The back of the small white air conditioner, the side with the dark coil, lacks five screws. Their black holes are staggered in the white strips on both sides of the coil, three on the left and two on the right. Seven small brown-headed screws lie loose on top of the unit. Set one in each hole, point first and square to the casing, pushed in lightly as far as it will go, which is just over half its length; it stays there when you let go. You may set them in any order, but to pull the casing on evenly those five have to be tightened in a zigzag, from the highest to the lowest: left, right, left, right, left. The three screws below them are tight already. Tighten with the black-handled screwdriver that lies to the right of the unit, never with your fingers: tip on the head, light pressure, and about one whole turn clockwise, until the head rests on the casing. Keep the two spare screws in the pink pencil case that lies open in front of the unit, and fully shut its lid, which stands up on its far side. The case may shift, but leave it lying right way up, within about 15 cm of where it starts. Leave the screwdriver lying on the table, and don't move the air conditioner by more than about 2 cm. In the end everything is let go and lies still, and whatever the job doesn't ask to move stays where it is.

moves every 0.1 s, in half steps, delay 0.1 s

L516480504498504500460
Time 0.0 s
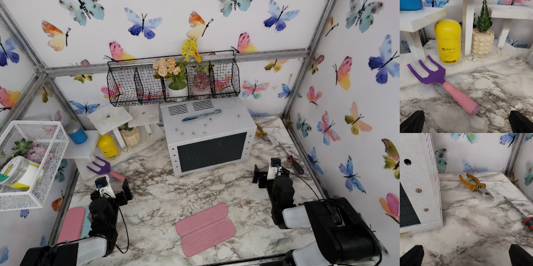C549 R566689369495529595600500505090 L405687346479528594597495523090

L530458505498510502460
L553420511496518502460
L567396516494522501476
L581394514486526503485
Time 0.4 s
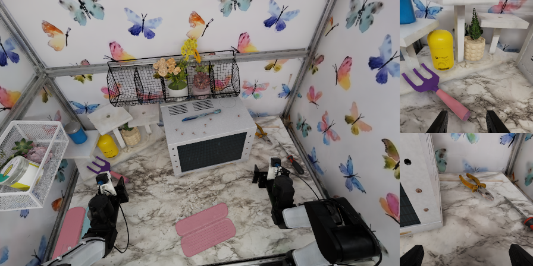C549 R566689369495529595600500505090 L410678348485525596598495517036

L586410508476526504500
L586424504469528505500
L586424502467528507500
L588422502469528507500
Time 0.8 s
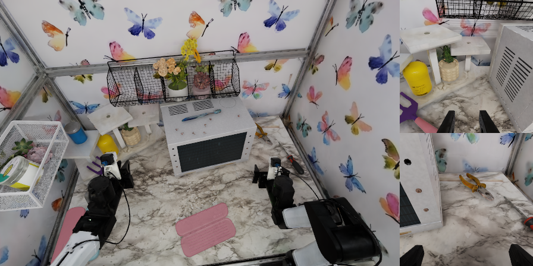C549 R566689369495529595600500505090 L424655353499525597600496502028

L592418505473530507500
L607452520473532509500
L617484533473532509500
L630520545473532511500
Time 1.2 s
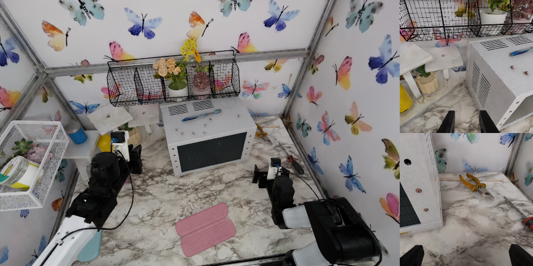C549 R566689369495529595600500505090 L441638357514532594599497486028

L632530553477532510500
L631524557483530508500
L633512559489530505500
L629502557494528503500
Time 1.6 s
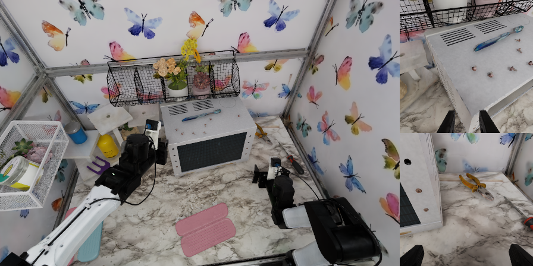C549 R566689369495529595600500505090 L463644367528544585595498470028

L621500554494528503500
L596500543496524504500
L577500534496520504500
L545500514496514504500
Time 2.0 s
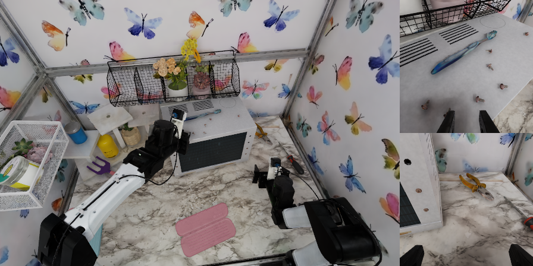C549 R566689369495529595600500505090 L482645377539547579590497457028

L524498502498508504500
L508496497
L504496496
L504494496
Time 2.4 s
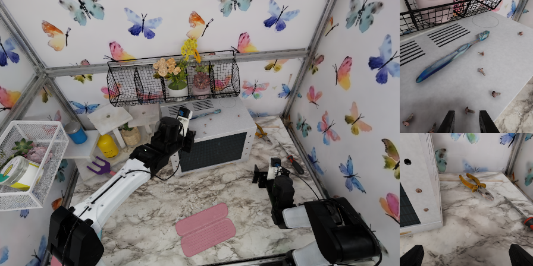C549 R566689369495529595600500505090 L486646378541549577589497455028

L504492498
L504492498
L504494498
hold
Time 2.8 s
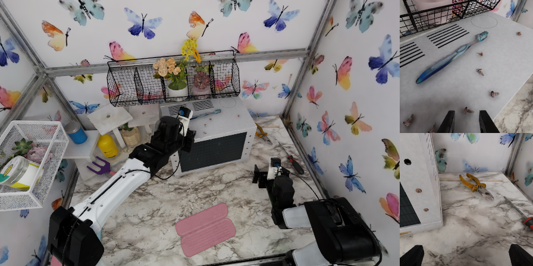C549 R566689369495529595600500505090 L486645378541549577589498454028

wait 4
L502506504
L505510509
L505512509
L507512511502500498500
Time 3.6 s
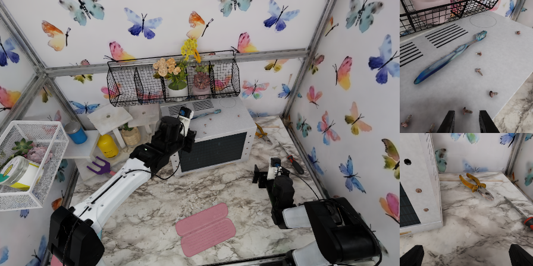C549 R566689369495529595600500505090 L487646378541549576588498453028

L507508511
L507502511506500497500
L509510511
L509516511
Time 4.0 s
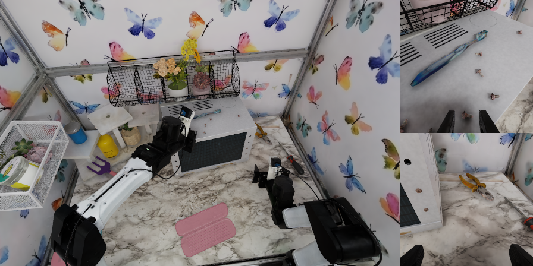C549 R566689369495529595600500505090 L488647379542548577588498453028

L505520509
L503522506
L502522504
L500524504
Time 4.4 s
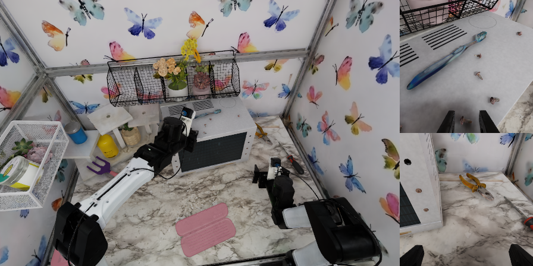C549 R566689369495529595600500505090 L489647380542548577588498453028

L500526502
L500524502
L500518502
L500514502
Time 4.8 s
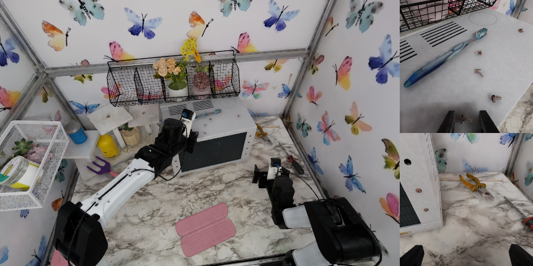C549 R566689369495529595600500505090 L488649380542548577588498453028

L500514502
L500514502
L500512502
L500508502
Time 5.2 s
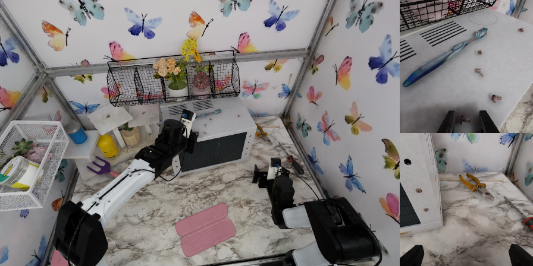C549 R566689369495529595600500505090 L489650381542547577588498453028

L500508500
L500508500
L500508500
L500508498
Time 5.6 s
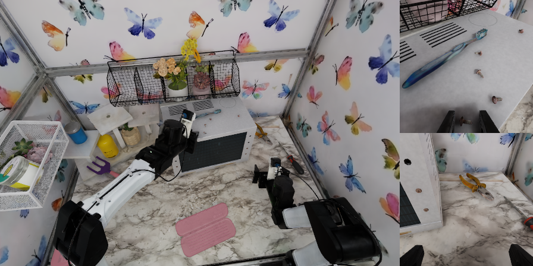C549 R566689369495529595600500505090 L489650381543546578588498453028

L498508498
L498508498
L498508498
L498508498
L498508498
L498508498
L498508498
L498508498
L498508498
L498506498
L498508498
L498506498
L498506498
L500500500500500500500
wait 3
L500500500500500500482
L500500500500500500482
L502500498500502500491
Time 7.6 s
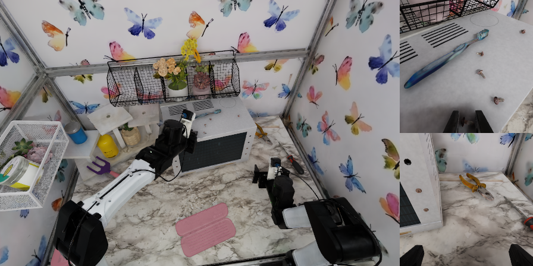C549 R566689369495529595600500505090 L488650381542546578589499454016

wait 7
L502488498
L502476500
L500466500
L500454500
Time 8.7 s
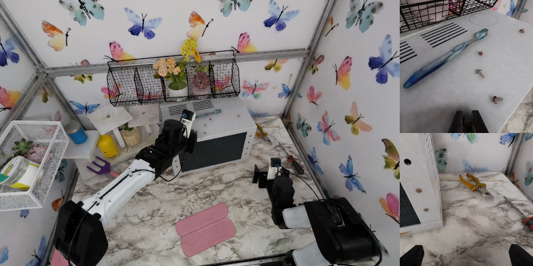C549 R566689369495529595600500505090 L489650381542547577588499453012

L503446494
L503438488504500498500
L512434457504504500500
L517430425502508502500
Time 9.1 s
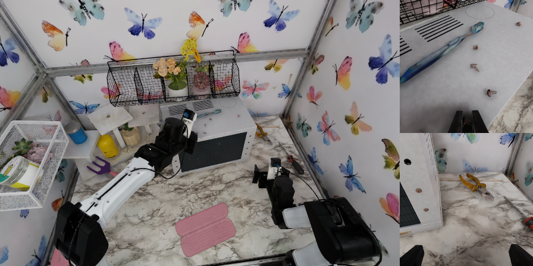C549 R566689369495529595600500505090 L489650378542553574587498451012

L511448387499512506500
L499464361497516508500
L480488357495516510500
L475498365497514510500
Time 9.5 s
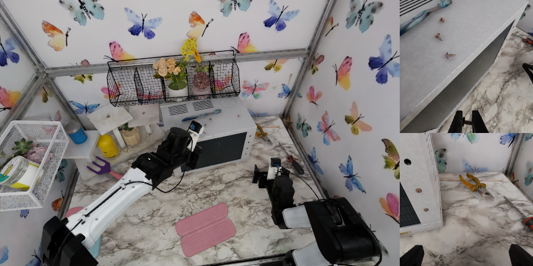C549 R566689369495529595600500505090 L493651362545561565583499444012

L476506371497514508500
L478510371497516508500
L480510374499516506500
L480510377499516506500
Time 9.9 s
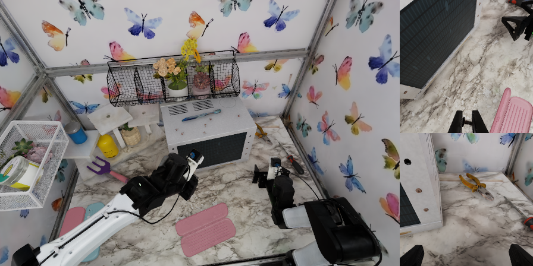C549 R566689369495529595600500505090 L489662334545574550574500433012

L482514378497514506500
L483516380497512506500
L483522382495510506500
L481524384495508506500
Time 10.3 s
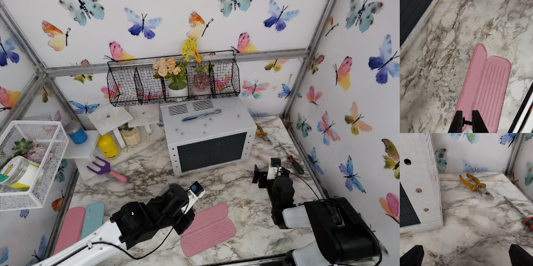C549 R566689369495529595600500505090 L487672310545582536563500422012

L490538421498502502500
L498550456502496496500
L510550497507488491500
L526534523512486483500
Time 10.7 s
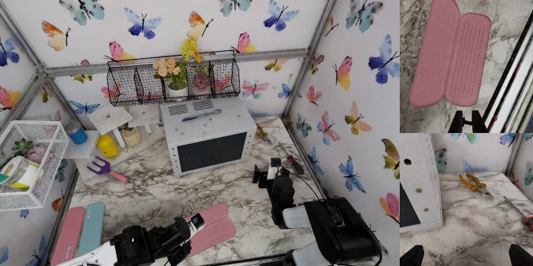C549 R566689369495529595600500505090 L483686292538589525556499417012

L539494534516488477500
L543468536516490475500
L539452536516490475500
L533454531516490479500
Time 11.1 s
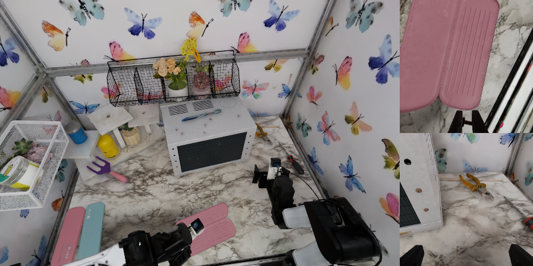C549 R566689369495529595600500505090 L483694291537589525557499418012

L527456529514490481500
L525458529514492481500
L524460524512494483500
L520464520509496487500
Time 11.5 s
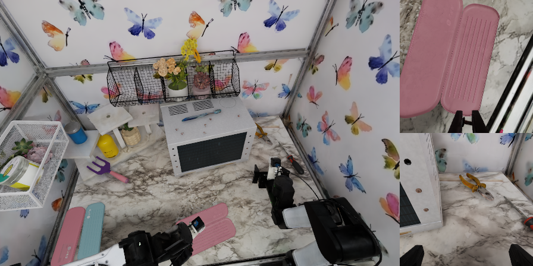C549 R566689369495529595600500505090 L484692293540587528559499419012

L515470513507496491500
L509480507505498494500
L502492502
hold
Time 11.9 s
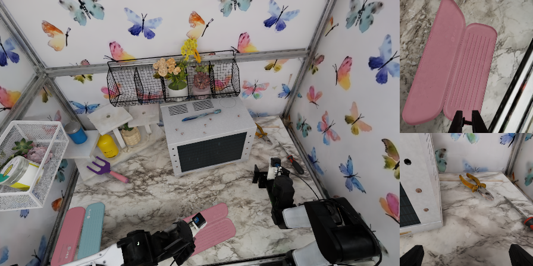C549 R566689369495529595600500505090 L487688295544584533560499420012

L496502498
L498504498
L498502498
L498502498
L498502498
L498502498
L498502498
hold
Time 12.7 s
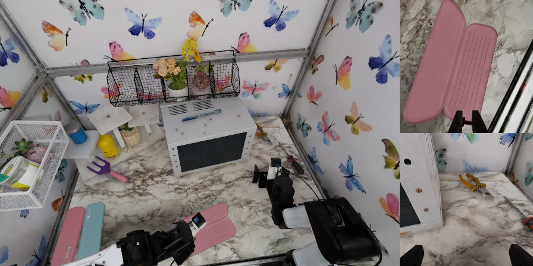C549 R566689369495529595600500505090 L487688295544584533560500420012

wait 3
L508522503
L516544506
L523572508
L525598510
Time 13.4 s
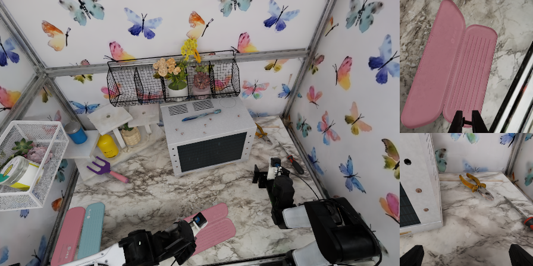C549 R566689369495529595600500505090 L488688295544584533560499420012

L521588510
L519566510
L517546510503500490500
L511542507503500492500
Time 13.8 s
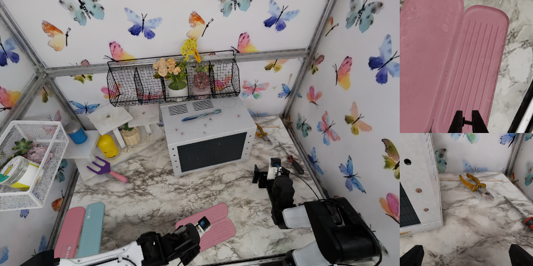C549 R566689369495529595600500505090 L490703297542585531560500420012

L504546504
L500548504
L498538502
L496526502
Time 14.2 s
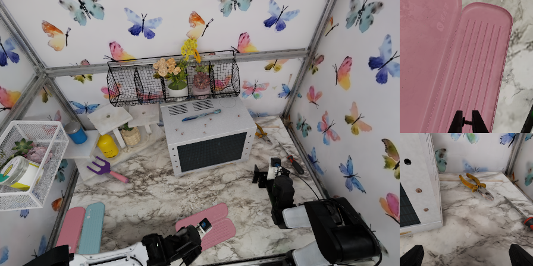C549 R566689369495529595600500505090 L492707297543584532560499420012

L496516502
L492516501
L490518499
L488520499
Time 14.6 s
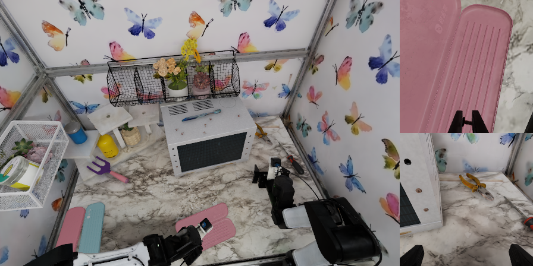C549 R566689369495529595600500505090 L493708298545583532560499420012

L488518499
L492512499
L498506500
hold
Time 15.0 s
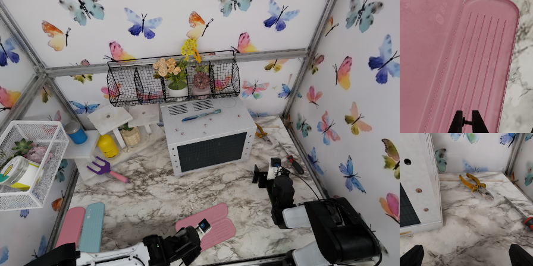C549 R566689369495529595600500505090 L491710297544584532560499420012

hold
L498500500500502500511
L498500500500500500511
L498500500500500500507
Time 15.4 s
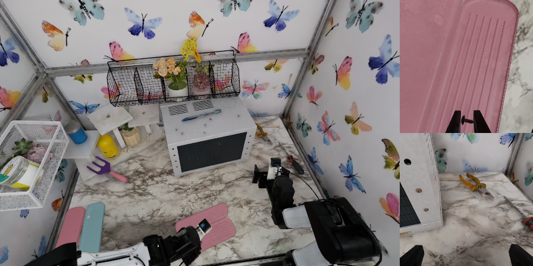C549 R566689369495529595600500505090 L491711297544584532560499420019

hold
hold
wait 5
L500472500
L500446500
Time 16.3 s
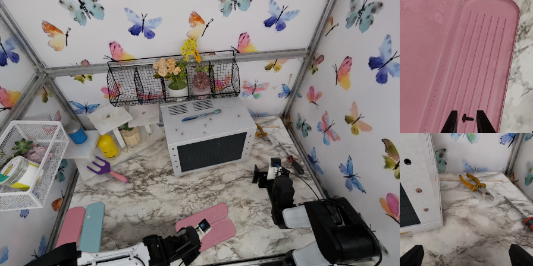C549 R566689369495529595600500505090 L491711297544584532560499420022

L502410500
L508382503
L502376502
L490386497497500506500
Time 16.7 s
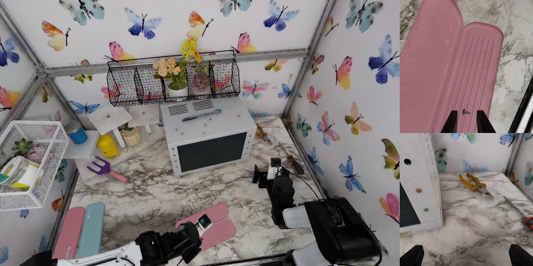C549 R566689369495529595600500505090 L493697298547582534560498420022

L485404527497502506500
L484414559500502502505
L489418595504504496505
L502420607507508493500
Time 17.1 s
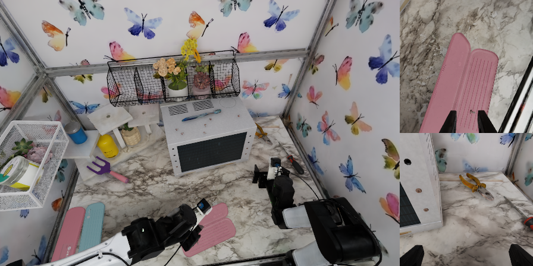C549 R566689369495529595600500505090 L493681304548580535561498421024

L513422614509514489500
L519418614511516487500
L523414615512518483500
L525408617514518481500
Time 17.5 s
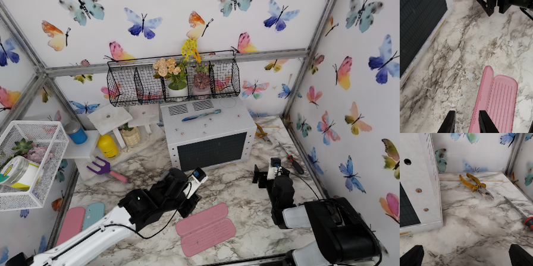C549 R566689369495529595600500505090 L492667327552575540563498422027

L525408617514518481500
L525410617512518481500
L525412617512516481500
L525414617512516481500
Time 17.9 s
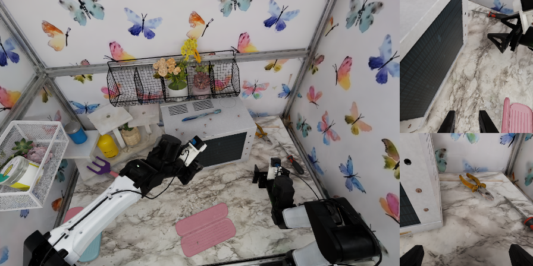C549 R566689369495529595600500505090 L494653349561566544560498420027

L525436621512516481500
L524456627510516479500
L520490626508514481500
L520510624508512483500
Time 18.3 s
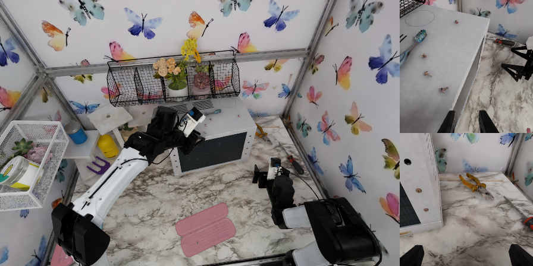C549 R566689369495529595600500505090 L496643372568556546557498418027

L521512600509512485500
L522502581511512485500
L518488544511510487500
L516478520511508491500
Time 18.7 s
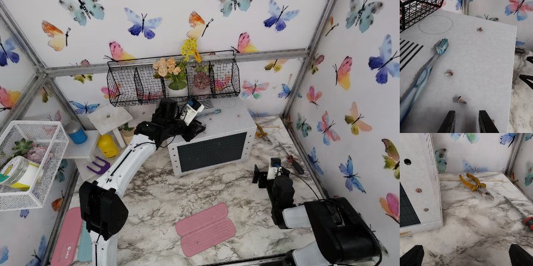C549 R566689369495529595600500505090 L497648388572552545555495417027

L512478505509508493500
L510482503507506495500
L510484503507506495500
L508486505504504496500
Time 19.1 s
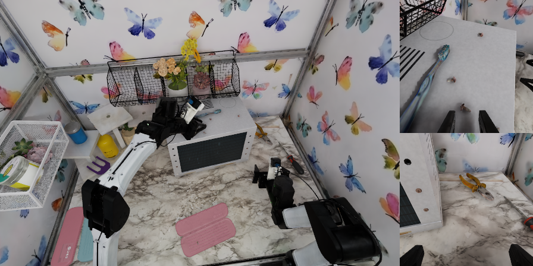C549 R566689369495529595600500505090 L498647389574550545554496416027

L508488505504504496500
L506492505
L502506502
L500512502
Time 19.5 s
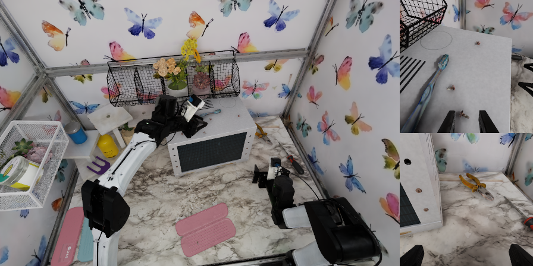C549 R566689369495529595600500505090 L499644390576546545552497415027

L500510502
L498506502
L498504502
hold
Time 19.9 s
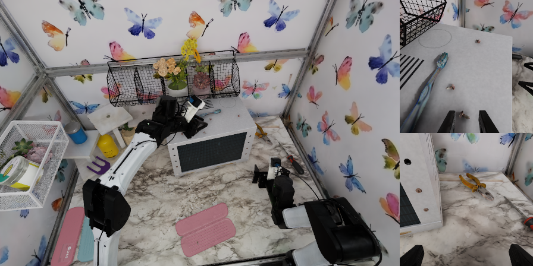C549 R566689369495529595600500505090 L500645390576547545552497415027

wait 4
L502506502
L506510505502498502500
L507510507
L509512507
L511514507
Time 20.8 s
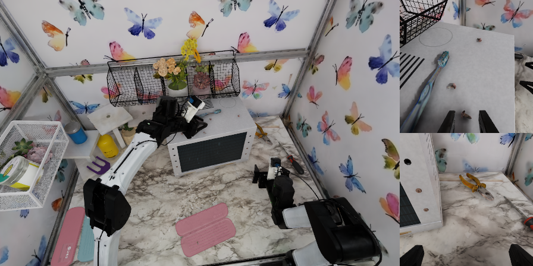C549 R566689369495529595600500505090 L499647391576547545552497415027

L511510507
L510510505
L508512503
L508512501
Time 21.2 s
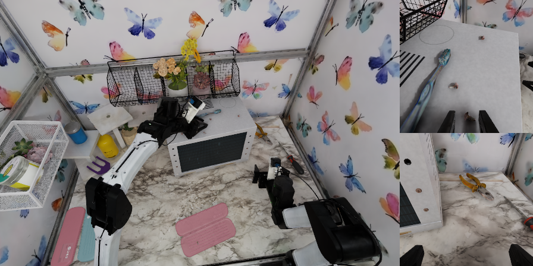C549 R566689369495529595600500505090 L500648392576547545553497415027

L508516501
L506518499
L504512498
L506508499
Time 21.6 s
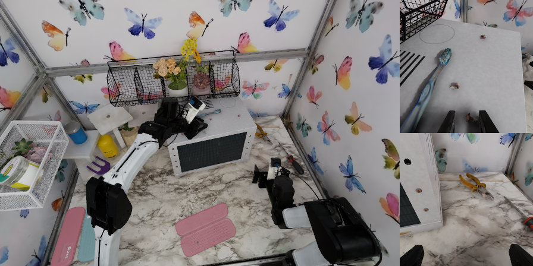C549 R566689369495529595600500505090 L500649392576547545553497415027

L506506497
L504506496
L504506496
L505504494
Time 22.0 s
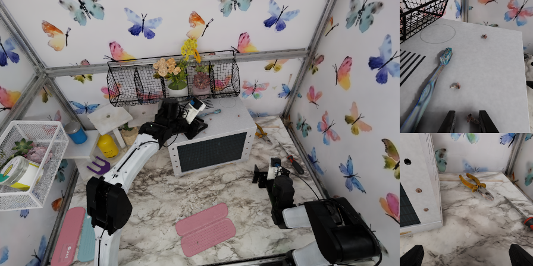C549 R566689369495529595600500505090 L500650393576546546553498415027

L503504494
L501504492
L499504494
L499504494
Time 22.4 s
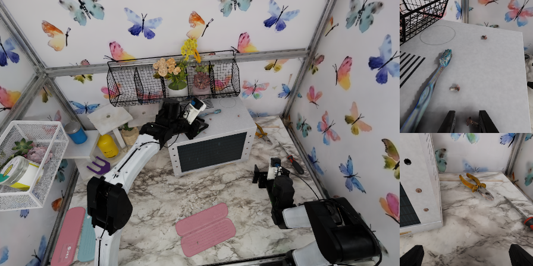C549 R566689369495529595600500505090 L501650393575546547553499415027

L499504494
L499504494
L499504494
L499504494
L499504494
L498504496
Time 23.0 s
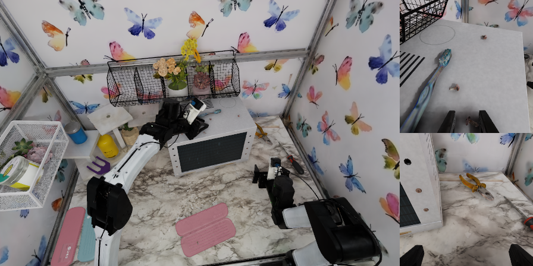C549 R566689369495529595600500505090 L501650393575546547553499415027

L498504496
L498504498
hold
L500500500
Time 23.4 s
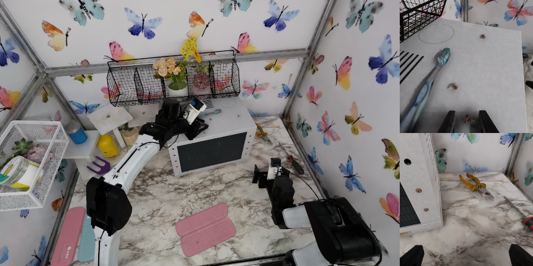C549 R566689369495529595600500505090 L500650392575547546553499415027

hold
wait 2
L500500500500500500482
L500498500500500500482
L500498500500500500490
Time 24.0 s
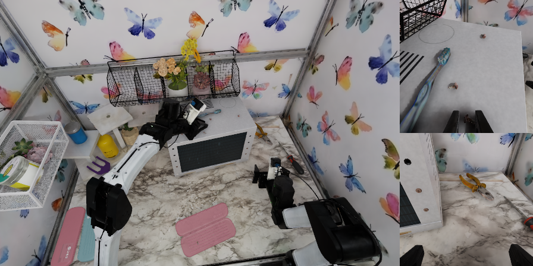C549 R566689369495529595600500505090 L500650392575547547553499415015

hold
hold
hold
hold
hold
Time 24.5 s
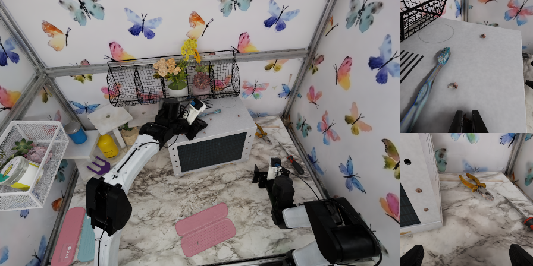C549 R566689369495529595600500505090 L500650392575547546553498415012

hold
hold
L502488502
L500478502
L502466504
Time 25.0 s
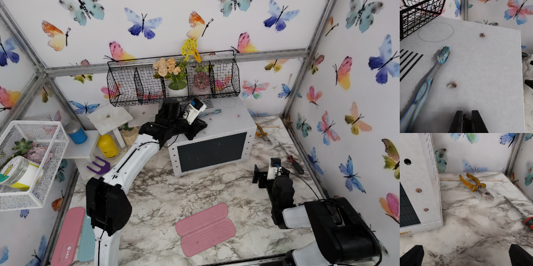C549 R566689369495529595600500505090 L500650391574549545553497416012

L503456510506500497500
L507456507508500497500
L508462497508500497500
L517470466506500501500
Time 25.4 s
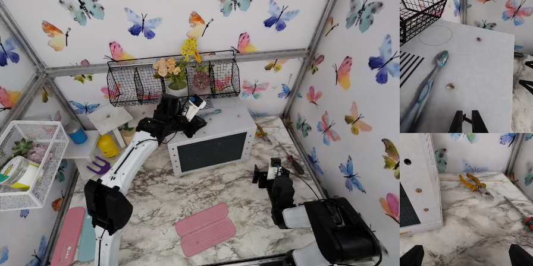C549 R566689369495529595600500505090 L500645390574551544553496416012

L524468436506498503500
L524464396506496505500
L518450371508496505500
L505470368507494507500
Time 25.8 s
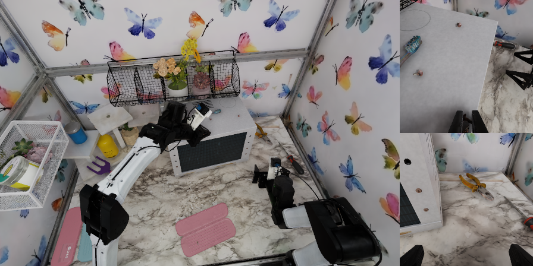C549 R566689369495529595600500505090 L504649376571558539552494415012

L489490380507490509500
L474514391505488511500
L470524399505486511500
L469526401505486511500
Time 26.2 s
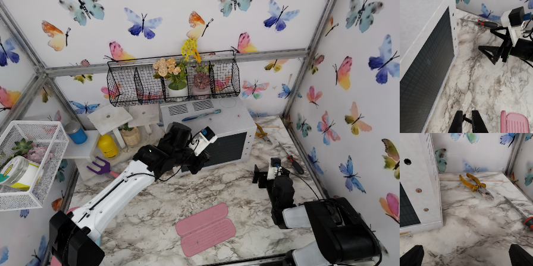C549 R566689369495529595600500505090 L503654350565567535552494415012

L472524399507486509500
L476524397505488509500
L474528397505488509500
L474532399503486508500
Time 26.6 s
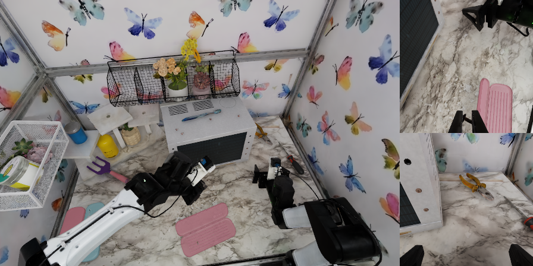C549 R566689369495529595600500505090 L497663327556576532554496416012

L474538397501484510500
L474540399499484510500
L475544401499482510500
L484558434501482506500
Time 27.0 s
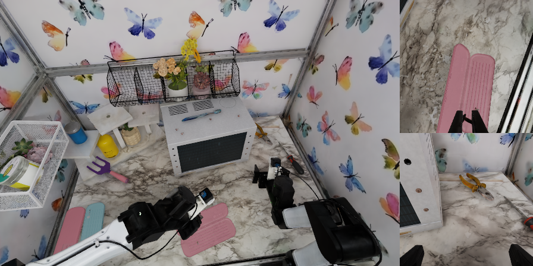C549 R566689369495529595600500505090 L493673305548583528553498415012

L497572466504482500500
L510568505507482495500
L526552525509484487500
L537516534512488481500
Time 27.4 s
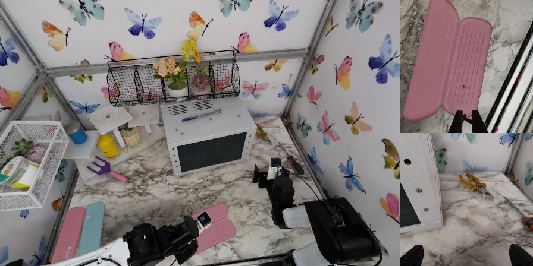C549 R566689369495529595600500505090 L488688294538589526556501417012

L539494530512492479500
L536478528512494479500
L530478525512494483500
L524482522509494485500
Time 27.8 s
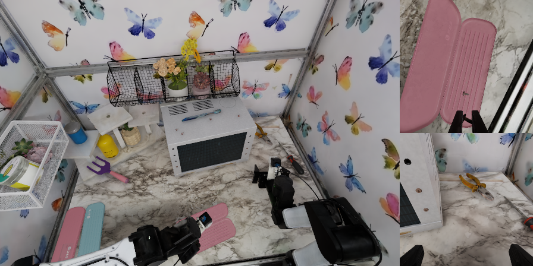C549 R566689369495529595600500505090 L490690295539588528558500419012

L522484520509494487500
L518486518509496489500
L515490513507498491500
L511494509505498494500
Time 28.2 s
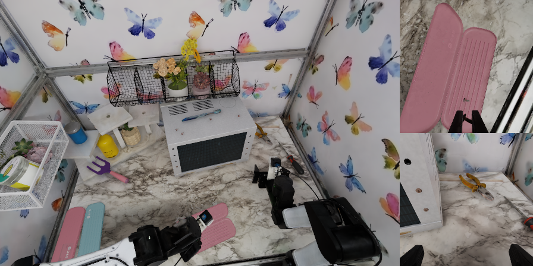C549 R566689369495529595600500505090 L492689297542585531560500420012

L506496505
hold
hold
hold
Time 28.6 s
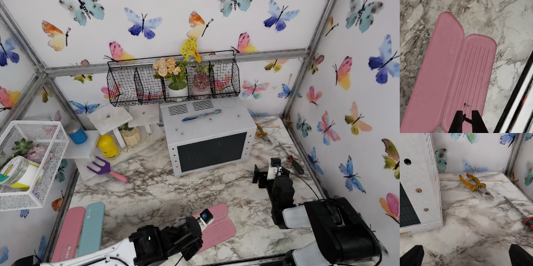C549 R566689369495529595600500505090 L493688298544584533560500420012

hold
L506522501
L512544501
L518570502
L522580504498498500500
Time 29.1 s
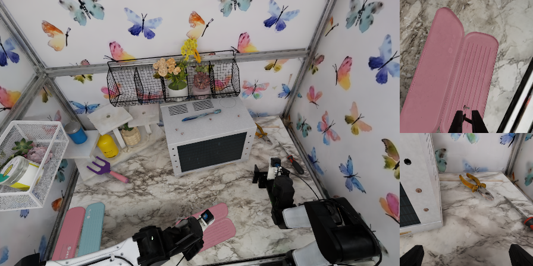C549 R566689369495529595600500505090 L493693298542585533560501420012

L525564506
L525544508503498492500
L523526508505500490500
L518522506505500490500
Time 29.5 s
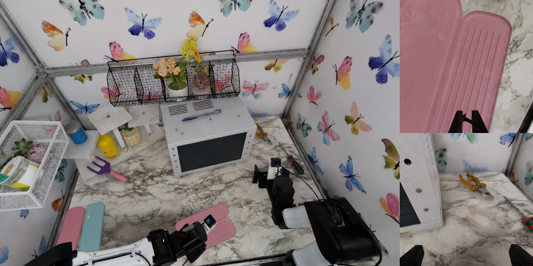C549 R566689369495529595600500505090 L494705299540586532561501421012

L512526505503500492500
L508530503
L508520503
L508508503
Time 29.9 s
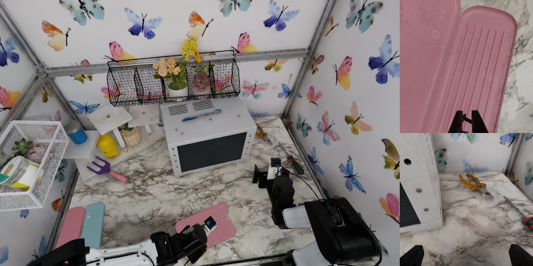C549 R566689369495529595600500505090 L495710299541585532561500421012

L508498503
L504498500
hold
hold
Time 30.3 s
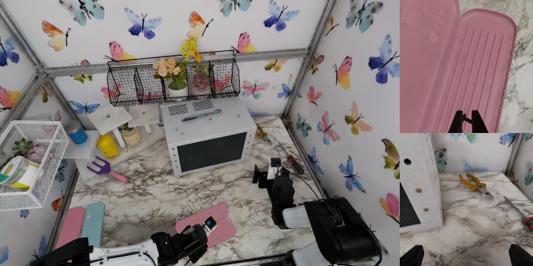C549 R566689369495529595600500505090 L496710299543584533561500421012

hold
L500500500500500502512
L500500500500500502512
L500500500500500500508
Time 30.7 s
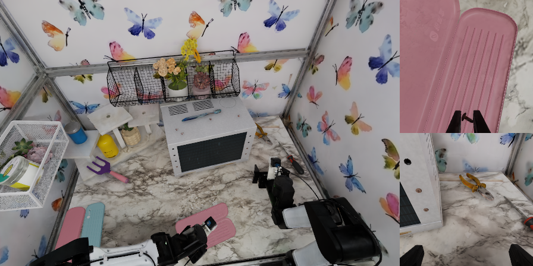C549 R566689369495529595600500505090 L496710299543584533561500421015

hold
hold
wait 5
L500474500
L500448500
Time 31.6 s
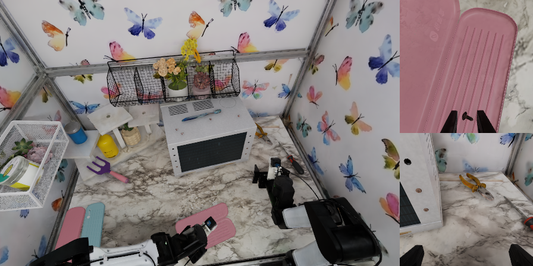C549 R566689369495529595600500505090 L496711299543584533561500421023

L502400500
L508356503
L500352518494508501522
L485374531485514511522
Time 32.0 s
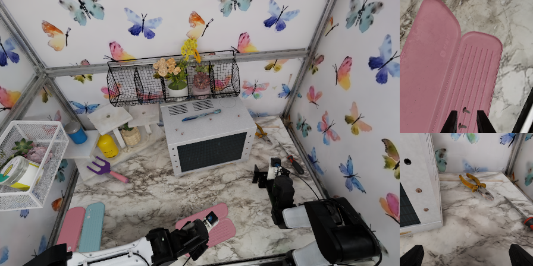C549 R566689369495529595600500505090 L498696300545582534561499421028

L461442569469532525512
L451496592457550534500
L455546570455554534500
L469562529459552524500
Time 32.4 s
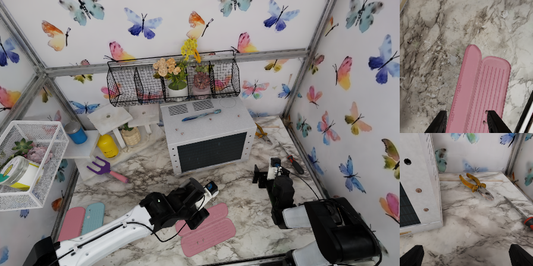C549 R566689369495529595600500505090 L495683319540589523558495418044

L488562475471544509500
L504554462484532500500
L507550471492520495500
L506558476494512495500
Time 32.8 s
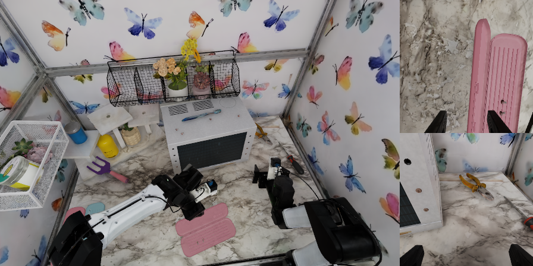C549 R566689369495529595600500505090 L493693321534594504545488412044

L509540487496508496500
L513520493499508494500
L515502495501508494500
L511498493499508494500
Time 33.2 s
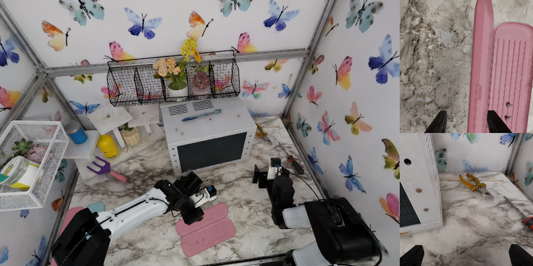C549 R566689369495529595600500505090 L492700319534594502543486411044

L507500491498506496500
L505500488496506498500
L503502490496506498500
L503500492
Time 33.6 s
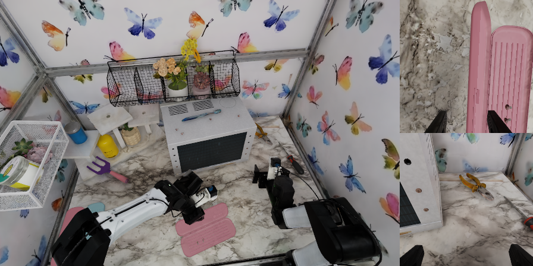C549 R566689369495529595600500505090 L493700319536593502542486410044

L501502494
L498502496
L498502498
L496502498
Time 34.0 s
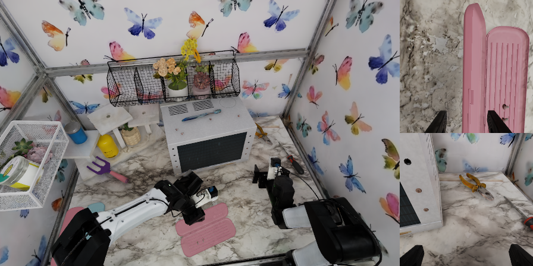C549 R566689369495529595600500505090 L493700318537593501540485410044

L496502500
hold
hold
L500502500500498500462
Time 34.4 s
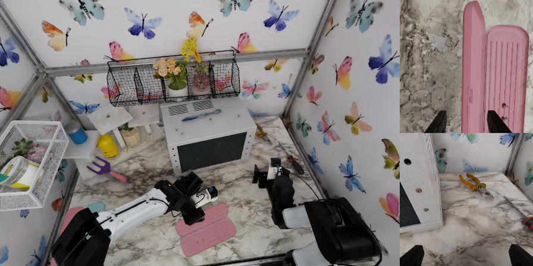C549 R566689369495529595600500505090 L493700318537593500540484410044

L500500500500498500462
L500500502502498500481
hold
hold
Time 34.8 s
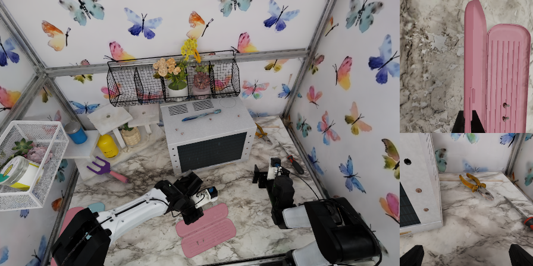C549 R566689369495529595600500505090 L493700318536593500540484410007

hold
hold
hold
hold
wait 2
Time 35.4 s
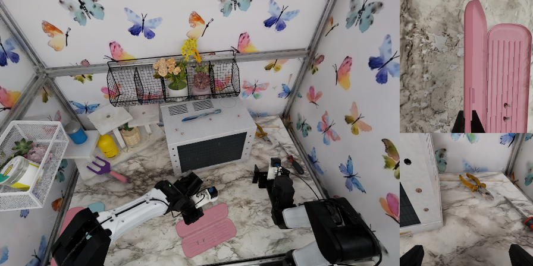C549 R566689369495529595600500505090 L493700318536593500540485410007

L501494494515500508500
L503490486531500513500
L506486480544500518500
L504484482552498521500
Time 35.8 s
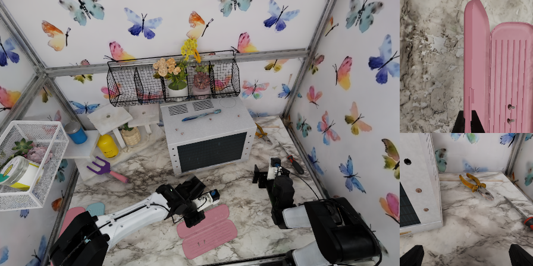C549 R566689369495529595600500505090 L494700316533594508539494408007

L501486492556494523500
L498488498558492524500
L498492498558492524500
L494494497560490524500
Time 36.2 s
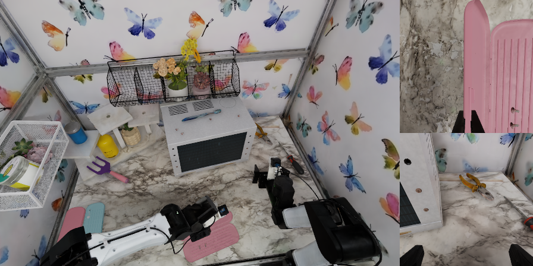C549 R566689369495529595600500505090 L497697311524591532535523409007

L494496497560490524500
L492496495560490526500
L492500497560490526500
L492504499562488526500
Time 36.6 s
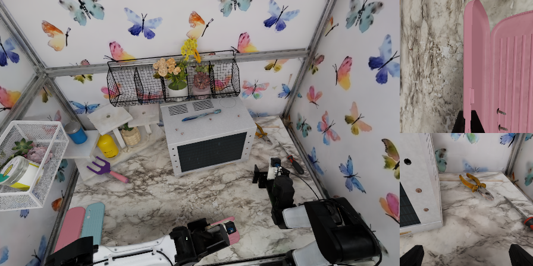C549 R566689369495529595600500505090 L499696307517582554531548418007

L490508499562488526500
L490510499562490526500
L488508499558490524500
L490506499554492523500
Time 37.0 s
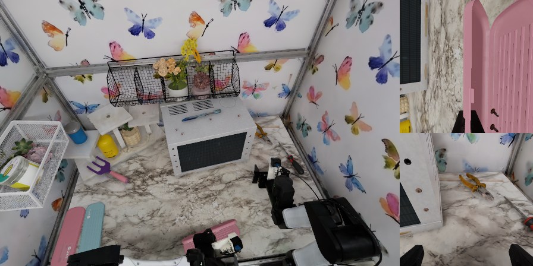C549 R566689369495529595600500505090 L502697303507561579523576439007

L487504505539492516500
L489500509523492510500
L489496511510494505510
L491496509506496505510
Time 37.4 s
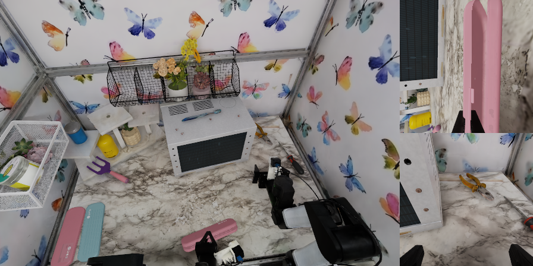C549 R566689369495529595600500505090 L501698301503546589519587454008

L495496508504496504507
L495496508504496504500
L495494508504496502500
L499492508
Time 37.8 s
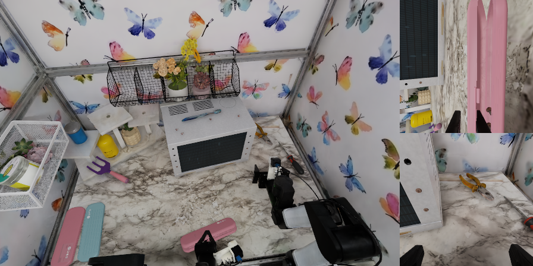C549 R566689369495529595600500505090 L500698301501546589517587455016

L501492506489496493500
L504496500471496487500
L507498495454496481500
L509496487440498476500
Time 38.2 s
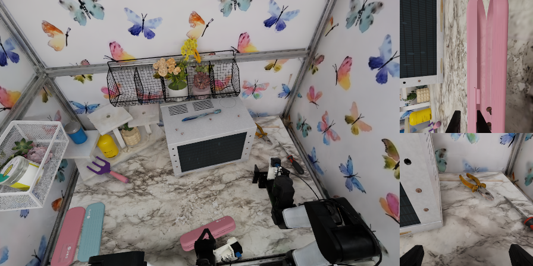C549 R566689369495529595600500505090 L500698303499547588518587454016

L512494481434498474500
L514500475432498475500
L515506469429496483500
L516510463427494487500
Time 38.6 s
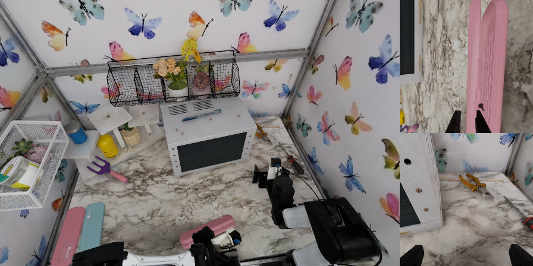C549 R566689369495529595600500505090 L499698304501571570531567432016

L516512455429494491506
L515520449432494495506
L511532445442498500509
L507540444451500503507
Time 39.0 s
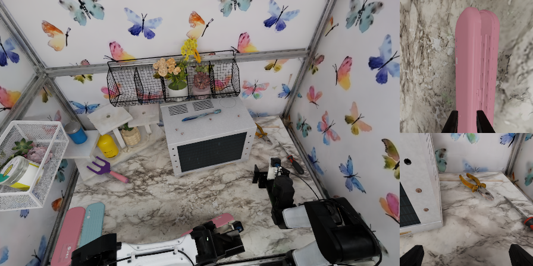C549 R566689369495529595600500505090 L502698302502588547538543418023

L505540448459500504513
L509536453464500501509
L514534463464500499505
L513536469464500497500
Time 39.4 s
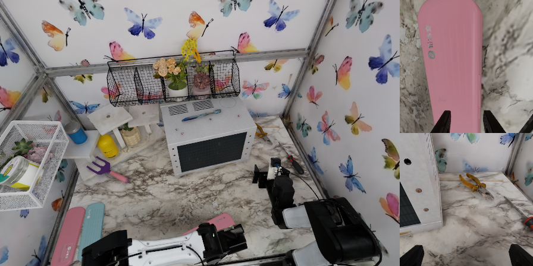C549 R566689369495529595600500505090 L502704297498595532538531413036

L509532473468500499500
L505528472472502499500
L495536463471504505500
L484544456471504509500
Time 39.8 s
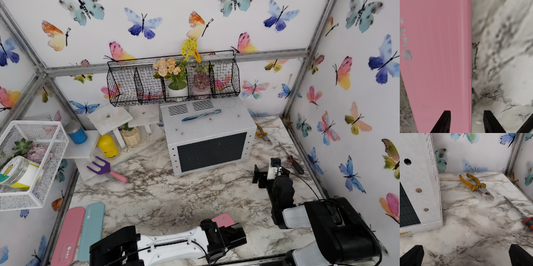C549 R566689369495529595600500505090 L502709296495597522540522411036

L471562449466504515500
L458584438460504522500
L458582438462504520500
L458580438462504520500
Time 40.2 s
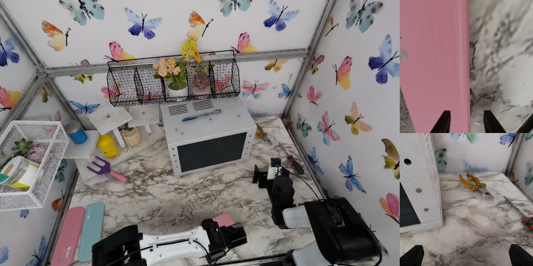C549 R566689369495529595600500505090 L502710296494598520540521411037

L469562447469504513500
L480546456473504507500
L484536462477504506500
L491526469480504502500
L491526469480504502500
L491528467480504502500
L491528467480504502500
L491528467480504502500
L491528467480504502500
L491528467480504502500
L491528467480504502500
L491528467480504502500
L491502467480504502500
L491476469480504502500
L491438467480504502500
L495404471484504500500
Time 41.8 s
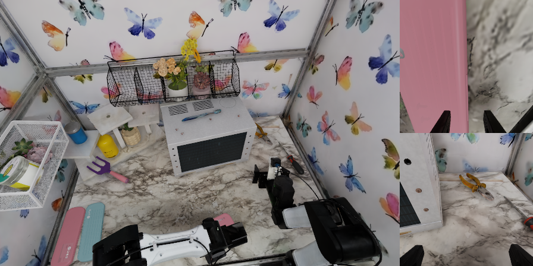C549 R566689369495529595600500505090 L501709295492598517540519410037

L500376478488504497500
L494364479490504497500
L487386505499494490491
L481414528508484483491
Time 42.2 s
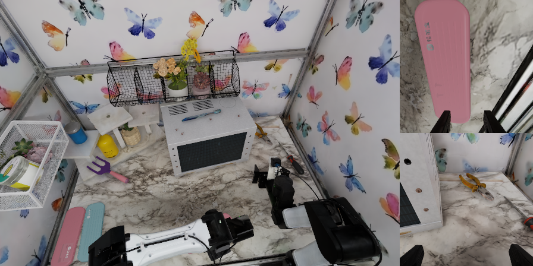C549 R566689369495529595600500505090 L504692295494598516541517410035

L480456564523466472495
L491480594536456461500
L501498611545450454500
L518500622551446447500
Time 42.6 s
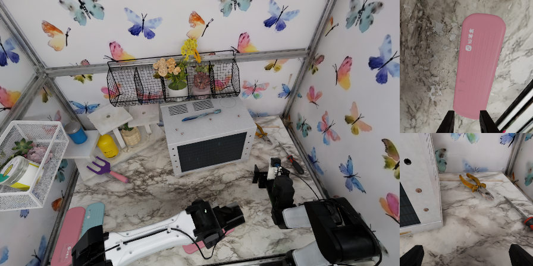C549 R566689369495529595600500505090 L499687305500596527557523421029

L530492629558446439500
L537484634560446435500
L537474638563446434500
L537468642565444432500
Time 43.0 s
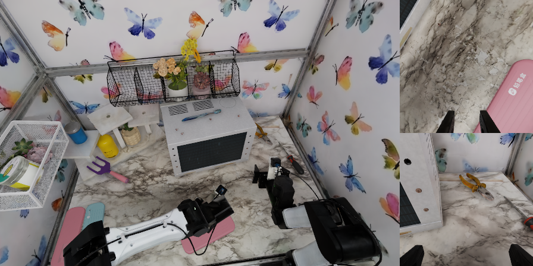C549 R566689369495529595600500505090 L497692322505586551580527447029

L535474640565444434500
L529490635562446438500
L526504611551456449500
L521506590542466456500
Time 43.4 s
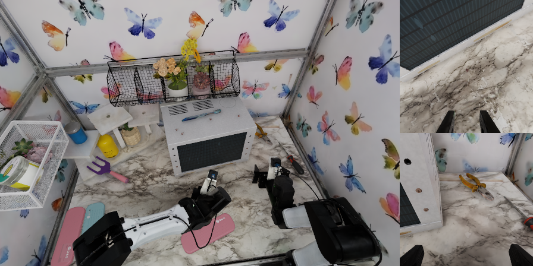C549 R566689369495529595600500505090 L499693342506565576596516479029

L520508564531480467500
L518516548525488474500
L515528534516496481500
L512540525509500487500
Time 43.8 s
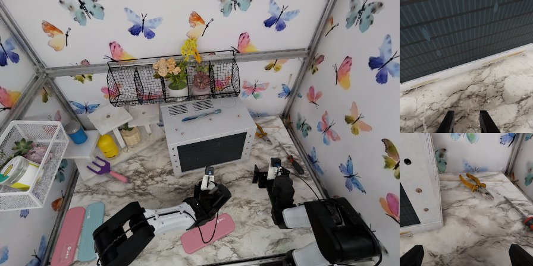C549 R566689369495529595600500505090 L500697352503553585600506493029

L512546519507502491500
L512546519505504492500
L511530511505504492500
L509512507505504492500
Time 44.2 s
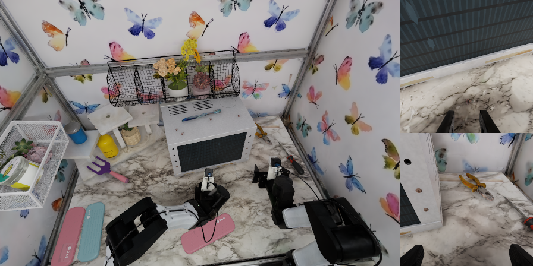C549 R566689369495529595600500505090 L500705355502552586600504495029

L512498503505506492500
L512496501505506494500
L510498499502506496500
L508502499502506498500
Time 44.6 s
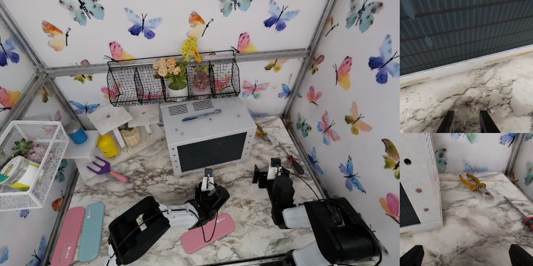C549 R566689369495529595600500505090 L501706356503550586600502496029

L506502499
L506502499
L506502499
L504502498
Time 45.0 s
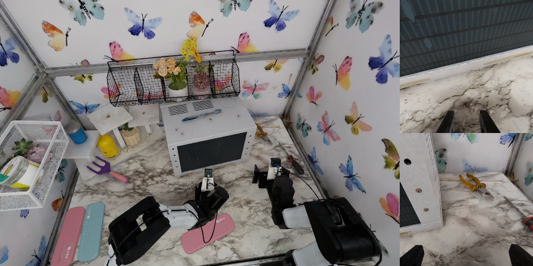C549 R566689369495529595600500505090 L501706356504549587600501495029

L502504498
L500504498
hold
hold
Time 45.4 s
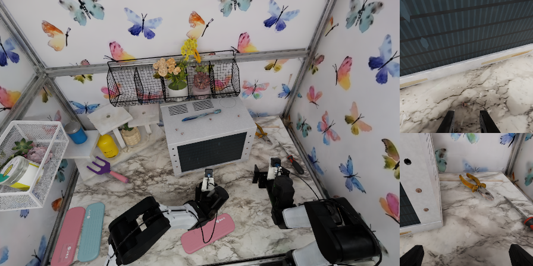C549 R566689369495529595600500505090 L502706356506549587600501493029

hold
L500504504
L499508508498500500500
L501508512
L500506516
L504502520500498496500
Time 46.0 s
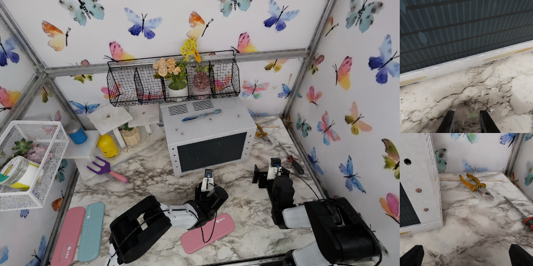C549 R566689369495529595600500505090 L501708356505551586600502493029

L508496519
L512494521503498494500
L514490523503500492500
L514490523503500492500
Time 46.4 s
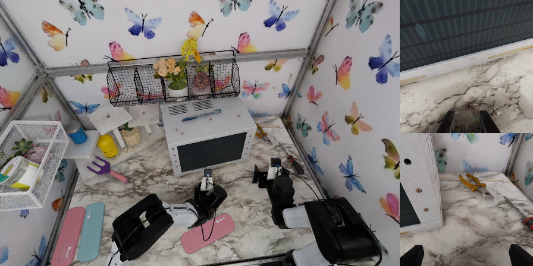C549 R566689369495529595600500505090 L500711358504552585600502494029

L512492523503500492500
L512494521503500494500
L512494519503500494500
L512494517503500494500
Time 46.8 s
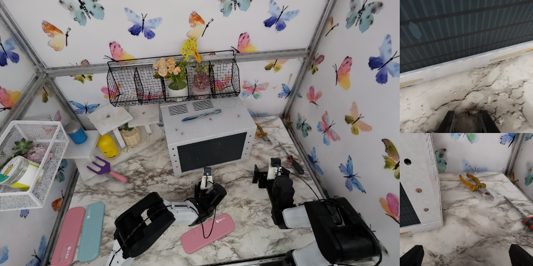C549 R566689369495529595600500505090 L500712360505552585600501494029

L513494515503500494500
L511498513503500494500
L509502511
L507508509
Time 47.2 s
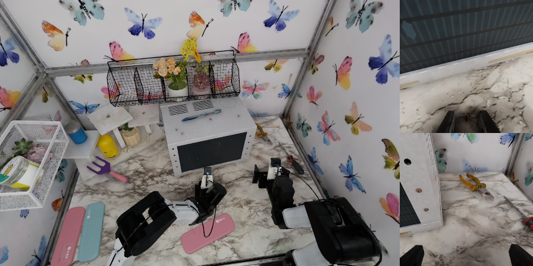C549 R566689369495529595600500505090 L501713361506552585600499494029

L505512507
L506512505
L504512502
L502512502
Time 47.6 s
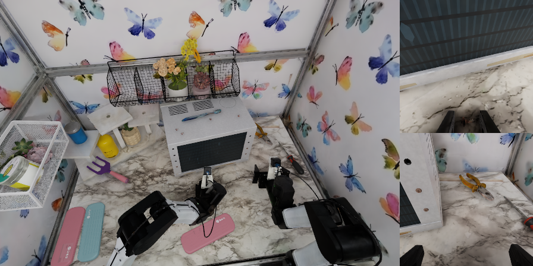C549 R566689369495529595600500505090 L502713362507550586600497494029

L502512502
L502512500
L502512500
L500500500500500500500
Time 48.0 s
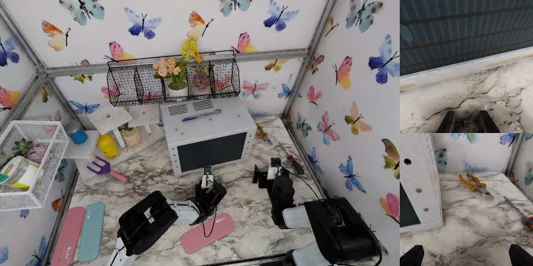C549 R566689369495529595600500505090 L502713362507550587600497494029

L500500500
hold
hold
L500500500500500500481
L500500500500500500481
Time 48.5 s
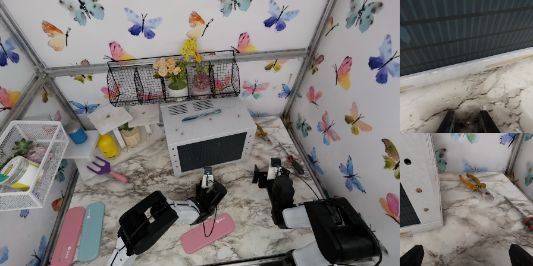C549 R566689369495529595600500505090 L502713362507550587600497494024

L500500500500500500490
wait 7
L500474498
L500448498
L500412498
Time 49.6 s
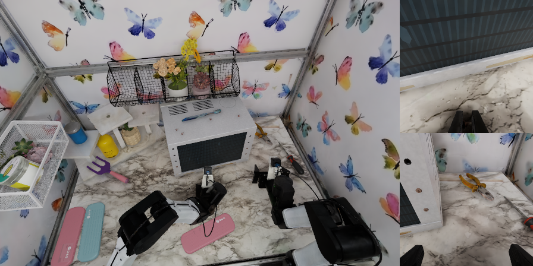C549 R566689369495529595600500505090 L502713362506550586600497494012

L502376500
L506340505505500494500
L509320509509498491500
L501322508509496491500
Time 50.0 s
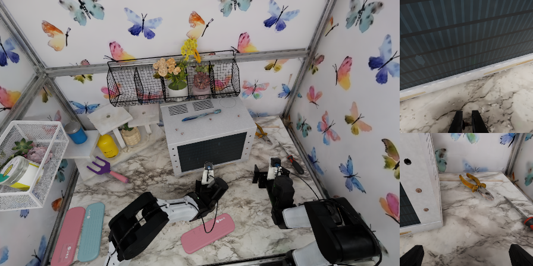C549 R566689369495529595600500505090 L502702362506553585600500493012

L493332507507492495500
L481330508504488498500
L473318509504482498500
L465304511506478499500
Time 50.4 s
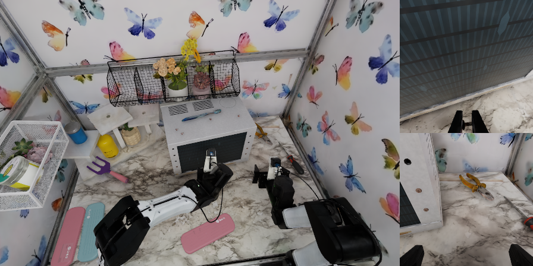C549 R566689369495529595600500505090 L505680364506552585600499494012

L455298510506474501500
L444316515504472502500
L434340522504470504500
L421422547499472508500
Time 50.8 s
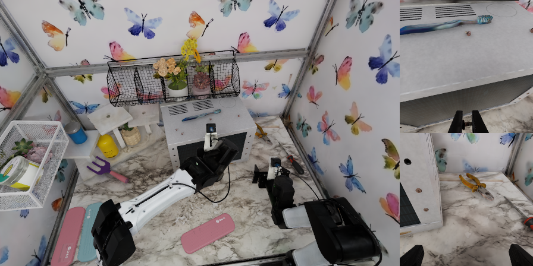C549 R566689369495529595600500505090 L504649368501549587600495502012

L415500566495474514500
L421542567491478515500
L440534563495482510500
L468498535504492502500
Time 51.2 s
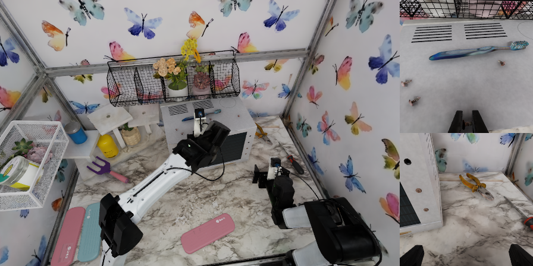C549 R566689369495529595600500505090 L492649378487552585599500515012

L487476513506498499500
L496476502506500499500
L498478500506500499500
L498476500506500499500
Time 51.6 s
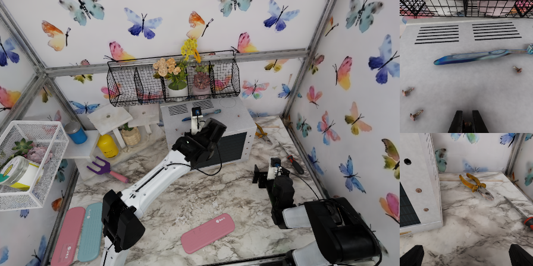C549 R566689369495529595600500505090 L490650381485552584598501517012

L498478500506500499500
L498478500506498499500
L498478502506498497500
L498478500506498497500
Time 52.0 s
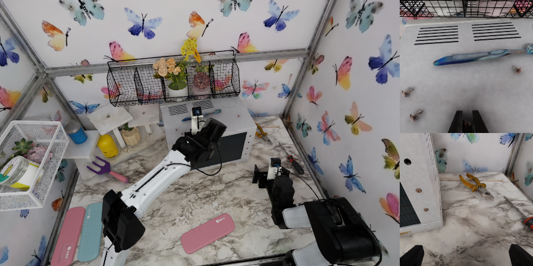C549 R566689369495529595600500505090 L490650381485552584599502517012

L496480500506498499500
L496482500
L496484498
L496486498
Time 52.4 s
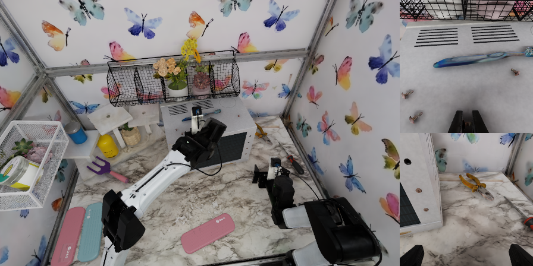C549 R566689369495529595600500505090 L490649382485551585599501517012

L496488498
L498488496
L498490496
L500490498
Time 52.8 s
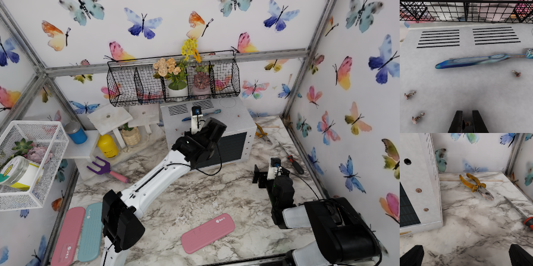C549 R566689369495529595600500505090 L489648382484550585598501518012

L500494498
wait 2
L500506500
L500512500
L500516500
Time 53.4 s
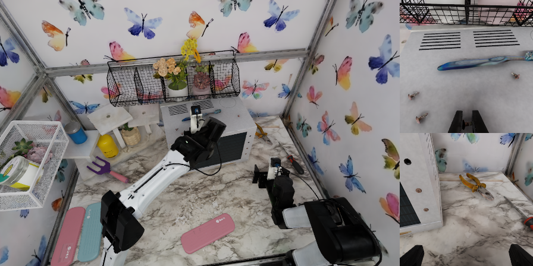C549 R566689369495529595600500505090 L489647382484549585598500518012

L500522500
L500526500
L500526500
L502526500
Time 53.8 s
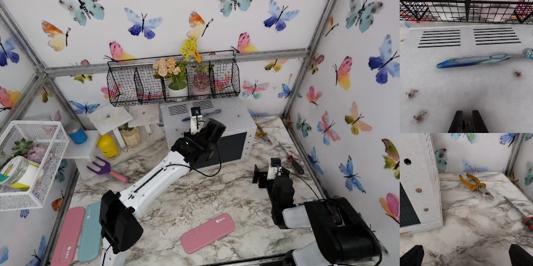C549 R566689369495529595600500505090 L489649382484550585598501518012

L502522500
L500520500
L500520500
L500520500
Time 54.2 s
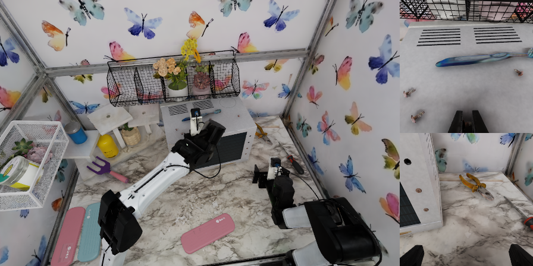C549 R566689369495529595600500505090 L489650382484549586598500518012

L500520498
L500520498
L500520498
L500520498
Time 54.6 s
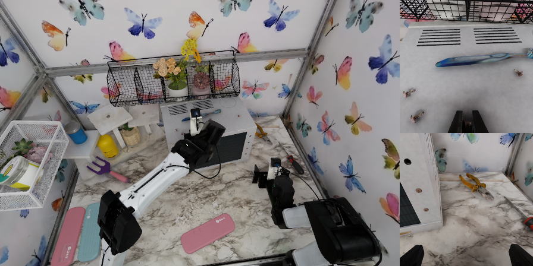C549 R566689369495529595600500505090 L489650382485548586598499518012

L500520498
L500520498494500501500
L500518498494500501500
L500518498494502503500
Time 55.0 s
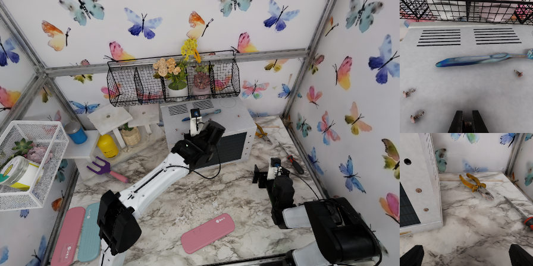C549 R566689369495529595600500505090 L489650382485548586598499518012

L500518498494502503500
L500518498494502503500
L500518498494502501500
L500500500500500500500
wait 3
L500502500500500500534
L500502500500500500534
L498500500500500500520
L496500502
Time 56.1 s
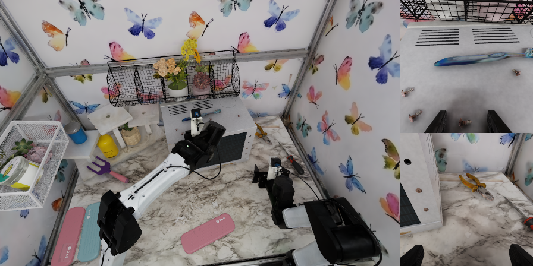C549 R566689369495529595600500505090 L490650382485548587598499518045

L494502501
L496502502
L496502502
L496502502
L496500502
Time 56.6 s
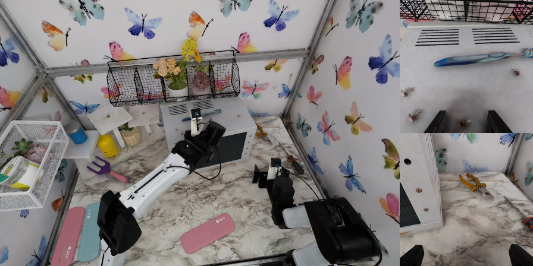C549 R566689369495529595600500505090 L490650382485548587598499518045

L496500502
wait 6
L498486502
L498472500
L498458500
L506446503
L516440506507502495500
L520446506507502495500
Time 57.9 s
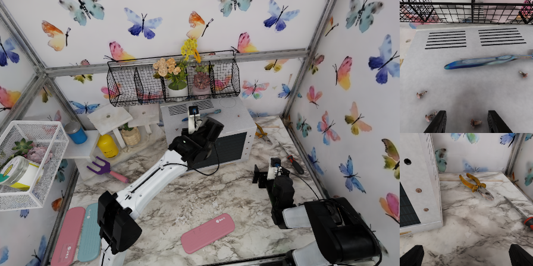C549 R566689369495529595600500505090 L487647381483550585598502519045

L518460506507502495500
L518468506507502495500
L518474506507502495500
L519470508509500495500
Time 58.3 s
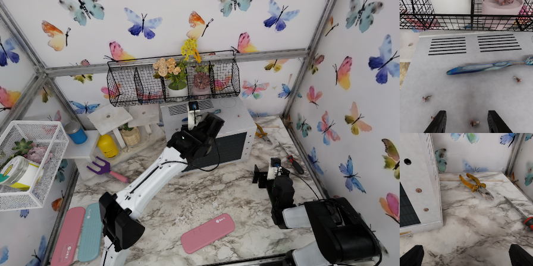C549 R566689369495529595600500505090 L487642381483551584598502518045

L519466508511502493483
L517466508511506493483
L506470505513522491491
L496468502513540491500
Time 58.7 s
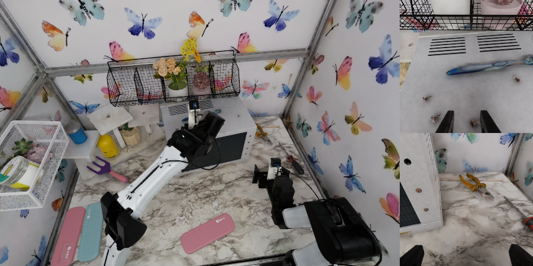C549 R566689369495529595600500505090 L487642381483552584598503518029

L482450494517564488500
L484412498524580480500
L492406499528594479500
L508404501530602479500
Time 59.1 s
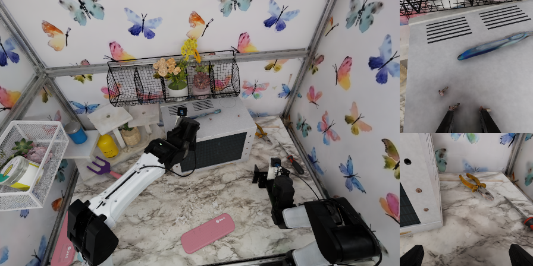C549 R566689369495529595600500505090 L478649378499559581600505498029

L523414494530604481500
L529422489530600483500
L542438486532578485500
L548452486531558487500
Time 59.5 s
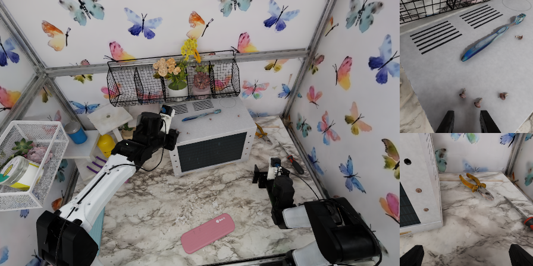C549 R566689369495529595600500505090 L469648380538558572590496457029

L551458489531538489500
L547462492529526491500
L539462496523518492500
L530462499519512494500
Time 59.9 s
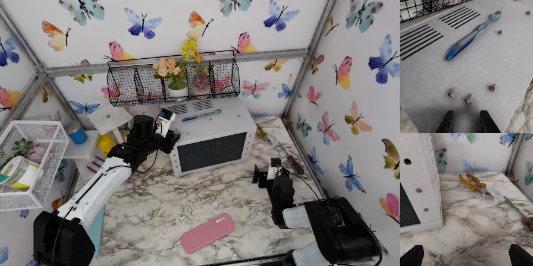C549 R566689369495529595600500505090 L471650378550553568582495443029

L528462499517510494500
L526462499517510494500
L526462500517510494500
L524462498515508495500
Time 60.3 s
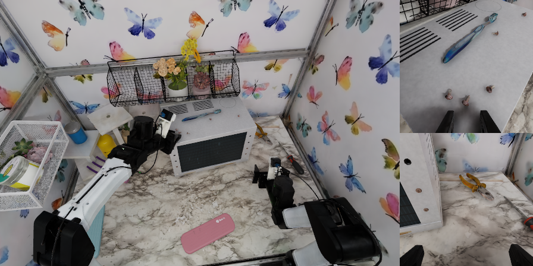C549 R566689369495529595600500505090 L472650378552551568581495442029

L522464500515506495500
L518464502515504495500
L510466505512502497500
L502474504508500499500
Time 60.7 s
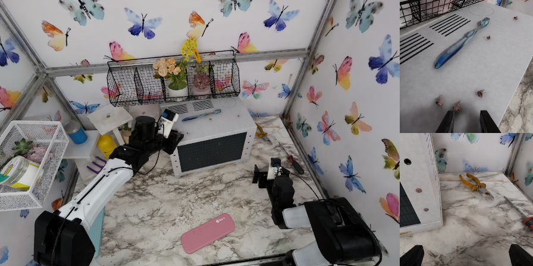C549 R566689369495529595600500505090 L475648378555549568579496439029

L500480502506500499500
L498482502
L498484502
L498488502
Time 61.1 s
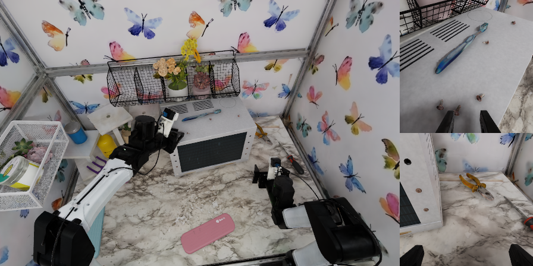C549 R566689369495529595600500505090 L475647378555547569579497439029

L500494500
L500496500
hold
L498496502
hold
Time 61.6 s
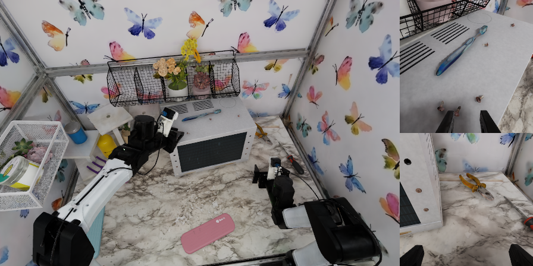C549 R566689369495529595600500505090 L475646378555546569579498439029

hold
L500504498
L500506498
L500506498
L500506500
L500506498
L496506502498514500487
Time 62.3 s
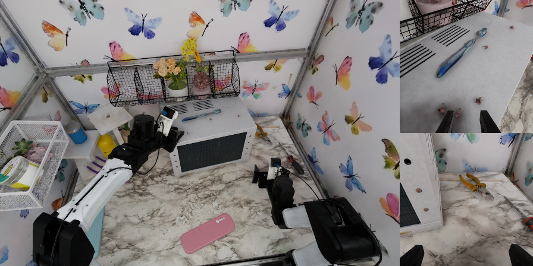C549 R566689369495529595600500505090 L475645378556545570579498439029

L491506505498530502487
L485506509498548502493
L483514514498560502500
L491536509494560503500
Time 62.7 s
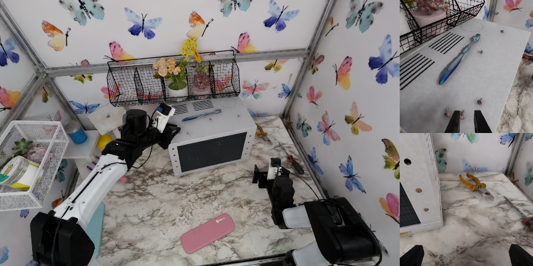C549 R566689369495529595600500505090 L473640380565543563570500429017

L500550498490558503500
L509548487488542503500
L509540485488528501500
L507536489490516501500
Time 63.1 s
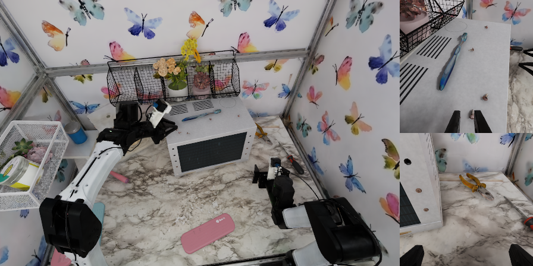C549 R566689369495529595600500505090 L471641382576543548553501415017

L504534496490508499500
L502532504490504499500
L499532506490502501500
L497532508492502501500
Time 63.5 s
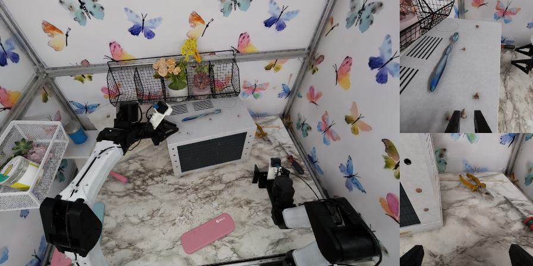C549 R566689369495529595600500505090 L473642380579544543548500412017

L497522506494500501500
L496508504
hold
L500496500
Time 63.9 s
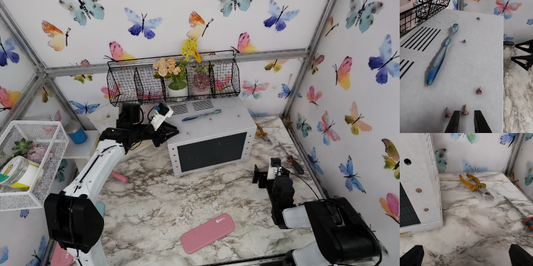C549 R566689369495529595600500505090 L473646381579546541547496412017

L500496500
L500496500
L500496500
hold
hold
hold
L500496500
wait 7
L504500502502494500500
L508504505502488500500
L508508505502488500500
L508514503500484502500
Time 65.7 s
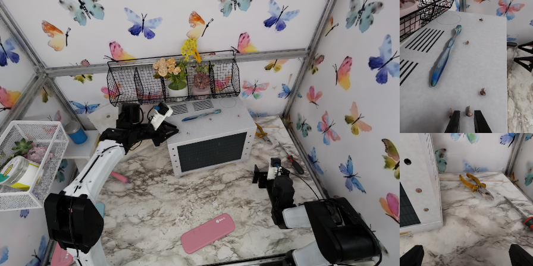C549 R566689369495529595600500505090 L472646382578545543549498413017

L510510503500484502500
L508504499500486500500
L506502499502490500500
L502504498500492500500
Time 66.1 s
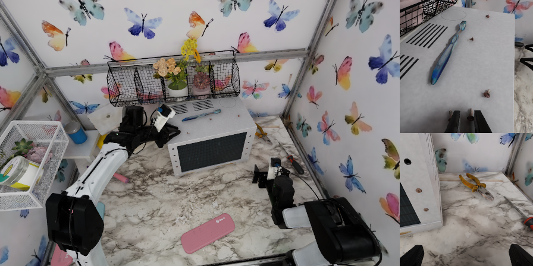C549 R566689369495529595600500505090 L473648383576546547553498416017

L502508496500494500500
L503512494
L503510490
L503504490
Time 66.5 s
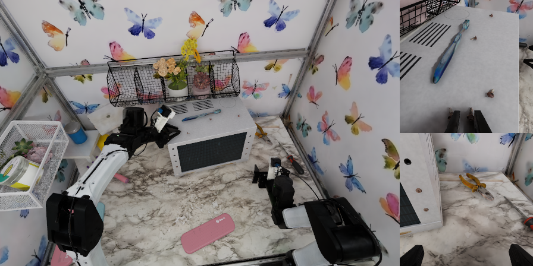C549 R566689369495529595600500505090 L473649383574546549555498417017

L505500490
L505500490
L505500490
L503500492
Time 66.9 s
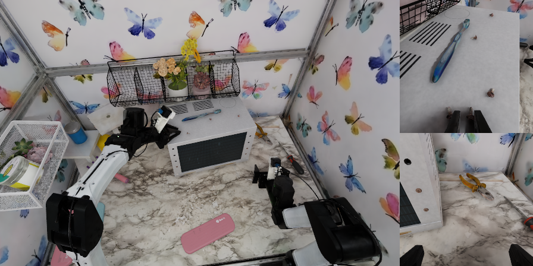C549 R566689369495529595600500505090 L473650383574546549556499417017

L500500496
hold
hold
hold
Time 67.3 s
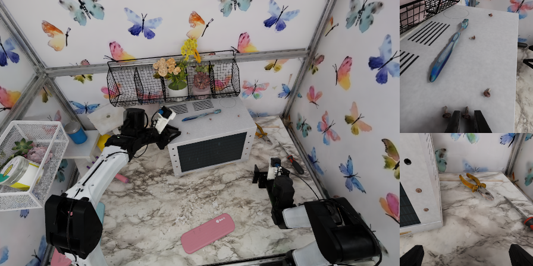C549 R566689369495529595600500505090 L474650382574546549556498417017

L502500498
L504500498
L504500498
L504500498
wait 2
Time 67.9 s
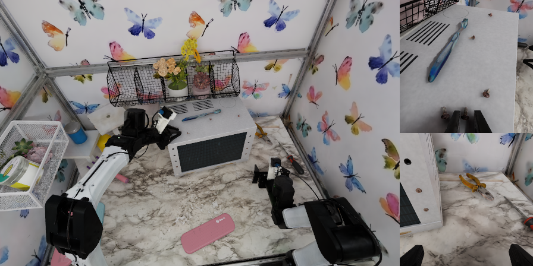C549 R566689369495529595600500505090 L474650382574546550557498418017

hold
L500500498500500500490
L500500498500500500490
hold
hold
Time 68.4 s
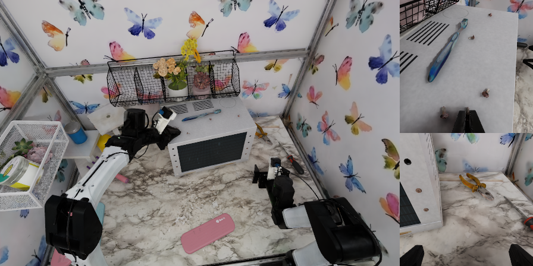C549 R566689369495529595600500505090 L474650382574546550557498418007

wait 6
L500486500
L500472500
L500458502
L500444502
L499450492502488496500
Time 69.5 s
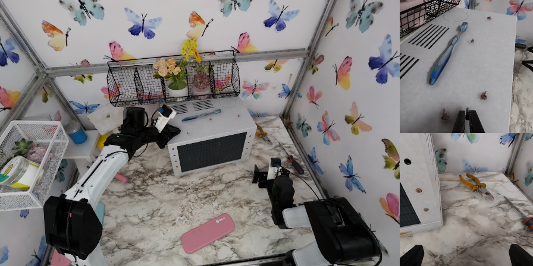C549 R566689369495529595600500505090 L474648382574546550557498418007

L498468480501478494500
L496486453503454488500
L494486441510434483500
L490480437516418477500
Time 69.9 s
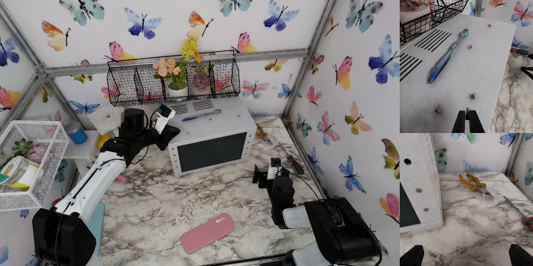C549 R566689369495529595600500505090 L474643377570545556563498422007

L483462450525408472500
L473466469527400470500
L460482480525394468500
L450512497523390468500
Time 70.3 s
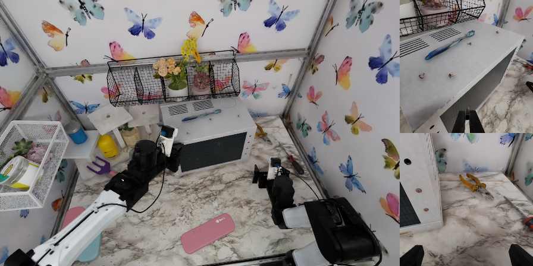C549 R566689369495529595600500505090 L478643360550536579585496447007

L443536509521388468500
L438552516523388470500
L440568520521388470500
L442568517519400474500
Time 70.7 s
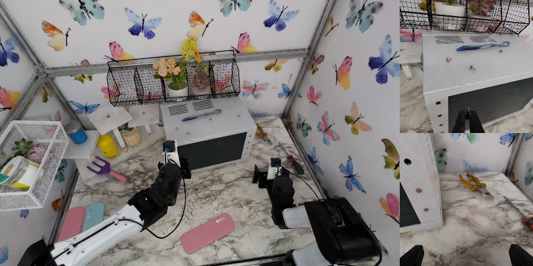C549 R566689369495529595600500505090 L476650356508523597599487495007

L445556513518410476500
L452522519518436482500
L463498529515458487500
L474492524511476493500
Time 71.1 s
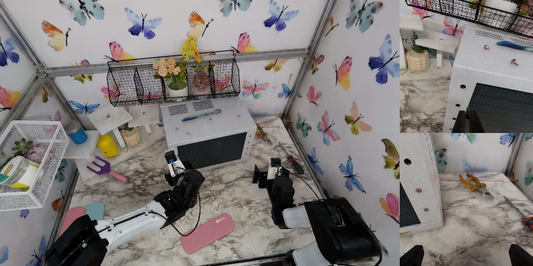C549 R566689369495529595600500505090 L471659358474518595593478530007

L484498519506484499500
L489506515502490502500
L495510514500492504500
L495512512498492504500
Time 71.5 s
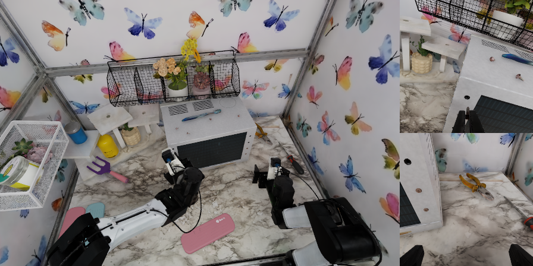C549 R566689369495529595600500505090 L469657359470514594590472533007

L495514512498492504500
L495514510495494506500
L495510506495496506500
L496504502
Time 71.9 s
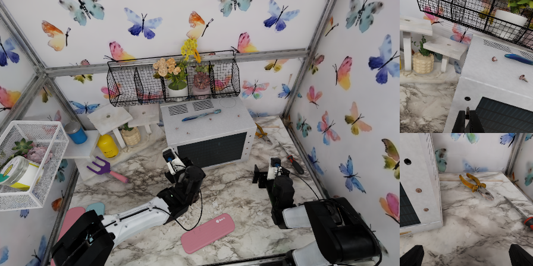C549 R566689369495529595600500505090 L469658360467514593589473536007

hold
hold
hold
hold
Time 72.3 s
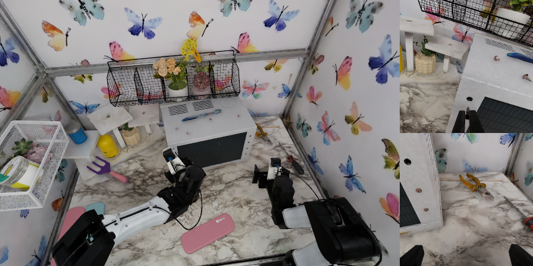C549 R566689369495529595600500505090 L468659360466515593589475537007

L500500504
L499502508
L499502512500498500500
L499504514
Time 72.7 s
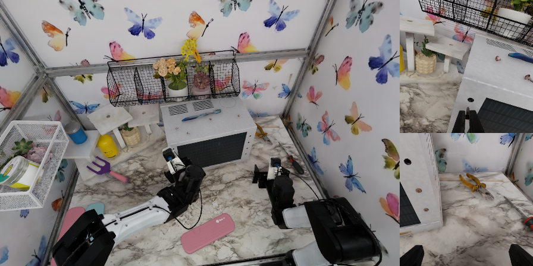C549 R566689369495529595600500505090 L468659361465515593589475538007

L501502514500498500500
L499502512500496500500
L501502508
L502502504
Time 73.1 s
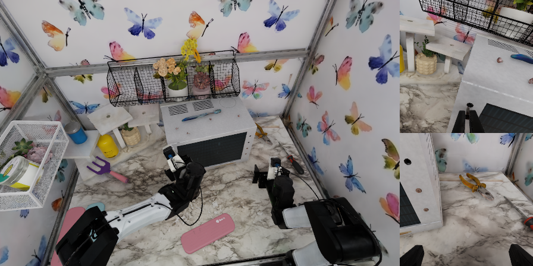C549 R566689369495529595600500505090 L468659363464515592589475539007

hold
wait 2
L500502502
L499502506
L497500508
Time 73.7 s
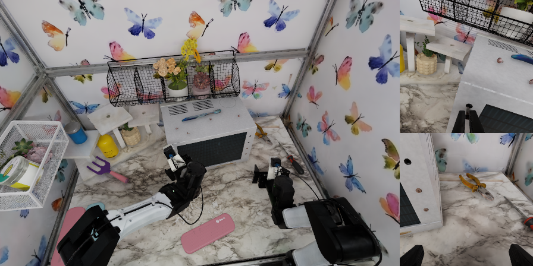C549 R566689369495529595600500505090 L468659363463515592588475540007

L499500510500498500500
L499500510
L497502510
L497502508
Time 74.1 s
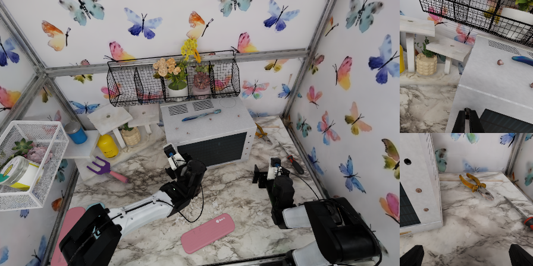C549 R566689369495529595600500505090 L468659364462515591588475541007

L497502510
L497502512
L497504512
L496504516
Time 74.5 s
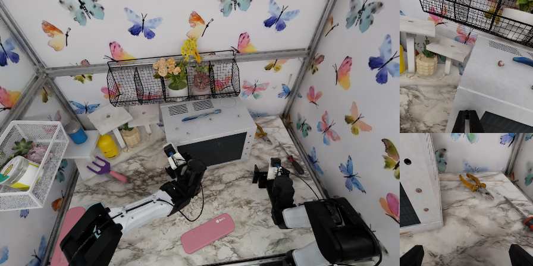C549 R566689369495529595600500505090 L467659365462515591588475541007

L500500500
hold
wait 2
L500500502500500500514
L500500502500500500514
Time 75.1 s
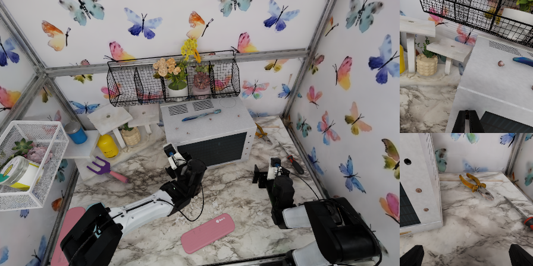C549 R566689369495529595600500505090 L467659365461515591588475541009

L500500500500500500509
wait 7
L506500482
L511500465
L512484457498512504509
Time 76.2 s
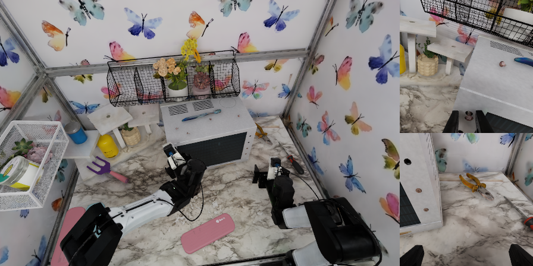C549 R566689369495529595600500505090 L467659365461515591588475542020

L511468453495522508509
L503432470491542513505
L505404488484562517500
L507408511480576524500
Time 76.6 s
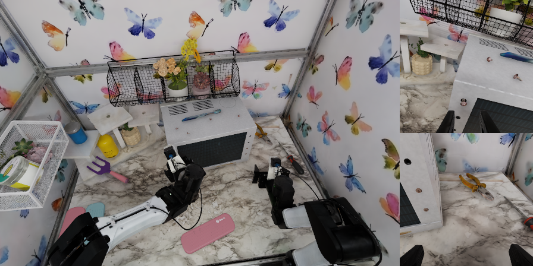C549 R566689369495529595600500505090 L470654360473517595593478530028

L512430525477584530500
L522466546475592534500
L531492555473598534500
L532512563473602534500
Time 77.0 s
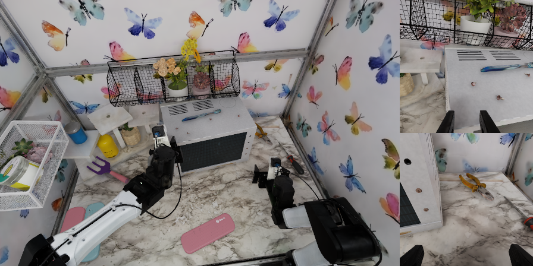C549 R566689369495529595600500505090 L466641368504525597599488499028

L538526568473604530500
L543538558475596528500
L542544540478588524500
L541528508485564515500
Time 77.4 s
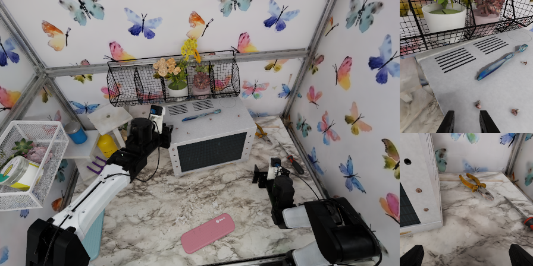C549 R566689369495529595600500505090 L464643384536540584592497461028

L537512488493544507500
L528502479500526504500
L519496486502516502500
L513492491504510500500
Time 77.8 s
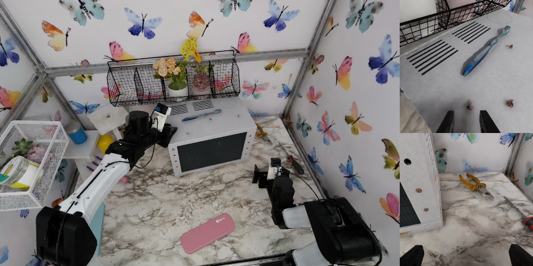C549 R566689369495529595600500505090 L468646385550547573583497445028

L511490495504508500500
L508488497506506501500
L506490499
L502490500
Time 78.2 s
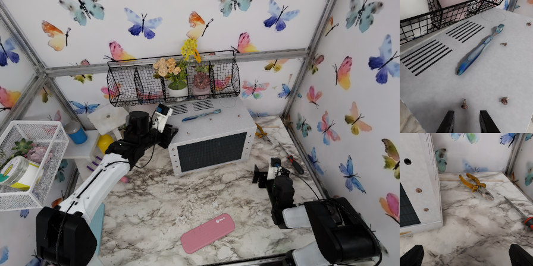C549 R566689369495529595600500505090 L469646384553548570581498441028

L500490502
L500490502
L500490502
L500492502
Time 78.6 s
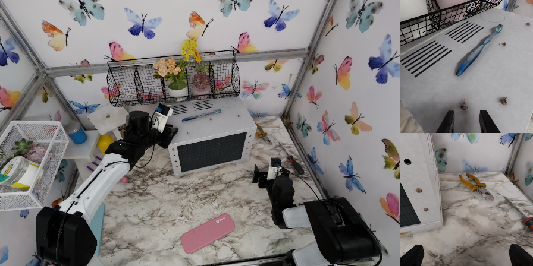C549 R566689369495529595600500505090 L469646384553547571580499441028

L500494502
L500494500
L500496500
hold
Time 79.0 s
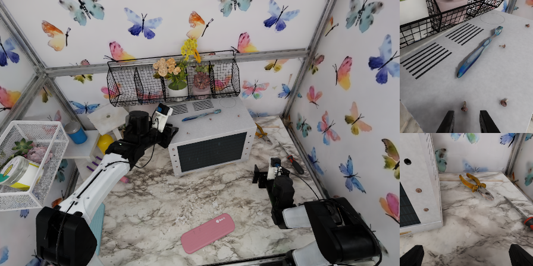C549 R566689369495529595600500505090 L469646384553546571580499441029

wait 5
L500500504
L503504508
L503506510
L505514515498500498500
L504522518
L506528519
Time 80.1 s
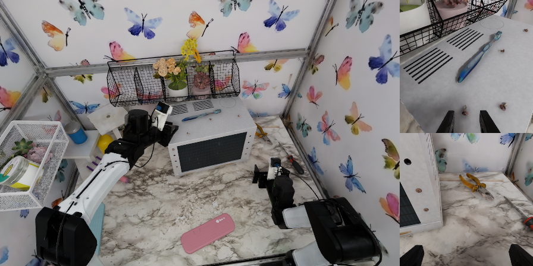C549 R566689369495529595600500505090 L470643385553544572580500440029

L506536517494502499500
L507542515494502499500
L505542511494502499500
L507546509492502499500
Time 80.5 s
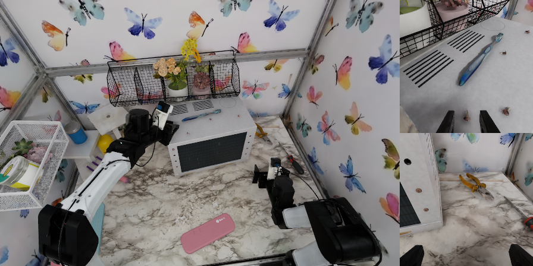C549 R566689369495529595600500505090 L470644386554543573580500440029

L505548507492502501500
L506552505490502501500
L504552504488500501500
L504554502488500501500
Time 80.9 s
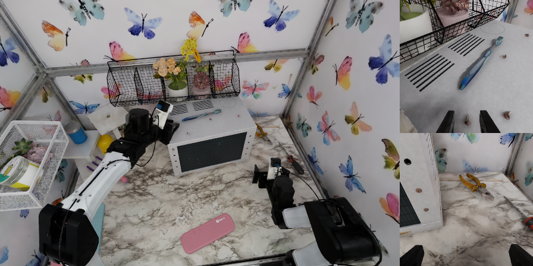C549 R566689369495529595600500505090 L470643387554541573580501440029

L504554502488500501500
L502554502488500503500
L502548502488500501500
L500532502492500501500
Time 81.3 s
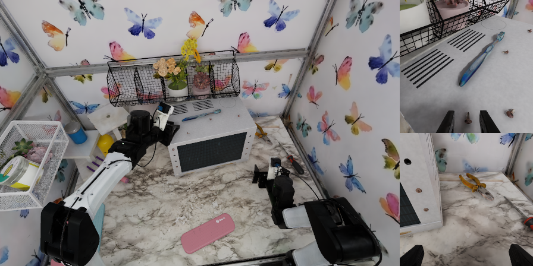C549 R566689369495529595600500505090 L470647387554543572580500440029

L500514498
hold
hold
hold
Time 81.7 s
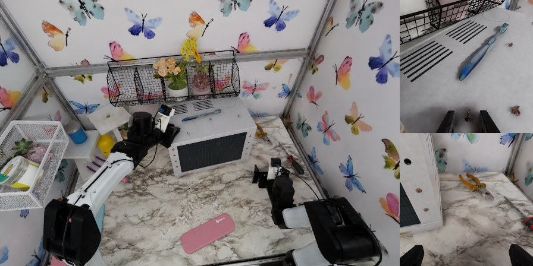C549 R566689369495529595600500505090 L470650387553545571580499440029

L500498498500500500478
L500498498500500500478
L498498498500500500490
hold
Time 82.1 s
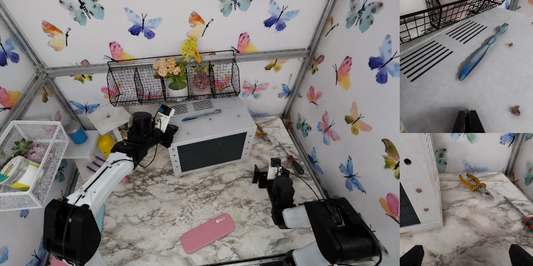C549 R566689369495529595600500505090 L470650387553546571580499441007

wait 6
L500484498
L500470498
L500454498
L500442498
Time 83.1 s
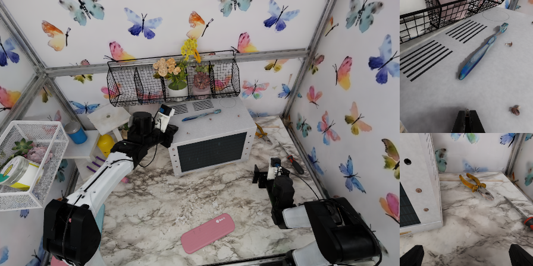C549 R566689369495529595600500505090 L470649387553547571580498440007

L501436488506494499500
L502444474508488499500
L502458434514468497500
L502464400522452496500
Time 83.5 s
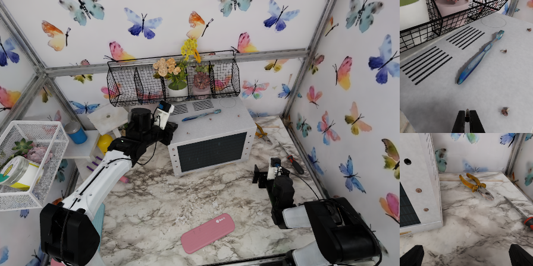C549 R566689369495529595600500505090 L471645384552547572582498442007

L498472377531434493500
L489462384541418490500
L468500435548406486500
L452546479548396484500
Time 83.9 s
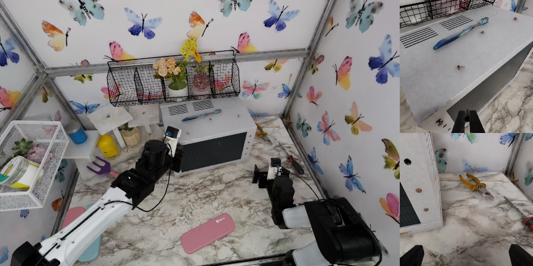C549 R566689369495529595600500505090 L477648359535541584592504460007

L438584514544396484500
L437594524542398484500
L446558523542416482500
L454524520540432478500
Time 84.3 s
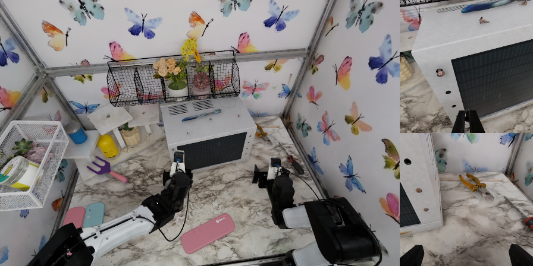C549 R566689369495529595600500505090 L473668357497529596599510501007

L459486524534452479500
L467472529526468482500
L478474522517480488500
L484476519513486491500
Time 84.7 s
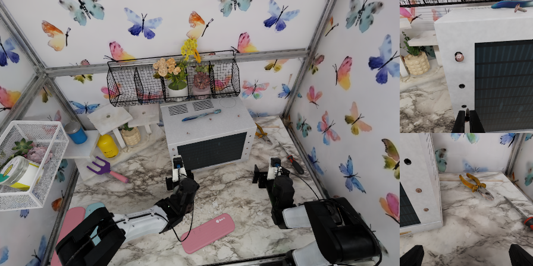C549 R566689369495529595600500505090 L470672359479518596598503520007

L491482513509488493500
L495486512506490497500
L495490512506490497500
L495492512504492498500
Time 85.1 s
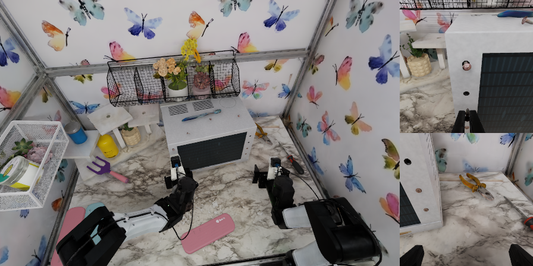C549 R566689369495529595600500505090 L469670360478515596597500523007

L493494509504494498500
L493494505
L496496502
hold
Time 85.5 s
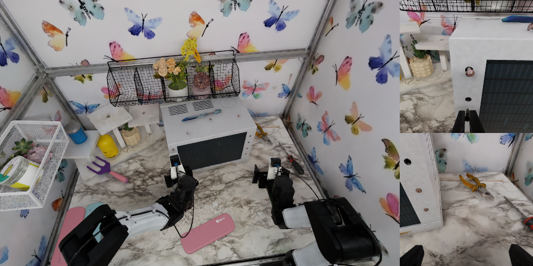C549 R566689369495529595600500505090 L468670361475514596597498525007

hold
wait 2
L501502506498500502500
L501502510498498500500
L499502514
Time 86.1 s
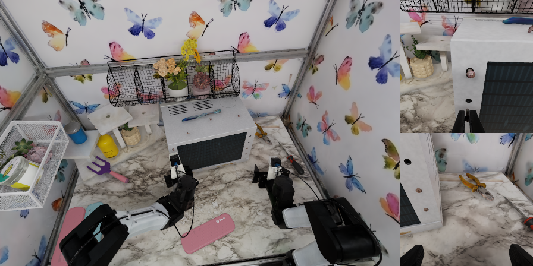C549 R566689369495529595600500505090 L468669361474513596596498526007

L496506516498496500500
L495508510
L498508504
L498506500
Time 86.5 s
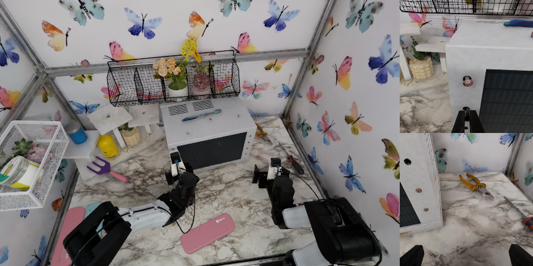C549 R566689369495529595600500505090 L468669364473513595596497528007

L498506500
L498506500
L496504500
L498504500
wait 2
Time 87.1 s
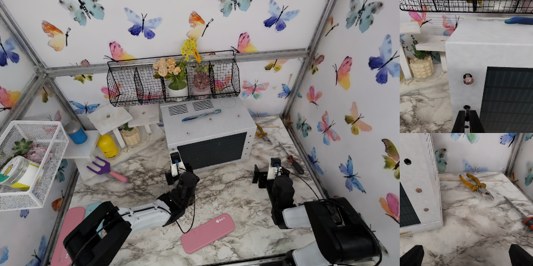C549 R566689369495529595600500505090 L468669363473514595596498528007

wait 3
L500498502
L498500504
L497498506
L497500508500498500500
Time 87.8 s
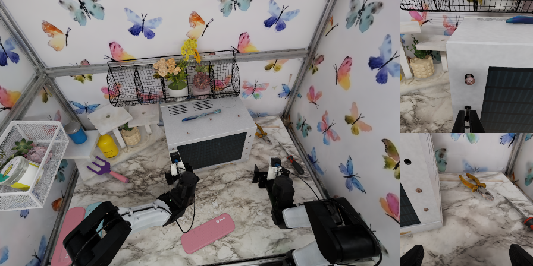C549 R566689369495529595600500505090 L468670364472514595596498528007

L499500508
L501500510
L499500510
L497500510
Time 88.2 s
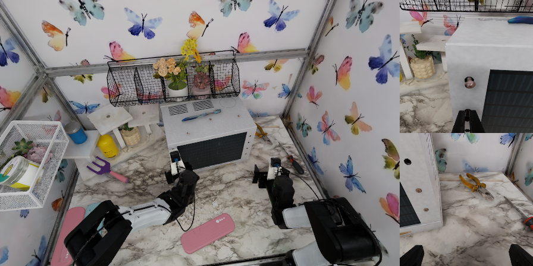C549 R566689369495529595600500505090 L467670365471514595596498529007

L497500512
L497500512
L497500512
L497500514
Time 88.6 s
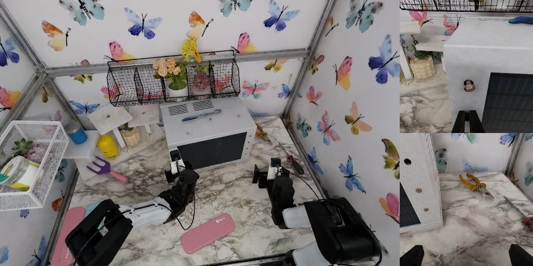C549 R566689369495529595600500505090 L467670366471514595596498529007

L497500514
L500500500
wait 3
L500500500500500500514
L500500500500500500514
L500500500500500500509
hold
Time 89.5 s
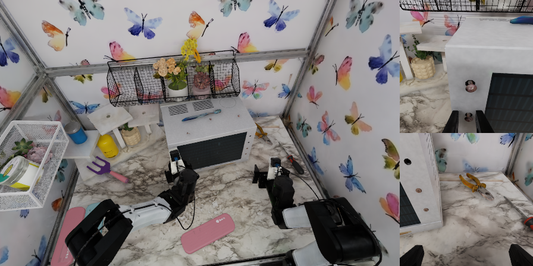C549 R566689369495529595600500505090 L467670366471514595595498530020

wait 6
L506500482
L509500465
L515492453498510502506
L515480445496516504506
L514446461491540505500
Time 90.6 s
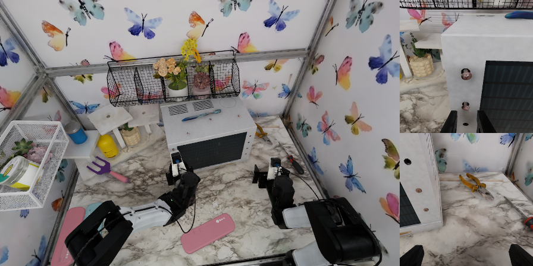C549 R566689369495529595600500505090 L468671363473515595596499527025

L516420481489562509500
L521412492485578513500
L524422498480588520500
L539438494475596526500
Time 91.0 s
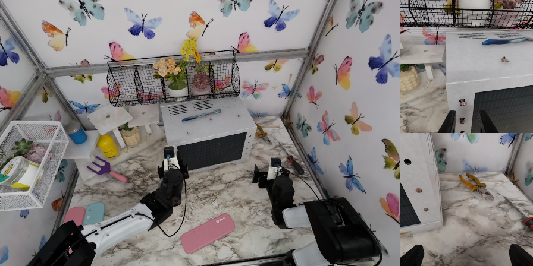C549 R566689369495529595600500505090 L468656361498517599600498502026

L553440491475602526500
L559446492476606524500
L557456491476606522500
L556484501476608522500
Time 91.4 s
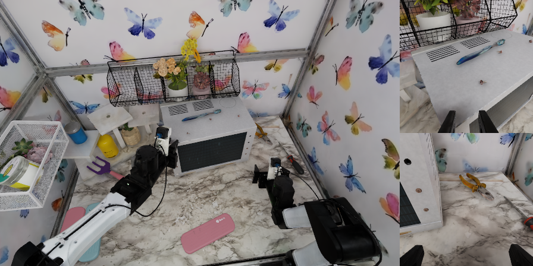C549 R566689369495529595600500505090 L470642367537526589592504461026

L557516512474608522500
L556550521470610521500
L552558523470608517500
L545546512475598512500
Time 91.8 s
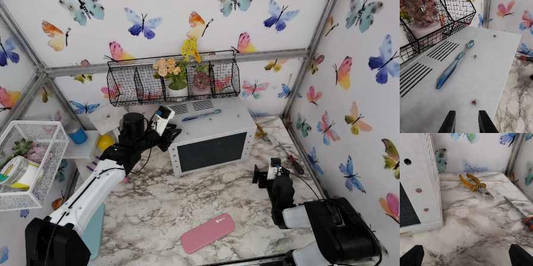C549 R566689369495529595600500505090 L475639378569539561564505424026

L536538497479588508500
L527528470484562504500
L518522456486540503500
L511520447486522501500
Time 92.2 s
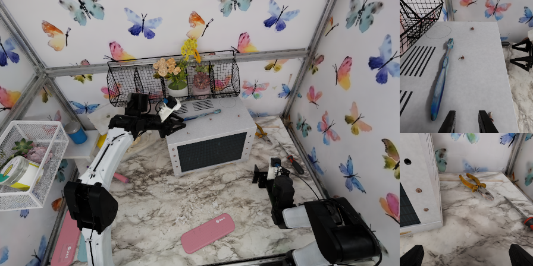C549 R566689369495529595600500505090 L480643386584545531533502406026

L510506463492514499500
L508500475496510500500
L508498481496508500500
L508498485498506500500
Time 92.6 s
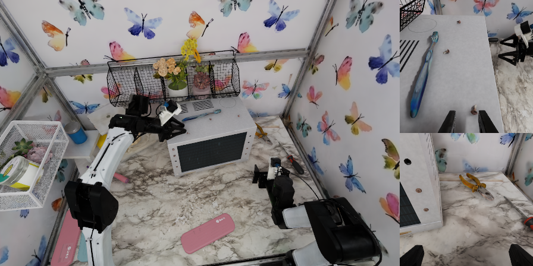C549 R566689369495529595600500505090 L480646382585547524528498404026

L507496491
L504500496
hold
hold
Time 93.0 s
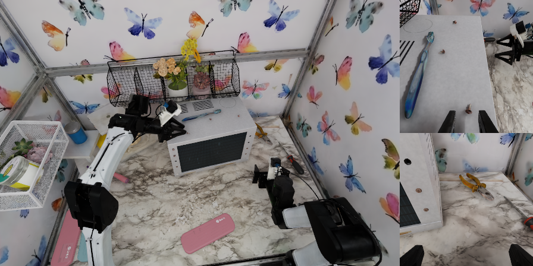C549 R566689369495529595600500505090 L480645381585547522526498404026

hold
L506502501
L510506503
L510506503
L512510505
L511514507
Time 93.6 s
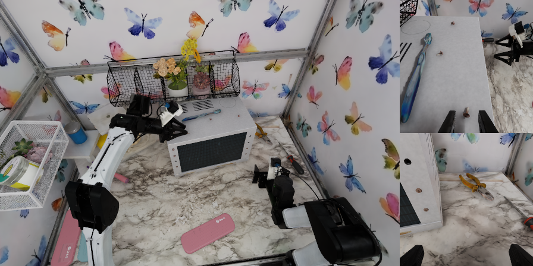C549 R566689369495529595600500505090 L482645381586547521525498403026

L509516507
L509520507
L509522509
L507522509
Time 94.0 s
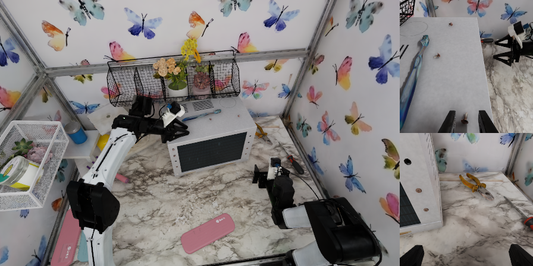C549 R566689369495529595600500505090 L484646380586546521524499403026

L503520508
L499520508
L497520508
L497512508
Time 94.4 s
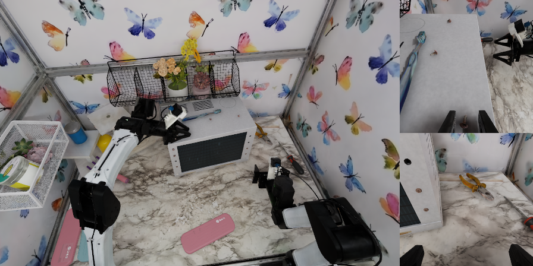C549 R566689369495529595600500505090 L485649381586547520524497403026

L497504508
L497502506
L497502506
L497504506
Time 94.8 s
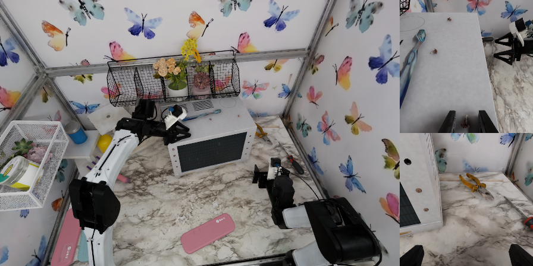C549 R566689369495529595600500505090 L485650381586546520524498403026

L496502504
L496502502
L496502500
L496502500
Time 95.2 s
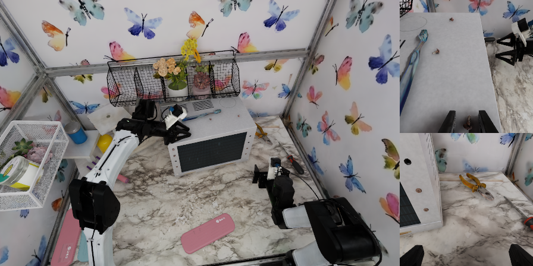C549 R566689369495529595600500505090 L485650382586546521525498403026

L496502500
L496502500
hold
hold
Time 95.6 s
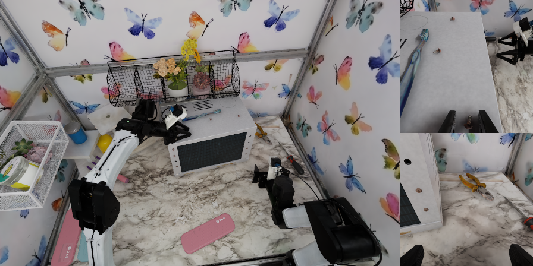C549 R566689369495529595600500505090 L485650382585547522526498403026

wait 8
L500502498500502500481
L500502498500502500481
L502502498500502500490
hold
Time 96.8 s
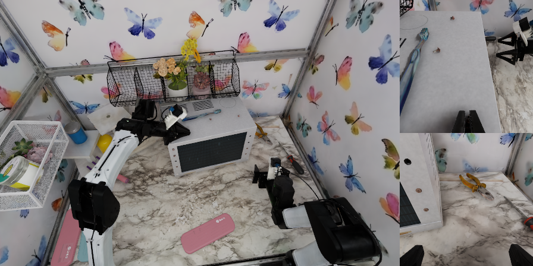C549 R566689369495529595600500505090 L484650381585547522526498403007

hold
hold
hold
hold
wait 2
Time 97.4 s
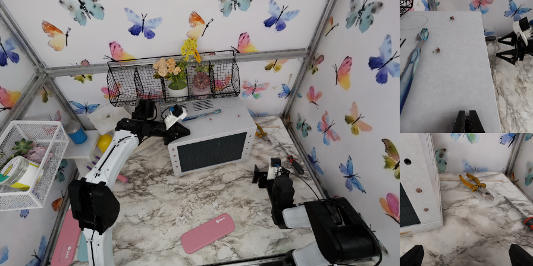C549 R566689369495529595600500505090 L484650381585547522526499403007

L500488502
L500474502
L502462504
L503460508
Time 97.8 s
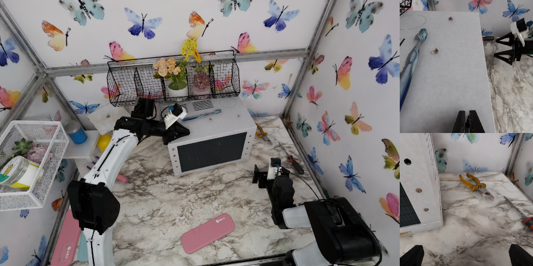C549 R566689369495529595600500505090 L484647380585548521526497403007

L503468508502498498500
L503476510500494498500
L503498514500470498500
L500510522500448498500
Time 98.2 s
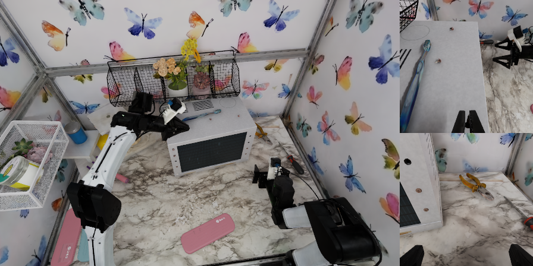C549 R566689369495529595600500505090 L484643380585548522527497404007

L500510522504428496500
L503472536521418494500
L502472544521420494500
L495478552517424492500
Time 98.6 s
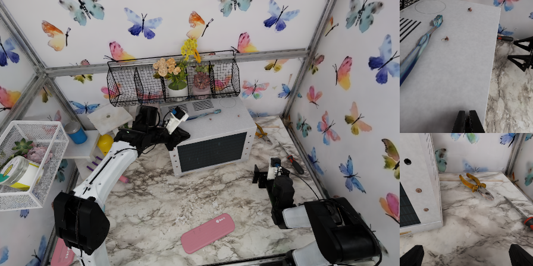C549 R566689369495529595600500505090 L484650377573553542553494415007

L489478551515444491500
L484478541513462493500
L485478531511476493500
L488478523509484495500
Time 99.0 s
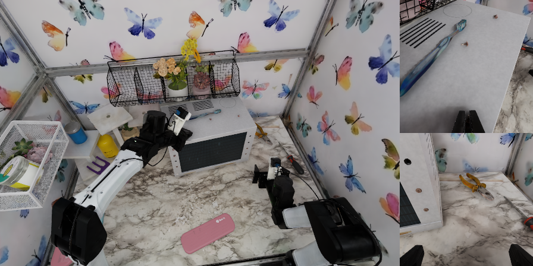C549 R566689369495529595600500505090 L485650380562551559570497429007

L492478519509488495500
L494478516509492495500
L497478512509494495500
L499480508509498495500
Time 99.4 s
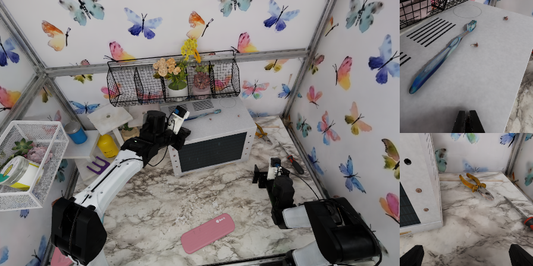C549 R566689369495529595600500505090 L483650382559551562574497432007

L499482506506500497500
L502484502506500497500
L500486500
L500490500
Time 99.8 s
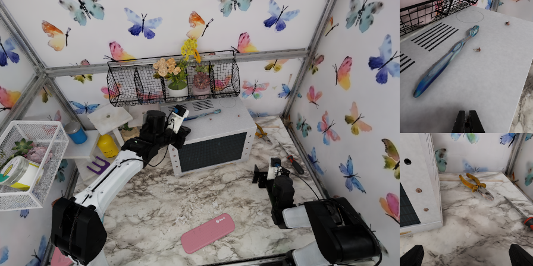C549 R566689369495529595600500505090 L483648383559548565575498433007

L498492498
L498494496
L498496498
L498500498
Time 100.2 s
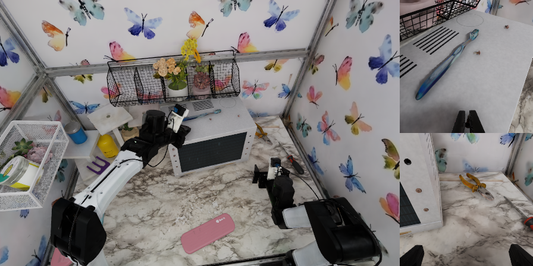C549 R566689369495529595600500505090 L483647383559547565575498433007

hold
L500506500
L500504500
L500508500
L500514500
L500516500
L500514500
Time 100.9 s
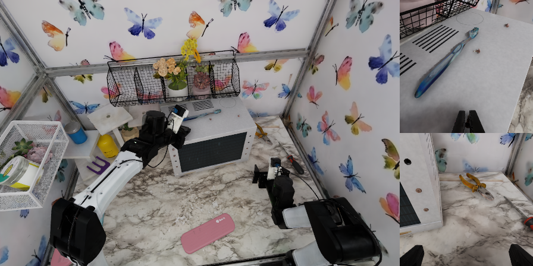C549 R566689369495529595600500505090 L483649383559548565575498433007

L502510502
L502510502
L502514500
L500520500
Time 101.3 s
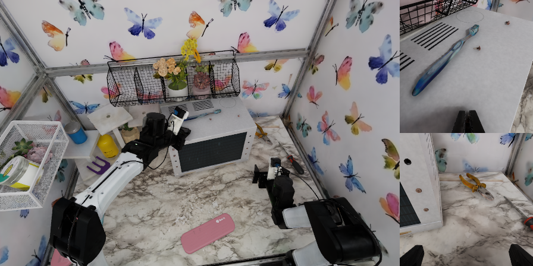C549 R566689369495529595600500505090 L483650383559547565575498433007

L500520500
L500520500
L500520500
L500520498494500503500
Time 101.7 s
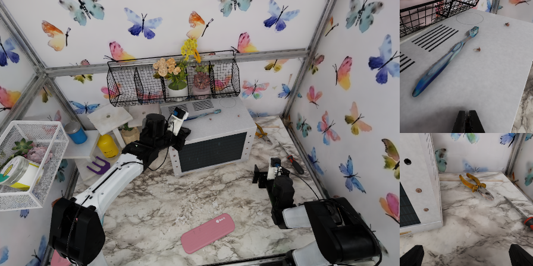C549 R566689369495529595600500505090 L483650383560545566574499433007

L500520498494500503500
L500518498494500503500
L500518498494500503500
L500518498494500501500
L500518498494500501500
L500518498
L500518498
L500516498
L500516498
L500500500500500500500
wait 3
L500500500500500500539
L500500500500500500539
L498500502500498500523
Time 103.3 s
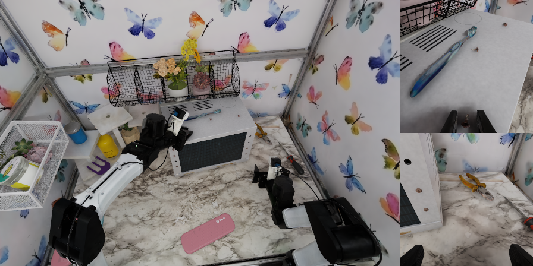C549 R566689369495529595600500505090 L484650383561545565574498432034

L496500504
L496500504
L496500504
L496500504
L496500504
L496500504
L498500504
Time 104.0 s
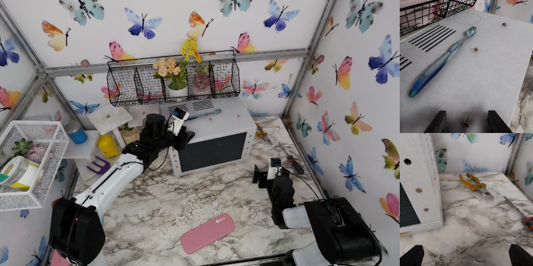C549 R566689369495529595600500505090 L484650383561545565574498432045

hold
hold
hold
hold
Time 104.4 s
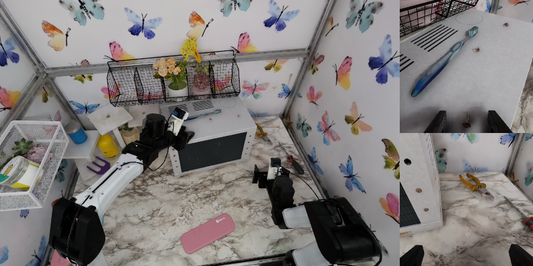C549 R566689369495529595600500505090 L484650383560545566574499433045

L500494498500510500483
L498488498500520500483
L500500500500500500491
L500500500500500500500
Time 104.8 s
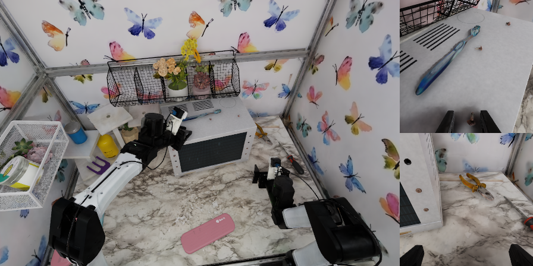C549 R566689369495529595600500505090 L482650383560546565574498433029

hold
hold
L504500496
L504500496
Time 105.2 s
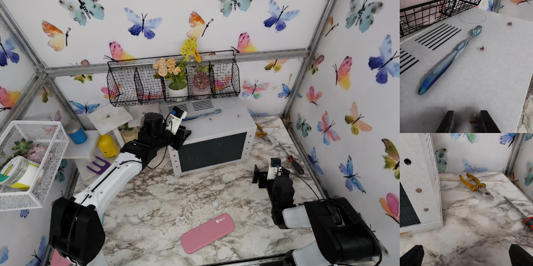C549 R566689369495529595600500505090 L482650384560546566575498433029

L505500490
L505500486
L505500488
L503500488
L503500490
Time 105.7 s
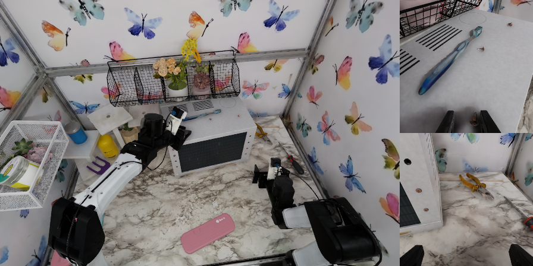C549 R566689369495529595600500505090 L482650384559545567575499434029

L503500488
L503500488
L503500488
L503500490
L503500490
L503498492
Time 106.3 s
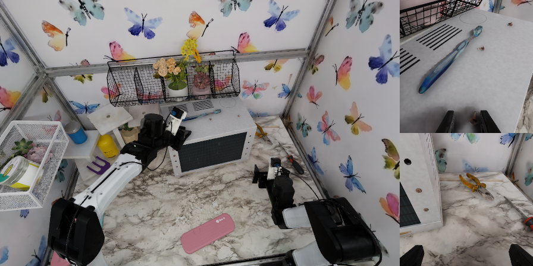C549 R566689369495529595600500505090 L482650383559545567575499434029

L503498494
L502498496
L504498498
hold
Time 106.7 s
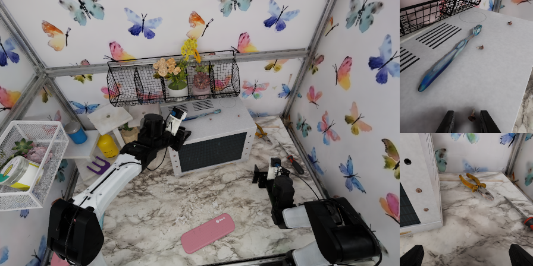C549 R566689369495529595600500505090 L482650383559546567575499434029

L504498498
L504498498
L504498498
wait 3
L504498496
L506498497
L506498497
L504498498
hold
hold
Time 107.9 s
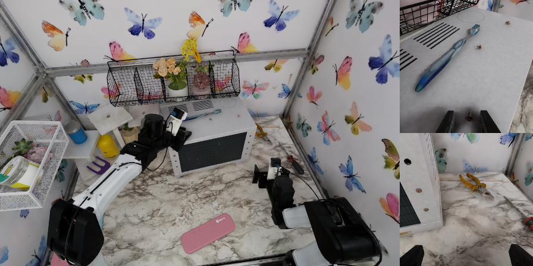C549 R566689369495529595600500505090 L482650382559546566575499434029

hold
L502498500500500500478
L502500500500500500478
L502500500500500500489
hold
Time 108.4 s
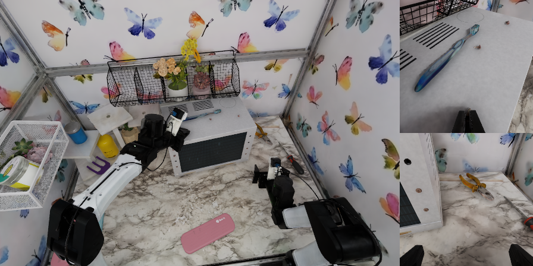C549 R566689369495529595600500505090 L482650382559546566575499434007

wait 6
L498484502
L498468502
L498454504
L495440510506498499500
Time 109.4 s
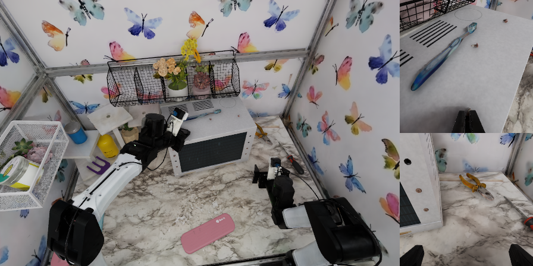C549 R566689369495529595600500505090 L483650381559549564574497433007

L490434501513488493500
L483436490515478487500
L469444451518454478500
L453430421527434468500
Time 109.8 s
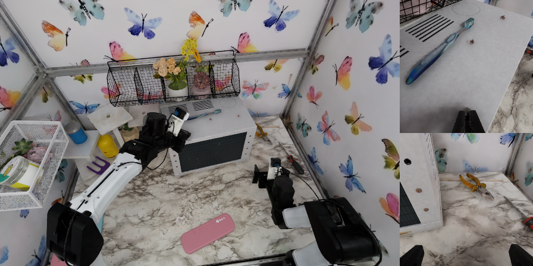C549 R566689369495529595600500505090 L483650377557552563577494436007

L442436412532416461500
L437448428532404455500
L434484478535394451500
L431514509537388447500
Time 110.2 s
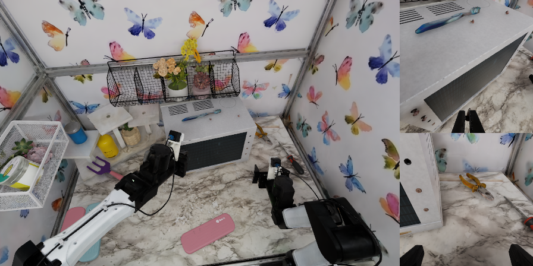C549 R566689369495529595600500505090 L481652358543547577589491456007

L431538530540386444500
L432552534542384442500
L435556532542386442500
L438554522544388440500
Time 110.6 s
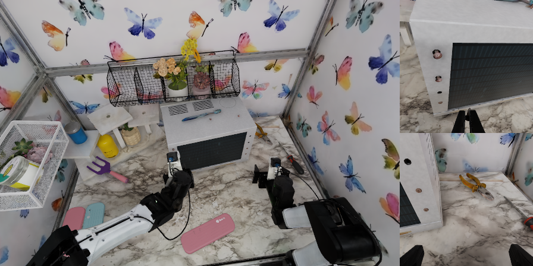C549 R566689369495529595600500505090 L476672355503538592598481505007

L442534519544402444500
L448514519543416450500
L457480530540440460500
L462466537533460471500
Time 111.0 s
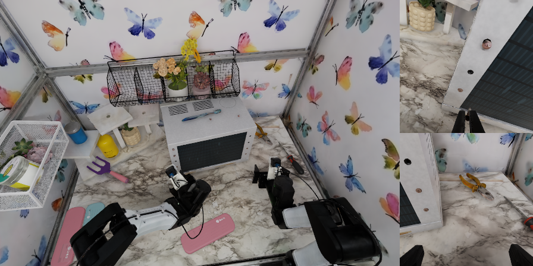C549 R566689369495529595600500505090 L472686356471531591584463539007

L469464529526474482500
L474466524519480488500
L480466520519484490500
L482468518517486490500
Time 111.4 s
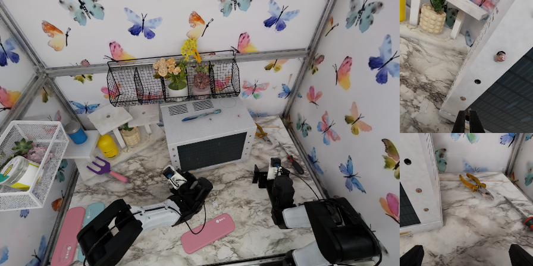C549 R566689369495529595600500505090 L470686358466528590579456544007

L482470516517486492500
L482470516515486491500
L487472515515488493500
L491480509511492495500
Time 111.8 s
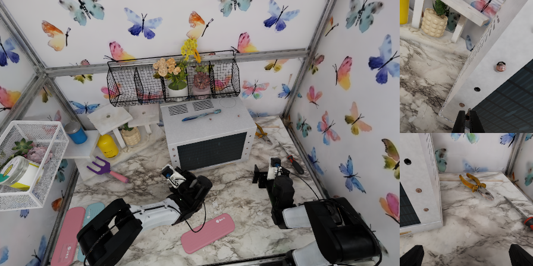C549 R566689369495529595600500505090 L469684359463526589576453545007

L496490504506496497500
hold
hold
L500504500
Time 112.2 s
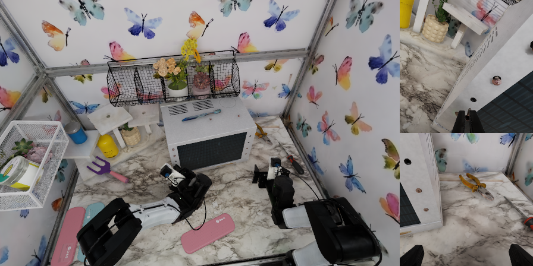C549 R566689369495529595600500505090 L468681360461523589573449545007

L500504500
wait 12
L500504504
L499504510
L498504516500498500500
L498500518500496500500
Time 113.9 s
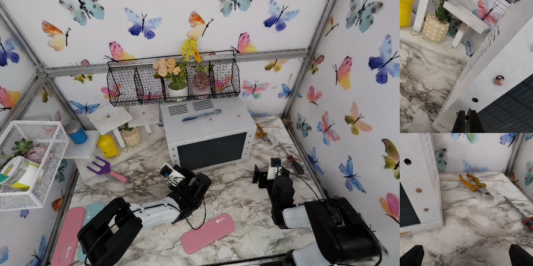C549 R566689369495529595600500505090 L467683360461523589573450546007

L503494514
L505490509
L504492504
L504494502
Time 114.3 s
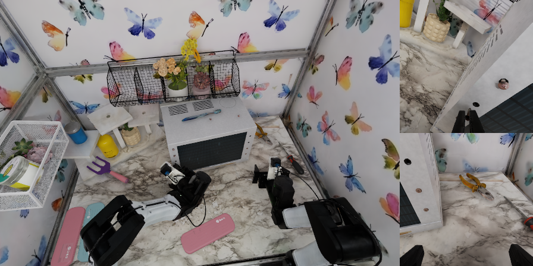C549 R566689369495529595600500505090 L467683362459524588573450547007

L504494502
L504494502
L504494502
L502496502
hold
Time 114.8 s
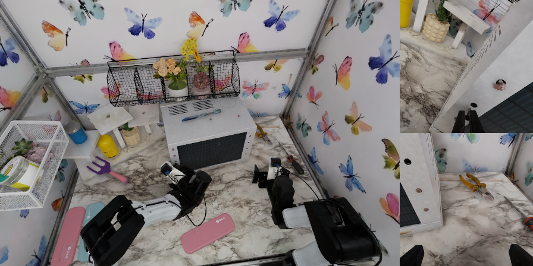C549 R566689369495529595600500505090 L467682362460524588573450547007

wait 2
L500500502
L500498504
L499498506
L497496508
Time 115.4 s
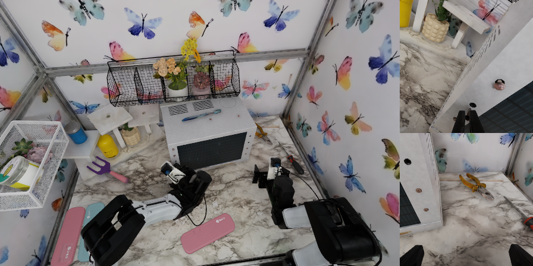C549 R566689369495529595600500505090 L467683363460524588573450547007

L495496510
L497496512502498498500
L499498512
L496498516
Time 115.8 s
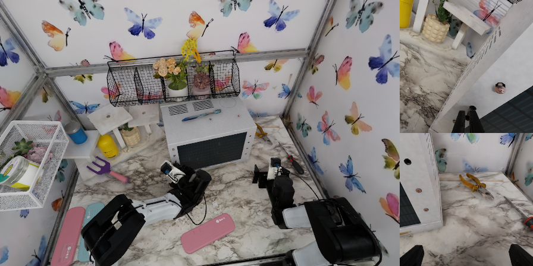C549 R566689369495529595600500505090 L467682363459523588572450547007

L500500500500500500500
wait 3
L501500494
L503500488500502500500
L503500488
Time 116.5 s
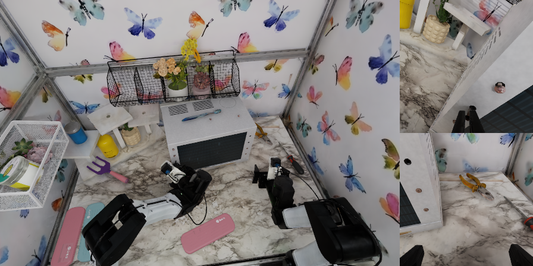C549 R566689369495529595600500505090 L467682363458523588572450547007

L504500484498504502500
L500500482
L499498486
L499496492
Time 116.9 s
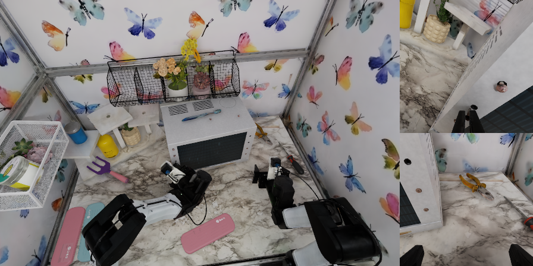C549 R566689369495529595600500505090 L467683363458523588573450548007

L498492498502500498500
L498490502
L502490500
L502490500
L502490500
L502490500
L502490500
L502490500
L502492500
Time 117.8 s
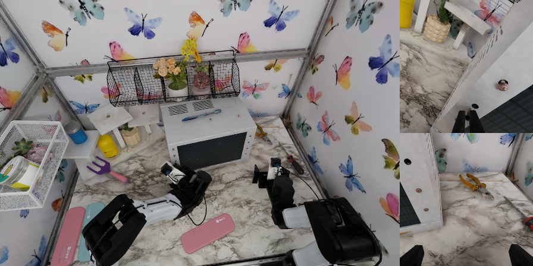C549 R566689369495529595600500505090 L467683363458523588573450547007

L500494500
L500494500
L500494500
L500496498
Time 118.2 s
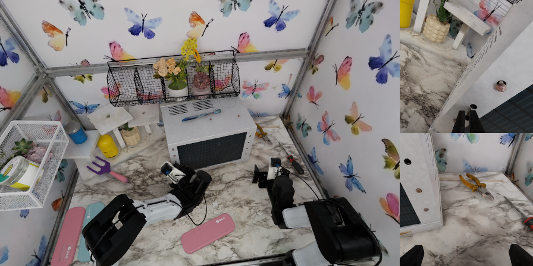C549 R566689369495529595600500505090 L467683363459523588572450547007

L500496498
L498496498
L498496498
hold
hold
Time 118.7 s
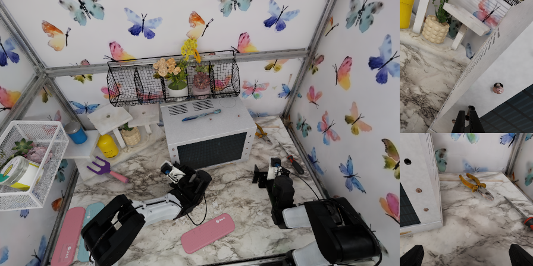C549 R566689369495529595600500505090 L467682363459523588572449547007

L500504500
L498504500
L498504500
L498504500
L498504500
L498504500
L500504498
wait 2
L498502502
L498502504
L497502506
L497502508500498500500
L497500510
L499500512
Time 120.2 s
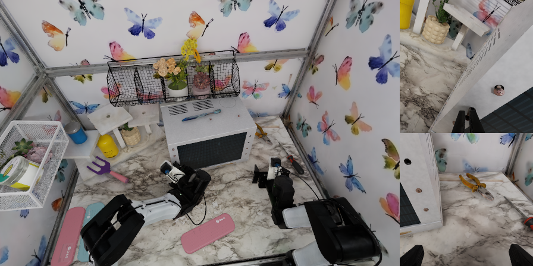C549 R566689369495529595600500505090 L467682363459523588572449547007

L499500514
L498500518
L498500520
L496500522
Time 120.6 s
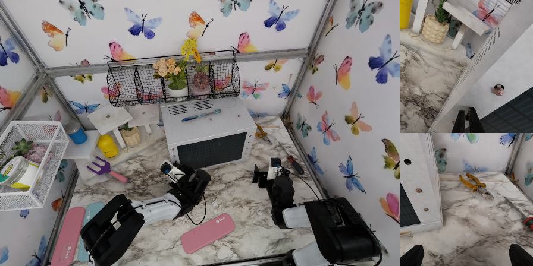C549 R566689369495529595600500505090 L467682363459523588573450547007

L494500522
L494500522
L494500520502494500500
L494502518502494500500
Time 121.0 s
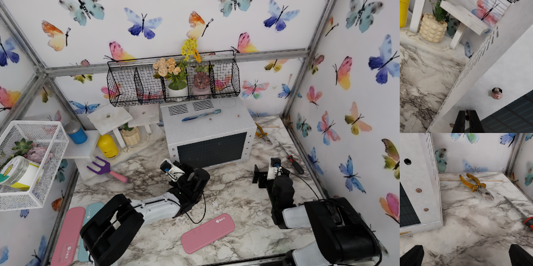C549 R566689369495529595600500505090 L467682365461524589573450546007

L495502514504494500500
L495502514504494500500
L495502514504494500500
L495502514504494500500
L500500500500500500500
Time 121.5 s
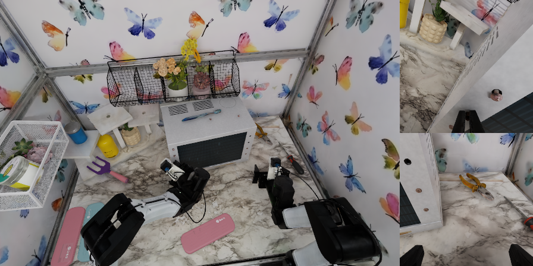C549 R566689369495529595600500505090 L467682365460524589573450546007

hold
hold
hold
L500500500500500500514
L500500500500500500514
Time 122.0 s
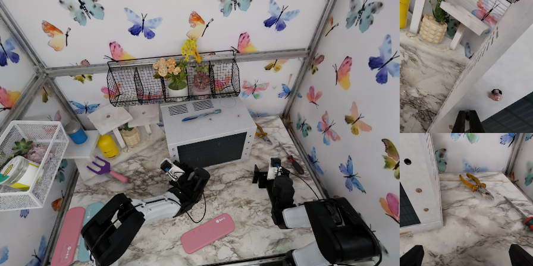C549 R566689369495529595600500505090 L467682365460524588573450547009

L500500502500500498509
L504496504
L504496504
L504496504
L504496504
L504496504
L504496504
L504496504
L504496504
L504496504
L504496504
L504496504
R491478505498504500460 L507496489
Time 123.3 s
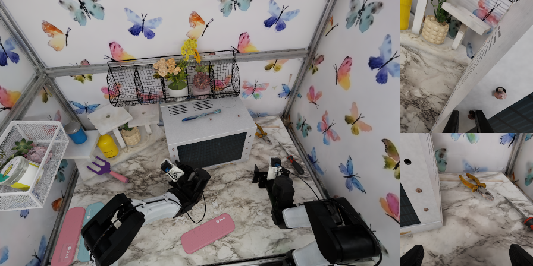C549 R566689369495529595600500505090 L466682364459524588574452547020

R483458510498508502460 L513496471
R470418521496514502460 L510492455500504500500
R465396527494520503478 L504488442498506504500
R465392527484526502487 L476468433493518513500
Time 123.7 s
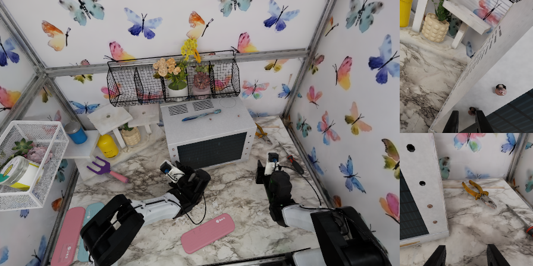C549 R562679372496527596600500504037 L467682362460524589573450546020

R470404521476530502500 L448452435490528521500
R472416517470534499500 L424434432485540531500
R475420514468534499500 L415418440482550536500
R475420514468536497500 L417416440480558540500
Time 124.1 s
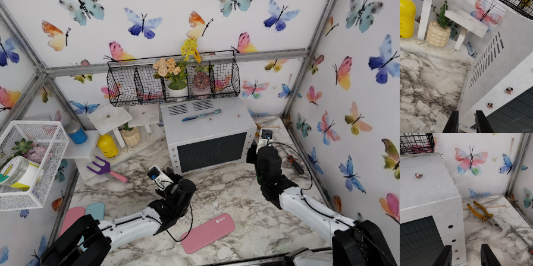C549 R552654379503527596600505495030 L457674352470526592582457539020

R474426520468536497500 L422426438476564546500
R468462543466536495500 L428444435471568553500
R462490563468538495500 L432464431464572559500
R464532579469536493500 L442486430460572558500
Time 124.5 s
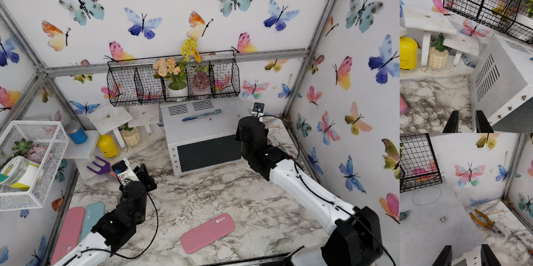C549 R544636388515534593598508482030 L438653344488525596593469519020

R466554579473532493500 L456492434459572554500
R478552560478526494500 L481494444464566543500
R486538545484522494500 L499500450469562533500
R496518518490516495500 L522516464474550522500
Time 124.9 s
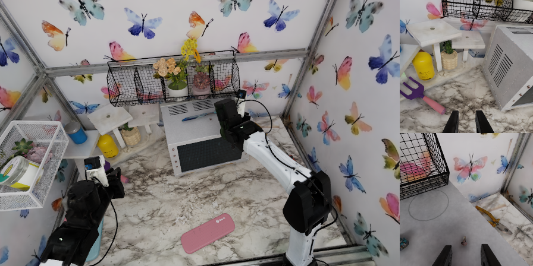C549 R537642403526544586595504469030 L423645336502537593600492502020

R502506500494510495500 L531522475483536512500
R507506491494508495500 L534518485489526507500
R507504493496506496500 L525510490495516506500
R505500494498506496500 L518504496498510504500
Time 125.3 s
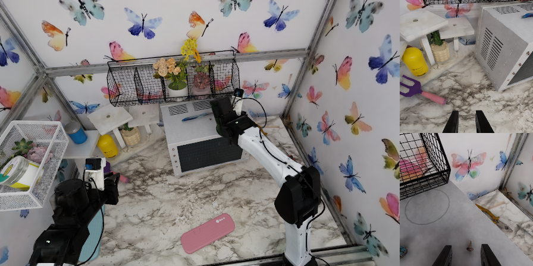C549 R536643405529547584594503466030 L424647333512545588599497488020

R503502494498504496500 L514500497500508502500
R502502496 L510498499
R500504498 L506496499
L502496500
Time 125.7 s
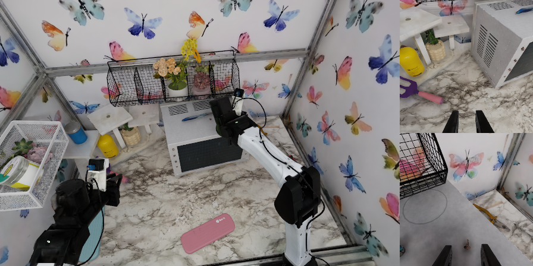C549 R537643404531547583593502464030 L425648333515546587599498484020

L500496500
hold
hold
hold
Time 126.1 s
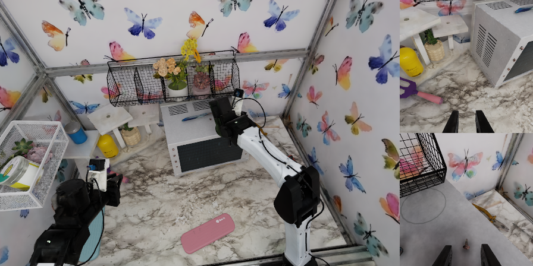C549 R537644404532547583593501464030 L426648333516546587599498483020

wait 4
R502504504502502500500
R503510506
R503512508502504502500
R505516511504504502500
R507520511504506502500
R509516511506506503500
R509520509504504500500
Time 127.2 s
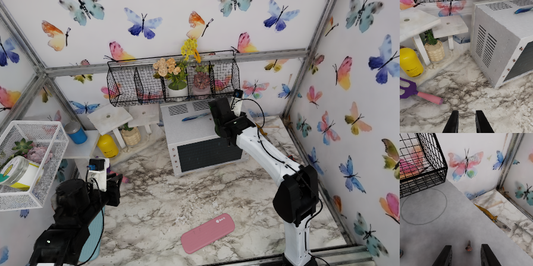C549 R537644405532546583593502463030 L426647333516546587599498483020

R509524507
R510526505
R510522505
R510514503
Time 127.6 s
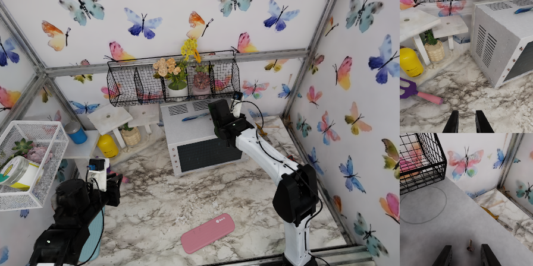C549 R536647406532545583593503462030 L426647333516546587599498483020

R508508503
R508506503
R508506501
R510506501
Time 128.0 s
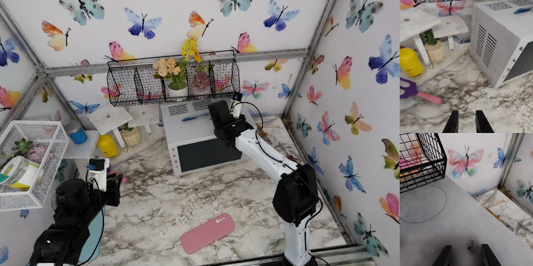C549 R536648406532545583593503462030 L426647333516546587599498483020

R510506501
R508504501
R506504499
R504504498
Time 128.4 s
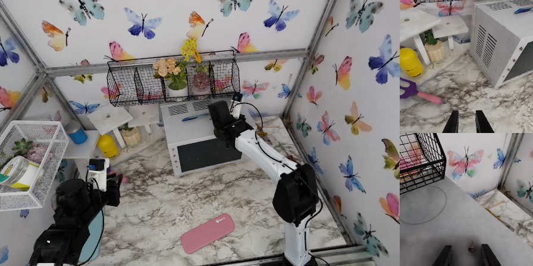C549 R536648406533544584592504462030 L426647333516546587599498483020

R504504498
R504506496
R504504496
R504504496
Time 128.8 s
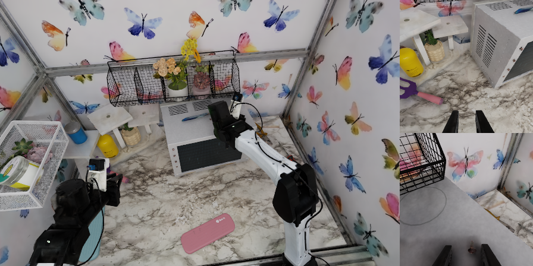C549 R536648407533543584592504462030 L426647333516546587599498483020

R504504496
R502504496
R502504496
R502504496
R502504498
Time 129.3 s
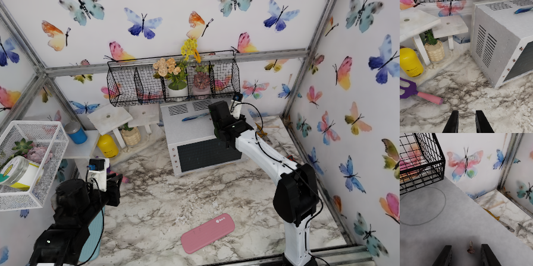C549 R537648407533544584592504462030 L426647333516546587599498483020

R500504498
R500504498
R500504498
R500500500
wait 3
R502498500
R506496503
R506496501
R504496500
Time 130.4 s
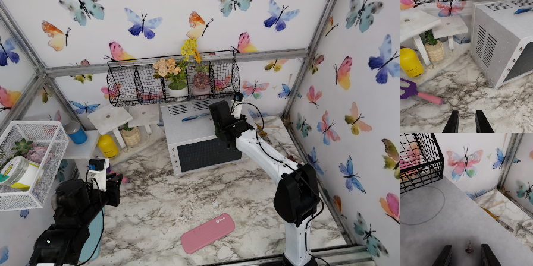C549 R537648406533544584592504462030 L426647333516546587599498483020

R504498500
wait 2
R504498500
R506498501
R506498501
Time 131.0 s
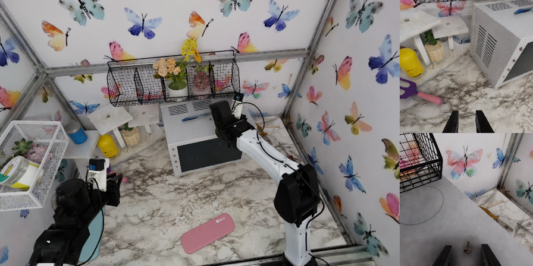C549 R538648406532545583592504462030 L426647333516546587599498483020

hold
hold
hold
hold
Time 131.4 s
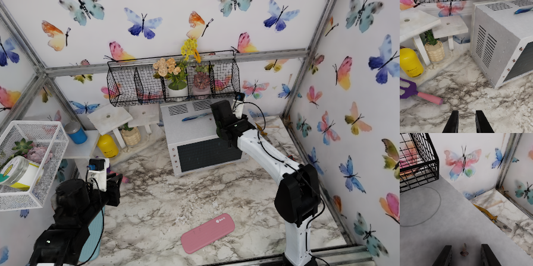C549 R539648406533545583592503462030 L426647333516546587599498483020

hold
hold
hold
hold
R498498502502500500477
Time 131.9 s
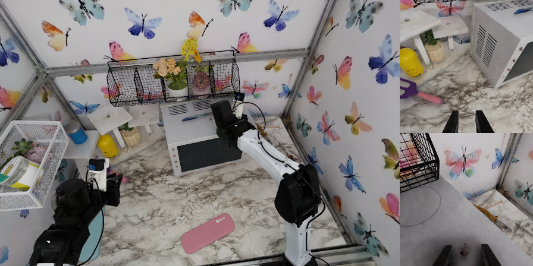C549 R539648406533545583592503462030 L426647333516546587599498483020

R498498502502500500477
R498498500502500500489
hold
hold
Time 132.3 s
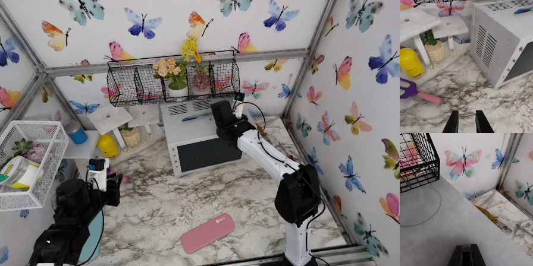C549 R538648406533545583592503462008 L426647333516546587599498483020

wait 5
R498484500
R498470500
R500458500
R500444502
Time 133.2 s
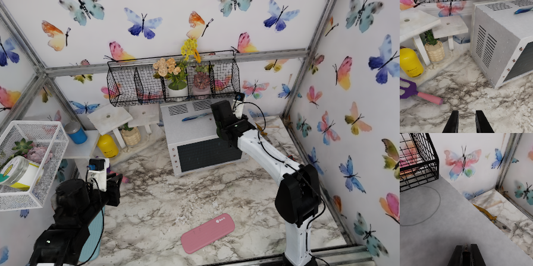C549 R539648406533545583592502462008 L426647333516546587599498483020

R500442498508498503500
R503448492508496503500
R518464460514482501500
R533464429522468502500
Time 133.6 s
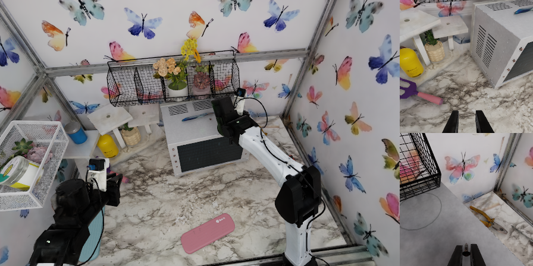C549 R539644405533546583593500463008 L426647333516546587599498483020

R546452396534452505500
R548424396547442513500
R531460429553432511500
R508494461557424512500
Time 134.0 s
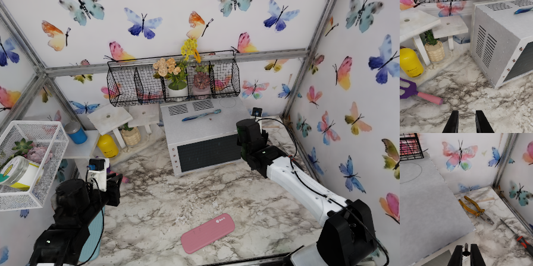C549 R551648384516543589598500482008 L426647333516546587599498483020

R482532498556424507500
R466548519554424505500
R453512530556434507500
R453478534556444507500
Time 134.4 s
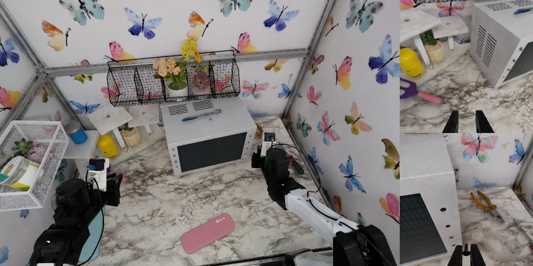C549 R556667378489534593599504510008 L426647333516546587599498483020

R452438540552460507500
R460420542544472506500
R471422533536482505500
R481428526530488505500
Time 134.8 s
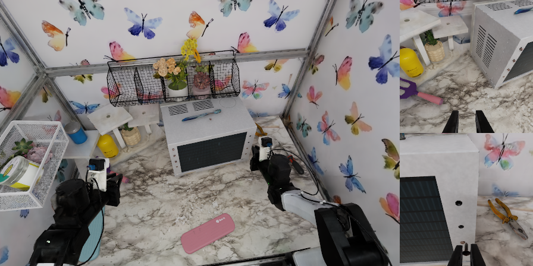C549 R550670381472523593596504528008 L426647333516546587599498483020

R488434521526492504500
R490442519522494504500
R492448519520496504500
R492450519518496504500
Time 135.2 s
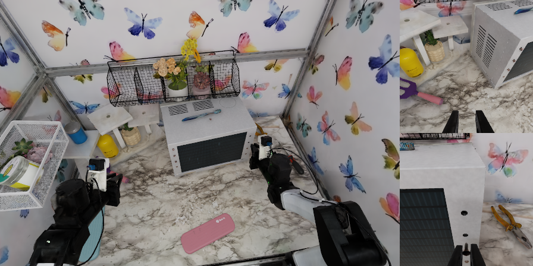C549 R549667382470519593595503530008 L426647333516546587599498483020

R494456516516496504500
R497470508512498503500
R498486504
hold
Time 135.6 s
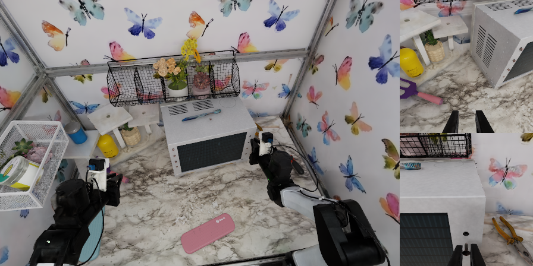C549 R549661384468511594595502532008 L426647333516546587599498483020

hold
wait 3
R498504504
R497504510
R496506516
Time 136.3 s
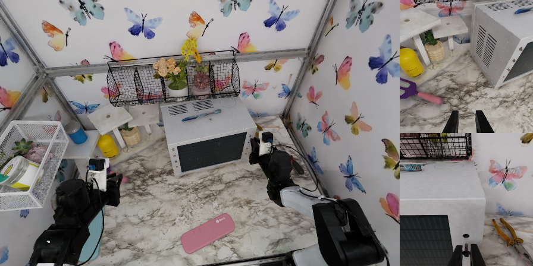C549 R549661384468511594595502532008 L426647333516546587599498483020

R496504516
R497502510
R500498504
hold
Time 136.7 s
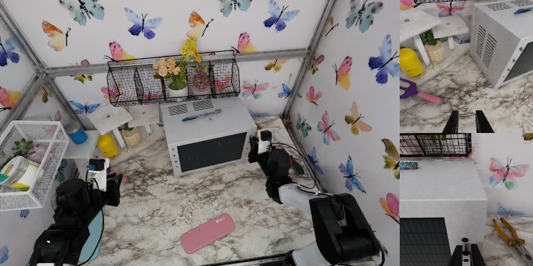C549 R548662387468512594595503532008 L426647333516546587599498483020

hold
R498498502
R496498504
R495498506
R493498507
R495498508
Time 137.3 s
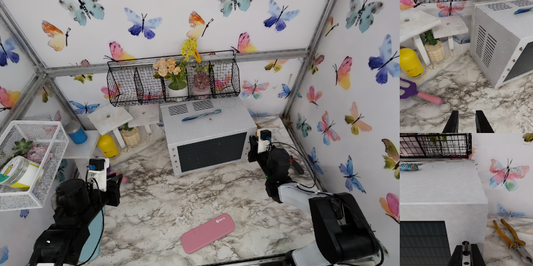C549 R548661387468511594595502532008 L426647333516546587599498483020

R495500508
R497500508
R495500510
R495500510
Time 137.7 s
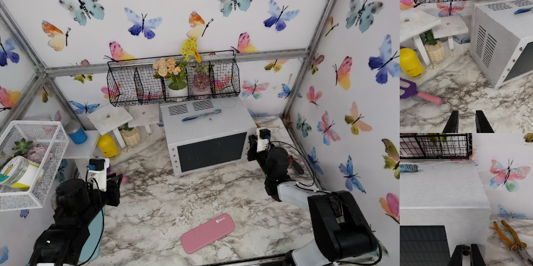C549 R547661388468511594595502532008 L426647333516546587599498483020

R495500510
R500500500
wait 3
R500500500500500500514
R500500500500500500514
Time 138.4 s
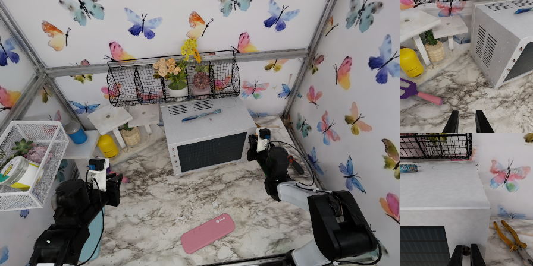C549 R547661388468511594595502532008 L426647333516546587599498483020

R500500500500500500509
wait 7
R504502482
R507504467
R509500453498498500508
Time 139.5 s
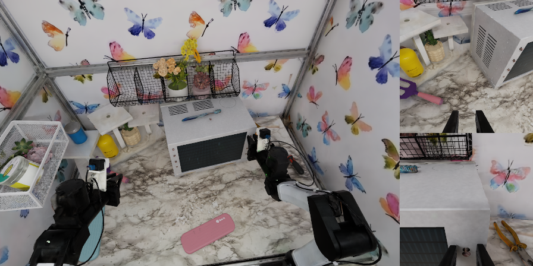C549 R547661389468511594595502532021 L426647333516546587599498483020

R508488442498498500508
R486452456494492497505
R467434469486486495500
R441416482477480490500
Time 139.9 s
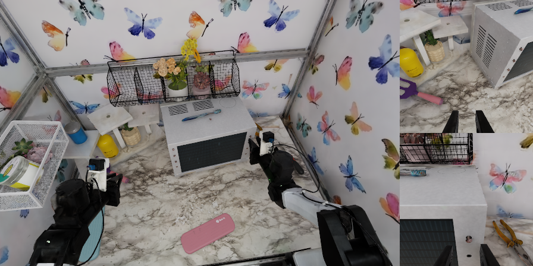C549 R547656382467510594594502533028 L426647333516546587599498483020

R429404487471476487500
R411436502464472482500
R400476515456470480500
R390534540452472477500
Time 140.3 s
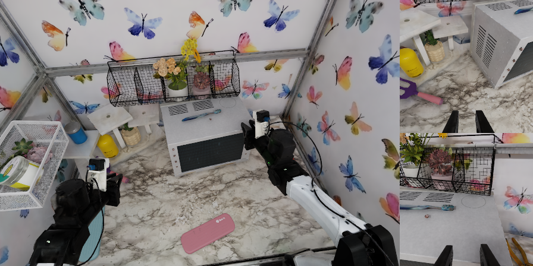C549 R535632383457513589590501543028 L426647333516546587599498483020

R386578557448472475500
R394594558452474477500
R404580553460476480500
R426552537471480485500
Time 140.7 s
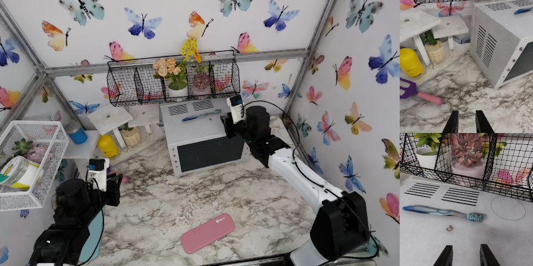C549 R516638395448534578584503555028 L426647333516546587599498483020

R439532526479482488500
R467524507485488491500
R484522496489490493500
R495524489490494495500
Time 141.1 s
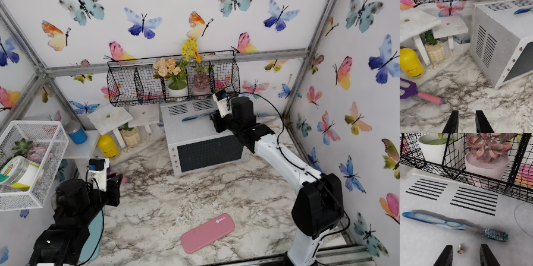C549 R507641401445542572580504559028 L426647333516546587599498483020

R497518492492494495500
R497514492494494497500
R497512494496496498500
R496510496
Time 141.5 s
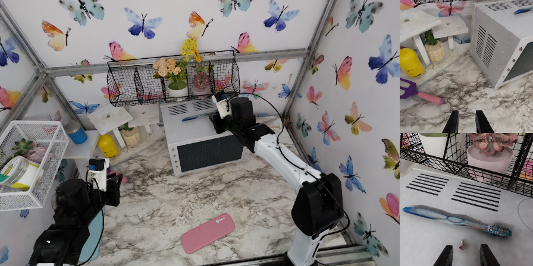C549 R506642400444544570580505560028 L426647333516546587599498483020

R498508498
R498506498
R500506498
R500506498
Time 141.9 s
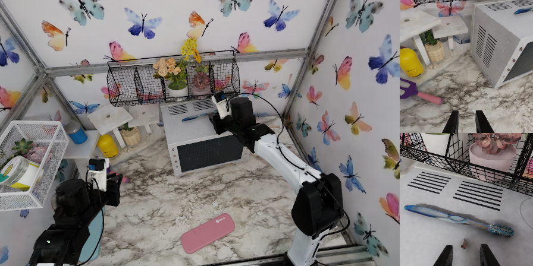C549 R506643399444545569579505561028 L426647333516546587599498483020

R500506500
R500506500
R500506500
R500506500
R500506500
R500506500
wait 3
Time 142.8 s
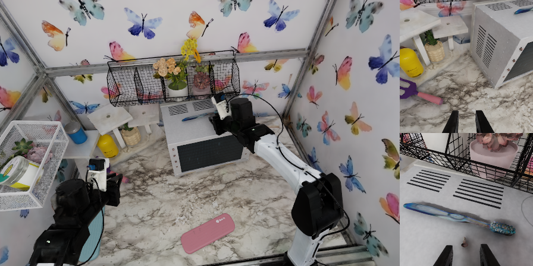C549 R506644399444546569579505561028 L426647333516546587599498483020

hold
R496502504500496500500
R493504507502492498500
R491504507502490498500
R491502511504488498500
R491496511506488501500
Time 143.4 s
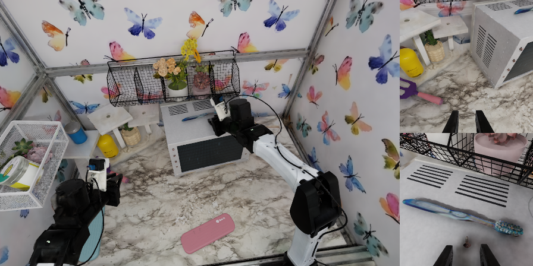C549 R505646399443547567577505563028 L426647333516546587599498483020

R493488511506490501500
R495486512508492503500
R499490510506494503500
R501494510506496503500
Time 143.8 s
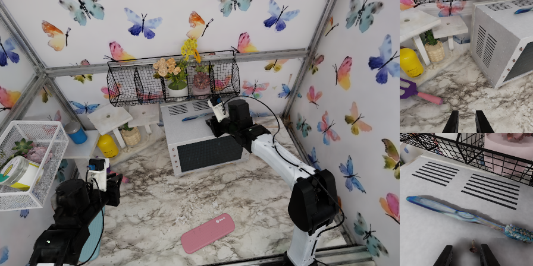C549 R502648399439547564574504568028 L426647333516546587599498483020

R505498509
R507498509
R507498509
R509498507
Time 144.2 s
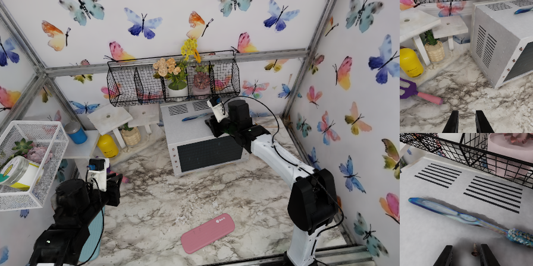C549 R501648399438546564573503569028 L426647333516546587599498483020

R509498507
R509498507
R509498507
R507500507
R504500504
hold
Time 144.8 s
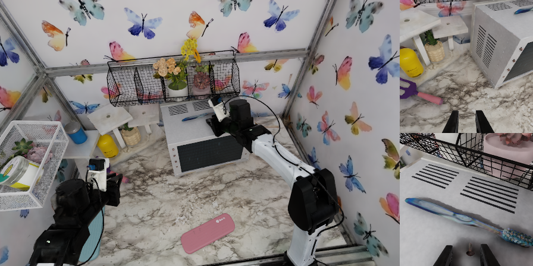C549 R503648400438545564573503568028 L426647333516546587599498483020

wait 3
R502500500
R506500501
R506500501
R506500501
R504498500
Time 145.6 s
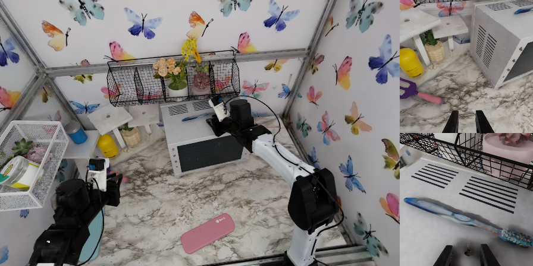C549 R503648401438545564573503569028 L426647333516546587599498483020

hold
hold
hold
R500498500498500500478
R500498500500500500478
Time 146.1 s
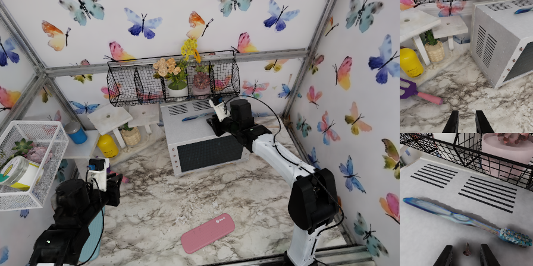C549 R503648401438545564573503569023 L426647333516546587599498483020

R500498498500500500490
hold
hold
hold
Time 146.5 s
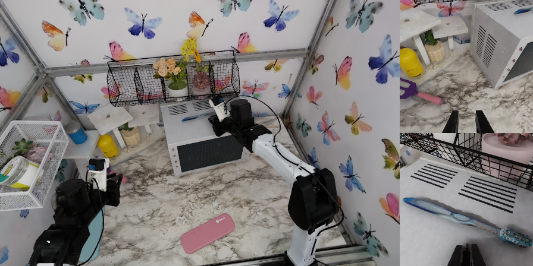C549 R503648401438545564573503569008 L426647333516546587599498483020

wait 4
R500484500
R500472500
R500456500
R500446500
R506448497
R513458491500502500500
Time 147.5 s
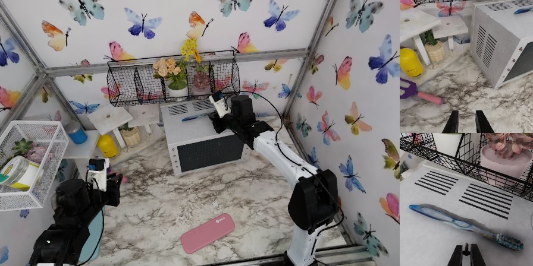C549 R503642401437544564573503569008 L426647333516546587599498483020

R543476470504508502500
R571476451510514505500
R604470426517520510500
R620446421527526513500
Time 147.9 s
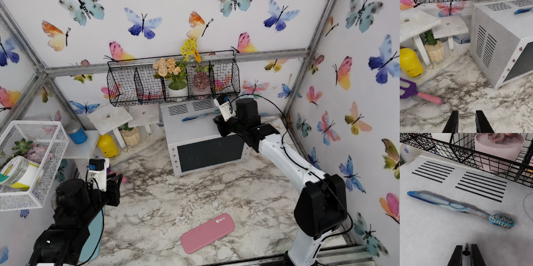C549 R510646395440548564575504566008 L426647333516546587599498483020

R626436424535528515500
R625438428536528518500
R607484448534530517500
R590526466535530515500
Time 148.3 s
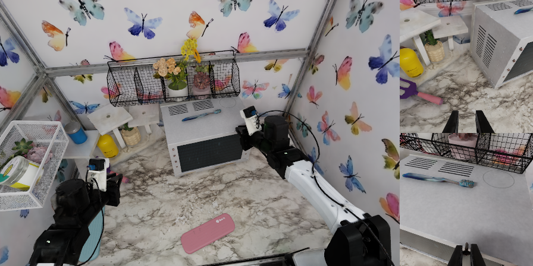C549 R532643381448538577583502556008 L426647333516546587599498483020

R563572492533528515500
R551592511533528515500
R544578520537528516500
R542564526541528514500
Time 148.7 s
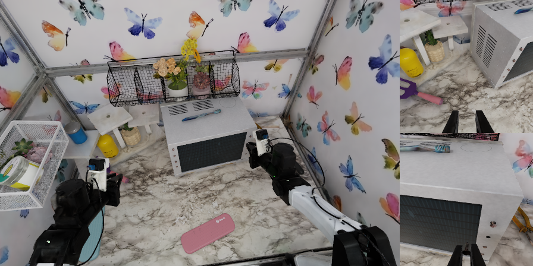C549 R542663376456532584589502545008 L426647333516546587599498483020

R533528529541524514500
R529498531541522512500
R519460536539516512500
R510446539533512509500
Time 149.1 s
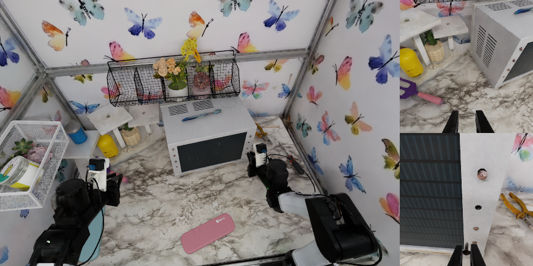C549 R547679379464525590593501537008 L426647333516546587599498483020

R505450529523508508500
R504456520518506506500
R505464515514506505500
R503472510512504505500
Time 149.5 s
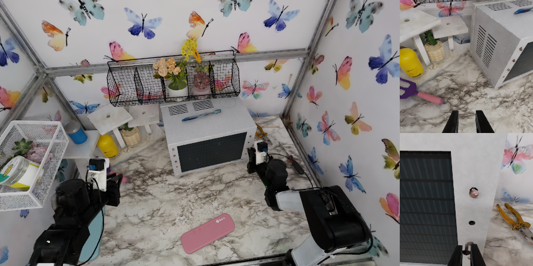C549 R547676382466517592594500535008 L426647333516546587599498483020

R503474510510504505500
R503478510508504505500
R503482508506504503500
R501488506
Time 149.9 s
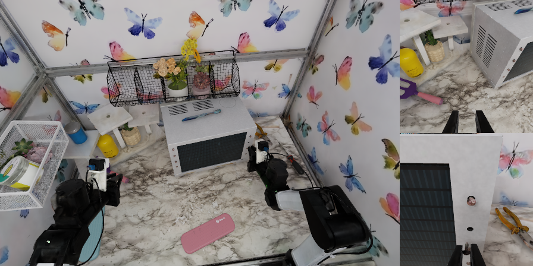C549 R548673383466514593594500534008 L426647333516546587599498483020

R502496502
hold
hold
hold
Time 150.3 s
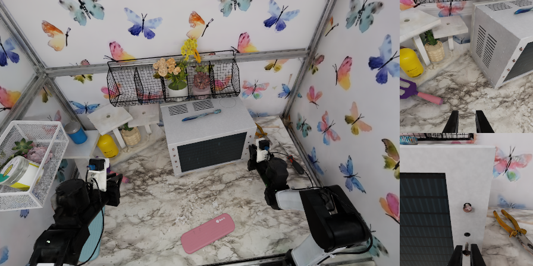C549 R548672384468512594595500533008 L426647333516546587599498483020

R497502506
R497502510
R496504516
R496504516
R499504510
R500502504
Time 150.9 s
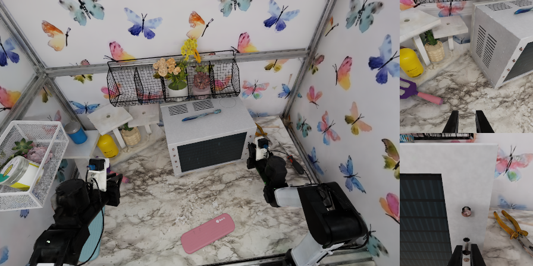C549 R548672386468512594595500533008 L426647333516546587599498483020

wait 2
R498500502
R498500504
R497500508
R499500508
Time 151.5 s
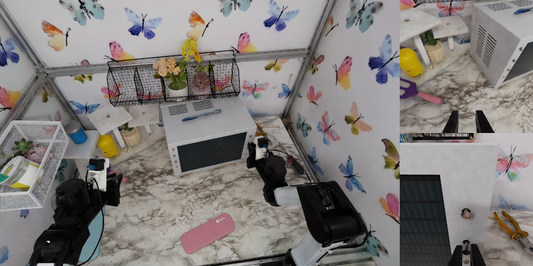C549 R548672387468512594595500533008 L426647333516546587599498483020

R499502508
R499500510
R497500510
R497500512
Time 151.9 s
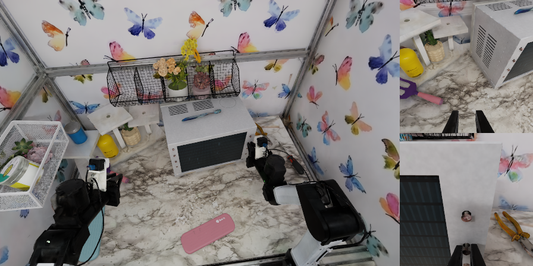C549 R547672388467512594594500533008 L426647333516546587599498483020

R499500510
R501500510
R499500512
R498500516
R500500500
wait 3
R500500500500500500514
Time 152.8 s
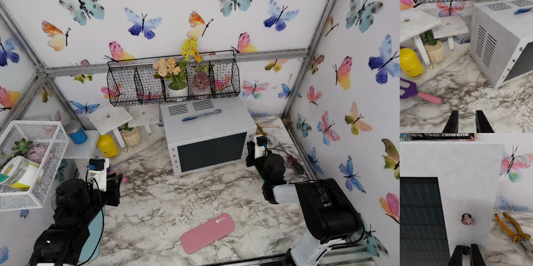C549 R547672388467512594594500533008 L426647333516546587599498483020

R500500500500500500514
R500500500500500500509
hold
hold
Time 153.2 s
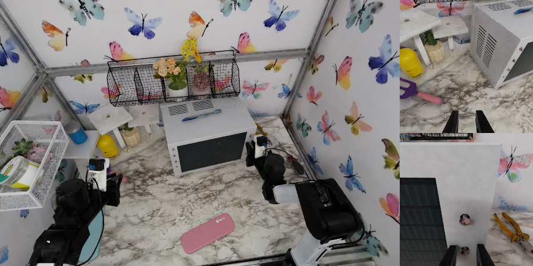C549 R548672389468512594595500532021 L426647333516546587599498483020

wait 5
R502502482
R507502465
R519504452498500500534
R527498444498500500534
R556504459494500499518
R585522472486502497500
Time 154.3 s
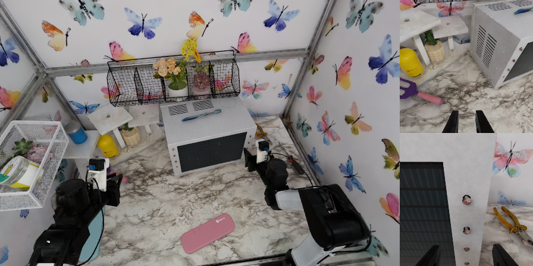C549 R549673383468514594595501532055 L426647333516546587599498483020

R615552479476502494500
R621570477469498493500
R619576473465494493500
R615576473463492492500
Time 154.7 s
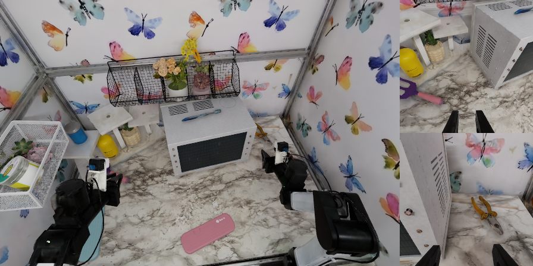C549 R571679382475522594597502525055 L426647333516546587599498483020

R611570478465490493500
R610572480464488495500
R602580480462488496500
R593584477462488498500
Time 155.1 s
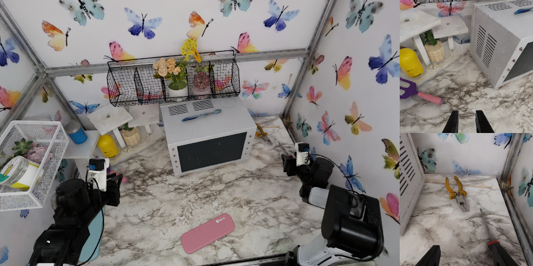C549 R595686380479537591598502521055 L426647333516546587599498483020

R567570476468488499500
R548560477472488499500
R516544477480488502500
R498532482486490503500
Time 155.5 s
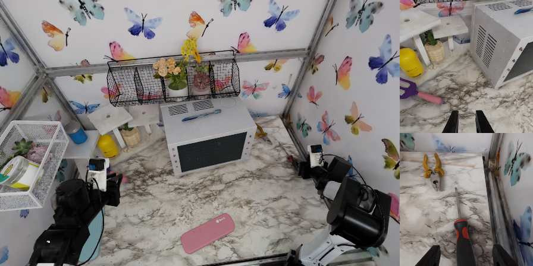C549 R609695379480549585598502521055 L426647333516546587599498483020

R487524485491490505500
R487518489493492505500
R491514491496494504500
R493512491496496504500
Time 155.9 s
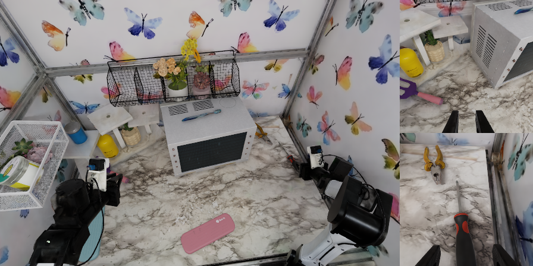C549 R609697378478551583597503524055 L426647333516546587599498483020

R495510493
R497508494
R498506496
hold
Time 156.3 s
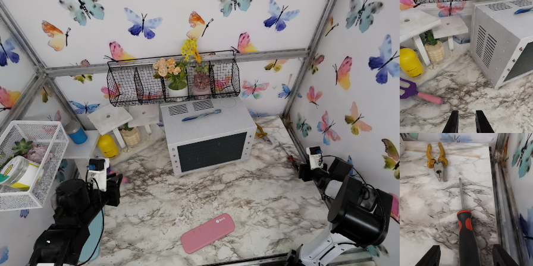C549 R608698378476552582597505525055 L426647333516546587599498483020

hold
hold
R499518512502494500500
R496534524504490502500
R497542532506488501500
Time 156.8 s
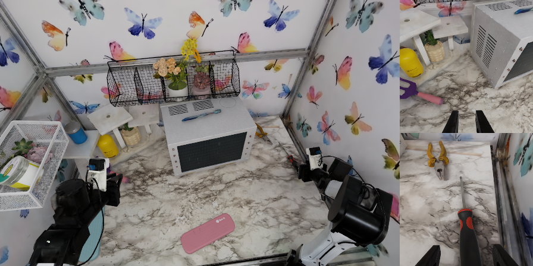C549 R608700378474553581596506527055 L426647333516546587599498483020

R499530536510488497500
R501508532515490493500
R503498528515492493500
R502498520513494493500
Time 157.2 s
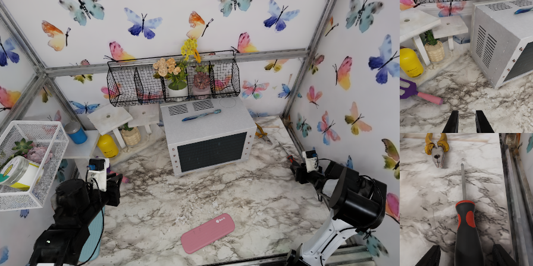C549 R607709380470553579595509530055 L426647333516546587599498483020

R502502516511496495500
R503498512509498495500
R503492512509498495500
R501486510509498495500
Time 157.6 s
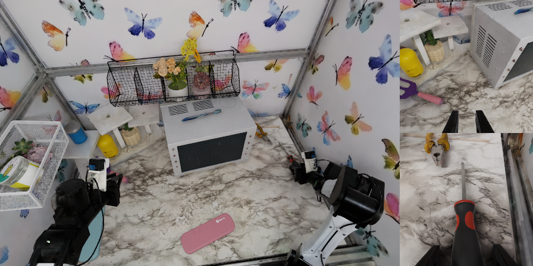C549 R607711381469551580594508532055 L426647333516546587599498483020

R501488510506500497500
R501490508506500497500
R501492508
R499494506
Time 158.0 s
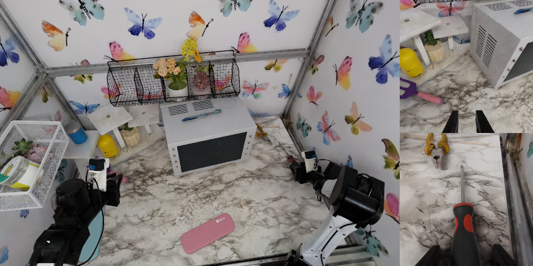C549 R608710382469550581594506532055 L426647333516546587599498483020

R498496504
hold
R496502500
R496504500
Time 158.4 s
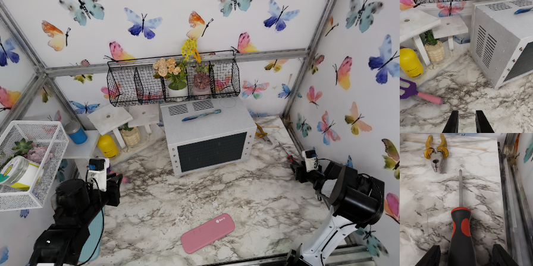C549 R608709382470549582595504532055 L426647333516546587599498483020

R496504498
R496504498
R498504498
R498504498
R500504498
R500504498
R500504498
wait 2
R500500498498500500460
R500500498498500500460
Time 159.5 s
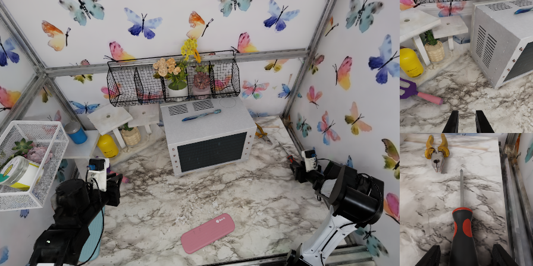C549 R608709383470549582594504533055 L426647333516546587599498483020

R500502498498500500464
R500500498498500500473
R500500498498500500473
R500500498498500500473
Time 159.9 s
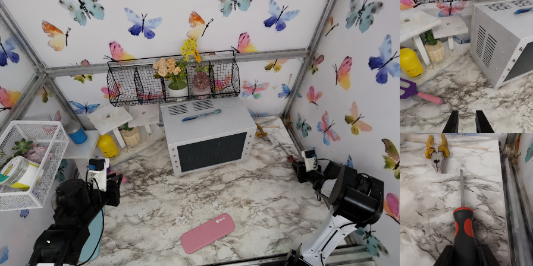C549 R608709383470549582594505533028 L426647333516546587599498483020

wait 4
R498482498
R496462498
R494444499
R496426504
R497408512509500495490
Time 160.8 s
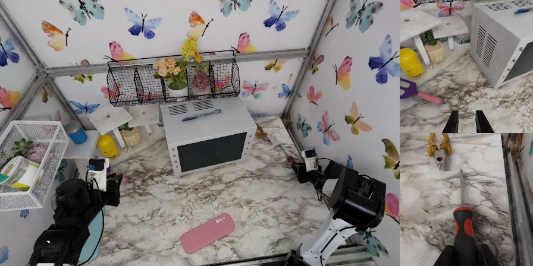C549 R606708380468553579594509532028 L426647333516546587599498483020

R498398516513500493490
R494374518513500493490
R488356517513500495490
R480330516513502495490
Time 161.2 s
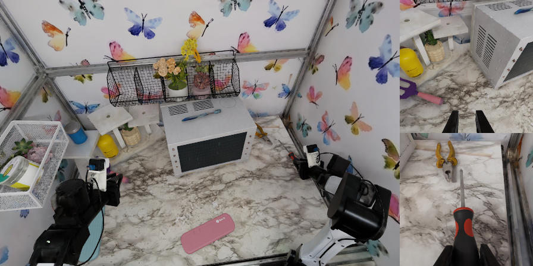C549 R605699380468553578594509532028 L426647333516546587599498483020

R475314514512502497490
R471312509510504499490
R469314505506504501490
R468322501504506500490
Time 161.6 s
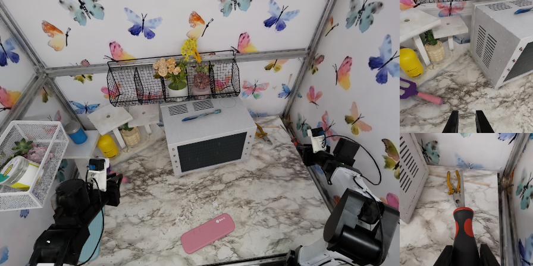C549 R600670382469551581594505533028 L426647333516546587599498483020

R468324499502506502490
R450336499502506502490
R434344502502506502490
R397390508502506502490
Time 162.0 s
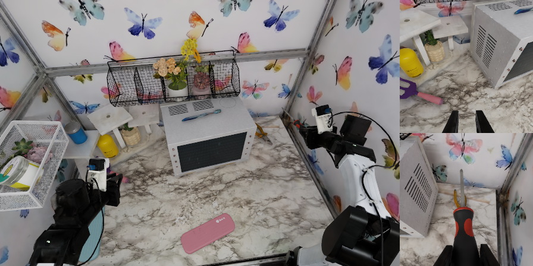C549 R595647383470551581595504532028 L426647333516546587599498483020

R372426514504508502490
R360460519506512503490
R363468529508514503490
R372470536512518501490
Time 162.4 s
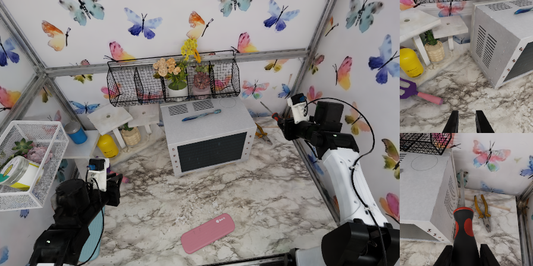C549 R568638384466555576593506537028 L426647333516546587599498483020

R377466542516522502490
R387464551520522504490
R394462558522522506490
R434466556525522506490
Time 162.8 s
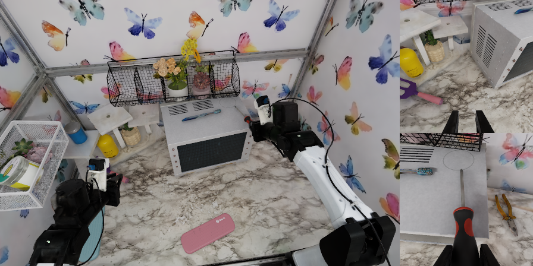C549 R543642385468560573593505537028 L426647333516546587599498483020

R467472549527520509490
R496480542527518509490
R505500537525514510490
R505490531523510510490
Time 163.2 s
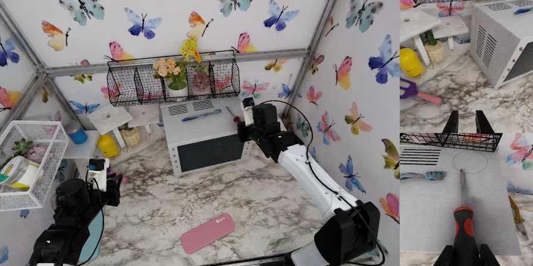C549 R535645388471559576594504533028 L426647333516546587599498483020

R506484523519508508490
R506482517514508505490
R507482513512506505490
R507482513510506505490
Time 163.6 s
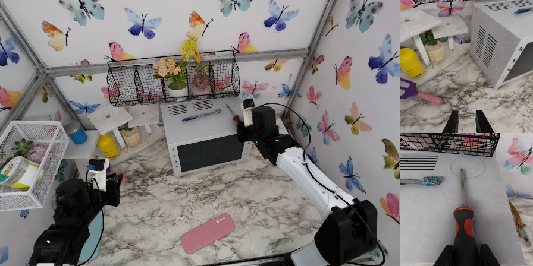C549 R535646390472554579595504531028 L426647333516546587599498483020

R507482513510506505490
R505480511510506505490
R503480510510504503490
R501480508508502503490
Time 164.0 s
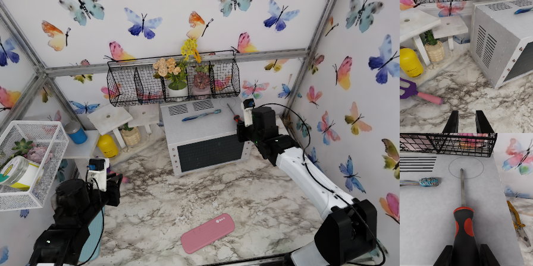C549 R536646391473553580595504530028 L426647333516546587599498483020

R499480506508500503490
R497482506508500503490
R496484504506500503490
R498488502
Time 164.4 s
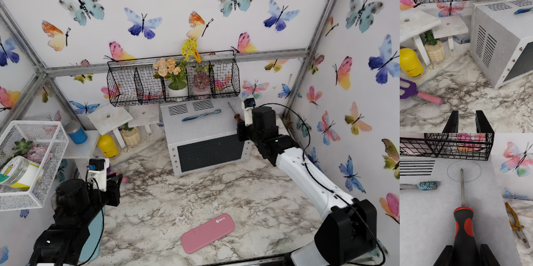C549 R536645391473552581596504529028 L426647333516546587599498483020

R500488502
R500490502
R498490502
R498490502
R500490502
R500490502
R500490502
R500490502
R500490502
R500490502
R500490502
R500490502
R500496504506500501490
R498502504508500501490
R500506504508500501490
R500508504506500501490
R502508502
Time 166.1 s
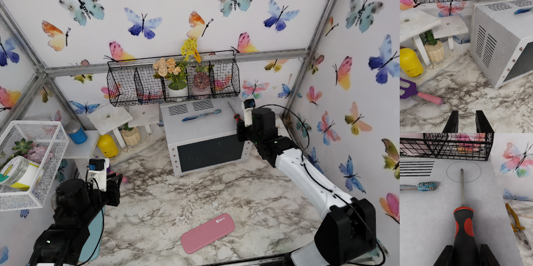C549 R536646392473550582596504529028 L426647333516546587599498483020

R500510500
R500514498
R500518498
R500518498
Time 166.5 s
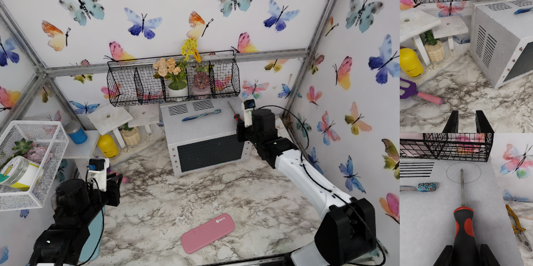C549 R536646392473549583596504529028 L426647333516546587599498483020

R500518498
R500518498
R500518498
R500518498
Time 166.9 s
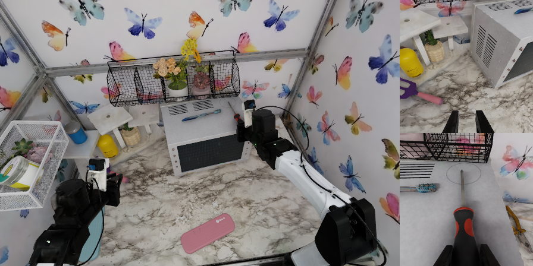C549 R536646392473547584596504529028 L426647333516546587599498483020

R500518498
R500500500500500500490
hold
hold
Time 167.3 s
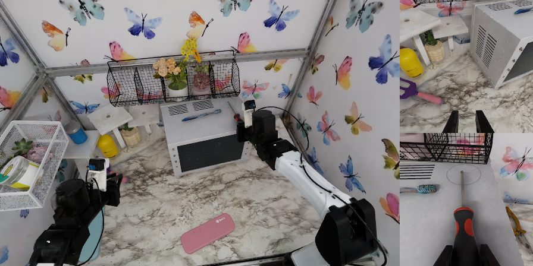C549 R536646393473546584596504529028 L426647333516546587599498483020

hold
R500500500500500500517
R500500500500500500517
R500500500500500500515
R503512494494500497500
R503518492492500497500
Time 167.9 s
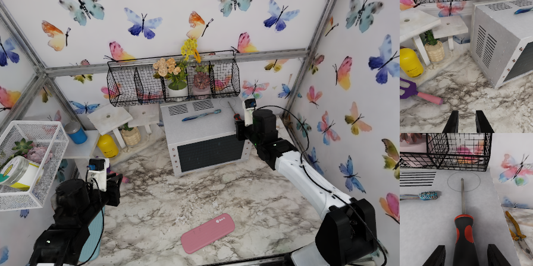C549 R535643394472543586596504528044 L426647333516546587599498483020

R501518492490500497500
R501518488504498500500
R503516486516498502500
R504510484530498505500
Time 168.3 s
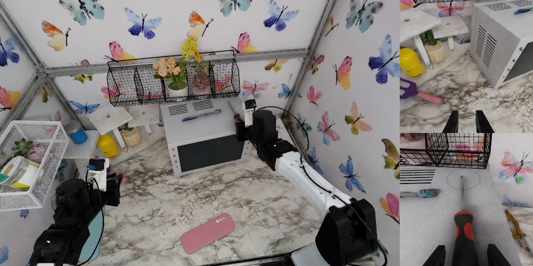C549 R536646392473544586596504528044 L426647333516546587599498483020

R499492492541498508500
R499482494547498509500
R498484496547498509500
R498484496547498509500
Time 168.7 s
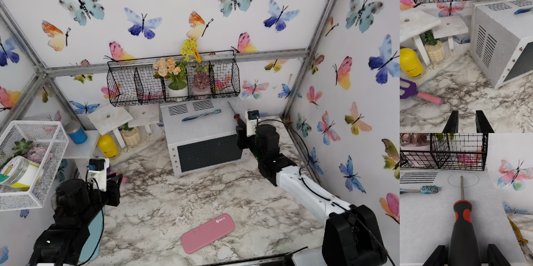C549 R537647389471527592596503529044 L426647333516546587599498483020

R499486494545498508500
R498486496534498505500
R496484502522498502500
R493486505514498501500
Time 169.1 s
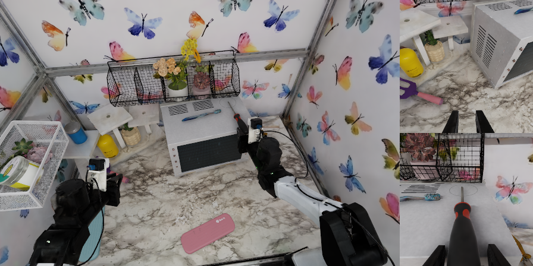C549 R538646387470510595596501530044 L426647333516546587599498483020

R493498505506498499500
R493508505
R493514505
R493514505
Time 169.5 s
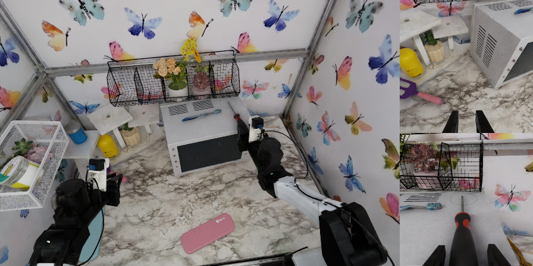C549 R538643388470505595596501530044 L426647333516546587599498483020

R496512504
R496506502
hold
hold
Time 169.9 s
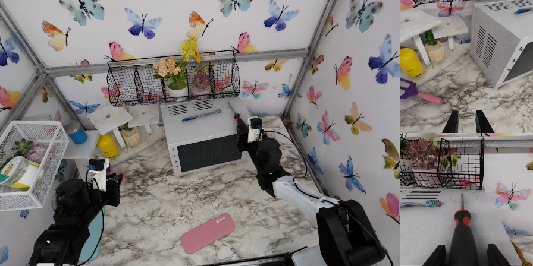C549 R537644388470505595596500530044 L426647333516546587599498483020

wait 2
R494500503500492500500
R491498507500488500500
R491496507500488500500
R493496505502492500500
R501496506
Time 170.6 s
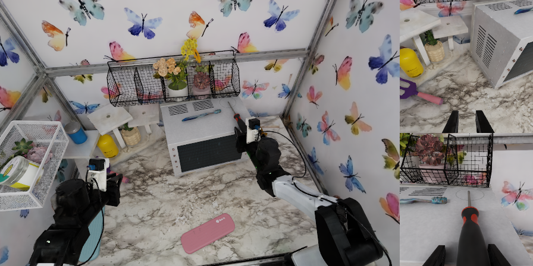C549 R535646388465507594594500535044 L426647333516546587599498483020

R503496506
R506496505
R508496503
R508498503
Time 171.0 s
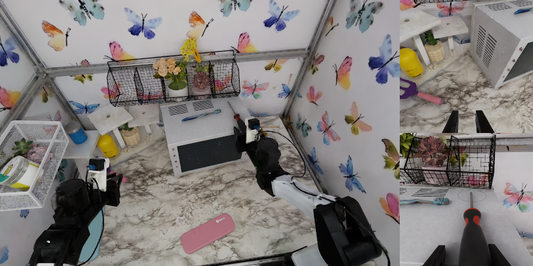C549 R534646388464505593593499536044 L426647333516546587599498483020

R508498503
R508496503
R506498503
R504498502
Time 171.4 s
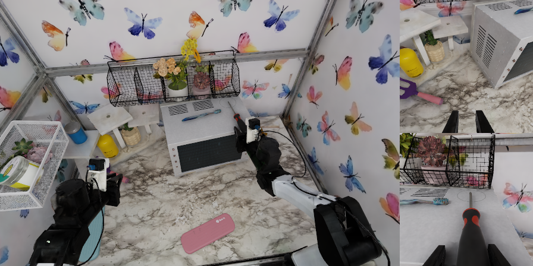C549 R534646389464505593593499536044 L426647333516546587599498483020

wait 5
R502492502
R506486505
R506484505498502502500
R506486505
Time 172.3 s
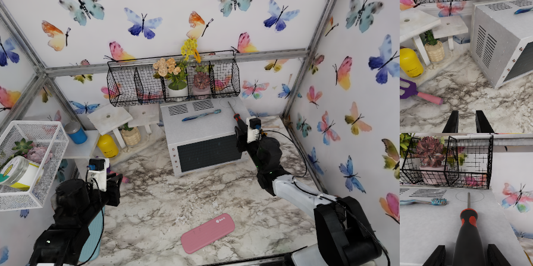C549 R535645389465505593594499535044 L426647333516546587599498483020

R502494502
R502502500
hold
hold
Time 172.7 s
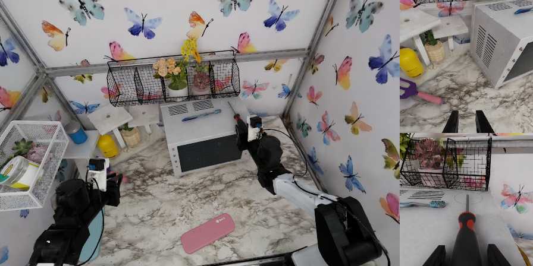C549 R536644390465505593594500535044 L426647333516546587599498483020

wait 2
R502502498498500500460
R502500498500500500460
R500500498500500500473
R500500498500500500473
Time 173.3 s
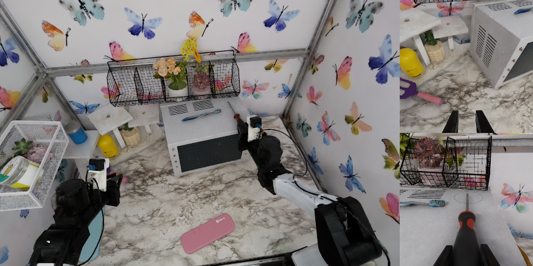C549 R536645390465506593594500535028 L426647333516546587599498483020

R500500498500500500473
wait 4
R500484500
R500470500
R500456500
R502444498
R503434490
R506426480508500503490
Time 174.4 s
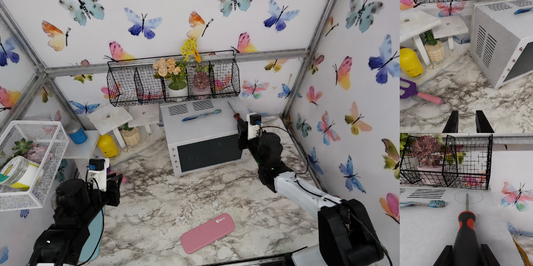C549 R536643390465510593594500535028 L426647333516546587599498483020

R510426459510500503490
R514422439512500505490
R517424425514500505490
R518446417508500503490
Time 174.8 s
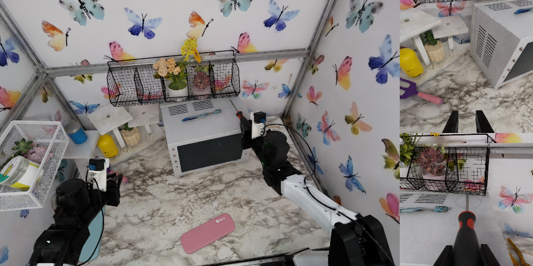C549 R538634384465508593594500535028 L426647333516546587599498483020

R506478418503500494490
R496494421501500486490
R458510412505502464490
R431518403513502445490
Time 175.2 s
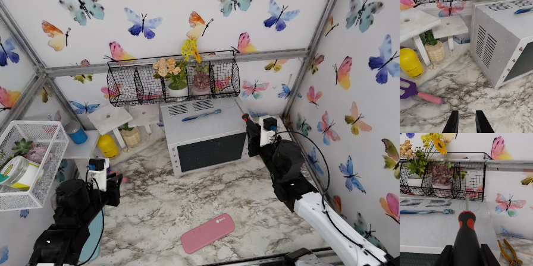C549 R540628372465504593593499536028 L426647333516546587599498483020

R412522395519506425490
R416524395524512416490
R424520396529518410490
R431518399533522409490
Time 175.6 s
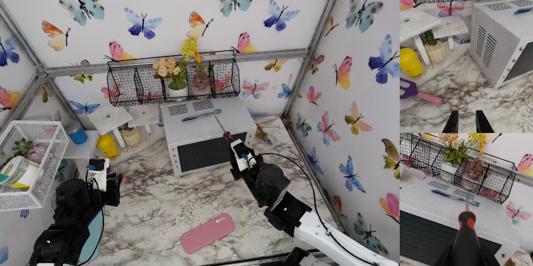C549 R521631353459508591586470542028 L426647333516546587599498483020

R435514401535524409490
R435512405537526409490
R433532425540524395490
R431544443545520386490
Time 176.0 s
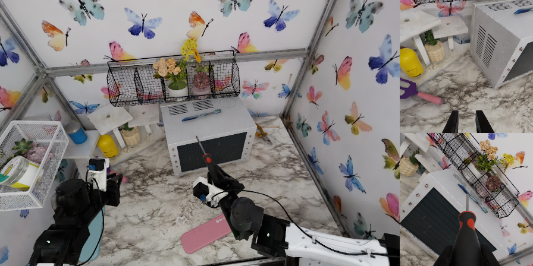C549 R500639331463513592555423533028 L426647333516546587599498483020

R433556467548516376490
R432564477550510372490
R435556482545506382490
R439548482540502395490
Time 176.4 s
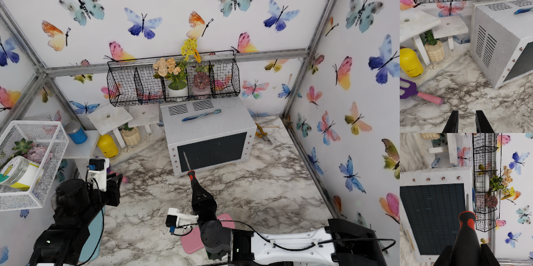C549 R487654325474513596494401512028 L426647333516546587599498483020

R458518500529502428490
R468494517520502460490
R482474520513502485490
R486476517508502497490
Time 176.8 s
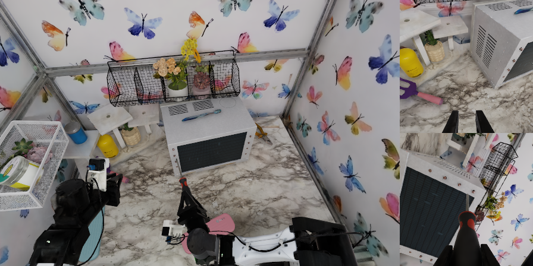C549 R481663325477510597455411499028 L426647333516546587599498483020

R489484511
R487490507
R487490505
R489490505
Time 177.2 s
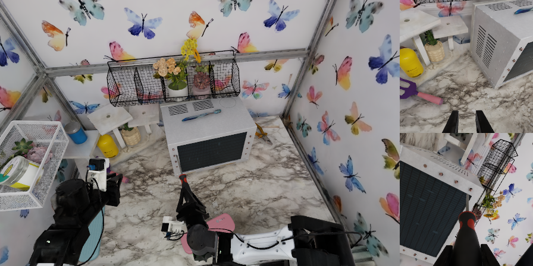C549 R481661327479509597452412498028 L426647333516546587599498483020

R490490503
R490492503
R490490501501498506490
R490492501
R492492501
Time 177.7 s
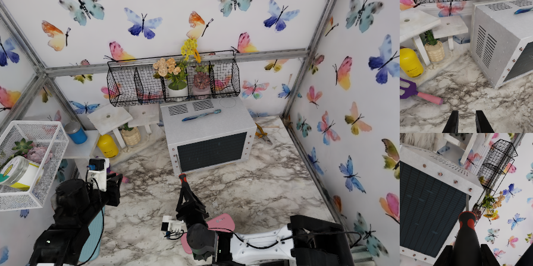C549 R480661327479509597453412498028 L426647333516546587599498483020

R494494501
R498496502
R500498500
hold
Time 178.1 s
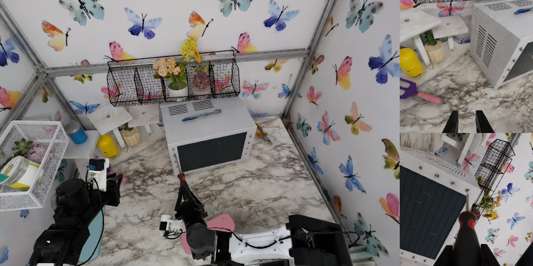C549 R479660327478508597455411497028 L426647333516546587599498483020

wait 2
R500502502
R498502504
R497502508
R495502508
R495500508
R493500507500498498490
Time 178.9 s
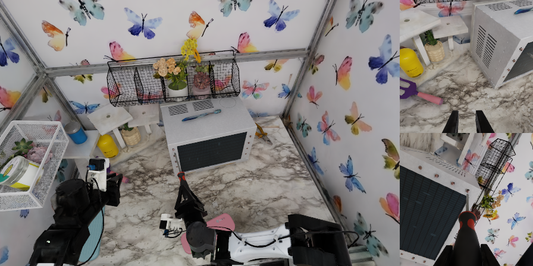C549 R479660328478508597455411497028 L426647333516546587599498483020

R495500508
R495502510
R495504510
R493504507
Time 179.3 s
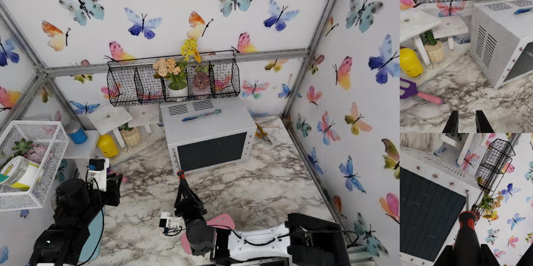C549 R479660330478508597455411497028 L426647333516546587599498483020

R495502506
R496502502
hold
hold
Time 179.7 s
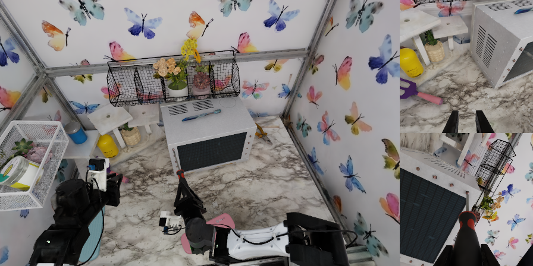C549 R478660330477508597454411497028 L426647333516546587599498483020

hold
R498502502
R498502504500498500490
R499500506
R501500508
R505500511
R507500513500502500490
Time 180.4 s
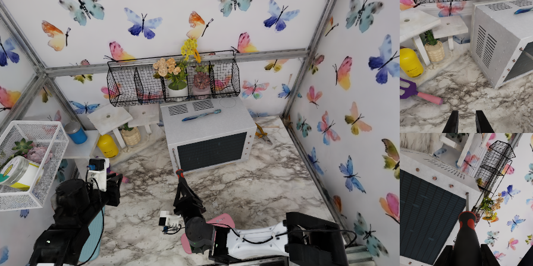C549 R478660331477508597454411496028 L426647333516546587599498483020

R507500513
R509500513
R507500513
R507500513
R509500513
R507500511
R507500511
R507500511
R506500501
R503500490
R503500486
R502500484
R503500486
R505500488
R503500488
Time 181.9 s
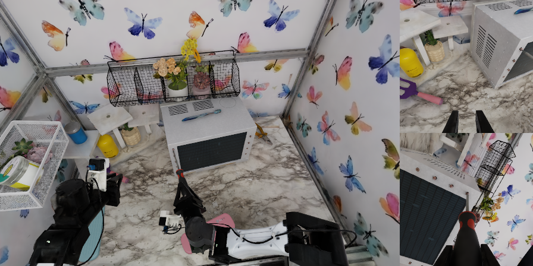C549 R478660331477508597454411496028 L426647333516546587599498483020

R501500488
R501500488
R501500488
R501500490
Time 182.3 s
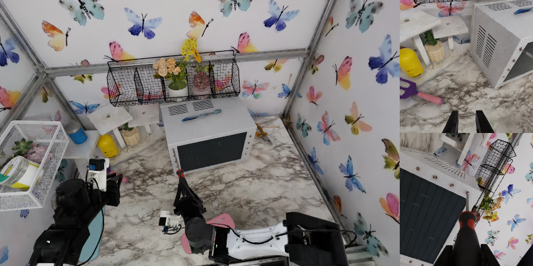C549 R478660331478508597454411497028 L426647333516546587599498483020

R503500494
hold
hold
hold
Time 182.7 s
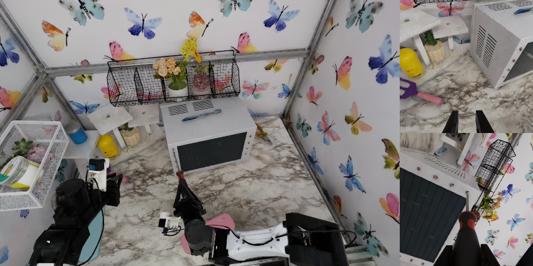C549 R478660329478508597454411497028 L426647333516546587599498483020

hold
hold
R500500502
R502502504
R501502506
R499500508
R499500508
R497500506
R498500504
R498500504
R498500504
R498500504
R498500504
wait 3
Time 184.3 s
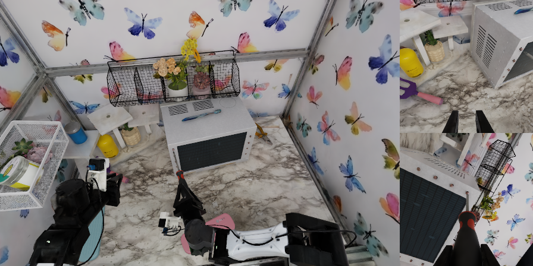C549 R478660330478508597454411497028 L426647333516546587599498483020

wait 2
R500500502
R500500504500502500490
R499500506
R499500506
R500502504
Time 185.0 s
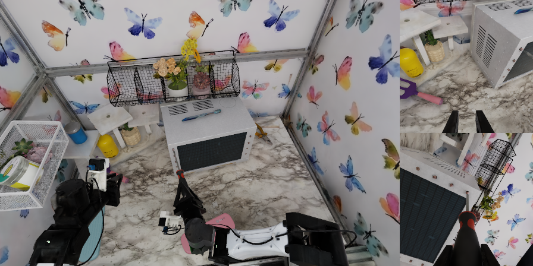C549 R478660330478508597454411497028 L426647333516546587599498483020

R498504502
R498504500
R498504500
R498504500
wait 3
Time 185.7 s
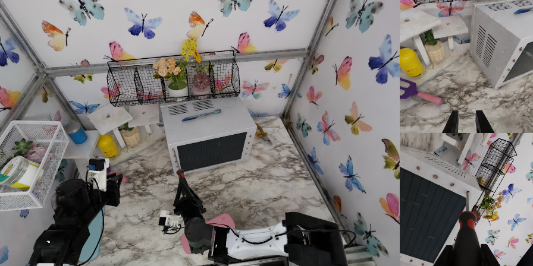C549 R478660331478508597454411497028 L426647333516546587599498483020

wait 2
R498498500
hold
R500498504
R502500504
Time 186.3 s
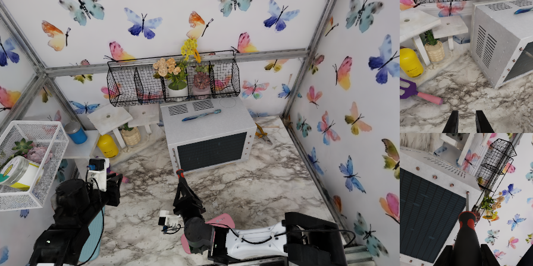C549 R478660331478508597454411497028 L426647333516546587599498483020

R505500509500502500490
R509500513
R507500513
R507500513
R507500511
R507500511
R507500511
R507500511
R507500511
R507500511
R507502511494504522490
R507500511488504543490
R507500511476504582490
R505500513467504613490
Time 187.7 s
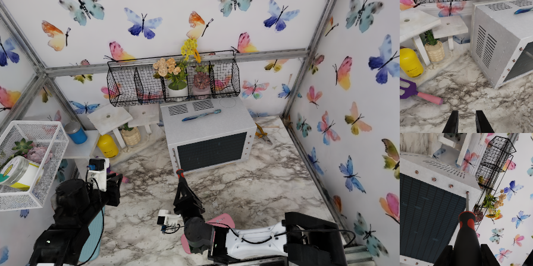C549 R478660331478508597460408499028 L426647333516546587599498483020

R505500513461504637490
R505500513458504649490
R505500513455504654490
R505500513455504658490
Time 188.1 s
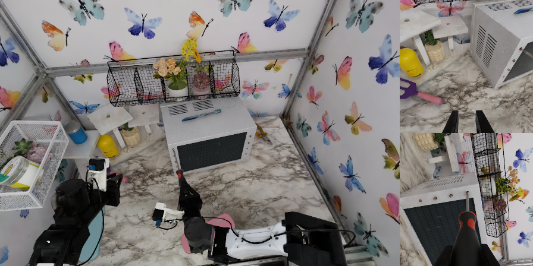C549 R477659331473511595524405518028 L426647333516546587599498483020

R505498513454504660490
R505498513454504660490
R507498513454504660490
R507498513454506662490
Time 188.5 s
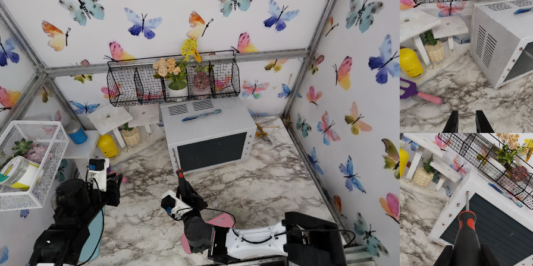C549 R477657331466509593580452534028 L426647333516546587599498483020

R507498513454506662490
R507498515454506662490
R509498515454506662490
R509498515454506662490
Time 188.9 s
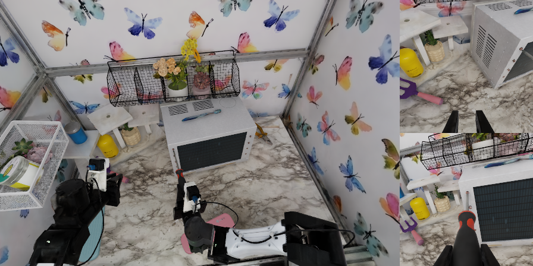C549 R479655332462503593589528535028 L426647333516546587599498483020

R509498515452506660490
R511498515452506660490
R511498515453506658490
R511500515455506658490
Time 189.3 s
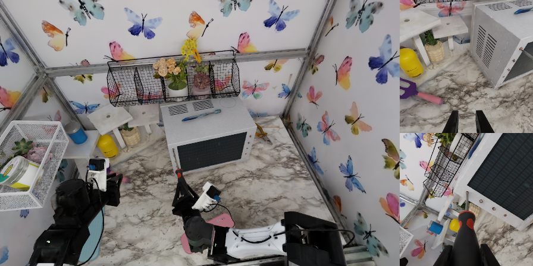C549 R481656332463497593550584523028 L426647333516546587599498483020

R511500515459506639490
R511500515464506621490
R511500515476504582490
R511500513485504549490
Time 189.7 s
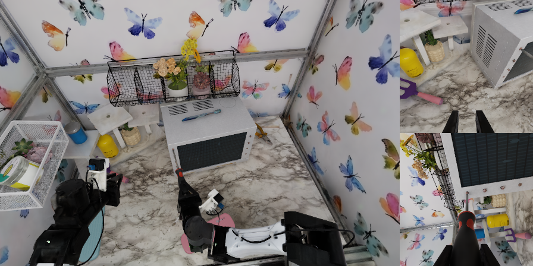C549 R482657333469493595478598500028 L426647333516546587599498483020

R511500513494504524490
R511502513497504510490
R511502513
R511502513
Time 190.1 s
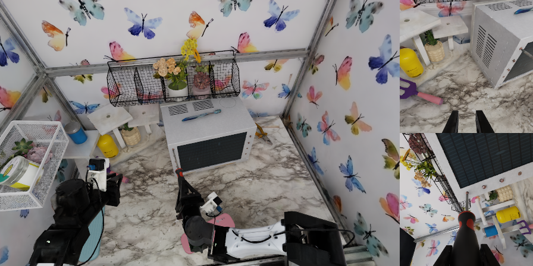C549 R482658333470492595463593496028 L426647333516546587599498483020

R511502513
R509502513
R506502501
R503504488498502498490
R503504488
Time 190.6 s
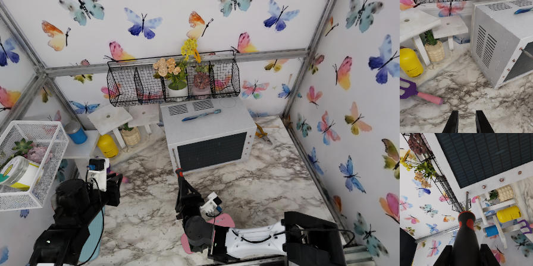C549 R482658333470492595462593496028 L426647333516546587599498483020

R503504490
R503504490506502475490
R503504490513502451490
R503504490525502410490
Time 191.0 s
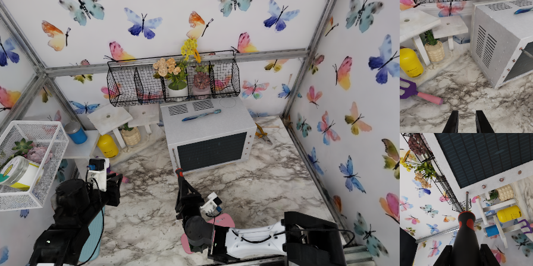C549 R482658333470492595464593496028 L426647333516546587599498483020

R503504490534502379490
R503504490540500355490
R503504490543500343490
R503504492546502338490
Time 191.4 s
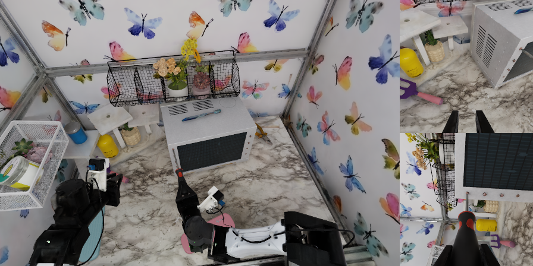C549 R481656333466494594513598511028 L426647333516546587599498483020

R503504490548500334490
R503502490548500332490
R503502490548500332490
R503502490548500334490
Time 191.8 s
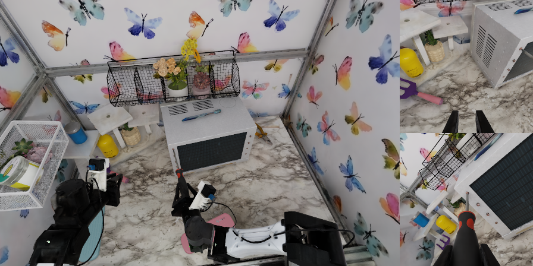C549 R480655332462500593575559531028 L426647333516546587599498483020

R503502492548502334490
R503502492548502336490
R503502490548502336490
R503502490548502336490
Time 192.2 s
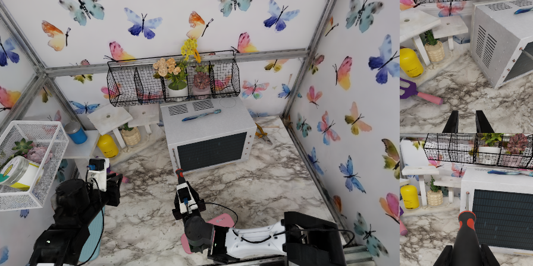C549 R478656332463506593593493537028 L426647333516546587599498483020

R503500492548500336490
R505500492548502336490
R505500492548500338490
R503500492548500338490
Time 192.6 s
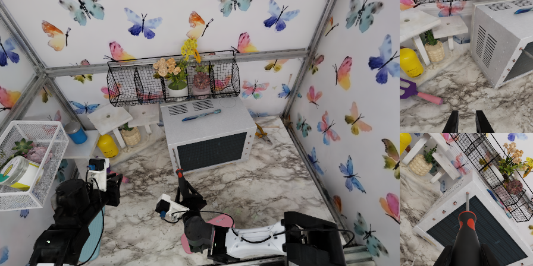C549 R477658331469511595551418526028 L426647333516546587599498483020

R503500490548500338490
R503500490542500355490
R503500492536500373490
R503498494524500414490
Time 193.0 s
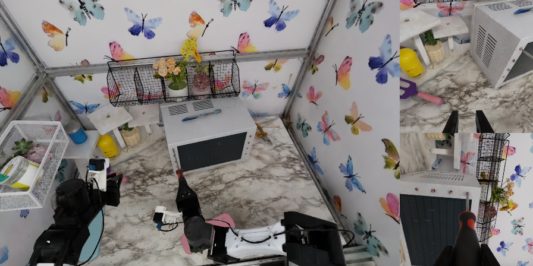C549 R477660331476510597483402506028 L426647333516546587599498483020

R502500496515500445490
R500500496509500471490
R502498498506500482490
R500498498503500490490
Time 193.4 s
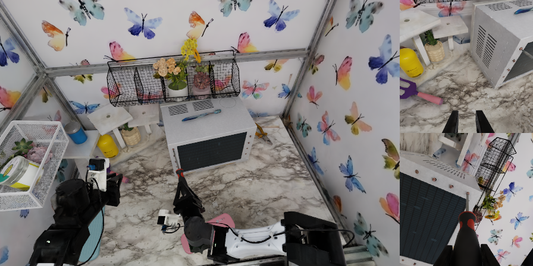C549 R478660331478508597457410498028 L426647333516546587599498483020

R500498498503500492490
R502498498
hold
hold
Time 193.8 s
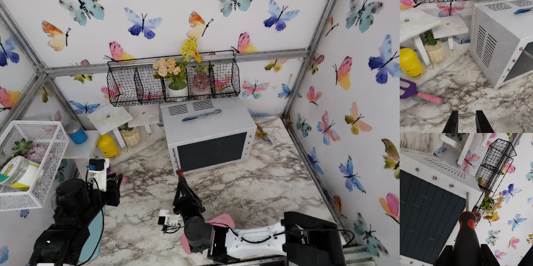C549 R478660331478508597455411497028 L426647333516546587599498483020

hold
hold
R500500500
hold
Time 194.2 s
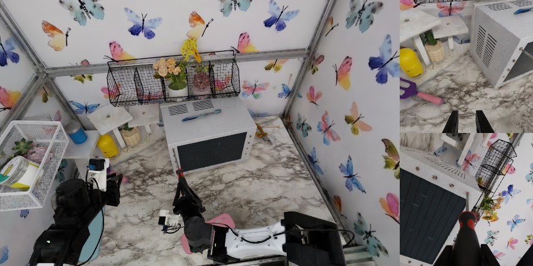C549 R478660331478508597453412496028 L426647333516546587599498483020

R502500502
R502498504
R505500509
R507500513500502502490
R509500513
R509500513
R509500513
R509500513
R509500513
R509500513
R509500513
R509500513
R509500515494504524490
R510500517485504547490
R508498517475504588490
R508498517464504619490
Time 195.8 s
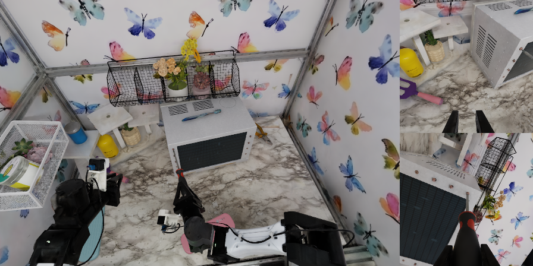C549 R477660331477508597463407500028 L426647333516546587599498483020

R508498517458504641490
R508498517455504652490
R508498517455504658490
R508498517452504662490
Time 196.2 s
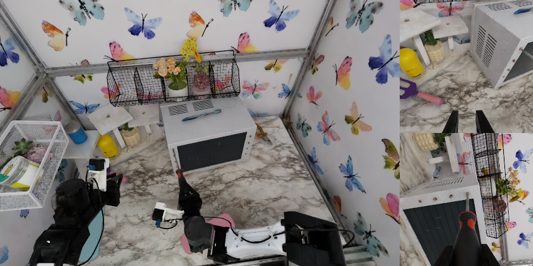C549 R477659331472511595523404518028 L426647333516546587599498483020

R510498517452506664490
R510498517452506666490
R510498517452506666490
R510498517452506666490
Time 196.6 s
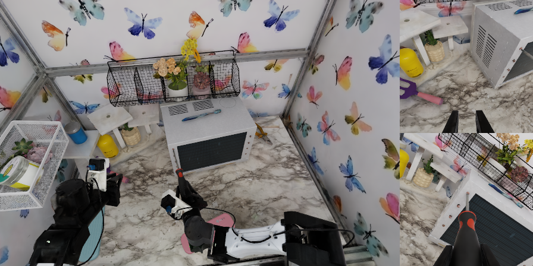C549 R477656332465509593581452535028 L426647333516546587599498483020

R510498517452506666490
R510498517452504664490
R510498517458504647490
R510498517462504629490
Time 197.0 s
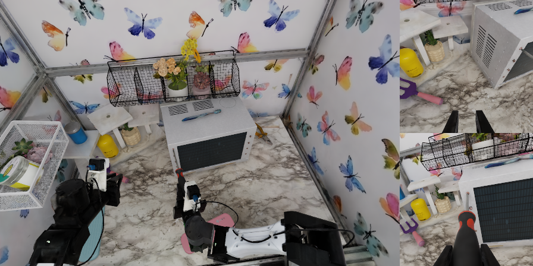C549 R479655332462503592589529536028 L426647333516546587599498483020

R510500517473506590490
R510500517485506555490
R510500517491504529490
R510500517494504516490
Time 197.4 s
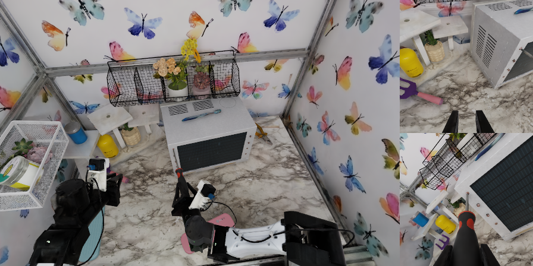C549 R480655333462499593569567529028 L426647333516546587599498483020

R510500517497504510490
R511500515497504506490
R511500515500504504490
R510500517
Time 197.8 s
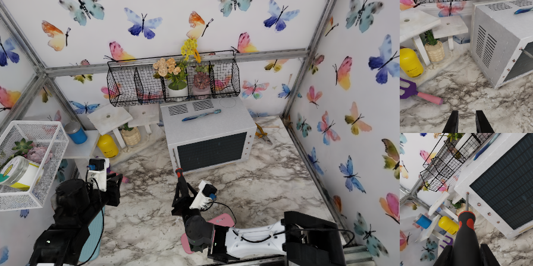C549 R480655333463498593566570528028 L426647333516546587599498483020

R516500498
R520500480
R529500467500504496490
R538498455503502490490
R565494468512494461490
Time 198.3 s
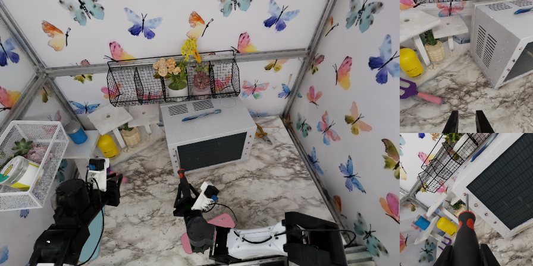C549 R482656332464498593566570527028 L426647333516546587599498483020

R592494487521490432490
R620494505530484400490
R629494516536480379490
R629506516537474361490
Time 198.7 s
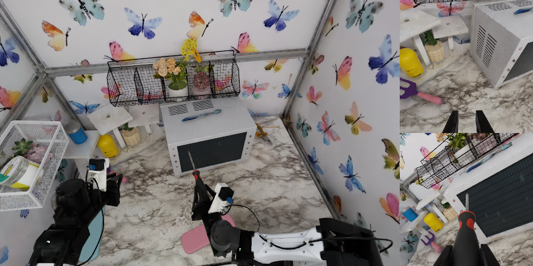C549 R498652330461500592582546535028 L426647333516546587599498483020

R619520511539470347490
R608540508536472337490
R600558508534472331490
R590574507533478328490
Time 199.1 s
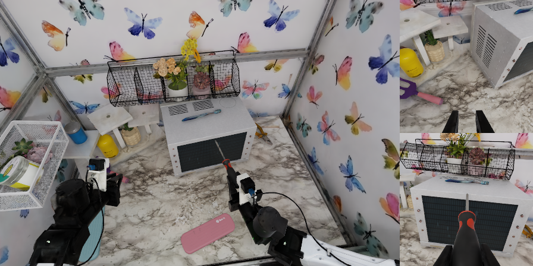C549 R522645334461504592591484539028 L426647333516546587599498483020

R584584508531480328490
R574584507532484332490
R569580509534486338490
R566572508537488345490
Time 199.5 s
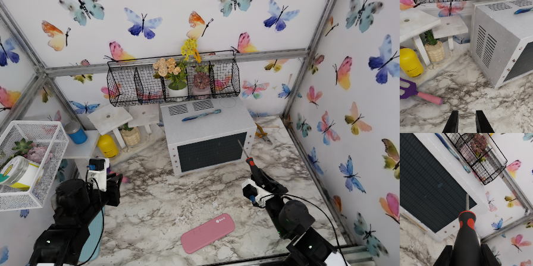C549 R542652338472514595552419527028 L426647333516546587599498483020

R563558510542488351490
R551542511541486369490
R539524510541484383490
R505500515534478419490
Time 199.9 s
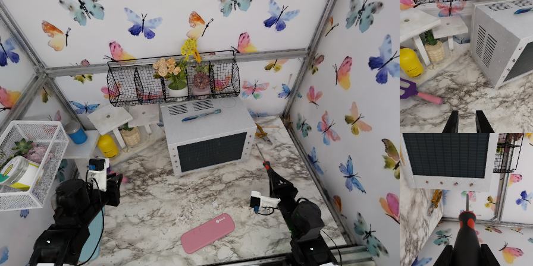C549 R559665342488516598487402515028 L426647333516546587599498483020

R482488524527478446490
R470484521519480470490
R475482514516486483490
R482476504517490492490
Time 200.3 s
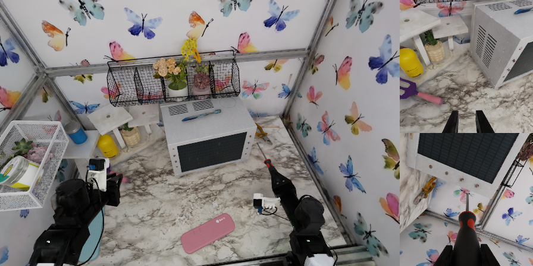C549 R561668345487514598461408507028 L426647333516546587599498483020

R484478502514492497490
R486484501510494499490
R486496501504494500490
R486498499504494500490
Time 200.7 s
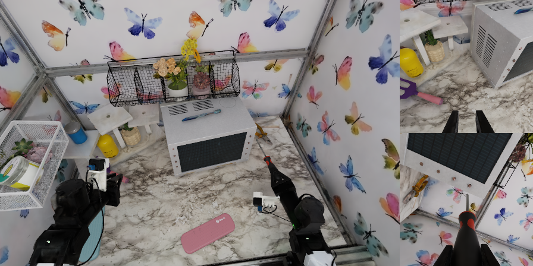C549 R560665346485508599458409501028 L426647333516546587599498483020

R488498499504494500490
R490498499
R490500497
R490502497
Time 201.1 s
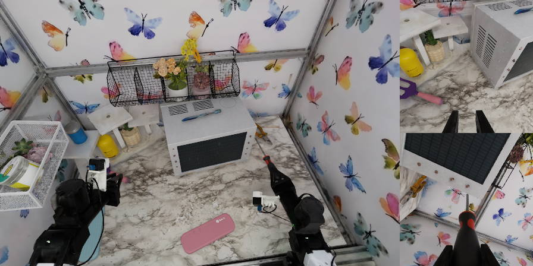C549 R559665347484507598458409500028 L426647333516546587599498483020

R492504497
R496504498
hold
hold
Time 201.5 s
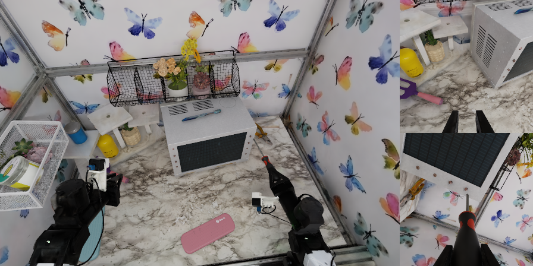C549 R558665346482507598458409498028 L426647333516546587599498483020

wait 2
R500500502
R497502506
R497502508
R497504510498500500490
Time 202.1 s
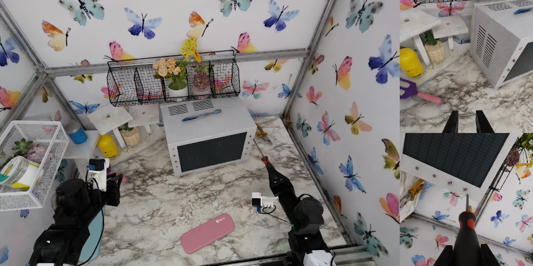C549 R557665346481506598458409498028 L426647333516546587599498483020

R497502510
R497498510
R497494510
R499492510
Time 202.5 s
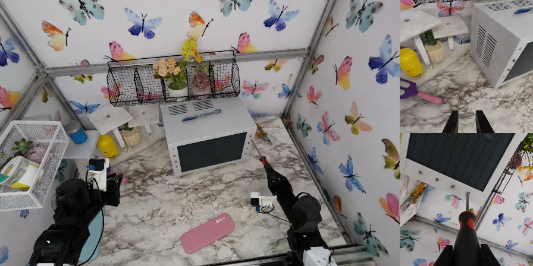C549 R556667347480508598458409499028 L426647333516546587599498483020

R501490512
R503488512
R503486510
R503484508
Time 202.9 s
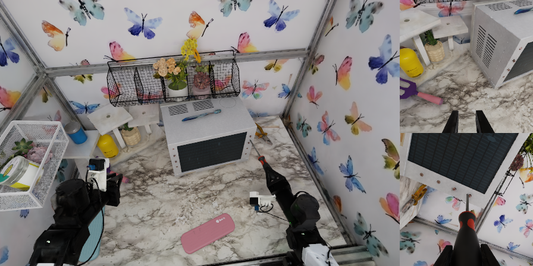C549 R556668349480509597458409500028 L426647333516546587599498483020

R503482506
R503482506
R504484504
R504484504
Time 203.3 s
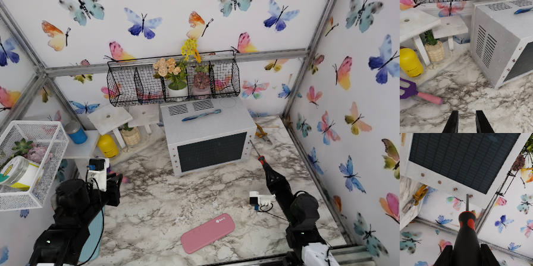C549 R556668349480510598458409500028 L426647333516546587599498483020

R502484504
R502484504
R502488504
R502494502
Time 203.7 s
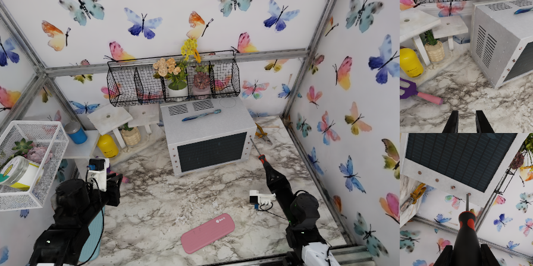C549 R556667349481508598458409499028 L426647333516546587599498483020

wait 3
R500502502
hold
R500502502
R500502502
hold
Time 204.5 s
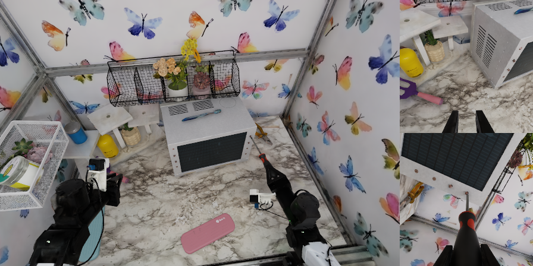C549 R556666350481508598458409499028 L426647333516546587599498483020

R500502502498500500490
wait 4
R500502502494500524490
R500504504488500545490
R498502504476500586490
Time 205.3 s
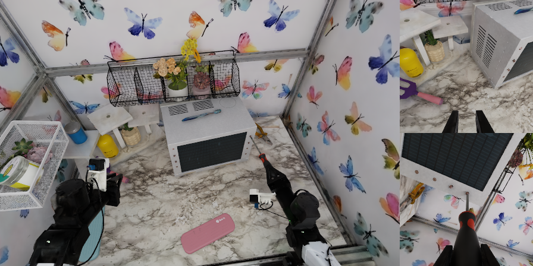C549 R556666350481508598459409499028 L426647333516546587599498483020

R498502504469500618490
R498502502463500639490
R498502502459500651490
R498502504457500657490
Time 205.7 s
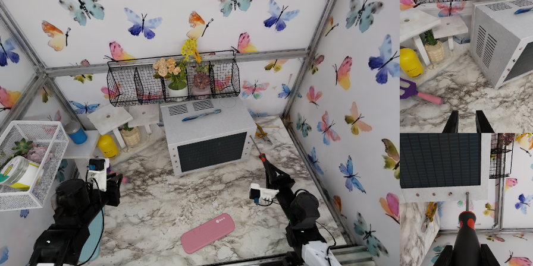C549 R556665350478510597502401511028 L426647333516546587599498483020

R498502504456500661490
R498502504456500663490
R498502504456500665490
R498502504456500665490
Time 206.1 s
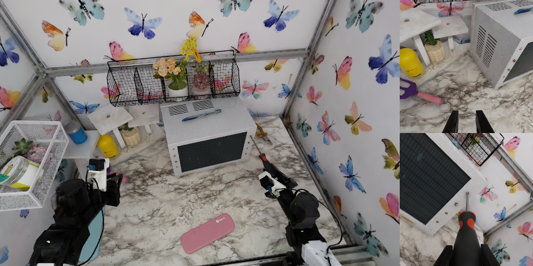C549 R556663350470509595574439529028 L426647333516546587599498483020

R498502502456500665490
R498502502456500663490
R498500502456500663490
R498500502456500663490
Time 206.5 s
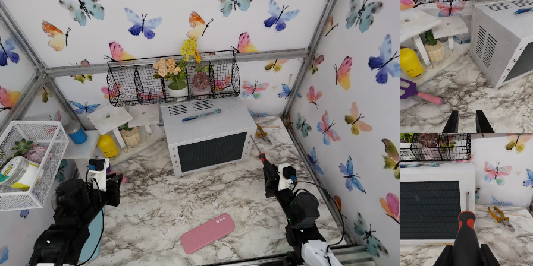C549 R558661351466503594594513533028 L426647333516546587599498483020

R498502504456500663490
R498502504456500663490
R498502504456500663490
R498502504456500663490
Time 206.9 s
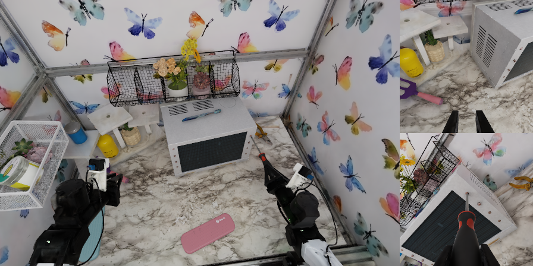C549 R560662352467497594556580522028 L426647333516546587599498483020

R500502504456500663490
R500502504462500643490
R498502504466500625490
R498502502478500586490
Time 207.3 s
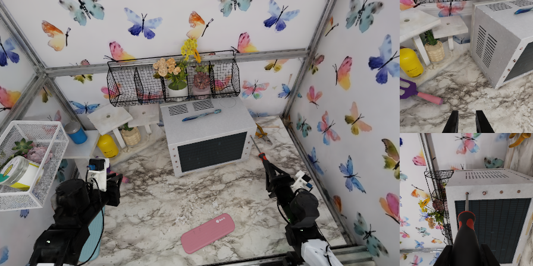C549 R561663352473492596488599504028 L426647333516546587599498483020

R498502502487500553490
R498502502493500527490
R498502502497498514490
R498502502497498506490
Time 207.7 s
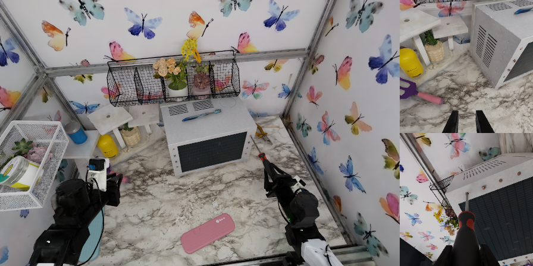C549 R561664352475492596461592498028 L426647333516546587599498483020

hold
hold
R499500494498500498490
R499498486498500496490
R501502488
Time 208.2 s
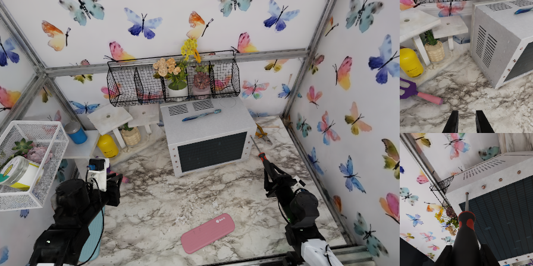C549 R561664352475492597460591497028 L426647333516546587599498483020

R501506490
R500512496500500474490
R498514498507500452490
R498510498518500413490
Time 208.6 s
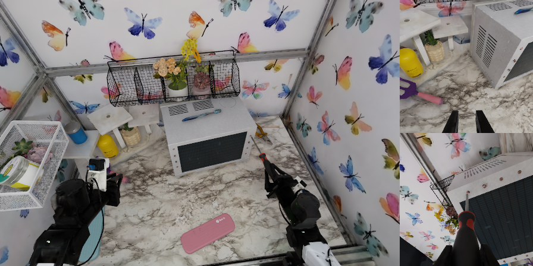C549 R561663351475492597461592498028 L426647333516546587599498483020

R498506498527498382490
R498506498533498361490
R498506498537498349490
R496504498539498343490
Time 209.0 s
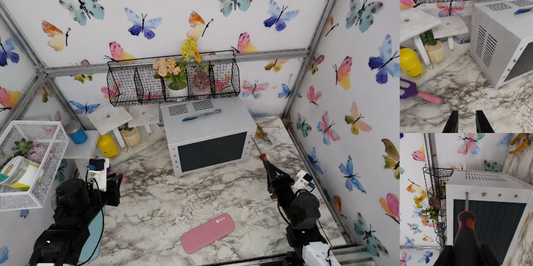C549 R561662351471495596514598510028 L426647333516546587599498483020

R496504498539498341490
R496506498540498339490
R496506496540498339490
R496506496540498337490
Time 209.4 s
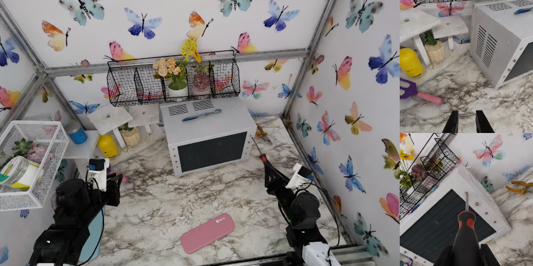C549 R560661351468499595570567525028 L426647333516546587599498483020

R496506496540498339490
R496506496540496339490
R496508498540496339490
R496508498540496339490
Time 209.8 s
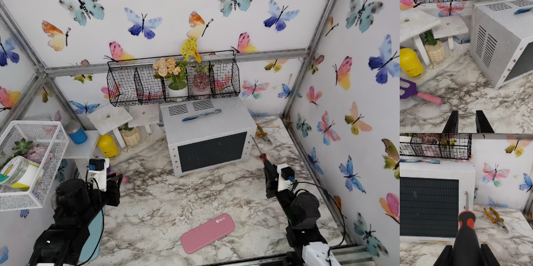C549 R557661350469507595594485532028 L426647333516546587599498483020

R496508498540498339490
R498508498540498339490
R498508496540498339490
R498508496539496341490
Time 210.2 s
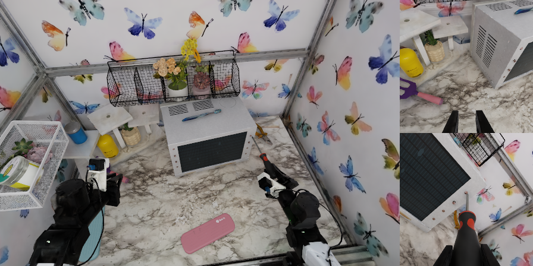C549 R556663350474510596554419523028 L426647333516546587599498483020

R498508498537496341490
R496508498534496359490
R496508498528496376490
R496510500520498416490
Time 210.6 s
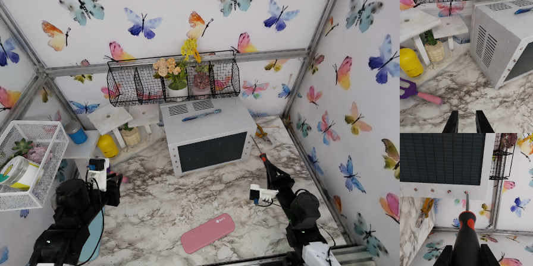C549 R556664350480509598486401507028 L426647333516546587599498483020

R496510502511498449490
R496508502504498474490
R498506502503498486490
R498502500505498494490
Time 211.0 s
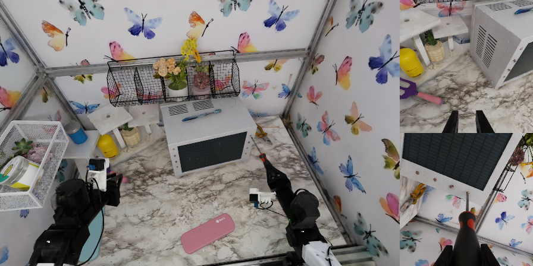C549 R556666350482509598460408501028 L426647333516546587599498483020

hold
R496496498
R496498498
R498502498
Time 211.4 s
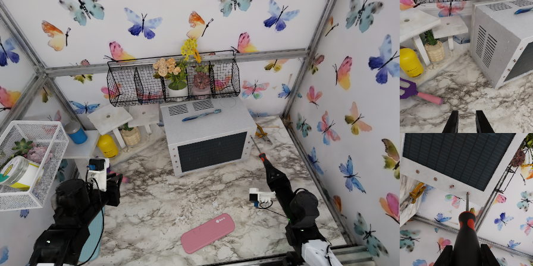C549 R556666351482508598458409500028 L426647333516546587599498483020

R498506498
R498510498
R498512498
R500512498
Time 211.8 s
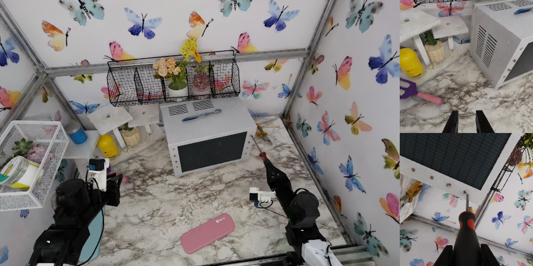C549 R556665351482506598458409498028 L426647333516546587599498483020

R500512498
R498508498
R498506498
hold
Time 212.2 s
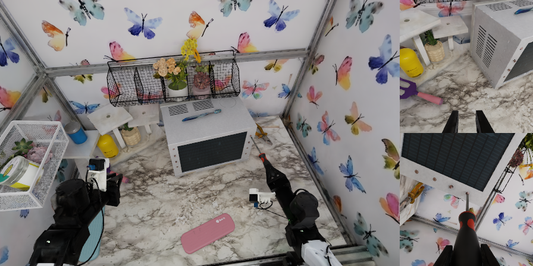C549 R556666350482507598458409499028 L426647333516546587599498483020

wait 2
R500502502
hold
R500502504
R500502504
R500500504
R500498504
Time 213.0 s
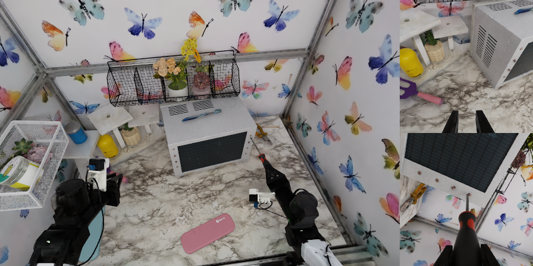C549 R556667351482509598458409500028 L426647333516546587599498483020

R500494502
R500494502
R500494502
R500494502
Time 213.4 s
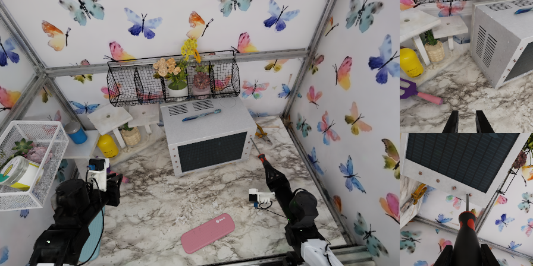C549 R556668351482509598458409500028 L426647333516546587599498483020

R500496500
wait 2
R500496496
R501494490
R501492486498500500490
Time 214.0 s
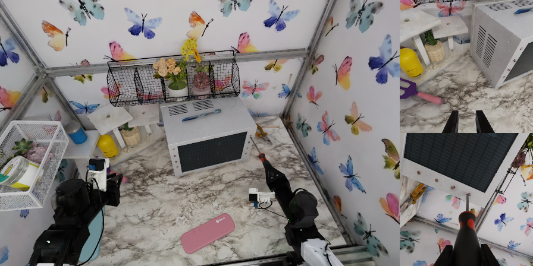C549 R556667351482508598458409500028 L426647333516546587599498483020

R503496486
R503510492492500499490
R502518498490500499490
R500518500490500499490
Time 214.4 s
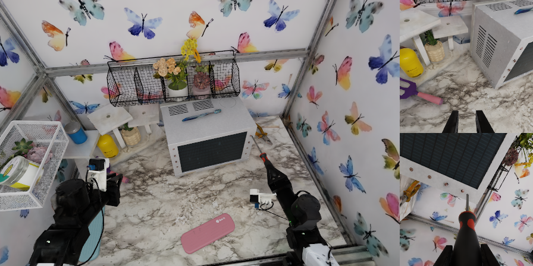C549 R556664349482505598458409497028 L426647333516546587599498483020

R500514500492500499490
R500512500492500499490
R502508500
R502506500
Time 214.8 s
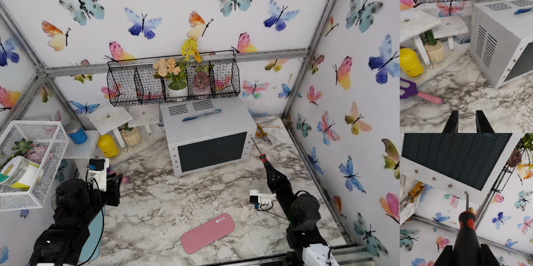C549 R556666349482508598458409499028 L426647333516546587599498483020

hold
R500494502
R498492502
R498488502
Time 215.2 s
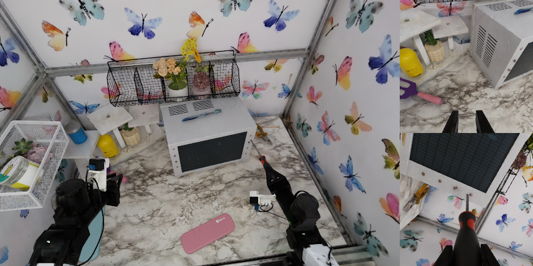C549 R556668349481511598458409502028 L426647333516546587599498483020

R500488502
R502492502
hold
hold
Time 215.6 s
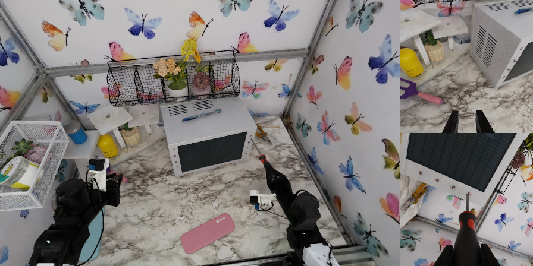C549 R556666349481510598458409501028 L426647333516546587599498483020

hold
R500498502
R500496504502500500490
R499494506
R499490508506502501490
R499492508
R501490508
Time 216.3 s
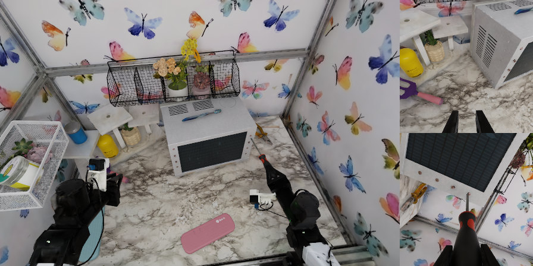C549 R556666350481510598458409501028 L426647333516546587599498483020

R499490506
R500490502
R502488502
R502490500
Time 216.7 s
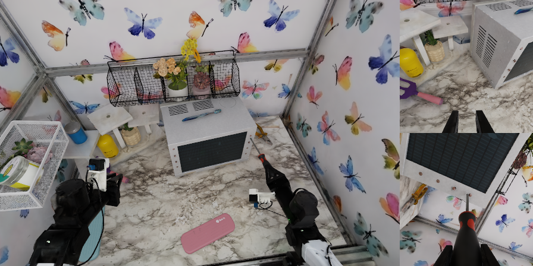C549 R556667350481510598458409501028 L426647333516546587599498483020

R502490500
R502494500
R500496500
hold
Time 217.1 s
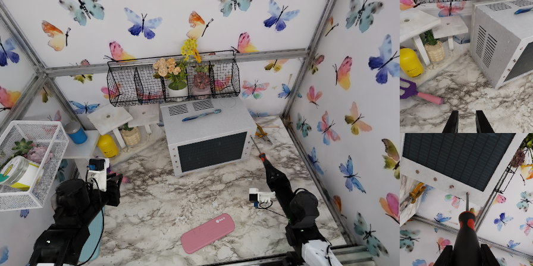C549 R556666351482509598458409500028 L426647333516546587599498483020

hold
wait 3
R500502502
hold
R500504504
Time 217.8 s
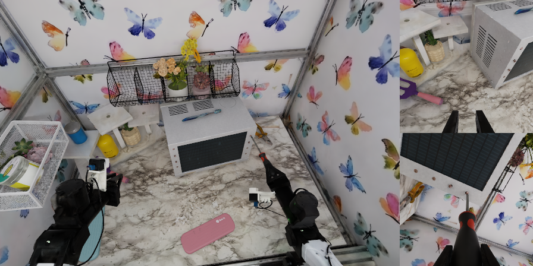C549 R556666351482508598458409500028 L426647333516546587599498483020

R500504504
hold
hold
hold
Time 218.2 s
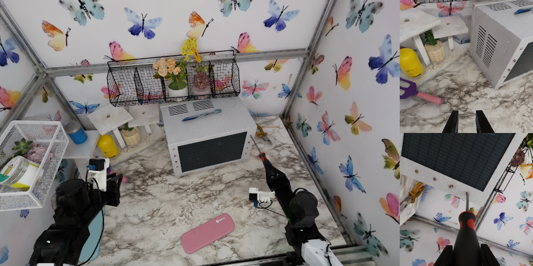C549 R556666351482508598458409500028 L426647333516546587599498483020

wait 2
R500498500496498522490
R500498502490500543490
R500498502480500586490
R498496502471500618490
R498496502466500643490
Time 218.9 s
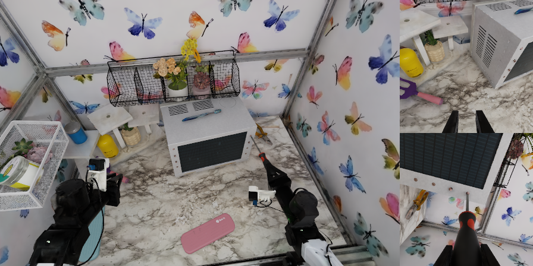C549 R556665351481510598479402505028 L426647333516546587599498483020

R498496502463500655490
R498496502460500661490
R498494502460500663490
R500494502460500665490
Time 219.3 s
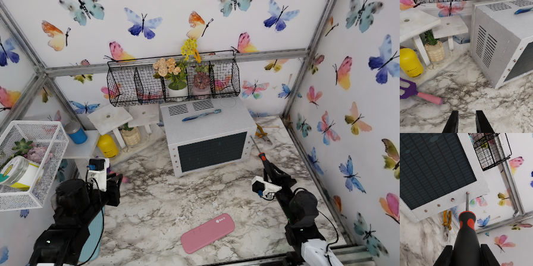C549 R555664351474511596547415522028 L426647333516546587599498483020

R500494502460500665490
R500494502460500667490
R500494504460500667490
R502494502460500667490
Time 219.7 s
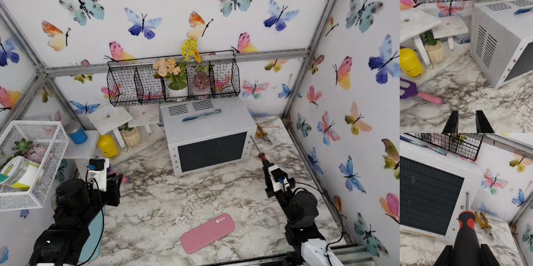C549 R556662351468507595592477533028 L426647333516546587599498483020

R502494502460502665490
R502494502464502647490
R502496502469502630490
R502498502477500588490
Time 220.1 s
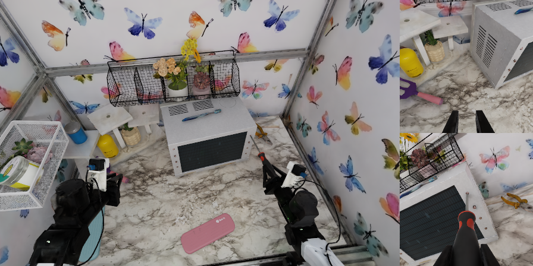C549 R558661352467500594581551529028 L426647333516546587599498483020

R502498502487500555490
R502498502493500529490
R500500502496500516490
R500498502499500508490
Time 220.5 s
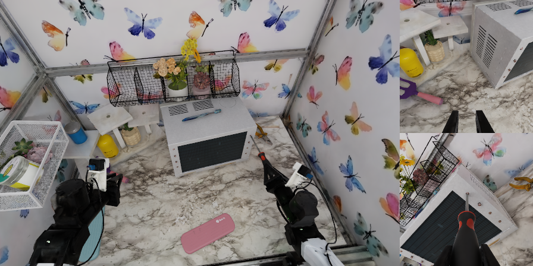C549 R559661352467497595563574524028 L426647333516546587599498483020

hold
hold
R506498482
R510498463
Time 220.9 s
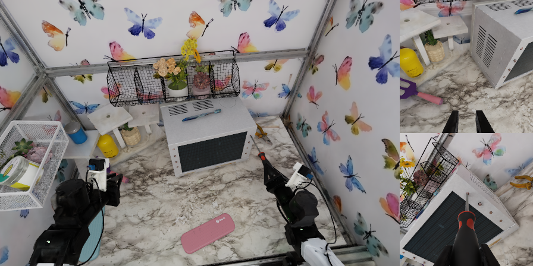C549 R559661352468497595562575524028 L426647333516546587599498483020

R495502451504496480490
R479520448504492460490
R446548459504488420490
R421564466507486388490
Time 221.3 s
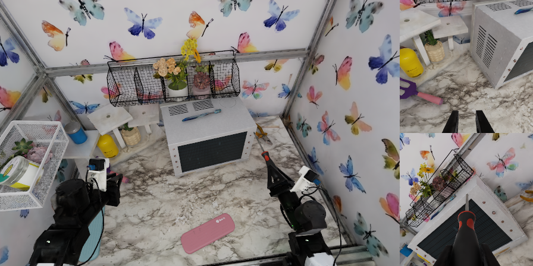C549 R557651344465486593567565535028 L426647333516546587599498483020

R409562469515486363490
R415550470526490350490
R416534472537494343490
R416522474545498342490
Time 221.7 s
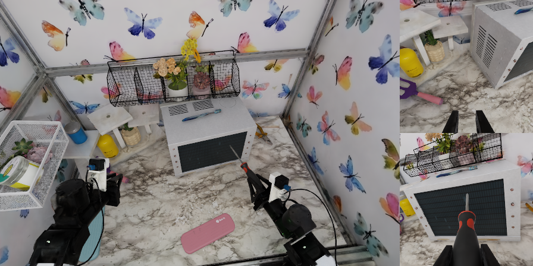C549 R537656337448502585585513552028 L426647333516546587599498483020

R410528477552506340490
R409534481558514339490
R405530485567520344490
R403512489576524353490
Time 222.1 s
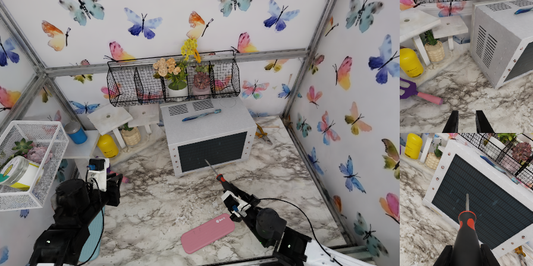C549 R513664328447523582558440554028 L426647333516546587599498483020

R399494488583524363490
R393484488585524371490
R405476489577522389490
R415480490568522400490
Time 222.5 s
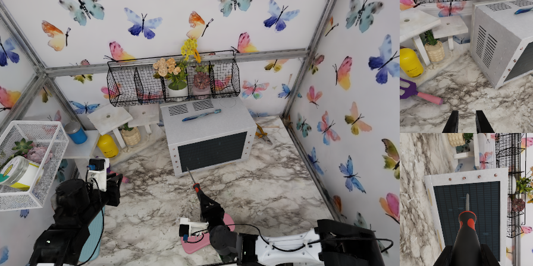C549 R490673324466521591495402521028 L426647333516546587599498483020

R453478508549518430490
R476480524533516453490
R499484528519512474490
R504490524509508485490
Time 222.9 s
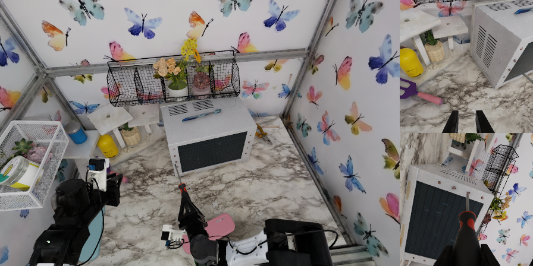C549 R479672324475508597463407498028 L426647333516546587599498483020

R506502519503506488490
R505510515501504488490
R503512512501502490490
R503514512499502490490
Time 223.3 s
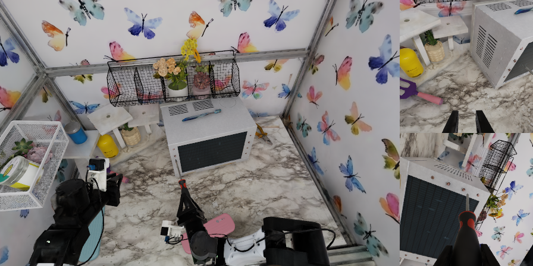C549 R479670326477505597462408496028 L426647333516546587599498483020

R503514510499502492490
R501516510499502492490
R501516508499500492490
R501516508499500492490
R501516506499500492490
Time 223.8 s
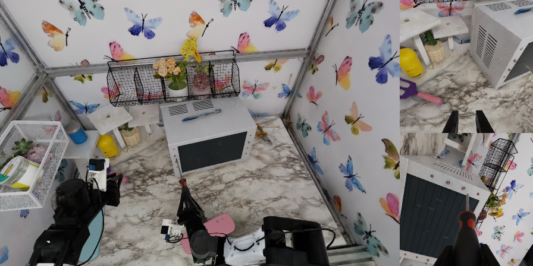C549 R480669327478505597461408496028 L426647333516546587599498483020

R500514502499500492490
R500512500499500492490
R500508500
R500504500
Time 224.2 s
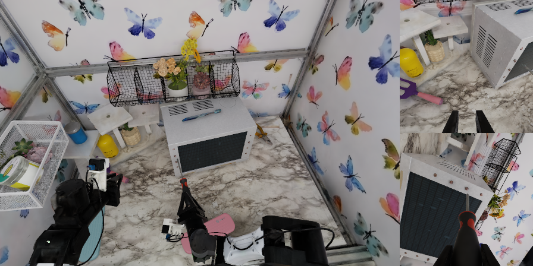C549 R480671327479506598459409497028 L426647333516546587599498483020

hold
hold
hold
hold
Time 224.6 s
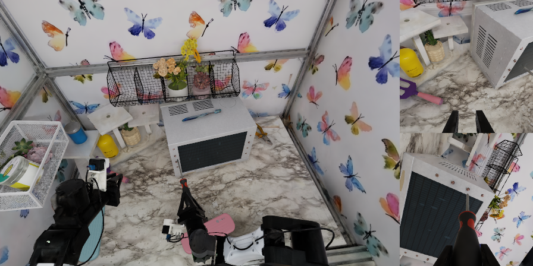C549 R480672327479507598457410497028 L426647333516546587599498483020

R498500502
R498498504
R495500506500498502490
R495498508
R493498507
R491498507500496502490
R491496507
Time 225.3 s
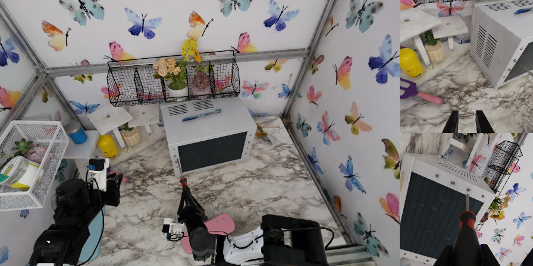C549 R480672328479507597457410497028 L426647333516546587599498483020

R491496507
R493496507
R493496505
R496498504
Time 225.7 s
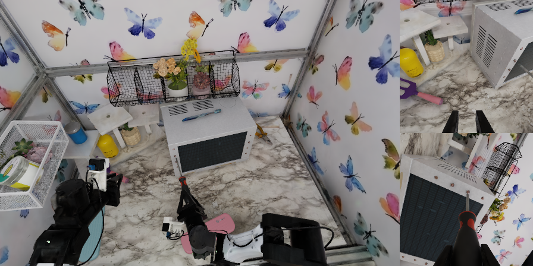C549 R479672329477507597457410496028 L426647333516546587599498483020

R496496502
R496496502
R496496502
R496496502
R498496502
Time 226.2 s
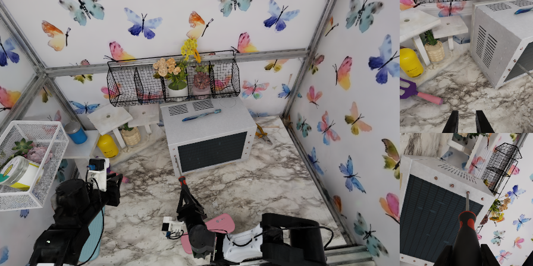C549 R479672330477507597457410496028 L426647333516546587599498483020

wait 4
R498500500
R498500502
R500500504
R501500506
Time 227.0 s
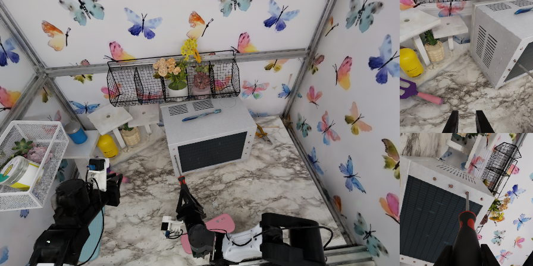C549 R478671330477507597458409496028 L426647333516546587599498483020

R505500511
R505500511500502500490
R505500511
R505500511
R505500511
R505500511
R505500511
R505500511
R505500511
R505500511
R505500511494502522490
R505500513488502543490
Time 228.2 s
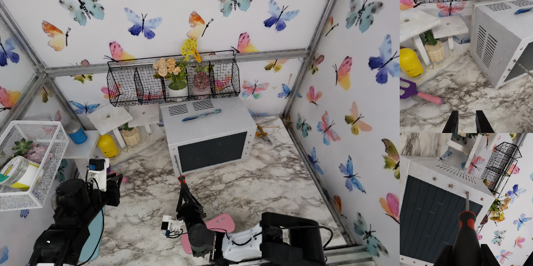C549 R478671331477507597459409497028 L426647333516546587599498483020

R505500513476500582490
R505500513467500613490
R505500513459500637490
R505500513456500648490
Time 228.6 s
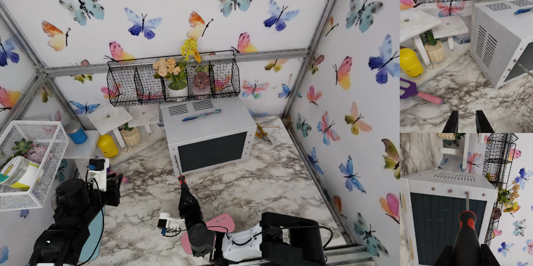C549 R478671330475508596486401505028 L426647333516546587599498483020

R505500513453500654490
R505500513453500656490
R505498513453500658490
R503498512453500658490
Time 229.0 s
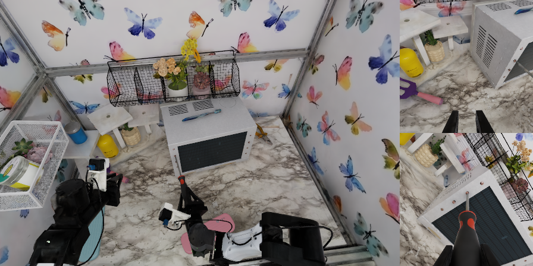C549 R478669331468509594560425528028 L426647333516546587599498483020

R505498513452500660490
R505498513452500660490
R505498513452500660490
R505498513452500660490
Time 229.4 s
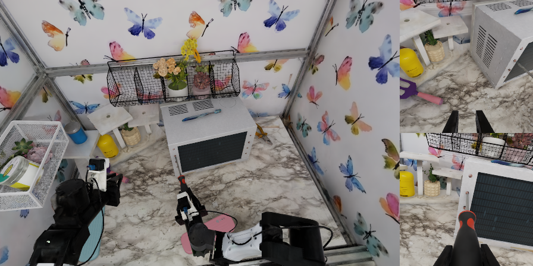C549 R479667331463505593592493538028 L426647333516546587599498483020

R505498515452500660490
R505498515452500660490
R507498515452500660490
R507498515453500658490
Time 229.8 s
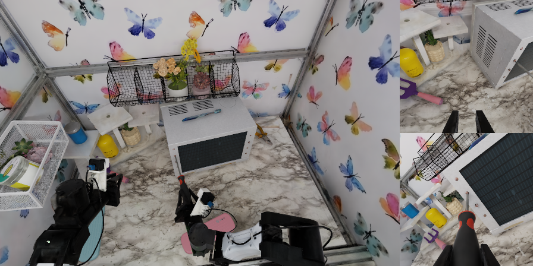C549 R481667332462498593569566530028 L426647333516546587599498483020

R507498515453500658490
R507498515453500658490
R507498515458500641490
R507498515464500623490
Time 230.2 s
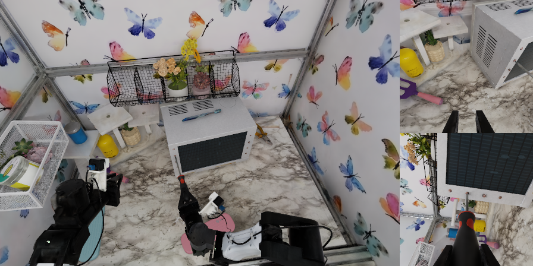C549 R483668333466492594503600509028 L426647333516546587599498483020

R507498515476500582490
R507498513485500549490
R507498513494502525490
R507500513497502512490
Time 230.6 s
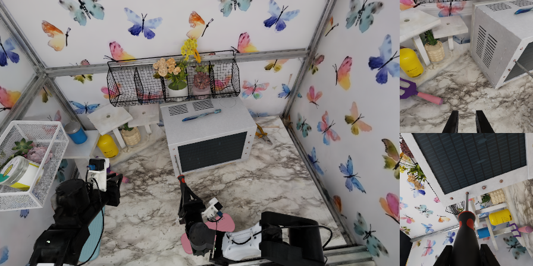C549 R483669333470491595463593497028 L426647333516546587599498483020

R507498513
R507498513
R507500513
R507498513
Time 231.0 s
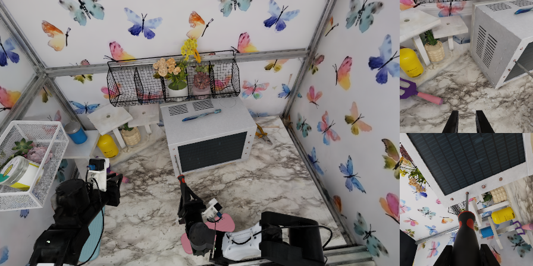C549 R483670333470491595459591496028 L426647333516546587599498483020

R504500500
R501502488
R501502488
R501502490
R501502492506502476490
R503500494512502455490
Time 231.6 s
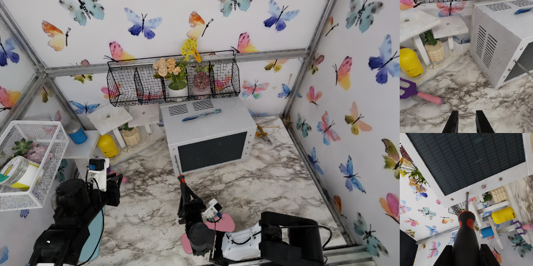C549 R483670333471491595459591496028 L426647333516546587599498483020

R503500492526502414490
R503500492536502381490
R501500492544502358490
R503500494547502346490
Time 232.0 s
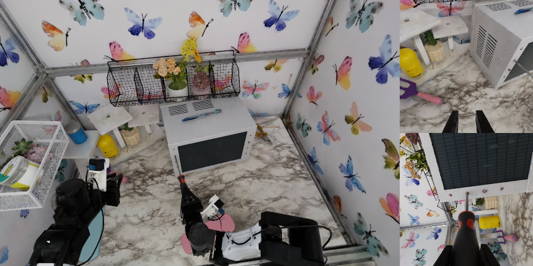C549 R483669332467492594493600506028 L426647333516546587599498483020

R501500492550502340490
R501500492550502336490
R501500492550502336490
R501500492550502336490
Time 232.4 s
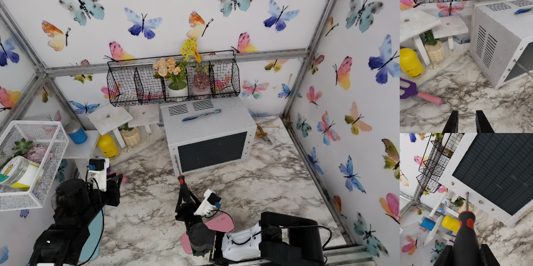C549 R481667332463496593560576527028 L426647333516546587599498483020

R501500492550502336490
R501500492550502336490
R501500494550502336490
R501500494550502336490
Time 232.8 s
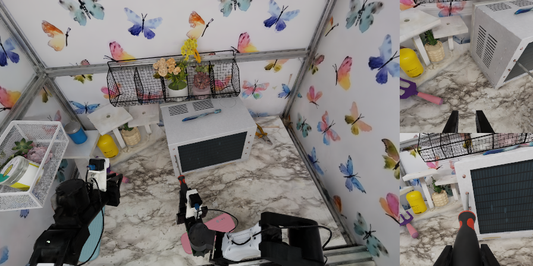C549 R479667331462503593592507537028 L426647333516546587599498483020

R501502492550502336490
R499502492550502336490
R501502492550502336490
R501502492550502336490
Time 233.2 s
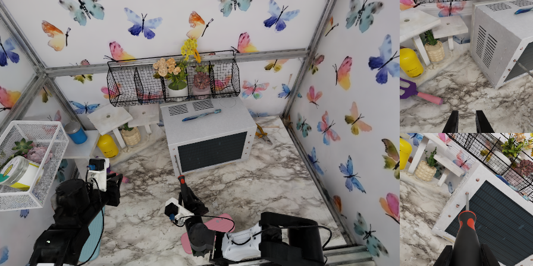C549 R478668331467508594569434530028 L426647333516546587599498483020

R501502492550502338490
R501502492550502338490
R501502494544502356490
R501502494538502373490
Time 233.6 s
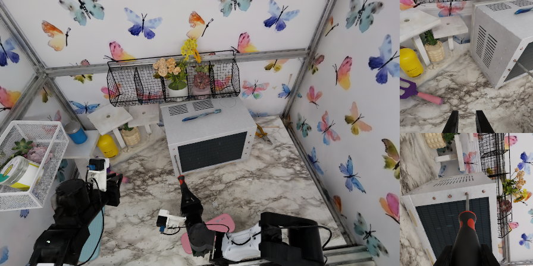C549 R477670330473508596503401510028 L426647333516546587599498483020

R502502496527502412490
R502502498515500445490
R502502498509500469490
R502500500506500482490
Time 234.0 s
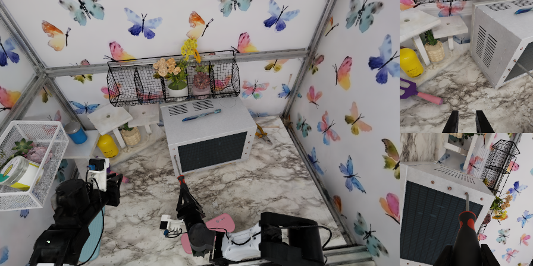C549 R478671331476506597464407497028 L426647333516546587599498483020

R502500500503500488490
R504500500503500492490
R504500500501500494490
hold
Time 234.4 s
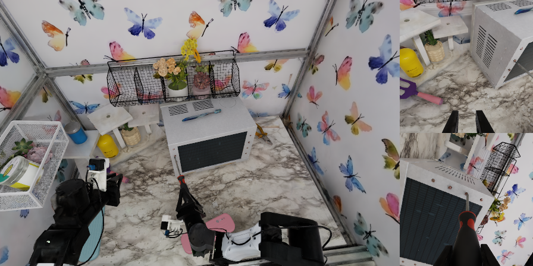C549 R478671331476506597460409496028 L426647333516546587599498483020

hold
hold
hold
R504500496
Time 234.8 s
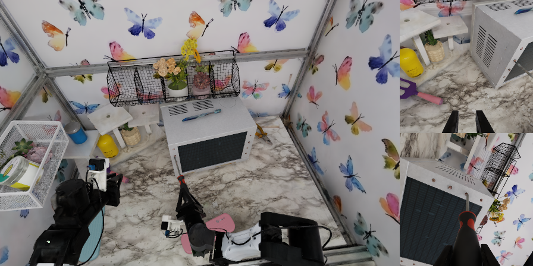C549 R478672331476506597458409496028 L426647333516546587599498483020

R505500490
R507500493
R507500495500502500490
R506498499
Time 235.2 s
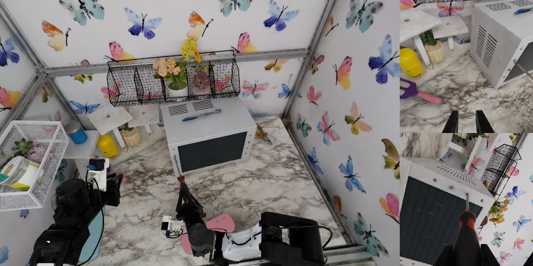C549 R478672331476507597457410496028 L426647333516546587599498483020

R504494500
R504494500
R504494500
R504494500
R504494500
R504494500
R504494500
R504494500
R504494500
R502494498
R502494498
R502496500
hold
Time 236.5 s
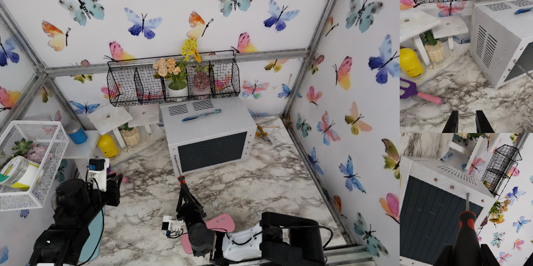C549 R478672331476507597456410496028 L426647333516546587599498483020

hold
hold
R502498500
R502498500500502502490
hold
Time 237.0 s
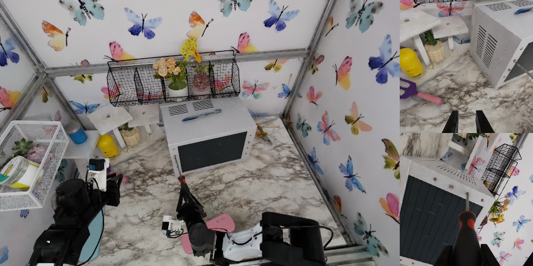C549 R478672331476507597457410496028 L426647333516546587599498483020

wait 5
R500498502
hold
R500498504
R501498508
R505498513
R507498515500504500490
R507498515
R507498515
R507498515
R507498515
R505498515
R507498515
R505498515
R505498515
R507498515494504524490
R506498517488504545490
R506498517476502584490
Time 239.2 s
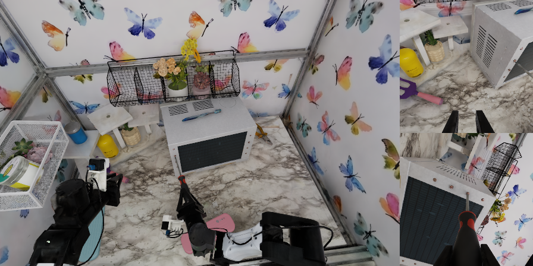C549 R478672331476507597461408497028 L426647333516546587599498483020

R504498516467502615490
R504498516461502639490
R504498516455502650490
R504498516455502656490
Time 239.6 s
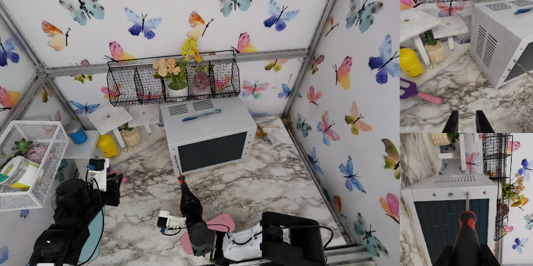C549 R478670331472509595511401513028 L426647333516546587599498483020

R504498516453502658490
R506498517452502660490
R506498517452502660490
R506498519452502660490
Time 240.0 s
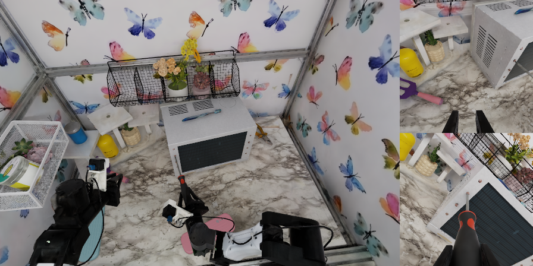C549 R478668331465508593573440533028 L426647333516546587599498483020

R506498519452502660490
R506498517452502662490
R506498517452502662490
R506500517458502643490
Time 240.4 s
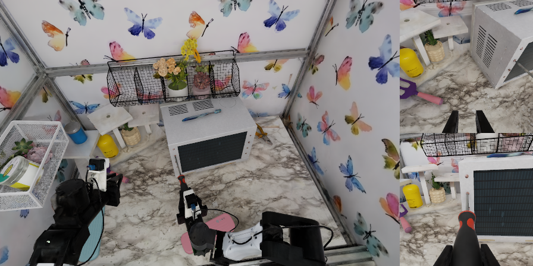C549 R480667332461503592591515538028 L426647333516546587599498483020

R506500517464502625490
R506500517476502584490
R504500516485502551490
R504500516493502527490
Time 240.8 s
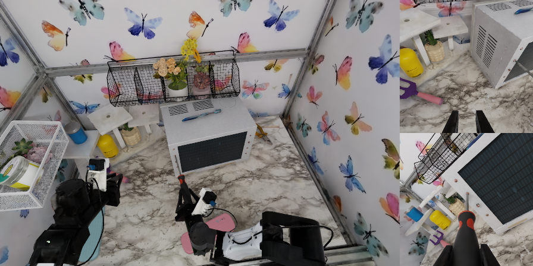C549 R481667332462497592568567530028 L426647333516546587599498483020

R504502516497502514490
R505502515499502506490
R505500515
R505500515
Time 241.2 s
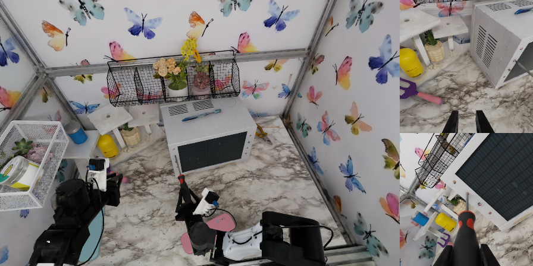C549 R482667332462497592562573528028 L426647333516546587599498483020

R504502516
R510502499
R514502481
R523502466501502494490
R527502452501500486490
R546504460507496452490
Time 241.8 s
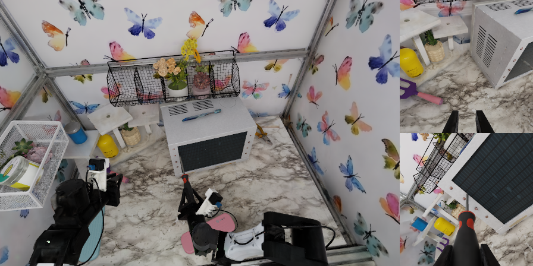C549 R485666332466496594562574526028 L426647333516546587599498483020

R563508476512492421490
R589514494519490383490
R598518503522490359490
R600526508523486341490
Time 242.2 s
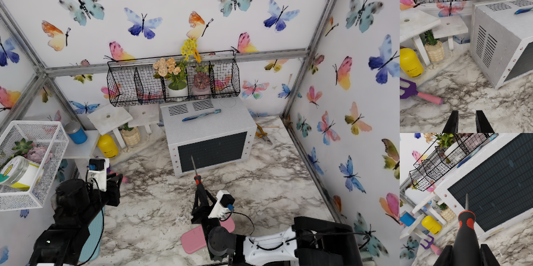C549 R499661329467499594579554528028 L426647333516546587599498483020

R596534507522484329490
R596546507521482323490
R594554509521480319490
R593560513522478317490
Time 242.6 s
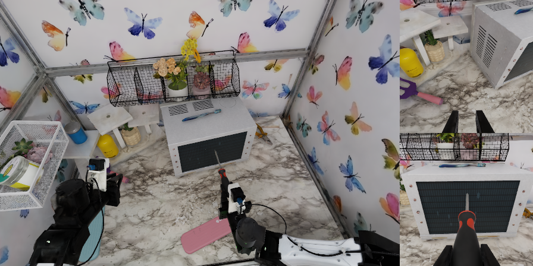C549 R518658332473508596596491528028 L426647333516546587599498483020

R591562515520476317490
R589564519521472319490
R582566520519468321490
R574570521517464325490
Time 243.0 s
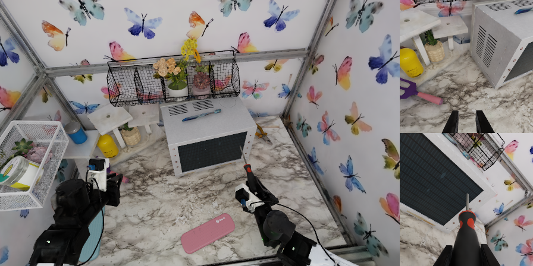C549 R541660337486512598563425518028 L426647333516546587599498483020

R560566520514458329490
R534566517507452346490
R515556513505448366490
R472542517501446406490
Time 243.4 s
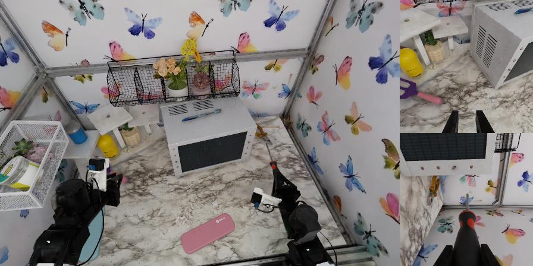C549 R564667343500513599495401513028 L426647333516546587599498483020

R445530525502448438490
R434514522503456464490
R451498513508468479490
R461484506511478487490
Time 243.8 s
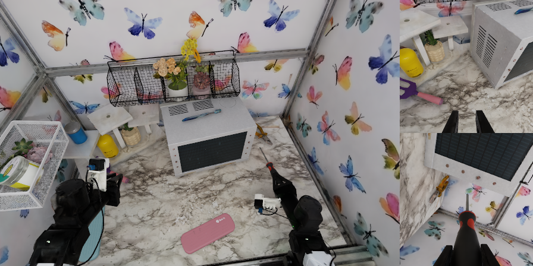C549 R564676346491521597463408516028 L426647333516546587599498483020

R465482505511480493490
R470488503507484495490
R472496503502484496490
R472498501502486496490
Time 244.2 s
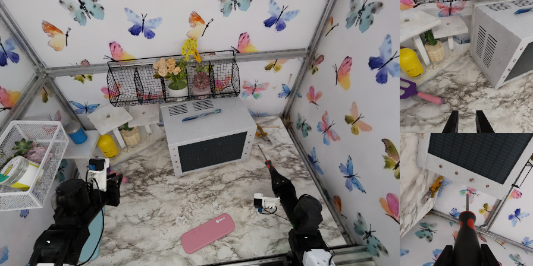C549 R563673347488517598461409511028 L426647333516546587599498483020

R472498501502486496490
R474498500500486496490
R476500500500486496490
R480502500500488498490
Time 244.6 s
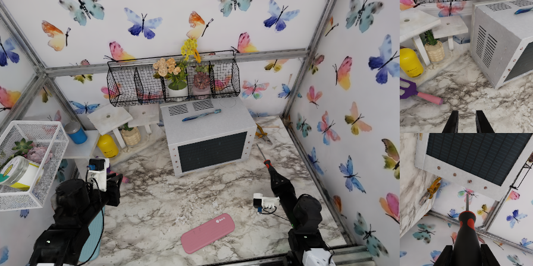C549 R561673347487516598460409509028 L426647333516546587599498483020

R484500500500490498490
R490496499
R496494500
R498494500
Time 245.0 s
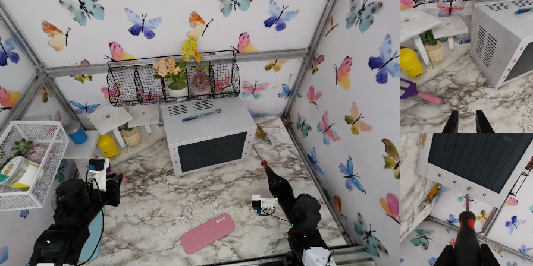C549 R559674347482517597458409508028 L426647333516546587599498483020

R502496502
R502494502
R502496502
R502496500
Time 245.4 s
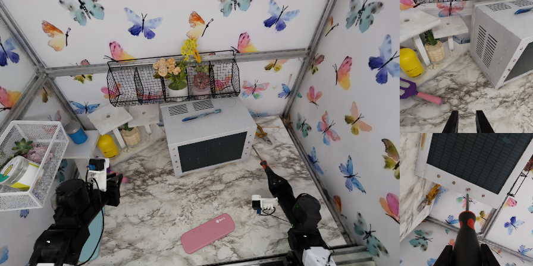C549 R559673347482517597458410507028 L426647333516546587599498483020

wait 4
R500502502
R497502506
R495502508
R495500508
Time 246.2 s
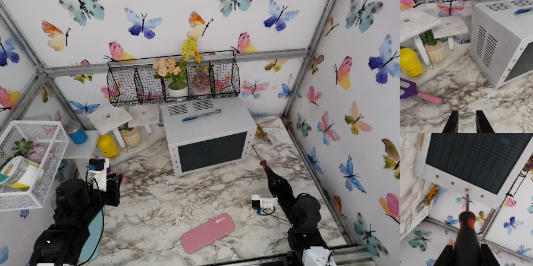C549 R558673347481517597458410507028 L426647333516546587599498483020

R497498508
R497494510502500500490
R499492510
R499494510
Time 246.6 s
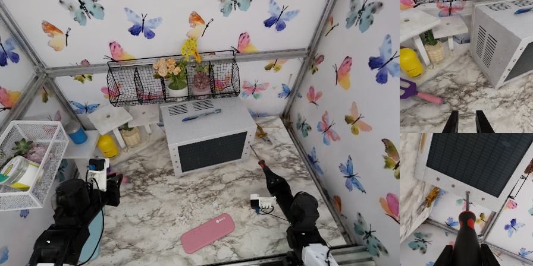C549 R557674348480518596458410508028 L426647333516546587599498483020

R499494506
R500496504
R500494502
R500496502
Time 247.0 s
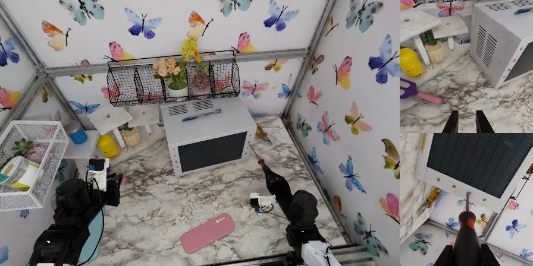C549 R557674349480518596458410509028 L426647333516546587599498483020

hold
hold
hold
hold
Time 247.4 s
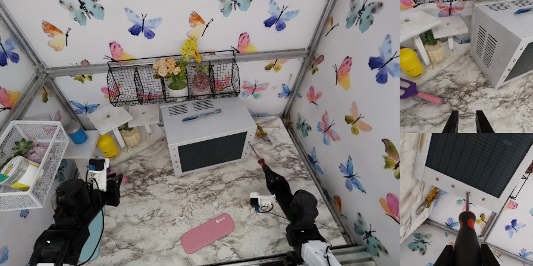C549 R557674350480517596458410508028 L426647333516546587599498483020

R500500500
R502500500
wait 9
R498502502
hold
R500502504
R500504504
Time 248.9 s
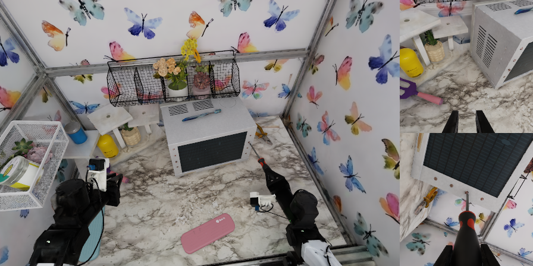C549 R557673350480517597458410507028 L426647333516546587599498483020

hold
hold
hold
hold
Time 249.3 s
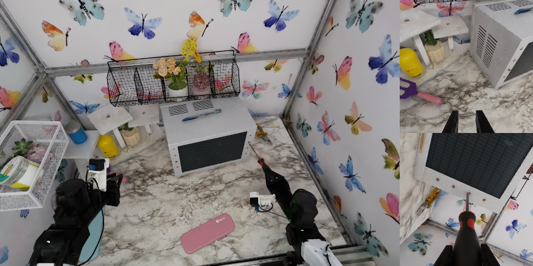C549 R557674350480518596458410508028 L426647333516546587599498483020

hold
R500496496
R501496490
R501496486
R502502484
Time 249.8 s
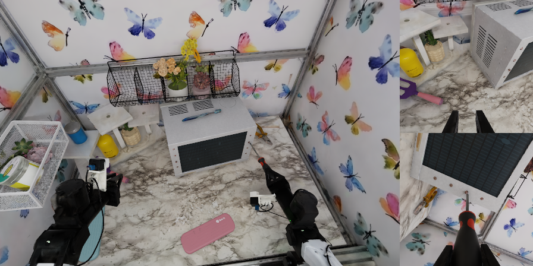C549 R557672350481516597458409506028 L426647333516546587599498483020

R501514488492502501490
R501524492490502501490
R502526496490502501490
R500524496490500499490
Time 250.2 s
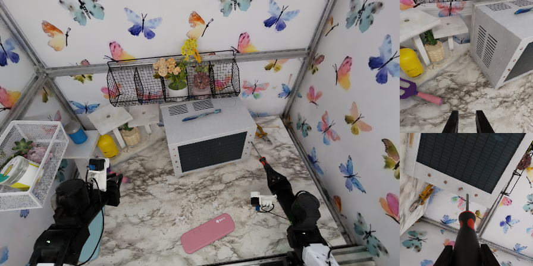C549 R557670349481514597458409505028 L426647333516546587599498483020

R500522496492500499490
R500522496492500499490
R500518496494500499490
R500514498
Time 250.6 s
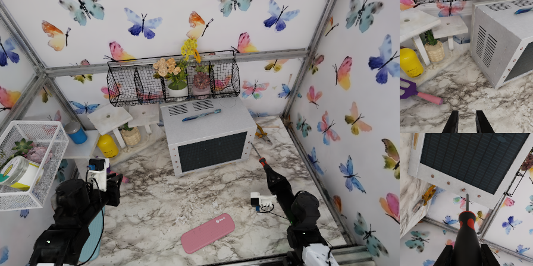C549 R557671349481516597459409507028 L426647333516546587599498483020

R500512498
R500508498
R500508498
R500506498
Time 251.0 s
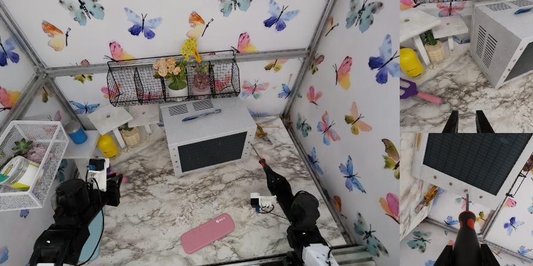C549 R557672348481517597458409508028 L426647333516546587599498483020

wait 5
R498500502
R498500504
R497500506
R497498508
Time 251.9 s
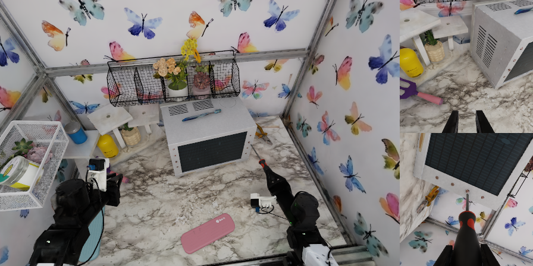C549 R558673348482517597458409508028 L426647333516546587599498483020

R495494510
R495490510
R495484508
R497480506506500501490
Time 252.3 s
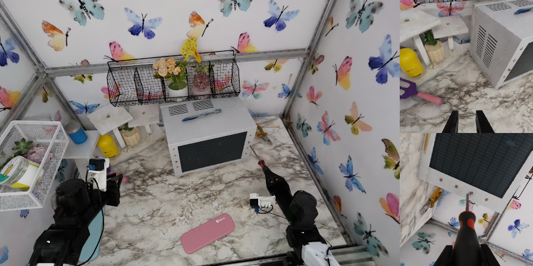C549 R557675349481520596458410511028 L426647333516546587599498483020

R497480506506500501490
R497480506508498501490
R497480506508498501490
R498480504506498501490
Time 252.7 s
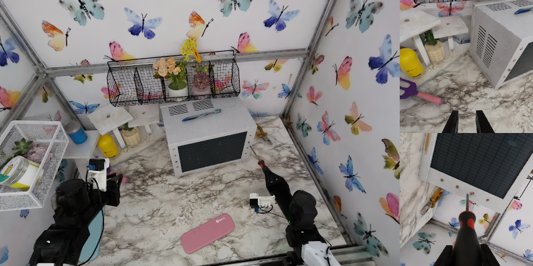C549 R557675349482520596458410511028 L426647333516546587599498483020

R500484504
R500488502
R500488502
R500490502
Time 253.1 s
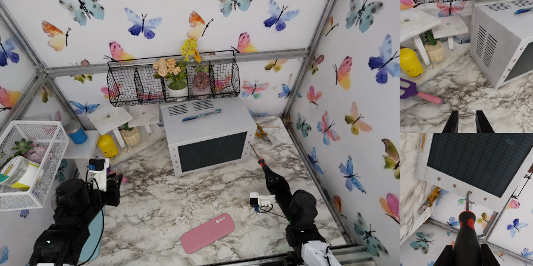C549 R557674350482518597458410509028 L426647333516546587599498483020

R498494500
hold
hold
hold
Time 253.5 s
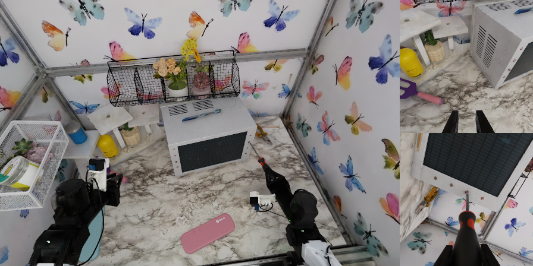C549 R557673350481517597458409508028 L426647333516546587599498483020

R500504500
R500504500
R500504500
R500504500
R500504500
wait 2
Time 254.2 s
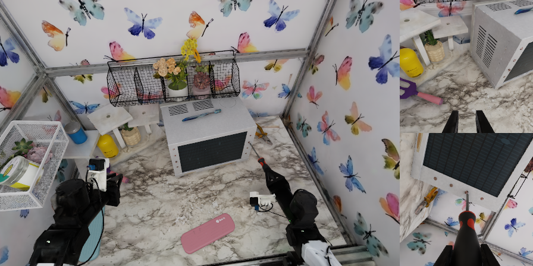C549 R557673350481517597458409508028 L426647333516546587599498483020

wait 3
R502500502
R502502502
R500502504
R498500504
R500496504
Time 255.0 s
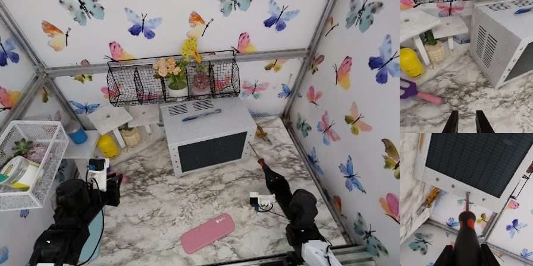C549 R557674350481519596458410510028 L426647333516546587599498483020

R502492502
R502490502
R500490502
R500490502
R500492502
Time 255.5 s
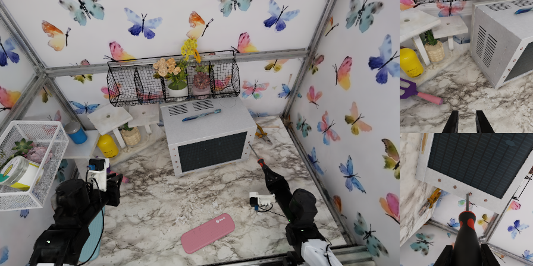C549 R557674350481520596458410510028 L426647333516546587599498483020

R502494502
R502496500
hold
hold
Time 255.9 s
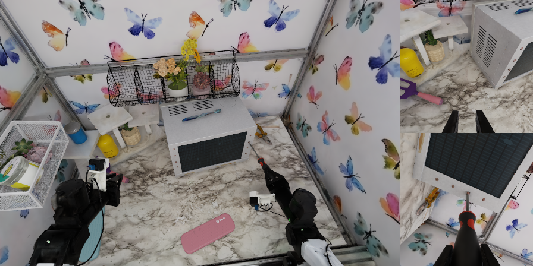C549 R557674350481518596458410509028 L426647333516546587599498483020

hold
R500498500
R500500502
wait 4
R500498502496502522490
R500498502490504543490
R500498502480510582490
R498498502471512614490
R500498502465514637490
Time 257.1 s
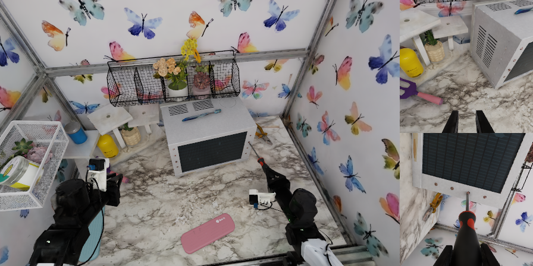C549 R557673350480519596473405513028 L426647333516546587599498483020

R498498502462514649490
R498496502461516655490
R498496502461516659490
R500496502458518661490
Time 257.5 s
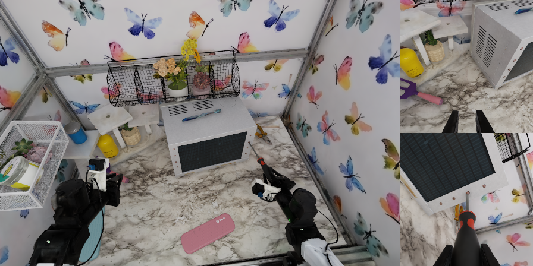C549 R556671351473521594546417531028 L426647333516546587599498483020

R500494502460516661490
R500494502460516661490
R500496502458516661490
R500494502460518661490
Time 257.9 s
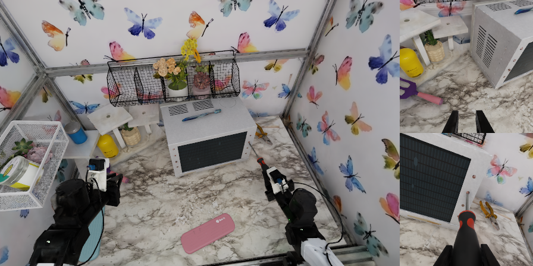C549 R557669351467517593591479536028 L426647333516546587599498483020

R500494502458518661490
R502496504458516661490
R502498504459516659490
R502498504459516659490
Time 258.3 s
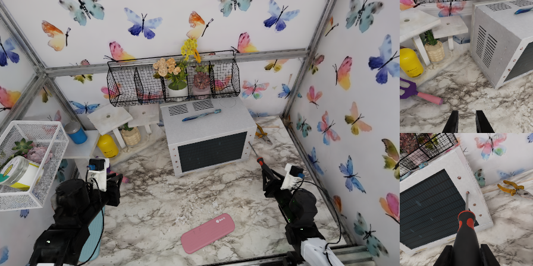C549 R559669352465509593580554525028 L426647333516546587599498483020

R500496504459516659490
R502498504459516659490
R502498504459516659490
R502498504464514641490
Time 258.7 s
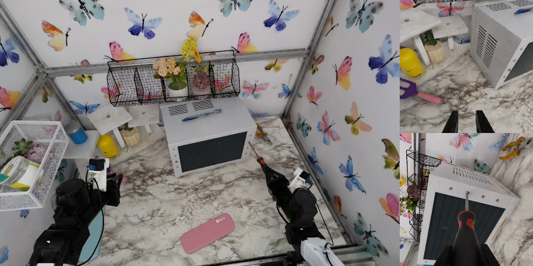C549 R560669352468504595530595506028 L426647333516546587599498483020

R502498502468512624490
R500498502480508582490
R500500502487506549490
R500500502494502525490
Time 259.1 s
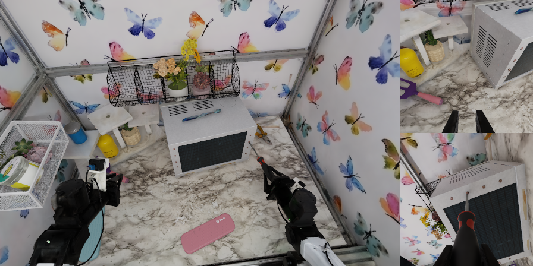C549 R561671353473501596466594489028 L426647333516546587599498483020

R500500502499502512490
hold
hold
hold
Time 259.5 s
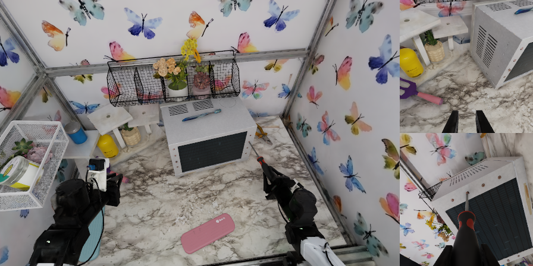C549 R561671353474501597459590488028 L426647333516546587599498483020

R501498492500500496490
R502496484501500492490
R501502486499500492490
R501510490495502493490
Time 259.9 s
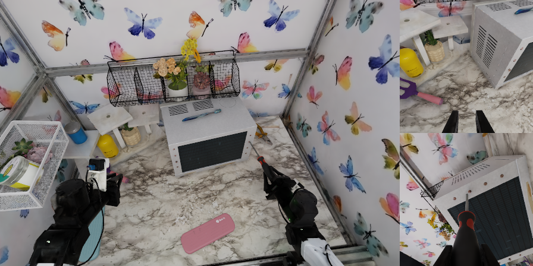C549 R561669352474499597459591490028 L426647333516546587599498483020

R502526496495500471490
R502530498501498452490
R500524498512494413490
R500520498523490382490
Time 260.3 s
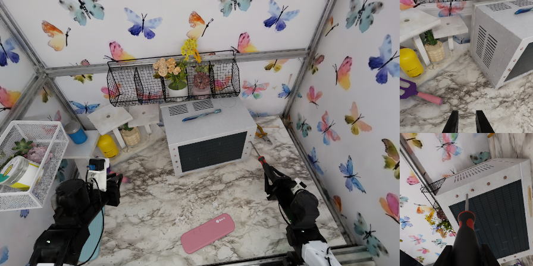C549 R561668351473499596470595493028 L426647333516546587599498483020

R500520498528488358490
R500520498533488346490
R498520498533488342490
R498518498536486339490
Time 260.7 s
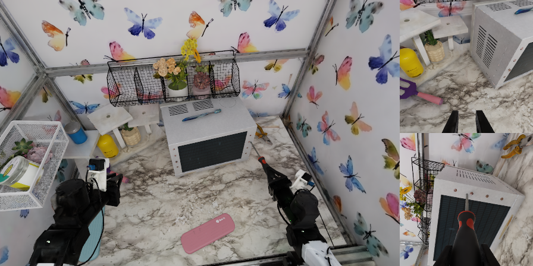C549 R561667351469502595531595508028 L426647333516546587599498483020

R498518498536486339490
R500518498536486337490
R498520498536486337490
R498520498536486337490
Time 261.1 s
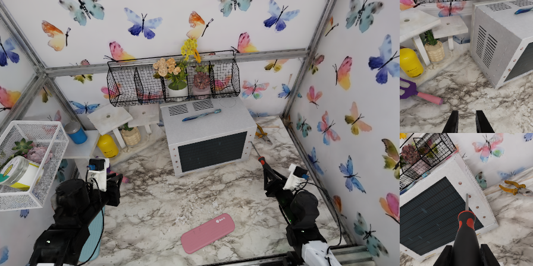C549 R559666351466508594585545527028 L426647333516546587599498483020

R498520498536486339490
R498520498536486339490
R498520498536486339490
R500520498536486339490
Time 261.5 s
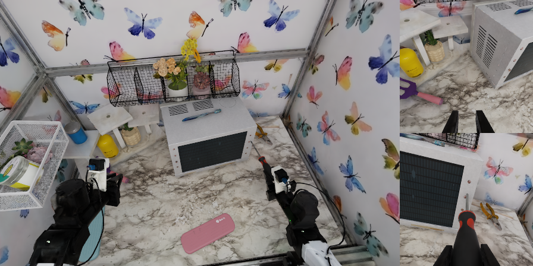C549 R557666350468514594589469534028 L426647333516546587599498483020

R500520498534486338490
R500522498534486338490
R498522498534486338490
R500522498533486340490
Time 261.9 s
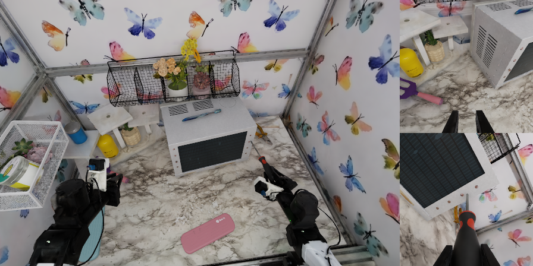C549 R556668350474517595539412526028 L426647333516546587599498483020

R500522498530488358490
R500522498524490374490
R500522500514492415490
R500522502505496446490
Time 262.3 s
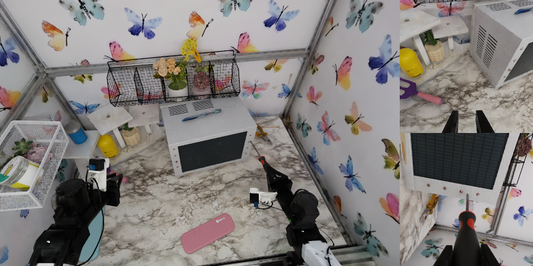C549 R557670350479515597480403511028 L426647333516546587599498483020

R500522504501498472490
R500516504499498486490
R500512502499500492490
R500510500
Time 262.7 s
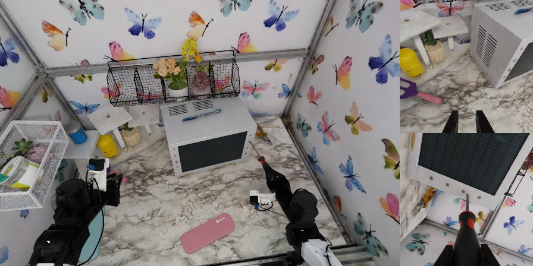C549 R557672351481516597460409507028 L426647333516546587599498483020

R500508498
R500510498
R500510498
R500510498
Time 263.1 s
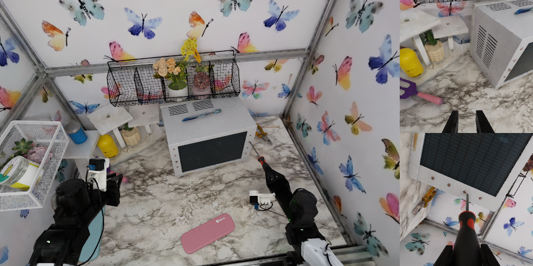C549 R557672351481516597459409507028 L426647333516546587599498483020

R500510498
R500510498
R500510498
R500510498
R498508498
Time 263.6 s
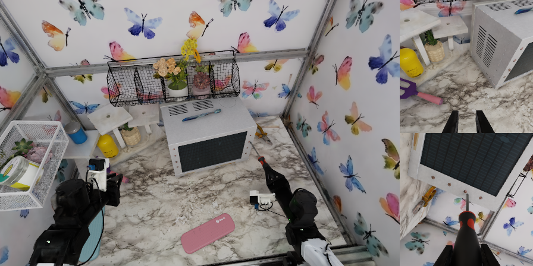C549 R557672351481516597458409507028 L426647333516546587599498483020

R498506500
R498504500
R500504500
hold
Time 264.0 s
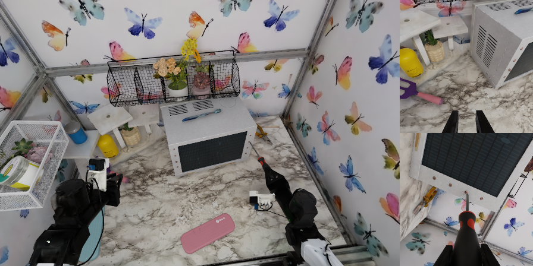C549 R557673351481516597458409507028 L426647333516546587599498483020

R500504500
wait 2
R500502502
R500502504
R500502504
R499498506
R500492504
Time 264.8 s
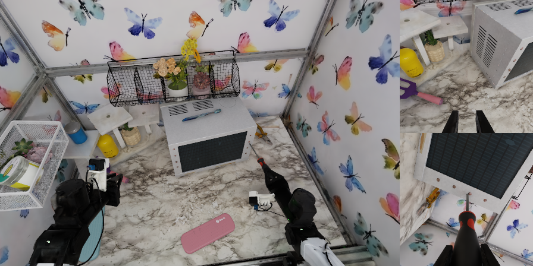C549 R557675351481519596458410509028 L426647333516546587599498483020

R500490504
R500486502506498501490
R500486502506498501490
R500486502506498501490
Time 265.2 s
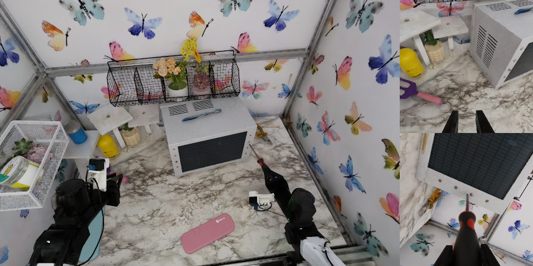C549 R557675351481519596458410510028 L426647333516546587599498483020

R498486502506498501490
R496488502
R498490500
R498494500
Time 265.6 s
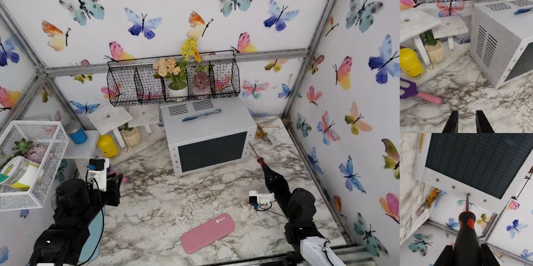C549 R557675351481518596458410509028 L426647333516546587599498483020

R500494500
R498494500
R498494500
R500494500
R500494500
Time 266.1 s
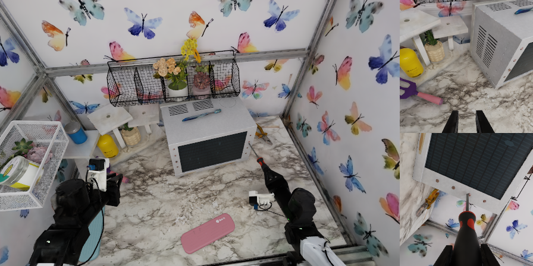C549 R556675351480518596458410508028 L426647333516546587599498483020

R500494500
R502496500
R502498500
hold
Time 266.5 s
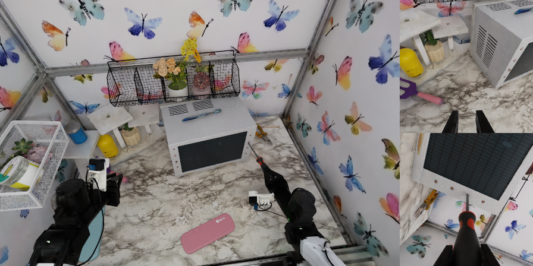C549 R556674351480517596458409507028 L426647333516546587599498483020

R502498500
R502498500
R502498500
hold
R502496496
R503494490500502500490
R503494486
R503506486494502499490
R503528492484502498490
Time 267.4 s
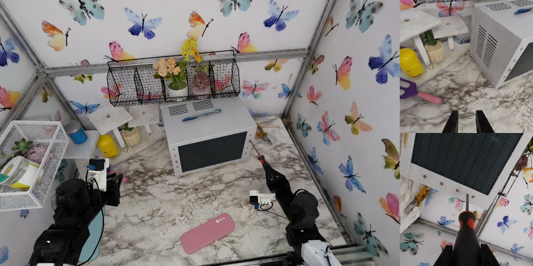C549 R556668350480510597459409501028 L426647333516546587599498483020

R502540496480502500490
R502542500480502500490
R502536500484502498490
R502532500486502499490
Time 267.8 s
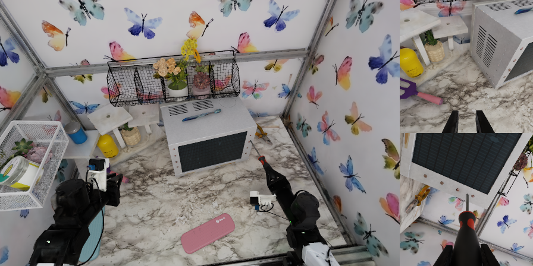C549 R556669349480512597458409502028 L426647333516546587599498483020

R502530500486502499490
R502528500486502499490
R502522500490500499490
R500512500
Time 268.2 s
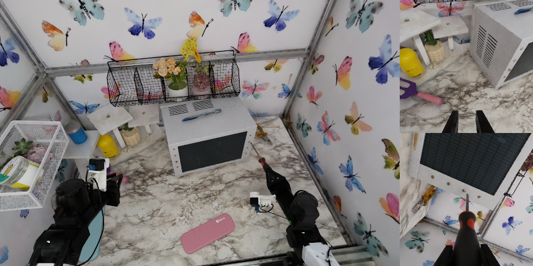C549 R557672349482516597458409507028 L426647333516546587599498483020

hold
R496496500
R498494502
R500494502
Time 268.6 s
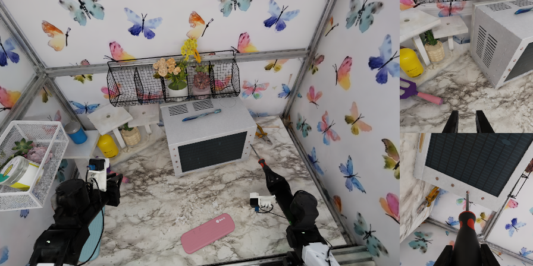C549 R557673349481518597458410509028 L426647333516546587599498483020

R500494502
R500494500
R498492500
R498492500
R498494502
R500496502
R500494502
R498492500
R500492500
R500494500
R500496502
R500496502
R500496500
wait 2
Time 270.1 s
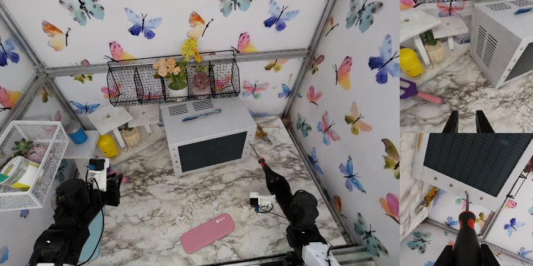C549 R557673349481517597458410508028 L426647333516546587599498483020

R500502502
R499504506
R499502508
R501498510
R501494508
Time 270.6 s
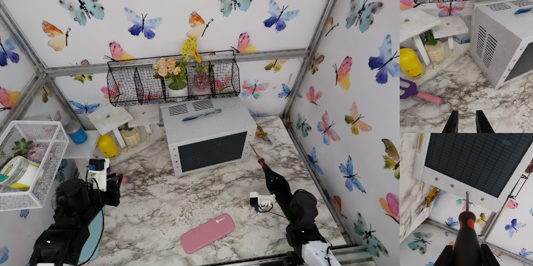C549 R557674350481518596458410509028 L426647333516546587599498483020

R501494508
R499492506
R500494504
R500494502
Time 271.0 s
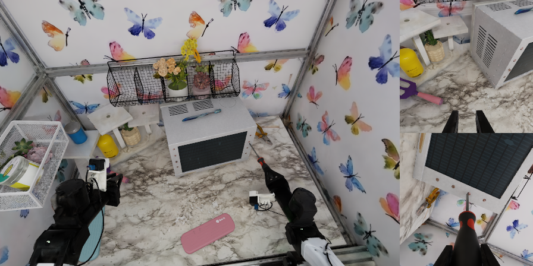C549 R557674351481519596458410509028 L426647333516546587599498483020

R502494500
R502496500
R502496500
R502496500
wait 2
R500496500
hold
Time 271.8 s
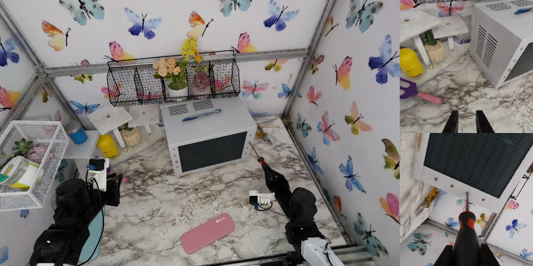C549 R557673351481518597458410509028 L426647333516546587599498483020

hold
hold
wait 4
R500502500500502500490
R500504500
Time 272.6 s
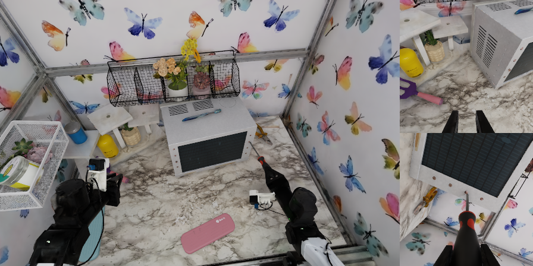C549 R557672351481517597458410508028 L426647333516546587599498483020

R500504502
R502504502
R500504502
hold
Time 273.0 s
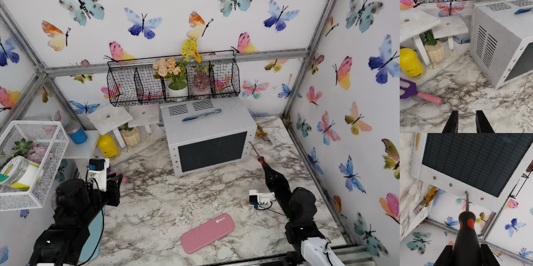C549 R557673351482518597458410509028 L426647333516546587599498483020

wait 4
R500498500496502524490
R500500500490504545490
R500500500480508586490
R498500502471512618490
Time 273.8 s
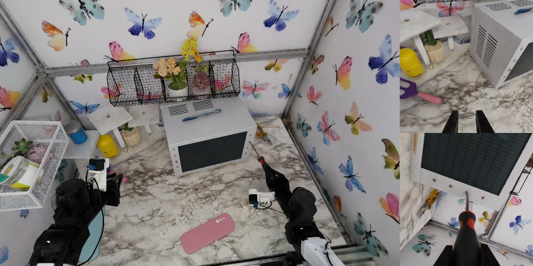C549 R557672351481518597469406512028 L426647333516546587599498483020

R498500502466514641490
R498498502463514653490
R498496502463516659490
R498494502462516663490
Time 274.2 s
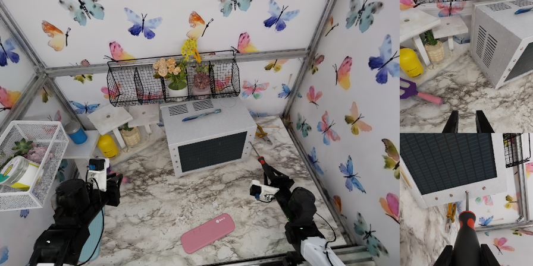C549 R556671351477521595521406526028 L426647333516546587599498483020

R498492502462516665490
R498492502462516665490
R498492502462516665490
R498490502462516665490
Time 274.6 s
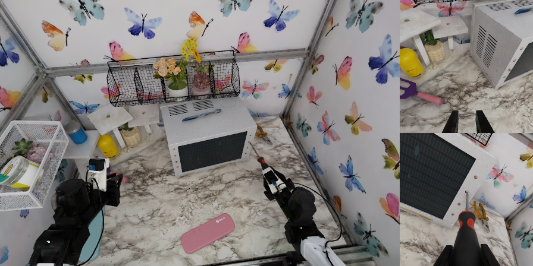C549 R557670352470519593586462535028 L426647333516546587599498483020

R500490502462516665490
R500490502462516665490
R500492502466516647490
R500490502471514630490
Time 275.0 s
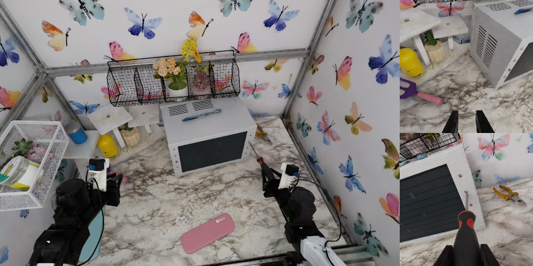C549 R558669353466513593588540526028 L426647333516546587599498483020

R502490500482510587490
R502492500491506553490
R502492500497502528490
R502492500501502514490
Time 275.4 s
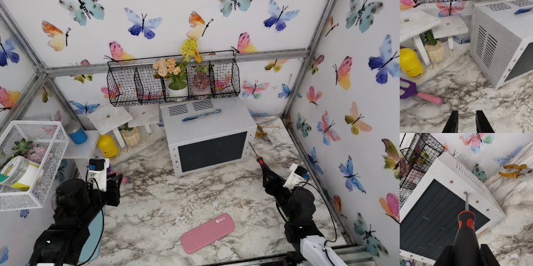C549 R560670353467509594564575515028 L426647333516546587599498483020

R500492500503500506490
R500492500
R502492500
R500492500
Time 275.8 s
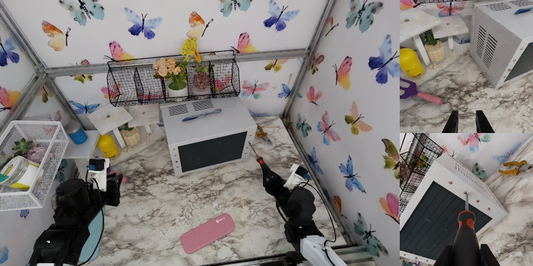C549 R560670353467508594561578514028 L426647333516546587599498483020

R498492498
R498492498
R500492500
R500492500
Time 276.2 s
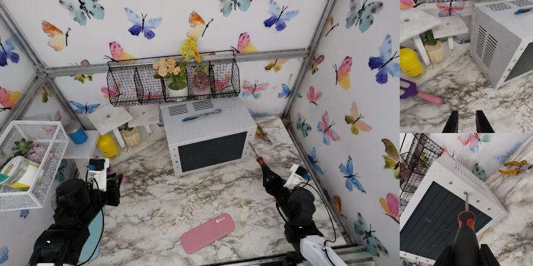C549 R560670353467508594561578514028 L426647333516546587599498483020

R500492500
R500492500
R498492500
R500492500
R500492500
R500492500
R500492500
R500492500
R498492500
R498492500
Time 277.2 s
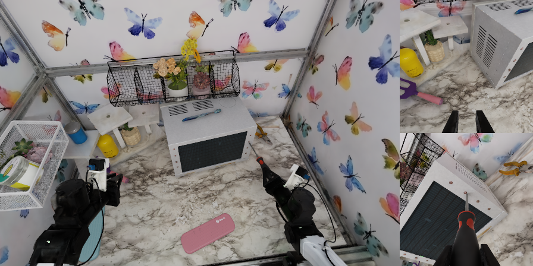C549 R560670353467508594561578515028 L426647333516546587599498483020

R498492500
R500494500
R500494500
R500494502
R500494502
R504494484
R507494467
R496502453501498486490
R485550450487500473490
R451606461474502439490
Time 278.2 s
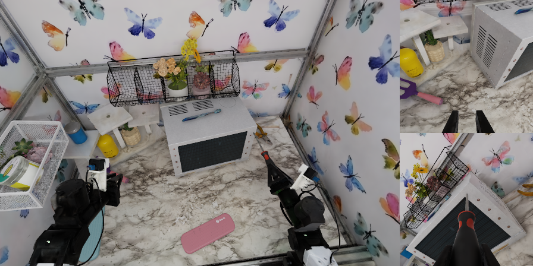C549 R559653347466487593562571533028 L426647333516546587599498483020

R425634469471504409490
R412638473475512379490
R422628474489520358490
R434618478503528346490
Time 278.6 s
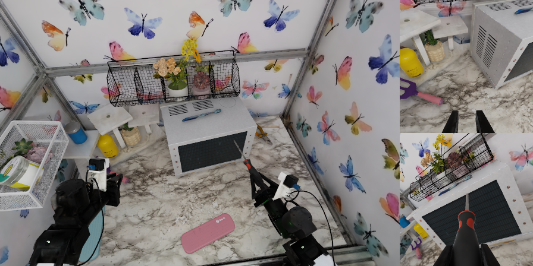C549 R539655338453493588578544545028 L426647333516546587599498483020

R441598482515530339490
R441568484529528340490
R439542484539524345490
R435534486547520350490
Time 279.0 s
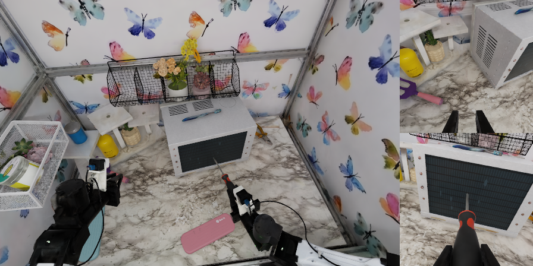C549 R518668331456516589586477546028 L426647333516546587599498483020

R433536484549518350490
R429538485553514350490
R423542485553512350490
R419544484552510352490
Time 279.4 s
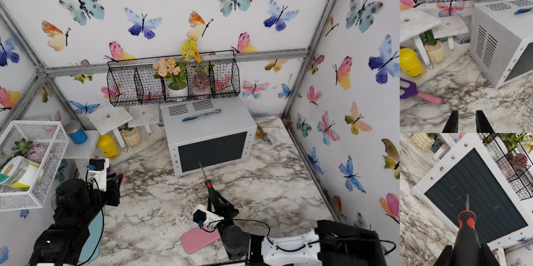C549 R503671328467516593556424533028 L426647333516546587599498483020

R417544482552508352490
R427544483545506364490
R439544486540506373490
R463544505527506402490
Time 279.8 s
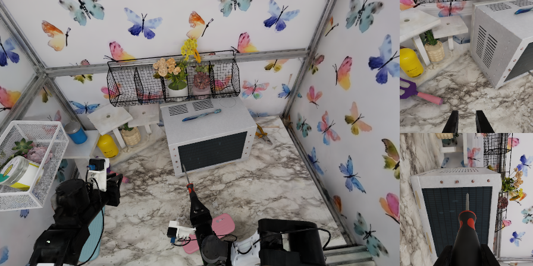C549 R484675324474506596495400505028 L426647333516546587599498483020

R480548520515508425490
R494552524505506444490
R498556520500506454490
R498562516498504460490
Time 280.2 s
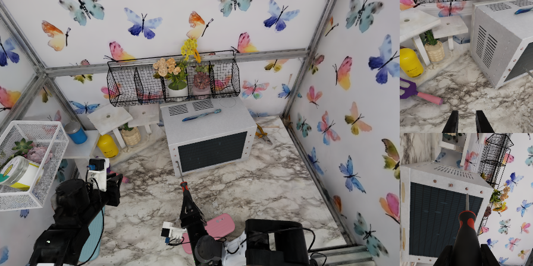C549 R480673326477501597474404495028 L426647333516546587599498483020

R497566512495502463490
R497566510493502465490
R497566510493502465490
R497566508493502465490
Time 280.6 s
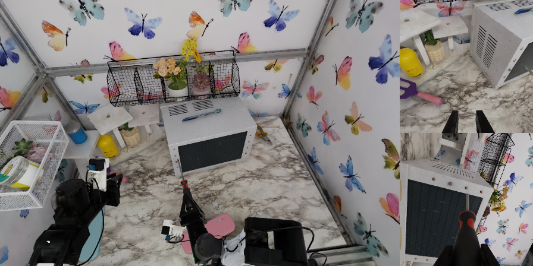C549 R480673327478500598472404494028 L426647333516546587599498483020

R497568506493502465490
R498568504493502465490
R498568504493502465490
R500564504493502467490
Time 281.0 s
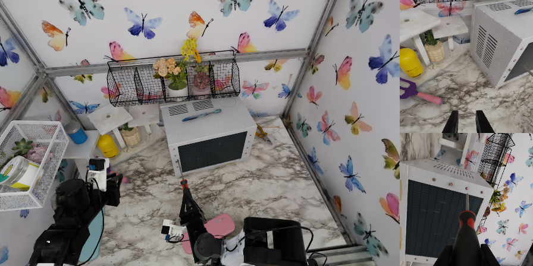C549 R480674327478500598471405494028 L426647333516546587599498483020

R502552504495502471490
R502538502494500477490
R502528500496500482490
R502522500497500486490
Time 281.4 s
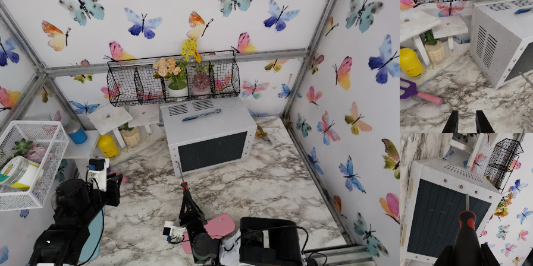C549 R480680328479504598463407495028 L426647333516546587599498483020

R502514498499500492490
R502508498
R502506498
R502504500
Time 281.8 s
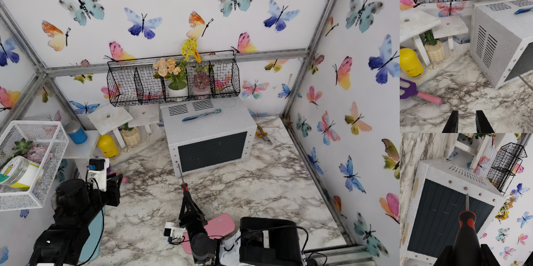C549 R480681328479505598459409496028 L426647333516546587599498483020

R502504500
hold
hold
hold
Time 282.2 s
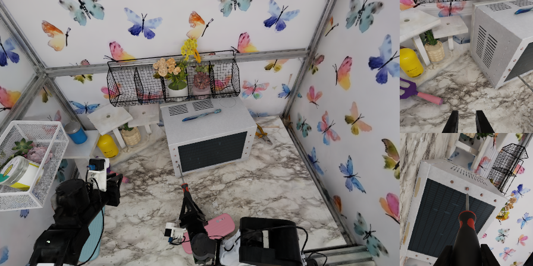C549 R480682328479506598458409496028 L426647333516546587599498483020

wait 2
R498496502
R498496504500498500490
R495496506
R493498507
R493498507
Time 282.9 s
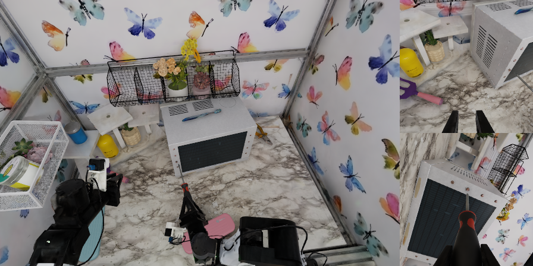C549 R480682328479506598458410496028 L426647333516546587599498483020

R491498507500496500490
R491498509
R491496509
R491496505
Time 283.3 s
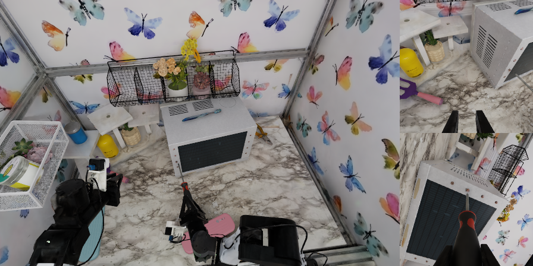C549 R480683329478506597458410496028 L426647333516546587599498483020

R492496501
R492496501
R492498501
R492496501
R494496501
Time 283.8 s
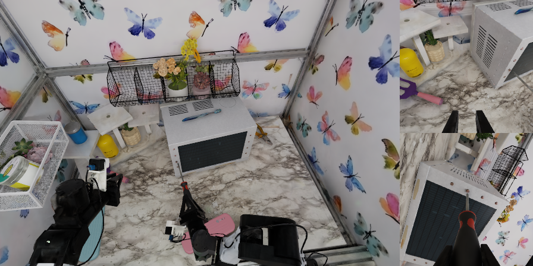C549 R480683330477506597458410496028 L426647333516546587599498483020

R494496501
R498498500
hold
hold
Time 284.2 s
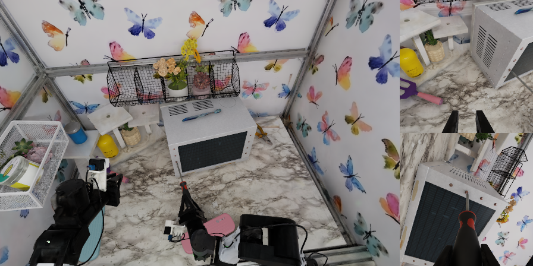C549 R479682330477506597457410496028 L426647333516546587599498483020

hold
R500500502
R498500502
R500498504
R501500508
R503500510
R505500513500502500490
R505500511
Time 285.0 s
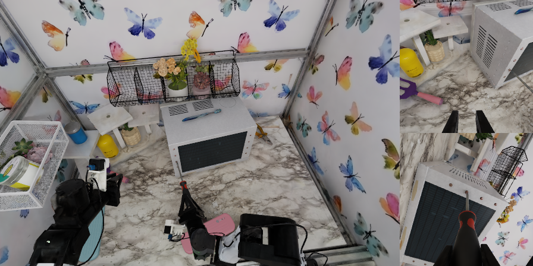C549 R479682330477506597458410496028 L426647333516546587599498483020

R505500511
R505500511
R505500511
R505500511
R505500511
R505500511
R505500509
R505500511494502522490
R505500513486502543490
R505500513474502582490
R505500513465500613490
R505500513459500635490
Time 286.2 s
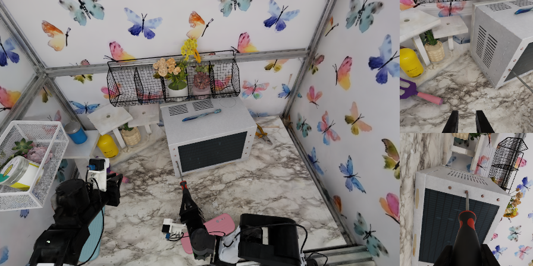C549 R479682330476507597480402502028 L426647333516546587599498483020

R503500512456500646490
R503500512453500652490
R503498512453500656490
R503498512453500658490
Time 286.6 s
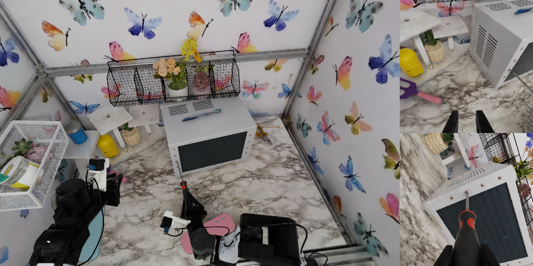C549 R478680330470509595545414523028 L426647333516546587599498483020

R503498512453500658490
R503496512452500660490
R503496512452500660490
R503494512452500660490
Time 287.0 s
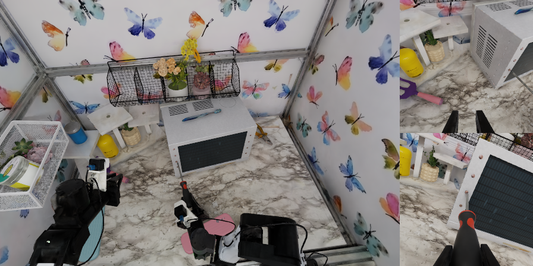C549 R479679331464506593589473536028 L426647333516546587599498483020

R503494512452500660490
R505494515452500660490
R505494515452500662490
R505494515452502662490
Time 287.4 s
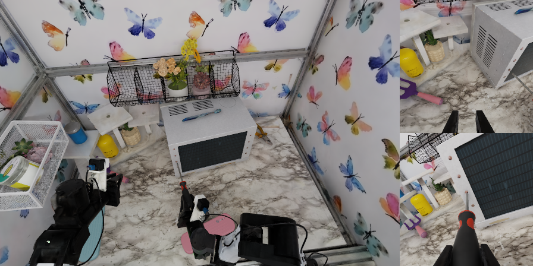C549 R481678331462501592585540535028 L426647333516546587599498483020

R507494515452502660490
R507494515452502660490
R507494515452502660490
R509494515458502643490
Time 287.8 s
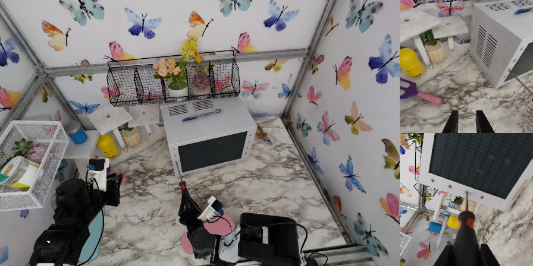C549 R482679332464494593531593518028 L426647333516546587599498483020

R509494515464502625490
R509494515476504584490
R509496515487504551490
R509496515494504525490
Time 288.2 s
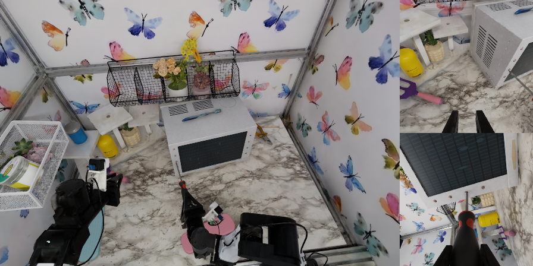C549 R483681332468492594468595498028 L426647333516546587599498483020

R509496515497504514490
R509496515499504508490
R509496515
R509496515
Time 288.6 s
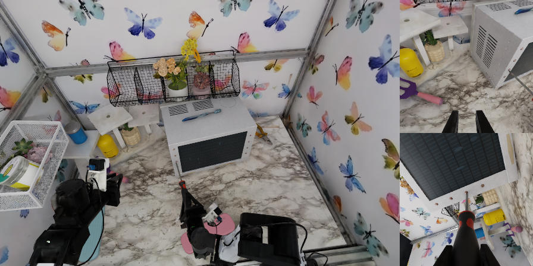C549 R483681332469492595460592495028 L426647333516546587599498483020

R509496515
R506496501
R503498488
R503498488
R503498490
R505498494506504478490
R505498494512504457490
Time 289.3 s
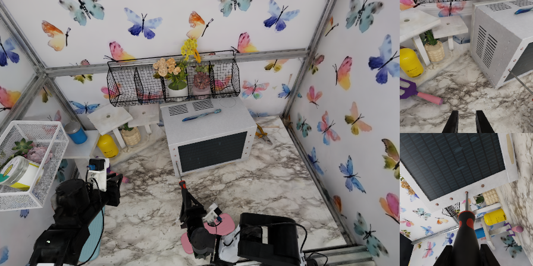C549 R483681332469491595460591495028 L426647333516546587599498483020

R505498494526504414490
R505498494538504381490
R503498494544504358490
R503498494547504348490
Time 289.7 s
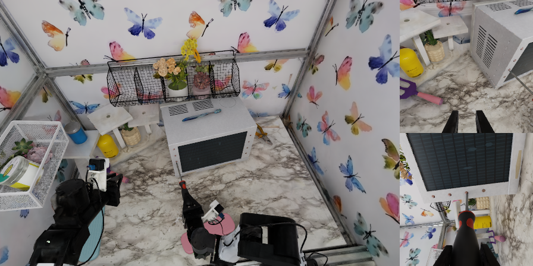C549 R483680332467492594494600506028 L426647333516546587599498483020

R503498494549504342490
R503498494550504338490
R503498494550504336490
R503498494552504336490
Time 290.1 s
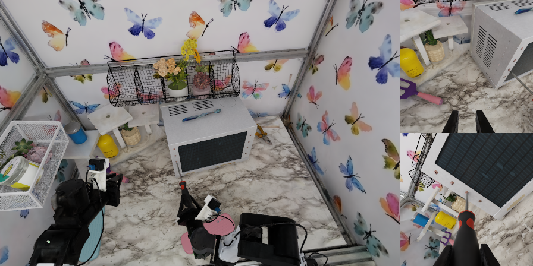C549 R482678332462497592560575527028 L426647333516546587599498483020

R502498496552504336490
R502498496552504336490
R503498494550504338490
R503498494550504338490
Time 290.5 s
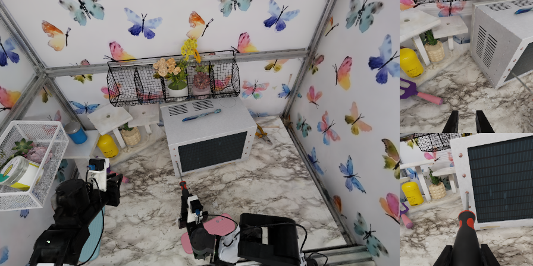C549 R480678331462504592592506538028 L426647333516546587599498483020

R503498494550504338490
R503498494550504338490
R503498494550502338490
R503498494550502340490
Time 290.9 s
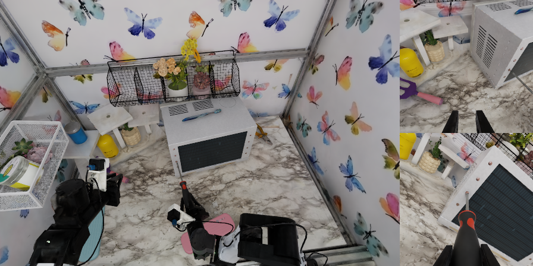C549 R478679330467509594568433530028 L426647333516546587599498483020

R503498494550502340490
R501498494550502340490
R501498494544502356490
R503498494540502373490
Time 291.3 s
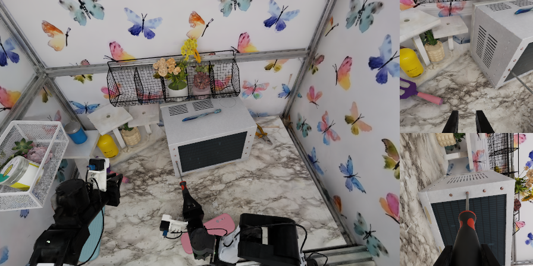C549 R478681330472509596511401513028 L426647333516546587599498483020

R502498496526502414490
R502496498517500447490
R502496498509500473490
R502496500506500484490
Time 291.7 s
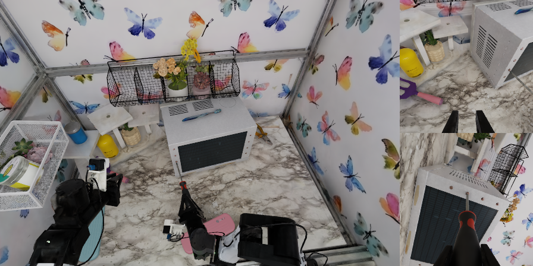C549 R478683330476507597462407497028 L426647333516546587599498483020

R502496500503500492490
R502496500503502494490
R502496500
R502496500
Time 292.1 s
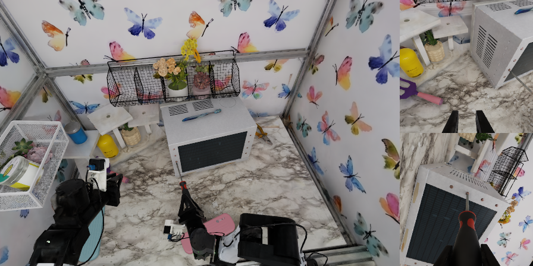C549 R479683330476507597459409496028 L426647333516546587599498483020

hold
hold
hold
hold
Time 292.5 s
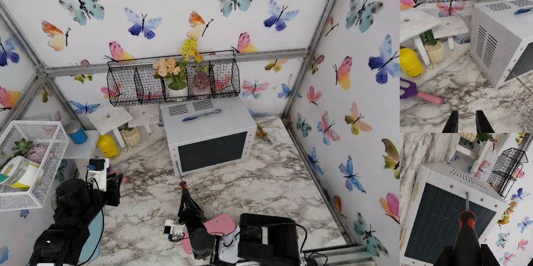C549 R479683330476507597457410496028 L426647333516546587599498483020

hold
hold
R502498496
R503498490
R505496492
R504498496
R506496503
R504496502
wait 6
R502498502
R500498502
R502498504
R501498508
R505498513
R507498515
R507498515
R509498515
R509498515
R509498515
R509498515
R509498515
R509498515
R509498515
R509498515494502524490
R509498515488502545490
R507498515476502586490
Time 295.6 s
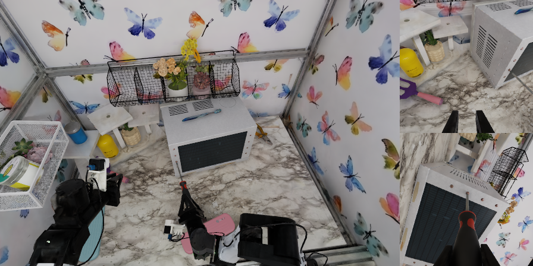C549 R479683331476507597460408497028 L426647333516546587599498483020

R506498517464502619490
R506498517458502643490
R506498517455500654490
R506498517453500658490
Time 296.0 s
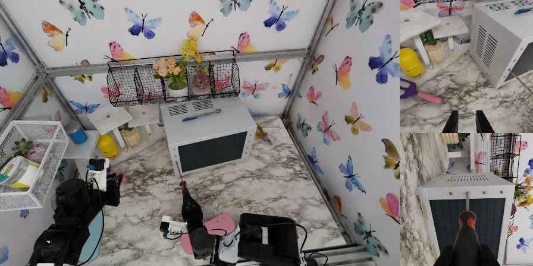C549 R478681330472509596509401512028 L426647333516546587599498483020

R506496517452500662490
R506498517450502664490
R506496517450502666490
R506496517450502666490
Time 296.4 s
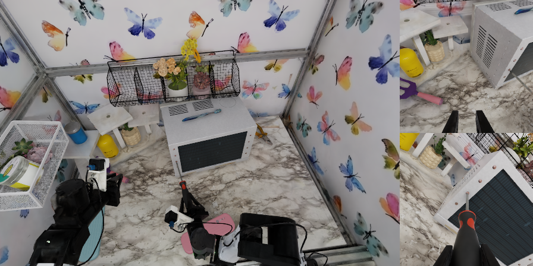C549 R478679331466508594572438532028 L426647333516546587599498483020

R506496517450500664490
R506498517450500664490
R506498517450500664490
R508498517456502644490
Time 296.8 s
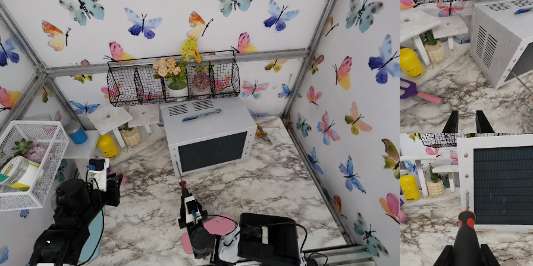C549 R480678331461503592592514538028 L426647333516546587599498483020

R508498517462502627490
R508498517474502586490
R507498515485502553490
R507498515491502529490
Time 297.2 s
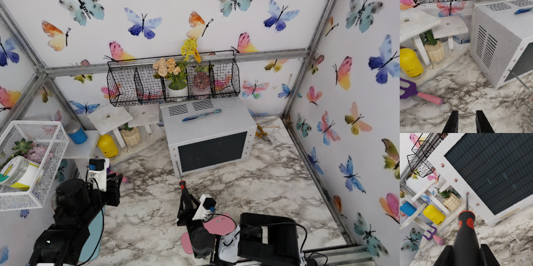C549 R481678332462497592569566530028 L426647333516546587599498483020

R507498515496502516490
R507498515497502510490
R507498515499502506490
R507498515
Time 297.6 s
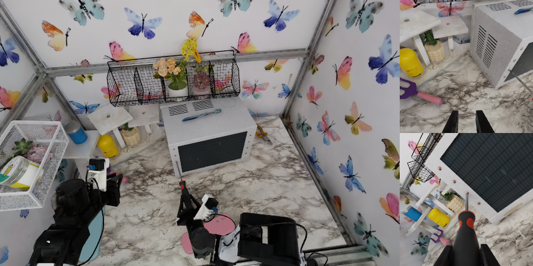C549 R482678332462497592563572529028 L426647333516546587599498483020

R507498515
R506500503
R503502488498504502490
R501502490
R501502490
R505502494506504478490
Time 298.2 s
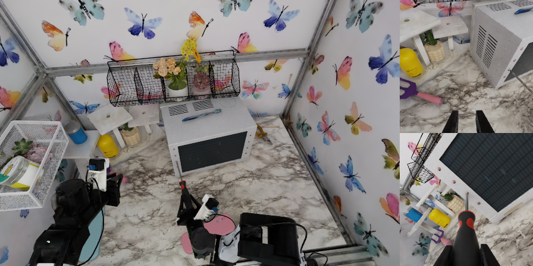C549 R482678332463497593562573528028 L426647333516546587599498483020

R499502494512500455490
R497502494524500414490
R497502494533500383490
R497502494542500359490
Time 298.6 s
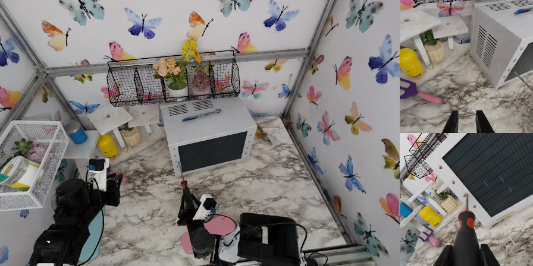C549 R482678332464499593577556531028 L426647333516546587599498483020

R495502493545498348490
R495502493545498342490
R495502493546498340490
R495502493546498338490
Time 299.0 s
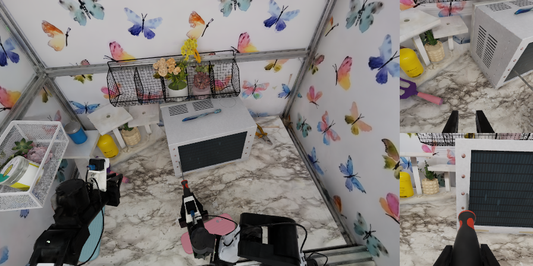C549 R481678332465504594594497535028 L426647333516546587599498483020

R495502493548498336490
R495502493548498336490
R495500493548498338490
R495500493548498338490
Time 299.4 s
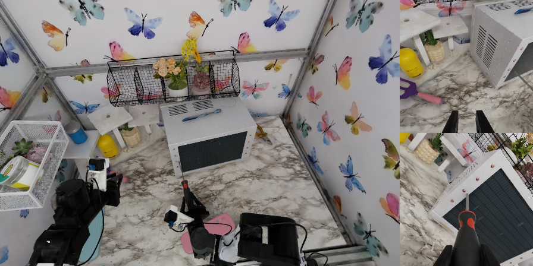C549 R479680331471509595555420524028 L426647333516546587599498483020

R495500493548498340490
R495500493542498357490
R495500493536498375490
R496500496524498414490
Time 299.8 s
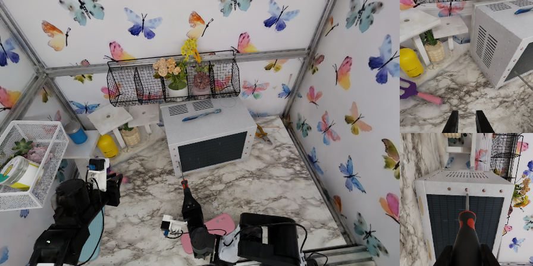C549 R479682331477508597486401505028 L426647333516546587599498483020

R496500498515498447490
R496500498509496473490
R494500497504496484490
R494500497503496492490
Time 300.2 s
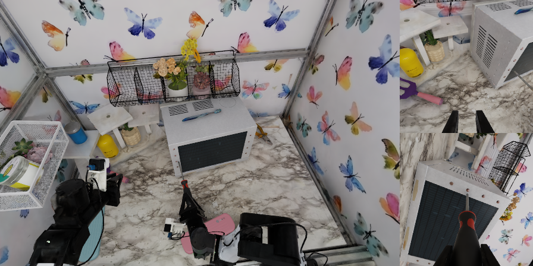C549 R480682331479506598460408497028 L426647333516546587599498483020

R494500497500496496490
R494500497
R494500497
R494500497
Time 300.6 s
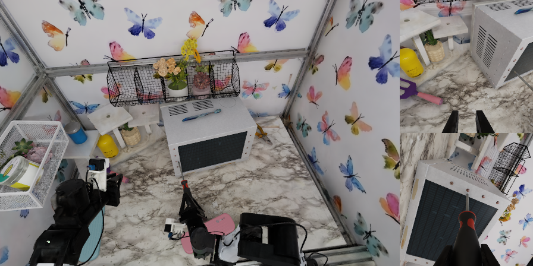C549 R480682331479506598458409497028 L426647333516546587599498483020

R494500497
R494500497
R496500498
hold
hold
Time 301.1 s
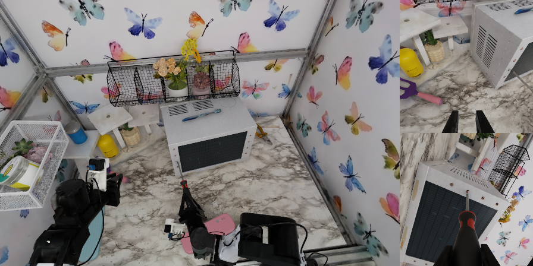C549 R479682331478506597458409496028 L426647333516546587599498483020

hold
hold
R500500498
R498500498
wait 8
R500500502
R502500504
R503500508
R505500509500502500490
R505500509
R505500509
R505500509
R505500509
R505500509
R505500509
R505500509
R503500506
R505500509494502524490
R505500509488500545490
R505500509473500590490
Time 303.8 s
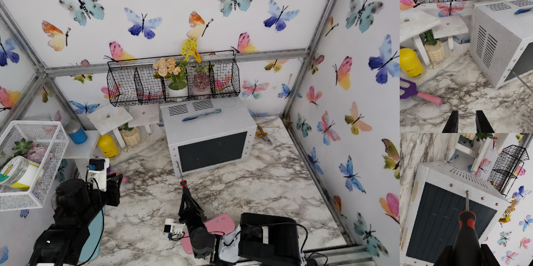C549 R479682331477507597461408497028 L426647333516546587599498483020

R503500508464500625490
R503500510455500650490
R503498510452500662490
R503498510450500670490
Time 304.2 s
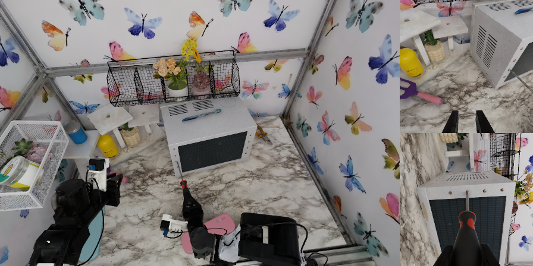C549 R478681331473509596513402513028 L426647333516546587599498483020

R503496510449500674490
R503496510449500676490
R505496511449500678490
R505494511449500678490
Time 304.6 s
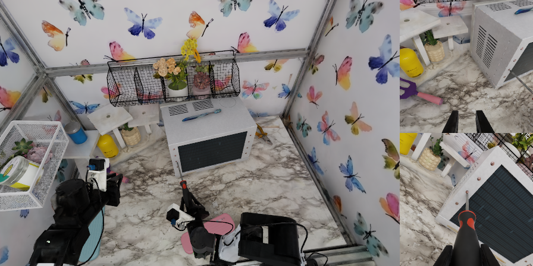C549 R479679331466509593577445533028 L426647333516546587599498483020

R505494511449502678490
R507494511454502660490
R507494511458502643490
R507494509472502600490
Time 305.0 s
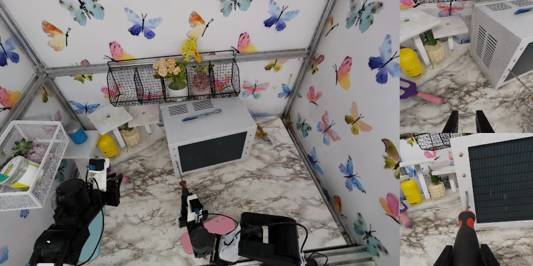C549 R480678332461503592590522537028 L426647333516546587599498483020

R507496509484502563490
R507496509493504533490
R507498509496504520490
R507498509499504514490
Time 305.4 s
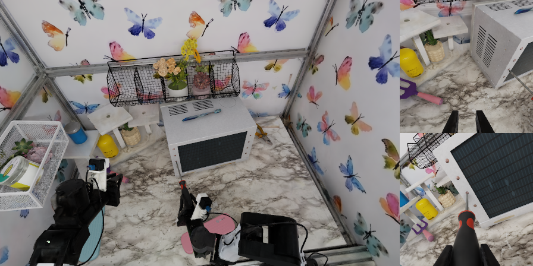C549 R481678332461500592579551534028 L426647333516546587599498483020

R507498509499504510490
R507498509499504508490
R507498509499504508490
R511498491499504506490
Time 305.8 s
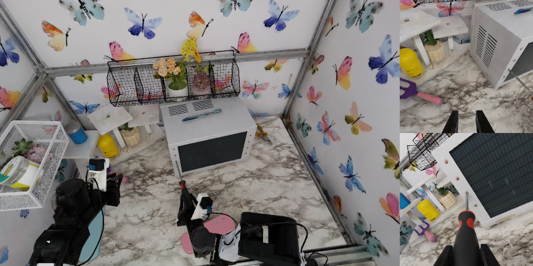C549 R481678332461499592578553534028 L426647333516546587599498483020

R517498473499504506490
R520496460503504494490
R523496448506504480490
R513492451515504443490
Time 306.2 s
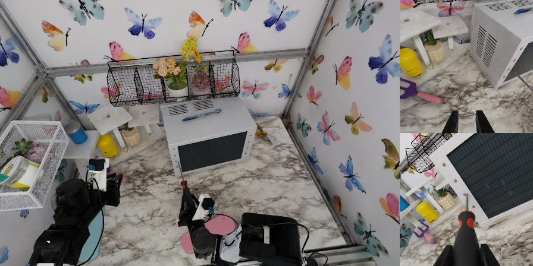C549 R483677331463499593578553532028 L426647333516546587599498483020

R508490461525504410490
R505492470532506380490
R502492474535506361490
R499492474538506351490
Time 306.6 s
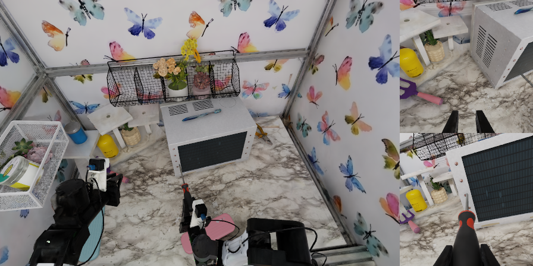C549 R483674326464501593590525535028 L426647333516546587599498483020

R497488474541506345490
R496488478541504343490
R498486482541502343490
R499482486541500343490
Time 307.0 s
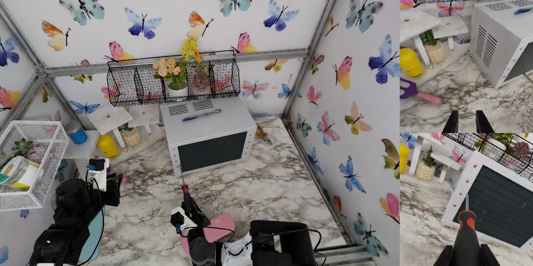C549 R481673324470508595579447529028 L426647333516546587599498483020

R501480490541500345490
R499482492541498347490
R498482496541496349490
R498486496537496363490
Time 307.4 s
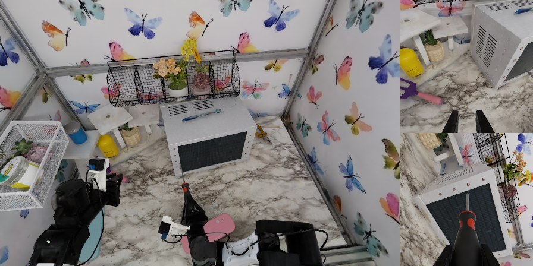C549 R481672324477509597522404514028 L426647333516546587599498483020

R498486496534496377490
R493494507525496410490
R490500517516494437490
R489502515508494463490
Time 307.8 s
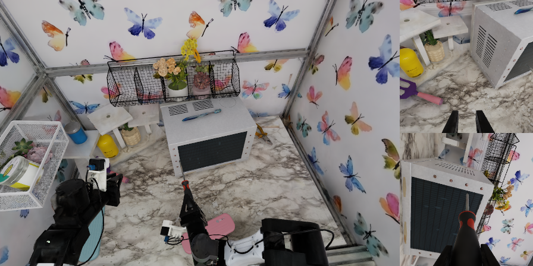C549 R482671326481506598469405500028 L426647333516546587599498483020

R485500509504494480490
R484500498503494490490
R484498494503494494490
R488500495500496496490
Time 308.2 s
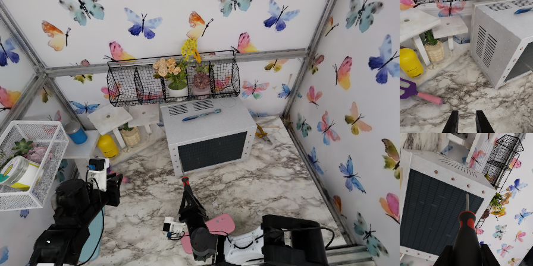C549 R481671329481506598459409497028 L426647333516546587599498483020

R488502495
R489502493
R491504493
R491504491
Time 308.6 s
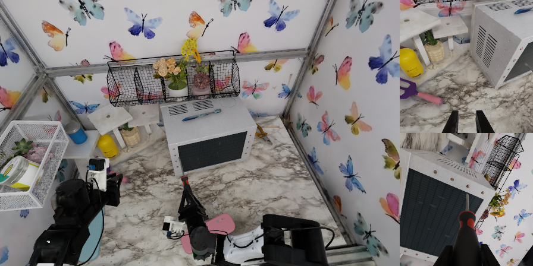C549 R481671329481506598458409497028 L426647333516546587599498483020

R491504491
R491504491
R493502493
R496504496
R496504496
R498504496
R498504498
R498504498
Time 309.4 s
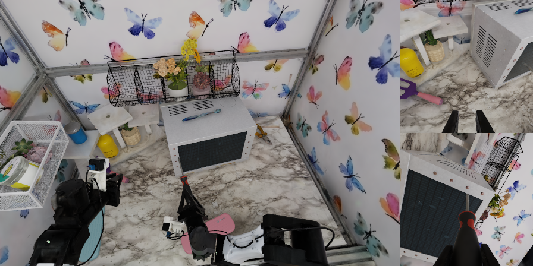C549 R480671329480506598458409497028 L426647333516546587599498483020

R500504500
R500504500
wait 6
R498504502500498500490
R496504504
R493502505500496500490
R493500507
R493498509500496500490
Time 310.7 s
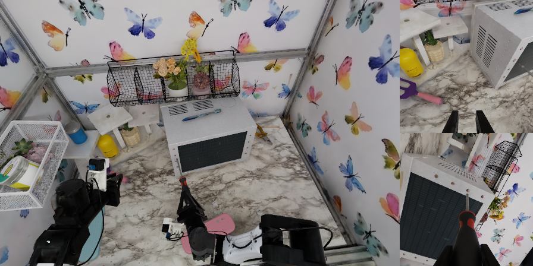C549 R479672328478506597457410496028 L426647333516546587599498483020

R493498509
R495496512
R499496514
R499496514
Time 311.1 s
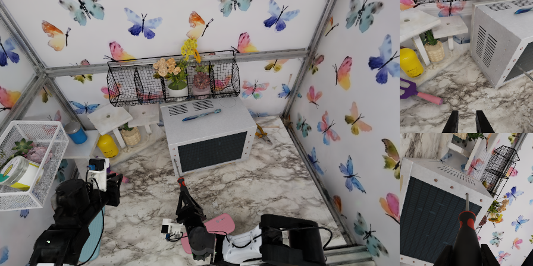C549 R478672328476507597456410495028 L426647333516546587599498483020

R501496512
R501494510
R501494508
R501494508
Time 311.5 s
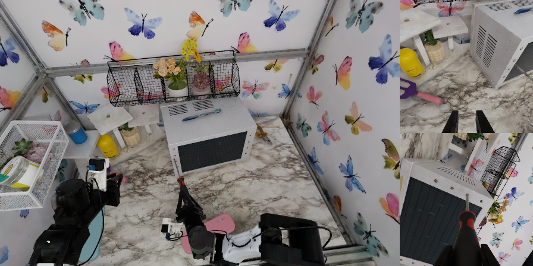C549 R478672329476507597456410495028 L426647333516546587599498483020

R503494508
R503494506
R502496504
hold
hold
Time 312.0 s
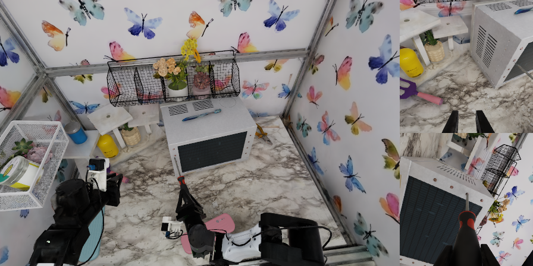C549 R478672330476506597457410495028 L426647333516546587599498483020

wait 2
R502500502
R504500504
R504498504
R502500504500502500490
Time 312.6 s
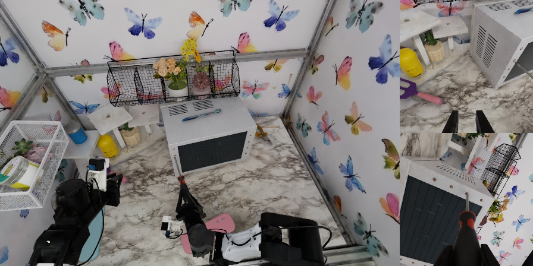C549 R478672330477506597457410496028 L426647333516546587599498483020

hold
hold
hold
hold
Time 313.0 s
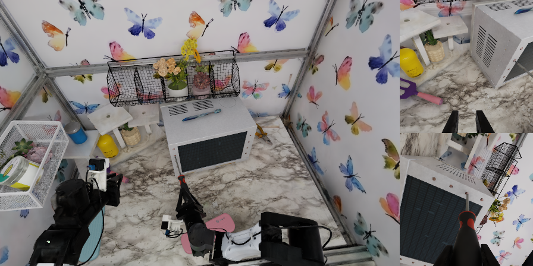C549 R478671331477506597457410496028 L426647333516546587599498483020

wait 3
R500500502
R502500504
R505500509
R507500513500502500490
R507500511
R507500511
R507500511
R507500511
R507500511
R505500509
R507500509
R507500511
R507500511
R505500511494502520490
R507500511488502541490
R505500511476502578490
R505500511468502607490
R505500511462500627490
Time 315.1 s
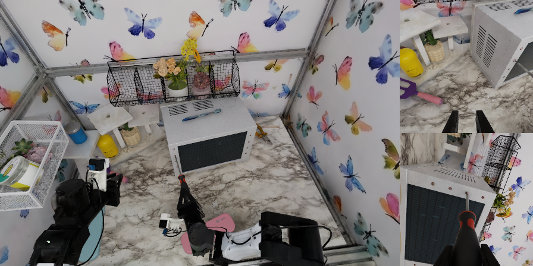C549 R478671331476507597471404500028 L426647333516546587599498483020

R505500513459500639490
R505500513458500643490
R505500513456500646490
R505500513456500648490
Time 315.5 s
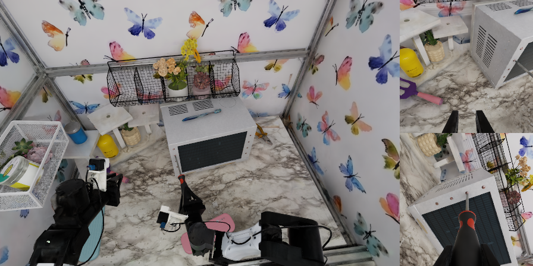C549 R478669331470509595539411521028 L426647333516546587599498483020

R505500513455500650490
R505500513455500650490
R505498513455500650490
R505498513455500650490
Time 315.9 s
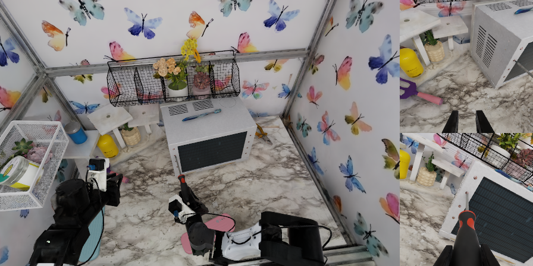C549 R478668332465507593586463535028 L426647333516546587599498483020

R505498513455500650490
R507498513461502633490
R507498511465502617490
R507500511476502580490
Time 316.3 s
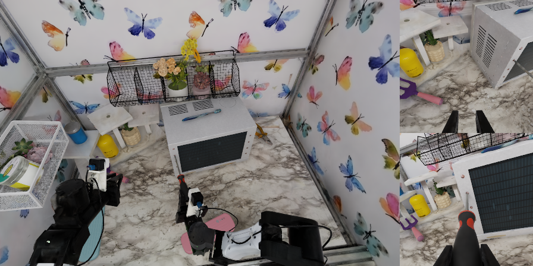C549 R480667332461501592588532536028 L426647333516546587599498483020

R507500511485504549490
R507500511494504525490
R507500511497504514490
R507498511499504508490
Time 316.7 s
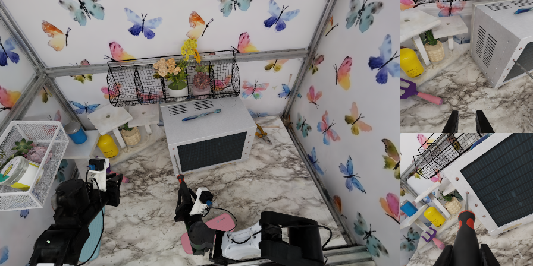C549 R480667332461499592576556533028 L426647333516546587599498483020

R507498511
R507500511
R507500511
R513498491
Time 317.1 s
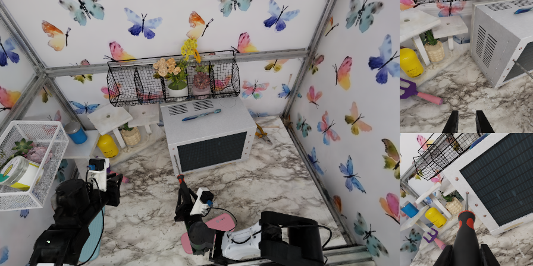C549 R480667333461499592575558532028 L426647333516546587599498483020

R517498473
R532498463503502490490
R546498456504502478490
R577490467512500443490
R602480486518498413490
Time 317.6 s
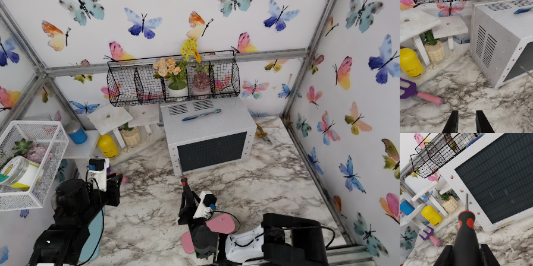C549 R485668330462500593579553532028 L426647333516546587599498483020

R627482500524498380490
R634492509526496358490
R634508511525494344490
R630522510526490334490
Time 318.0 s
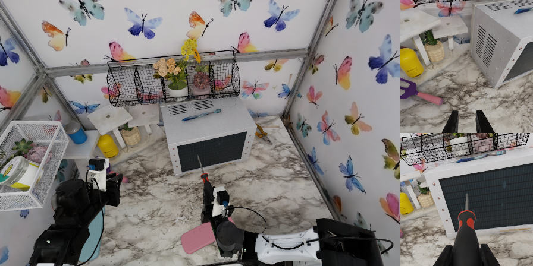C549 R501662330465506594593517533028 L426647333516546587599498483020

R629536512527486328490
R627542516527484324490
R625544520529480324490
R618546521529476326490
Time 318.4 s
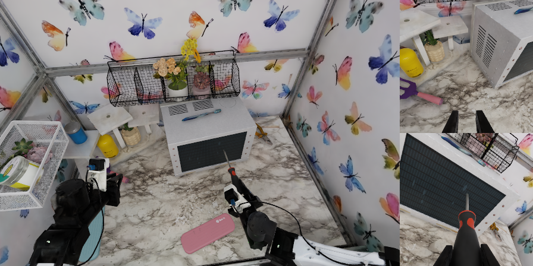C549 R527662336477516596575440528028 L426647333516546587599498483020

R608548522527472328490
R596548523526466330490
R569544519521460347490
R543544514515454363490
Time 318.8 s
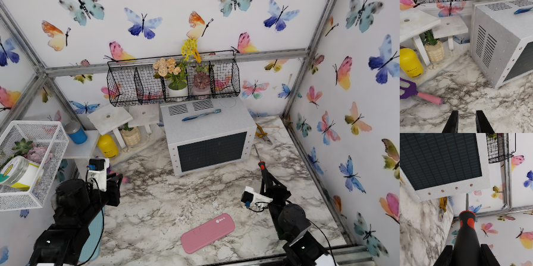C549 R556667343496516599512402517028 L426647333516546587599498483020

R492528515511452403490
R460512522512452435490
R446498519514460463490
R461480510518474478490
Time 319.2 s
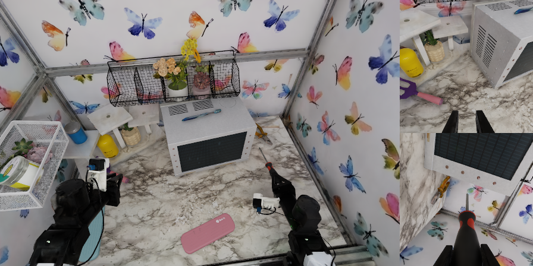C549 R562676346490524597466408519028 L426647333516546587599498483020

R475464506521486488490
R482460504521490492490
R486470503517492494490
R486474503515494495490
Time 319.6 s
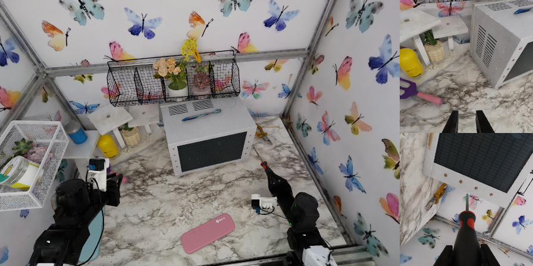C549 R560676348485521597460409514028 L426647333516546587599498483020

R486476501513494495490
R488476499512496497490
R490476499512496497490
R490478499512496497490
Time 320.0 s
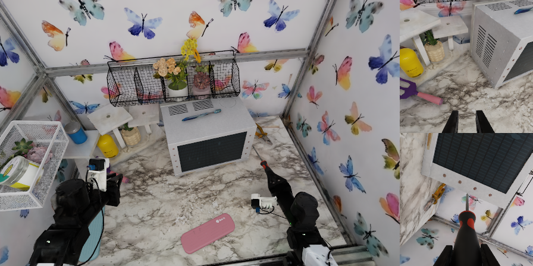C549 R559675348485520597459410513028 L426647333516546587599498483020

R490484499508496497490
R492490499506498497490
R496496498
hold
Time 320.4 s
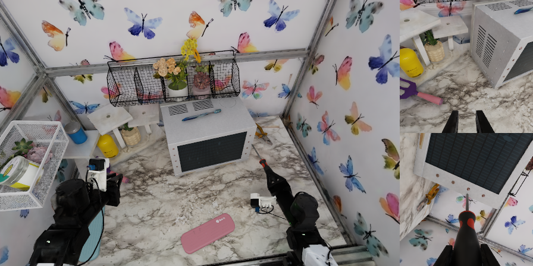C549 R558673348483517597458410508028 L426647333516546587599498483020

R502504498
R502504500
R502504500
R502506500
R502506500
R502504500
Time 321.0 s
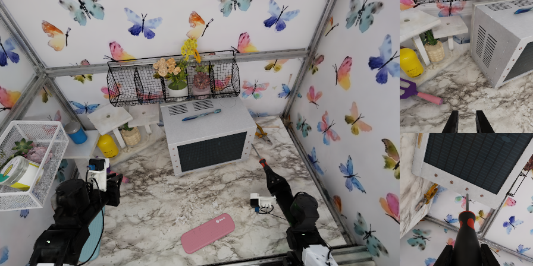C549 R558673348483516597457410507028 L426647333516546587599498483020

R500506498
R500504498
R500504500
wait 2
R498502502
R495500506500498502490
R493500507
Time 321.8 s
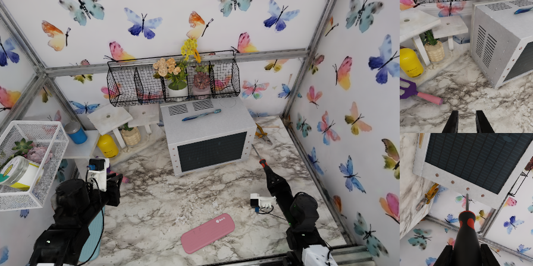C549 R558673348483516597457410508028 L426647333516546587599498483020

R493496507
R491494509502496502490
R493490509
R495488510
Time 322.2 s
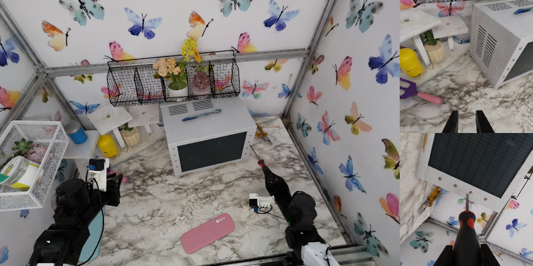C549 R557675349482518597457410509028 L426647333516546587599498483020

R495482512
R495480510
R497478508
R497476506506500501490
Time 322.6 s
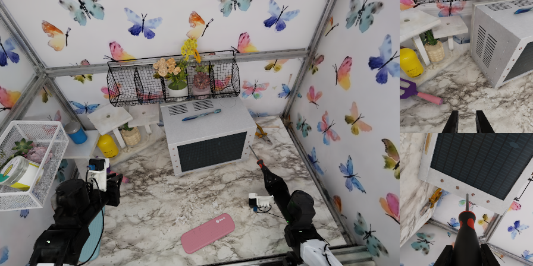C549 R556676350482520596457410510028 L426647333516546587599498483020

R497476506506500501490
R497476506506500501490
R499476506506500503490
R500478504506500503490
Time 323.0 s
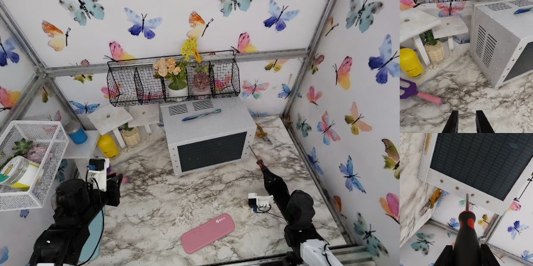C549 R556676350482519596457410510028 L426647333516546587599498483020

R500482504
R500490502
R500494500
hold
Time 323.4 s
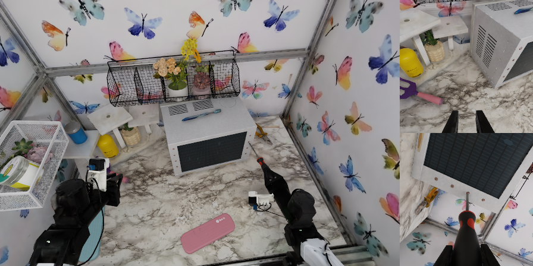C549 R556674351482517597457410508028 L426647333516546587599498483020

hold
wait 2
R500502502
hold
hold
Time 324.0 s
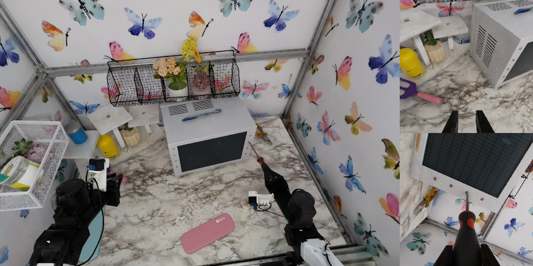C549 R556673351482516597458410508028 L426647333516546587599498483020

R500504504
R500504504
R500504502
hold
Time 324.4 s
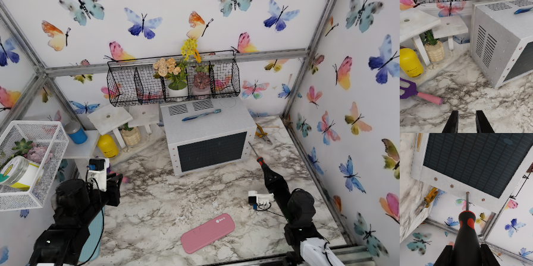C549 R556674351482517597458410508028 L426647333516546587599498483020

hold
hold
hold
R500500502
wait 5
R500500502494502522490
R500500502490504545490
R500500502477508590490
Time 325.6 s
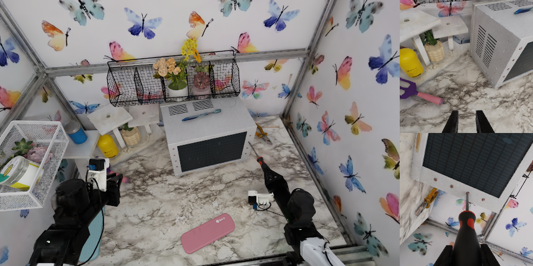C549 R556674351482517597462408509028 L426647333516546587599498483020

R498498504468510624490
R498496502464514649490
R500496502460514661490
R500494502458516669490
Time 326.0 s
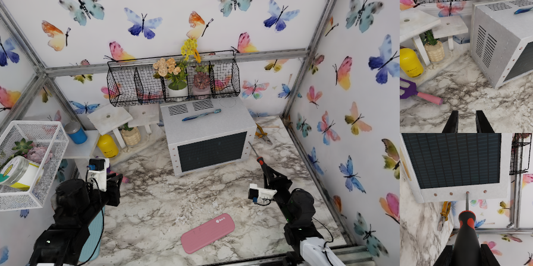C549 R556672351477519595516404523028 L426647333516546587599498483020

R498496502457516671490
R498498502461512653490
R498498502465512635490
R498498502477508592490
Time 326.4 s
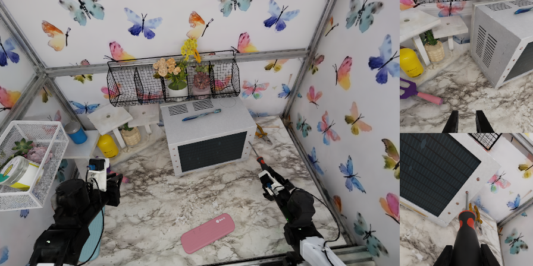C549 R556670352471518594578448534028 L426647333516546587599498483020

R498498500486504557490
R498498500493502529490
R498498500496500516490
R498498500499500508490
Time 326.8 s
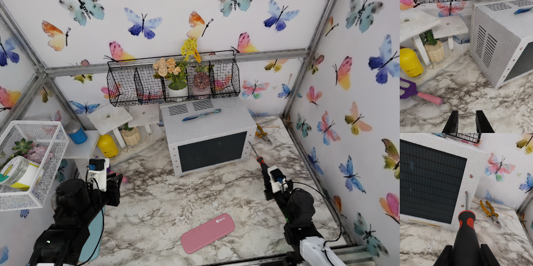C549 R557670352469516594591476534028 L426647333516546587599498483020

hold
hold
hold
hold
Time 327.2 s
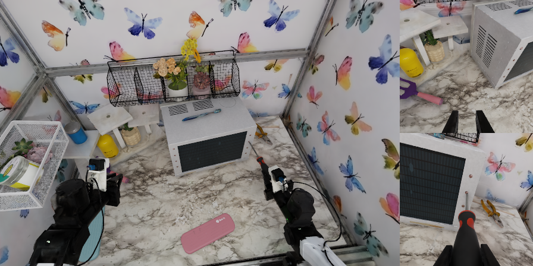C549 R557670352469516594592479534028 L426647333516546587599498483020

R502498482
R505500464
R487502449504498484490
R467528443495496469490
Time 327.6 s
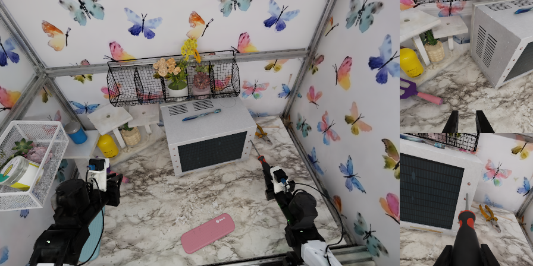C549 R557664349469509595592477533028 L426647333516546587599498483020

R423562446490496439490
R402578450490502415490
R392586453496512393490
R407572461509522380490
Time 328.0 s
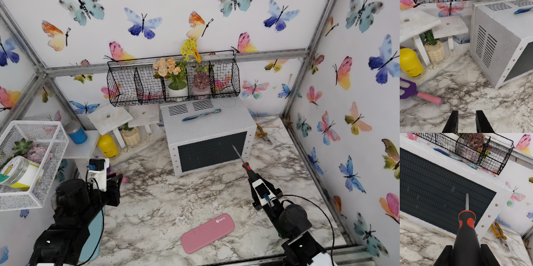C549 R540661339457507590582460542028 L426647333516546587599498483020

R420548472526530378490
R422508480543528388490
R415484486554524399490
R405482487557518405490
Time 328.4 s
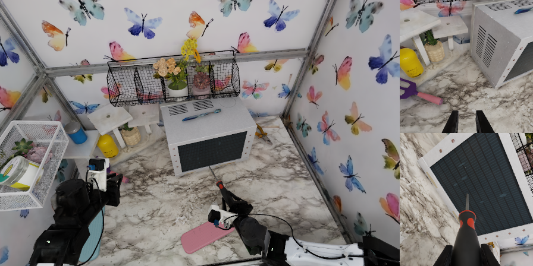C549 R512678329465528589533414540028 L426647333516546587599498483020

R397488486557512407490
R391496486557508407490
R401498486552506415490
R411500487546506420490
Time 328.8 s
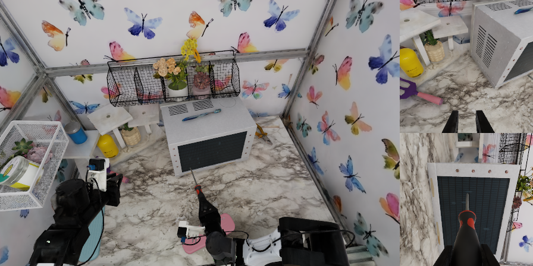C549 R490682325473516595488402513028 L426647333516546587599498483020

R445494507534506441490
R472494523522506456490
R497498528513506471490
R504508524506506476490
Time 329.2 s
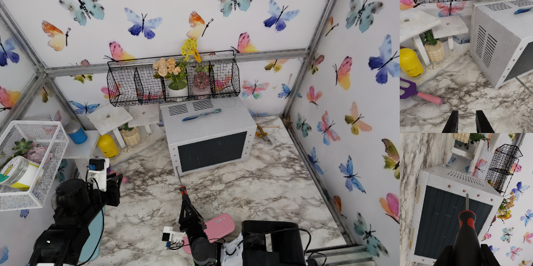C549 R479680325476506597466406497028 L426647333516546587599498483020

R506516519502504480490
R505520515500502482490
R505522515500502482490
R503522512500502482490
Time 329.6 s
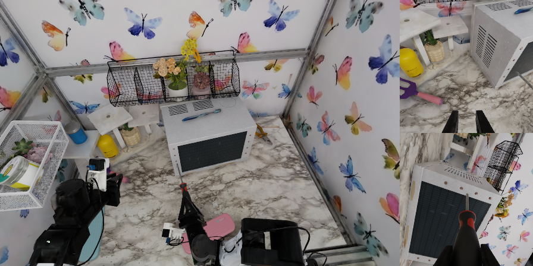C549 R479679327478504597465407496028 L426647333516546587599498483020

R501522510500502482490
R501522508500500482490
R503524508500500482490
R505524509500500484490
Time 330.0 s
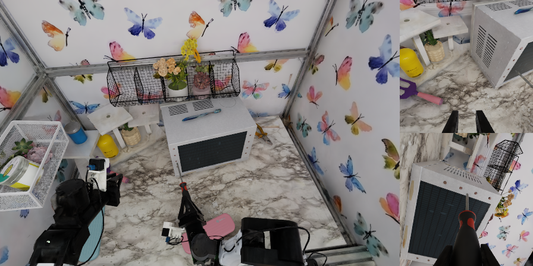C549 R479679327478504597464407496028 L426647333516546587599498483020

R505524507500502484490
R504520504499500486490
R502514500499500490490
R504508500
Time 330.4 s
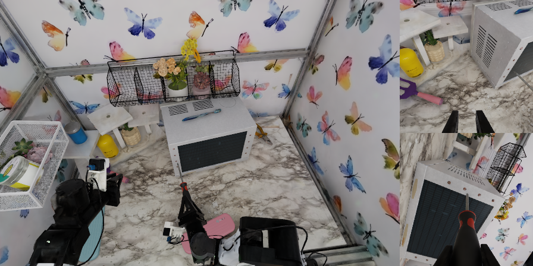C549 R479681328479505598459409496028 L426647333516546587599498483020

R504506500
R504502500
hold
hold
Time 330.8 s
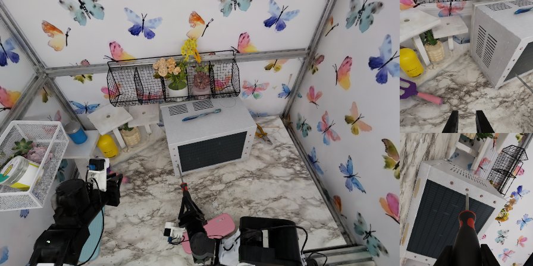C549 R480682328479506598457410496028 L426647333516546587599498483020

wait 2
R500498502
R498498504
R495498506
R493498507500498502490
R491498507
R489498507
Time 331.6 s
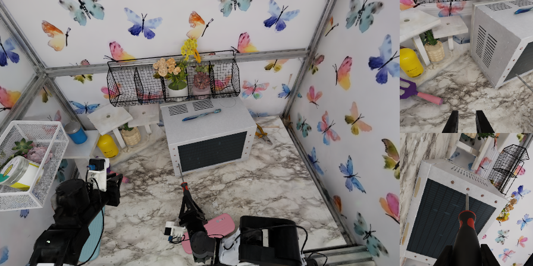C549 R480682329479506598457410496028 L426647333516546587599498483020

R489498507
R487498507
R487498509
R487496509
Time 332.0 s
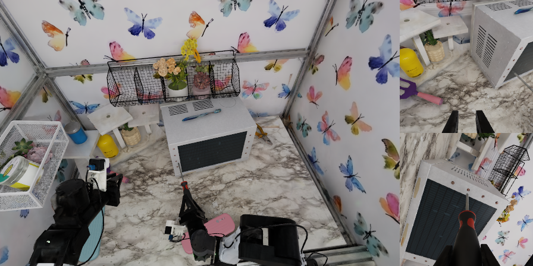C549 R480683330479506597456410496028 L426647333516546587599498483020

R487496507
R488496503
R488496501
R488496501
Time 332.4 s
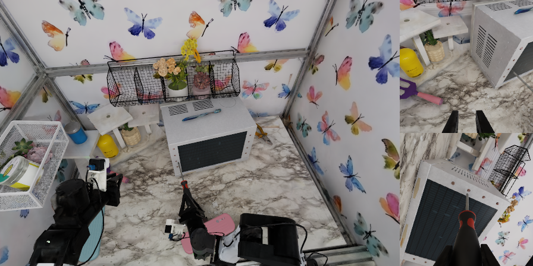C549 R480683331479506597456410496028 L426647333516546587599498483020

R488496501
R492496501
R496498500
hold
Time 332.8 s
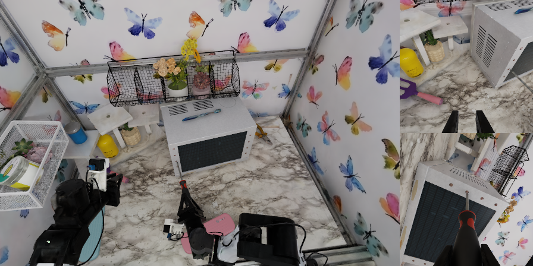C549 R478682331478506597457410496028 L426647333516546587599498483020

hold
R498500500500498500490
hold
R500500502
R501500506
R505500511
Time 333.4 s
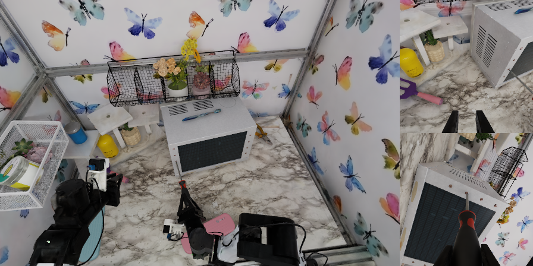C549 R478682331477506597457410496028 L426647333516546587599498483020

R509500513500504500490
R507500511
R507500511
R507500509
R507500509
R507500509
R507500509
R507500509
R505500509
R507500511494502524490
R507500513485502547490
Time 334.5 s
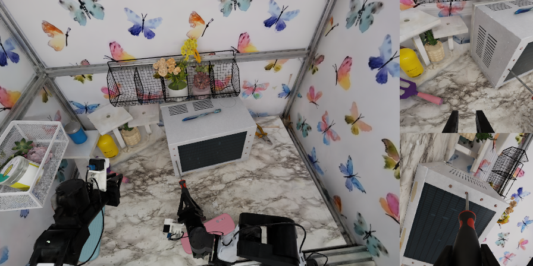C549 R478682331477506597458409496028 L426647333516546587599498483020

R507500513473502590490
R507498513464502623490
R507498513456502648490
R509498513452502660490
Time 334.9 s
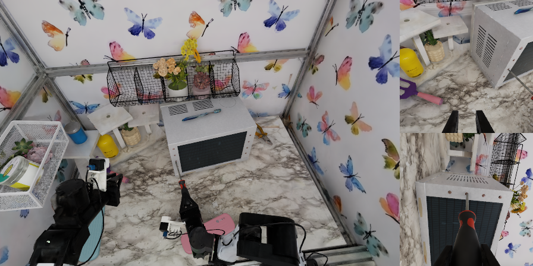C549 R477681331473508596496400508028 L426647333516546587599498483020

R509498511450502668490
R507498511450502670490
R509498511455502652490
R509496511461504635490
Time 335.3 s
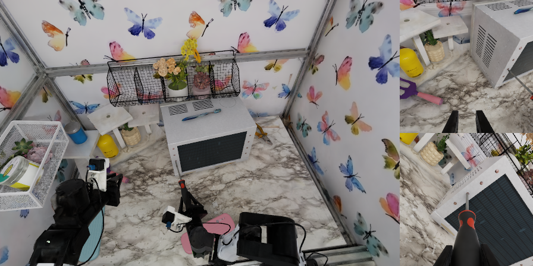C549 R477679331466509594565430530028 L426647333516546587599498483020

R509496509473504594490
R507496509484504559490
R507496509491504531490
R507496509496504518490
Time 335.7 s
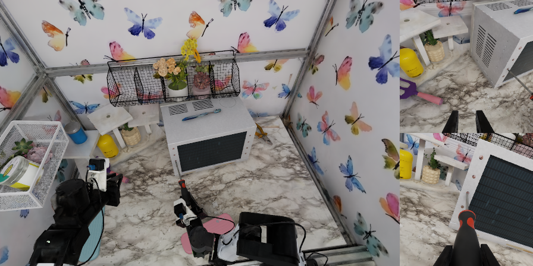C549 R478679332463506593587468537028 L426647333516546587599498483020

R507496509499504510490
R507496509499504506490
R509496509500504504490
R507496509500504504490
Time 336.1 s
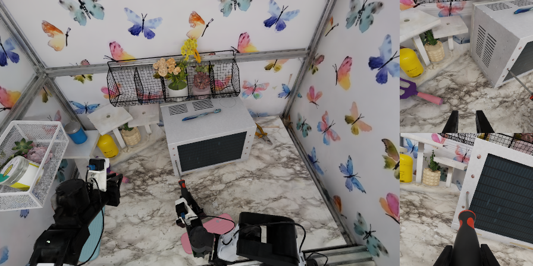C549 R478679332463506593589473537028 L426647333516546587599498483020

R513496491
R517496473
R532494463500506504490
R547492454498506504490
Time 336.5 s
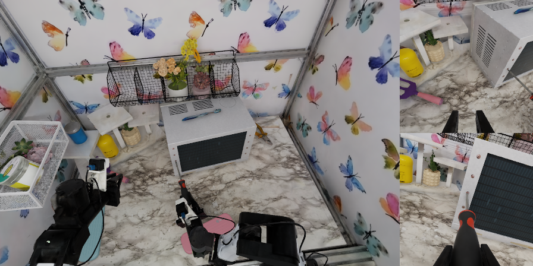C549 R478678332463506593589473537028 L426647333516546587599498483020

R582482466493506509490
R608464484490504517490
R636458503486506519490
R647466514482506518490
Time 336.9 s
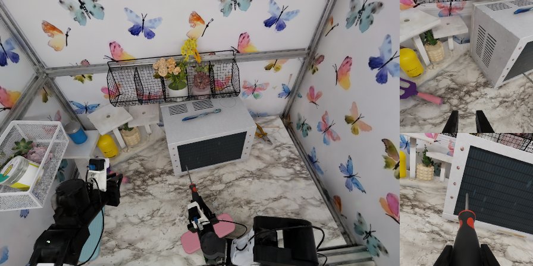C549 R488679328465509593590474536028 L426647333516546587599498483020

R647482518481506514490
R643496518479504510490
R637514521478504504490
R634524523474504498490
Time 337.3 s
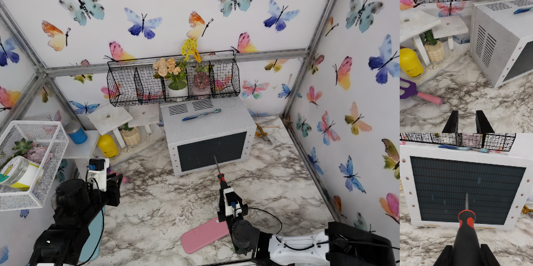C549 R519668334474510596596492527028 L426647333516546587599498483020

R630536529472506495490
R624546530471508491490
R617558533467510491490
R609560537467508493490
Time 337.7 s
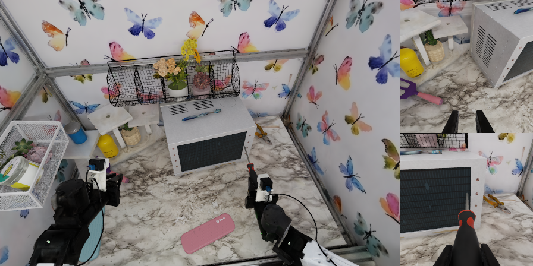C549 R543664342486513598599501514028 L426647333516546587599498483020

R605550540468508499490
R600524546476508504490
R579518558481502506490
R560522570485496507490
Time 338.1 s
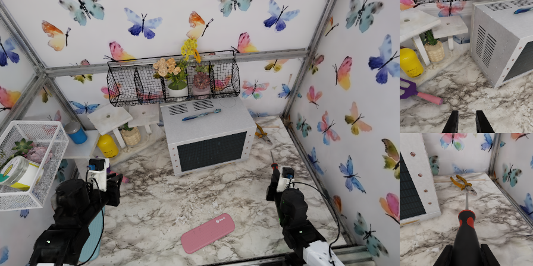C549 R572675350506533594600501493028 L426647333516546587599498483020

R524536567492488503490
R500530560502482502490
R484516545514482499490
R484506537522486498490
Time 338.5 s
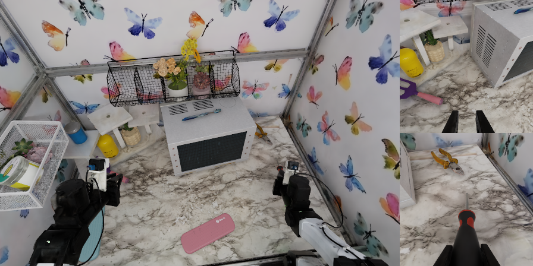C549 R581691358506550586599504491028 L426647333516546587599498483020

R486510525522490496490
R487520513520492496490
R487502509518492496490
R488494503515492495490
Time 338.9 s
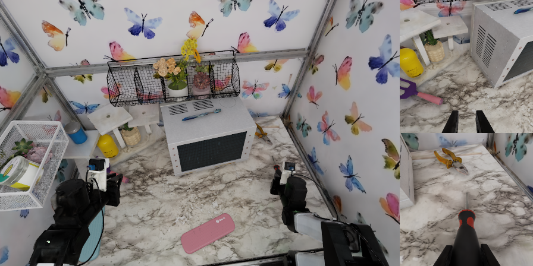C549 R580696362504546589600505493028 L426647333516546587599498483020

R488488497509492495490
R488488497509494495490
R488488499509494495490
R488488499509494495490
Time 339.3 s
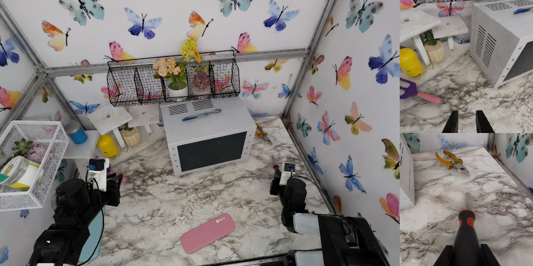C549 R580696362503544590600505494028 L426647333516546587599498483020

R490490499506496497490
R494492499
R494494501
R494496499
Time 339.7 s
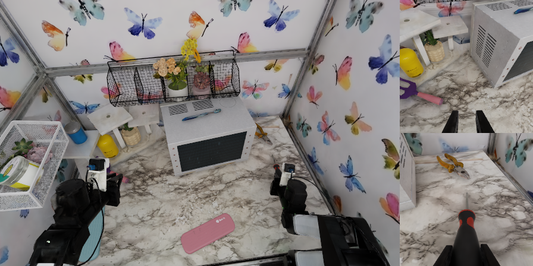C549 R580695362503542591600503495028 L426647333516546587599498483021

R496498500
hold
hold
R500512500
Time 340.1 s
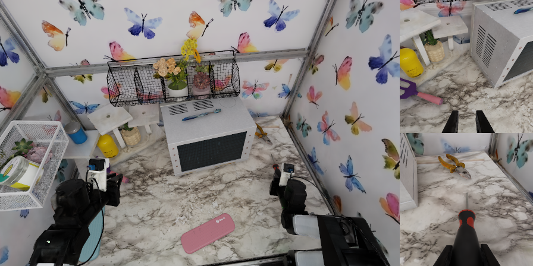C549 R579695362503541591600503496028 L426647333516546587599498483021

R500526500
R500540500
R500544500
R500542500
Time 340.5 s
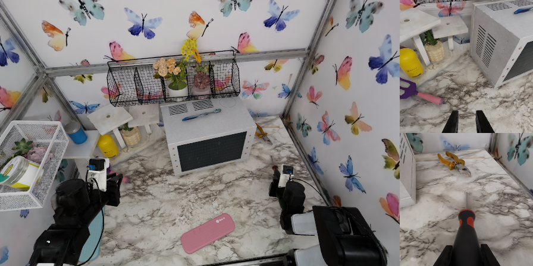C549 R579698362503541591600503496028 L426647333516546587599498483021

R500550496
R499556492492500499490
R499560490490500501490
R499562486486500501490
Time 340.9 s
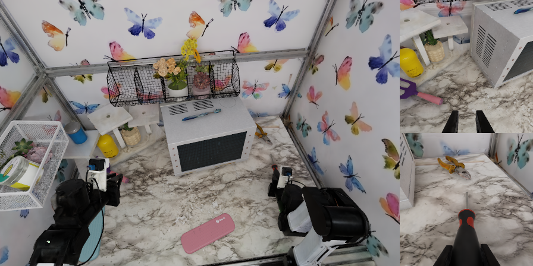C549 R579700363503535594600503495028 L426647333516546587599498483021

R500564484484500500490
R498560482480500502490
R498556480478500502490
R498556480476500502490
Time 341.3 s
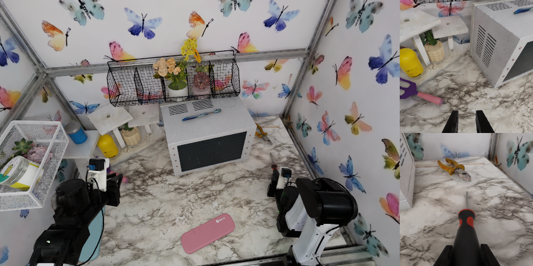C549 R579702364503532595600503495028 L426647333516546587599498483021

R498556480476500502490
R498556480476500502490
R498556480476500502490
R498554480478500502490
R498554480478500502490
R498552480478500502490
R498546482480500502490
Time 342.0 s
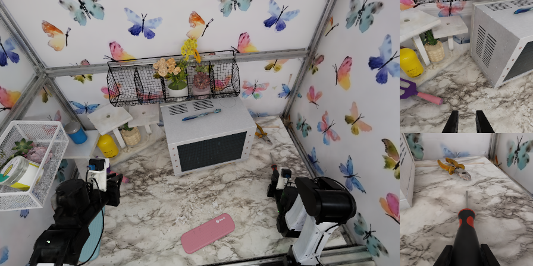C549 R579702364503532595600503495028 L426647333516546587599498483021

R500544482480500502490
R500540484482500500490
R499532488484500500490
R501520492490500501490
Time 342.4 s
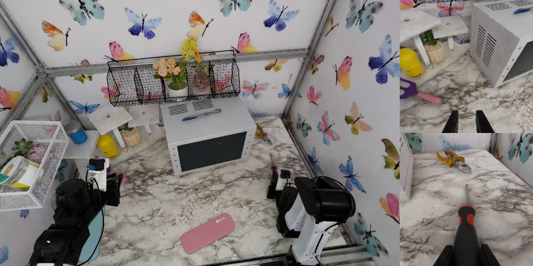C549 R579706363503536593600503495029 L426647333516546587599498483021

R500510496
hold
hold
R500500500500500500527
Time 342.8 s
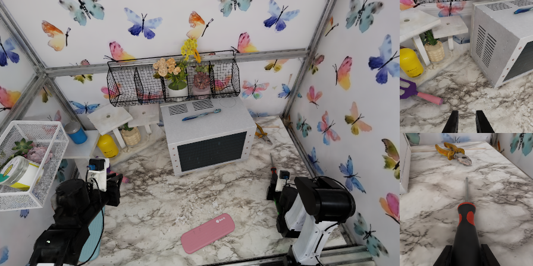C549 R579708362503540592600503495029 L426647333516546587599498483021

R500500500500500500527
R502496502502500500524
R501478512510498499500
R499478512510498499500
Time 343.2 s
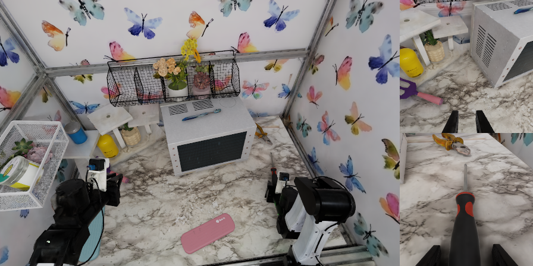C549 R579711360503544590600503495054 L426647333516546587599498483021

R499478512510498499500
R499460512510498499500
R501442512510498499500
R501422514510498499500
R500406518514498497500
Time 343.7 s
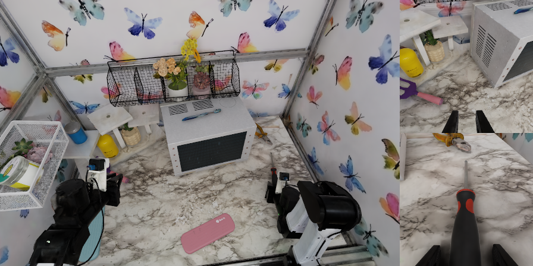C549 R579711359503548587600504495054 L426647333516546587599498483021

R501382526522500498500
R503366534524500496500
R504348539526500497500
R504334539528500497500
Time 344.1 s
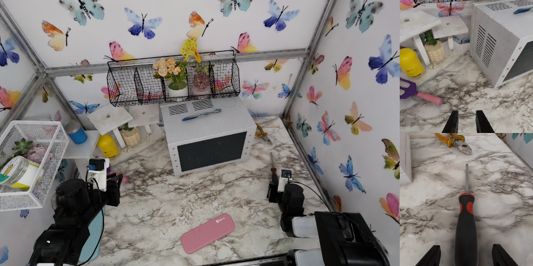C549 R579703357502552586600504495054 L426647333516546587599498483021

R505348535526500497500
R505364531524500498500
R503396528522500498500
R505408531526502497500
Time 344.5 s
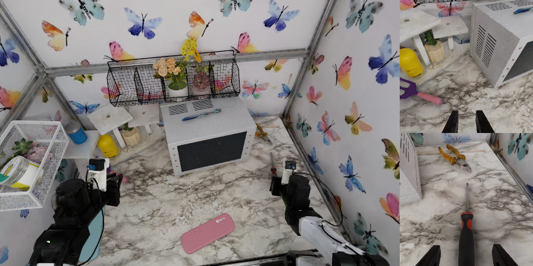C549 R579691358502553585600504496054 L426647333516546587599498483021

R505408535532502497500
R506398543541502496500
R505390549545500496500
R505386551547500496500
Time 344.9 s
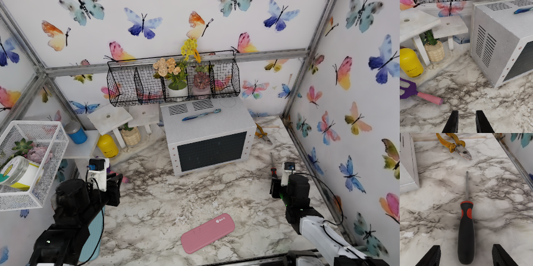C549 R578694355501559581600504496054 L426647333516546587599498483021

R505388549547500496500
R504404543542500498500
R503426532534500497500
R504446524526500499500
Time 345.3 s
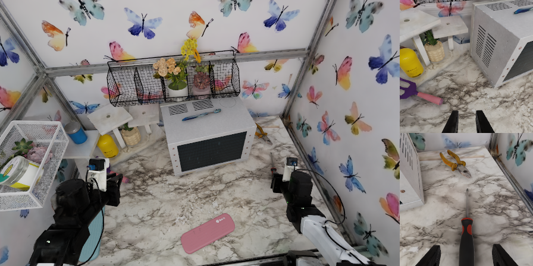C549 R579686359502551586600504496054 L426647333516546587599498483021

R502458520520502498500
R502466516516502500500
R501474512512500499500
R501484508508500499500
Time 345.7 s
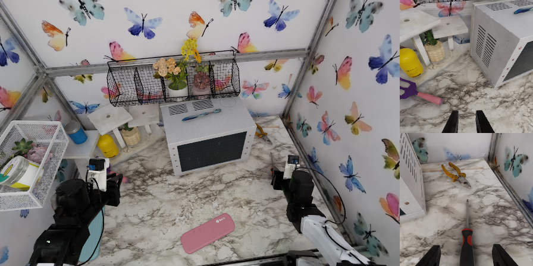C549 R579681361502544590600503496054 L426647333516546587599498483021

R502492504
hold
hold
R500506498
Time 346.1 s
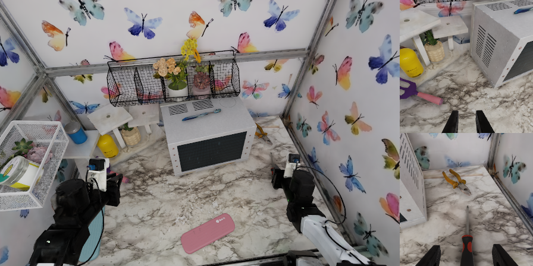C549 R579679362502541591600503496054 L426647333516546587599498483021

R500506498
R500506498
R500506498
R500506498
R500506498
R500506498
R500506498
R500504498
R500504498
R500504498
R500504498
R500504498
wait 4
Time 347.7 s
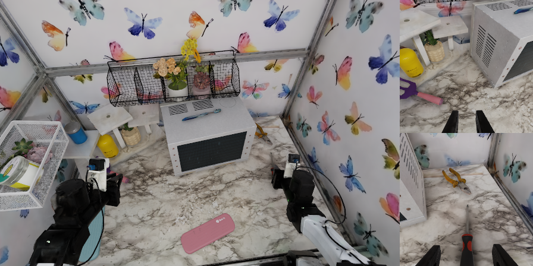C549 R579679362502541591600503496054 L426647333516546587599498483021

hold
hold
hold
hold
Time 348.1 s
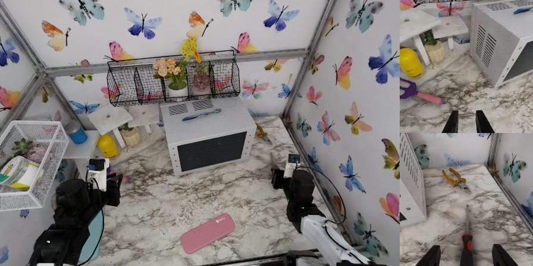C549 R579679362502541591600503496054 L426647333516546587599498483021

done
